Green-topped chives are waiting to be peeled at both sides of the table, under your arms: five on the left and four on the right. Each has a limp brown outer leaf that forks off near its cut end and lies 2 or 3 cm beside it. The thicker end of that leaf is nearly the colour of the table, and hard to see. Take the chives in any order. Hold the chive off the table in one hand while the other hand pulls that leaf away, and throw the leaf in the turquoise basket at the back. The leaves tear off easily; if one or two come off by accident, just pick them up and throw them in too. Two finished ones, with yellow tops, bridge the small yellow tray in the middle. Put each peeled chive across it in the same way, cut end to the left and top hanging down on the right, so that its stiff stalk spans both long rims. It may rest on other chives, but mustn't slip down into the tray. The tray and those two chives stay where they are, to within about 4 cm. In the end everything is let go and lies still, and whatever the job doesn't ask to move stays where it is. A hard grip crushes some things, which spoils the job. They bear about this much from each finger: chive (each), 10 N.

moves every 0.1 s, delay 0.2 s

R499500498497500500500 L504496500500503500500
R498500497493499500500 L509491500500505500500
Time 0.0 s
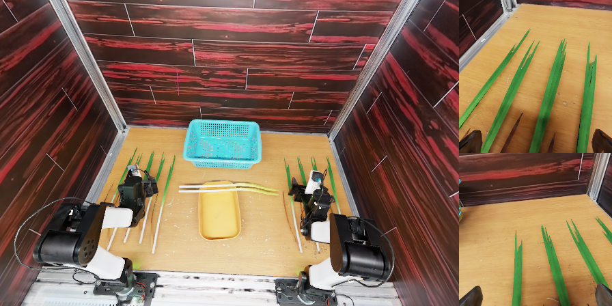C551 R586694374510526596599506488094 L411705375471548583595506531094

R497499494487499500460 L517482500501510499460
R496498493483498499460 L523473501502513499460
R494501490478497499460 L531467502502518500468
R492510486472496499475 L535466503501520500489
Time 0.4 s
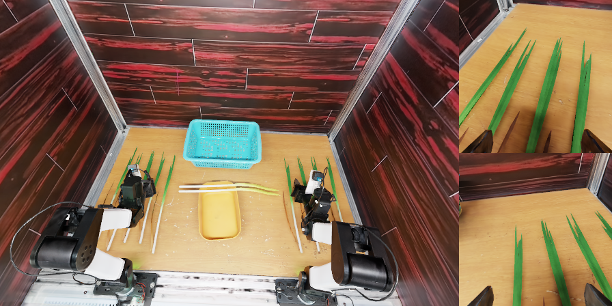C551 R585692373509533594599506488055 L413702375475548584596504526055

R490517481468496499484 L537465504500522500494
R489519479466496500500 L538463505501522500500
R489518476465496499500 L541467503501522500500
R490516475466496499500 L543471502500523500500
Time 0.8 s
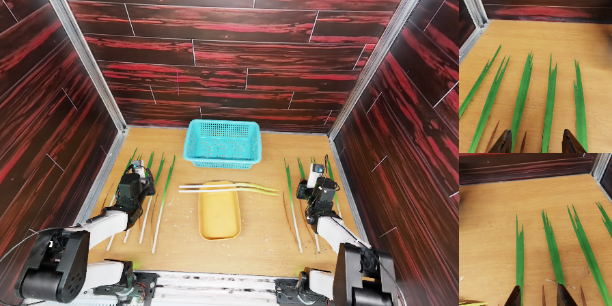C551 R584690371507553585599504490030 L423692375492546588600502508044

R490514474466496499500 L545476501500523500500
R490515473466496499500 L547477501501523499500
R491516472465496499500 L550479501502523499500
R491514470466496499500 L551480502503522499500
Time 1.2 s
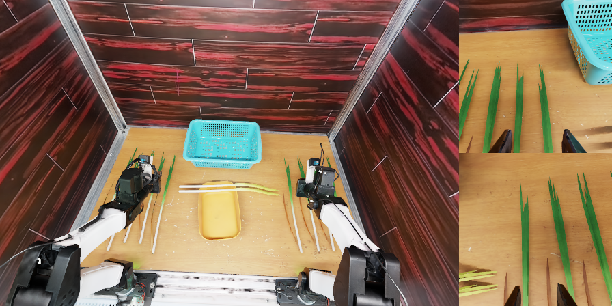C551 R581691368503574567600503492030 L435687375511548587599501487044

R492511470466496498500 L550479503505522499500
R491509470467495498500 L550480504505522499500
R491508470467495498500 L550482504504522499500
R492507468467495499500 L552479504505522498500
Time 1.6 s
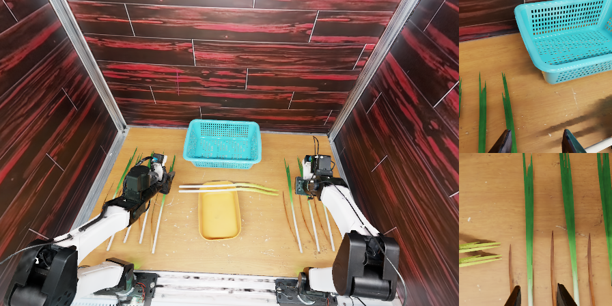C551 R579692365501590544600502495030 L450684373530548583594499466044

R492505468468496499500 L552478504505522498500
R493504468469496499500 L551479503505522498500
R493502471474496498500 L551479502505522498500
R495502473477496498500 L552479502506522498500
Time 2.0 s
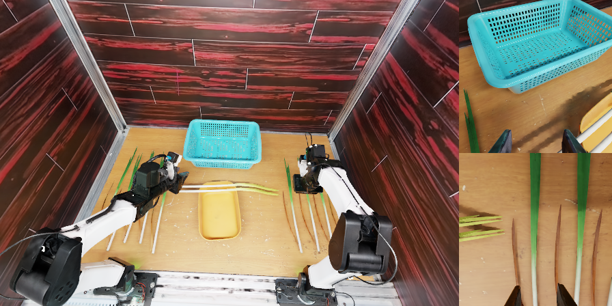C551 R577694361499598519600502497030 L464682373548546575585498447044

R496501477483497499500 L550479501506522497500
R498500482488497499500 L546480501505520497500
R498499485492498499500 L537481501505516497500
R498499489494498499500 L533480501506514498500
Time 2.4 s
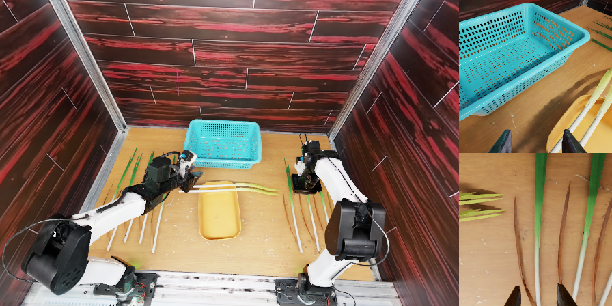C551 R576694357499600505600502498030 L478680373562545564573497432044

R498499491495498499500 L528482501505513498500
R498499492495498499500 L525484502505511498500
R499499493496498499500 L522486501504510498500
R500500495497499499500 L519488500504509499500
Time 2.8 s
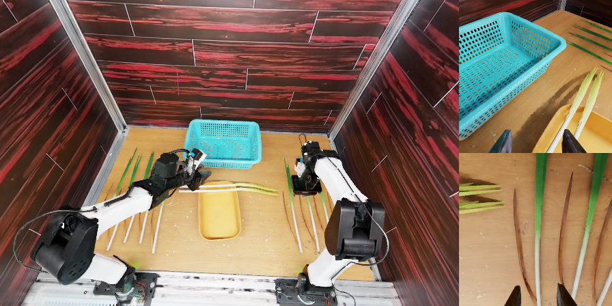C551 R575694356499600502600501499030 L486678373569543558565497424044

R500501497 L518487501504508499500
L517486501504507499500
L516487501504507498500
L516488501503507498500
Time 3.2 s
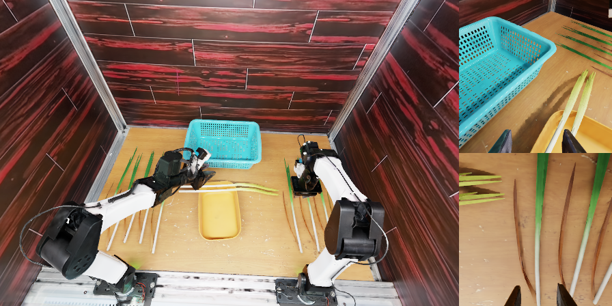C551 R575694354499600499600501500030 L490677373573543554561497421044

L513489501503506499500
L511488501504505499500
L508488501504504499500
L507489501503504499500
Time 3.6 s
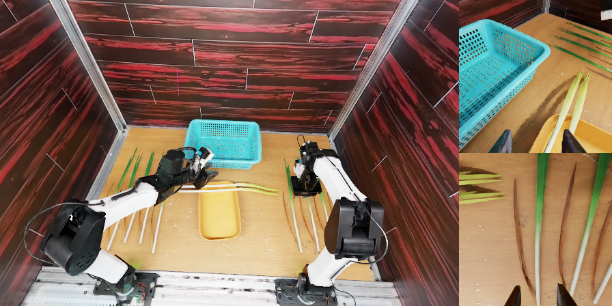C551 R575694354499600499600501500030 L492677373575542551558496419044

L507489501503503499500
L506489502503503499500
L505491502503502499500
L504495501
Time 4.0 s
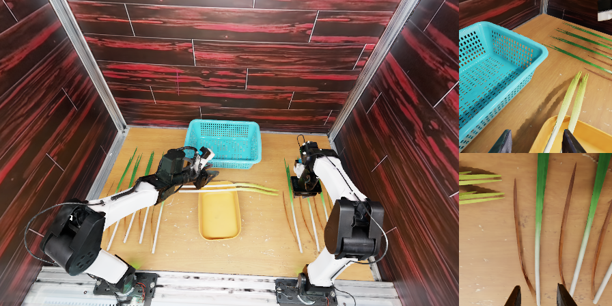C551 R575694354499600499600501500030 L493675373576541551557497418044

L502499500
hold
hold
hold
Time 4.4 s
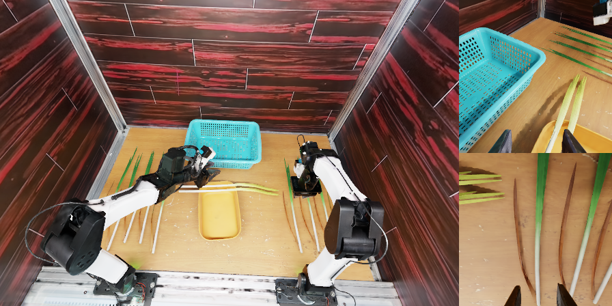C551 R575694354499600499600501500030 L494675373577541550555498417044

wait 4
R501505501
R501511500
R501522500
R502533497
R502542496
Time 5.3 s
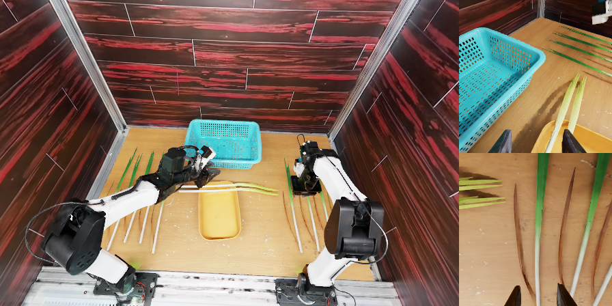C551 R575695356500600501600500500030 L494674373577541550555498417044

R502543498499499501500
R502532501
R502527502
R502524502
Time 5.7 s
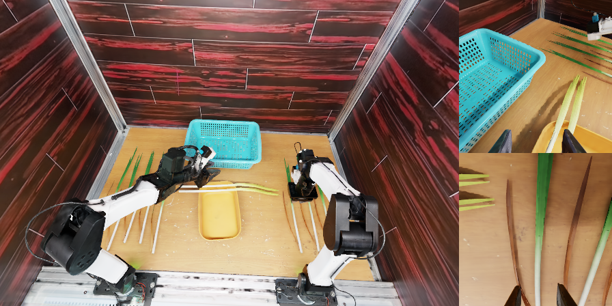C551 R575707354500600498600500500030 L494674373577540550555498417044

R502525498
R502522497
R502519497
R502516497
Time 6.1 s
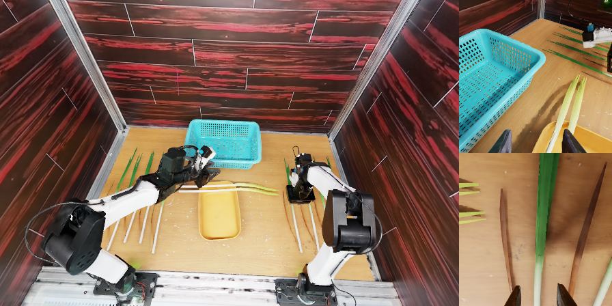C551 R575713355500600500600500501030 L494674373577540550555498417044

R502516495
R502516493
R502515493
R502514493
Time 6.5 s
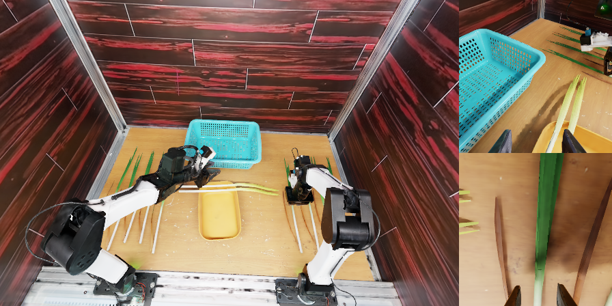C551 R575716356500600501600500501030 L494674373577540550555498417044

R502514493
R502512492
R502510492
R502507492
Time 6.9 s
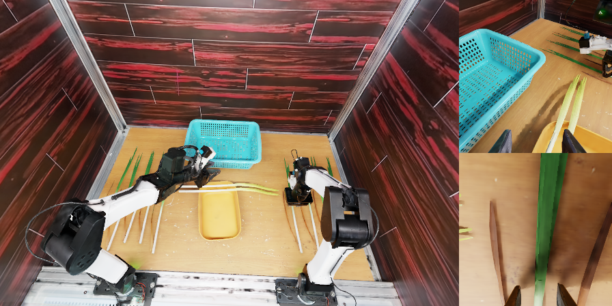C551 R575718356500600502600500501030 L494674373577540550555498417044

R502507492
R502507491
R502507491
R502505492
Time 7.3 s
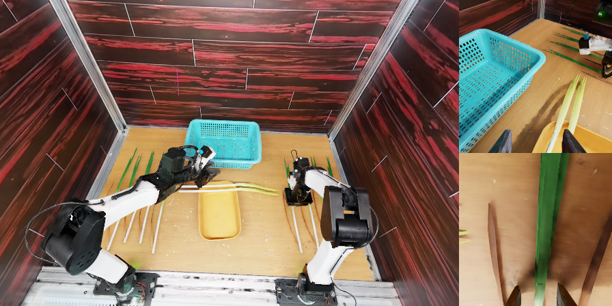C551 R575719356500600502600500501030 L494674373577540550555498417044

R501504495
R500504495
R500504495
R500504495
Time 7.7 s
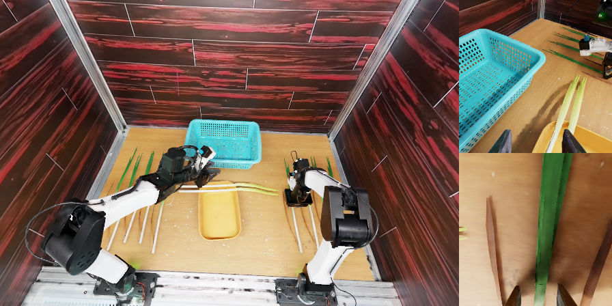C551 R575719356500600501600500502030 L494674373577540550555498417044

R500504495
R500504495
R500503495
R500504495
R500504495
R500504495
R500504495498501500478
R500503495498501500478
R500501495498501500488
R500500496
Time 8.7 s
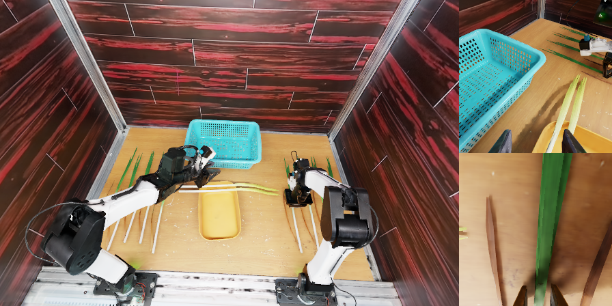C551 R575719356499600501600500502009 L494674373577540550555498417044

R500500496
R500500496
R500492496
R500484496
R500469496
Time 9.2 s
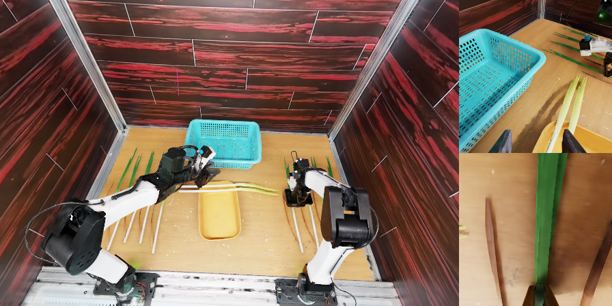C551 R575719356499600501600501502008 L494674373577540550555498417044

R500454499
R500455503
R499448504506501500500 L504500497501502498500
R498446501506502500500 L508501495502504497500
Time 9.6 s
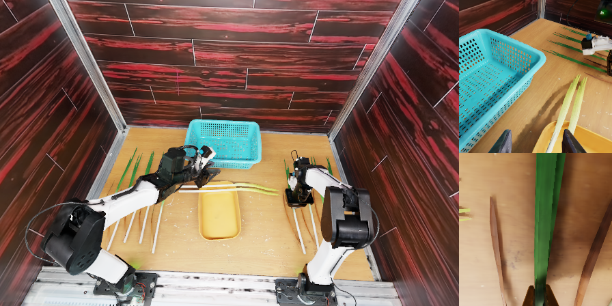C551 R575713354499600498600501502008 L494674373577540550555498417044

R497448501506502500500 L510501493502505496500
R496443504507502500500 L516506487502509494500
R495443503508503500500 L522511481501513493500
R495446501507504500500 L522515480500513493500
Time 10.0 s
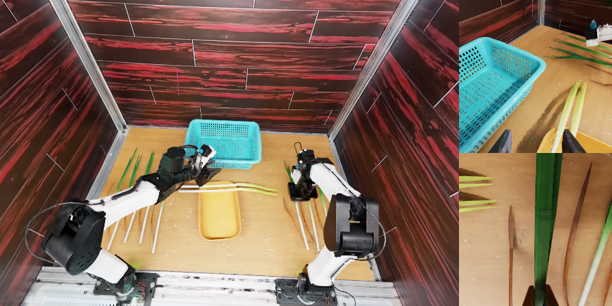C551 R575702355499600502600501502008 L496671373579535551554501416044

R494444500509504500500 L525513477501515491500
R492442500509504500500 L528509476503516489500
R492446500509503500500 L527507476503516489500
R492444500509504500500 L528506475504517489500
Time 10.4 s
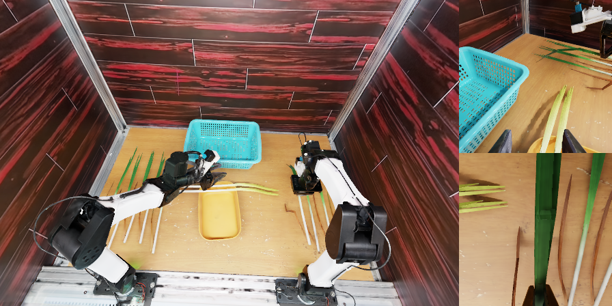C551 R574689356499600507600501499008 L502674369587527542544499410044

R492443499509504500500 L528505474504518488500
R492447499509504500500 L525505475504516489500
R487446499510504500500 L527506472504518488500
R484446499511504499500 L530505470505520486500
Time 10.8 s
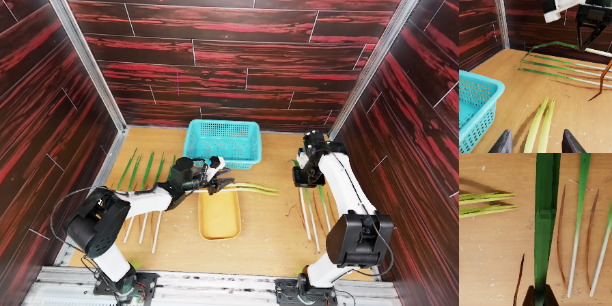C551 R573676358499599514600501497008 L511675364594516529530499405044

R486455499509504499500 L523504475504516489500
R484460501510505499500 L524501476504516489500
R483466501509505499500 L524493479506516488500
R482468502510505499500 L524493481506515488500
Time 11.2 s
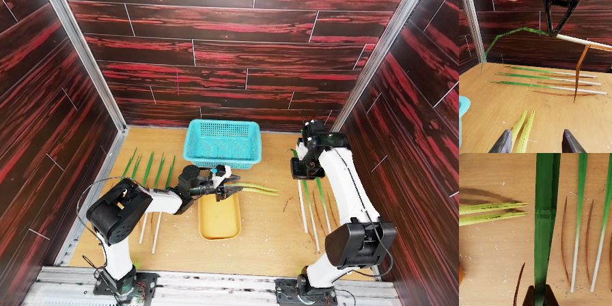C551 R568666359500598520600501496008 L519678357599506516516500401044

R483470504510505500500 L522497482504514490500
R486474505509506500500 L518498484503513492500
R488476505508505499500 L515498486503511493500
R489479506508505499500 L513500488502510494500
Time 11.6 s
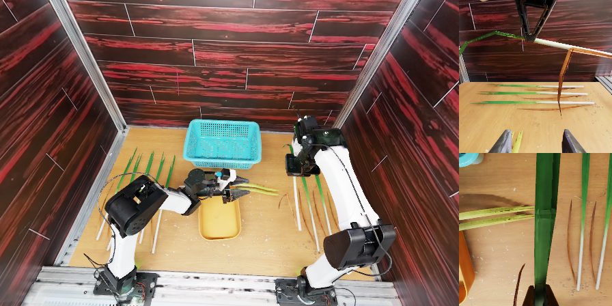C551 R562660360500597524600501495008 L526677354600494503503504400044

R491482505507504499500 L510503488501508496500
R493483504507504500500 L510505489500508497500
R493481505507504500500 L509505490500507498500
R493481505507504500500 L509507491499507498500
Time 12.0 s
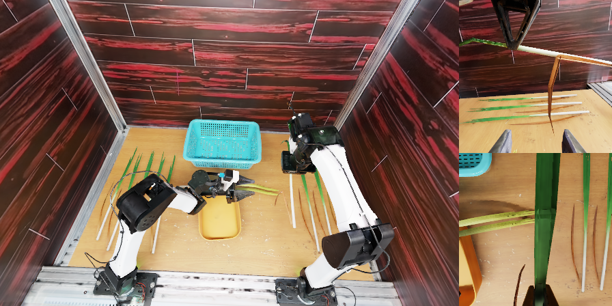C551 R559658361502596527600500493008 L530675352599487496497508400044

R492481506507503500500 L509508491499506499500
R494483504506503500500 L506509492498505500500
R497485503506503500500 L504509493497504501500
R499486502506502500500 L502509495497503501500
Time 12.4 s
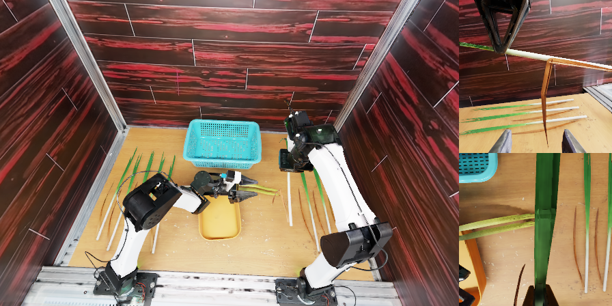C551 R557656362502596529600500492008 L532674351598484491493511401044

R499486502505502500500 L502510496497502502500
R499486502505502500500 L502511496497502502500
R499486502505502500500 L502512496497502502500
R499488502505502500500 L501511496497502502500
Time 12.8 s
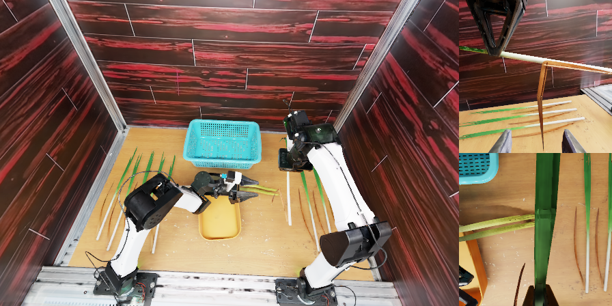C551 R557656362502596529600500492008 L532674350598483490491511401044

R499492500503501500500 L501508497498501502500
R500495500 L500503498
R501495499 L499502499
R501496499 L499502499
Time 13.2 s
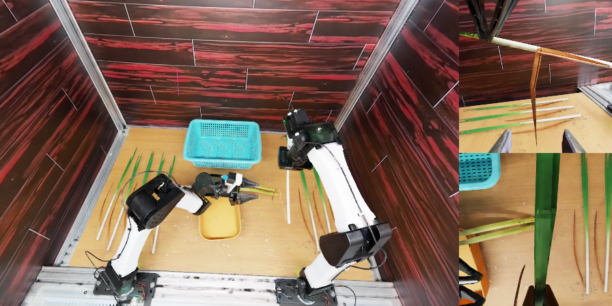C551 R556654363503595532600500490008 L533676349598484488490509401044

R500497499 L499502500
R500497499
R500498499
R500498499
hold
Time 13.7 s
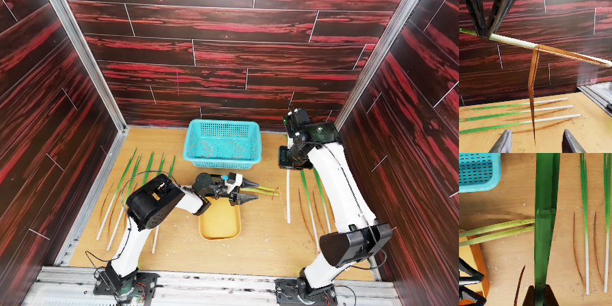C551 R556653363503595532600500490008 L533676349598484488490509401044

hold
hold
hold
hold
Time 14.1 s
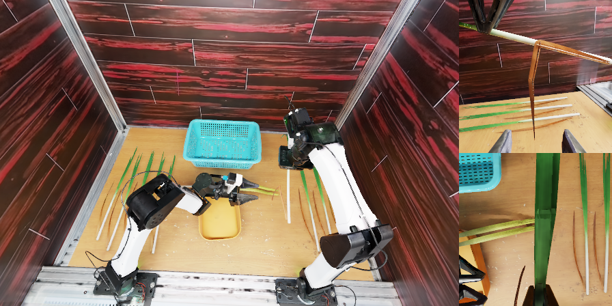C551 R556653362503594533600501490008 L533677349598485488490508401044

L505497500
L511495501
L522492501
L531489503
L537490504
L538497506
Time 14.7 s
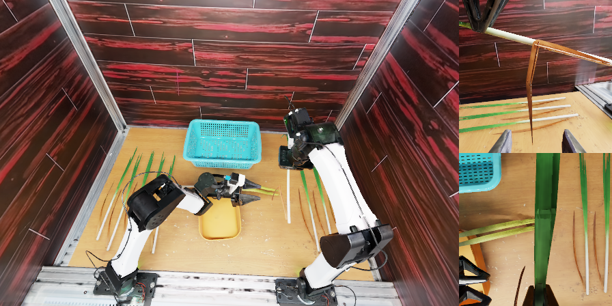C551 R556653362503594533600501490008 L537675348598485486488508401044

L532506507498497501483
L527509507498497502483
L516509508498497501471
L510506508499497501480
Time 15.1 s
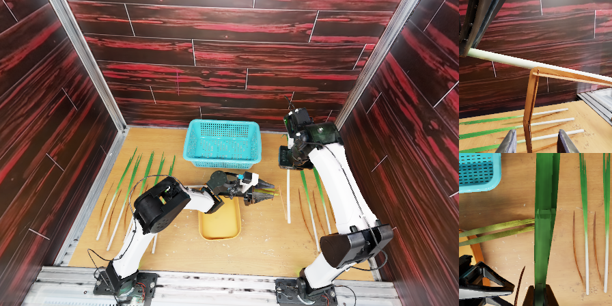C551 R556653362503594533600501490008 L547672347598484485487509401027

L505505507500497500491
L505504506
L504503506
L504503506
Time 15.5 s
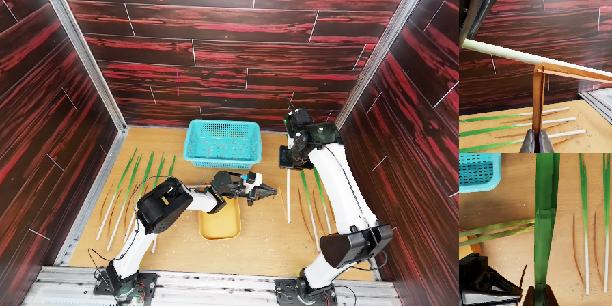C551 R556653362503594533600501490008 L549673347598485486487508401007

L500501506
L495497506
L488491508
L481485510
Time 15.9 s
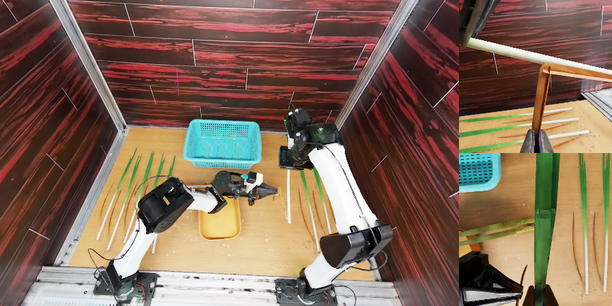C551 R557653362503594533600500490008 L549673348598485487489509401006

L473479512
L466473513
L462471511
L462469509
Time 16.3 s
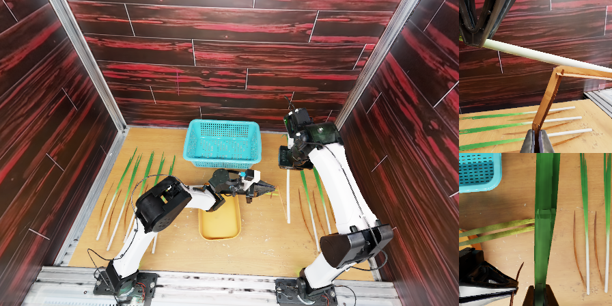C551 R556653362502594533600501490008 L545672352598486489491508401006

L462474505500503499500
L462480503499502500500
L461483503498499502500
L462482503498497504500
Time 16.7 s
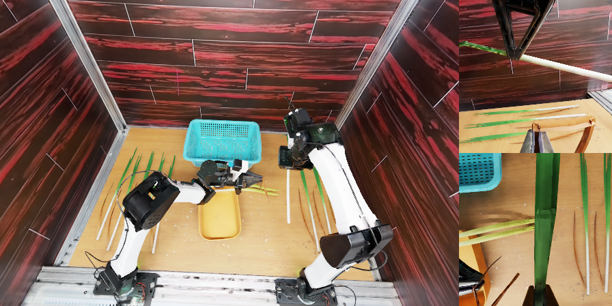C551 R556653362502594533600501490008 L534668358599486492493507400006

L473481500499498503500
L476482501498495505500
L477488501497493507500
L476493502496492508500
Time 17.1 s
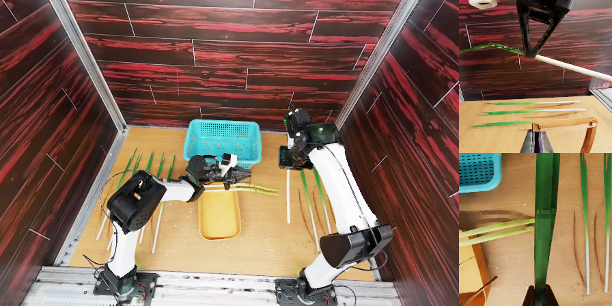C551 R556653362502594533600501490008 L526664361599490497498504400006

L480492504498493506500
L483494505498493505500
L485498505497493505500
L484497504497493505500
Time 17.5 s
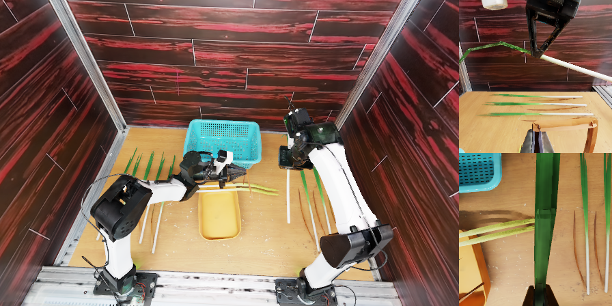C551 R556653362502594533600501490008 L521663362600497503503501400006

L484493504499493505500
L483490504499493504500
L484491503499493504500
L485492502499494503500
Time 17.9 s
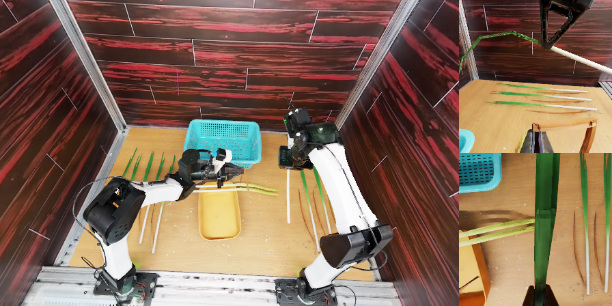C551 R556653362502594533600501490008 L519664364599503510510498401006

L488494500500496502500
L490494499
L491494499
L492492498
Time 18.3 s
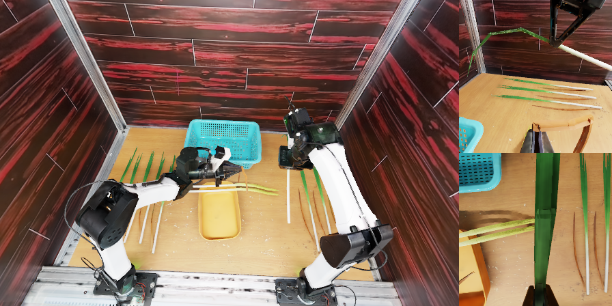C551 R556653362503594533600501490008 L517664365599507514514496401006

L492491498
L494490497
L496492498
L499496498
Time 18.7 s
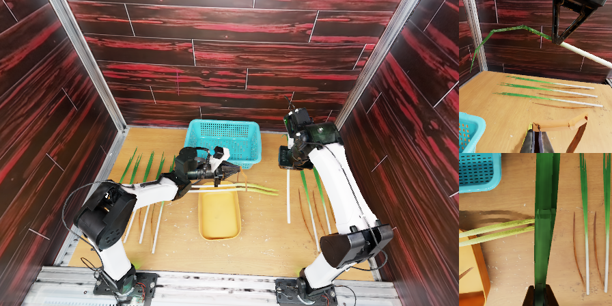C551 R556653362503594533600501490008 L515663365599507515515497401006

L500500499
hold
hold
hold
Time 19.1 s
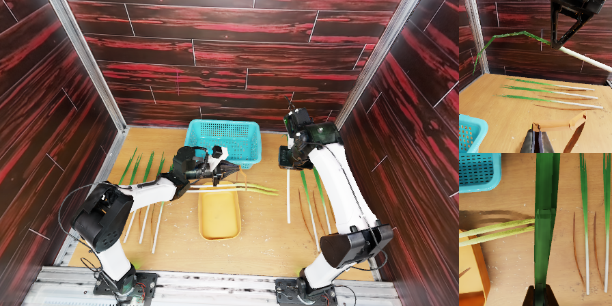C551 R556653362503594533600501490008 L515662365599506515516497401006

hold
R499502500500503500500 L497499504499498502500
R498503500499507501500 L494499506498495504500
R495506500498513503500 L487498512496491507500
R493509499497518504500 L483496517495487510500
R491513499496523505500 L478496522493484513500
R491515499495526506500 L477496525492481515500
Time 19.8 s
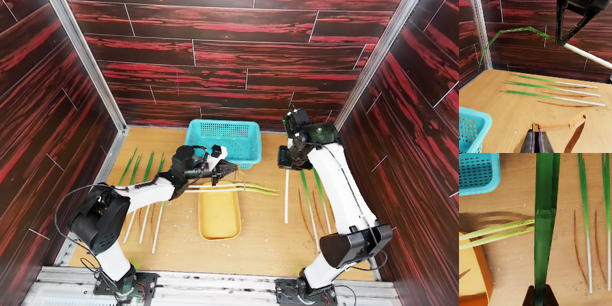C551 R555653362504594533599502483008 L512662366597511521521496402006

R491515499495529506500 L475498526491480516500
R491515498494530506500 L474501525489480517500
R491515498494530506500 L472504525488479518500
R491514498495531506500 L471505525488479518500
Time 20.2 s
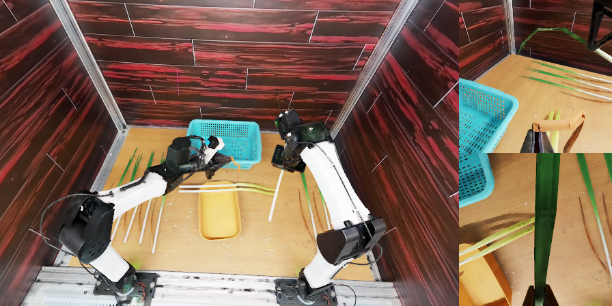C551 R552657362505596528592507461008 L505659374589525538540495408006

R492514497495531506500 L471505524488479518500
R492514497494531506500 L470504523489480518500
R492514497494531506500 L473507526490481516500
R491515496494530506500 L476513529489483515500
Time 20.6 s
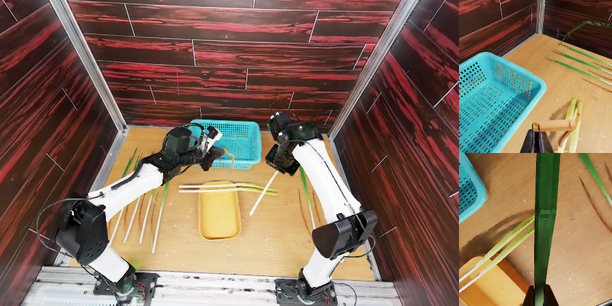C551 R549660363506597524577510437008 L498657382575542551558496419006

R489516495494530506500 L482524535489485512500
R488516494493530507500 L486530538488488510500
R485520494493529505500 L489530539490489508500
R483523494492528504500 L491525540491490506500
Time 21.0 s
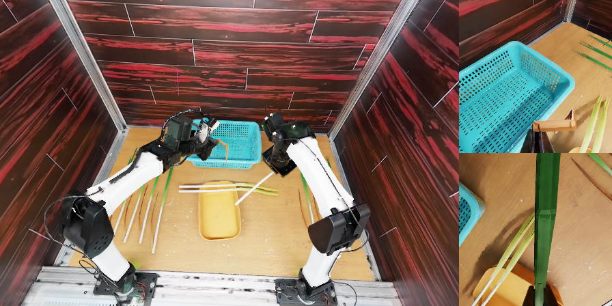C551 R547664363507598520557512419008 L493658392561552559570499428006

R478527493492525501500 L493520540493491505500
R475531493492524499500 L494518540493491504500
R473534493492523497500 L494519540493491503500
R473535494492522496500 L493522540492491503500
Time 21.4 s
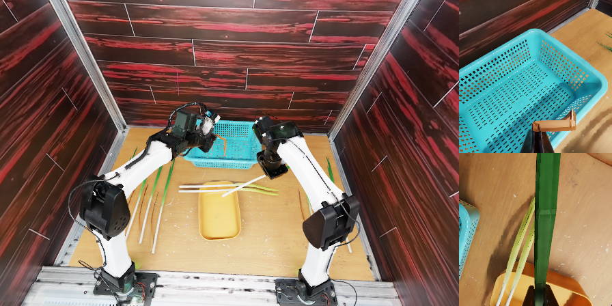C551 R540670363509599513537509408008 L491663405553558561575501434006

R472532494492519497500 L493523537492491503500
R471528494492516499500 L493523535492492503500
R468523491491512503500 L494522526492493502500
R465521488490509506500 L496520520492494502500
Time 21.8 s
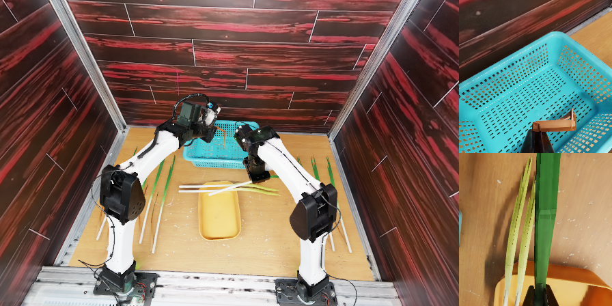C551 R530680362512599505523502403008 L490667418547561564580501440006

R464523485488507507500 L497518510493495502500
R465524485488505506500 L498514505494496501500
R475520487490505504500 L498514501494497501500
R480521488491504503500 L500512501495498500500
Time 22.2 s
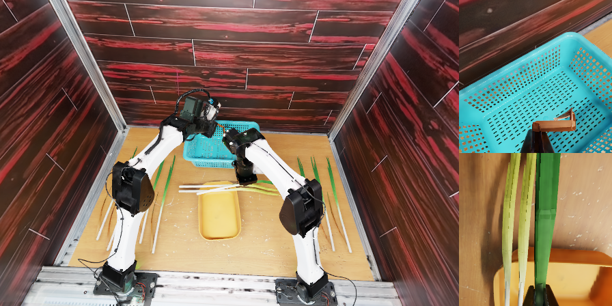C551 R519686361506600498518497402008 L490669423544564563582501442006

R484520490491504501500 L500511502496498500500
R485521490491503500500 L500513502496498500500
R488519491492503499500 L500512502497498500500
R492517490493503499500 L500508501
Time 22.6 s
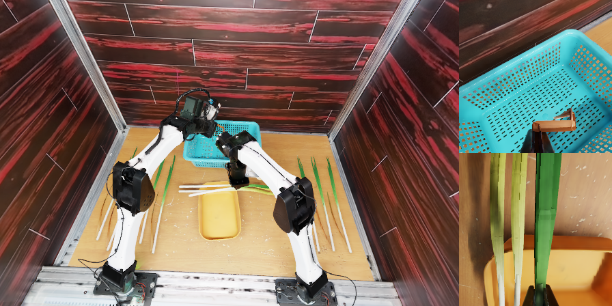C551 R514691360503600494517493402008 L489669423543565562582500443006

R495514491494503499500 L500502500
R496514492494502499500 L501498500
R496517491494502499500 L501498500
R497517490493502498500 L501498500
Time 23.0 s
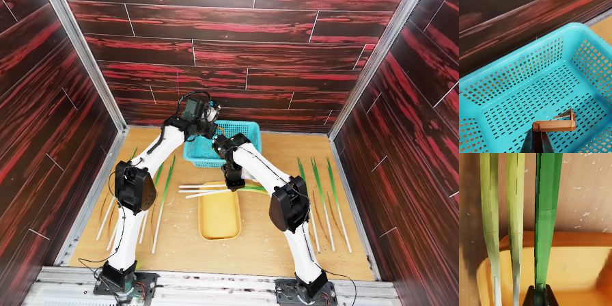C551 R511693360502600492517492402008 L489672423542567561583499444006

R498518490494502498500 L501498500
R500519490493502498500 L501498500
R502518490494502498500 L501498500
R502515490494502498500 L501498500
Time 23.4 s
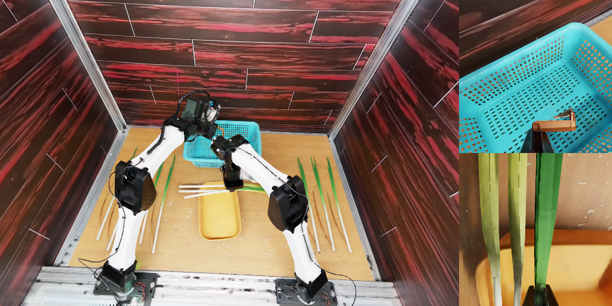C551 R510695360502600492517492402008 L489672423542567561583499444006

R503513490494502497500 L501498500
R502510490494502498500 L501498500
R503509490494502497500 L501498500
R503509490494502497500
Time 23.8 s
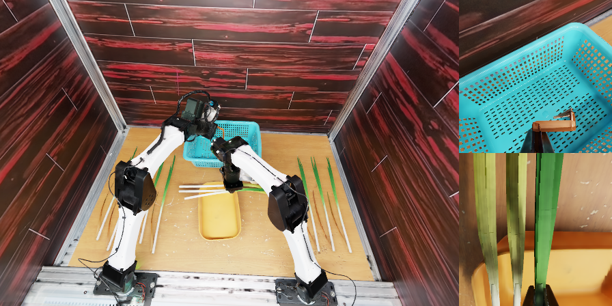C551 R510697360502600492517491402008 L489672423542567561583499444006

R503509490494502497500 L501498500
R503507491495501498500 L501498500
R503503492496501498500
R503500495
R502499498
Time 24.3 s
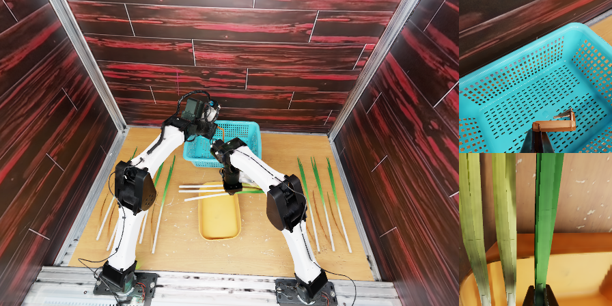C551 R510699358503599487515487402008 L489672423542567561583499444006

hold
hold
hold
hold
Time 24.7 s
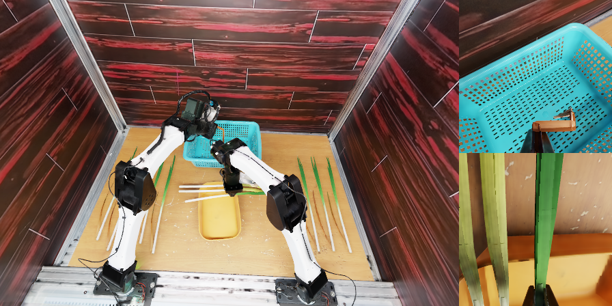C551 R510699357504599486515486402008 L489672423542567562583499444006

hold
hold
hold
hold
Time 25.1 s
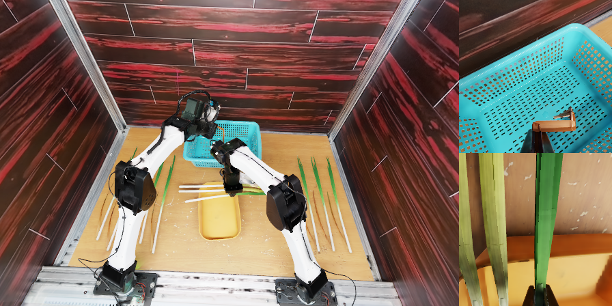C551 R510699357504599486515485402008 L489672423542566562583499444006

hold
hold
hold
hold
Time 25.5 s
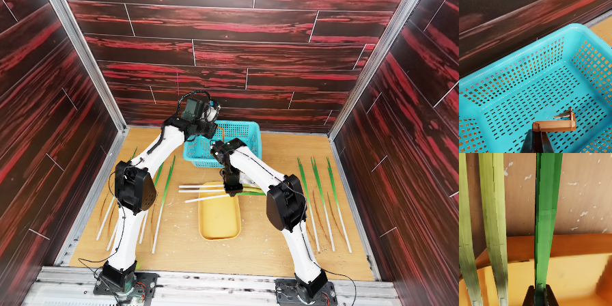C551 R510699357504599486515485402008 L489672423542566562583499444006

hold
hold
hold
hold
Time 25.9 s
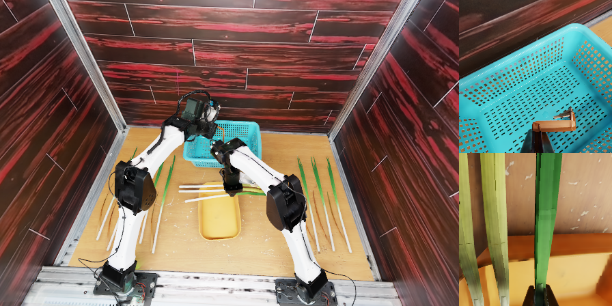C551 R510699357504599486515486402008 L489672423542566562583499444006

R500500500500500500509 L500500500500500500538
R500500500500500500509 L500499500500500500538
R500500500500500500506 L500500500500500500521
hold
hold
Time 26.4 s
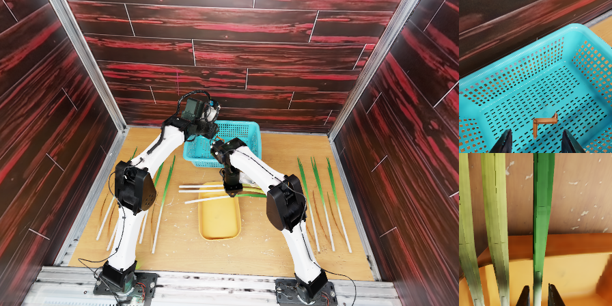C551 R510699357504599486515486402016 L489672423542566562583499444043

hold
R502495500500497500500
R504490500501494501500
R513486500501489501500
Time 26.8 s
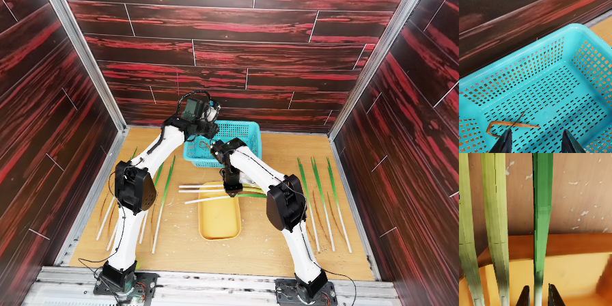C551 R510699357503599486515486402016 L489672423542566562583499444043

R521483500501486501500
R533481499502482501500
R543478499503480502500
R549479500504477502512
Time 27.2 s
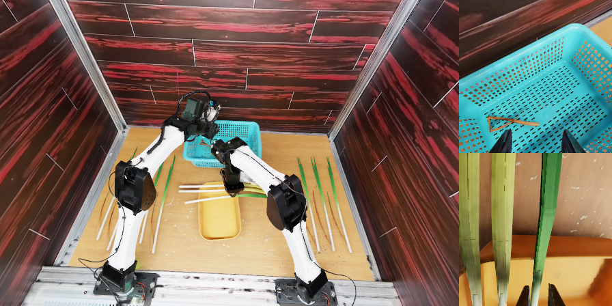C551 R513698357504599485526484405016 L489672423542566562583499444043

R547481503506476503512
R546487504506474503507
R545491505506474504500
R545493506507474504500 L501500494500502499500
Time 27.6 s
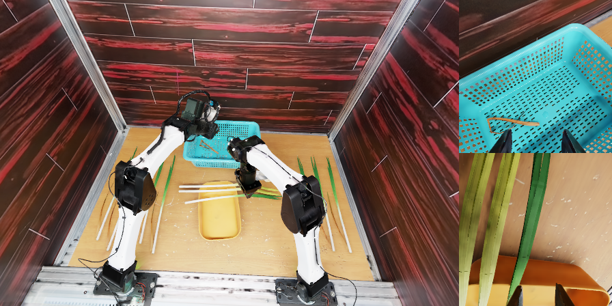C551 R528694355505599485543484411027 L489672423542566562583499444043

R545493507507474504500 L501500488501503498500
R545492507508473504500 L503500477502505497500
R544493507508473503500 L505494469505507496500
R545494506508473503500 L509486464509510493500
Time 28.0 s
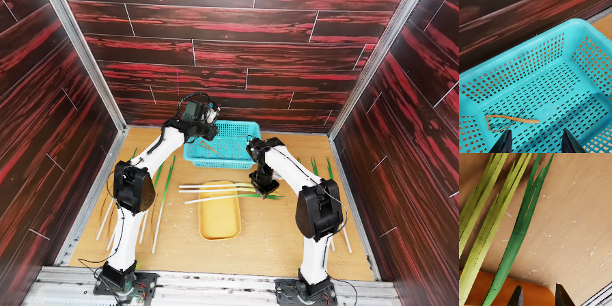C551 R543694355504599486562487422028 L488676420542568560583498444043

R545494506508473503500 L514482462511512492500
R545494506508473503500 L517482461512513491500
R545494506508472502500 L518485461511514492500
R544495506508472502500 L517488460511514492500
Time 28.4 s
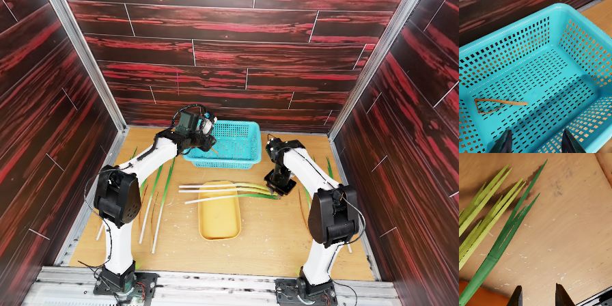C551 R557694354503599489577491437028 L488675407549563560579497439044

R544495506507472502500 L516489460510514492500
R545495505507472502500 L516490458510514492500
R545495505507472502500 L516490458510514492500
R543495504507473501500 L515491458510514492500
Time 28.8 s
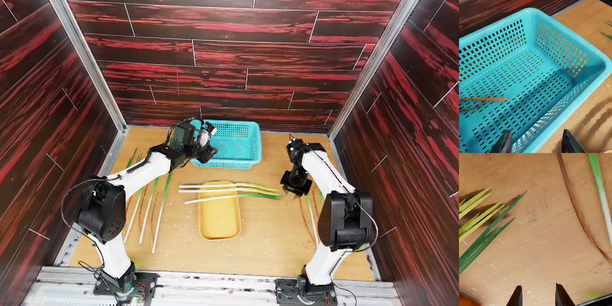C551 R571694355501600491589495455028 L490675394559556558572496431044

R539495504508474501500 L514491462509513493500
R529495504507478501500 L512491470508511494500
R524495504507481501500 L511492475507509495500
R520494504507483500500 L510494478506508496500
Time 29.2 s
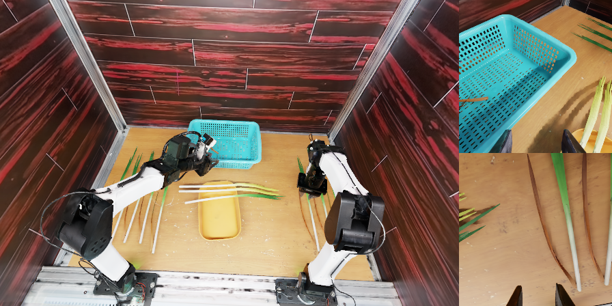C551 R584694354500600493597499474028 L492674382568549555565496424044

R518494504507486500500 L508497479505508496500
R515494504506488500500 L507497482504507497500
R513494504506491500500 L507498484503507497500
R511494505506492500500 L507498485503506498500
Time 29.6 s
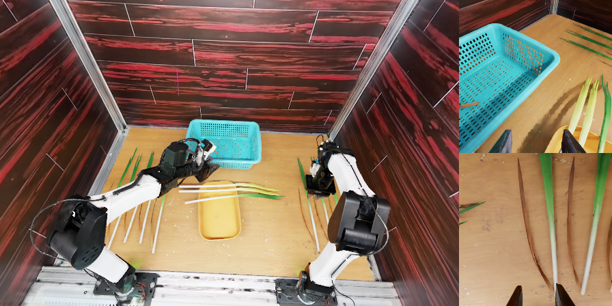C551 R590694354499600494599500486028 L493673377572544554561497421044

R511494505506493500500 L506499485503506498500
R511494506506493500500 L506500484502506498500
R511494507506493500500 L505500485502506498500
R508494507506495500500 L505500488502505499500
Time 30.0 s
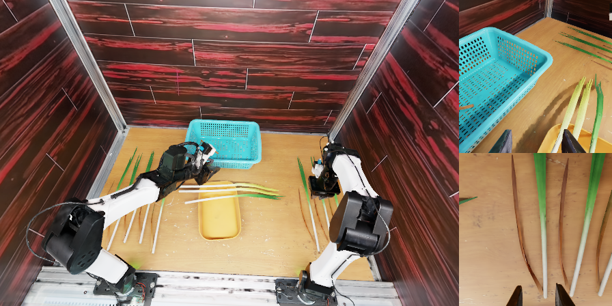C551 R593694353499600494600501492028 L493673374574541553559498419044

R506494508506496500500 L505500490501504499500
R504494508506498500500 L505500492501504500500
R503494508506498500500 L504501493501504500500
R502495508506499500500 L503501493501503500500
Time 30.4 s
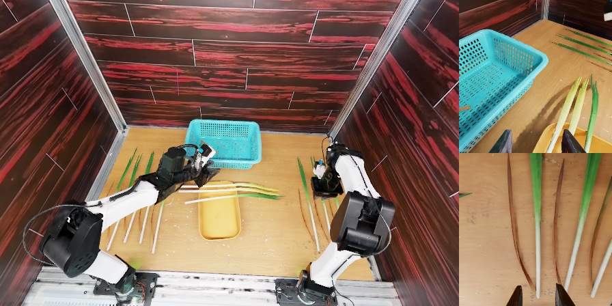C551 R594694353499600494600501496028 L494673373575540552558498418044

R502495508506499500500 L503501493501503500500
R502495507506500500500 L503501494
R501495505505500500500 L502500497
R499495503503500500500 L501500499
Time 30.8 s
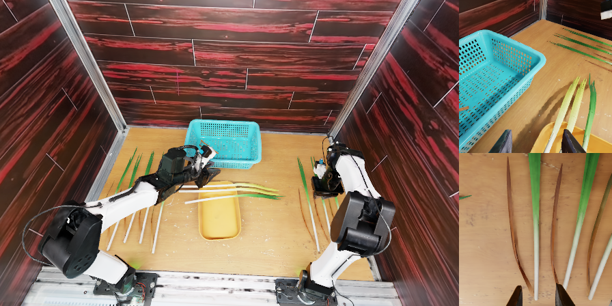C551 R595694354499600497600501497028 L494673371576540551556498417044

R498496501
R498499500
R499500499
hold
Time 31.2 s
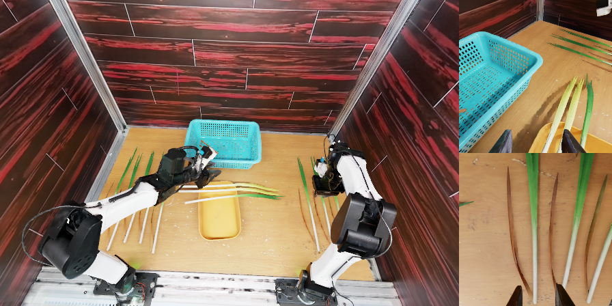C551 R595693355500600500600500497028 L495673371577540550555499417044

R499506500
R499511501
R498523502
R498534502
R497544502
R497547505
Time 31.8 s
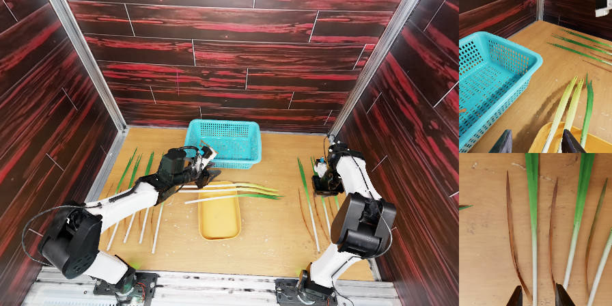C551 R595696355500600501600500497028 L495673371577540550555499417044

R497540505
R496537504
R496533503
R496533501
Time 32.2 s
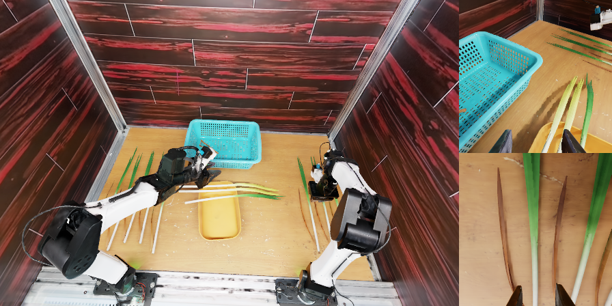C551 R595706356500600501600500497028 L495673371577540550555499417044

R496529500
R496526499
R496524498
R495524496497501501500
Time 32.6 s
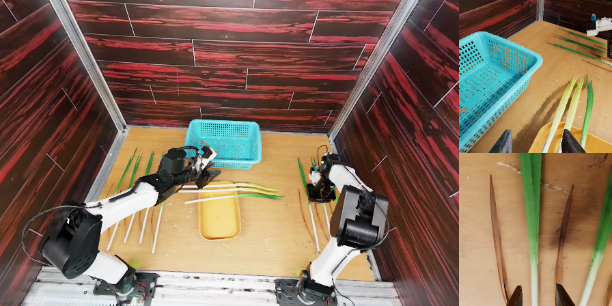C551 R595711357500600502600500497028 L495673371577540550555499417044

R495524495496501501500
R495523495496501501500
R495522495496501501500
R495523495496501501500
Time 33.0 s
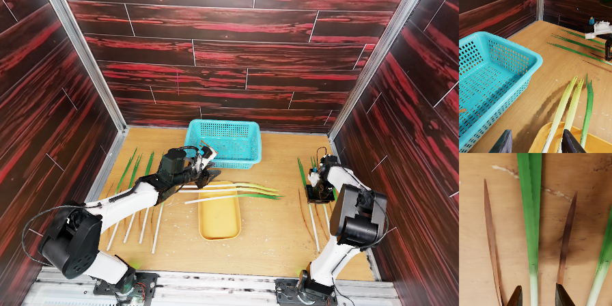C551 R596714358500600503600500497028 L495673371577540550555499417044

R495520494496501501500
R495518494495501501500
R495515493495501501500
R495514493495501501500
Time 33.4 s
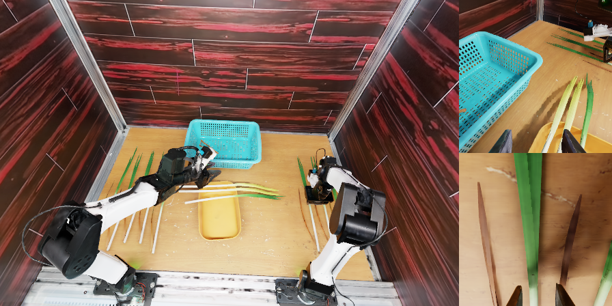C551 R596716358500600504600500497028 L495673371577540550555499417044

R495514493495501501500
R495514493496501501500
R496512494496500501500
R498508495
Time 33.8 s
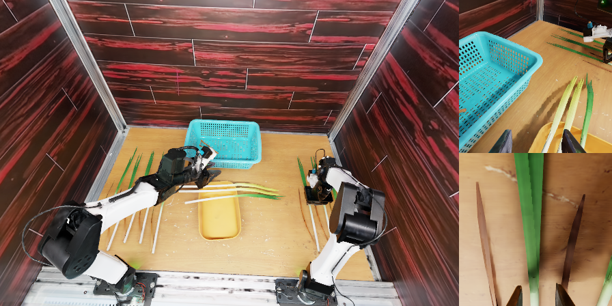C551 R595718358500600502600500497028 L495673371577540550555499417044

R499503498
R499503498
R499503498
R499503498
R499503498
R499503498
R499503498
R499503498
R499503498
R499503498
R499503498499500500480
R499503499499500500480
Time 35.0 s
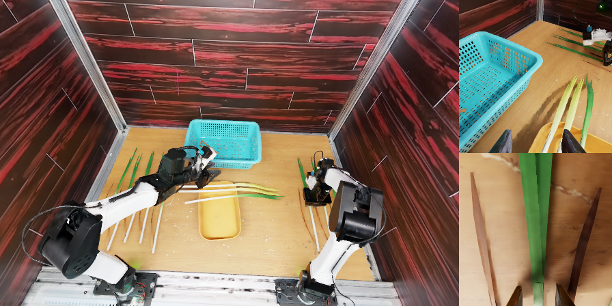C551 R595719357500600501600500497028 L495673371577540550555499417044

R500503498499500500489
R500502498
R500502497
R500502497
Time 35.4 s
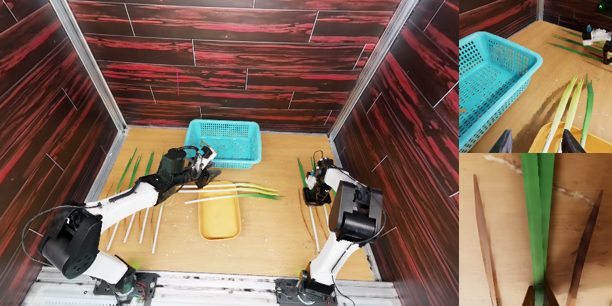C551 R594719357500600501600500497008 L495673371577540550555499417044

R500494497
R500486497
R500471498
R499457498
R500458501
R499451501504501499500
R497445499505501499500
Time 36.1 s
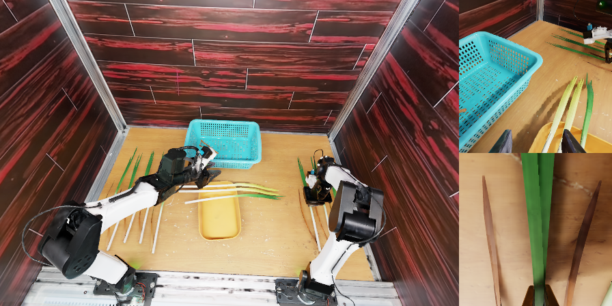C551 R594714357499600498600501497008 L495673371577540550555499417044

R497445500505501499500
R495441502507501499500
R493441500507501499500
R492446498506501500500
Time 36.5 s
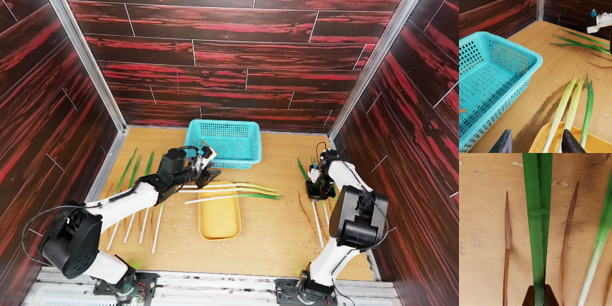C551 R593703358499600500600501497008 L495673371577540550555499417044

R491443498507501500500 L504501497500502498500
R491441497508502500500 L508502495501504497500
R492445497508502499500 L510501494501505496500
R491442496509502499500 L517501490503509493500
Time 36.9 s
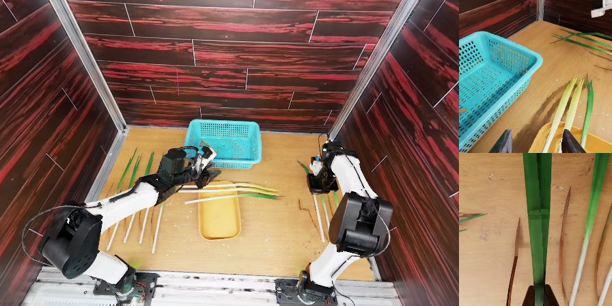C551 R590691359499600504600501496008 L494673371577539550555499417044

R490441496508502499500 L524501487504513491500
R491446496508502500500 L525503486503513491500
R487445495509502500500 L530502483504516488500
R483446493509502500500 L535499479506519486500
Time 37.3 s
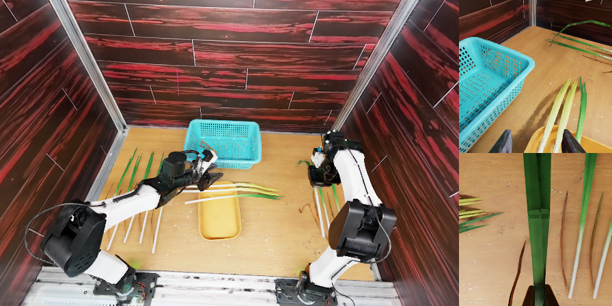C551 R587678360500600510600500495008 L499675368582534545549498413044

R486455493508502499500 L529498483506516488500
R482458494509502499500 L530497480507517487500
R478462494509503499500 L532494479508518484500
R470463497511503499500 L538495476509521482500
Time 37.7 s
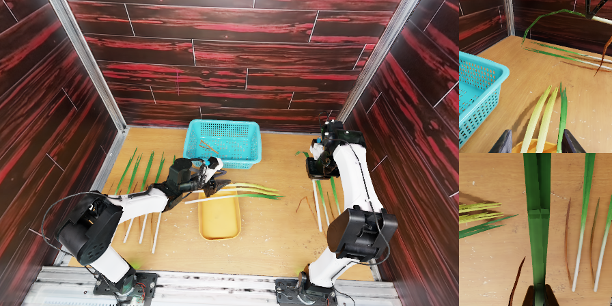C551 R582669361500599514600501495008 L506677364591524535536497407044

R467462499513504498500 L540498473508523482500
R469464498513505498500 L538493474509523482500
R474465499513506498500 L535486477510521482500
R483468500513507498500 L529480483510518484500
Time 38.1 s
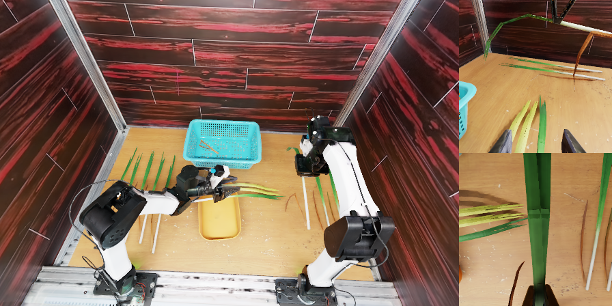C551 R568664361499598518600502497008 L517682357598510517518496402044

R489470500512507498500 L525479486510515485500
R493471500512506498500 L521482488508513488500
R494471500512505498500 L518488490506512490500
R496472501511504499500 L516493491504510492500
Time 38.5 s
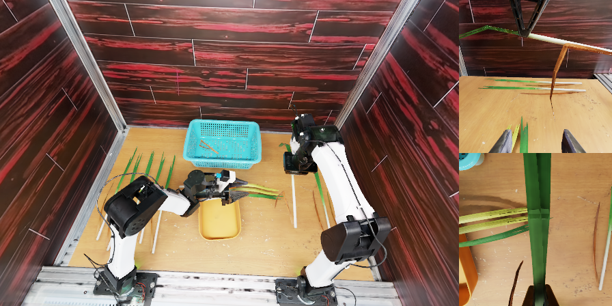C551 R561662362500598522600501494008 L525678353600495504504503400044

R498472501511504499500 L513495492503509494500
R500473501511503499500 L512497492502508495500
R499475501510503498500 L511498493502507496500
R499475501510502498500 L512499494502507496500
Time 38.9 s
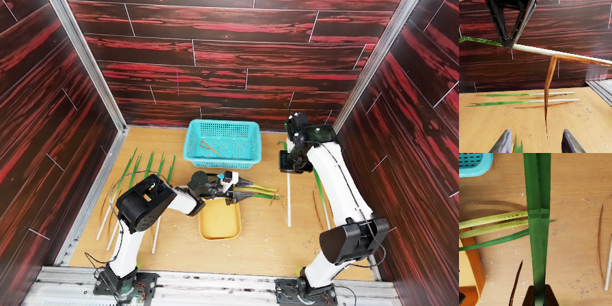C551 R557660362501597525600501492008 L529677351599489496497506400044

R499475501510503499500 L512501494501507496500
R503477501509503499500 L509501495501505498500
R505479501508503499500 L506502496500504499500
R507479501508502498500 L504501497
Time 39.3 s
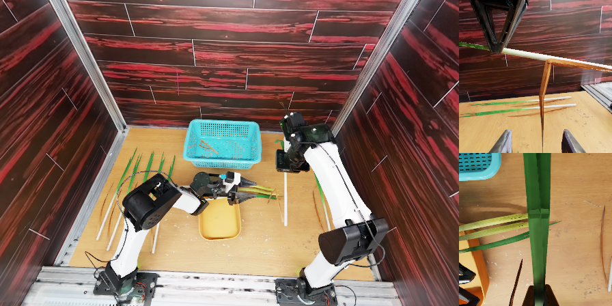C551 R554659362501596526600501492008 L532676350598485491492508401044

R507480501508502498500 L504501498
R507480501508501498500 L504502499
R507481501507501499500 L504502499
R506482500507501499500 L503503499
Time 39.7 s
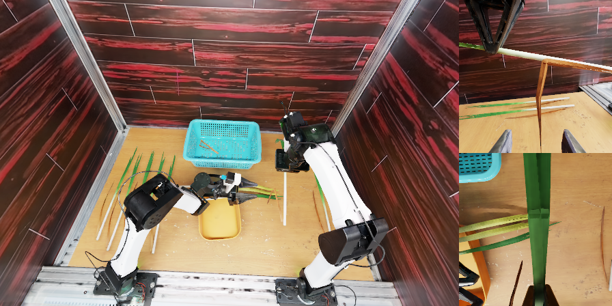C551 R555658362502596527600501491008 L532676350598485490491508401044

R505486499505501499500 L502504498
R504491498503501499500 L501502499
R502497500
hold
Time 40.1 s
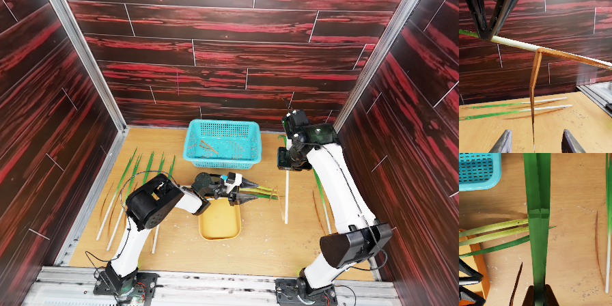C551 R556653362503594533600500490008 L532677349598485488489508401044

R500503500
R499503500
R499502500
R499502500
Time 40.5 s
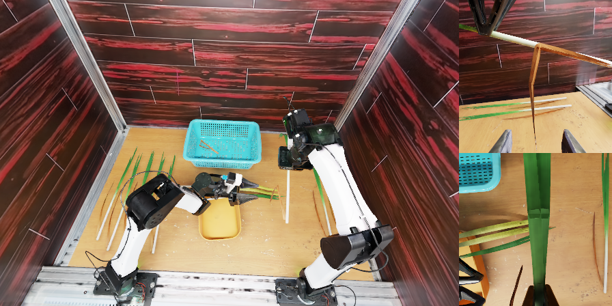C551 R556653362504594534600500490008 L532676349598485488489508401044

R500502500
R499502501
R499502501
R499502501
R499502501
R499502501 L506499501
R500502501 L511498501
L522498500
L530500501
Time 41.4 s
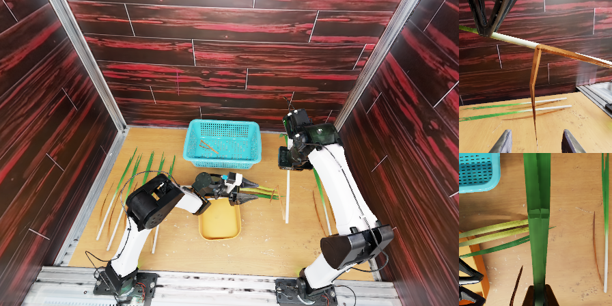C551 R556653362504594533599500490008 L534675349598484487488509401044

L535503502498498502500
L536504504498497502500
L529506505498496503483
L523508506498496503483
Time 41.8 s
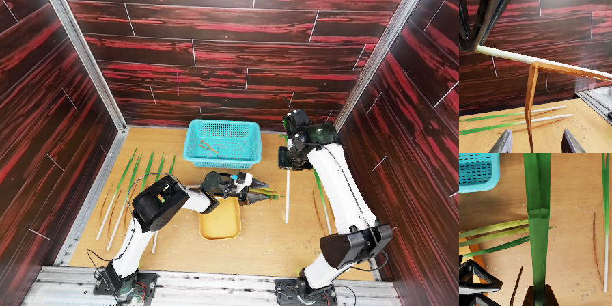C551 R556653362504594533599500490008 L544673347597482484486510402044

L513509507498496503471
L507508507499496502480
L503507506499496502491
L502506505499497502500
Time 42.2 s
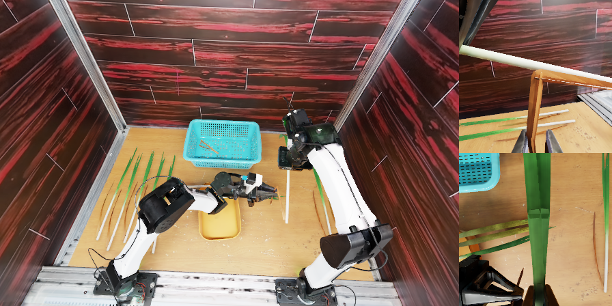C551 R556653362504594533599500490008 L549673347598483485487508401007

L502506505499497502500
L502506505499497502500
L498502506499497501500
L494498508
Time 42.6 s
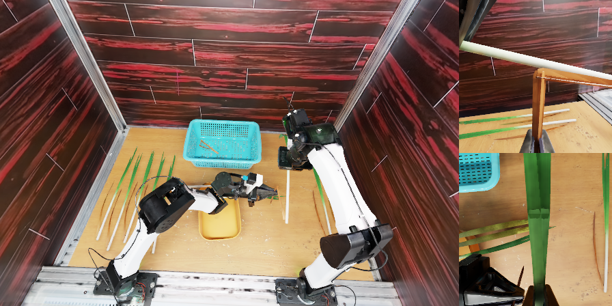C551 R556653362504594533599500490008 L549674347598484486487509401007

L486492510
L480486512
L471480514
L465472516
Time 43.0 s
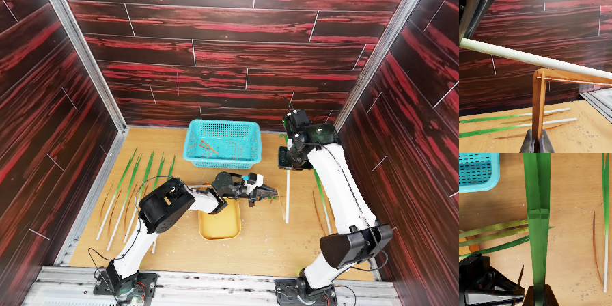C551 R556653363504594533599500490008 L549675348598485487488508401007

R501501496 L460469516
R501500498 L460470512
R499501499500503501500 L461476505500503500500
R498502499500506502500 L462480501500503501500
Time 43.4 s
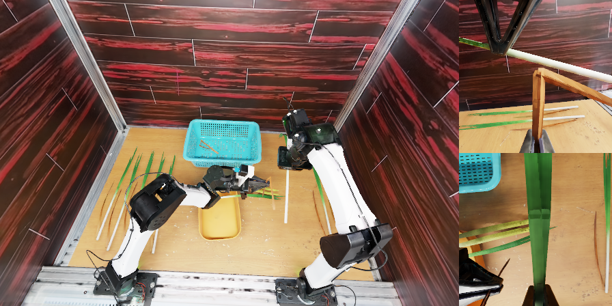C551 R556653362503594533599500490008 L539670356599485493494507400007

R495505499499512503500 L461482501499500503500
R493508499498517504500 L461482503498498505500
R490512498496522505500 L462482504496493508500
R490514498495525505500 L463483506496489510500
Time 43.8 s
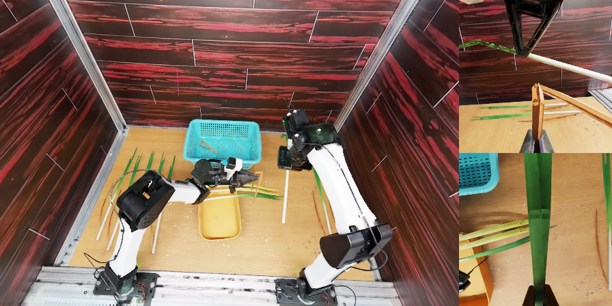C551 R555654362503595532598503482008 L529667360599488496496504400007

R490514498495528505500 L464487507494486513500
R491512498496529505500 L465492511493483515500
R491510498497529505500 L466497516492481516500
R492509498498530505500 L466503519490481517500
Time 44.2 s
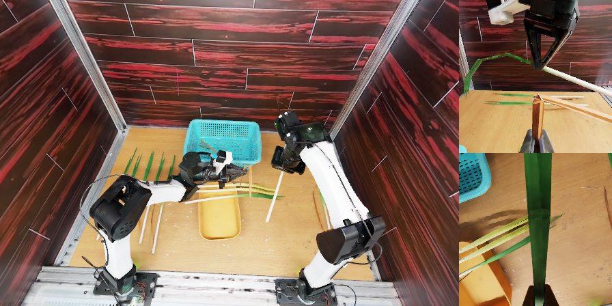C551 R552659361504597525591506460008 L519661363600499508508500400007

R491509499498530505500 L467506522489480518500
R490510499497530505500 L467505523489480518500
R490511499497530505500 L467497524491480517500
R489511498496529505500 L467491524493480516500
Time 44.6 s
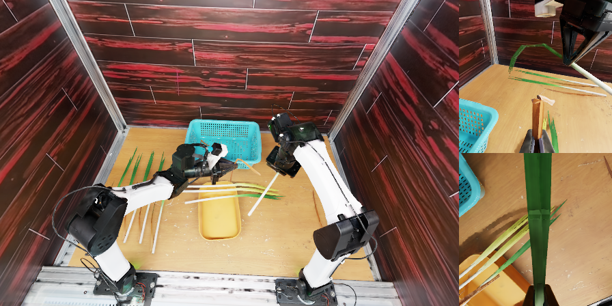C551 R550662361505598521577510436008 L511663370594518528529494405007

R489510497496529505500 L466490523493480516500
R487511496496529505500 L466491522493480516500
R484514495496528504500 L465492522492480516500
R482517494496526503500 L464491522492480516500
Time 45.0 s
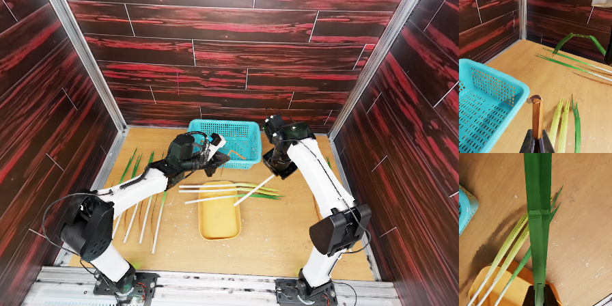C551 R547665361506598516556510418008 L504663378582537543549493413007

R478523493495525500500 L467493525493482514500
R476530493494523497500 L470500527493483513500
R473535493493522495500 L476512532492486510500
R473536493493520494500 L480519535492488508500
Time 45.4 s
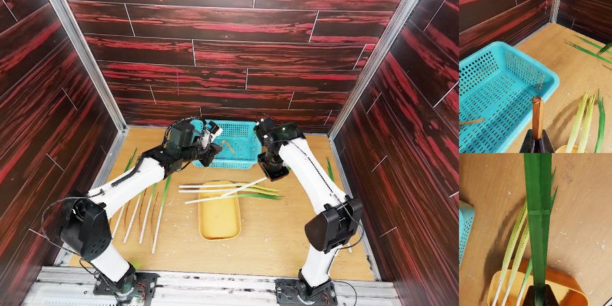C551 R541670360507599511536508407008 L496658386567549555565498424007

R472532493493518496500 L484517538493489506500
R471528493493515498500 L486512539495491504500
R467522493493511502500 L489506540497491502500
R462518492491508506500 L489505540497492501500
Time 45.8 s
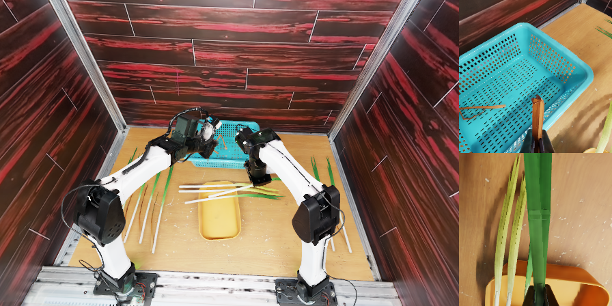C551 R531681358512599501522498402008 L493666398555560558573499432007

R461518490490506507500 L489506540497492500500
R463519488489504506500 L489507539496492500500
R474516487490503504500 L490505526496493499500
R479516488491502502500 L492503522497494499500
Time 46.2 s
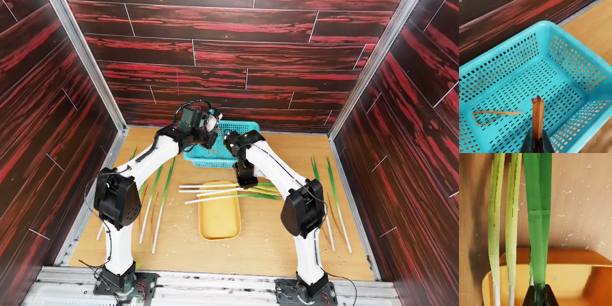C551 R520687358505600493517492402008 L492669412548563560578501437007

R483515489492502500500 L493502518497495499500
R483515491493502499500 L494499521498495498500
R487513490493501499500 L493500516498496498500
R492512490494501498500 L491502512498496498500
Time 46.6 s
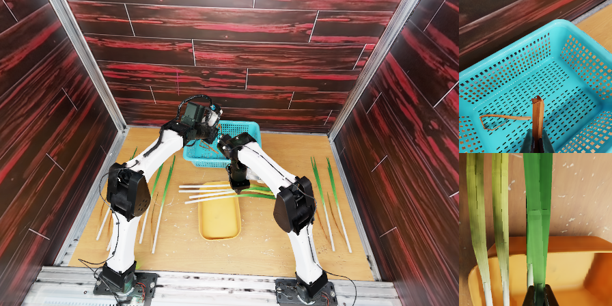C551 R514692357502599487516487402008 L492671418545565561580501440007

R495510491495501498500 L492501509498497498500
R495510492495501498500 L494498510499497497500
R494511492495501498500 L495497510499497497500
R495511493495501498500 L494497509499497497500
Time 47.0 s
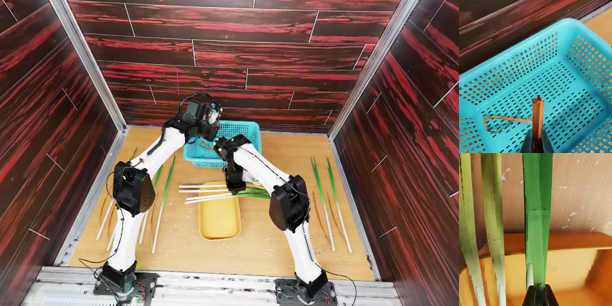C551 R512695356502599484516484403008 L491673421543567561581501442007

R496511493496501498500 L494497507499498497500
R497510494497501498500 L494497505499498497500
R497509494497500498500 L495497504500498497500
R498508493497500497500 L496496504500498497500
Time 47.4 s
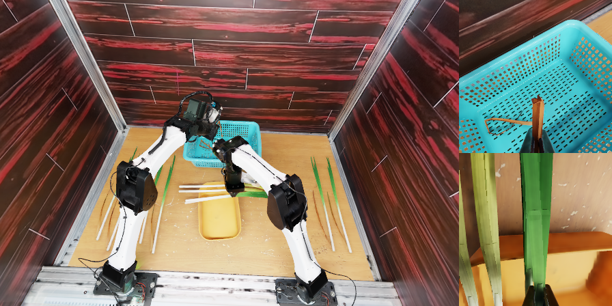C551 R511697356502598482515482403008 L490673422542568561582501443007

R499508492497500497500 L496496504500498497500
R499506493497500497500 L496496504500499497500
R500505493497501498500 L497496503500499497500
R500505493497501498500 L498497502
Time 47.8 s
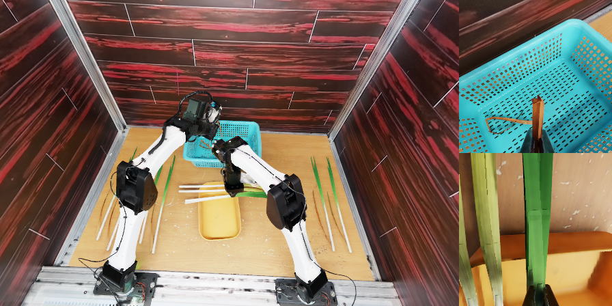C551 R511698356502598482516482403008 L490673423541568561583500444007

R500505493497500498500 L501498501
R501504494497500498500 L503498500
R502503495498500498500 L503498500
R503501496 L503499499
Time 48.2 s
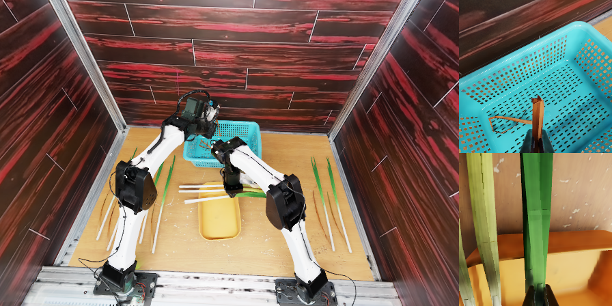C551 R510699355503598481515481403008 L489672424541567562584499445007

R503500497 L502500499
R502499498
R502498499
R502498499
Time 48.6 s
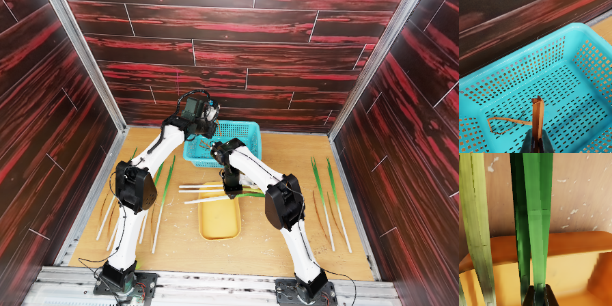C551 R510700354503598480515479403008 L489672424542567561583499445007

R502498499
R501499500
R501499500
hold
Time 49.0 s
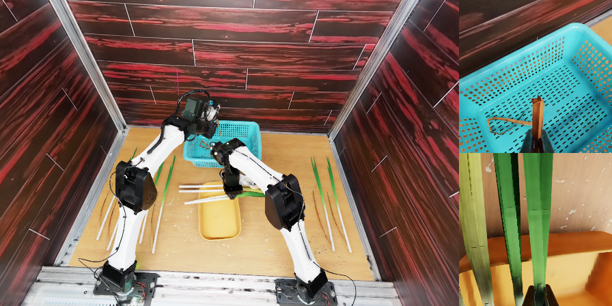C551 R510700354504598479515479403008 L489672424542567561583498445007

hold
hold
R501499501
R501498501
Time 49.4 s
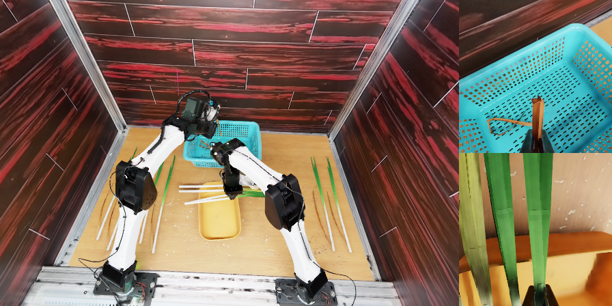C551 R510700354504598479515478403008 L489672424542567561583498445007

R501498501
R501498501 L500498500
R501498501501500500508 L500498500501500500538
R501498501501500500508 L500498500501500500538
R500499501500500500506 L500498500501500500520
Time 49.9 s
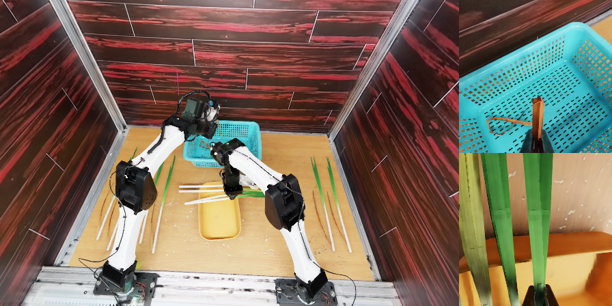C551 R511700354504598479515478403010 L489673424542567561583498445023

R499498501 L499496500
R498498501 L500495500
R498498502 L499496500
R500494503502498502500 L500496500
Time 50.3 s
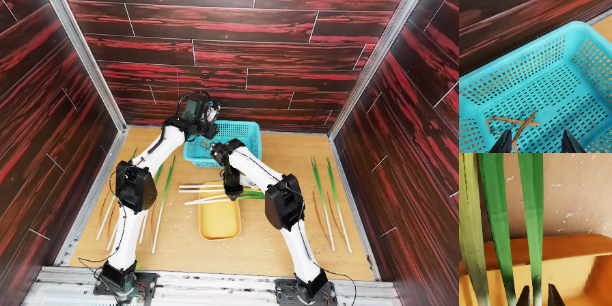C551 R511700353506597478515478404016 L489673424542567561583498445044

R502489503502496503500 L499496500
R510484503503491503500 L499496499
R518479503503488504500 L499496499
R530479503503484504500 L500496499
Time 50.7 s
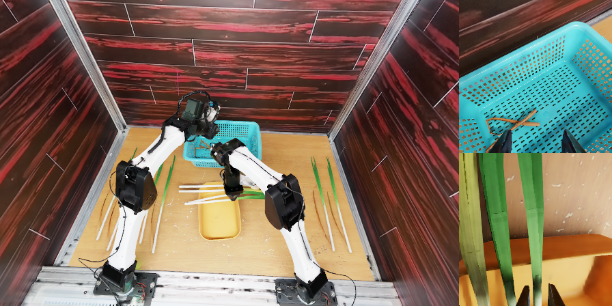C551 R511699353505598479517478404016 L489673424542567561583498445044

R541483503503482503500 L500495500
R547490503502480502512 L500494500
R546495505503479502512 L499494500
R544498508504477503507 L500495500
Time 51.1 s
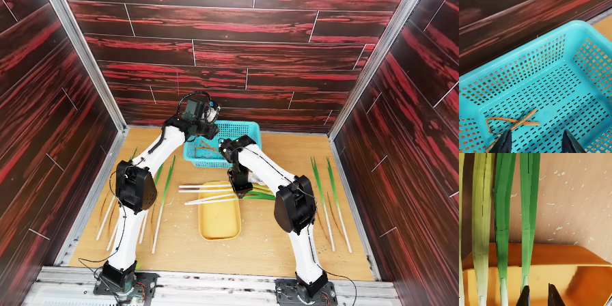C551 R522693352505598481530480407021 L489674424542567561583498445044

R543499509505477504500 L500496500
R543499511505477505500
R543499511506476505500
R542500511506476505500
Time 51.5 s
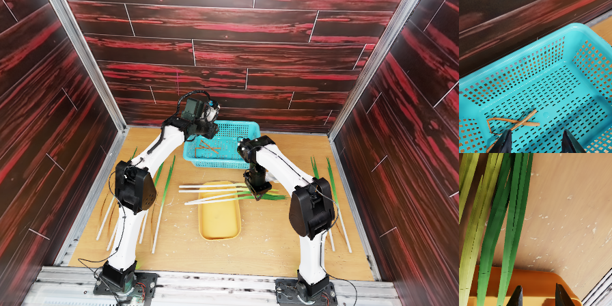C551 R537692352507598481546480413028 L489672424542567562583499445044

R542502510506476504500
R542502511506476504500 L500500495500501500500
R543502512506476504500 L501500489501502499500
R543502512506475504500 L503501478502505498500
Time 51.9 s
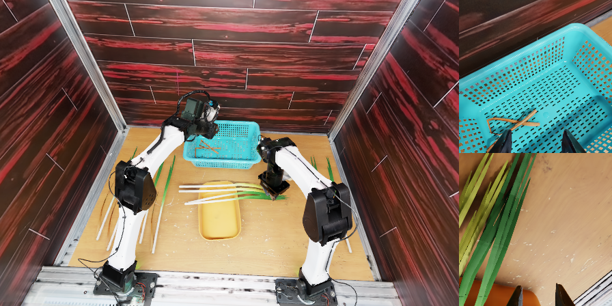C551 R551692352506599484562484423028 L489672424542566562583499445044

R544502511506475504500 L505500471504507496500
R544502510506475503500 L510498465507510494500
R544501511507475503500 L515496462509512493500
R543501511507475503500 L518495461510513493500
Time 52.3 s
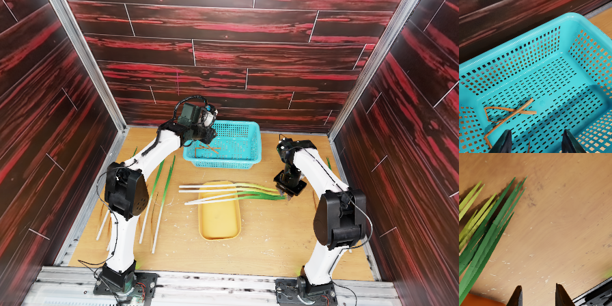C551 R566692352505599487575488435028 L487674414544566560582498442044

R544502511507475503500 L519494462510513492500
R544502511506475503500 L518496463510513492500
R544502511506475503500 L516497462509513492500
R544502511507474503500 L516498461509514492500
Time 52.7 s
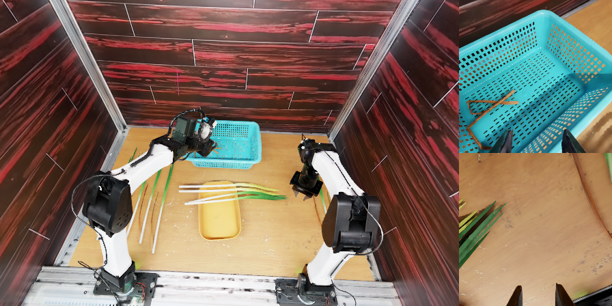C551 R580692352503599490586492449028 L489673401554559560575497434044

R544502511507474503500 L516498459508514493500
R543502511507475503500 L516498460508513493500
R538502512506477503500 L515499463508512493500
R529502514506480503500 L513500471506511494500
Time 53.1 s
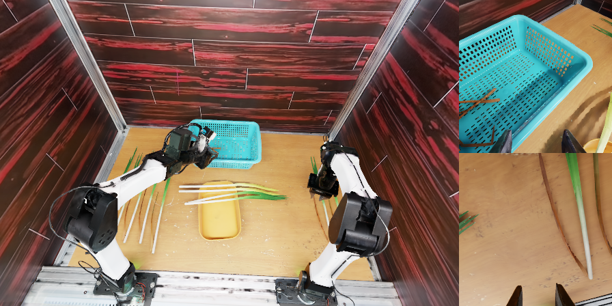C551 R595692352502600493594496466028 L491673388564551557568497427044

R524502516506482503500 L511501476505509495500
R521505514505484503500 L510502480504508496500
R518505514505487503500 L509504480503508497500
R516505514505489503500 L509504482503507498500
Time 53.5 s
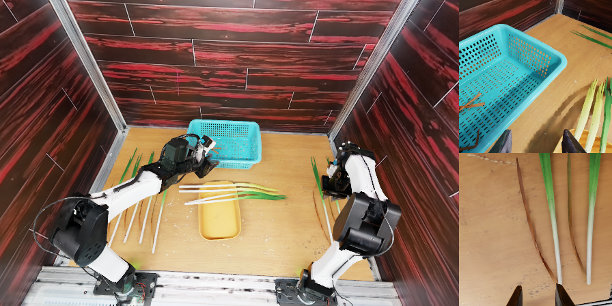C551 R603691351502600495598497480028 L492672380570545555563497422044

R513505515505491503500 L508505485502506498500
R511505515505492503500 L507506486501506499500
R510505514505493503500 L506507486501506499500
R510505513505493503500 L506507486501505499500
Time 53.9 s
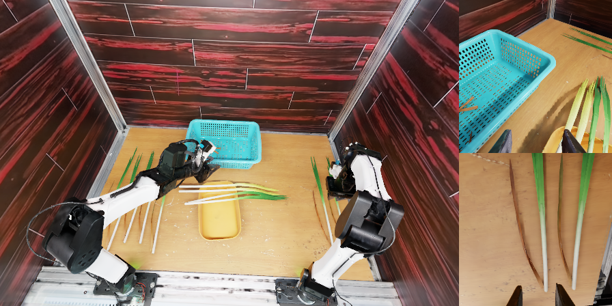C551 R608692351501600495599498488028 L493671376573542554560498420044

R511504513505494503500 L506508485501505499500
R508505514505495502500 L506507488500505499500
R505505514505496502500 L505507492500504499500
R503505513505497502500 L504507495499504500500
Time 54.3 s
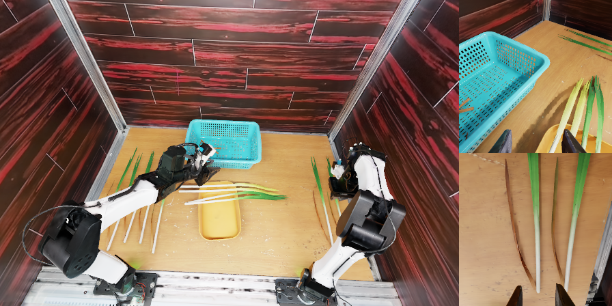C551 R610691351501600495600499492028 L494671373575540553558499419044

R503505513505497502500 L504508495499503500500
R502505513505498503500 L504509495499503500500
R502505513504498503500 L503509495499503500500
R502504511504499502500 L503508495499503501500
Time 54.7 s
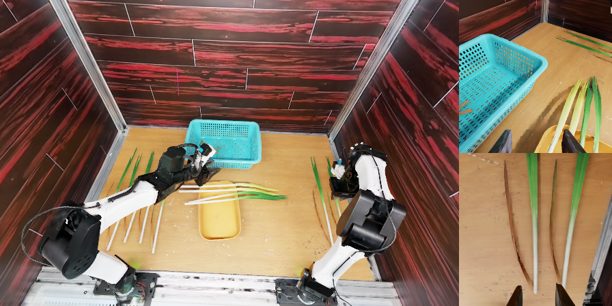C551 R610692352501600496600499493028 L494671373576539553557499418044

R501503508503499501500 L503507497
R501501504 L502505498
L501505500
L500505500
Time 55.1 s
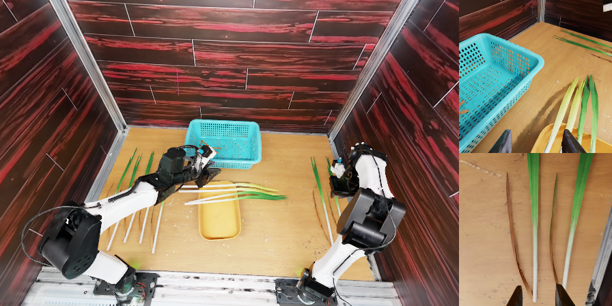C551 R611693355499600500600501495028 L495672371577539551555499417044

L500505501
L500505501
L500504501
L500503501
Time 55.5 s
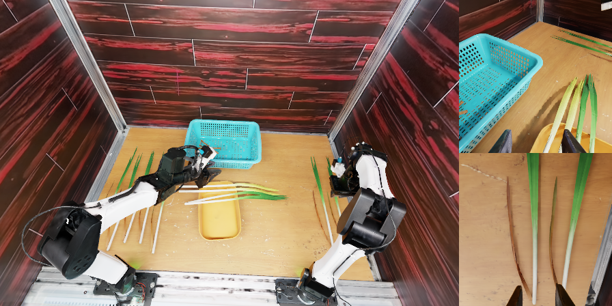C551 R611693355499600500600501495028 L495672371577539550555499417044

hold
hold
hold
hold
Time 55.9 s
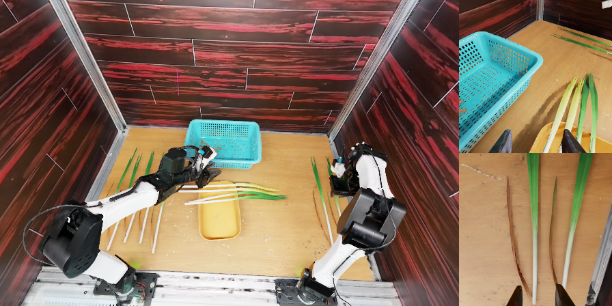C551 R611693355499600500600501495028 L495673371577540550555499417044

R499506499
R498512501
R498523503
R498531506500501500500
R499539507
R499541509
R499531510
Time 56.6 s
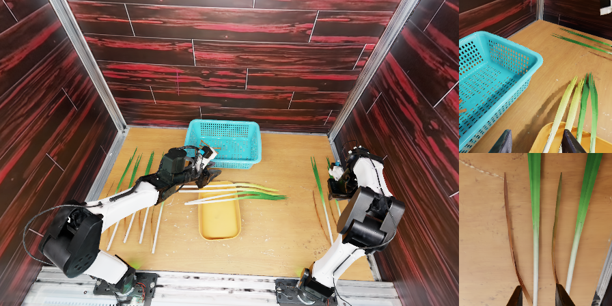C551 R611701354498600498600502495028 L495673371577540550555499417044

R499526511502502499500
R499522510503501498500
R497523508
R497519505
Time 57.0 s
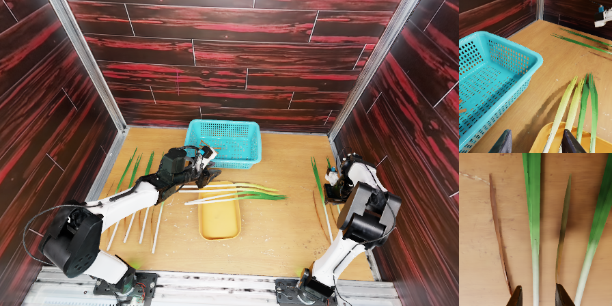C551 R611710355498600498600502493028 L495673371577540550555499417044

R498517506
R498514506
R498514504
R497514503
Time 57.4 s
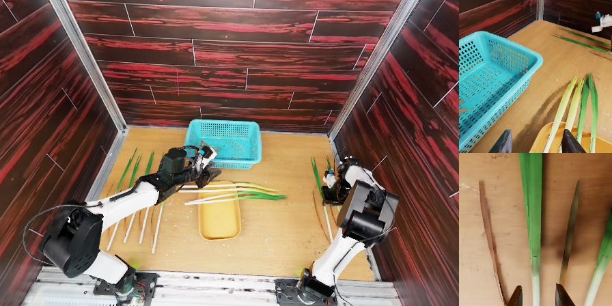C551 R611715356499600499600501494028 L495673371577540550555499417044

R497513503
R497512503
R496512502
R496510502
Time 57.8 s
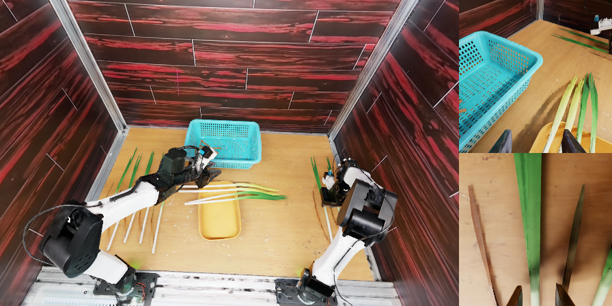C551 R611717356499600500600501494028 L495673371577540550555499417044

R496507502
R497505502
R496504502
R496504501
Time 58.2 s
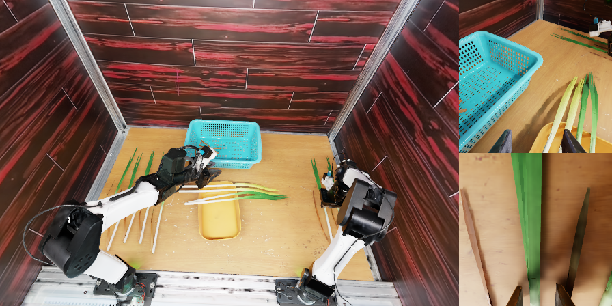C551 R611719356499600500600501494028 L495673371577540550555499417044

R496504501
R497504500
R498504500
R498504500
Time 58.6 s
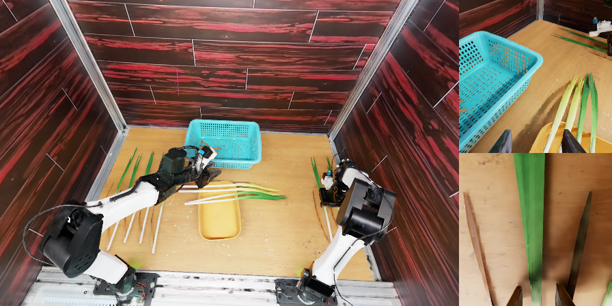C551 R611719357500600500600500493028 L495673372577540550555499417044

R498504500
R498504500
R498504500
R498504500
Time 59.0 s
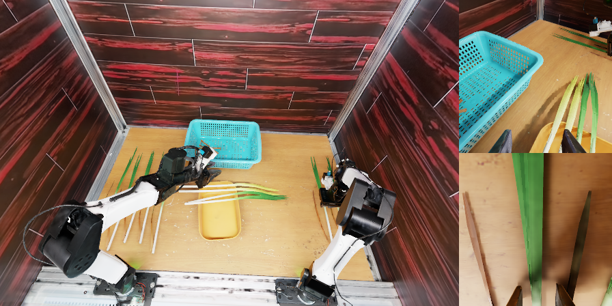C551 R611719357500600500600500493028 L495673372577540550555499417044

R498504500
R498503500
R498503500
R498504500
R498504500499500501480
R498504500499500501480
R499504499499500501489
R500504498
R500503498
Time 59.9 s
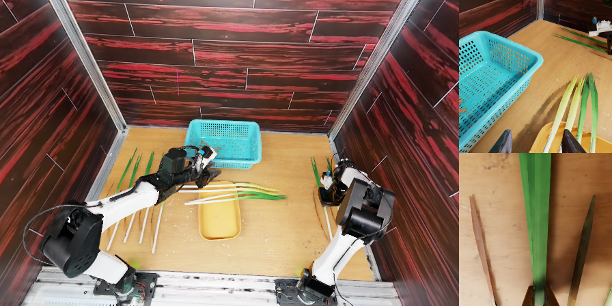C551 R610719357500600500600500493008 L495673372577540550555499417044

R500503498
R500496498
R500488498
R500473498
R499458498
R500460500
R497452500503500499500
R494446498504500499500
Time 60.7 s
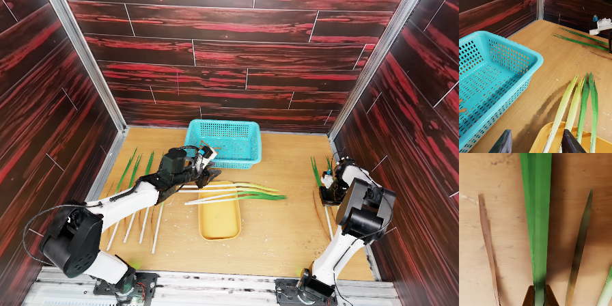C551 R610715357498600498600502493008 L495673372577540550555499417044

R494443500505500499500
R492437503507500498500
R488437501507501499500
R487443498506501500500
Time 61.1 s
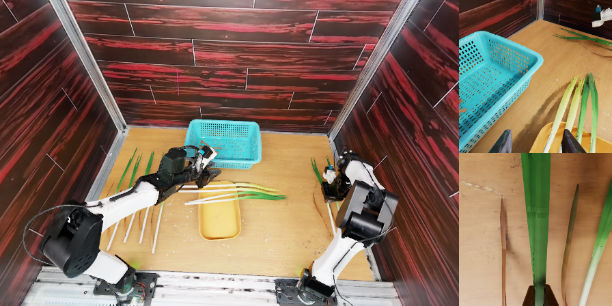C551 R609705358499600499600501493008 L495673372577540550555499417044

R485441497507501500500
R485440496507501500500
R485444496507501500500
R484441497508501499500
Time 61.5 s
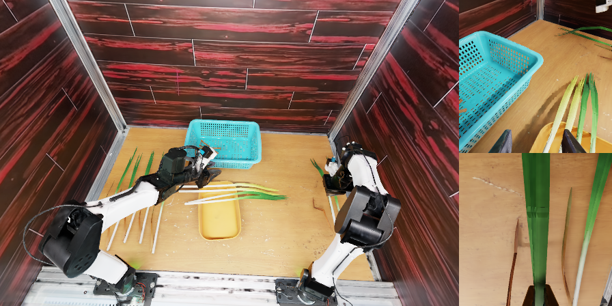C551 R606693359499600502600501493008 L495673372577540550555499417044

R484439495508501499500
R485443495507501500500
R482442494508501500500 L504501497500502498500
R479442493508501500500 L509501494501505496500
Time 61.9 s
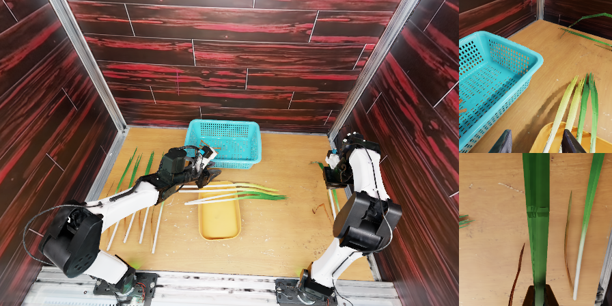C551 R602681360500600507600500493008 L495673372577540550555499417044

R481452492507501500500 L509501494501505496500
R476455492508501500500 L518502487503510492500
R472458490508502500500 L525504482505514489500
R464461492510502499500 L533507475506518486500
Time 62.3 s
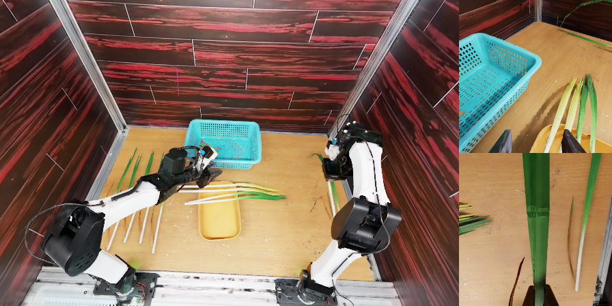C551 R597671361500599510600501493008 L496672371579538549553499415044

R460462494512502499500 L537507472506521484500
R460465494512503499500 L538501471508522482500
R463469495511504499500 L538496470510522481500
R465473496511505499500 L537493469511523480500
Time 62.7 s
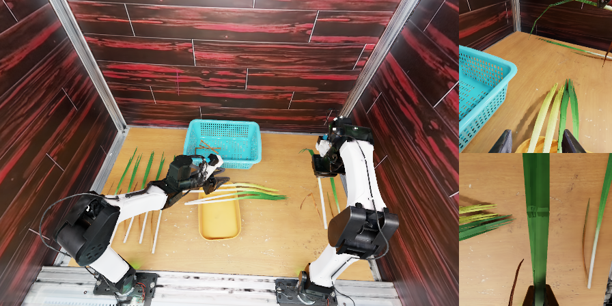C551 R583665362499599516600502495008 L507678365590527535538496407044

R466474496511505498500 L536492468511523480500
R468472496512505498500 L534490470510523480500
R473472498512505498500 L531487473510521481500
R482473499512506498500 L525481479510517483500
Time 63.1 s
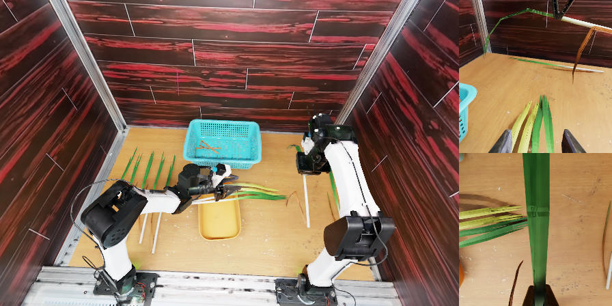C551 R569663362499598519600502495008 L518681358598510517518497402044

R487473500512506499500 L520479482509515485500
R490472502512505499500 L516482484508513488500
R491471502513504499500 L514488486506511490500
R493471502512503499500 L512494487504510492500
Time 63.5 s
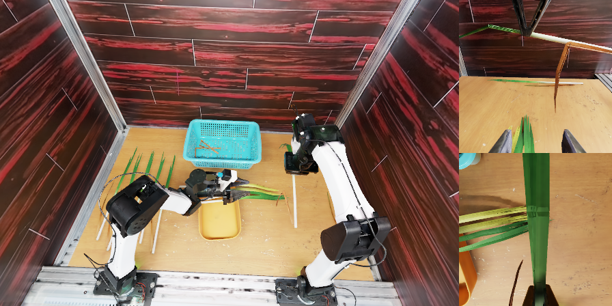C551 R561662361501598521600501493008 L527678354600496503503503400044

R496473502511503499500 L509496488502508494500
R497473502511503499500 L507497489502507495500
R497475501511502499500 L507497490502507495500
R497477501510502499500 L507498490502507495500
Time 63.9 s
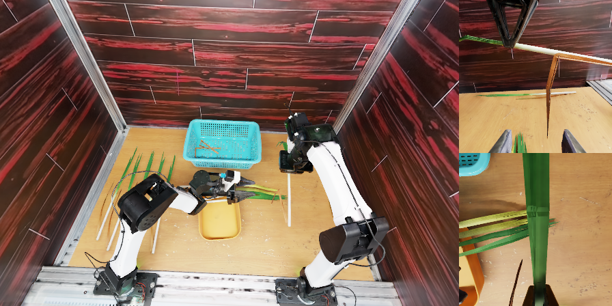C551 R558660362502597524600501491008 L530677352599489496497506400044

R498477501510502499500 L507500491501506496500
R501477502510502500500 L504501491500505498500
R503477502510502500500 L502500493500503499500
R504477503509502500500 L500501494
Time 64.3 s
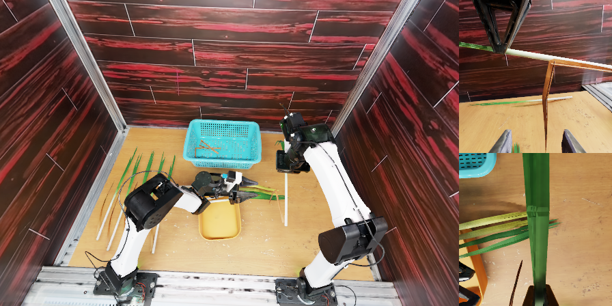C551 R555660362502597525600500491008 L533676351599485491492508401044

R504477503509501500500 L500502495
R504477502509501500500 L500502495
R504480501508501499500 L500502495
R504482500507501499500 L500502496
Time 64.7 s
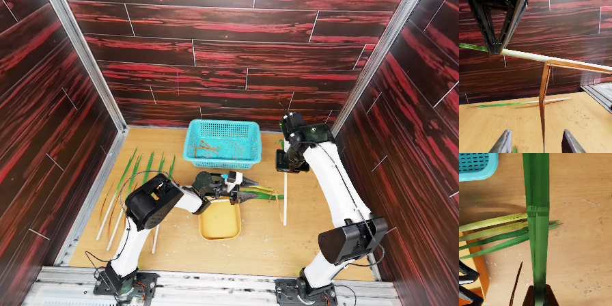C551 R555658362502596527600500491008 L533676351598485491492508401044

R503485499506500500500 L499503497
R502489499504500500500 L499504498
R501495500 L499504499
L499504499
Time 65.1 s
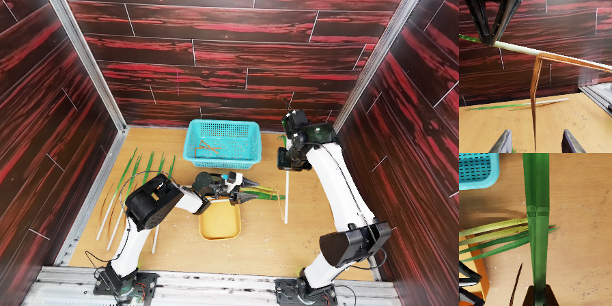C551 R556654362503595532599500490008 L533675350598484489490509401044

R500503501 L499504499
R500503500 L499503500
R500503501
R500503500
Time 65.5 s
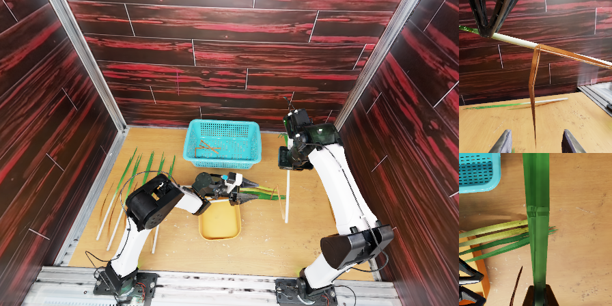C551 R556653362503594533599500490008 L533676349598485489490508401044

R500503500
R500503500
R500503500
R500503500
R500503500
R500503500 L506500500
R500503500 L512499501
R500503500 L523497501
R500502500 L532493503
R500502500 L537491505
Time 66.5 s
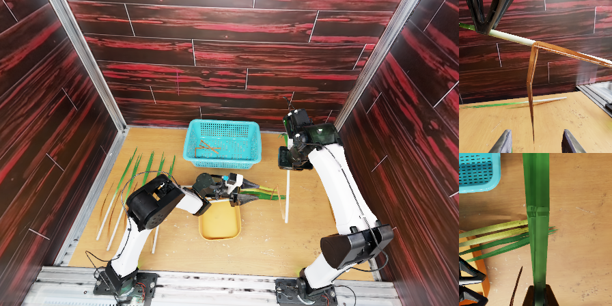C551 R556653362503594533599500490008 L535677348598485487488507401044

L537493506
L531497507500497500483
L526499508500497501483
L516499508501497501471
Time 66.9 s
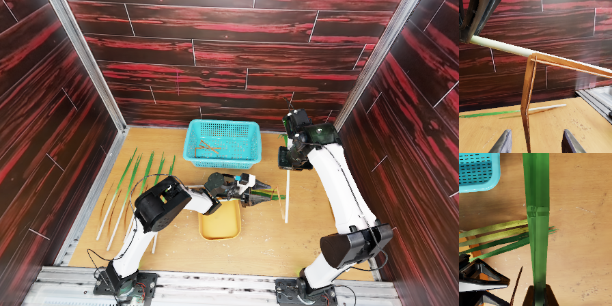C551 R556654362503594533599500490008 L546675347598484485486507401036

L509497508501496500480
L505495506502497499491
L504495506502497499500
L504495505502498499500
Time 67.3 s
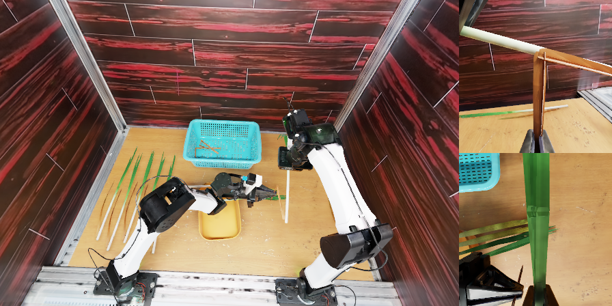C551 R556654362503594533599500490008 L549676348598485486487506401006

L504495505502498499500
L500492506502498499500
L495490506
L487485508
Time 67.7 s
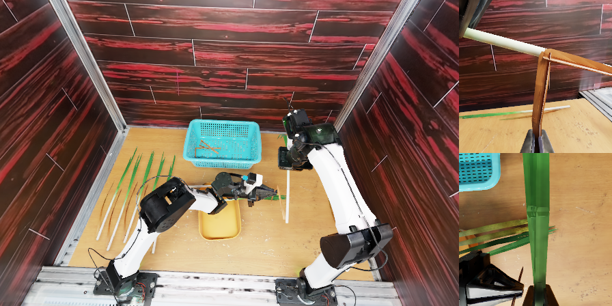C551 R556654362503595533600500491008 L549676348598485487488507401006

L480479510
L472473512
L466467512
L463467511
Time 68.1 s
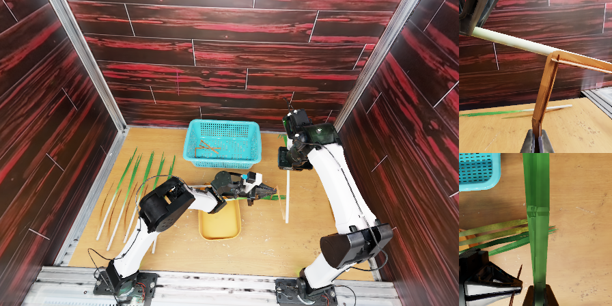C551 R556654362503595532600501490008 L547675351598486489490506401006

L462470508
R500501500500503500500 L462475504500503500500
R498503499500507501500 L461480503
R496506499499513502500 L461481504499499503500
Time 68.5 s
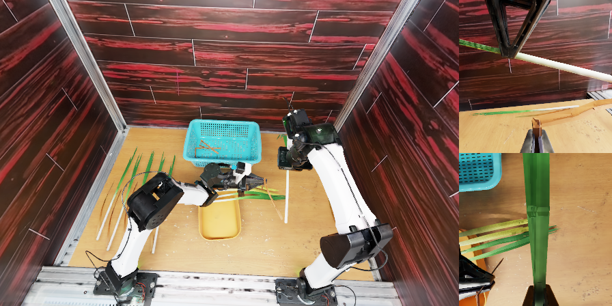C551 R556654362503595532599501490008 L537669357599485492493507401006

R494507498498517503500 L461481505498496504500
R491508498498522504500 L462481505496492508500
R490510497497525505500 L463482507496488510500
R490510496496527505500 L464487509494485513500
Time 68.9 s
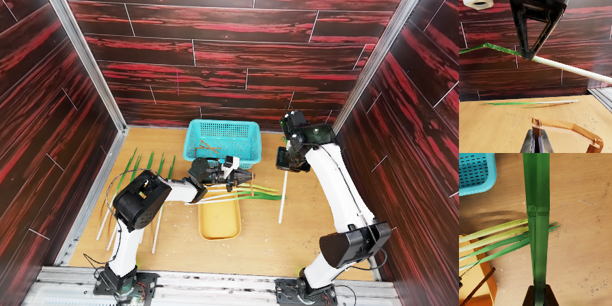C551 R555656362504595530597503477008 L526666361599490497497503400006

R491511495495528505500 L465492513492482515500
R492511494495529505500 L466498518491480517500
R491509494496529505500 L466503520489479518500
R491507494497529505500 L466506522489479519500
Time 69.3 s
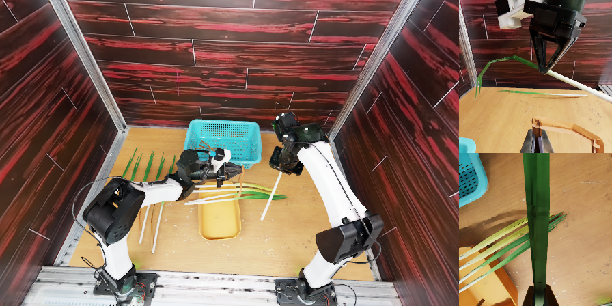C551 R552660362506597524588507453008 L517660364599502512512500401006

R490507494497529505500 L466505524489479518500
R490508494496529505500 L467499526490479517500
R490508493496529506500 L466494525491479517500
R489509493496529506500 L466491524492479517500
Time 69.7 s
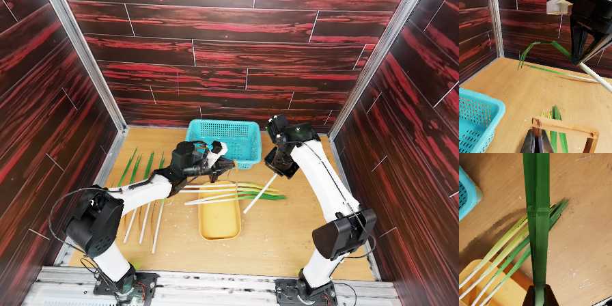C551 R549663361507598520572510431008 L509663372592523531533493406006

R488509492496528506500 L465491523492479517500
R484513491495527505500 L464492522492479516500
R482518490494525503500 L463493522492479516500
R478524488493523500500 L465495524493481515500
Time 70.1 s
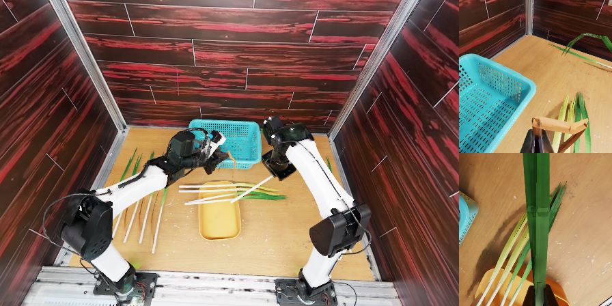C551 R546666361506598517550512414008 L502662380579541546552494415006

R475528488493522498500 L469499527493482513500
R472530488493520496500 L474509533492485511500
R472531489494519495500 L478518536492487509500
R471528489493516497500 L482519538492489506500
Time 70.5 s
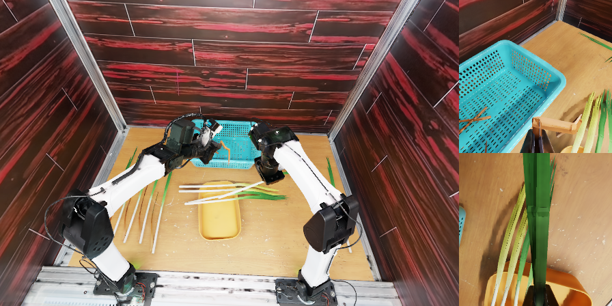C551 R538674358509599508532505405008 L496659389564552557567499426006

R471525489493513498500 L485515538494490504500
R468520488491510502500 L487509540496491503500
R463515488490507506500 L488506540497491502500
R460514488489505508500 L488506540496491501500
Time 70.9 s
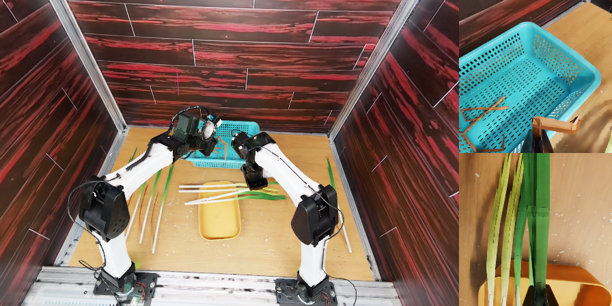C551 R529684355513599499521496402008 L493667402554561558574500432006

R462514486488504507500 L488507538496491501500
R473510486490503504500 L489505526496493500500
R478511486490502502500 L489505521496493500500
R483510487491502501500 L490503518496494500500
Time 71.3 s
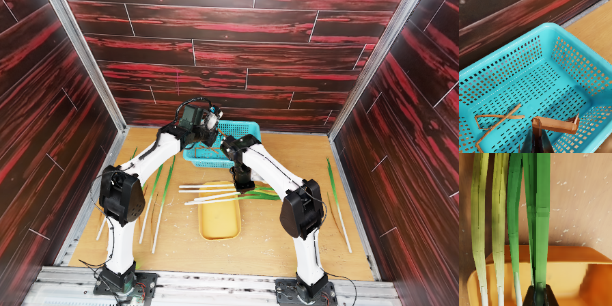C551 R518691355505599490518490402008 L492670414548564561578501438006

R484510488492501500500 L491501521497494499500
R489508488492501499500 L491502516498495499500
R491507489494500499500 L490503511497495499500
R494505490494500499500 L491502508497496499500
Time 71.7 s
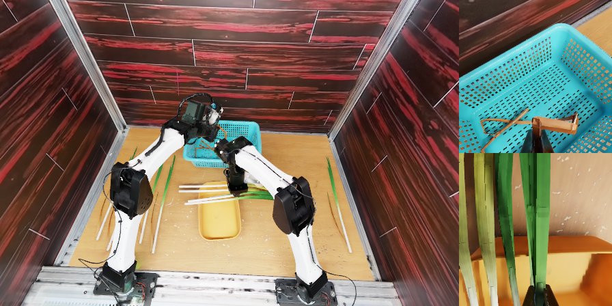C551 R513695354504599485517485403008 L492671420545565561580501440006

R495505490495500499500 L493498510498496498500
R494506490495500498500 L492498510499496498500
R495506491495500498500 L492499508499496498500
R495506491496500499500 L492500505499497498500
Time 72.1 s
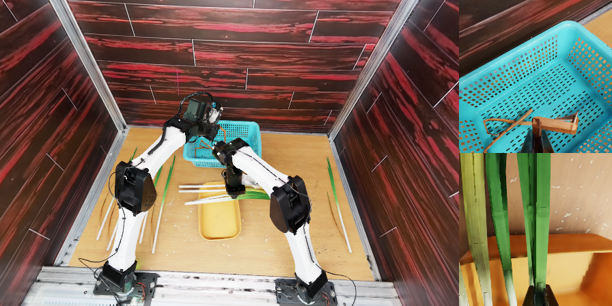C551 R512697353504598482517482403008 L491672422543567561581501442006

R496506493497500499500 L493498504499497498500
R497504493 L494497504499498497500
R498504492497500499500 L494496504499498497500
R499503491497500498500 L494497504500498497500
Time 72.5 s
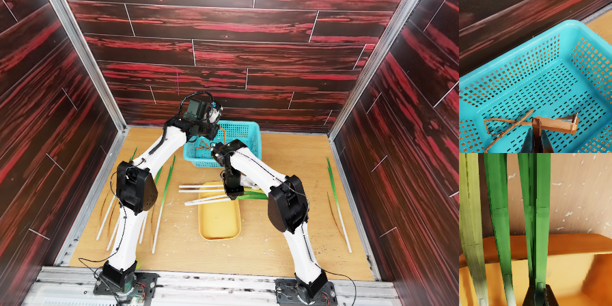C551 R511699353504598482517482403008 L491673422542567561582501442006

R499502492497500498500 L494497504500498498500
R499502492497500498500 L497498502
R500502492497500498500 L501498500
R500502492497500498500 L502498500
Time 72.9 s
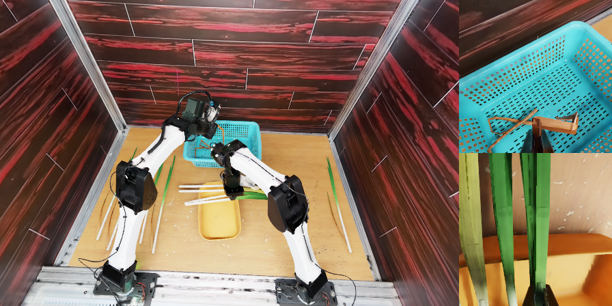C551 R511699353503598482517481403008 L489673424541567561583500445006

R501501494497501499500 L502498500
R502500495 L502498500
R503500496 L502498500
R503499496 L502498500
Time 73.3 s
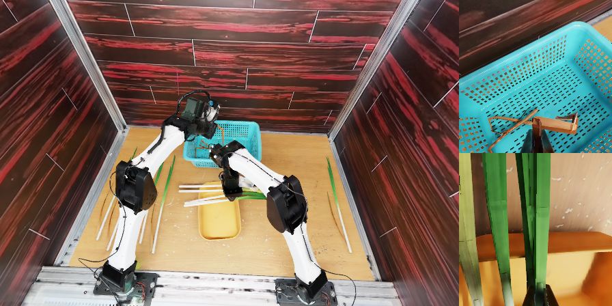C551 R510700352504598481517480403008 L489673424541567561583499445006

R503500498 L502498500
R502500499 L502498500
L502498500
L501498500
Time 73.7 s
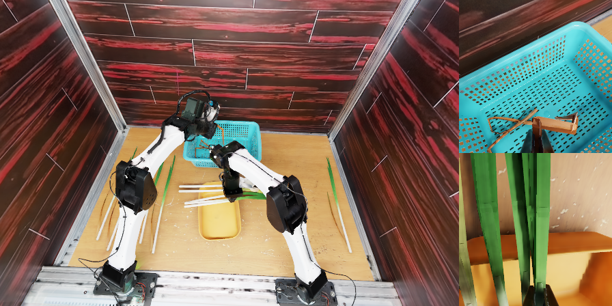C551 R510700351504598479516479404008 L489672424542567561583499445006

L501498500
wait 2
R501500501500500500508 L501499500500500500538
R501500501500500500508 L501499500500500500538
R501500500500500500506 L500499500500500500521
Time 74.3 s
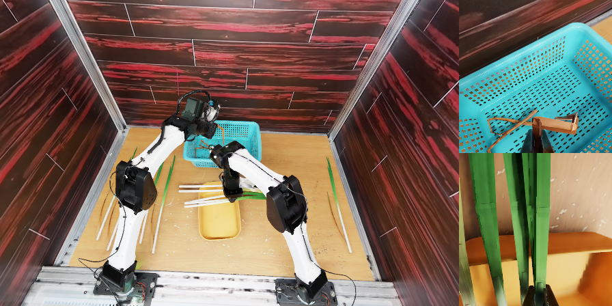C551 R510700351504598479516478404010 L489672424542567561583499445023

R500500500
hold
hold
R502495501501498500500
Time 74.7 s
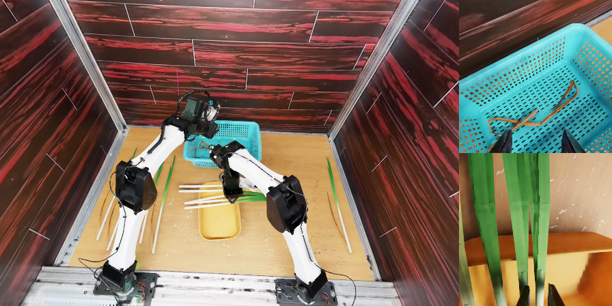C551 R510700351504598479516478404016 L489672424542567562583499445043

R504490501501496500500
R512485501501492501500
R520480501502488501500
R530479503503485502500 L500502499
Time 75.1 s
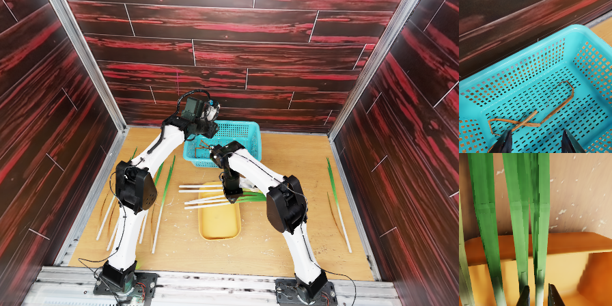C551 R511699350505597478518477404016 L489672424542566562583499445043

R538477504505484503500
R543478506506482504513
R544481508507481504513
R542485510508480505507
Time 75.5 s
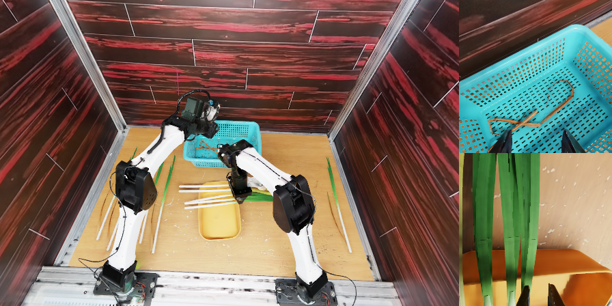C551 R522697349506597476528475408022 L489672424542566562583499445043

R541488511509479505500
R541489512510478505500
R541489514510478505500
R541490515510478505500
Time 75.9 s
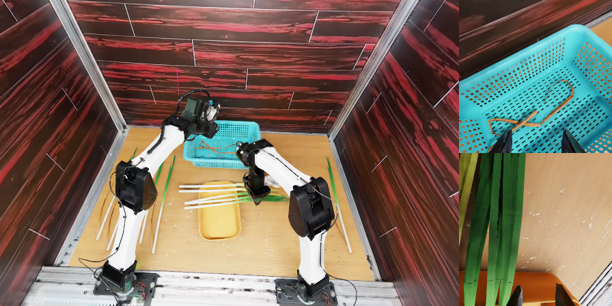C551 R536695348506597477542476413028 L489672424542566562583499445043

R541491515510478504500
R541492513510478504500
R542492513510478503500
R542491514510478503500
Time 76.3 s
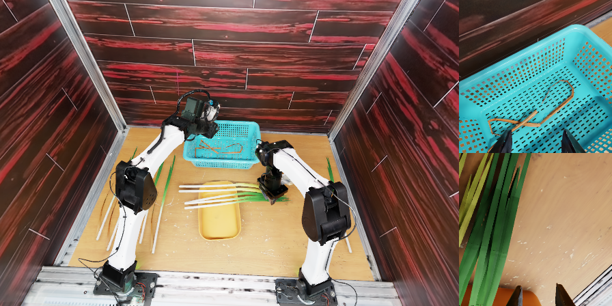C551 R550695349505598479556480420028 L489672424542566562583499445043

R543492515510478503500
R543492514510477502500 L500502494500501499500
R543493513510477502500 L501502488501502499500
R543492514510477502500 L503498477503505497500
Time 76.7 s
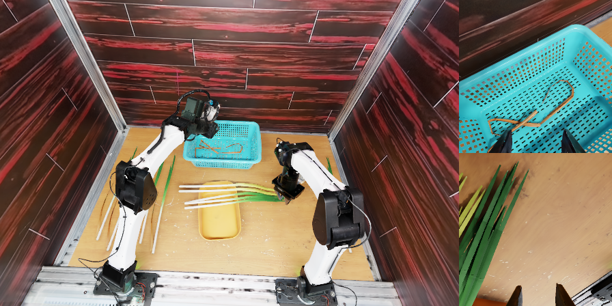C551 R564695349504598482569484429028 L489673424542567561583499445043

R544492514510477502500 L506480472509507494500
R544492514510477501500 L510462468514509491500
R544492513510477501500 L515455467518511490500
R544492514510477501500 L518458466519512490500
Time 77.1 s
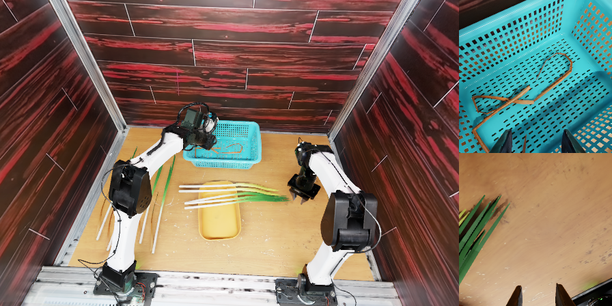C551 R578695350502599485579489440028 L487683413543572555582495442043

R545492514511477500500 L518466465517513490500
R545492514510477500500 L516472465516513490500
R545491515510477500500 L515473465516512490500
R546491516510477500500 L515472463516512491500
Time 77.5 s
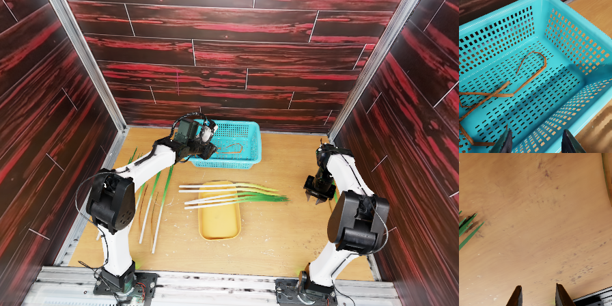C551 R592695349500599488588495453028 L489680400554563555575494434043

R547492518510477500500 L516470463516513491500
R545494519509477500500 L516469464516513491500
R540496518508479500500 L513471468515512491500
R532495517508482499500 L511474475514509492500
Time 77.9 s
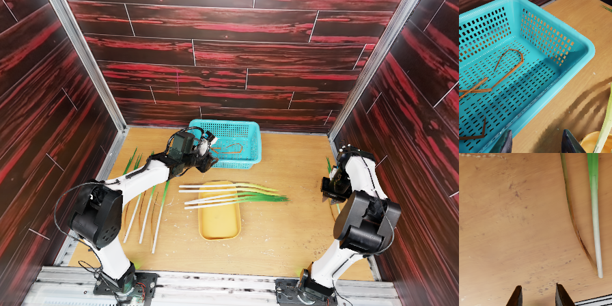C551 R606694349499600491595498467028 L491679386564556553567493426043

R526494516508484499500 L510476479513508493500
R523494516508486499500 L510478482512507494500
R521494516508488499500 L509479484511507495500
R519495516507490499500 L508479486510506495500
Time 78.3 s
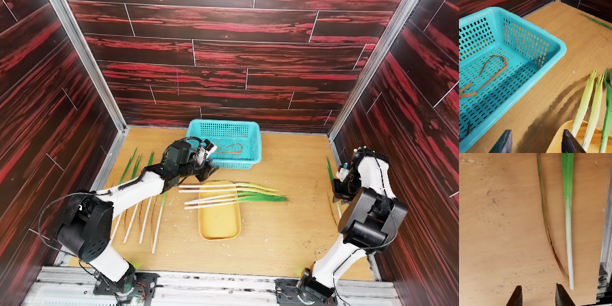C551 R614694350498600493598500480028 L493678378570550552562494422043

R515494515507491499500 L506479489509505495500
R513494515507492499500 L506480489508505496500
R513494514507493499500 L506481490508504496500
R513494514507494500500 L506482489508504496500
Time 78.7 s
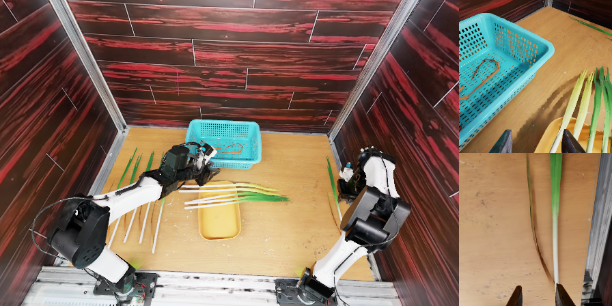C551 R618695350498600493599501487028 L493677375573546550559495420043

R514495514507494500500 L505483488508504496500
R510495513506495500500 L504483492507504497500
R506494512506496499500 L504482495507503497500
R504494512506497499500 L504482498507503497500
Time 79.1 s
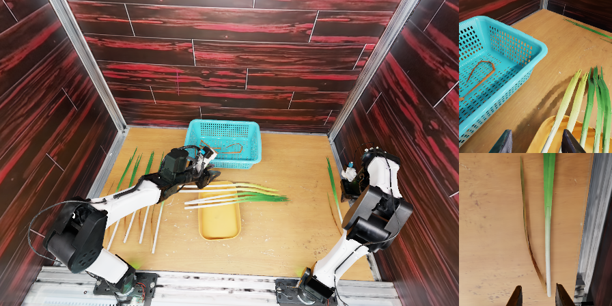C551 R622695350498600494599502490028 L494677372574545550557495418043

R503494512506497499500 L504483498507502498500
R503494512506498499500 L504484498506502498500
R503494512506498499500 L503484498506502498500
R503494511505498499500 L502486498505502498500
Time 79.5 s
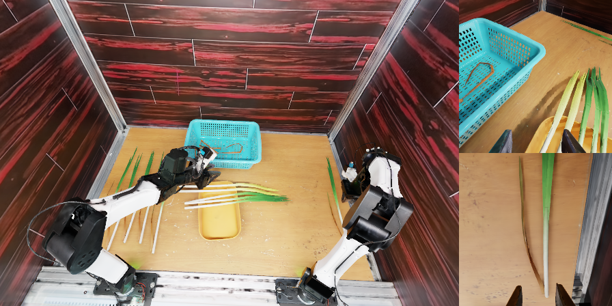C551 R622695351498600495600502491028 L494676372575544549557495418043

R503495509504499499500 L501490499504501499500
R502497506503499499500 L501496499
R501500503
L500503500
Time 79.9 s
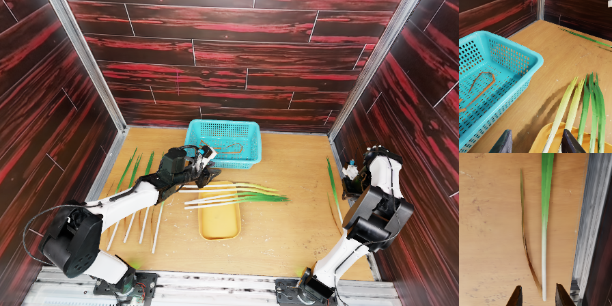C551 R622693353498600499600501493028 L495672372577539551555499417043

L499503500
L499502500
L500502500
L500502501
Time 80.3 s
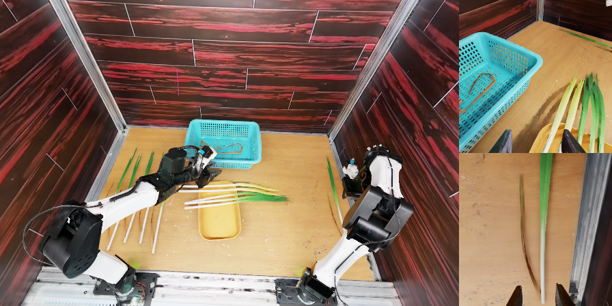C551 R623693354499600500600501493028 L495673371577540550555499417043

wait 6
R501506500
R502512501
R504522504
R505530507500499500500
R506539509
R507542509
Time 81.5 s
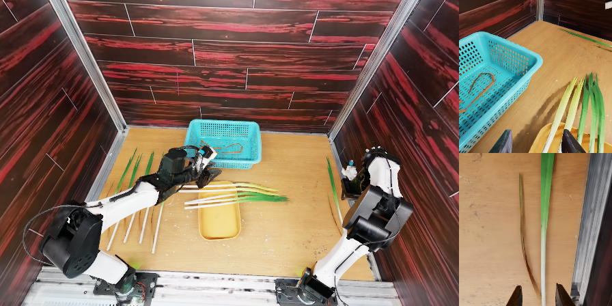C551 R623698354498600499600502493028 L495673371577540550555499417043

R506531508
R506526508
R505522508502499498500
R504523506
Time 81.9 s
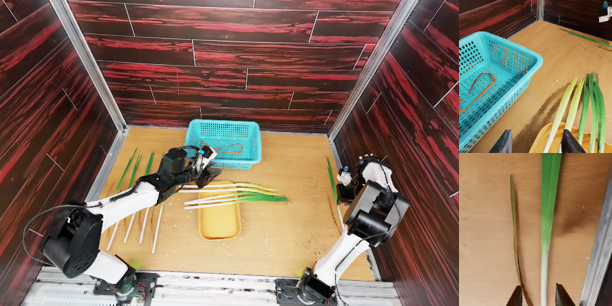C551 R624708355498600498600502494028 L495673371577540550555499417043

R503520504
R503517503
R503514502
R502514502
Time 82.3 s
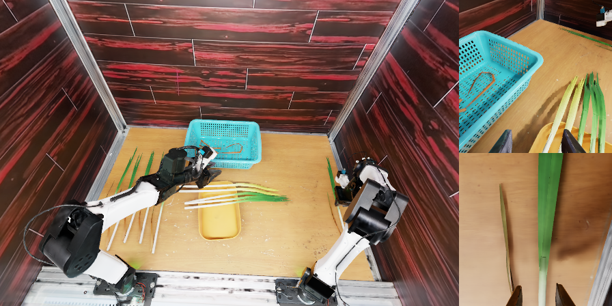C551 R624714355498600499600502494028 L495673372577540550555499417043

R502514501
R502513501
R502513500
R501513500
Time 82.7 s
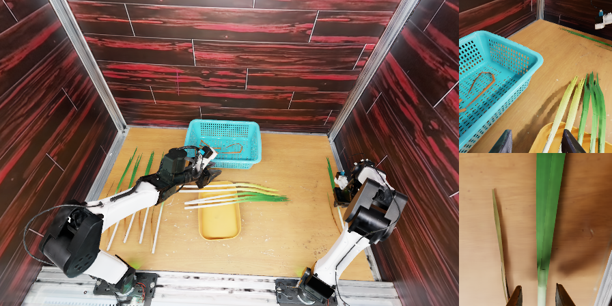C551 R625717356499600500600501494028 L495673372577540550555499417043

R501510500
R501508500
R501505500
R501505500
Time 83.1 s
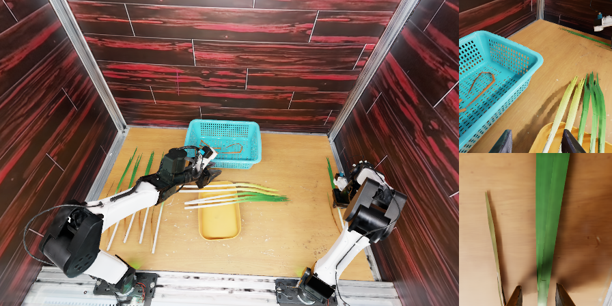C551 R625719356499600500600501494028 L495673372577540550555499417043

R500505499
R500505499
R500505499
R500504499
R500504499
R501504499
R501504498
R501504499
R500504499
R500504499499499500480
R500504499499499500480
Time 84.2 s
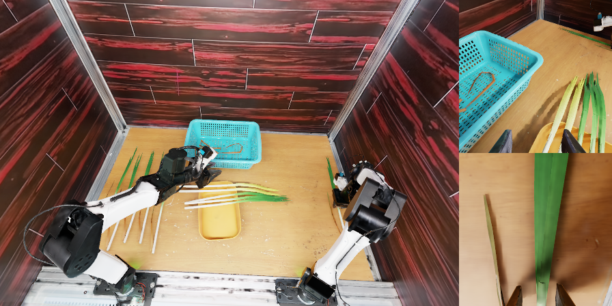C551 R625719356499600500600501494028 L495673372577540550555499417043

R500504498499500501489
R499504498
R499504498
R498504498
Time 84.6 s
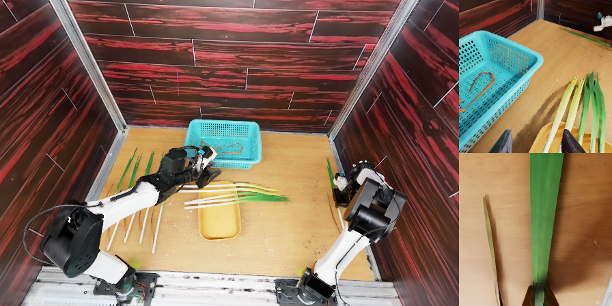C551 R625719356499600500600501495008 L495673371577540550555499417043

R499496498
R499488498
R497473499
R496458499
R497459500
R495452500503500499500
R491445498504501499500
R490441500505501498500
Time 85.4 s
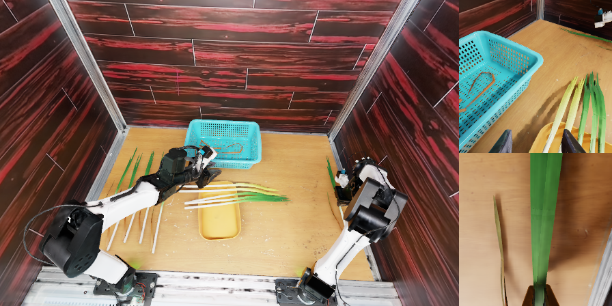C551 R625714356497600497600503494008 L495673372577540550555499417043

R487434504507501497500
R482435504508501498500
R480441501507501499500
R478441500507502499500
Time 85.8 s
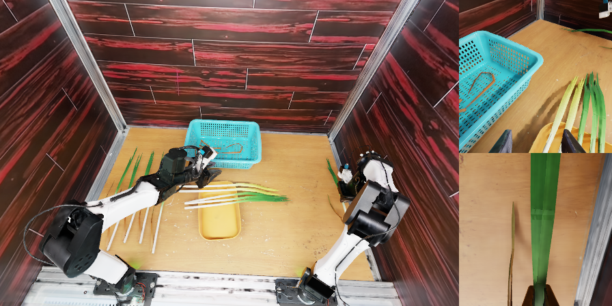C551 R623701356499600500600501495008 L495673372577540550555499417043

R477439500508503499500
R478442500508503500500
R476439500508503500500
R476438498508503500500
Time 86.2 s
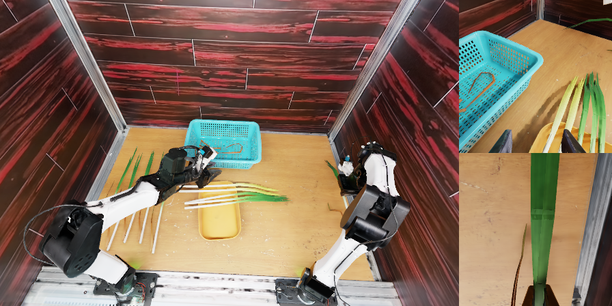C551 R618689358500600503600500495008 L495673372577540550555499417043

R476443497508502500500
R471443496508502500500
R468444495508503500500
R472452496508503500500
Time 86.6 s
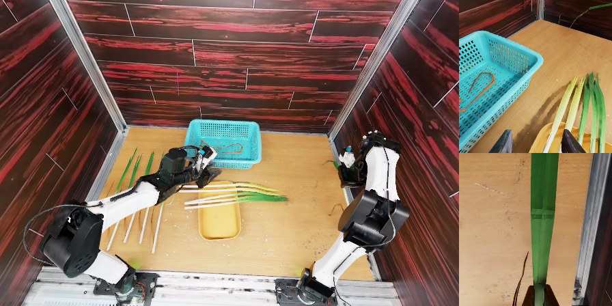C551 R613678359500600507600500495008 L495673372577540550555499417043

R467458495509503500500 L504500497501503498500
R463462494509504500500 L509501494502505496500
R455464496510503500500 L519502488504510492500
R452468496510504500500 L526504482506515489500
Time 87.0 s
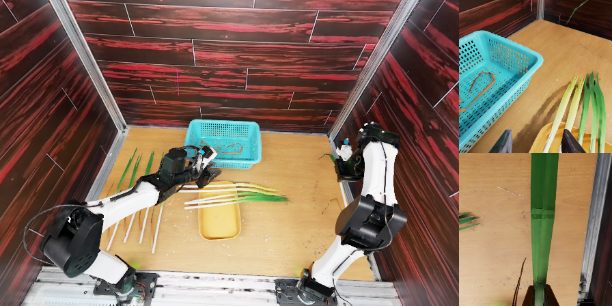C551 R605669360501599511600500495008 L495673372577540550555499416043

R452472495510505500500 L532506476506519486500
R454475495509506500500 L534505474507520484500
R456475497510506500500 L536500472509522482500
R458475498511506499500 L537496471510522480500
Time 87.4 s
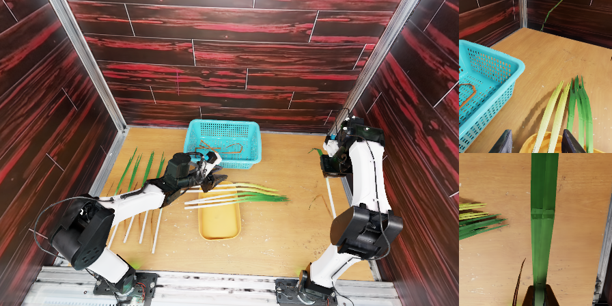C551 R589665361500599515600501496008 L504677367587531539542497409043

R460475497511507499500 L536493471511522480500
R461474498512507499500 L535491471511522479500
R463474500512507499500 L533489472511522480500
R467475500512507499500 L530486475511520481500
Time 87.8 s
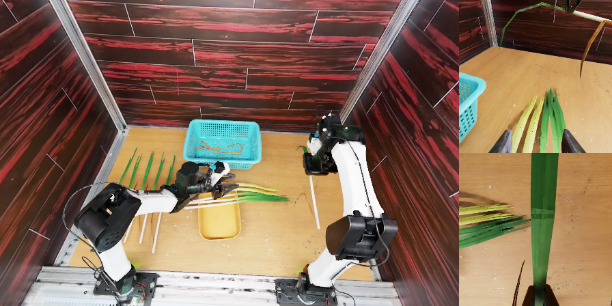C551 R574662361500598519600501496008 L516680360597514522522496403043

R475475501512507499500 L523480481510517483500
R481474501512507500500 L519477484510514485500
R485473502512507500500 L514481486508512487500
R487473502512506500500 L512487488506510490500
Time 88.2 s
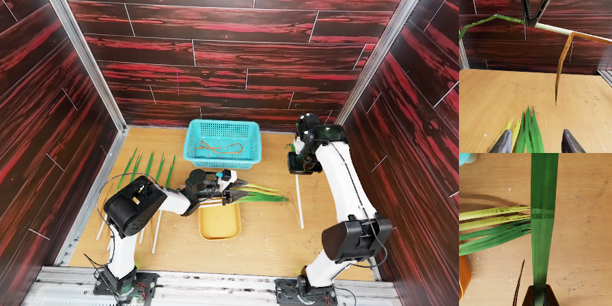C551 R564662361501598520600500495008 L525680354600499505505500400043

R488474503512505500500 L510493488504509492500
R491476502511504500500 L508495490503508494500
R492476502511504500500 L506496491503507495500
R492476503511504501500 L506497492502506495500
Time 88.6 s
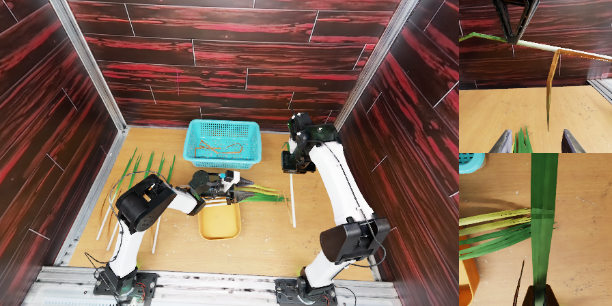C551 R559660361502597523600499493008 L530678352599490497497505400043

R492477503511503501500 L506498492502506496500
R492477503510503501500 L506499493502505496500
R495478503510503501500 L503500494501504497500
R497478503510503501500 L500500495500503498500
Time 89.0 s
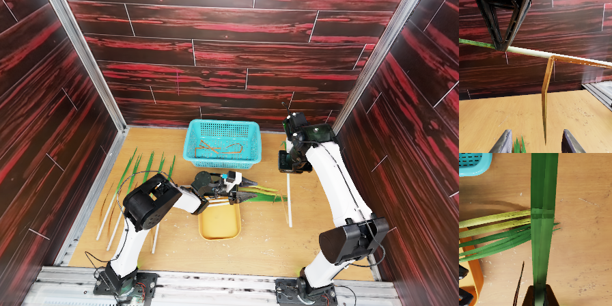C551 R557659361503597525600499493008 L533677351599486491492507401043

R500481503509503500500 L499501496
R500481503508503500500 L499501497
R500481503508502500500 L499501497
R500481502508502501500 L499502498
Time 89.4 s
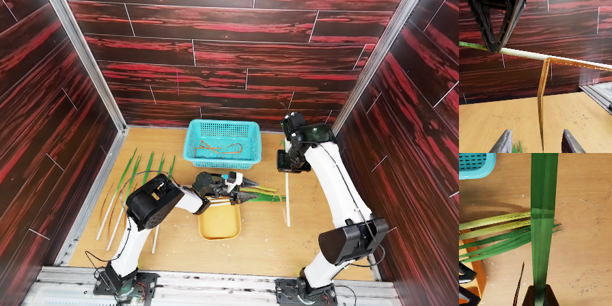C551 R556659362503597526600499492008 L533676350598485490491508401043

R500485501507502501500 L499503498
R501488500505501501500 L499503498
R501490499505501500500 L499502499
R500493500503500500500
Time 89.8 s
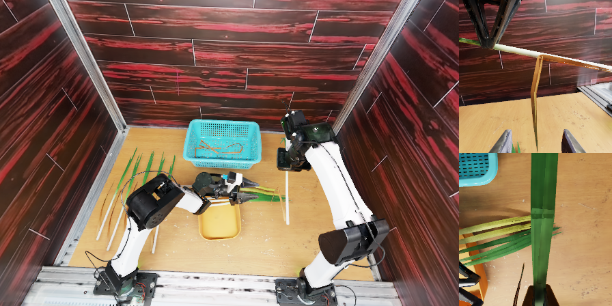C551 R556656363503595530600500490008 L533676350598484488489508401043

R500497500 L499502500
L499502500
L499502500
L499502500
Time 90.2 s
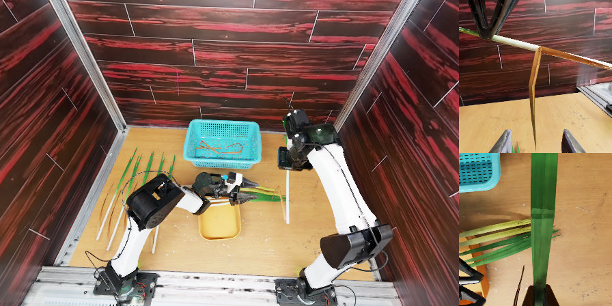C551 R556654362503594533599500490008 L533676350598484488489508401043

L499502500
hold
hold
hold
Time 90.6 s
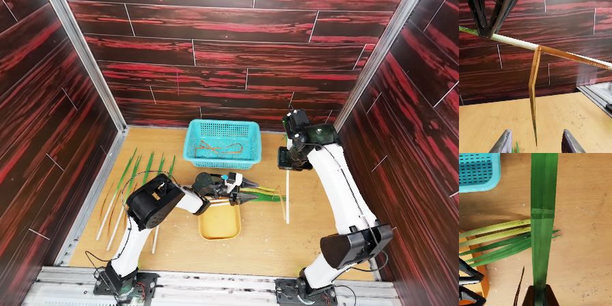C551 R556654362503594533599500490008 L533677349598484488489508401043

hold
L505499500
L511499501
L522498501
L532496502
L538495504
L538496505500497501500
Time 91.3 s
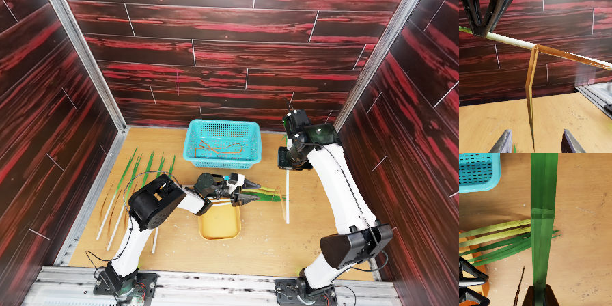C551 R556654362503594533599500490008 L537676348598484486487508401043

L532499507500496501483
L526501507500496502483
L517502508500496501471
L510501508500496501480
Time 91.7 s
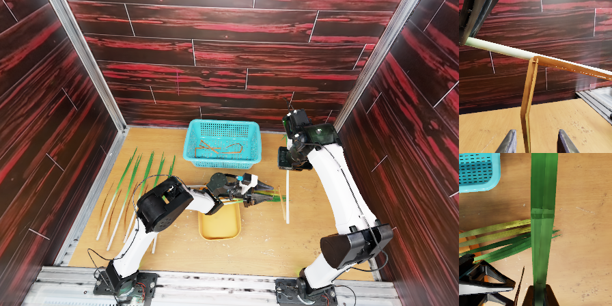C551 R556654362503594533599500490008 L547675347598484485486508401027

L506500507501497501491
L505499506501497500500
L504498505501497500500
L504498505501497500500
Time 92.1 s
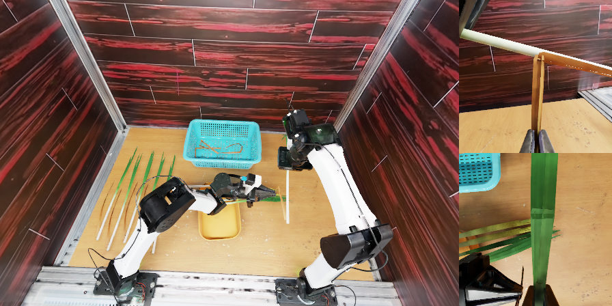C551 R556654362503594533599500490008 L548676347598485486487507401006

L500496506
L496493506
L488487507
L481481510
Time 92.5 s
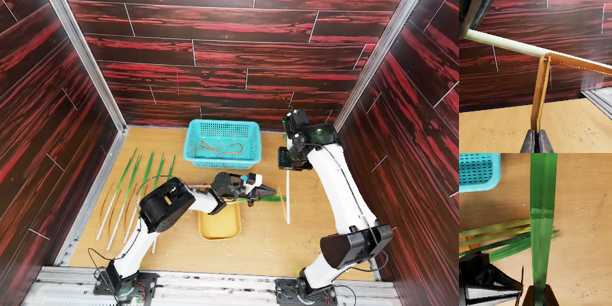C551 R556654362503594533600500491008 L549676348598485488489507401006

L473474511
L466468512
L463468511
L462470507501503499500
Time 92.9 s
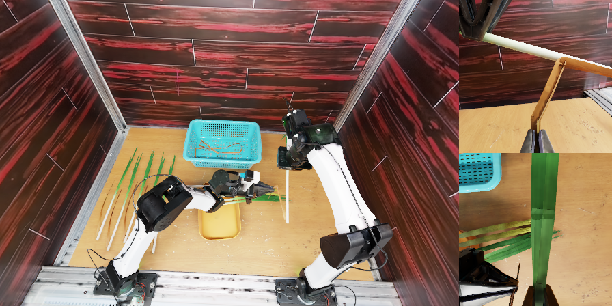C551 R556654363503594533600500491008 L545674353599486491492507401006

R499501498499504501500 L462476504500503500500
R498503498499507501500 L461480503
R496506497498513503500 L461482503499500502500
R494508496497517503500 L461482504498497504500
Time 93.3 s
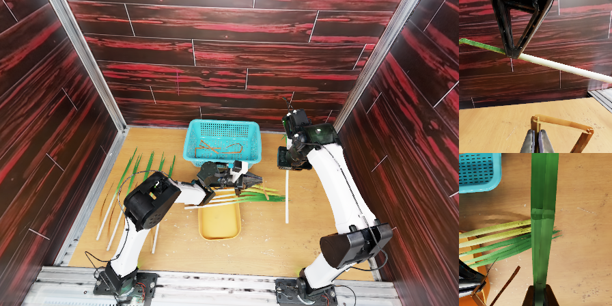C551 R556654363503594533599501488008 L534669358599486493493507400006

R491510495496522504500 L462481504496492508500
R491512494495525505500 L463481506495489510500
R491512493495527505500 L464485508494485513500
R492511492495528505500 L465491513493482515500
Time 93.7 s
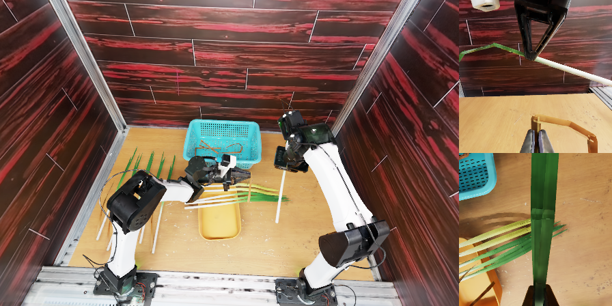C551 R553657362504595529596505471008 L524665361600493500500502400006

R492511492495529505500 L466499517491481516500
R492512492495529504500 L466503520490480517500
R492512492495529504500 L467506522489479518500
R492512491495529504500 L467504524489479518500
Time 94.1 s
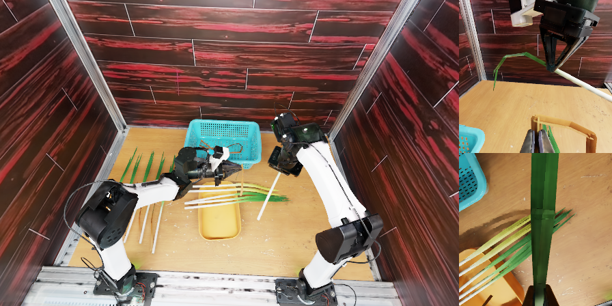C551 R551660361505597525584509447008 L515661366598507517517498402006

R492512491495529505500 L468496525491479517500
R492512491494529505500 L467491525492479517500
R490512490494529505500 L466490524493479516500
R488513490494528505500 L465491523492479516500
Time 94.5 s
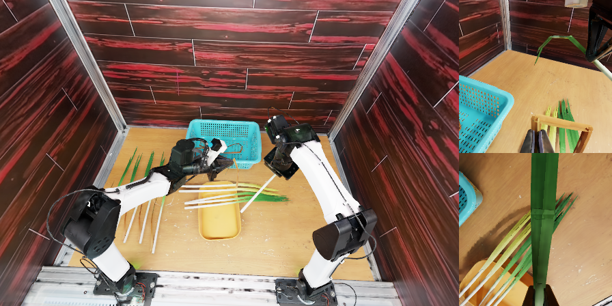C551 R548663360506598521566512426008 L507663374589528535539493408006

R485516488494526504500 L464492523492479516500
R484519486493525502500 L464491523492479516500
R479524485493523500500 L467494525493481514500
R476528486493522497500 L470500528493482513500
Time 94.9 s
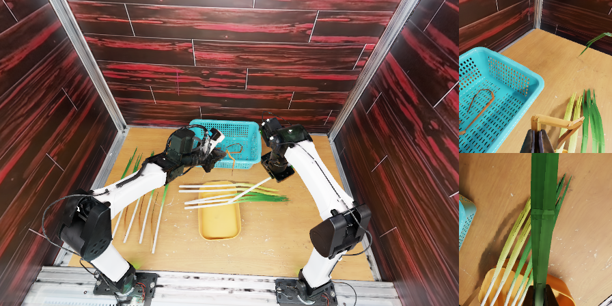C551 R545668358507599515545510411008 L500661382575544549557495418006

R474530486493520496500 L475511533492485511500
R474531487494519495500 L479518536492487509500
R473528487493516496500 L483518538493489506500
R471524487492513498500 L485513539495490504500
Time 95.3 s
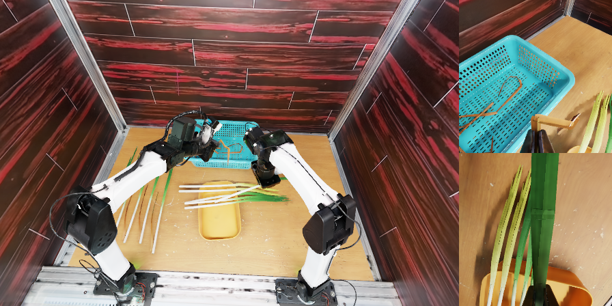C551 R536677355510599506529503404008 L494661392560556557569499428006

R467520487490510502500 L487508540496491502500
R463516487488507506500 L488506540497491501500
R461514487487505507500 L489506541497491501500
R463514485486504506500 L489507539496491501500
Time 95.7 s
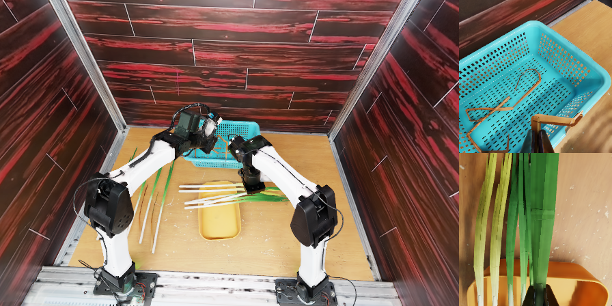C551 R526686353511599496519494402008 L492667405552562559575500434006

R474510485488503504500 L491505527497493500500
R481510483489502502500 L490505522497494499500
R485509484490501500500 L490503518497494499500
R486510486490501499500 L492499521498494499500
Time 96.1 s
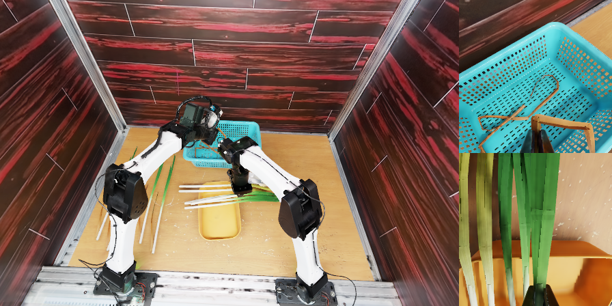C551 R517691352504599487518487402008 L491671415546565560579501439006

R489508487491500499500 L492500516498495498500
R493508487492501498500 L492501512498496498500
R496505487493501498500 L492501510498496498500
R496504488493500497500 L493499511499496498500
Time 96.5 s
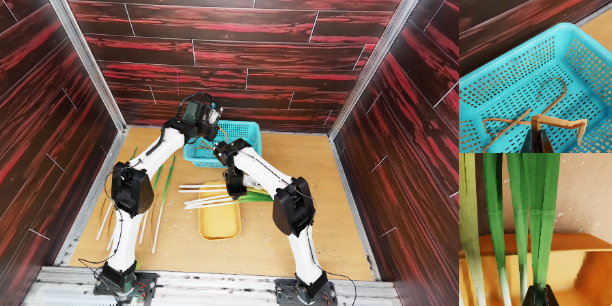C551 R513695351503598482517482403008 L491672420544566561581501441006

R496506489493500497500 L493498510499496498500
R497505489494500497500 L493498509499497498500
R499505488494500497500 L493497507499497498500
R500505489494500497500 L494497505499497497500
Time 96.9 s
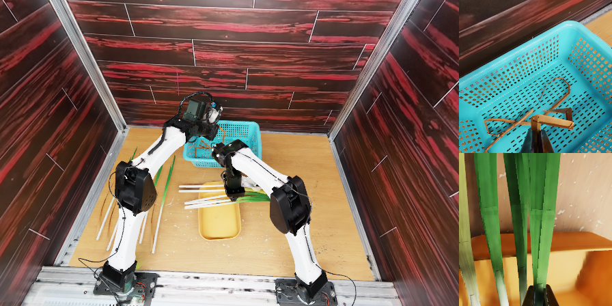C551 R511698351503598479517479404008 L491672422542567561582501442006

R500504489494500497500 L494497504499498497500
R500504490495500497500 L495497504500498497500
R500501490495500497500 L495496504500498497500
R500499490496500497500 L495496504500498498500
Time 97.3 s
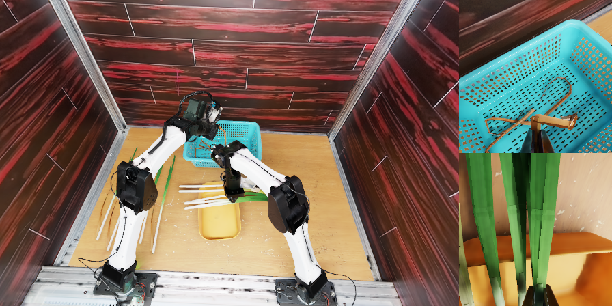C551 R511700350504597478517477404008 L490673423542568561582501443006

R501499490496500497500 L498496503
R501498490496500497500 L501497501
R501498492496500498500
R502498494497500498500 L502502499
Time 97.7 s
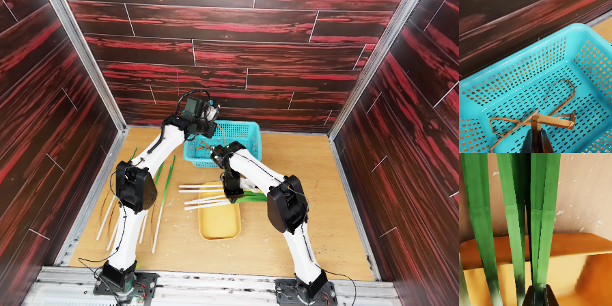C551 R511700349504597477517476404008 L489671424541567562583500445006

R502498496 L501502499
R502499497 L501502499
L502502499
L501502499
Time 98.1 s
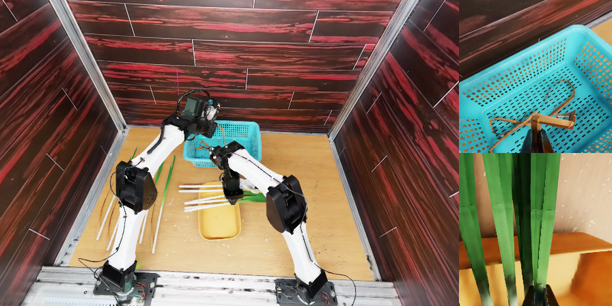C551 R511699348506596474516473405008 L489671424541567562584499445006

L501502499
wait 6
R499500500500500501508 L501501499500500500538
R499500500500500501508 L501501499500500500538
R500500501500500500506 L500501499500500500521
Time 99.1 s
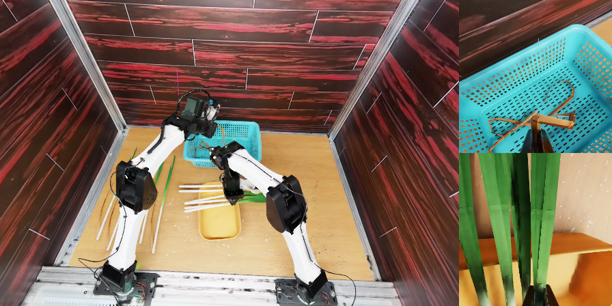C551 R511699348506596474516473405011 L489671424542567562583499445023

hold
L500498501
L501496501
R500498501502497500500 L501496501
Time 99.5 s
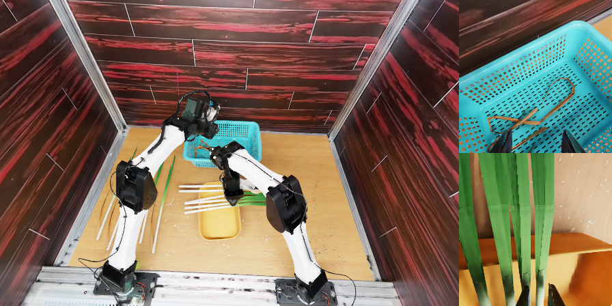C551 R511699348506596474516473405016 L489673424541568561583499445043

R501495501503494500500 L500495501
R503491501506488500500 L500496501
R505486502509483499500 L500496501
R509482504513479499500 L501496501
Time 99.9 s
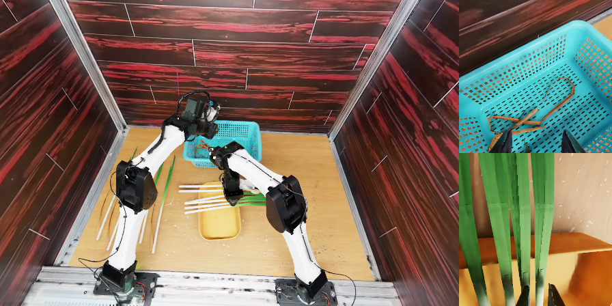C551 R511699347507596474519473405016 L489673424541568561583499445043

R512478506516476499500 L500496501
R516478509517474499527 L496497496500499500500
R518480513518473499527 L493499491498498500500
R519485515518473499515 L487500481495496501486
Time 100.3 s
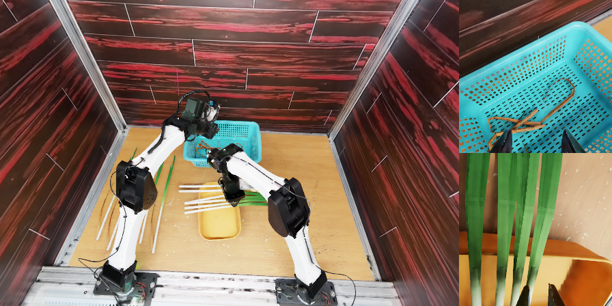C551 R513696346513598484537481409028 L489673424541567561583499445043

R519487516518473499500 L482493473494494501486
R518486517519472500500 L476485467493492502493
R517485518520472500500 L472483464492491502500
R516484520520472500500 L470488462490490503500
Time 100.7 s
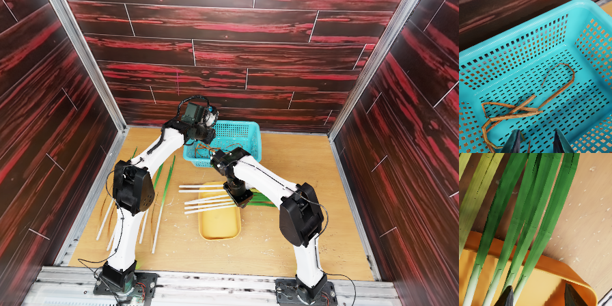C551 R520694347516599498558489419043 L486678417539573556584496447030

R516484521520472500500 L467497459488489504500
R515485523520473500500 L465503459486489504500
R515485524520473499500 L463505458486488505500
R511482527521473499500 L463504458486488505500
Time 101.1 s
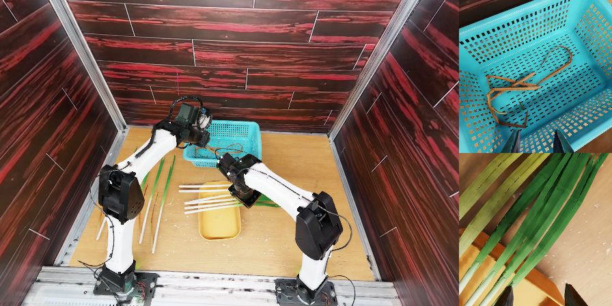C551 R525691347515598514577498436043 L479675406533579552588494453030

R509481529521474499500 L464503457486488505500
R506479532521474500500 L464502457486489505500
R504478533521474500500 L464503456486489505500
R503478534521474499500 L464505455486489505500
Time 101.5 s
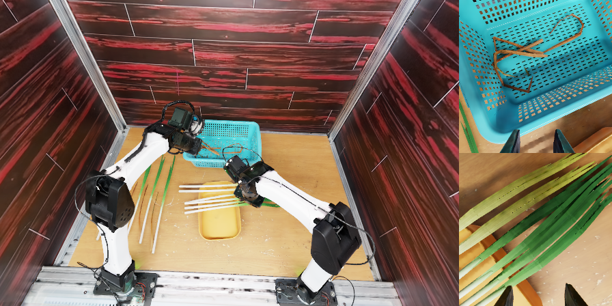C551 R528689350510595529591504458043 L471677396526585545592492461030

R501477534521474499500 L464507454485489505500
R500476533522473499500 L465509454485489505500
R500475533522474500500 L465510455485489506500
R499474532522473501500 L466513454485489506500
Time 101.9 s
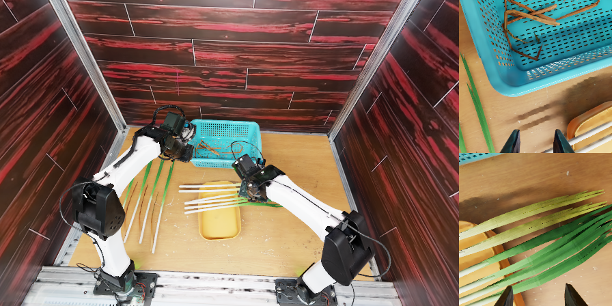C551 R529686356502591541598506482043 L462679385520591536595491470030

R497473532521473502500 L466514455485489506500
R495472531521472502500 L466514454485489506500
R494472531521472502500 L466514455485489506500
R493472529521473502500 L467514454485489506500
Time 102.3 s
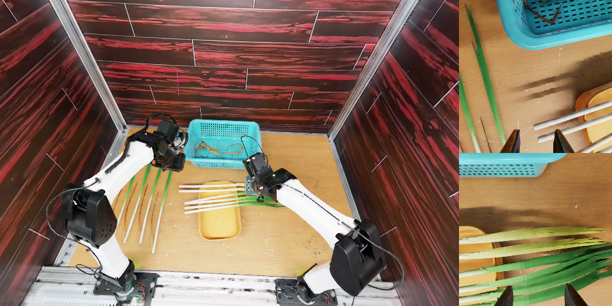C551 R532683362492586551600505506043 L454683374514596526597491479030

R493471527521474502500 L468514454485489506500
R492473523519478503500 L468513454485489506500
R492473520517482503500 L470511457486490506500
R493475517515487503500 L475508464488492505500
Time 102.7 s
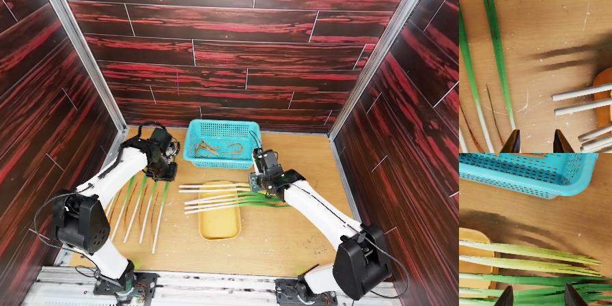C551 R532681367481580556596502529043 L446688364509598515599493489030

R494478514513491503500 L478506468489493505500
R496479512512495504500 L481505471490494505500
R497481511510497504500 L482504471490495505500
R498482510510498504500 L483503473491495504500
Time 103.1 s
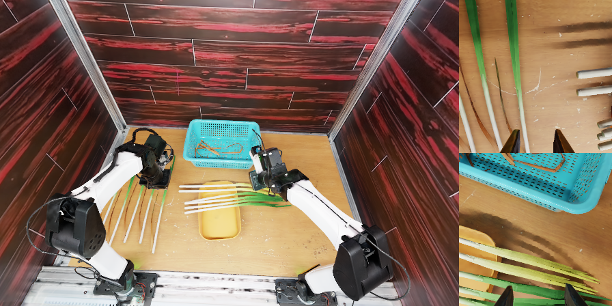C551 R531679369475578558592501538043 L441691357506600508600495495030

R498481510510499504500 L484502475492496504500
R498483509509499504500 L485501477493496504500
R498486508507499503500 L486501477493496504500
R498493506504500502500 L486501478493496504500
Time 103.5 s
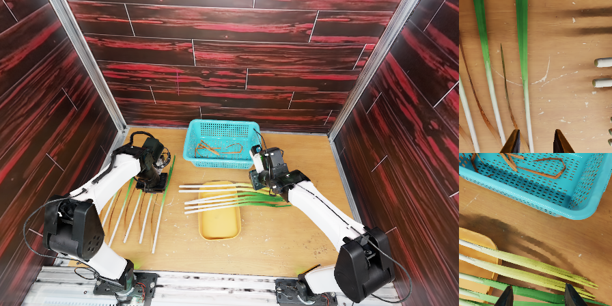C551 R530677370473574561592501540043 L439693354504600505600496497030

R499498503 L486501478492496504500
L488500480493496504500
R500502499 L490499482494497504500
R500503499 L491499483494497504500
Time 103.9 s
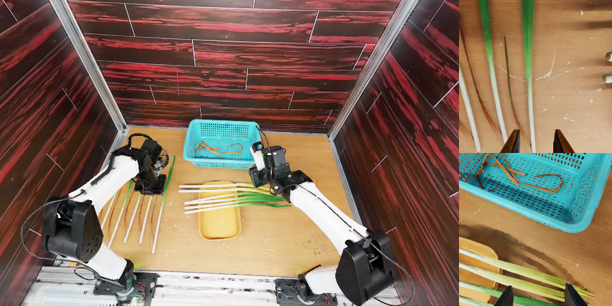C551 R530674372472571564592500540043 L437693352504600503600496499030

R500502499 L491498484495498503500
L491498484495498503500
L491498484495498503500
L492498486495498503500
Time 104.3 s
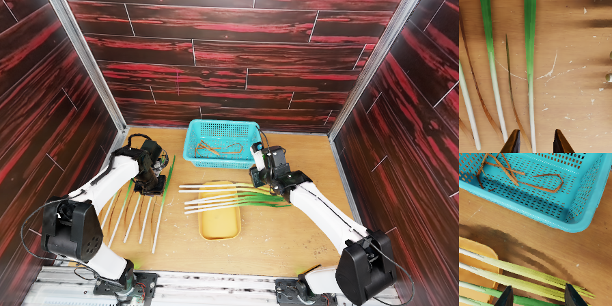C551 R530674372472571564592500540043 L437694352503600502600497500030

L495499490496499502500
L497500493497499502500
L498500497
hold
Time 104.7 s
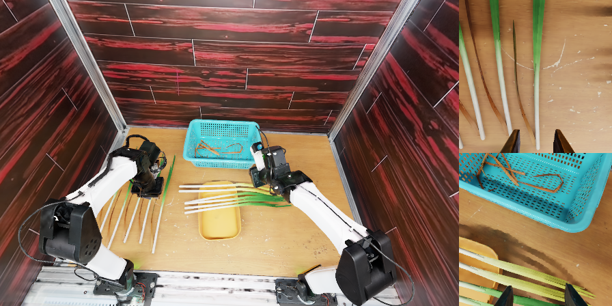C551 R530674372472571564592500540043 L435693348501600498600499501030

hold
hold
hold
hold
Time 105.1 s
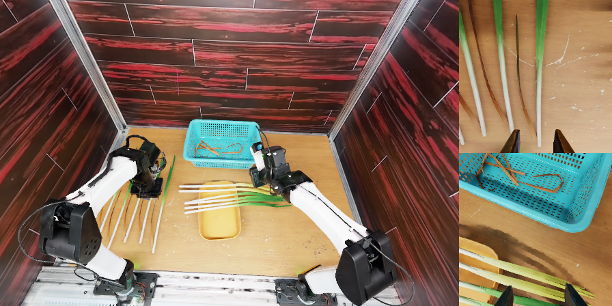C551 R530675371472571564592500540043 L434693348500600498600500502030

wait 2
L502506503
L502511505
L504523507
L506532511
L507541513
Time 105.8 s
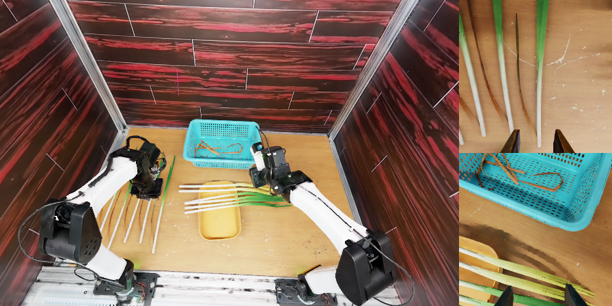C551 R530675371472572564592501540043 L434694348500600498600500502030

L507544514
L506533513
L506528512503501499500
L506525512503502499500
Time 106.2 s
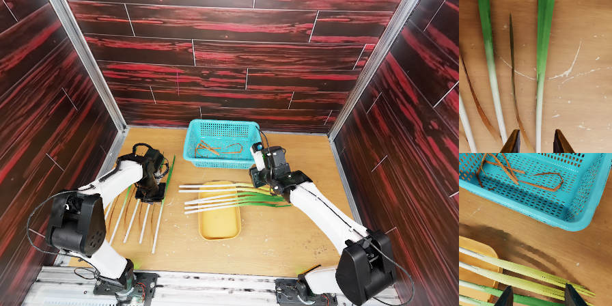C551 R530675371472572564592501540043 L435706349500600495600501503030

L506527509
L505523506
L505520505
L505517505
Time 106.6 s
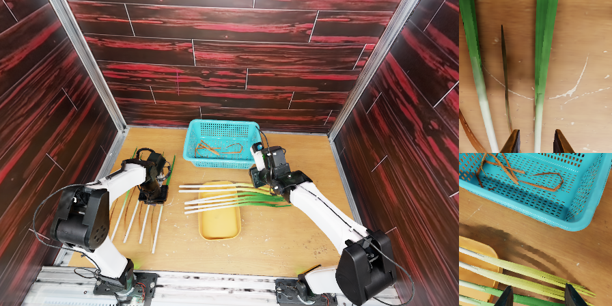C551 R530675371472572564592501540043 L435712350500600497600500503030

L505517504
L504517502
L504516502
L504515502
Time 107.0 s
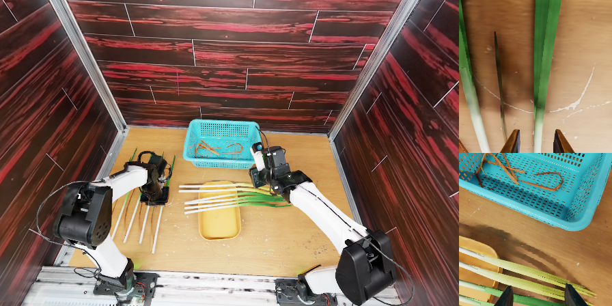C551 R530675371472572564592501540043 L435716351500600498600500503030

L504515502
L504513501
L504511500
L504508500
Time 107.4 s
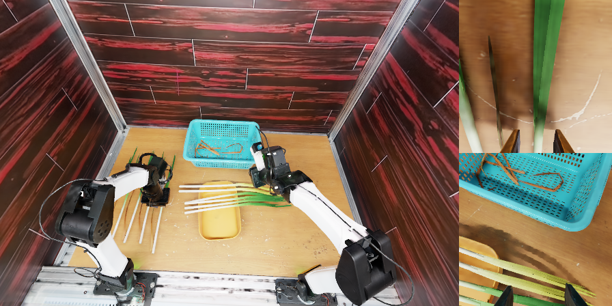C551 R530675371472572564592501540043 L435718351500600498600500503030

L504507500
L504507500
L504507500
L503506500
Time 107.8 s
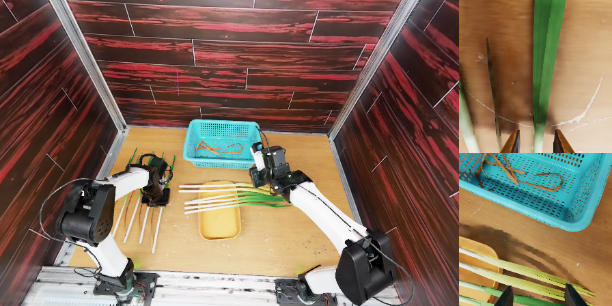C551 R530675371472572564592501540043 L436719352500600498600500503030

L502504500
L502503500
L502503500
L502503500
L502504500
L502503500
L502503500
L502503500
L502503500
L502503500
L502503500500500499478
L502503500500500499478
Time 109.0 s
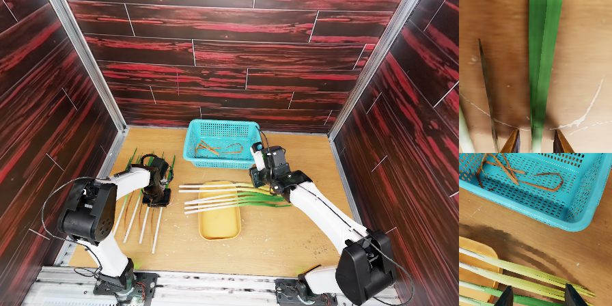C551 R530675371472572564592501540043 L436719352500600498600500502030

L501503499499500500489
L501503498
L500503498
L501503498
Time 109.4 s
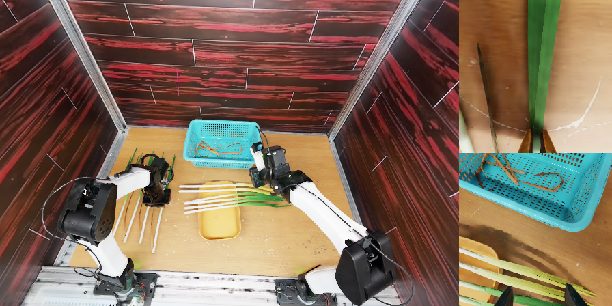C551 R530675371472572564592501540043 L436719352500600499600500502008

R495500498501498501500 L501496498
R489500496503496503500 L501488498
R480500492505492506500 L501473499
R471501487507488509500 L501458500500500499500
R474501487506489508500 L501460502
R472495487509488509500 L501453501504501499500
R469490488511487511500 L501447499505501499500
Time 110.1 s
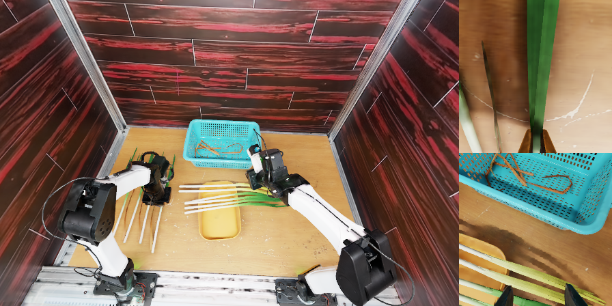C551 R525677369465569563589504546043 L436714353499600497600501502008

R469491487511488510500 L501448499505501499500
R467491486511487511500 L502443501507502499500
R465490487512486512500 L502443498507502500500
R469491487511487511500 L502448497506503500500
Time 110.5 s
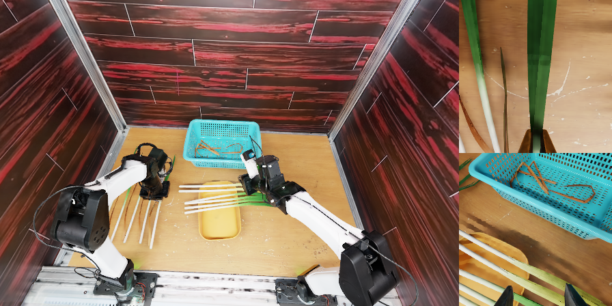C551 R517677367454561564584506554043 L437703353500600501600500501008

R468489486511486512500 L502445497507503500500
R466489485512486513500 L500443497508503500500
R468491486511487511500 L500447497508503500500
R467493485511486511500 L500444497509503500500
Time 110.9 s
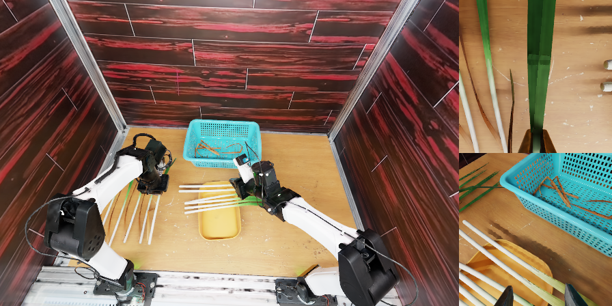C551 R509677364442551563577509564043 L439691354501600506600499499008

R465494485511485512500 L500443496509504500500
R469497485510487510500 L499448496508504501500
R466497483511485511500 L501446497510504501500
R464494481512484513500 L504445496510504501500
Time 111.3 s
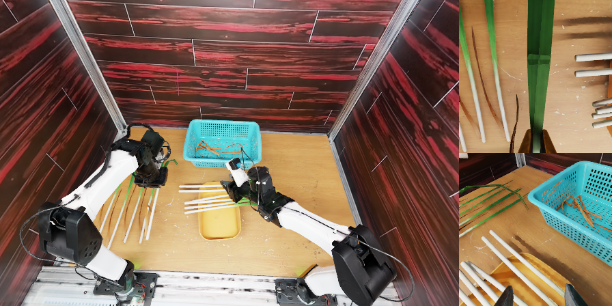C551 R499676361430540559568510573043 L441679355503599512600498496008

R471494484510487511500 L503454496509503501500
R469494482511486511500 L507455498510503501500
R466491480513485513500 L511458499510503501500
R460493477514482514500 L517457503511503501500
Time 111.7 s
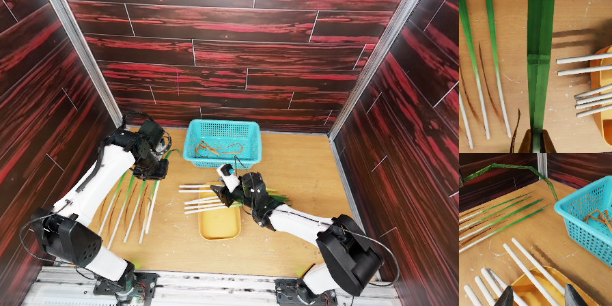C551 R490676358421530553558510581043 L444668356504598518600498491008

R459496474514481515500 L519460506511502500500
R460492474515481516500 L513471505508500501500
R460486474516481517500 L508477504507499501500
R460481477516481518500 L501482501505498501500
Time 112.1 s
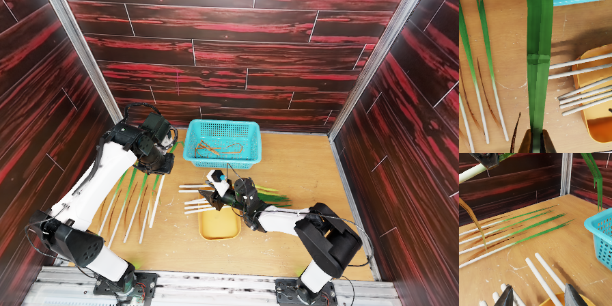C551 R478680354411517542544507590043 L452659359506596527599498485008

R462476480516483518500 L497483500505497500500
R471477483514486515500 L495485499504497500500
R477481483512488513500 L495486499504497500500
R481485485510489511500 L495486499504498500500
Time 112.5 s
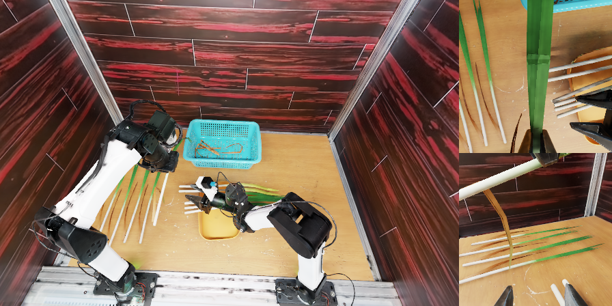C551 R466679350404501529529501596043 L454658359505596528599499485008

R483490487508490509500 L495486499504498500500
R485494487506491507500 L496487499504499500500
R488495487505493505500 L496491498503499500500
R489495488504493505500 L497493498
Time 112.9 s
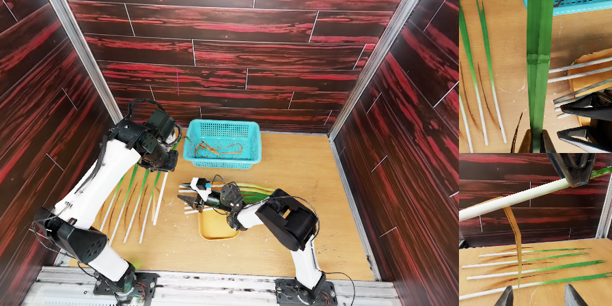C551 R460676349403491521521495598043 L453656359504595530599500486008

R490497488504494504500 L498494498
R490499490503494504500 L499495498
R491501490503494503500 L499496499
R493501490502495502500
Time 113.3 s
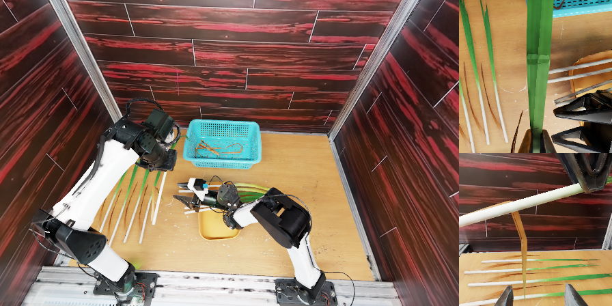C551 R457674348402486516517492598043 L453655359504595531599500487008

R496501490501496502500
R498501491501497501500
R498501491
R498502492
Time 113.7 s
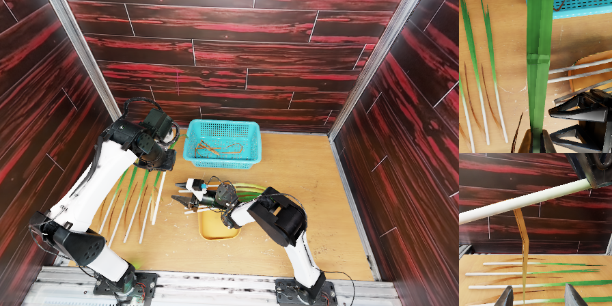C551 R456674348402484513515491598043 L452654359504595532599500487008

R498502493
R499503493
R500503496
R501503498
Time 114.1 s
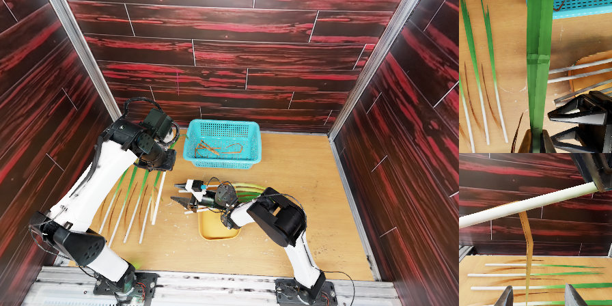C551 R455674346402484512513490599043 L452654359504595532599500487008

R501503499
R501503500
R501503500
R501503500
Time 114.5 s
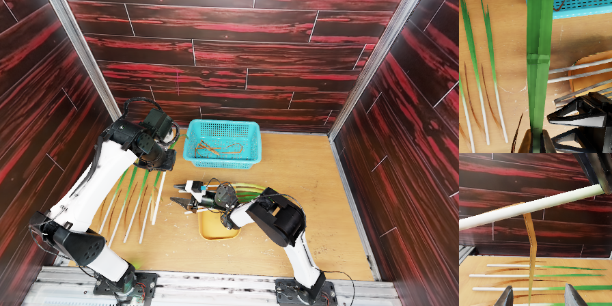C551 R455674346402483511513490599043 L452654359504595532599500487008

R501503500
R500502500
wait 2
R494500500
R489500500
R478499500
R469496502
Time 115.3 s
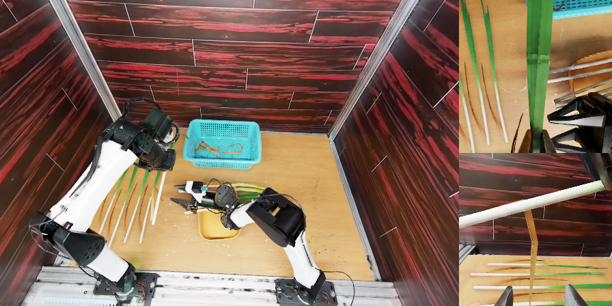C551 R455675345402484511512490599043 L452654359504595532599500487008

R465494505
R464495507499503500500
R470498509499504499483
R476501509499504499483
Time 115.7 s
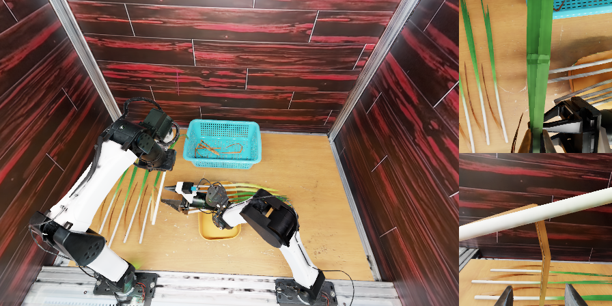C551 R445673344402483508509490599043 L452654359504595532599500487008

R486501509500504498471
R492500509500504499480
R496498508501503499490
R497496506501503500500
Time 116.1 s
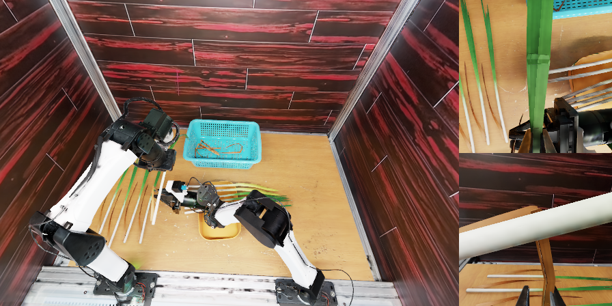C551 R440675345402485509510492599006 L453654359504595532599500487008

R497496506501503500500
R497496506501503500500
R501493506502503501500
R506491506
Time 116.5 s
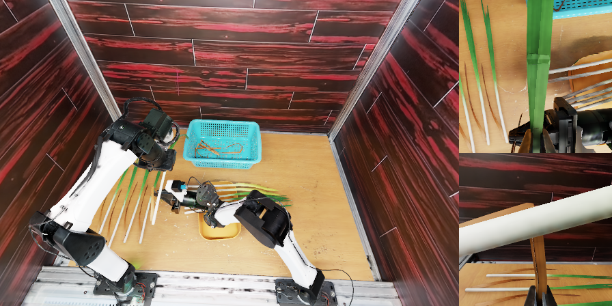C551 R439674346402485510511492599006 L452654359504595532599500487008

R514486507
R522480508
R533472509
R542463510
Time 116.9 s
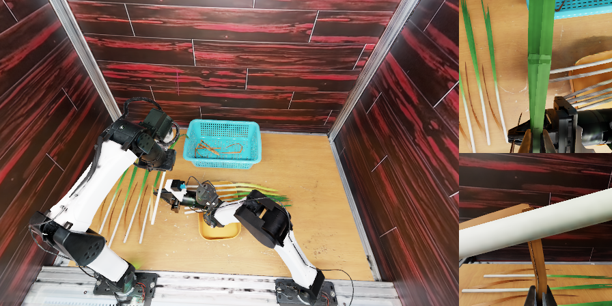C551 R440675346402486511512493599006 L452654359504595532599500487008

R538463508502499503500
R540466503502498502500
R542474501501497501500 L497501501
R541475499501497502500 L494502500
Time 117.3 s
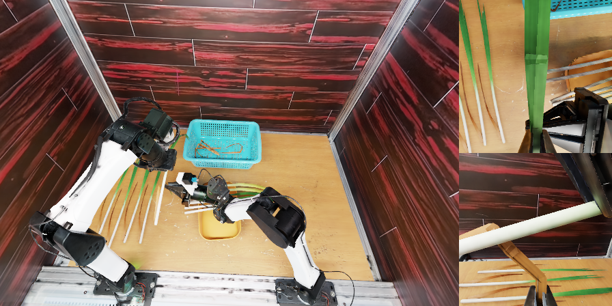C551 R451670351402488515516493598006 L454654359507595532599497486008

R544470505501501502500 L493503500499499503500
R544471504500503500500 L496502499
R545477504497505496500 L499502498
R544481506495507493500 L501501498
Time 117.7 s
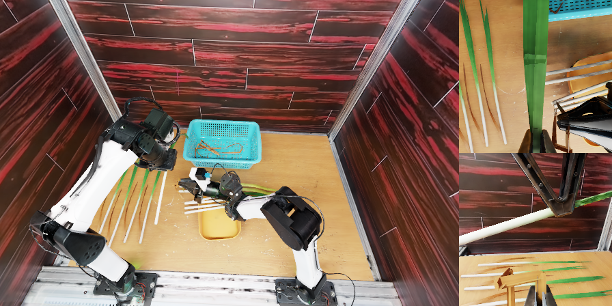C551 R464666354402490519520494598006 L453654359504595532599500487008

R542487512493509490500 L502501499
R541493518492510488500 L502501499
R539499523491511487500 L502501499
R538504526490512486500 L502501499
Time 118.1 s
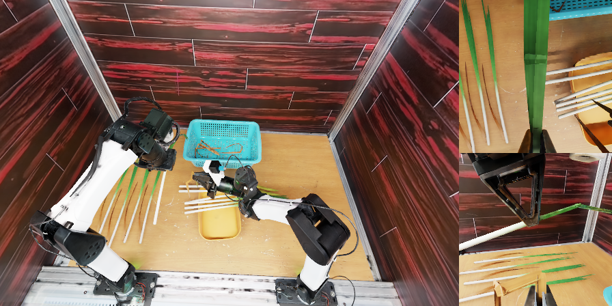C551 R476659357404497528528497596006 L453654359504595532599500487008

R537502528490512486500 L507502496500504499500
R537496529492512487500 L512502494500507499500
R537491528493512488500 L522504489500513499500
R538490527493512488500 L531502487501518499500
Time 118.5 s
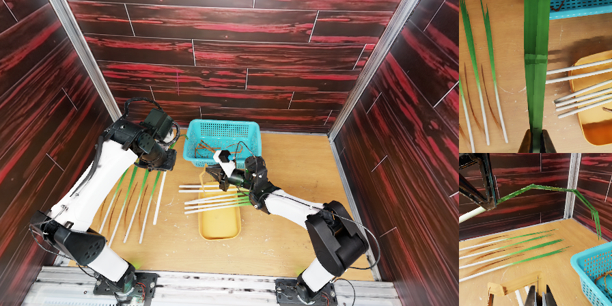C551 R487661367409514539540503591006 L453655358504595530599501486008

R537491527493512488500 L539502483502522498500
R538492526493512487500 L542500482503524497500
R538492525493512487500 L543499481504525497500
R539493525492512487500 L543498482504526496500
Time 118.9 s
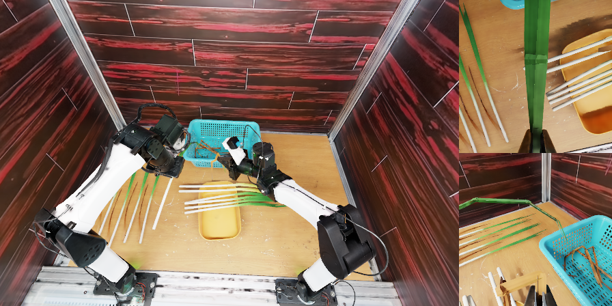C551 R498659377418528550553505584006 L462658353508596526594501467008

R539494525492512488500 L544498482504526496500
R539498526491512487500 L543498482504526496500
R536506528490512487500 L544499481503527496500
R534509528490511488500 L545502481503527497500
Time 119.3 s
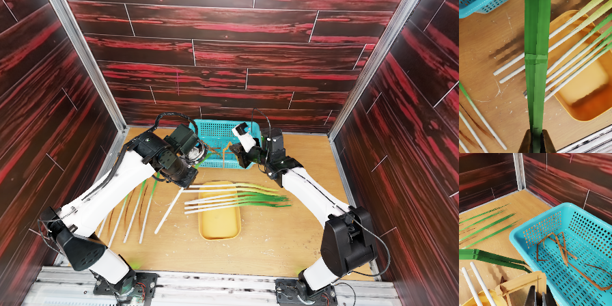C551 R509654387429540559565503576006 L474660347516596524583501444008

R528511530491508490500 L545505482502527497500
R524510532493506492500 L546507484501526498500
R516510536495503495500 L547511490501524498500
R511512537497501497500 L548511496501522498500
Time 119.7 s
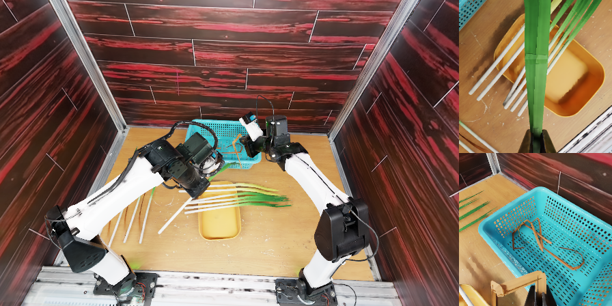C551 R517656398441552561573502569006 L485661340522596519565500424008

R507510537 L548508500502520497500
R506509537499498499500 L548508505503517496500
R504505537500497500500 L548510507503516496500
R503502534500496501500 L546512508503515497500
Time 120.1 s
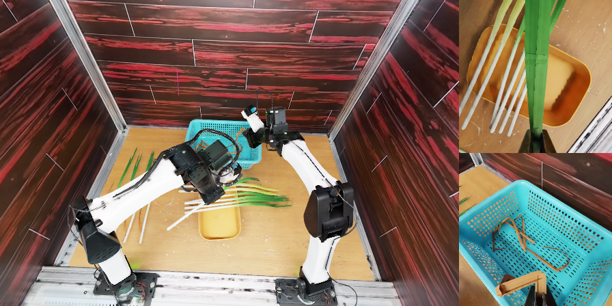C551 R520662411444556561575501567006 L497667339523597513549500413008

R502502523500496502500 L547513510502514497500
R501501514499496502500 L548514510502514497500
R501500508499496502500 L546513509502514497500
R500496504500496502500 L546515508501514498500
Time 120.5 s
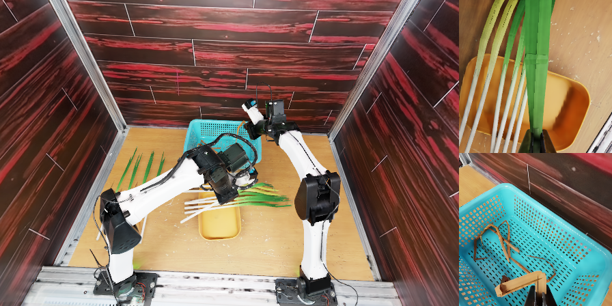C551 R522664421445557561574500567006 L509674343523597511537501407008

R500496501500497502500 L545517506501515499500
R501497499500497502500 L538514504500513500500
R501496499500497503500 L520516497498511504500
R501496500500497503500 L506515493496509508500
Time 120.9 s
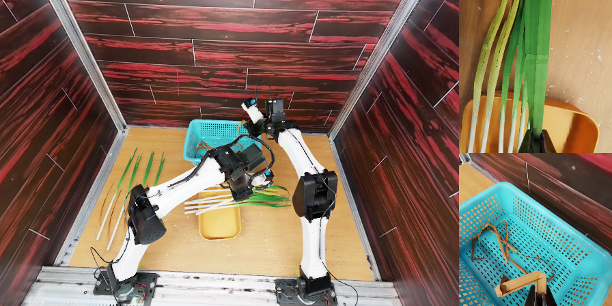C551 R521664423445558560574500567006 L522680347524597510526503403008

R501496500500497503500 L488515488495507512500
R501496500501498502500 L477516486494505516500
R500498499 L466520484494503517500
R498499499 L463524486494502517500
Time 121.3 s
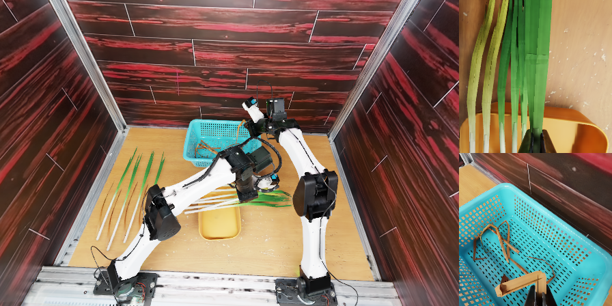C551 R522663423443557559573502568006 L522684347517598505519502402008

L471520488496501513500
L478508493499501507500
L484500497
L485499498502500500500
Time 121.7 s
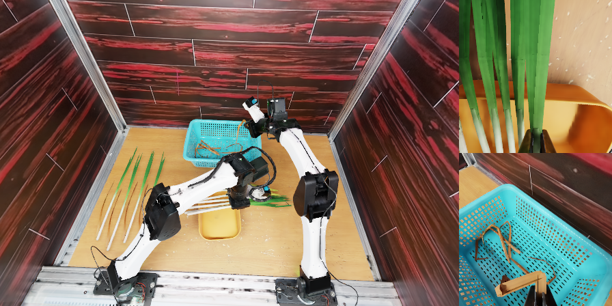C551 R522663423442556559572502569006 L512695343499600497518498402008

L491495501503500498500
L496495503503500497500
R501498500 L497497502503500497500
R501498500 L497497501503500498500
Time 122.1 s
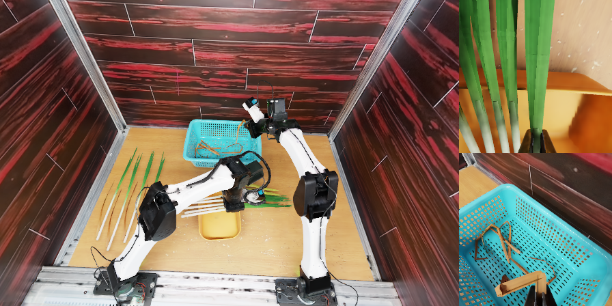C551 R522664423442556559572502569006 L508698342496600496518497402008

R501498500 L497497501503500497500
R501497500 L498494501503501497500
R501497500 L499494501503500497500
R501497500 L501494502503500497500
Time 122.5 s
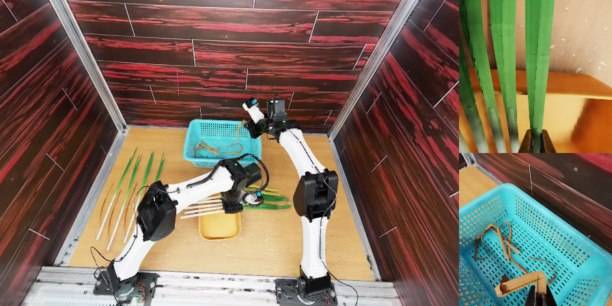C551 R522664423442556559572502569006 L507702341496600496518497402008

R500497500 L500494502503500497500
R500497500 L500492501503500497500
R500497500 L500492501503500498500
R501497500 L500492501
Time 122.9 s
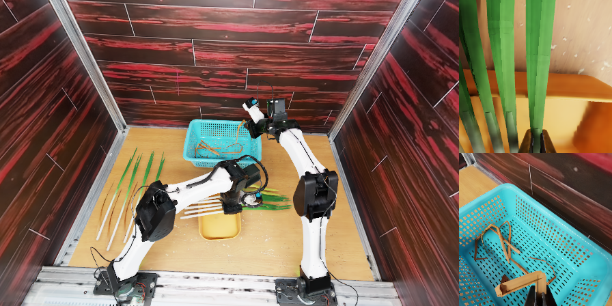C551 R522664423442556559572502569006 L506702341496600496517497402008

R501497500 L500491501
R501497500 L500492501
R500498500 L500492501
R500498500 L500492500
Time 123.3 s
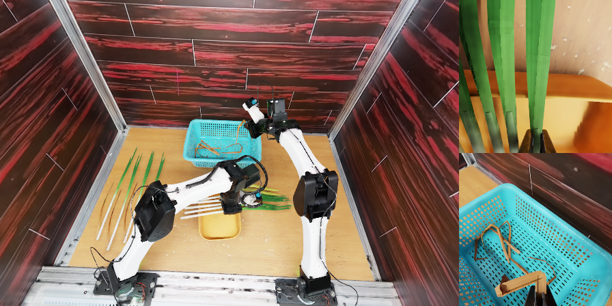C551 R522664423442556559572502569006 L506702342497600497517497402008

R501498500 L500495500
R501498500
R500498500
R500498500
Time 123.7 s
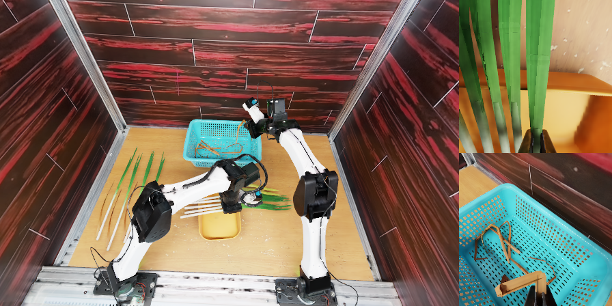C551 R522664423442556559572502569006 L507700342499600499517499401008

R500498500
R501498500
R500498500
R500498500
R500498500
R500498500
R500498500500500500538 L500501499499500500509
R500498500500500500538 L500501499499500500509
R500499499500500500521 L500501500499500500505
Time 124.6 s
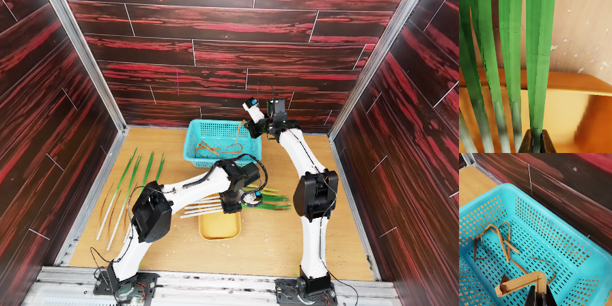C551 R522664423442556559572502569022 L507700342498600499517499401011

R500502499
R500503499
R501502499
R500502499 L500496501500498500500
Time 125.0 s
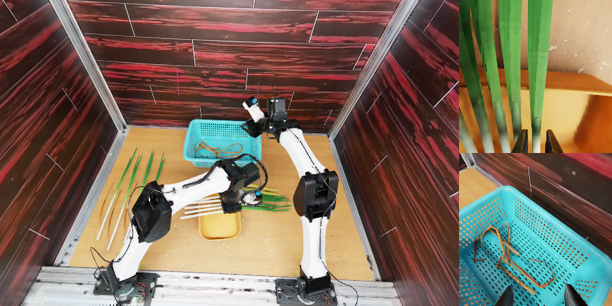C551 R522663423442556560572501569043 L507700342498600499517499401017

R500502499 L499492501500495500500
R500502499 L493486502500490500500
L487482503500486500500
L476481504500482500500
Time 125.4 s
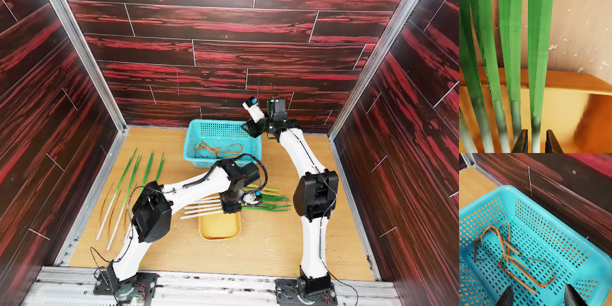C551 R522663423442556559572502569043 L506699342498600499519499402017

L467479505501480499500
L459481504501478499512
L458485505501478499512
L460490506501478499507
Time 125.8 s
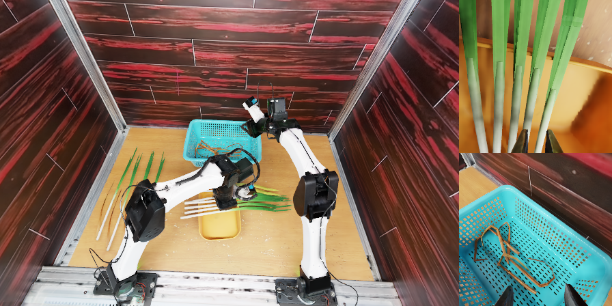C551 R522663423442556559572502569043 L497696344497600498536499407022

L461493507501479499500
L462494507502479499500
L462494508503479498500
R500501495 L462494508503479498500
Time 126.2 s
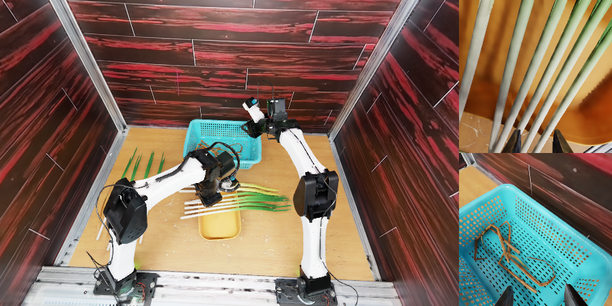C551 R522663423442556559572502569043 L483694345496600496555499417028

R499501489501500501500 L462495508503479498500
R498502480502499502500 L462496508502479498500
R497498476505499504500 L462497508502480499500
R495496471507499505500 L462497508502480499500
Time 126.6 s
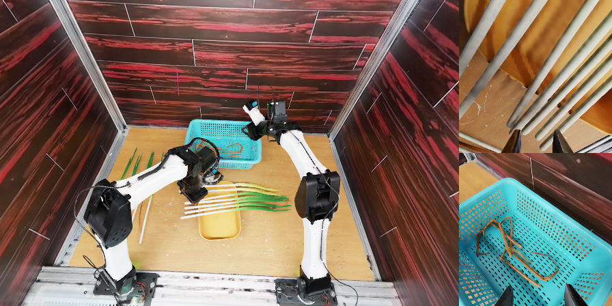C551 R523666418443558557572503569043 L469693348497600496572499430028

R491494469508499506500 L462497507502480499500
R488493467509498507500 L461497506502480499500
R486493468509498507500 L461497506502480499500
R487495468508498507500 L461498507502480499500
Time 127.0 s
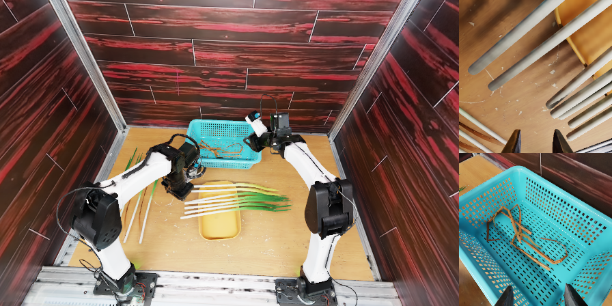C551 R523669405441556559572503569043 L456693350498600495585499447028

R488496469508498507500 L461498507502480499500
R488497468507498507500 L461498506502481499500
R489497467507499507500 L462498506502481500500
R489497468507499507500 L463498506502481500500
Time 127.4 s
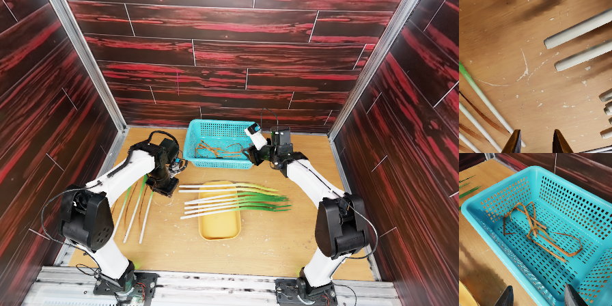C551 R522670392438551560571502571043 L443693353499600495594500466028

R490497472506499507500 L467498505502483500500
R491496481505500506500 L474498503502486500500
R492496486504500505500 L479498503502489500500
R492498489504500504500 L483497503502491500500
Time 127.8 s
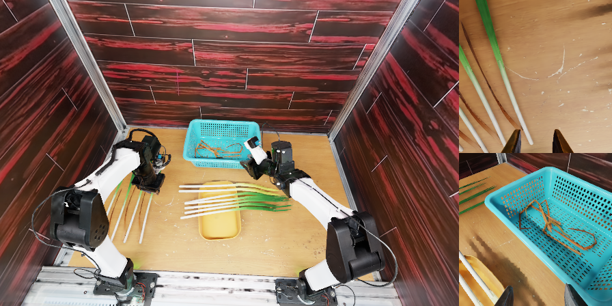C551 R520671380435545561569501572043 L431694355499600495599500484028

R493499489503500504500 L484497503502491500500
R494500491502500503500 L487498503502492500500
R494499493502500503500 L489498503502493500500
R494499494502500503500 L491498503502494500500
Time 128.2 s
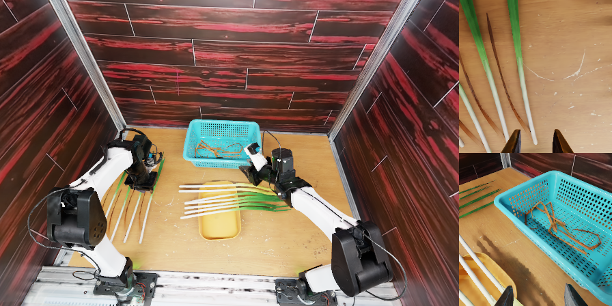C551 R519671375434542562569501572043 L426693356500600495600500492029

R494500494501500503500 L491498503502495500500
R494501494501500503500 L491498503502495500500
R494500495501500503500 L491498503501495500500
R494500497 L494498503501496500500
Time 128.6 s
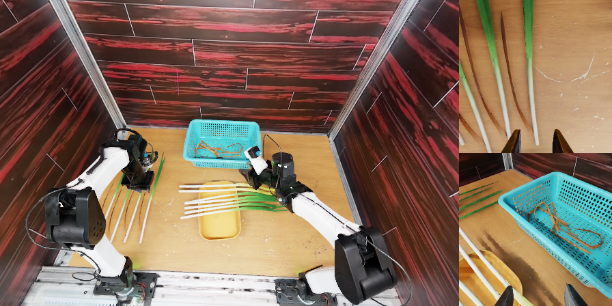C551 R519671373434541563569500572043 L423693356500600496600500497029

R494499500 L497498503501497500500
R494499501 L499498503
R495500502 L499498504
R495500501 L499498504
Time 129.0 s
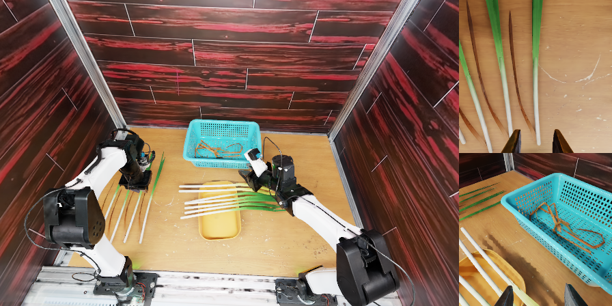C551 R519671372434540563569500572043 L422693356500600496600500499029

R495500501 L499498503
R495501501 L499499502
R497502501
R499503502
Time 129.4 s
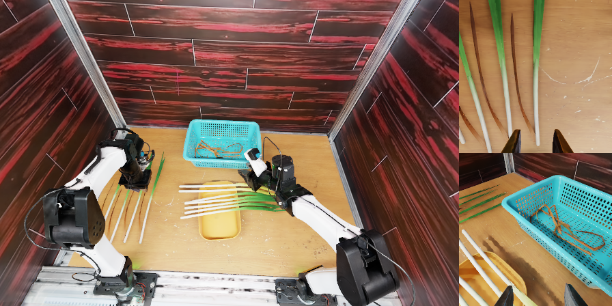C551 R518670372433538564569501572043 L422693356500600497600500500029

R499505502
R500505501
R500504501
hold
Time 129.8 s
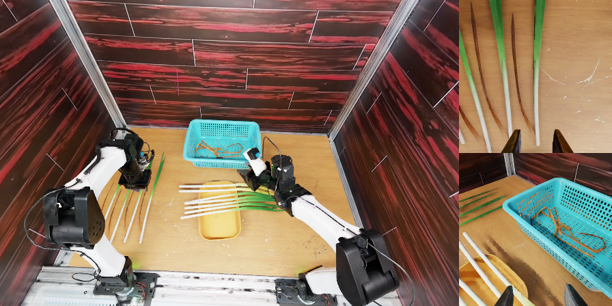C551 R517670372433538564569501572043 L422693357500600497600500500029

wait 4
L501506502
L501511503
L502523505
L503534504
L504545502498499499500
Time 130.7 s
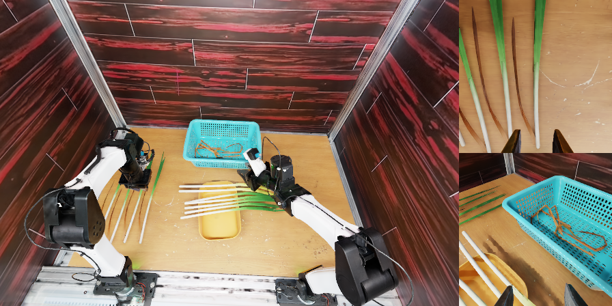C551 R517671372433538564569501572043 L422694358500600499600500500029

L504546503
L504534503
L504529504
L504526502
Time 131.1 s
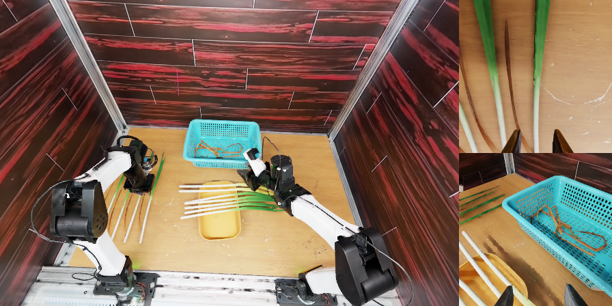C551 R517671372433538564569501572043 L422706359500600496600500501029

L504528499
L504525497
L504521497
L504518497
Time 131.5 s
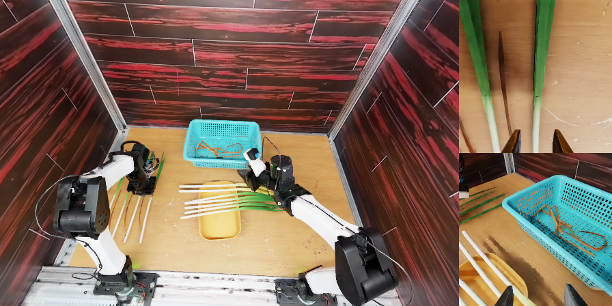C551 R517671372433539563569502572043 L422712360500600498600500502029

L504517495
L504518493
L504517493
L503517493
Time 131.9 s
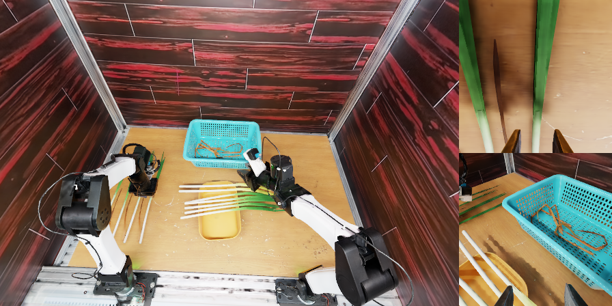C551 R517671372433539563569502572043 L422715361500600499600500502029

L504517493
L504514492
L504511492
L503508492
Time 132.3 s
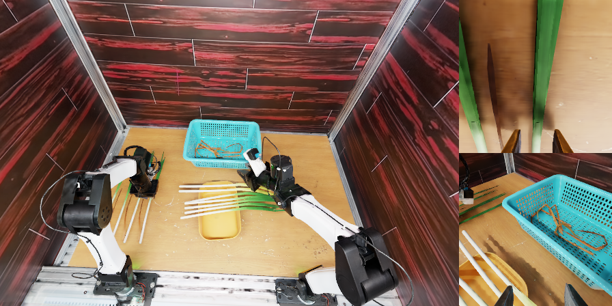C551 R517671372433539563569502572043 L422718361500600499600500502029

L504508492
L504508491
L503507492
L503505495
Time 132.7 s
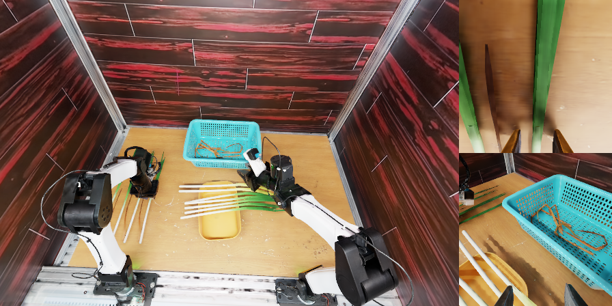C551 R517671372433539563569502572043 L422719361500600499600500502029

L502504495
L502504495
L502504495
L502504495
L502504495
L502504495
L502504495
L502504495
L502504495
L502504495499501500480
L502504495499501500480
L502504495498501500489
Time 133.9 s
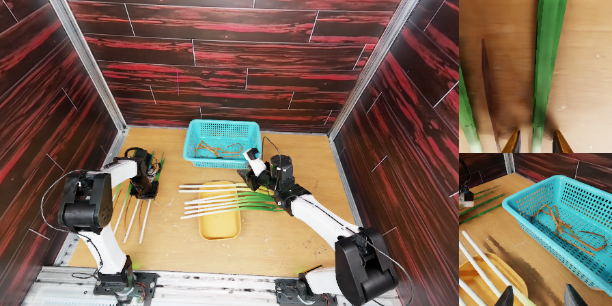C551 R517671372433539563569501572043 L422719360500600499600500502019

L502501496
L502501496
L502501496
R495501497501498501500 L502493496
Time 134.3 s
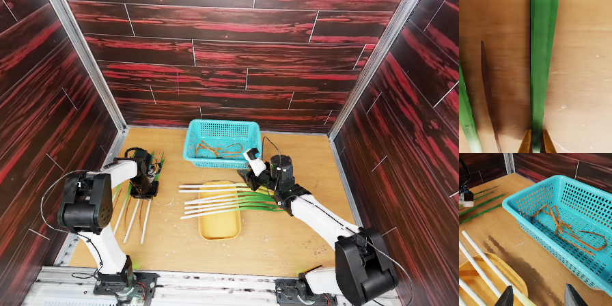C551 R517671372433539563569501572043 L422719360500600499600500502008

R489501494501497502500 L502485497
R480502489503494505500 L502470497
R471503484504491507500 L502455498500501500500
R477504486503493506500 L502456502
R476505484503492507500 L503448504505501500500
R474502483504491508500 L504445502505501500500
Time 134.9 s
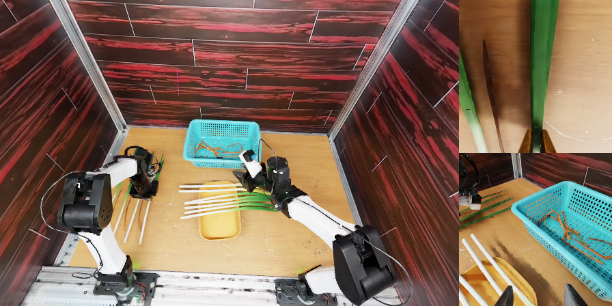C551 R511671369428535560564501576043 L422714359500600496600500502008

R474503482504491508500 L504447502505501500500
R471503481504490508500 L505443502507501500500
R471501481505490509500 L506442500507502499500
R473500482505491509500 L506446500507502499500
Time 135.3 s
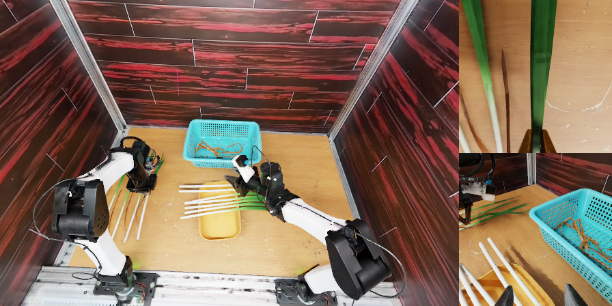C551 R503672366422529556558501581043 L424702360500600499600500500008

R473501481505491509500 L507444499507502499500
R472500480505490510500 L508443498508502500500
R475499481505491509500 L508446498508502500500
R474500479505490509500 L508443498509502500500
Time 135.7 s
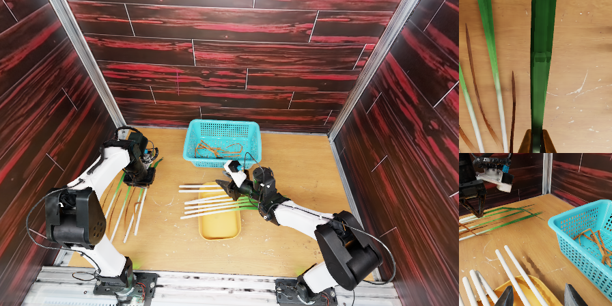C551 R494673362416520550551501586043 L426690361500600504600500498008

R473499479505490510500 L507441497508502500500
R475499480504491509500 L506446497508502500500
R472500478505490509500 L510446496509502500500
R470498476506489511500 L515447493509502500500
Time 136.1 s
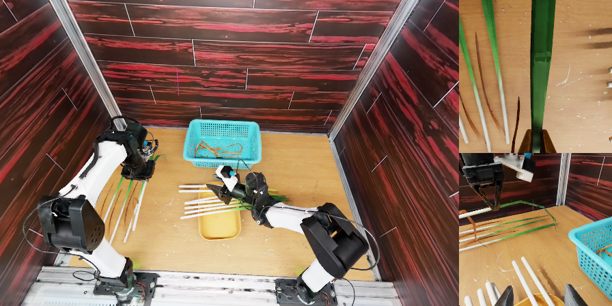C551 R485675358410513542543500591043 L429677361501600510600499495008

R476496481505491509500 L512456494508501500500
R474494481506490510500 L517459495509501500500
R470487481507490512500 L521463494510501500500
R463487480508488513500 L529463495511501500500
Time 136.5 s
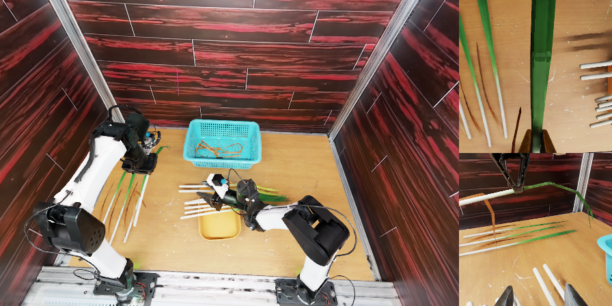C551 R477678353406507534534499594043 L434668361503599514600499492008

R464492479507488512500 L529463496512501500500
R474492484506490510500 L519466497512499500500
R480490487505492509500 L513469499511498500500
R483490489504493508500 L509471499511498500500
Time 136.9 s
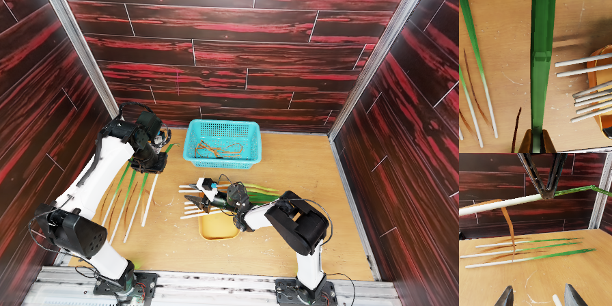C551 R465677349403496524524495597043 L445663359504598519599498486008

R483492489503493507500 L509472500511498500500
R486497490502493505500 L507474500510498500500
R489500491501494504500 L504474501510498500500
R490500491501495504500 L503473502510498500500
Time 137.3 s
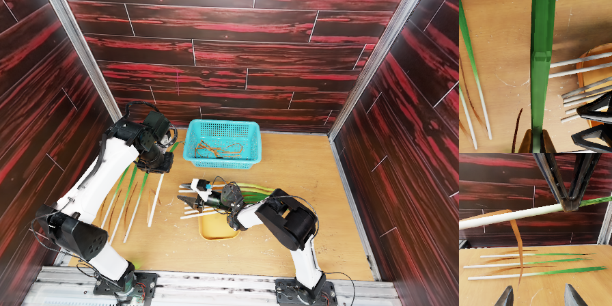C551 R460675348402489518519492598043 L450661359504598521599499486008

R490500491500496503500 L503474501510499500500
R490500491500496503500 L503475501509499500500
R491500492500496503500 L503477501509499500500
R494501493500497502500 L500478501508498499500
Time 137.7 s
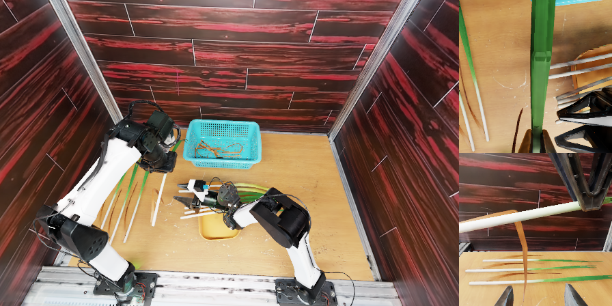C551 R457674347402486515516491598043 L453659358504597524599499486008

R497503494499497501500 L498480501507498500500
R498502493 L496480502507498499500
R498502494 L496480502507499500500
R499503494 L496481502507499500500
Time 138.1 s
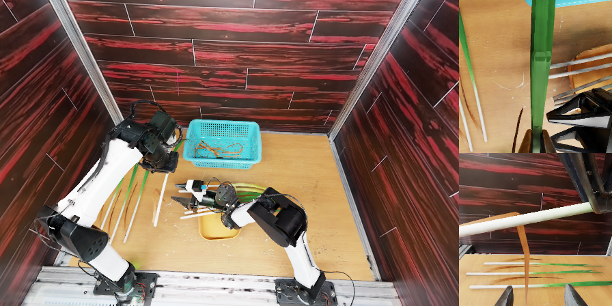C551 R456674347402485513515490598043 L454658358504597526599499486008

R499503495 L496482502507499500500
R499503495 L496484501506499500500
R500503496 L497489499504500500500
R500503498 L498492499
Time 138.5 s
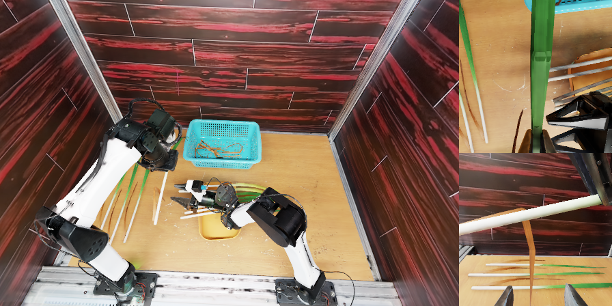C551 R455674346402484512513491599043 L453656359504596529599500487008

R501503499 L499496499
R501503500
R501503500
R501503500
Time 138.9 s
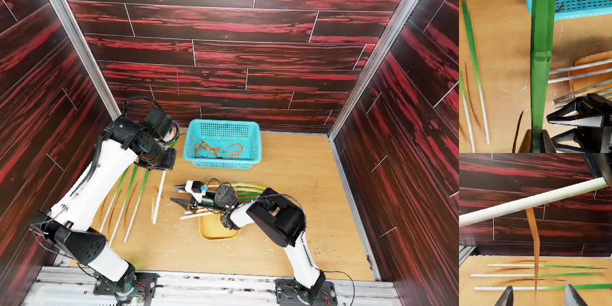C551 R455674346402483511513491599043 L453653359504595531599500487008

R501502500
hold
hold
hold
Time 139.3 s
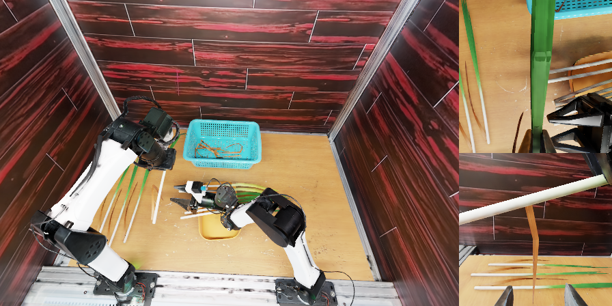C551 R455675346402484511513491599043 L453653359504595531599500487008

hold
R495499501
R489498501
R478496501
R469494502
R464493505
R464496508
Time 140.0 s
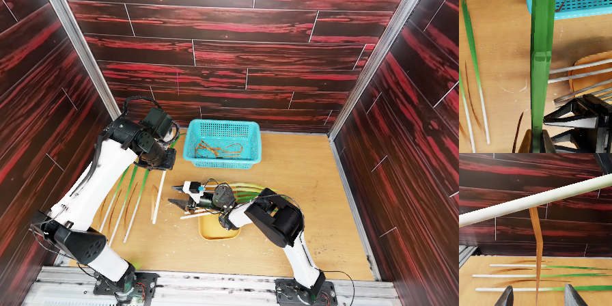C551 R451674344402483509510491599043 L453653359504595531599500487008

R470499510500504498483
R476502510500504498483
R485503509500504498471
R491502508500504499480
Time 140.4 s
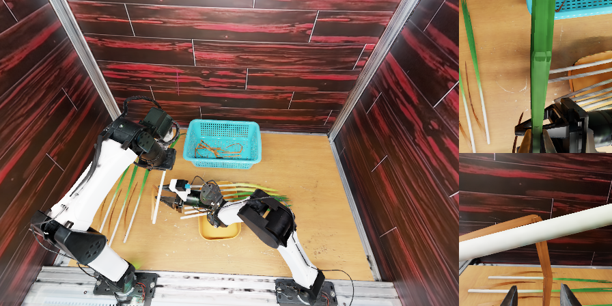C551 R441672345402483508510491599027 L453653359504595531599500487008

R495500506501503499491
R496498505501503500500
R496498505501503500500
R496498505501503500500
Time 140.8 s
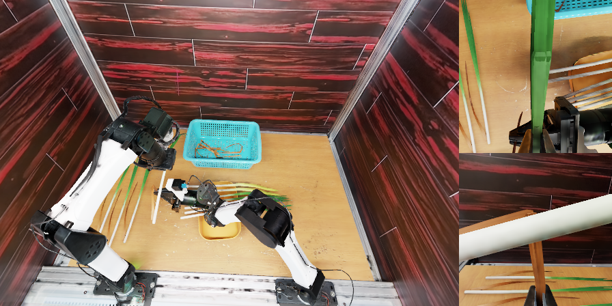C551 R440673346402484509511492599006 L453653359504595531599500487008

R501496505
R506494505
R514488506
R522482508
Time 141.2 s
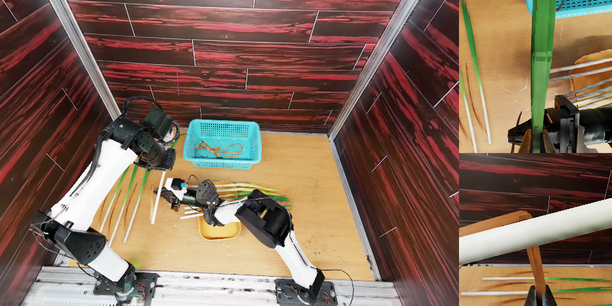C551 R439673347402484511512492599006 L452653359504595531599501486008

R533474509
R542464511
R539463509503499502500
R540466504503498502500 L498500502
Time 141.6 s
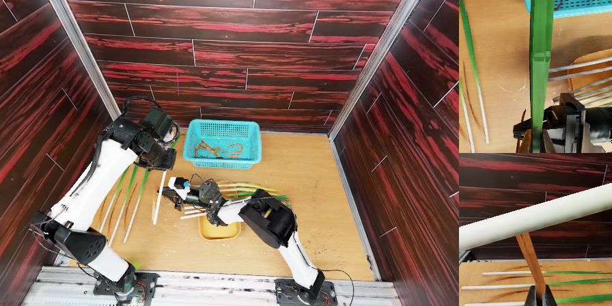C551 R446672349402487514515493599006 L453653358505595531599499487008

R542473501501498501500 L498501502
R541477500 L497501501
R543472504501501501500 L496502500
R544472505499503499500 L498502499
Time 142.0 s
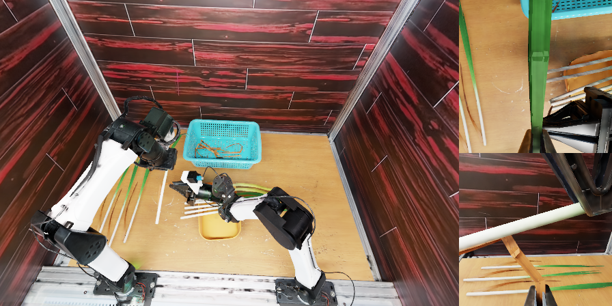C551 R457668351402490515515493599006 L454653359505595532599499487008

R545478505496506495500 L499502499
R545482508494508492500 L500502498
R543487514493510490500 L500502498
R542494519492511489500 L500502499
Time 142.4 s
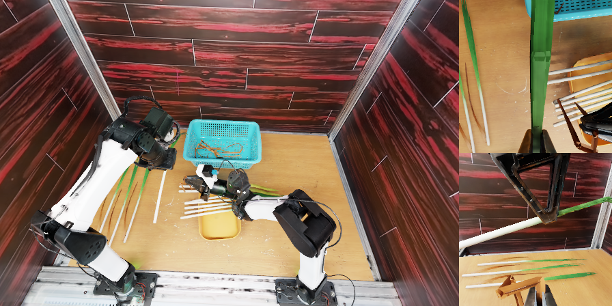C551 R469661354403493522523495597006 L453653359504595532599500487008

R540500524491511487500 L500502499
R539504527490512486500
R538503529490513486500 L506502497499503499500
R537495529492513487500 L511503494499506499500
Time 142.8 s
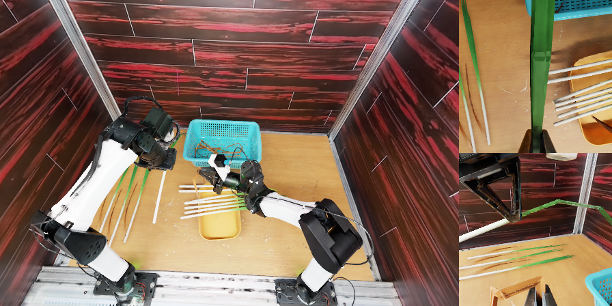C551 R481659361406506533534500594006 L453653359504595532599501486008

R538490529493513488500 L521505489499512499500
R539489528493513488500 L530506485500517499500
R539491528493513488500 L539504481501522498500
R539492527492512488500 L542501481503524497500
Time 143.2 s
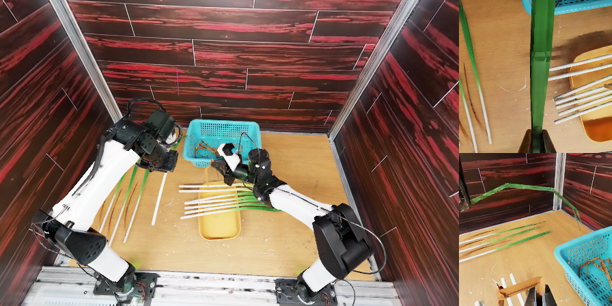C551 R492659372413521545547504588006 L456656356504596529598502479008

R540492526492512488500 L543497481504525495500
R540492525492512488500 L543497481504525495500
R539495525492512488500 L544497481504525495500
R538500526491512487500 L544498480503526495500
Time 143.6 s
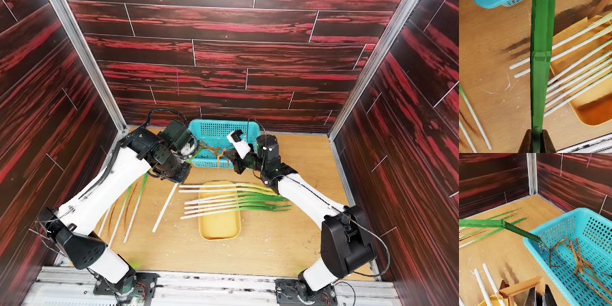C551 R503656382424534555559504580006 L467659350510596525589502455008

R536506528490512487500 L544499480503526495500
R535508529490511488500 L544500480502526495500
R530509530491509490500 L545503480502526496500
R525509532493507492500 L547505481501526496500
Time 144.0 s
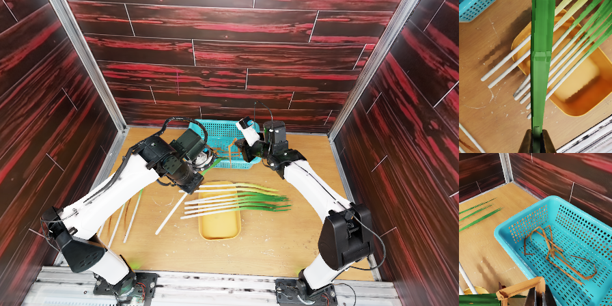C551 R513655392436547561569502572006 L479660343518596522575501434008

R518509535495503495500 L547509486501524497500
R512510536497501497500 L547510490500523497500
R509509538 L548511498501520497500
R506507539 L551511503501518497500
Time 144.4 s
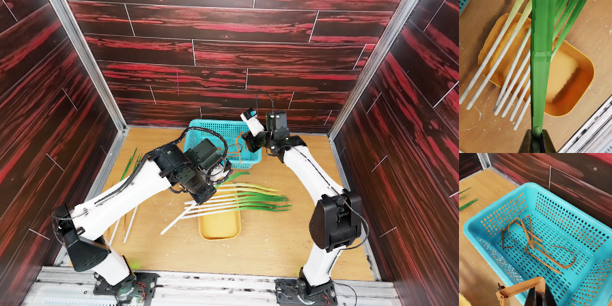C551 R519659404443555561574501567006 L490664337522596516557501418008

R505504536500497501500 L549510505502516497500
R504501530500497501500 L549512506501515497500
R503500524499496502500 L548512506501515497500
R502499519499496502500 L547512507501514497500
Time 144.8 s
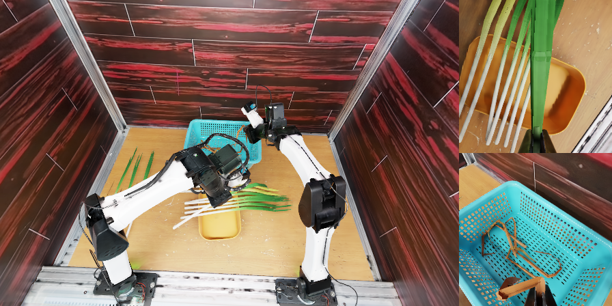C551 R521663418445557562575500567006 L503670338521597512543501410008

R501498510499496502500 L546513506500514497500
R502498502499497502500 L545514505500514498500
R502497497499497502500 L542514503499514499500
R502494498500497503500 L538515500498513501500
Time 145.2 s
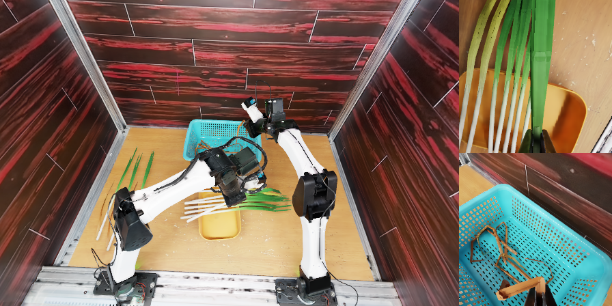C551 R521664423445557560574500567006 L515677342522597509532502405008

R502493498501497503500 L522516495497511504500
R502493499501498503500 L508517491495510508500
R502493499501498503500 L486518486494507512500
R501493499 L474518485494505514500
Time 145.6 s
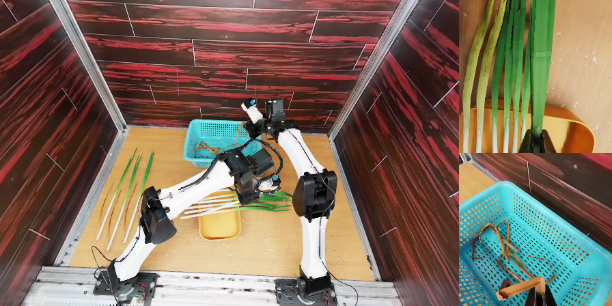C551 R521664423444557559573501568006 L524683344519598506522502402008

R499494499 L468518485494503515500
R499495499 L467517487496502512500
R499495500 L473510490499501507500
R500496500 L476506493500501503500
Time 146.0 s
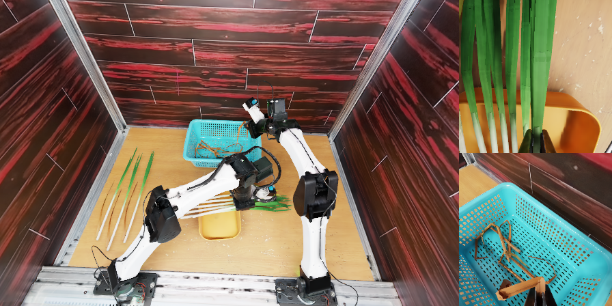C551 R522664422442557558572503569006 L516692340502600499518498402008

R500496500 L485499499502500499500
R500496500 L492494503503500497500
R500497500 L496495503503500496500
R501497499 L498497502503500496500
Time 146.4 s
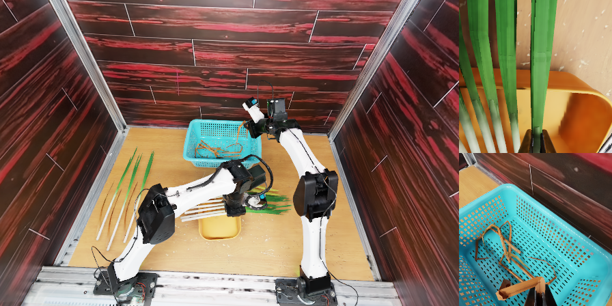C551 R522664423442556559572502569006 L508697337495600496518496402008

R501498499 L498497501503500496500
R501498499 L499496501503500496500
R501498499 L500494502503500496500
R501497499 L501494502503500496500
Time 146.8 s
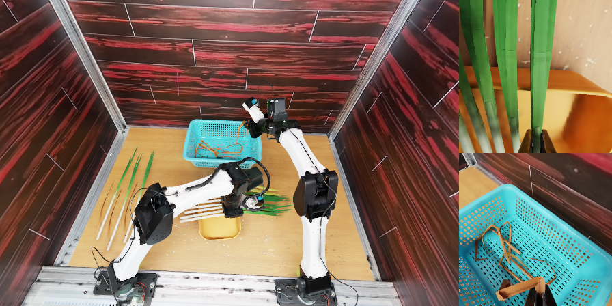C551 R522664423442556559572502569006 L507700337495600496517497402008

R500497499 L501495502502500496500
L501494502502500497500
L501491502502500497500
L500491501502499497500
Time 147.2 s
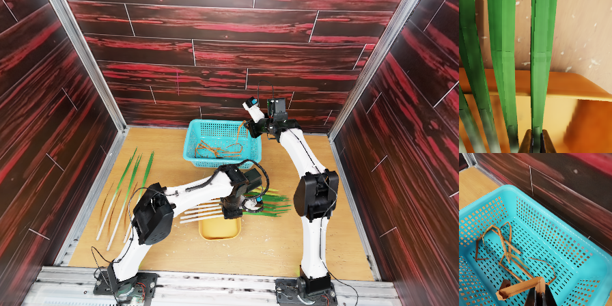C551 R522663422441556559572502569006 L506702337495600496517497401008

L500491501502499497500
L500491501502499497500
L500490501502499497500
L500491501
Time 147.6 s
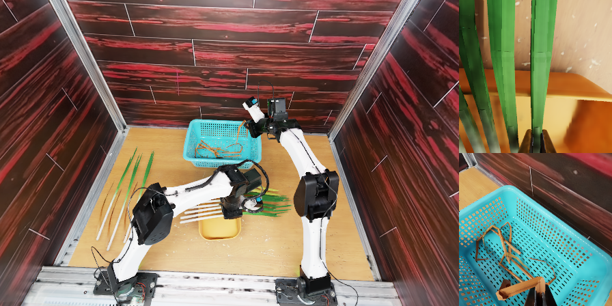C551 R522663422441556559572502569006 L506702337496600497517498401008

L501492501
L501496500
hold
hold
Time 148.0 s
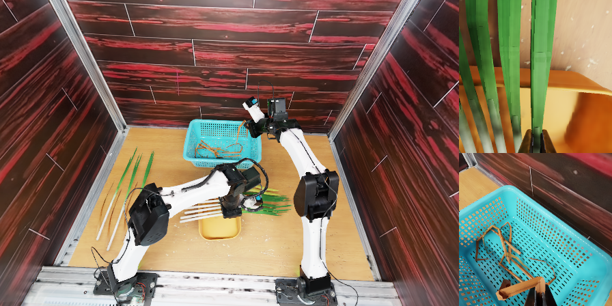C551 R522663422441556559572502569006 L507700338499600498517499401008

hold
R501501501500500499538 L500501500499500501509
R500501501500500499538 L500501500499500501509
R500501501500500500521 L500501500499500500505
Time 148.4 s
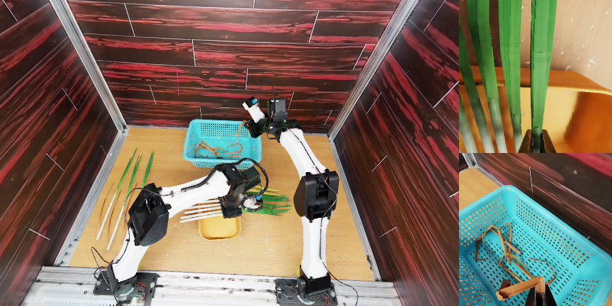C551 R522663422442556559572502569022 L507700338499600498517499401011

hold
hold
hold
L500496501500498500500
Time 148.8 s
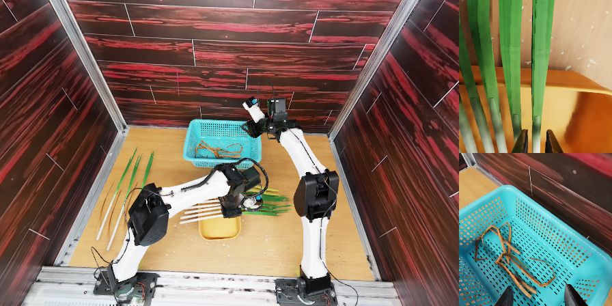C551 R522663423442556559572502569043 L506700338499600498517499401017

L499491501500496500500
L492487501500491501500
L483485501499488501500
L470485502499484502500
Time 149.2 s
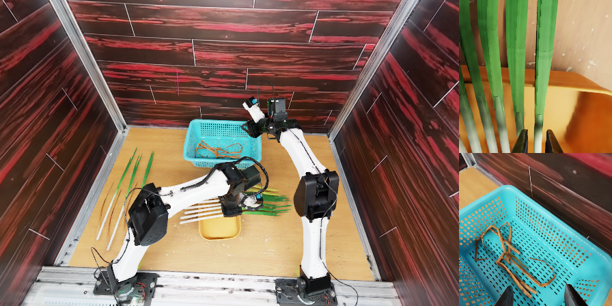C551 R522663423442556559572502569043 L507698339500600499520499402017

L462484503500482501500
L454487502500481501512
L453491502499481501512
L454495503500482500507
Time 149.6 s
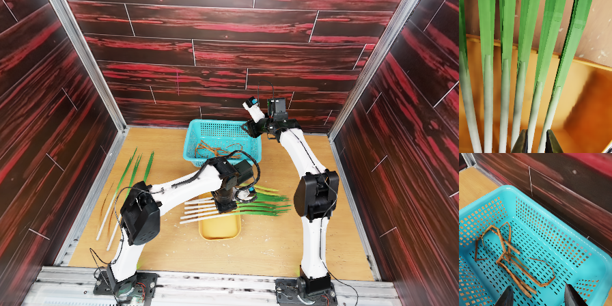C551 R522663423442556559572502569043 L497694341499600498536499407022

L456497505500482500500
L457498505500482500500
L459498506501482499500
L459499505501482499500
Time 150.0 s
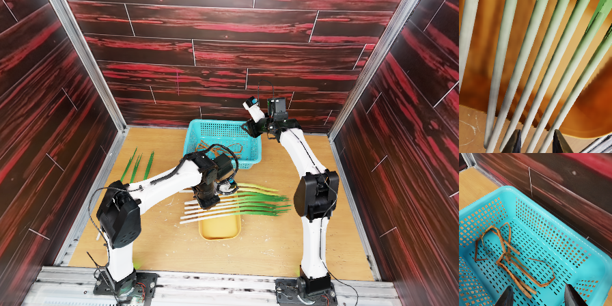C551 R522663423442555559572502569043 L482693343498600497553499415028

L458500504501483499500
R499502494 L459500505501483499500
R499503489 L458501505501483500500
R499506478501500501500 L459501505501483500500
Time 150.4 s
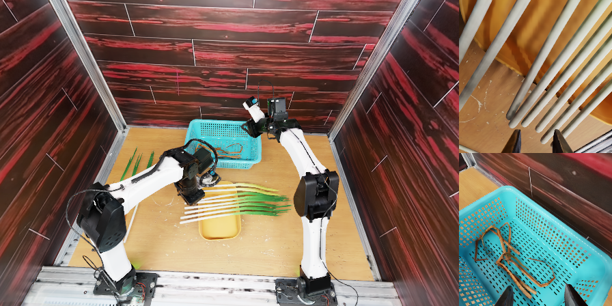C551 R522663423442555559572502569043 L467692346499600497569499428028

R500501468503500502500 L458501505500483500500
R498490461507499504500 L458501504500484500500
R494480461510499506500 L458502504500484500500
R490480461511499507500 L458502503500484500500
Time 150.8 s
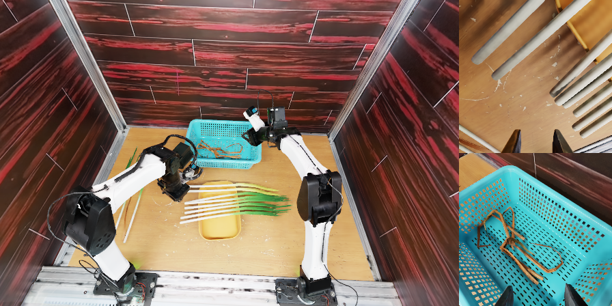C551 R524672414442559557572504569043 L453692349499600497582499442028

R489485460510499507500 L459502503500484500500
R490490460508499506500 L459502503501484500500
R492492460508499506500 L459502503501484500500
R493492460508499506500 L459502503500484500500
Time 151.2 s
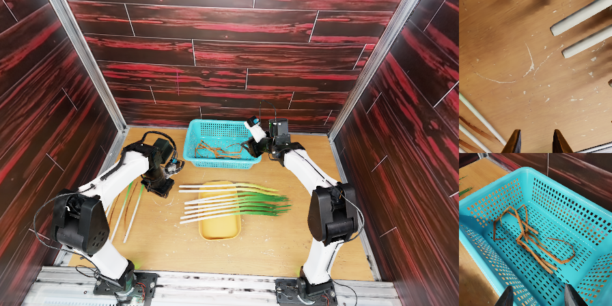C551 R521671401439553559571503570043 L439692352500600497591499459028

R493493459508499506500 L459502504500484500500
R493493461507500506500 L460502504500485500500
R494494465507500506500 L465502504500487500500
R496494473506501505500 L474502504500491500500
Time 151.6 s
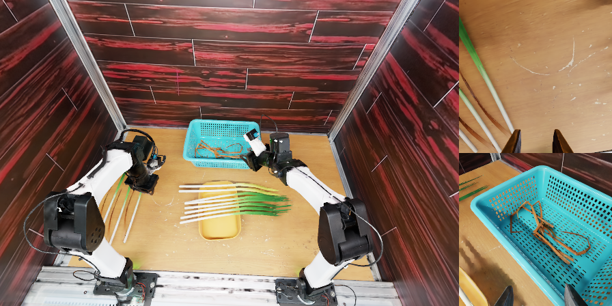C551 R519672387436548560569502572043 L425692354500600497598499478028

R498495478505501504500 L480502506500493500500
R498495481504502504500 L483503506500494500500
R498497482503502503500 L484504505499495499500
R498497483503502503500 L486504504499495499500
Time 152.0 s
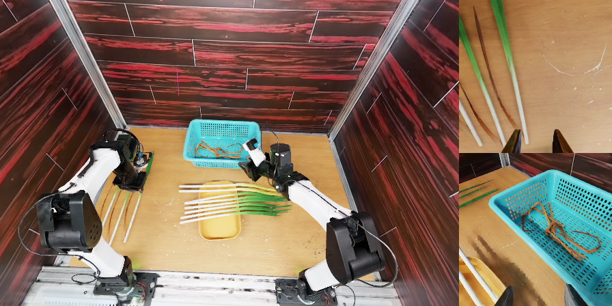C551 R518672380434543561569501573043 L417692355500600498599499489028

R499497486503502502500 L490504504499497500500
R500498488502501502500 L492504504499498500500
R500499488 L492504503499498500500
R500499488 L491504503499497500500
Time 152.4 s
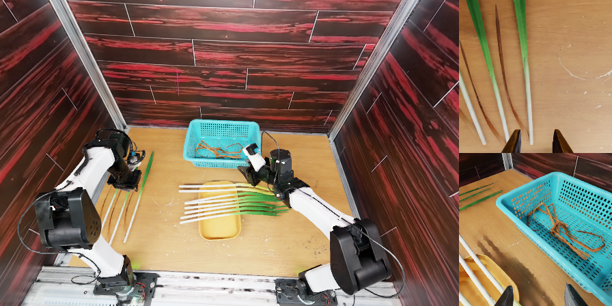C551 R518672376433541562569501573043 L412692356500600498600500494028

R499500486 L491503503499497500500
R499499489 L494503503
R500499492 L497503503
R501500495 L499504501
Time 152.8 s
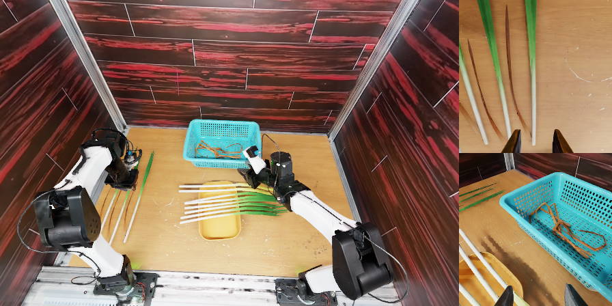C551 R517672374433541562568501573043 L410692357500600498600500498028

R501500495 L500504501
R500499496 L500504501
R500498498 L500504501
L500503501
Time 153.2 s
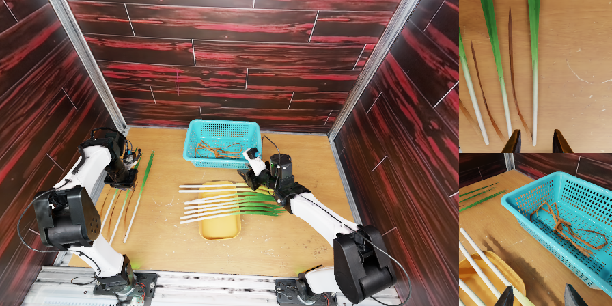C551 R517672372433540563569501573043 L409692357500600498600500498028

L500502501
hold
hold
hold
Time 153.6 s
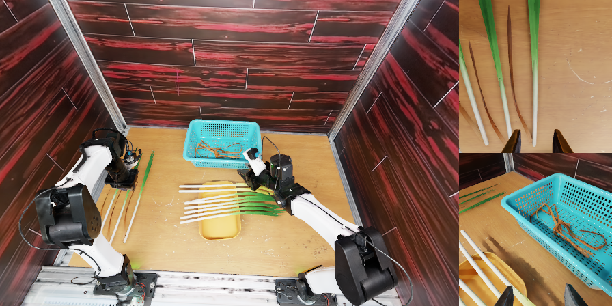C551 R517671372433540563569501572043 L409693357500600497600499498028

L501506501
L501512502
L502523503
L503534502499501499500
L503543501
L504544503
L503533503
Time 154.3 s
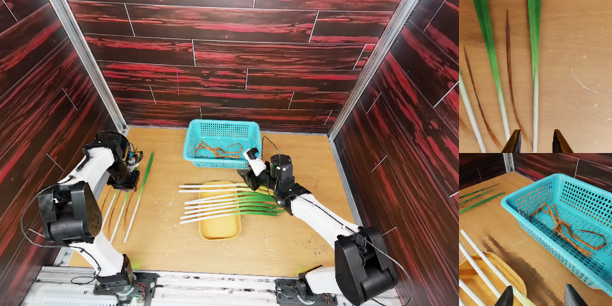C551 R517671372433540563569501572043 L409700358501600496600499498028

L503528504
L502524503503501501500
L503525501
L503521499
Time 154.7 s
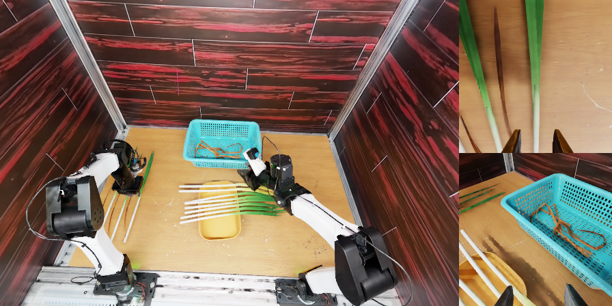C551 R517671372433540563569501572043 L409709359501600497600499498028

L503518499
L503516499
L503516497
L504516496
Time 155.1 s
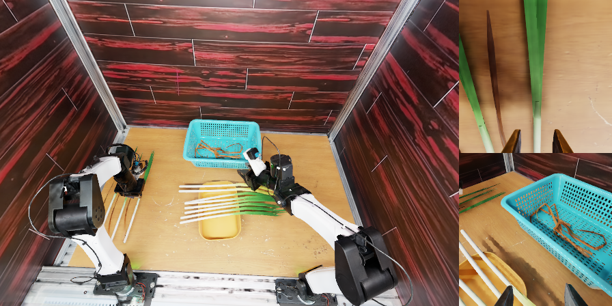C551 R517671372433540563569501572043 L409714360501600499600499498028

L504515495
L504514495
L504514495
L504512495
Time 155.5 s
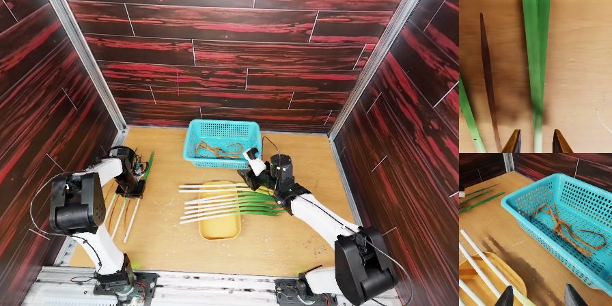C551 R517671372433540563569501572043 L409717360501600499600499498028

L504509495
L504507494
L504506494
L504506493
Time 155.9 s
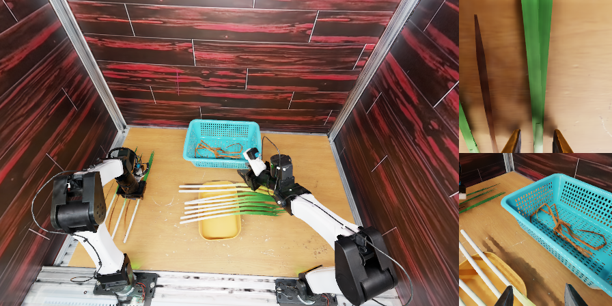C551 R517671372433540563569501572043 L409719361500600499600500498028

L504506493
L504505494
L503504496
L503503496
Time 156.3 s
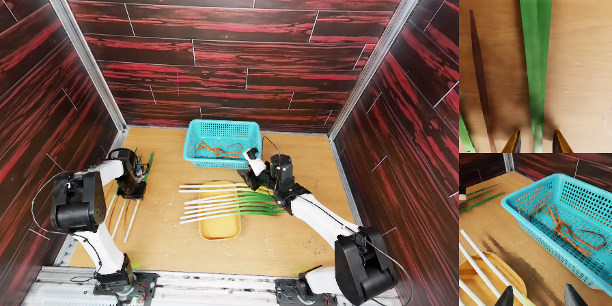C551 R517671372433540563569501572043 L409719360500600499600500497028

L503503496
L503503496
L502504496
L502504496
L503503496
L503503496
L502504495
L502503496
L502503496498500499480
L502503496498500499480
L502503496498500499489
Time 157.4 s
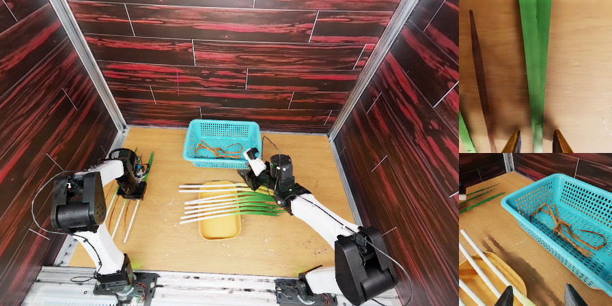C551 R517671372433540563569501572043 L409719360500600499600500497019

L501503496
L501503496
L501503496
L501495496
L501487497
R495501497501499502500 L501472497
R490501494502497503500 L502457497
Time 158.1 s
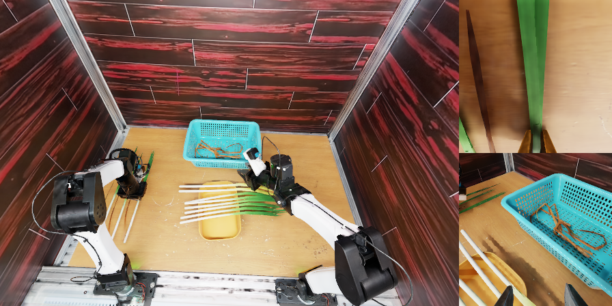C551 R517671372433540563569501572043 L410719360500600499600500497008

R489500494502497503500 L502456501
R482497492504495505500 L503447506505501500500
R477495491505494506500 L505443505507501500500
R476497490505494507500 L505444504507501500500
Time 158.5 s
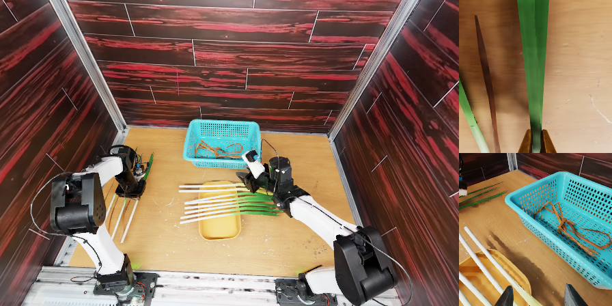C551 R515673370431538562567501574043 L410712358500600495600499497008

R473498490505493508500 L507441505508501500500
R471498489505492508500 L509440503508500499500
R472497489505492508500 L510443503508500499500
R470496488506492509500 L511441502508500499500
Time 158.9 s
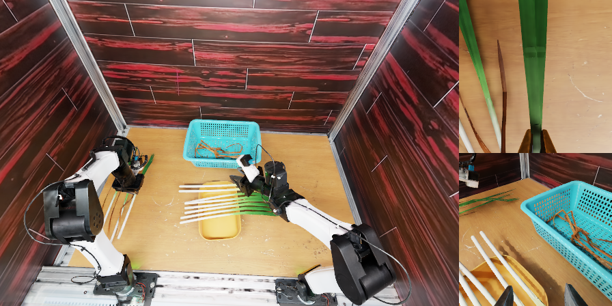C551 R508674367425533558561501579043 L412700359500600499600500495008

R470495488506492510500 L512440501508500499500
R471496489506492509500 L511443500508500499500
R471495488506492510500 L512442499509500499500
R470493487506492510500 L513441497509501498500
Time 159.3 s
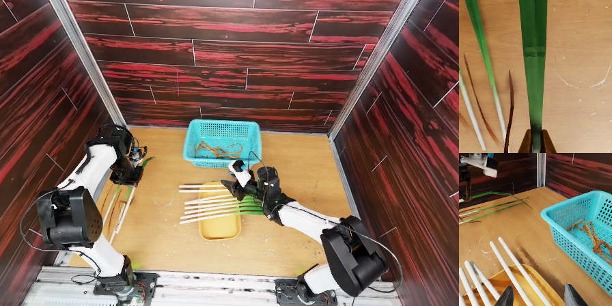C551 R499675362418526551554502584043 L415687360500600503600500494008

R472494487506492509500 L512444498509501498500
R469494485506491510500 L517445498510501498500
R466495483507490511500 L522446496510500498500
R474496487505493509500 L519457496509500499500
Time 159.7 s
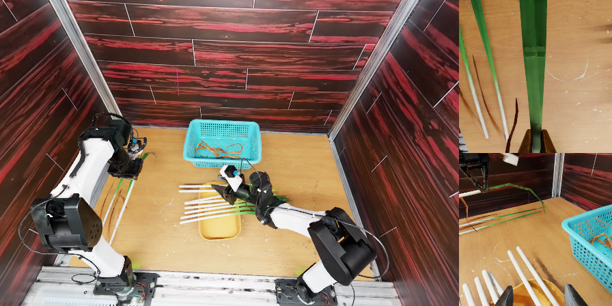C551 R490675359412517545546501589043 L419675361501600508600500492008

R472495485506492510500 L523461496510500499500
R470491485507491512500 L528464495510499499500
R462493481508489513500 L536464498512500499500
R458493480508488513500 L539462500514499499500
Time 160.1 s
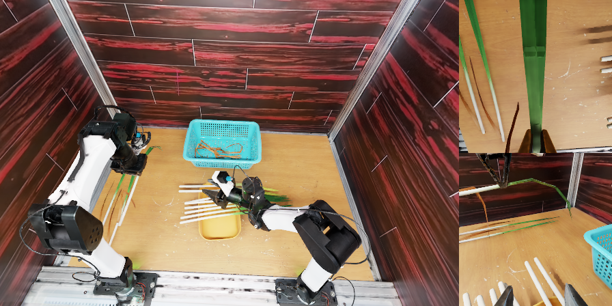C551 R482676354408509537537499593043 L427668360502599511599499489008

R458485484509488514500 L535464500514498499500
R462480488509490515500 L530465501514497499500
R470482492507492513500 L521468501513496499500
R475486493506493511500 L516469502513496499500
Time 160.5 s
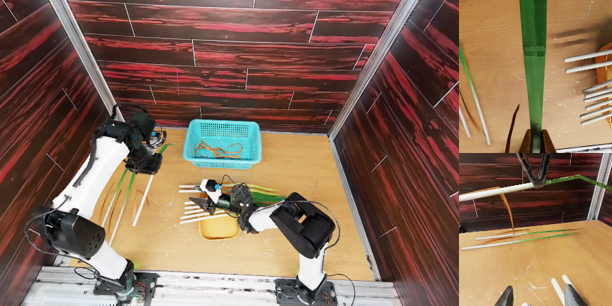C551 R469678348403500525525496597043 L442664359503599517599499485008

R479489494505494509500 L512470503512496498500
R480491495504495508500 L511470504512497498500
R483493496503496506500 L509471504512498498500
R485494497502496505500 L507474504511498499500
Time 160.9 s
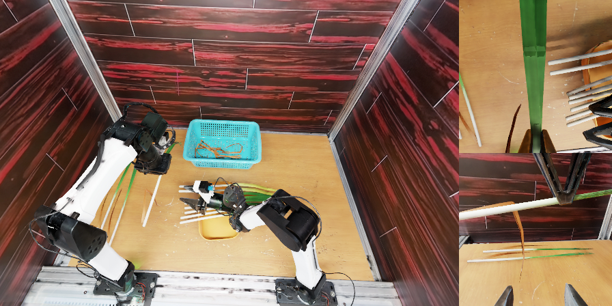C551 R462676347402491518519493598043 L448662358503598520599500486008

R487495498501497505500 L506475504510498499500
R487497498501497504500 L505475505511498498500
R487499497501497504500 L505475505510498498500
R486499497501497504500 L506477504510498498500
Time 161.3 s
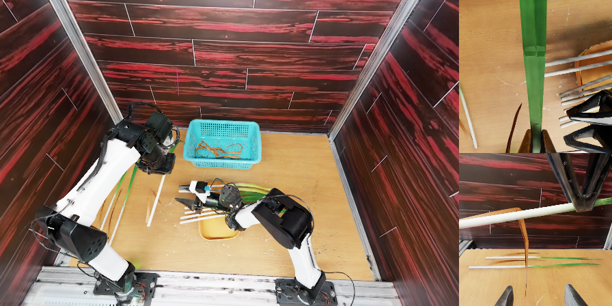C551 R459675346402487514515491598043 L451660358503597523599500486008

R489498498500498503500 L504477505510498498500
R492499499 L501478505509498499500
R495499499 L498478506509498498500
R495499500 L498479506509499498500
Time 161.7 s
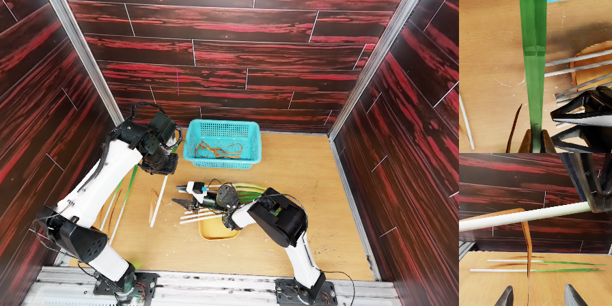C551 R457675346402486512513490599043 L453659357503597524599500486008

R495498500 L498480506508499498500
R496499500 L498480506508499498500
R496499500 L498481505508499499500
R498501500 L498487503506499499500
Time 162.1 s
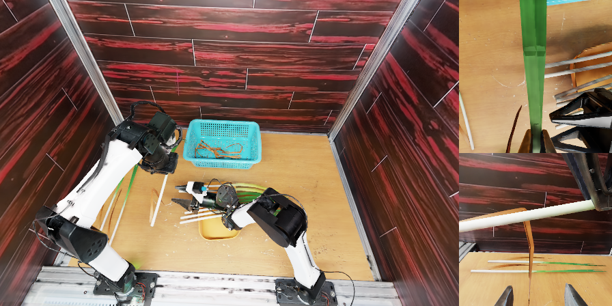C551 R456675345402485511513490599043 L453658358504596526599500486008

L498492501504499499500
L499495501
hold
hold
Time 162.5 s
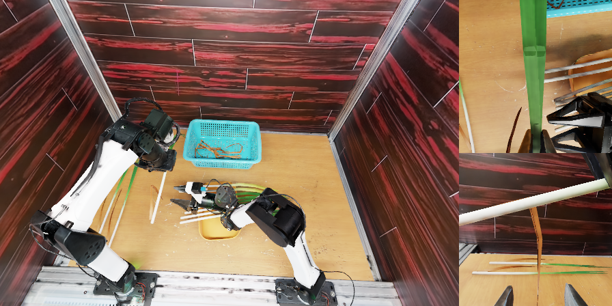C551 R455675345402484510512491599043 L453654358504595531599500487008

hold
hold
hold
hold
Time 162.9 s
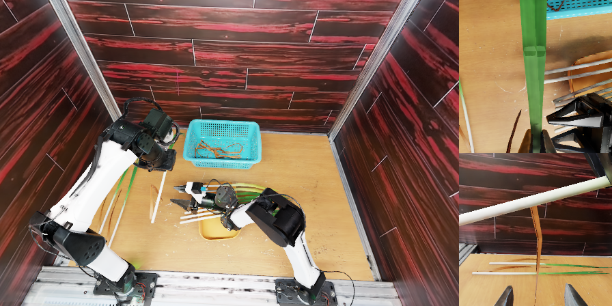C551 R455675345402484511512491599043 L453654359505595532599500487008

R494499502
R489499503
R479498504
R472501504
R468504505498501497500
R467507506498501496500
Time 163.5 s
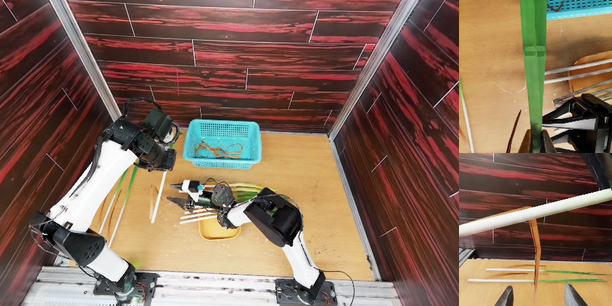C551 R450672346402481510512489599043 L453654359505595532599500487008

R473510506498502496483
R478511506498502496483
R488512505498502496471
R494510504499502496480
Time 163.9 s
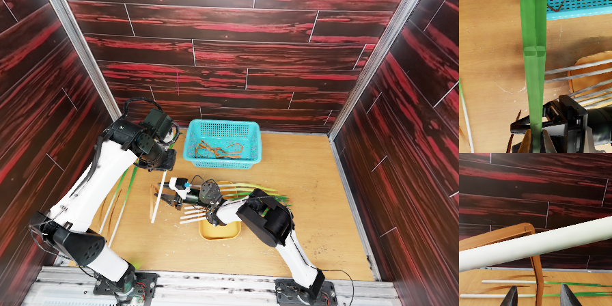C551 R440671347402480510512490599027 L453654359505595532599500487008

R499508503500501496491
R499506502500501497500
R499506502500501497500
R499506502500501497500
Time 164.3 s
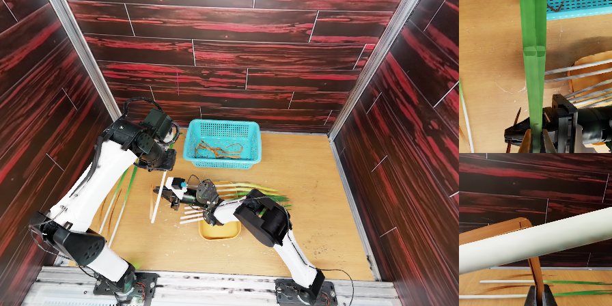C551 R439672348402481511512491599006 L453654359505595532599500487008

R503502503
R507498504
R515491506
R523484507
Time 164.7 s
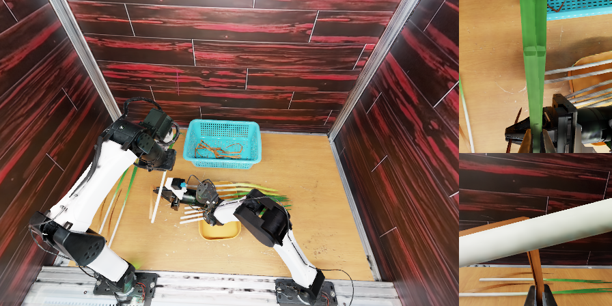C551 R439673348402483511513491599006 L453654359504595532599500487008

R534476507
R542468510
R537467506502498502500
R538466501503497503500
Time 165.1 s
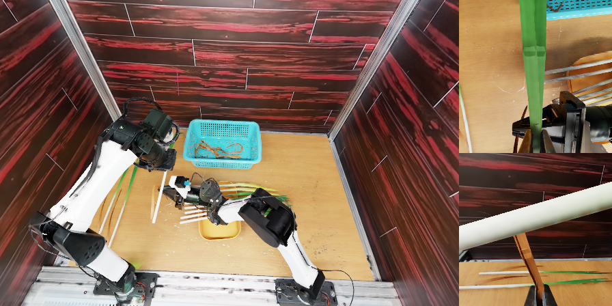C551 R446673351402488515516493598006 L453654359505595532599499488008

R541472499501497502500
R539479497500497501500 L499502500
R540479500499500500500 L499502500
R542480503498503498500 L499502500
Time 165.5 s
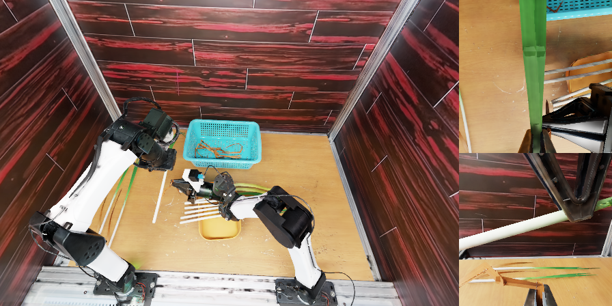C551 R457667353402488515516492598006 L453654359506595532599498488008

R544482504495505494500 L499502500
R544482508494508492500
R543485513493509491500
R541493517492510489500
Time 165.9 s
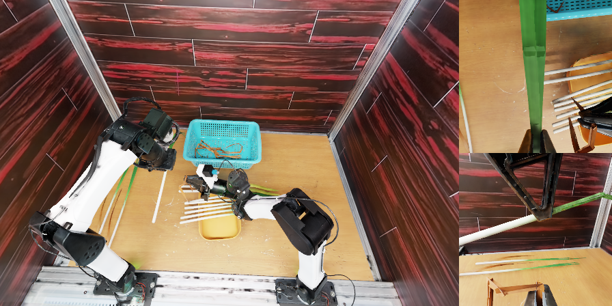C551 R470662356403493523523495597006 L453654359505595532599499488008

R539501522491511487500
R538505525490512486500
R538503527490512486500 L505502497499504501500
R537496528491512487500 L510503495499507501500
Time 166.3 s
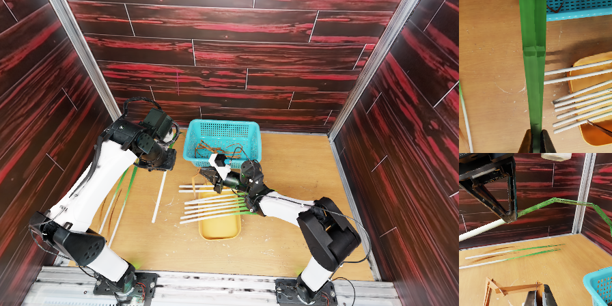C551 R481660362406505534534500594006 L453654359505595532599499487008

R537491528493513488500 L520505490499512500500
R537490527493513488500 L528507486499517500500
R537491526493512488500 L535507483500521499500
R538492526492512488500 L539503482501524498500
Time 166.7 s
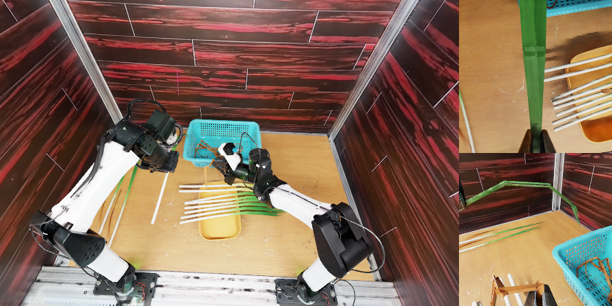C551 R492660373413521546547503588006 L457656357506595530598501478008

R539492526492512488500 L541501481502525497500
R539493525492512488500 L542499480502525496500
R538494524492512488500 L542499480501526496500
R538498525491512487500 L541499479501526496500
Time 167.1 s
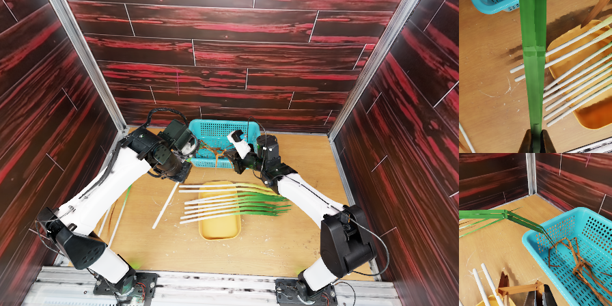C551 R504657383424534555560504580006 L468659351511596527589503455008

R535504527490512487500 L542500480501526496500
R534509528490511488500 L543503480500526496500
R528511530491508490500 L543506481499526497500
R524511532493506492500 L544508481498526497500
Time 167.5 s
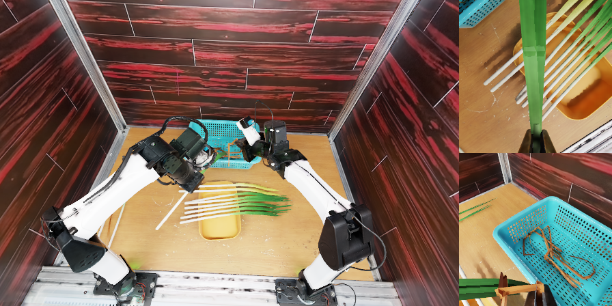C551 R514654392436546561570501572006 L480659344519595524574502433008

R516511536495503495500 L544509484498524498500
R510511537497501497500 L545508487499522497500
R507510539 L546509493499519497500
R505509540499498500500 L547511496499518497500
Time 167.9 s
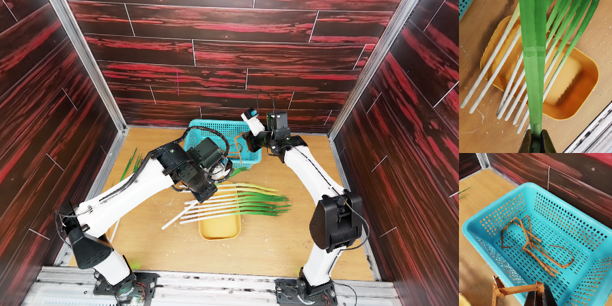C551 R520658404443555562574501567006 L491665339521596517556502417008

R504505537 L545511498499515498500
R503503531500497502500 L544513499499515499500
R502502524500496502500 L544513499498514499500
R500500519500496502500 L542513499498513499500
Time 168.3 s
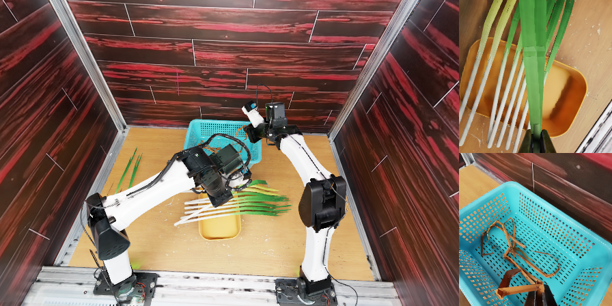C551 R522662418446557562575500566006 L504671338521597512542502409008

R500499511499496502500 L541514497498513499500
R500499503499496502500 L540515495497513500500
R500498498499496503500 L536514494496513501500
R500497498500497503500 L532516493496512503500
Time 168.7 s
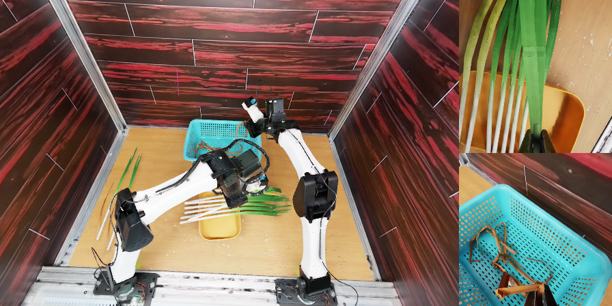C551 R522664423445557561574500567006 L516677340521597510530503405008

R500495499500497503500 L514517490494510506500
R501495499501497503500 L501517487493508509500
R501496500501498503500 L481517485493506513500
R500497500 L469517484493504514500
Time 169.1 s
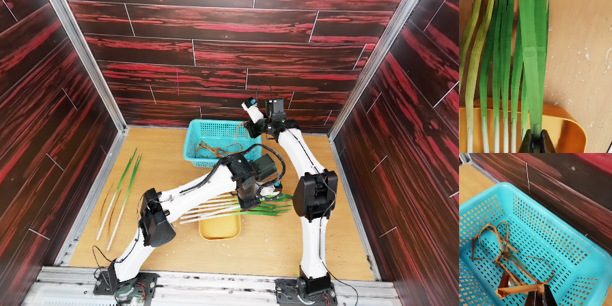C551 R522664423444557560573501568006 L524684340516598506521502402008

R499497500 L464517484494502514500
R498498500 L463517486495501512500
L470506490498501505500
L476498493500501501500
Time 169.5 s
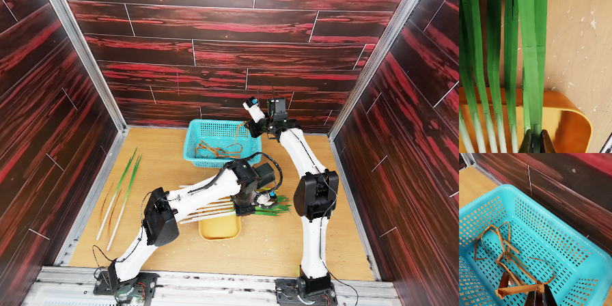C551 R522663423442556559572502569006 L515694335499600498517498401008

L483495498
R501497500 L490494501502499497500
R501496500 L493497502501499497500
R501496500 L495498501501499497500
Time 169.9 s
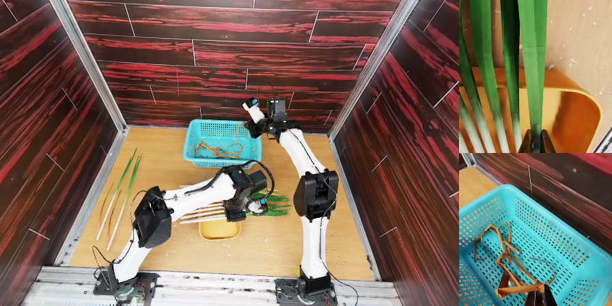C551 R522664423442556559572502569006 L508697333495600497516498401008

R500497500 L494498500501499497500
R500497500 L494496500501499496500
R501497500 L496493500501499496500
R501497500 L497493501501499496500
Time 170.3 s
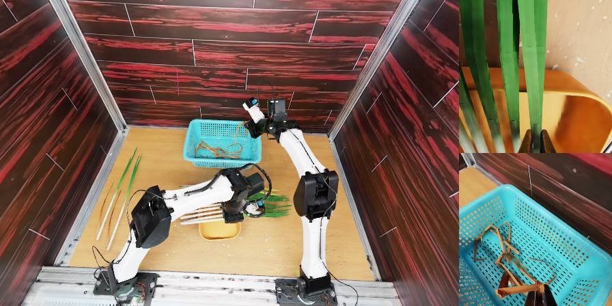C551 R522664423442556559572502569006 L507701333495600498516499401008

R501497500 L498494501501499496500
R500497499 L498494501500499497500
R501497500 L498491501500499497500
R500497500 L498491501
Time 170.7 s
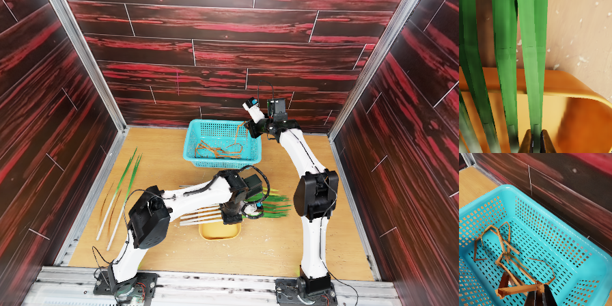C551 R522664423442556559572502569006 L506702333496600498515499401008

R501497500 L498491501
R500497500 L498491500
R501497500 L498491500
R501497500 L498491500
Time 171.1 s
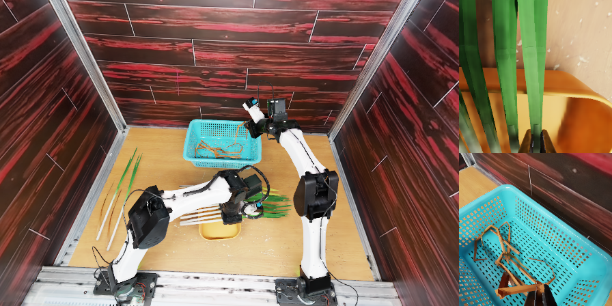C551 R522664423442556559572502569006 L506702333496600498515499401008

R501497500 L498492500
R500497499 L499496498
R500497500 L500499497
R500498500 L500501497
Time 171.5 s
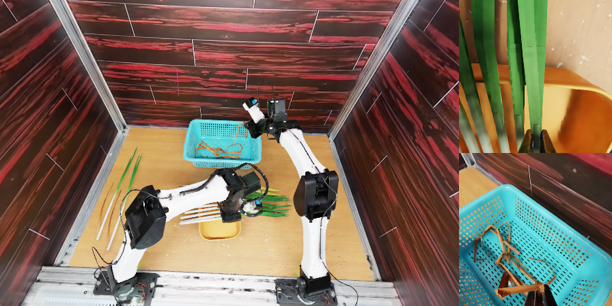C551 R522664423442556559572502569006 L506700334498600500516500401008

L500501497
L500501498
L500501498
L500501498
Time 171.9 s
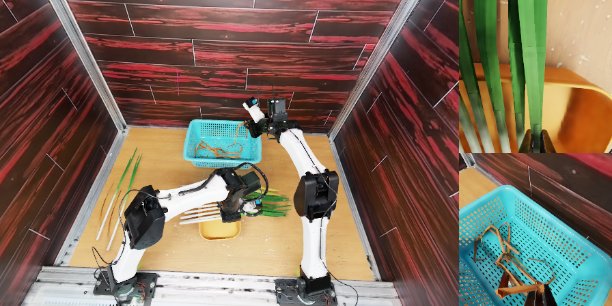C551 R522663423442555560572502569006 L506700334498600499516500401008

hold
hold
hold
hold
hold
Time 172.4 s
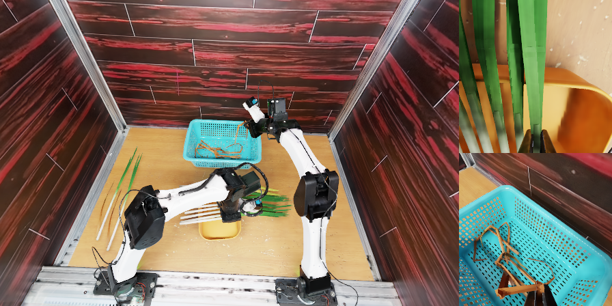C551 R522663423442555560572501569006 L506700334499600499516499401008

hold
hold
hold
hold
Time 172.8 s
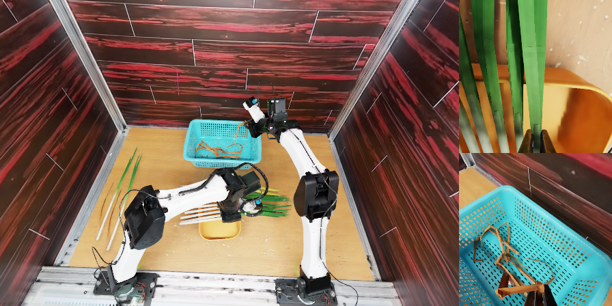C551 R522663423442555560572501569006 L506700334499600499516499401008

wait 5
R500500500500500500537 L500501500500500500509
R500500500500500500537 L500501500500500500509
R500500500500500500521 L500501500500500500506
L501500501
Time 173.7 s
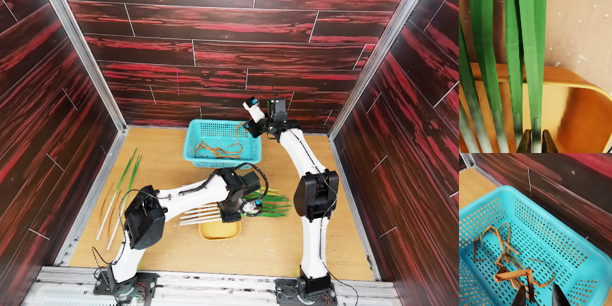C551 R522663423442555560573501569042 L506700334498600499516499401017

hold
hold
L500495501500498500500
L499490501500496500500
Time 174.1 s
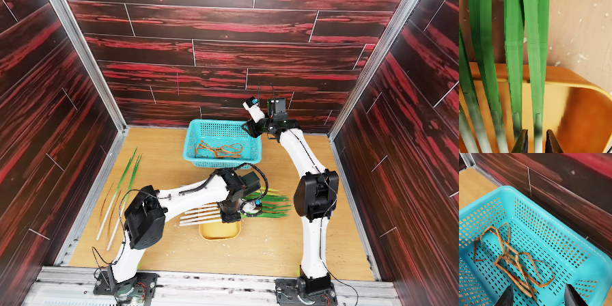C551 R522663423442555560573501569043 L506700334498600499516499401017

L493485502500492500500
L488480503501489499500
L476480505501485499500
L466479507502483498500
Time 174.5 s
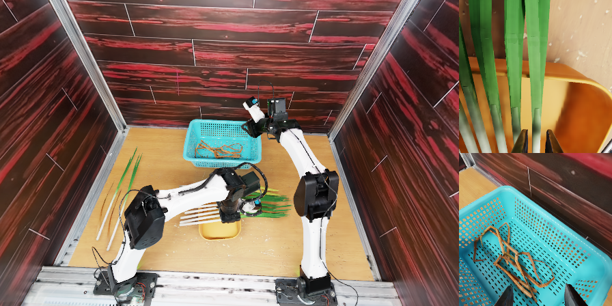C551 R522663423442555560573501569043 L504699333496600497520498402017

L457484507501482499512
L456489507501482499512
L458493508501482499506
L460494508502483499500
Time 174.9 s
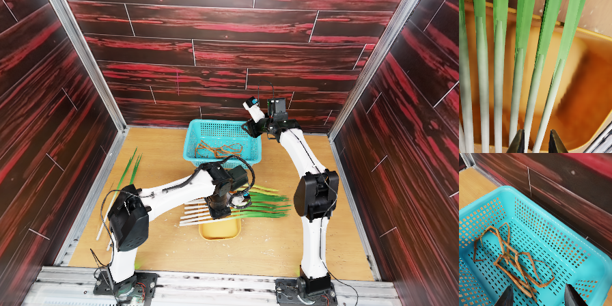C551 R522663423442555560573501569043 L492694335497600497537499407028

L461494509502483498500
L461494509503483498500
L460495510503483498500
L460496510503484498500
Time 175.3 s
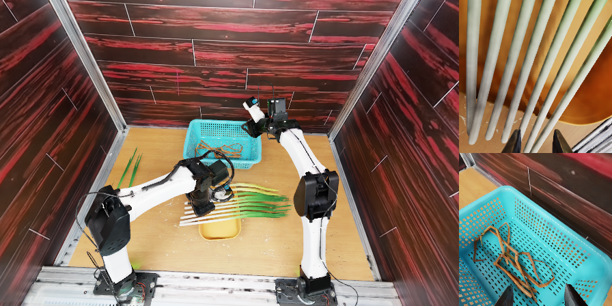C551 R522663423442555560573501569043 L477693336496600496553498415028

L460497510503484498500
L460498509503484499500
L460498509503484499500
L460498509503485499500
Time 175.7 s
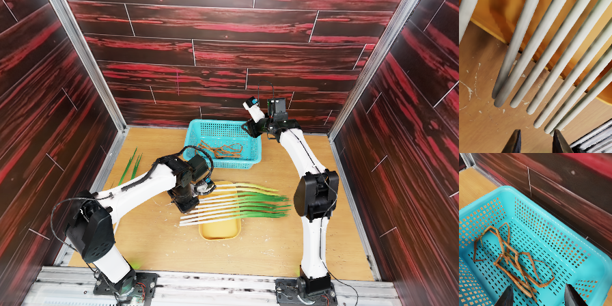C551 R522663423442555560573501569043 L463693339497600496567499426028

R500501494 L459498509503485499500
R500502488 L458498509503485499500
R499505478501499501500 L458499509502486500500
R499507473503499502500 L458499509502487500500
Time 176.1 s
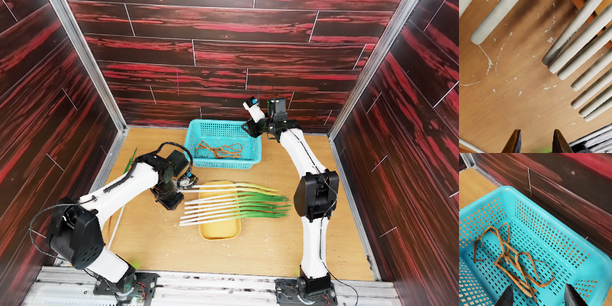C551 R522663421442556560573502569043 L449692341498600496580499440028

R496509468504499503500 L458500508502487500500
R492508466506498504500 L458499507502488500500
R489506465507498505500 L458499507503488500500
R488505464507497505500 L458498508503488500500
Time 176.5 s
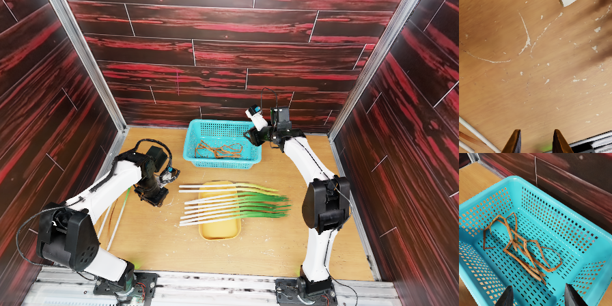C551 R524665410442555560573503568043 L435693343499600495590499455028

R488505465507498505500 L458499507502488500500
R489506465507498505500 L457499508502489500500
R490508464507498505500 L458499508502489500500
R491508464506498505500 L458499510502489501500
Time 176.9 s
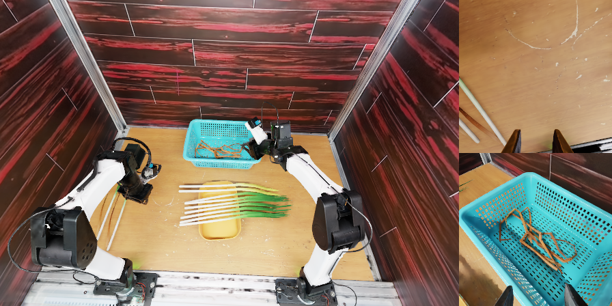C551 R522667396439550561572502570043 L421692345500600496596499472028

R492508466506498505500 L459499512502489501500
R492507469506499505500 L462499513502490501500
R493507476505499504500 L469499512502493501500
R494507481504499503500 L474499511502495501500
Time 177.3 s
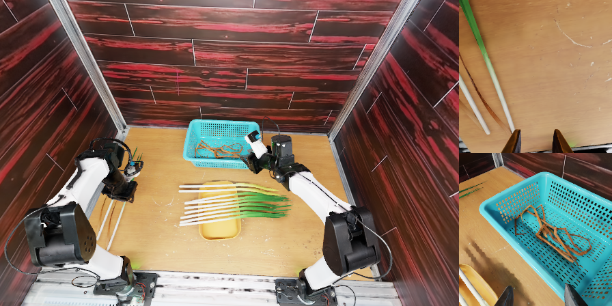C551 R520668384436545562570502571043 L409692346501600495599499487028

R495507485503500502500 L478499511502496501500
R495509485 L479499510502496501500
R495510486501500501500 L481499510502497501500
R496510489 L484499509502498501500
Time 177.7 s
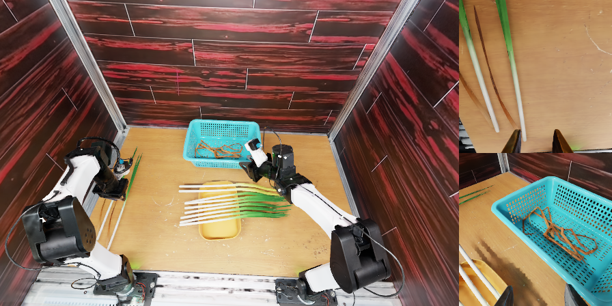C551 R519668378434541563570501572043 L402693347501600496600499494028

R497511491501499501500 L486499509502498501500
R496512491 L486499509502498501500
R496512490 L486499509502498501500
R495511489 L486500508502498501500
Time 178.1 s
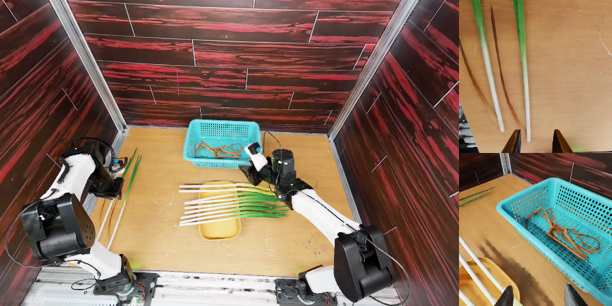C551 R519669375434539564570501572043 L399692348501600496600499498028

R496510492 L489500508
R497510495 L491500508
R497511498 L493499508
R497512498 L494499508
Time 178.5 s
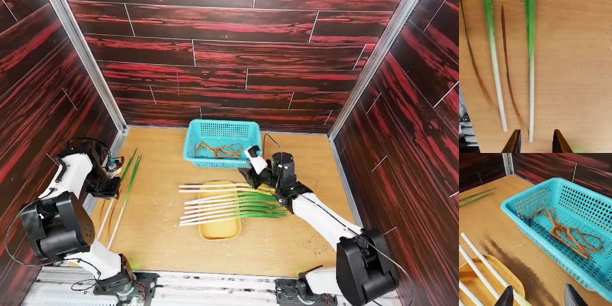C551 R518668373433538564569501572043 L397693348501600496600499501028

R497512498 L494499508
R497512497 L494499508
R497511498 L495500507
R498508500 L497500504
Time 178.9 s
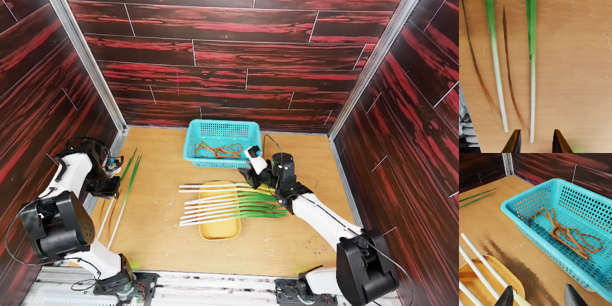C551 R518669372433538564569501572043 L396692349501600497600499500028

R499505501 L499500502
R500505501
R500505500
R500504500
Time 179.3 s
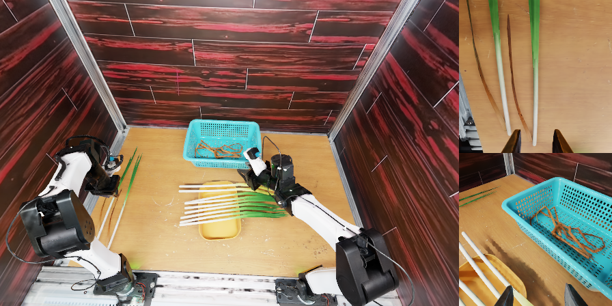C551 R517670372433538564569500572043 L395692350500600498600500500028

R500502500
hold
hold
hold
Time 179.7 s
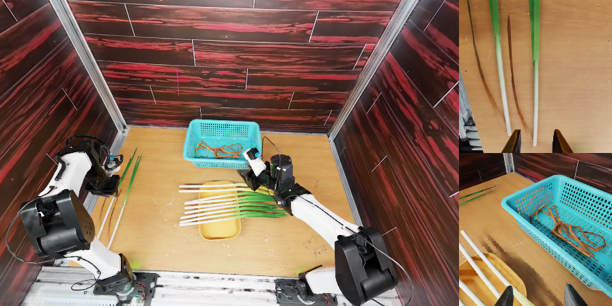C551 R517671372433539563569501572043 L395692350500600498600500500028

L500506500
L501512502
L502523503
L504534503498501499500
L505543502
L505544504
L504533504
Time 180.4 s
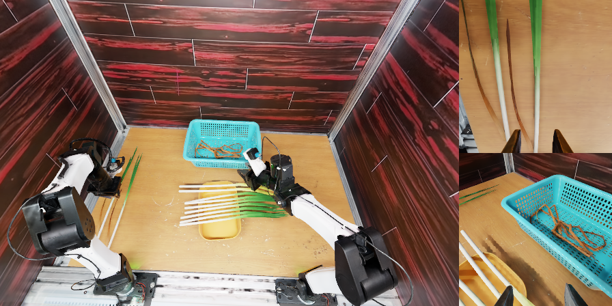C551 R517671372433539563569501572043 L395700351501600497600499500028

L504528504
L504524504
L505525501
L505521499
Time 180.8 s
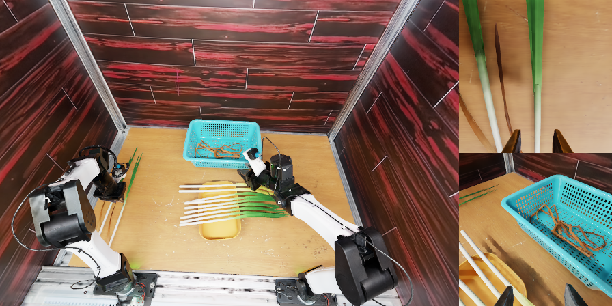C551 R517671372433539563569501572043 L395709352501600497600499499028

L505519499
L505516498
L505516497
L506516496
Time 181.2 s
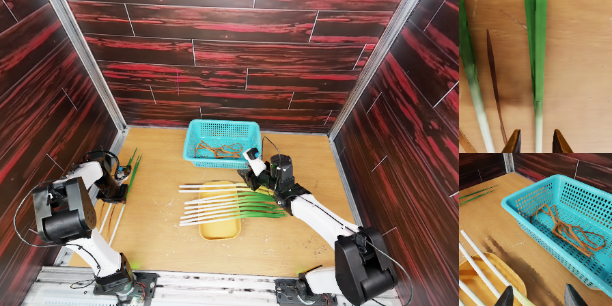C551 R517671372433539563569501572043 L395714353500600498600500499028

L506514496
L506514495
L506514495
L506512495
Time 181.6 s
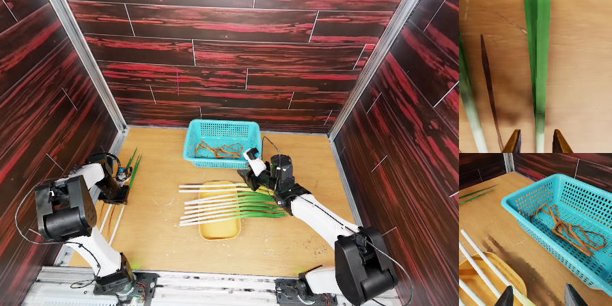C551 R517671372433539563569501572043 L395717353500600499600500499028

L506509494
L506507494
L506506494
L507506493
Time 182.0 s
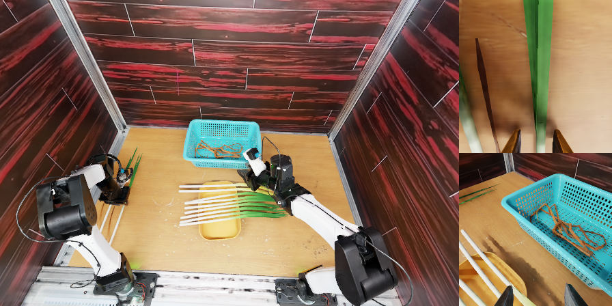C551 R517671372433539563569501572043 L395719354500600499600500499028

L507506493
L506505494
L504503496
L504503496
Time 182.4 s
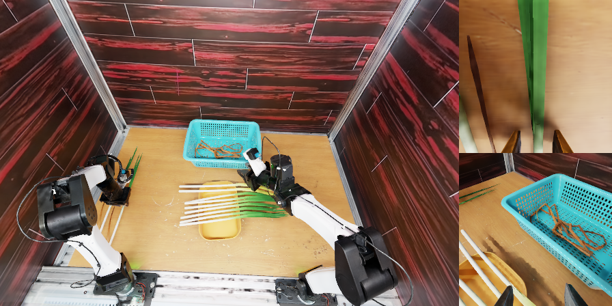C551 R517671372433539563569501572043 L395719353500600498600500499028

L504503496
L504503496
L504503496
L504503496
L504503496
L504503496
L504503496
L504503496
L504503496499501499480
L504503496499501499480
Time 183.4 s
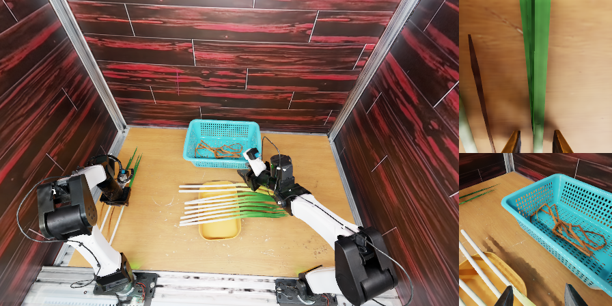C551 R517671372433539563569501572043 L395719353500600498600500500028

L503502495499501499490
L503502496
L502502496
L503502496
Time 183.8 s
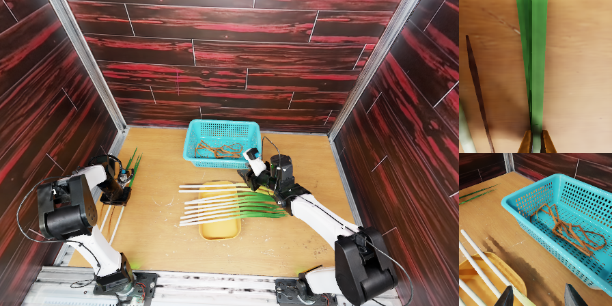C551 R517671372433539563569501572043 L396719353500600499600500499009

L503494496
L502486496
L503471497
L504457498
L502457501
L503452504504501501500
L506450502504501500500
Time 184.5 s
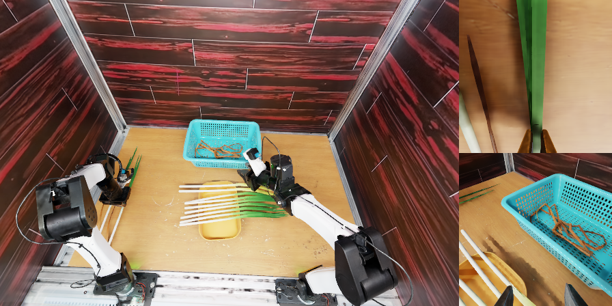C551 R517671372433539563569501572043 L396713352501600497600499499009

L507453501503501500500
R496500498501499502500 L509448503505501500500
R491500495502498503500 L512447502505500500500
R489500494502497503500 L512451501504500499500
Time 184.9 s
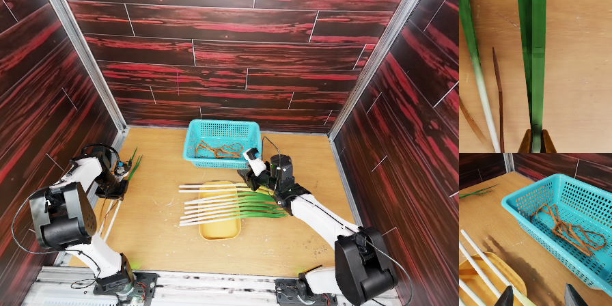C551 R517671372433539563569501572043 L398702353500600499600500497009

R483503490502495504500 L513449501505500499500
R479507486502493505500 L514448499505500499500
R479509486502493505500 L513452498505500500500
R475508484503492507500 L514449499506500500500
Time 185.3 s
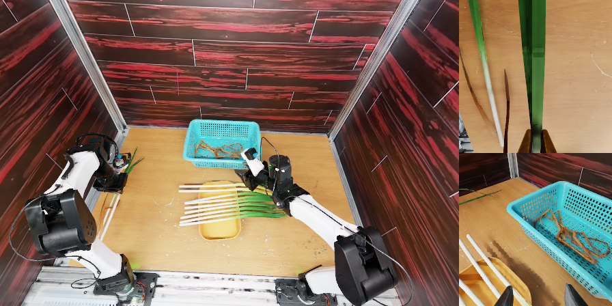C551 R513670371430535562566500575043 L402691354501600502600499496009

R472505483504492508500 L514447498506500499500
R474503484504492508500 L513451499506500499500
R471502483505491509500 L517451498507500499500
R469501482506490510500 L521451497507500499500
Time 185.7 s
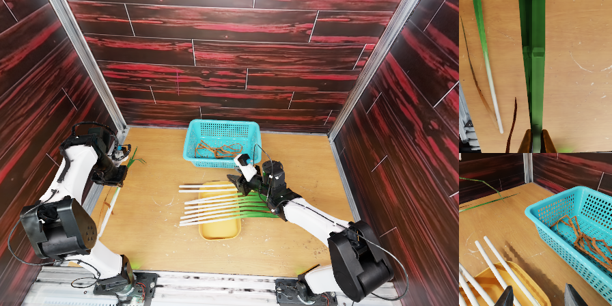C551 R505672366423530556559502581043 L406678356501600507600500494009

R475502484505492508500 L518460497506500499500
R473502482505491509500 L522463498507500499500
R471499481507491510500 L526468498507499500500
R464500477507489511500 L535470500508500500500
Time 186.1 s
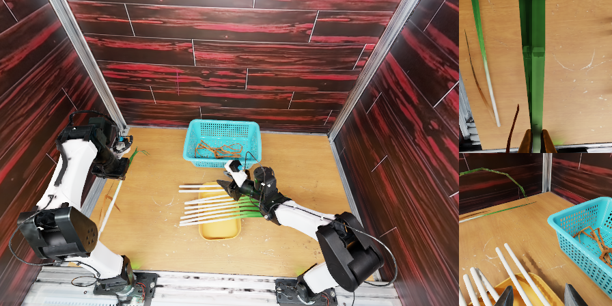C551 R496673362416522550552502586043 L412669356502600510600499492009

R462502475507488511500 L538471502510499500500
R463499475507488512500 L536473503510498500500
R464497476508488513500 L535473504511497500500
R464494477508488514500 L534473506511497500500
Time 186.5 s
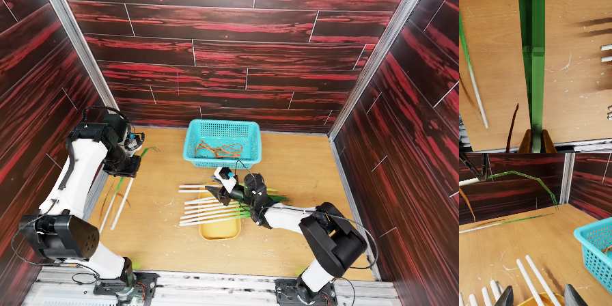C551 R483676356409513540540501592043 L425665356504599513599498488009

R463490478509488514500 L534473507512497501500
R463486481510488515500 L532473508512497501500
R466484483509489514500 L528475509512496501500
R474487487507492512500 L519478510511496500500
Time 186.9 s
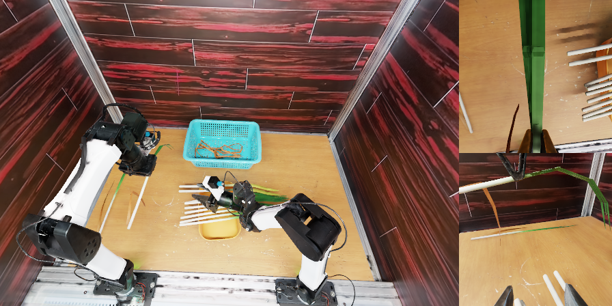C551 R471678350404502528528498596043 L439661356505598518599498485009

R479489489505493509500 L515482511510495500500
R483492492504494508500 L512484511509496501500
R484495493504495507500 L512484512509497501500
R487499493502496505500 L510485512508497500500
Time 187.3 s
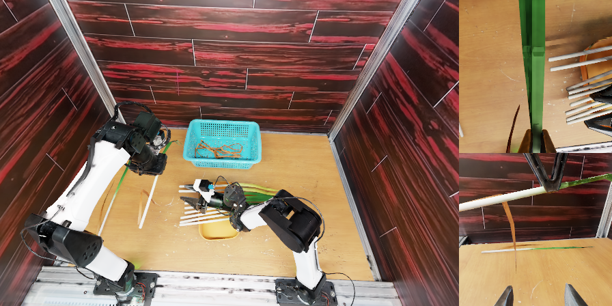C551 R462675348402491519520494598043 L446659356505597522599499486009

R489500493501496504500 L507485512508497500500
R490499494501497503500 L506485511508498500500
R491499495501497503500 L506485510508498500500
R491502495501497503500 L506485510508498500500
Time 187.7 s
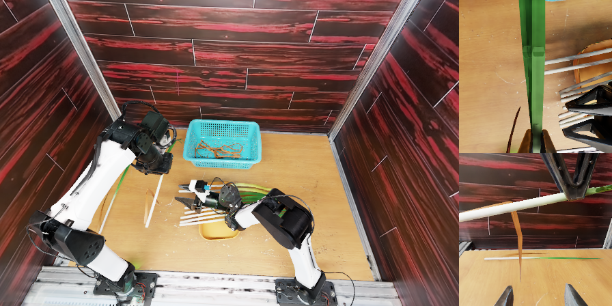C551 R458674347402487515516491598043 L450658356504597524599499486009

R491504495500497503500 L506486511508498500500
R494504496 L503487511507498500500
R497503496 L501487510507498500500
R499501496 L499487510507498500500
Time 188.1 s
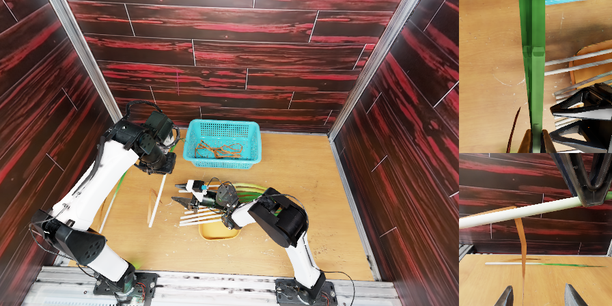C551 R456674347402484512514490599043 L453657356505597525599499486009

R499502497 L498487509507499500500
R499502497 L499487509507499500500
R499503497 L499487509507499500500
R499503499 L499488508506499500500
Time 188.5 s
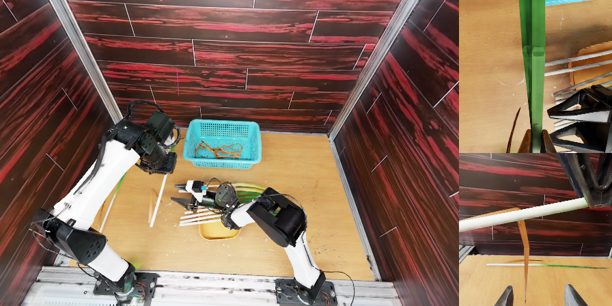C551 R456674346402483512513490599043 L453657357504596526599499487009

R500503500 L499493505504499500500
R501503500 L499496502
R501502500
hold
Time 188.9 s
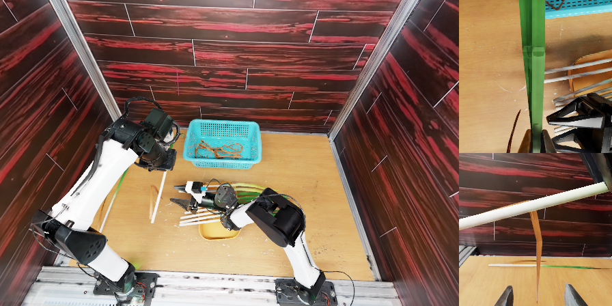C551 R455674345402483511513491599043 L453654359504595531599500487009

hold
hold
hold
hold
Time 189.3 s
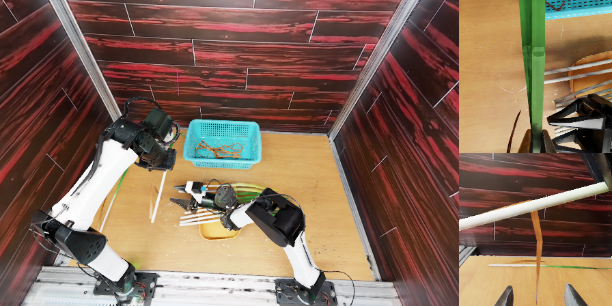C551 R455674345402483511513491599043 L452654359504595531599500488009

hold
hold
hold
hold
hold
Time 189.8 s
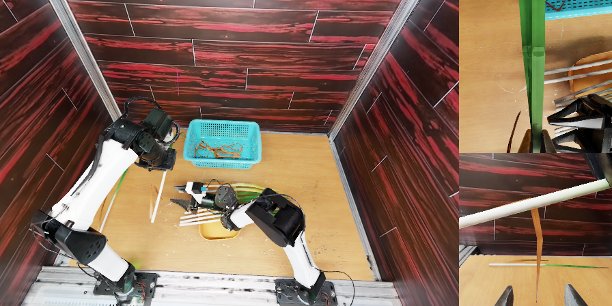C551 R455675345402484511513491599043 L453654359504595531599500488009

R494499502
R489498503
R479497505
R470497507
R465499508
R464501508500501497500
R470504508500501497483
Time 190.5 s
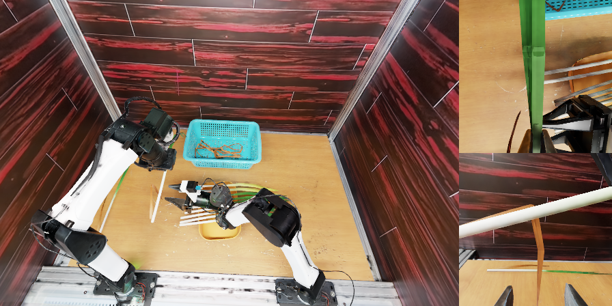C551 R448673346402481510512491599043 L453654359504595531599500488009

R476504508500502497483
R485505507500502497471
R491505505500502497480
R495503504501501498491
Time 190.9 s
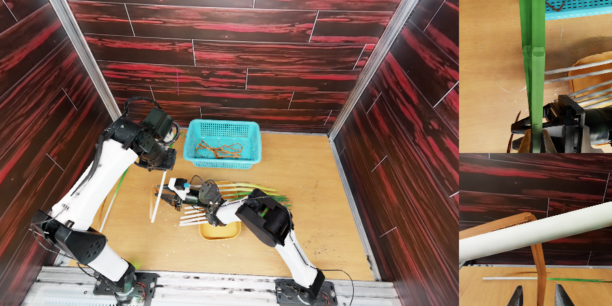C551 R440673347402483510512491599016 L453654359504595531599500488009

R496501504
R496500503
R496500503
R501498504
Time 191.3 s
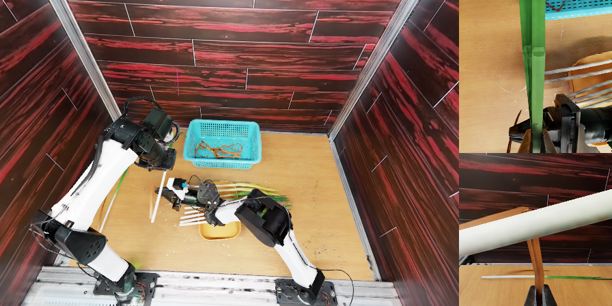C551 R440674348402483511512491599006 L452654359504595531599500488009

R506496504
R514489506
R522482508
R533475508
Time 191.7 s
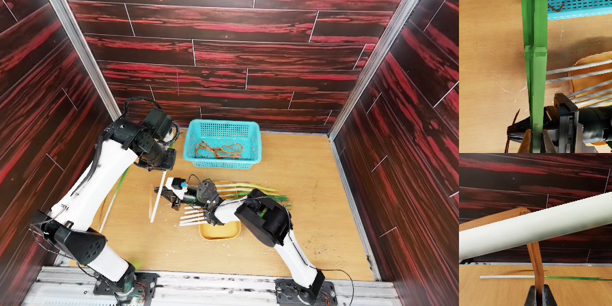C551 R440674348402484511512491599006 L452654359504595531599500488009

R542466510
R538464507502499503500
R540466503502498503500 L498501501
R542473501500498501500 L498501501
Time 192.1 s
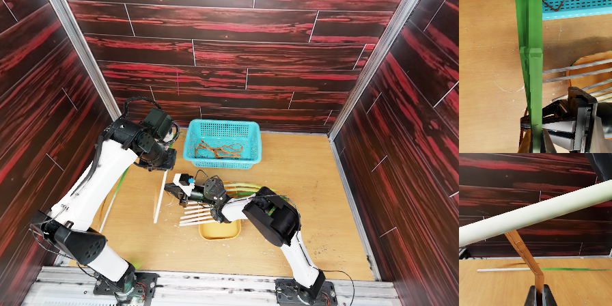C551 R450670353402487515516491598006 L453654359505595531599498488009

R540480498
R541478500498501498500
R542479503496504497500
R545481505494507493500
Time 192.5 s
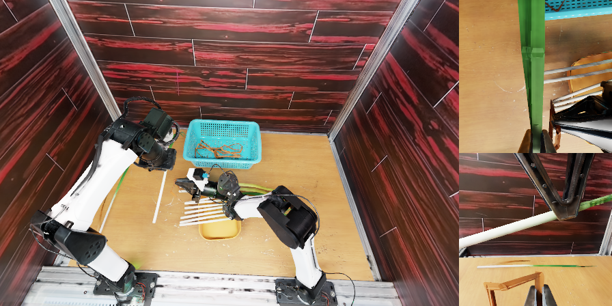C551 R460667354402488516517492598006 L453654359505595531599499488009

R545481509494509491500
R544486515492511489500
R542492519491512487500
R541500524490514486500
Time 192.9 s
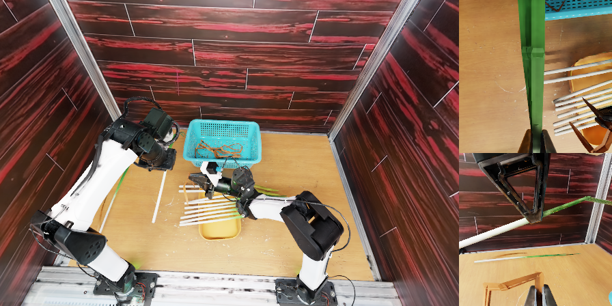C551 R473660357403496526526496597006 L453654359504595531599500488009

R540504527489514485500
R539501529489515485500 L506502498500504500500
R539493529491514486500 L511503495500507500500
R540489528492514487500 L521504491500513500500
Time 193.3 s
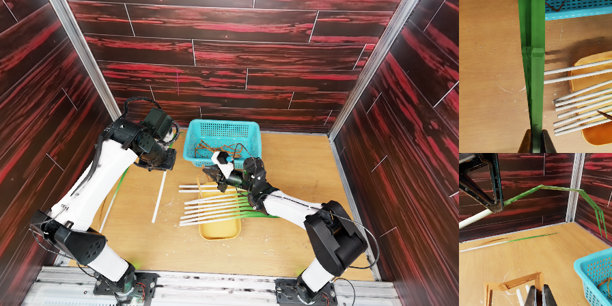C551 R485661365409513539540502592006 L453654359504595531599500487009

R541489527492514487500 L529506488500517500500
R541491526491514486500 L536507486500521499500
R541491524491514486500 L540508485500523499500
R541491523491514486500 L542508484500525498500
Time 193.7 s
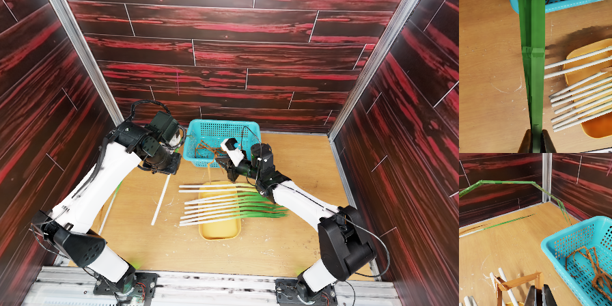C551 R496659376419529551554504584006 L459655355507595530596502473009

R541492523491514486500 L544508483500526497500
R540495525491514487500 L544508483499526497500
R538501527491513487500 L544508483499526497500
R531509530491512489500 L545509484499526497500
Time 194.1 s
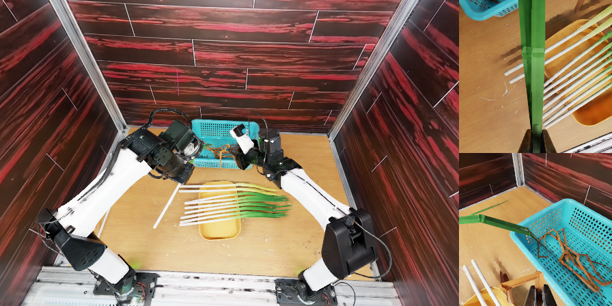C551 R508654385432542559566502575006 L471657349514595528586502449009

R526512532491510491500 L546512485499527498500
R518512535494509494500 L547515485498527499500
R513509538497507497500 L548517486497526499500
R510507540499507499500 L547517487497524499500
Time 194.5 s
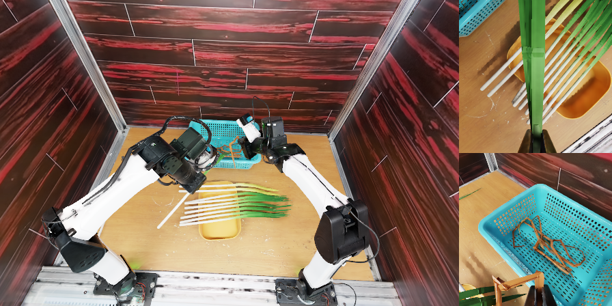C551 R515658396443554562575501567006 L482658343521595524570502428009

R508504542500506500500 L548515489498522499500
R508501540501506501500 L549517492498520499500
R507499536501506501500 L549520493497518500500
R507499531500505501500 L546523495497515501500
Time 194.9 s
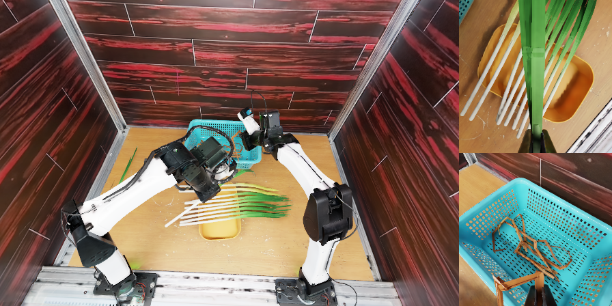C551 R517662409449557565579500562006 L494663339523596517552502414009

R506497522500504502500 L545524495496514501500
R506496514500503502500 L545525494496514501500
R507496508500503502500 L544523494496513501500
R505493506500502503500 L543525493496513502500
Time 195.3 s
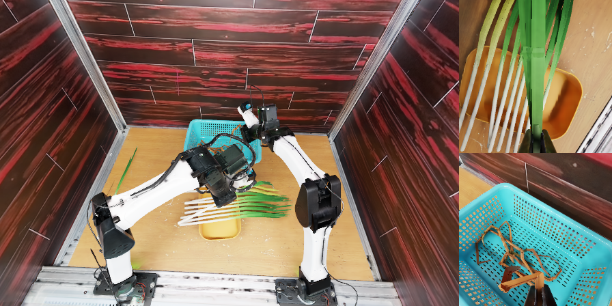C551 R518664417452557566580499559006 L507670338522597512539502408009

R505492505501502503500 L542526492496513503500
R505493504501502503500 L536527490495512504500
R505494503500502503500 L530528488494512506500
R505494503500501503500 L515528487493510509500
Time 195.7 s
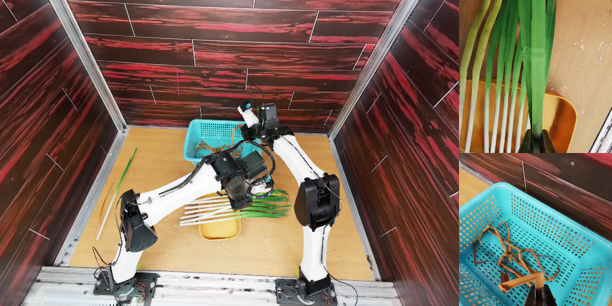C551 R518664418452557566581499559006 L520676337522597509527503404009

R505493503500501503500 L503528486492508511500
R504494503 L482529484492505514500
R501495501 L468530484492503516500
R497497499 L464529485493502516500
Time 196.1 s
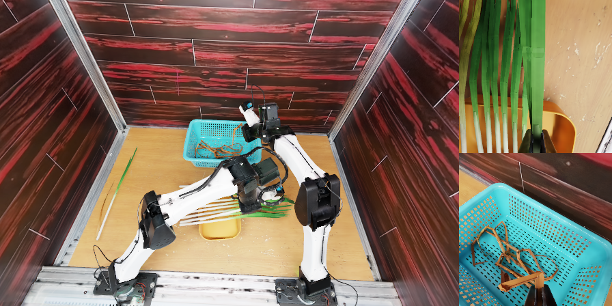C551 R520663419453557568582500557006 L523682335515599505519502402009

R496498499 L465523487495501512500
R497498499 L471514490498501506500
L476510493
L483509497500500500500
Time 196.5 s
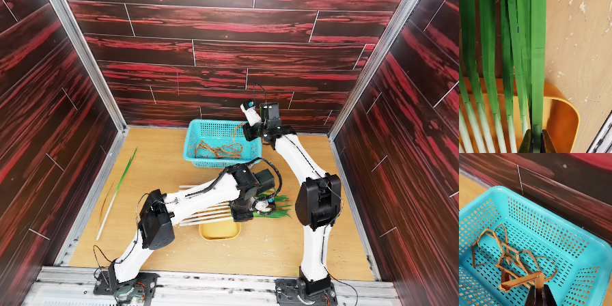C551 R520662419452556567582501558006 L512692330497600498516498401009

L490507501
L494509502
L494509501
L494508500
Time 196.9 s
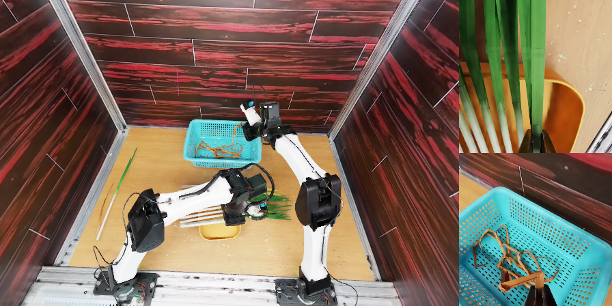C551 R520662419452556567582501558006 L508695329497600498516499401009

L494506500
L495505500
L496505500
L496506500
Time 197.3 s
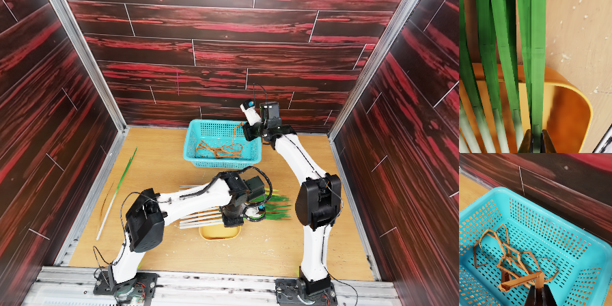C551 R520662419452556567582501558006 L507698329497600499516499401009

L497505500
L496503500
L496500500
L496499500
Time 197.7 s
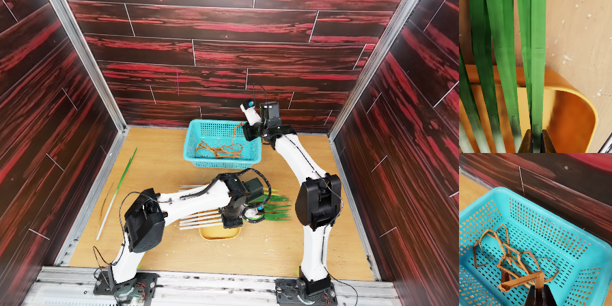C551 R520662419452556567582501558006 L507700329497600499515499401009

L496499499
L495499499
L496499499
L497499499
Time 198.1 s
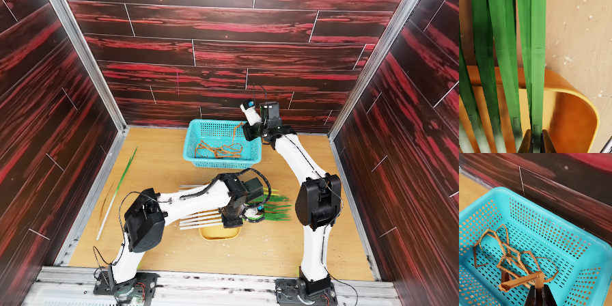C551 R520662419452556567582501558006 L507700330497600499516499401009

hold
hold
hold
R501501500501500500538 L500501499499500500508
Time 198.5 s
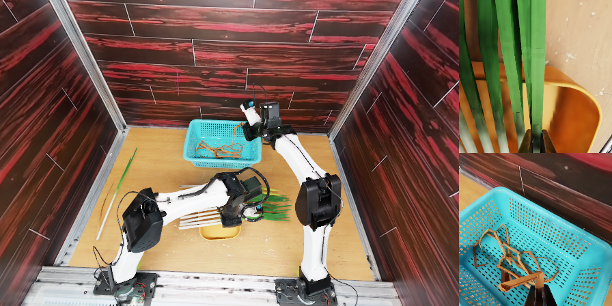C551 R520662419452556567582501558006 L506700330498600499516499401009

R500500500501500500538 L500500499500500500508
R500501500500500500520 L501500499500500500505
hold
hold
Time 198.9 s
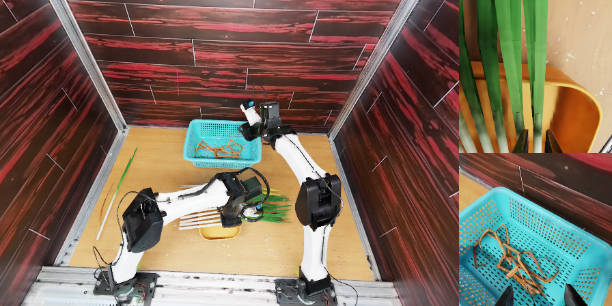C551 R520662419452556567582501558043 L506700330497600499516499401016

hold
L500495500500498500500
L499491500500496500500
L492485501500493500500
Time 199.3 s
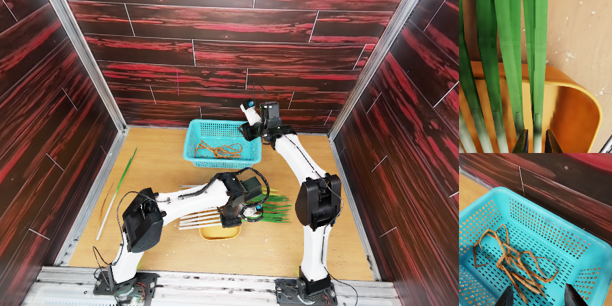C551 R520662419452556567582501558043 L506700330497600499516499401016

L486480503500490499500
L475480507500487499500
L465484508500485500500
L457493507499484501513
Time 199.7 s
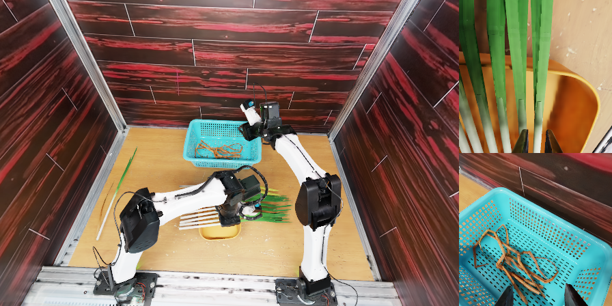C551 R519662419451556567582501558043 L503695331499600500522500402016

L455498506498484502513
L456499507499484501507
L459499509499484500500
L459499509500485500500
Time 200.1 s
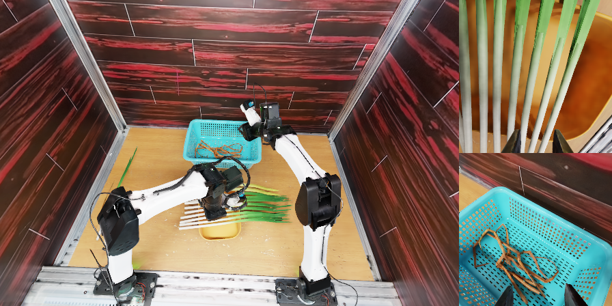C551 R520663419452556567582501558043 L488693334498600498537499407029

L461499510500485500500
L461500509500485500500
L460501510500485500500
L459502510500485500500
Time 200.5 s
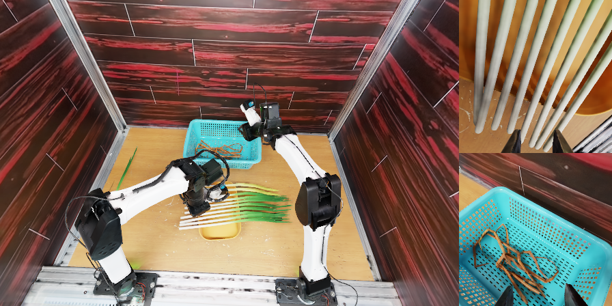C551 R520663419452556567582501558043 L474692337498600498551499414029

L459502510500486500500
L460502510500487500500
L460502510500488500500
L460502509500488500500
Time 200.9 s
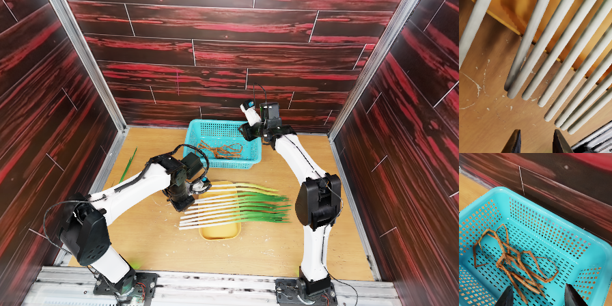C551 R520663419452556567582501558043 L460691340498600498566499424029

L460503509500489500500
L460503509500489500500
L460503510500489500500
L459503510500489500500
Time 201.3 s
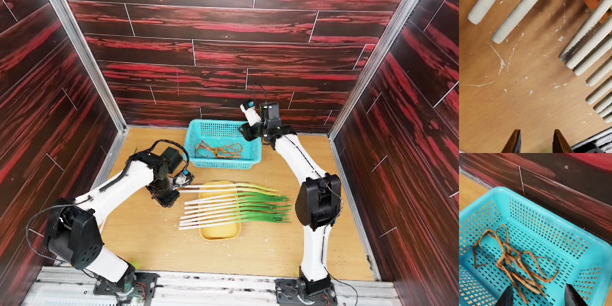C551 R520663419452556567582501558043 L446691344499600498577500436029

L459502509500490500500
R500501494 L459502509500490500500
R500502488501499501500 L460502509500490500500
R500502477503498502500 L460503509500490500500
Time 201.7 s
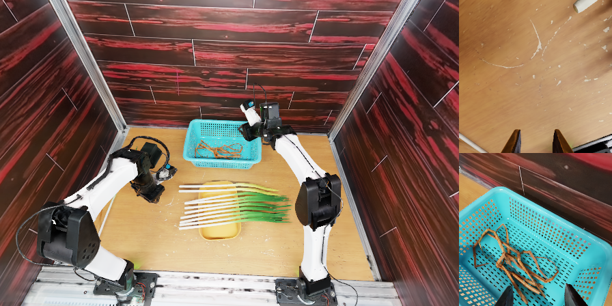C551 R520663419452556567582501558043 L432691347499600498586500448029

R500491469506497503500 L459503511500490500500
R497476463511495506500 L459503512499490500500
R493468461514493507500 L459503514499490499500
R490471459514492508500 L459503516499490499500
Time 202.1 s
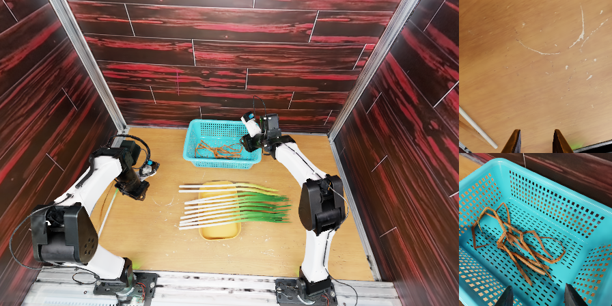C551 R522674409452560564581504558043 L418691349499600498592500461029

R488477458512492508500 L459503514499489499500
R488482458511492507500 L459504514499489499500
R489485458511492507500 L459504514499489499500
R490484460511492507500 L460505513499490499500
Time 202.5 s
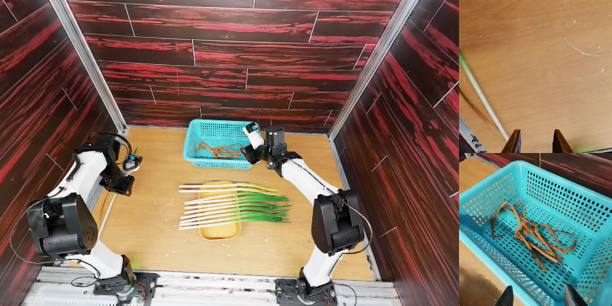C551 R521673395446554565578503563043 L404691353499600499597500475029

R491483464510492507500 L464505512499491499500
R491481472510493507500 L473505510499493499500
R491482477509494506500 L478504509498494498500
R491484479508495505500 L482505508498495498500
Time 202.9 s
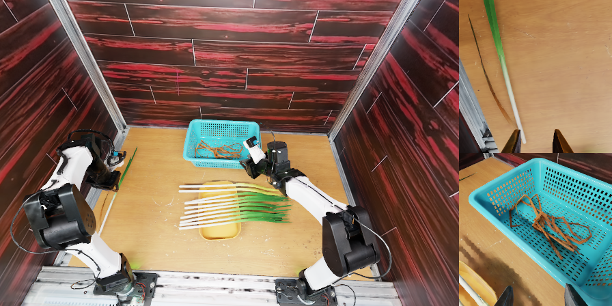C551 R520675383440548564574502567043 L392691356499600500599501487029

R492485481506495504500 L483505506498495498500
R492485483505496504500 L486506504497496498500
R493485486505496504500 L489506504497497498500
R494487486505497504500 L490506504498497498500
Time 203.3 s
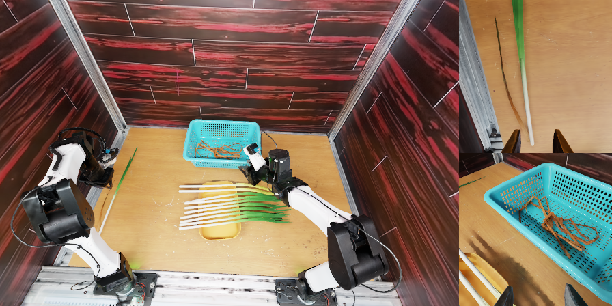C551 R519674378437544564572501569043 L386691358499600500600501493029

R494488487504497504500 L491506503498497498500
R494488487504497504500 L491506503498497498500
R494487488504497504500 L490506504498497498500
R494487490503497503500 L493507504497498498500
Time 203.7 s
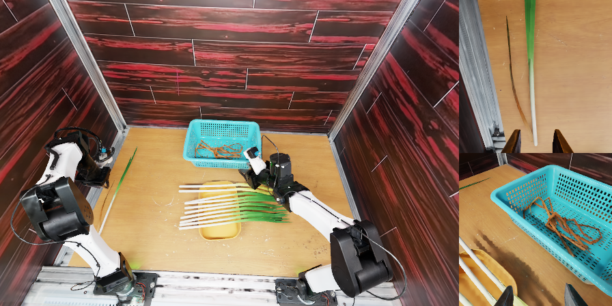C551 R519675375436543564571501570043 L383691359499600500600501495029

R494487492503497503500 L496507503497498497500
R494487494502498503500 L498507502497499497500
R494488495502498503500 L499506501497499498500
R494488495502498503500 L499506501498499498500
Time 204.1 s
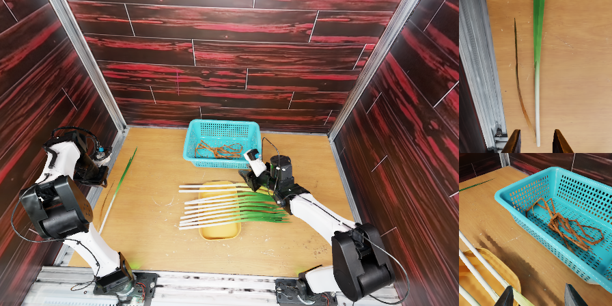C551 R519675374435541564571500571043 L382691360499600500600501497029

R495488495502498502500 L499506502498499498500
R496489496502498502500 L499506501
R497493498 L500504501
R499498499
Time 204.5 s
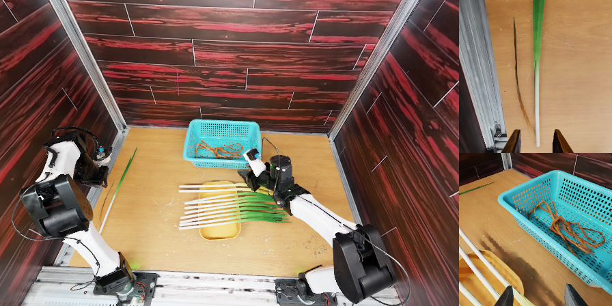C551 R518672373434539564569500572043 L382692360500600498600500497029

hold
hold
hold
hold
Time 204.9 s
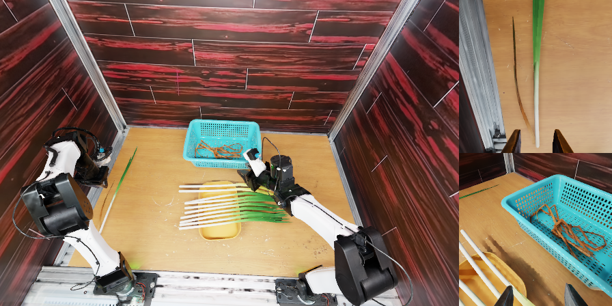C551 R517671372433539563569501572043 L382693360501600498600499497029

L501506501
L501512501
L503523503
L505534503
L505543504
L504545506
L503534508
L503529509503501502500
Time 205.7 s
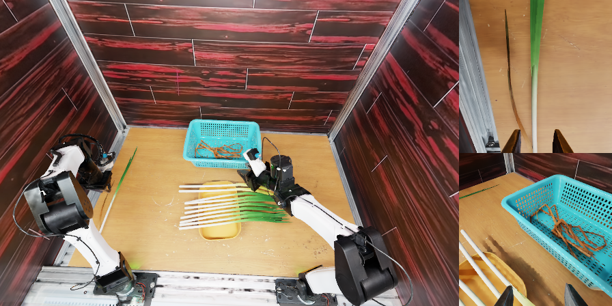C551 R517671372433539563569501572043 L382704359502600495600498499029

L502525508503501502500
L503526506
L503522504
L503520503
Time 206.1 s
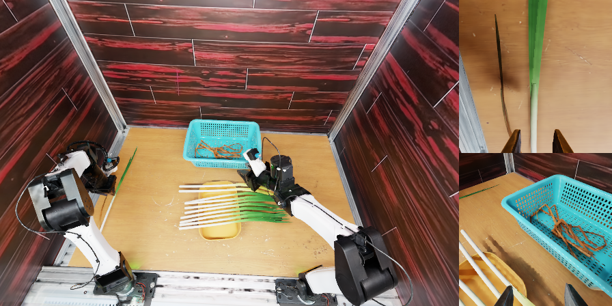C551 R517671372433539563569501572043 L383711360501600497600499499029

L503517503
L503516502
L504516501
L504515500
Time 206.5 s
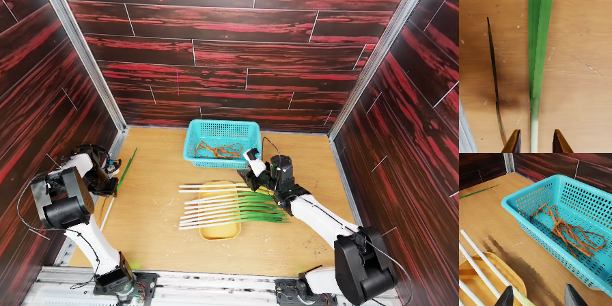C551 R517671372433539563569501572043 L382715361501600498600499499029

L504515499
L504515499
L504513499
L504510499
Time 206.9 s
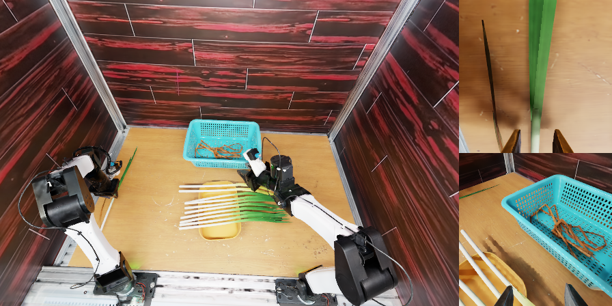C551 R517671372433539563569501572043 L382718361501600498600499499029

L504508500
L505507499
L505507498
L504506498
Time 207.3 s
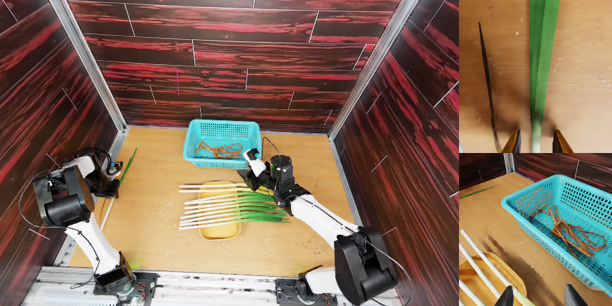C551 R517671372433539563569501572043 L382719361501600498600499499029

L502504499
L502503499
L502503499
L502503499
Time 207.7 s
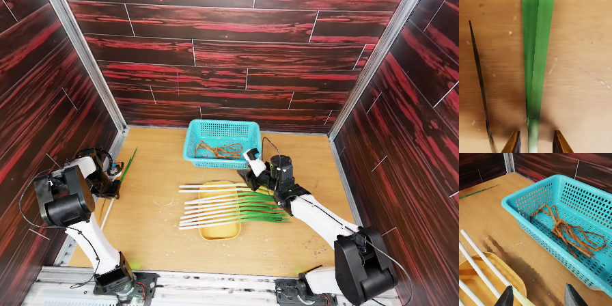C551 R517671372433539563569501572043 L383719361500600498600500498029

L502503499
L502503499
L502503499
L502503499
L502503499
L502503499
L502503499500500499480
L502503499500501499480
L502503498500500499489
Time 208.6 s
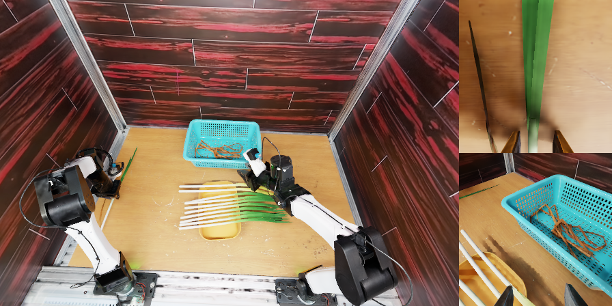C551 R517671372433539563569501572043 L383719361500600498600500498020

L502503498
L502503498
L502503498
L502495498
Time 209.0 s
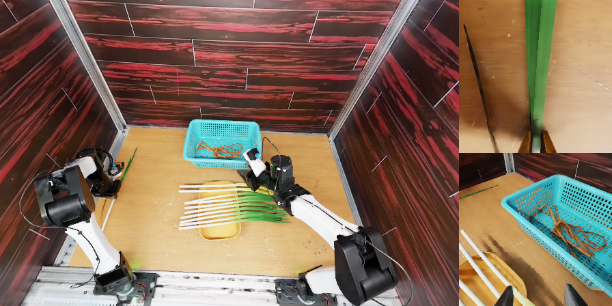C551 R517671372433539563569501572043 L383719361500600498600500498009

L501487498
L503472498
L503457499
L502456500
L503447503504500501500
L507442501505500501500
L508442501504500501500
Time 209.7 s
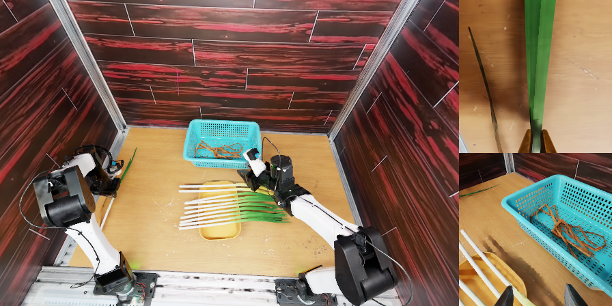C551 R517671372433539563569501572043 L384713361501600496600499498009

L511439501505501501500
L514440500505500500500
L515444497505500500500
R496500498500499501500 L516442497506500500500
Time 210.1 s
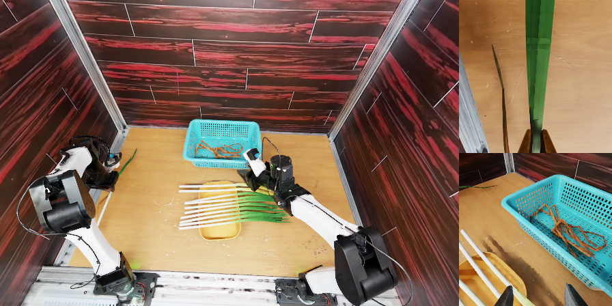C551 R517671372433539563569501572043 L387701362501600499600499496009

R491500496501498502500 L517440496506500500500
R489501495501497502500 L516443497506500500500
R483503491502495504500 L517442496506500500500
R480505488502494505500 L518441495506500500500
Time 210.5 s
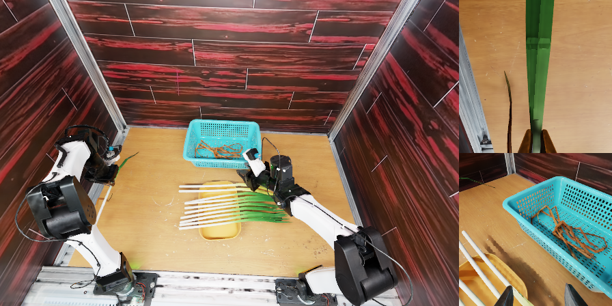C551 R516671372432537563568500574043 L392689362501600503600499494009

R479505487502494506500 L517445494506499500500
R473503485503492507500 L521445493507500500500
R469500484504491509500 L525445491507500500500
R474499487504492508500 L521454491506499500500
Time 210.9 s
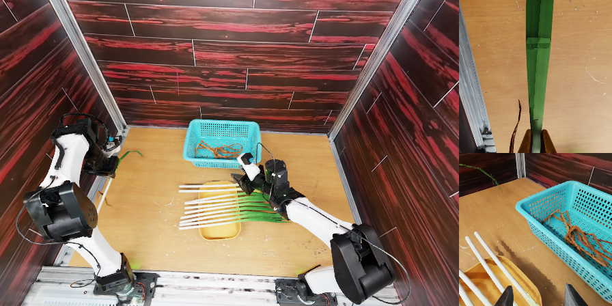C551 R509673368427533560563500577043 L397677363502600506600499493009

R472499485504491509500 L526459492507499500500
R469497484505490510500 L530464491507499500500
R463498479506488511500 L538466492508499500500
R460499477506487512500 L541467494510499501500
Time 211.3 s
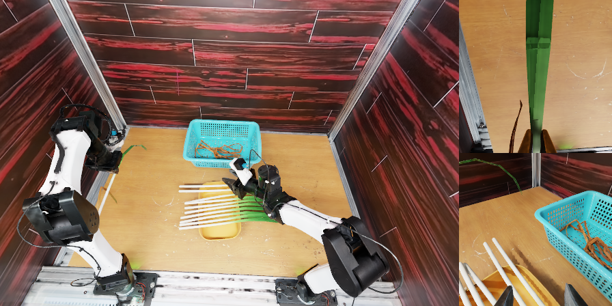C551 R500674364420525554556500583043 L405669362503600508600498491009

R461497478507487512500 L540469494510498501500
R462494478507488513500 L539473493510498501500
R462493478508488513500 L537477494509497501500
R462492477508488514500 L536478495509497501500
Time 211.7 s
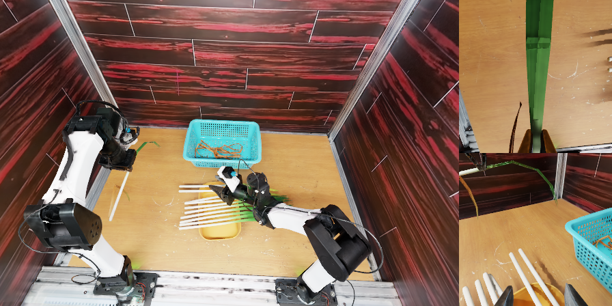C551 R487676358411516543544500590043 L421664361504599514599498487009

R462491479508487514500 L534477498511496501500
R461488480508487514500 L534476499512496501500
R461483484509488514500 L532475499512496501500
R464482486508489514500 L528476500512495501500
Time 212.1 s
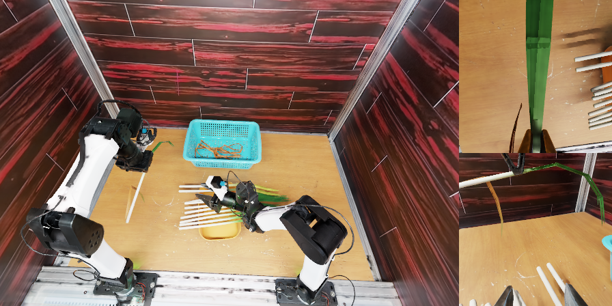C551 R474679351405505531531498595043 L436662359505598517599497485009

R472486489506491511500 L519476502511495501500
R478489492504492509500 L513475503511495500500
R481491494503494508500 L510475505511495500500
R482492495503494507500 L509476505511496500500
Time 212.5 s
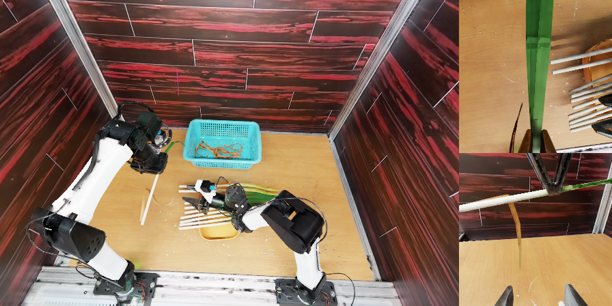C551 R464677348403494522522494597043 L446661358505598520599498485009

R484496495502495505500 L508477505510497500500
R487497496501495504500 L505478505510497500500
R489498497501496503500 L503479506510497501500
R489499497500496503500 L503480506509497501500
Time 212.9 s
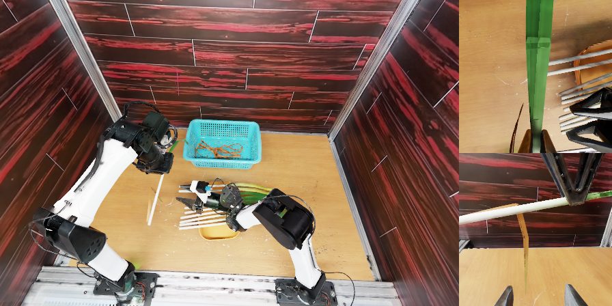C551 R460675347402488516518491598043 L450659357505597523599498485009

R489500497500497502500 L503480506509498500500
R488501496500497502500 L503480507509498500500
R491501497499497502500 L501482506508498500500
R494501499 L499483506508498501500
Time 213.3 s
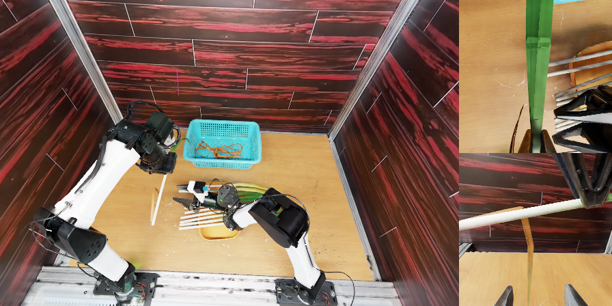C551 R457675346402485513515490598043 L453658357505597525599499485009

R497501500 L497483507507498501500
R498501500 L496484507507498500500
R498501500 L495484507507498500500
R498501501 L495484506507498500500
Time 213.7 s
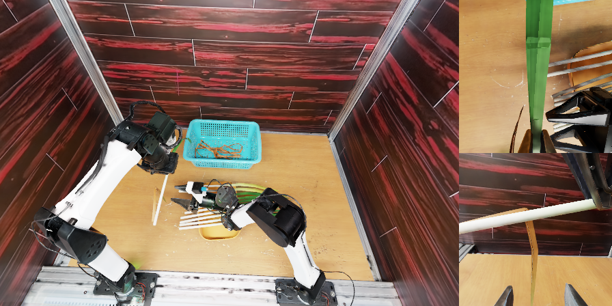C551 R456675346402484512514490599043 L454658357505597526599499486009

R498502501 L495485505506498500500
R498502500 L496488503505499500500
L497493501503499500500
L498496499
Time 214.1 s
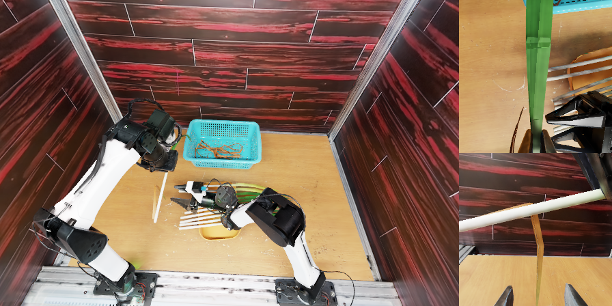C551 R455675346402484512513491599043 L453655359504595530599500486009

L499496499
L499497499
L500498499
hold
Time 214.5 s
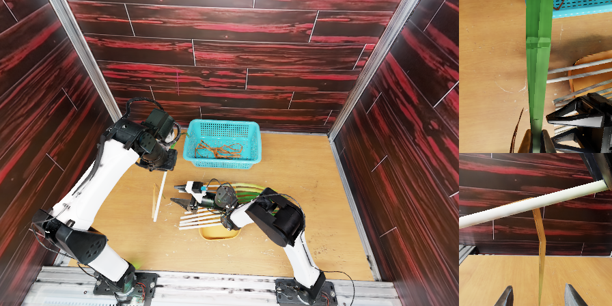C551 R455675346402484511513491599043 L453654359504595531599500487009

hold
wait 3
R495500502
R490499504
R480498506
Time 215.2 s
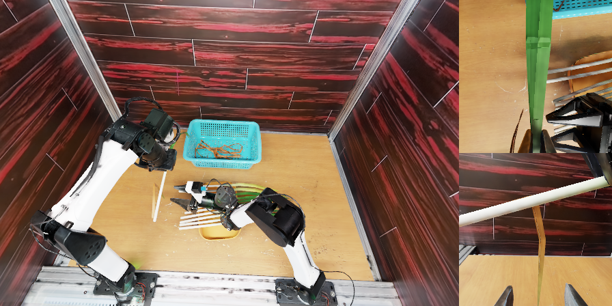C551 R455675346402483511513491599043 L453654359504595531599500487009

R473500507
R469503508499501497500
R468506509498502496500
R474508509498503496483
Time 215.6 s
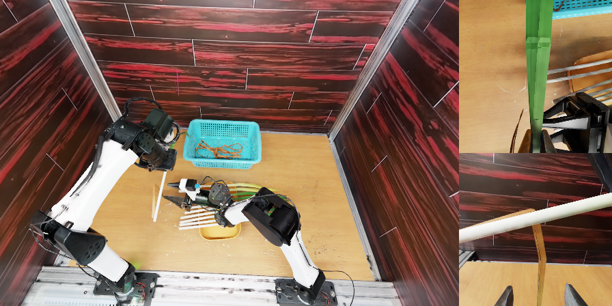C551 R447672347402481508510489599043 L453654359504595531599500487009

R479509509498504496483
R489510508499504496471
R495509508499504497480
R499507507500504497491
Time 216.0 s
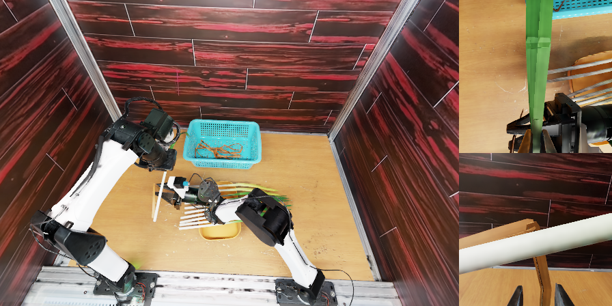C551 R439672348402482508510491599016 L453654359504595531599500487009

R500506507500504498500
R500505506500503498500
R500505506500503498500
R504502506500503498500
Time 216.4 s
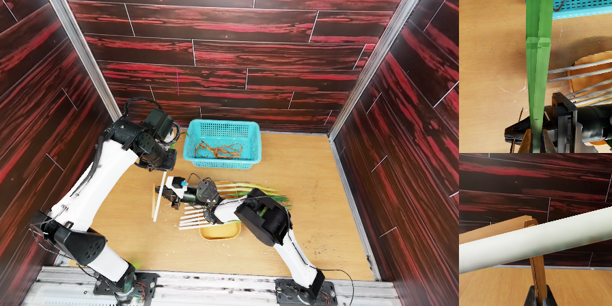C551 R439672348402483509511491599006 L453654359504595531599500487009

R508498507
R515492507
R523485509
R533477509
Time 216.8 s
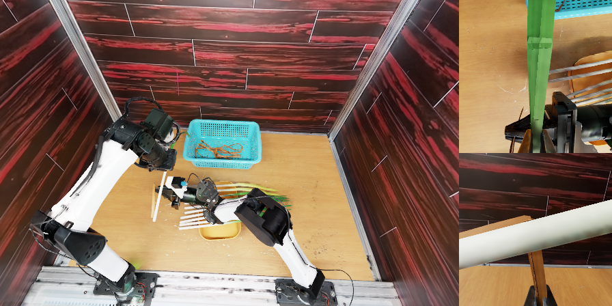C551 R439673349402484510512490599006 L453654359504595532599500487009

R541467511
R537466507502499502500
R538465502502497503500
R541471499501497502500
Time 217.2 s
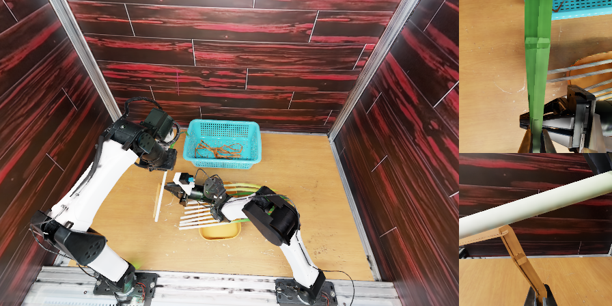C551 R449671354402487516517492598006 L453654359505595531599499488009

R538477496500497501500
R539478498499499500500
R540479501498502498500
R543481503495505495500
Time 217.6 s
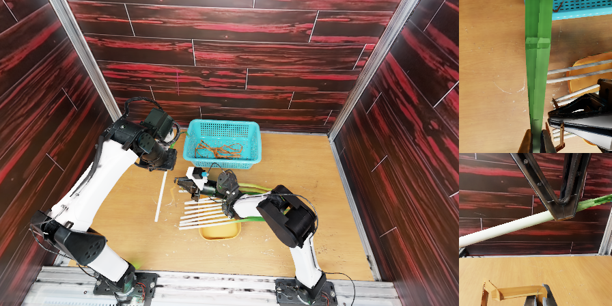C551 R460666355402488516517492598006 L453654359505595532599499488009

R544481506494508492500
R542483511493510490500
R541489515492511489500
R539497521491512487500
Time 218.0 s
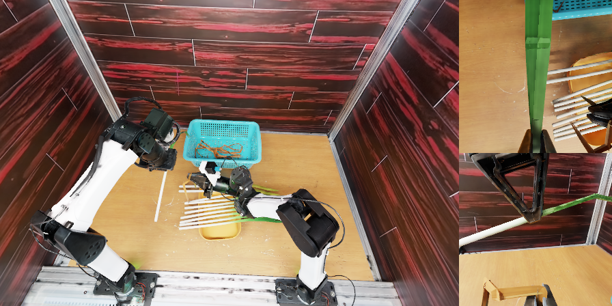C551 R472661357403495524525496597006 L453654359504595532599500487009

R539504525490513486500
R537504527489513485500 L505502497499503500500
R536497528491513486500 L511503494499506500500
R536489528493513488500 L520505490500511500500
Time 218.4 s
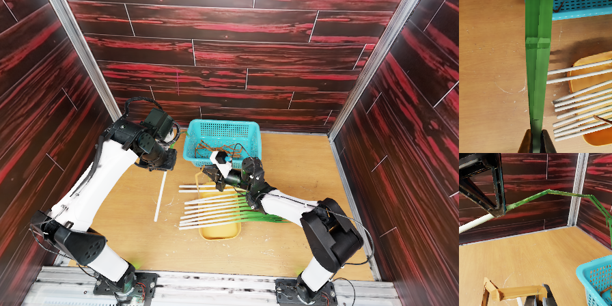C551 R483661365408511537537502593006 L453654359504595532599500487009

R537487526493513488500 L529507486500516500500
R537489526493513488500 L536507483500520499500
R538490525492513488500 L540503484502521498500
R538490524492513487500 L543502483502522496500
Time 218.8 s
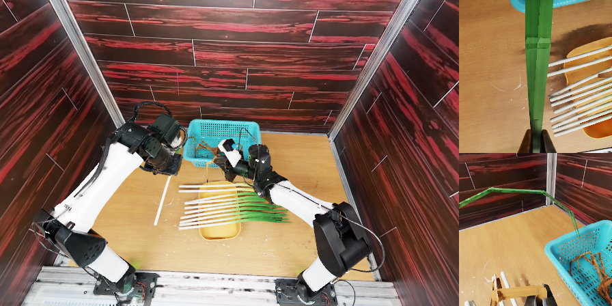C551 R493660376416526548551504586006 L460657355506596528596502473009

R538490524492513487500 L544502482502523496500
R538491524492513487500 L544503482501523496500
R537497525491513487500 L545503482501523496500
R534506527490512488500 L546505483501524496500
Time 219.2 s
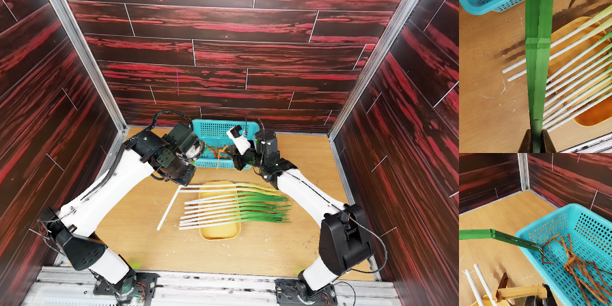C551 R504655385428539558563502577006 L471659349512596527588503452009

R531512528489512488500 L546508483500524496500
R525515530491510491500 L547512485499523497500
R519514531493508493500 L548515486498522498500
R514515535494507495500 L549519489497520499500
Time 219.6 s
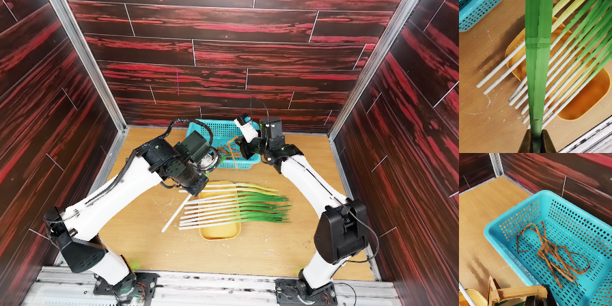C551 R513656396441552562573501568006 L483659342520595525574502432009

R510514538496506497500 L550520492497518499500
R508512537497506498500 L548517495498516499500
R507511535498505498500 L548516497498514499500
R507509535498505499500 L548517497498513499500
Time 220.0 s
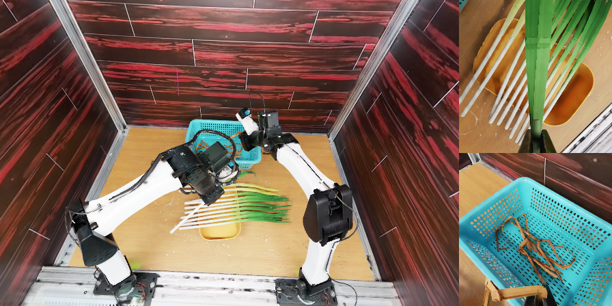C551 R516663408449559563578501563006 L496667338519597517559502420009

R506507535498505499500 L547518497497512499500
R507506528498504500500 L546521496497512500500
R507505521498504500500 L545521495496512500500
R506502510 L542521494496512501500
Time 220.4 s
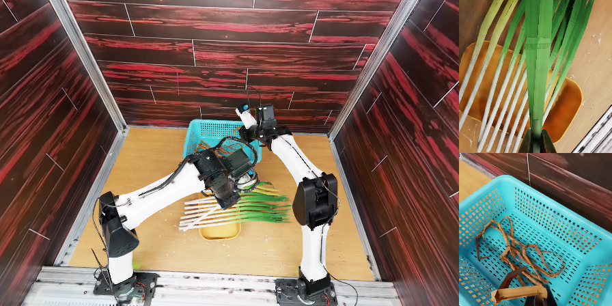C551 R517667419453561564580500559006 L509673338518597513549503413009

R505497506 L539522492495512502500
R504495502 L525522488494512505500
R504493502 L512523485493512508500
R504494503 L492522480492512511500
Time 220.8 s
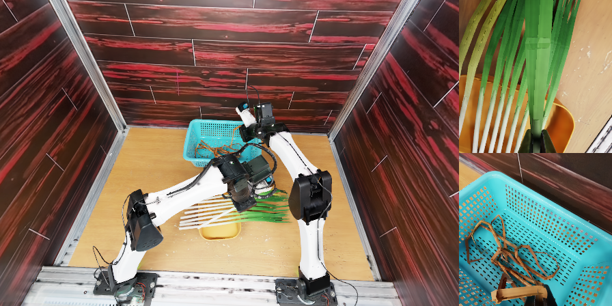C551 R517669421455563563581499558006 L521680337517598510539503408009

R503494503 L480521478492512513500
R503493503 L471523476492511513500
R501495501 L467524475492511512500
R499497500 L475512481495508507500
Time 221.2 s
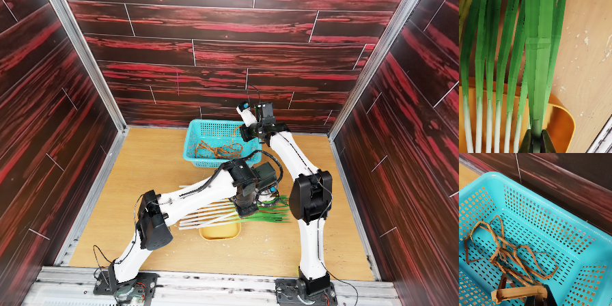C551 R519668422456563564582499557006 L517687333505600503528502404009

R497498499 L484504486498507501500
R497498499 L490502490500506497500
R498498499 L490506490500505498500
R498498500 L495504493500504497500
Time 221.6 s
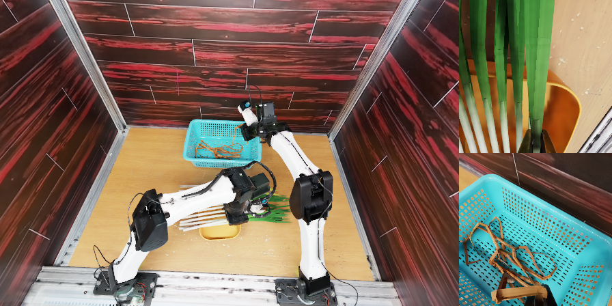C551 R519668422455562564582501557006 L508694329496600498521499402009

L499504495500503497500
L500503496501503496500
L499503495501502497500
L499502495500502497500
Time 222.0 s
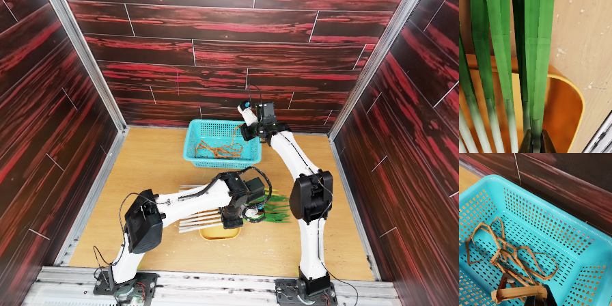C551 R518668422455562564582501557006 L506697327495600498518499402009

L500500496500502497500
L501501496500501497500
L501502496500501497500
L501500496500501497500
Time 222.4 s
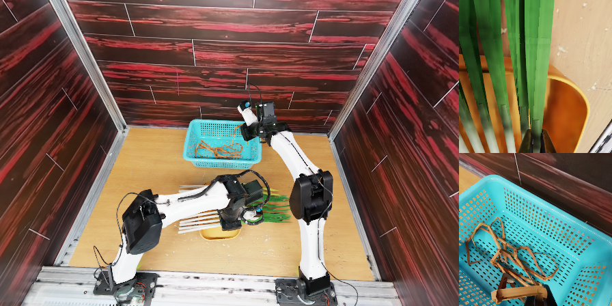C551 R518668422455562564582501557006 L505700327495600498517499401009

L501498497500501497500
L502497497
L502497497
L502497497
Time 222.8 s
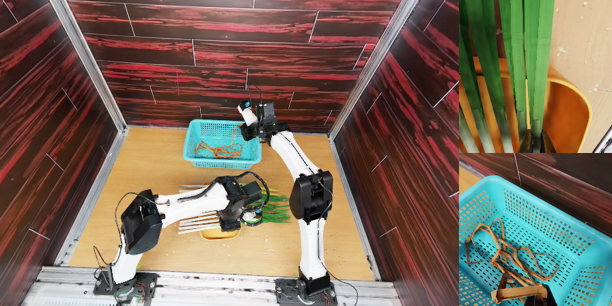C551 R518668422455562564582501557006 L505701327496600498516499401009

L501497497
L501497497
L501496497
L501497498
L500498498
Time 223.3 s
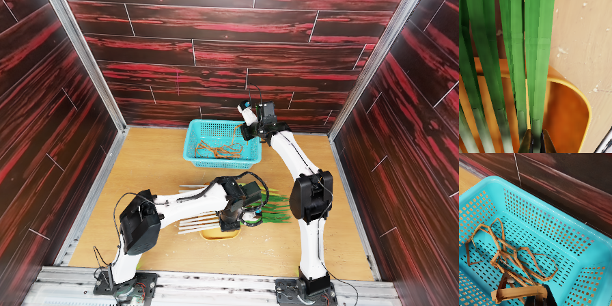C551 R518668422455562564582501557006 L505700327497600499516499401009

hold
hold
hold
hold
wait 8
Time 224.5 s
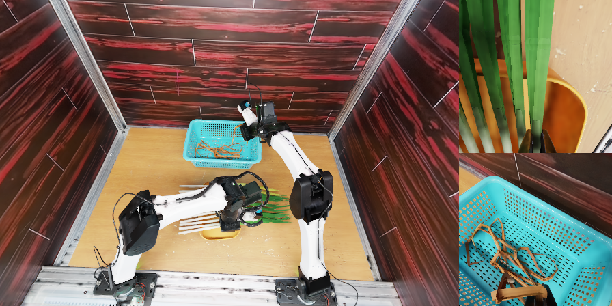C551 R518668422455562564582501557006 L505700326498600499516499401009

hold
R500500500500500500537 L500500500500500500509
R500500500500500500537 L500500500500499500509
R500500500500500500521 L500500500500499500505
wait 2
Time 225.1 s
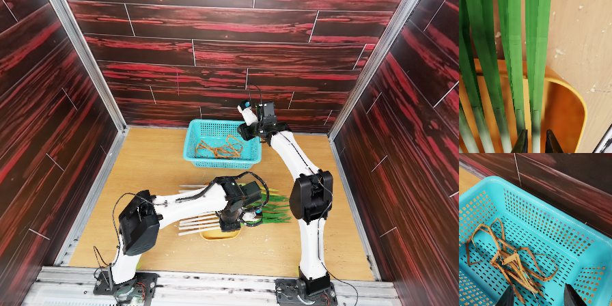C551 R518668422455562564582501557042 L505700326498600499516499401017

hold
L500495500
L500490500
L498481500
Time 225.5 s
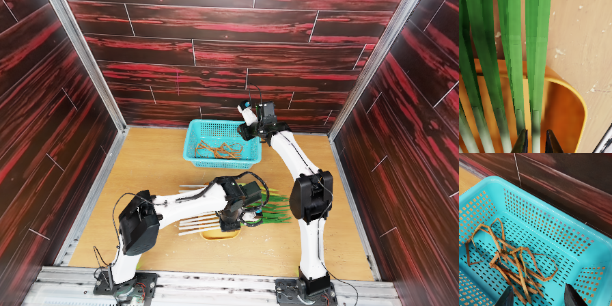C551 R518668422455562564582501557042 L505700326498600499516499401017

L495474500
L487470500
L481469499
L475471499
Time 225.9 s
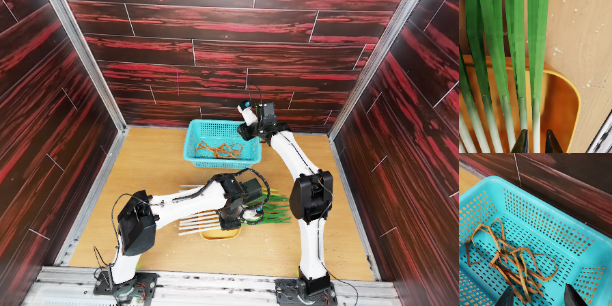C551 R518668422455562564582501557042 L505693326499600499516500401017

L473476501
L476483502
L480487502
L482492501499501502500
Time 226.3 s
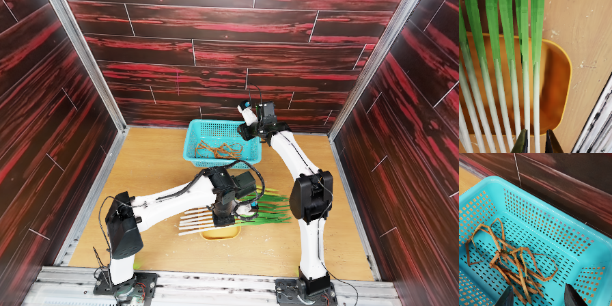C551 R518668422455562564582501557042 L499684326500600500517500401017

L484494501
L486495501
L487497501499501503500
L487499501498501503500
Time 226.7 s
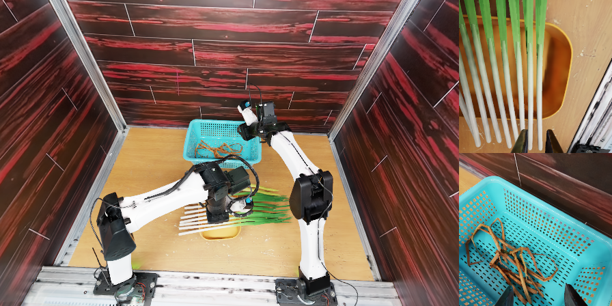C551 R518668422455562564582501557042 L495680326501600500517500401017

L488500501498501503500
L488498502
L489498501
L492499501
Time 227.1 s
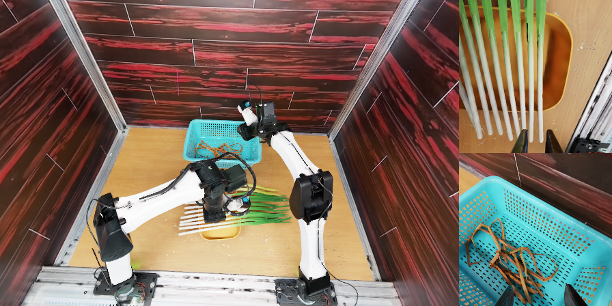C551 R518668422455562564582501557042 L493679326500600500516500401017

L494501501
L495503502
L496504502
L496504502
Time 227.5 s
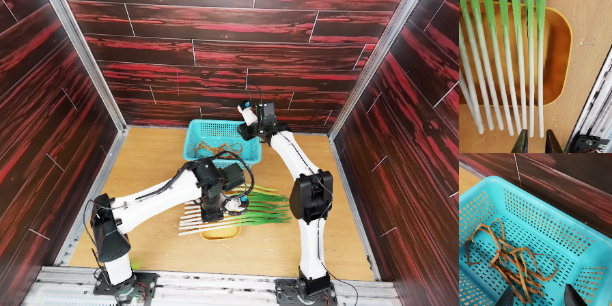C551 R518668422455562564582501557042 L492678326499600499516500401017

L497504502
L498504500
L498503500
L499503499
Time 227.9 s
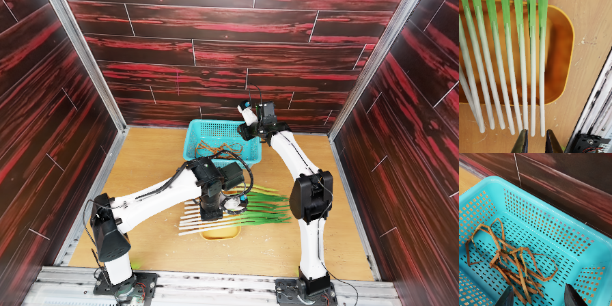C551 R518668422455562564582501557042 L491678327499600499516499401017

L499503500
L500503500
L500502500
hold
hold
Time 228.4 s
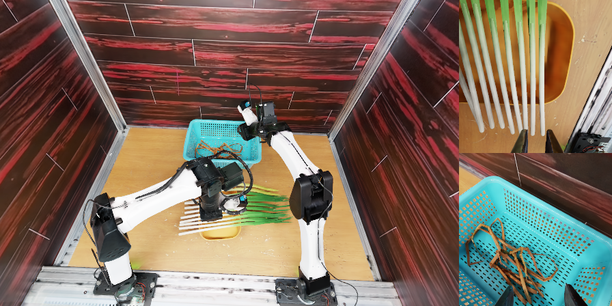C551 R518668422455562564582501557043 L491678326498600499515499401017

hold
hold
hold
hold
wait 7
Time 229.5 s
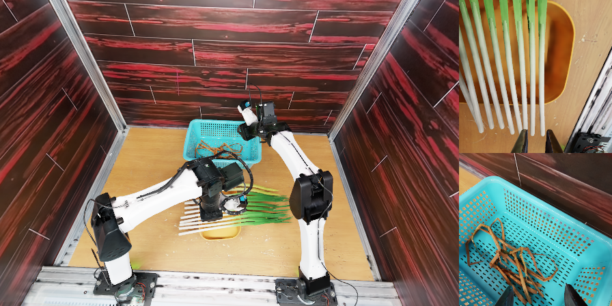C551 R518668422455562564582501557043 L491678326498600499515499401017

hold
hold
hold
hold
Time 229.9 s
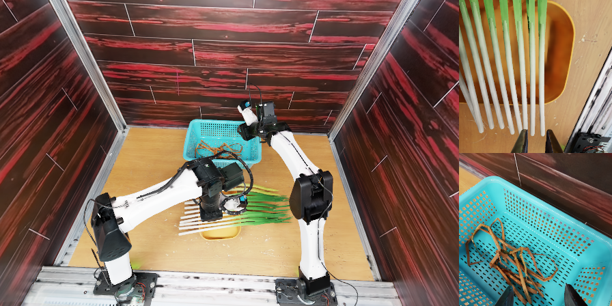C551 R518668422455562564582501557043 L491678326498600499515499401017

hold
hold
hold
hold
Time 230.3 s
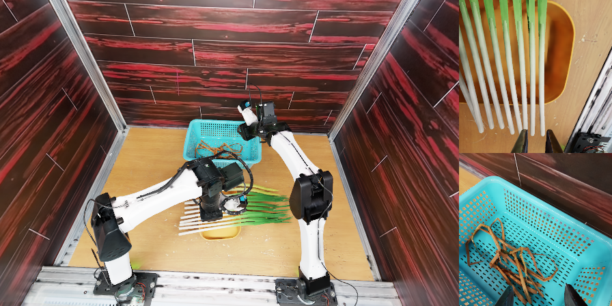C551 R518668422455562564582501557043 L491678326498600499515499401017

done
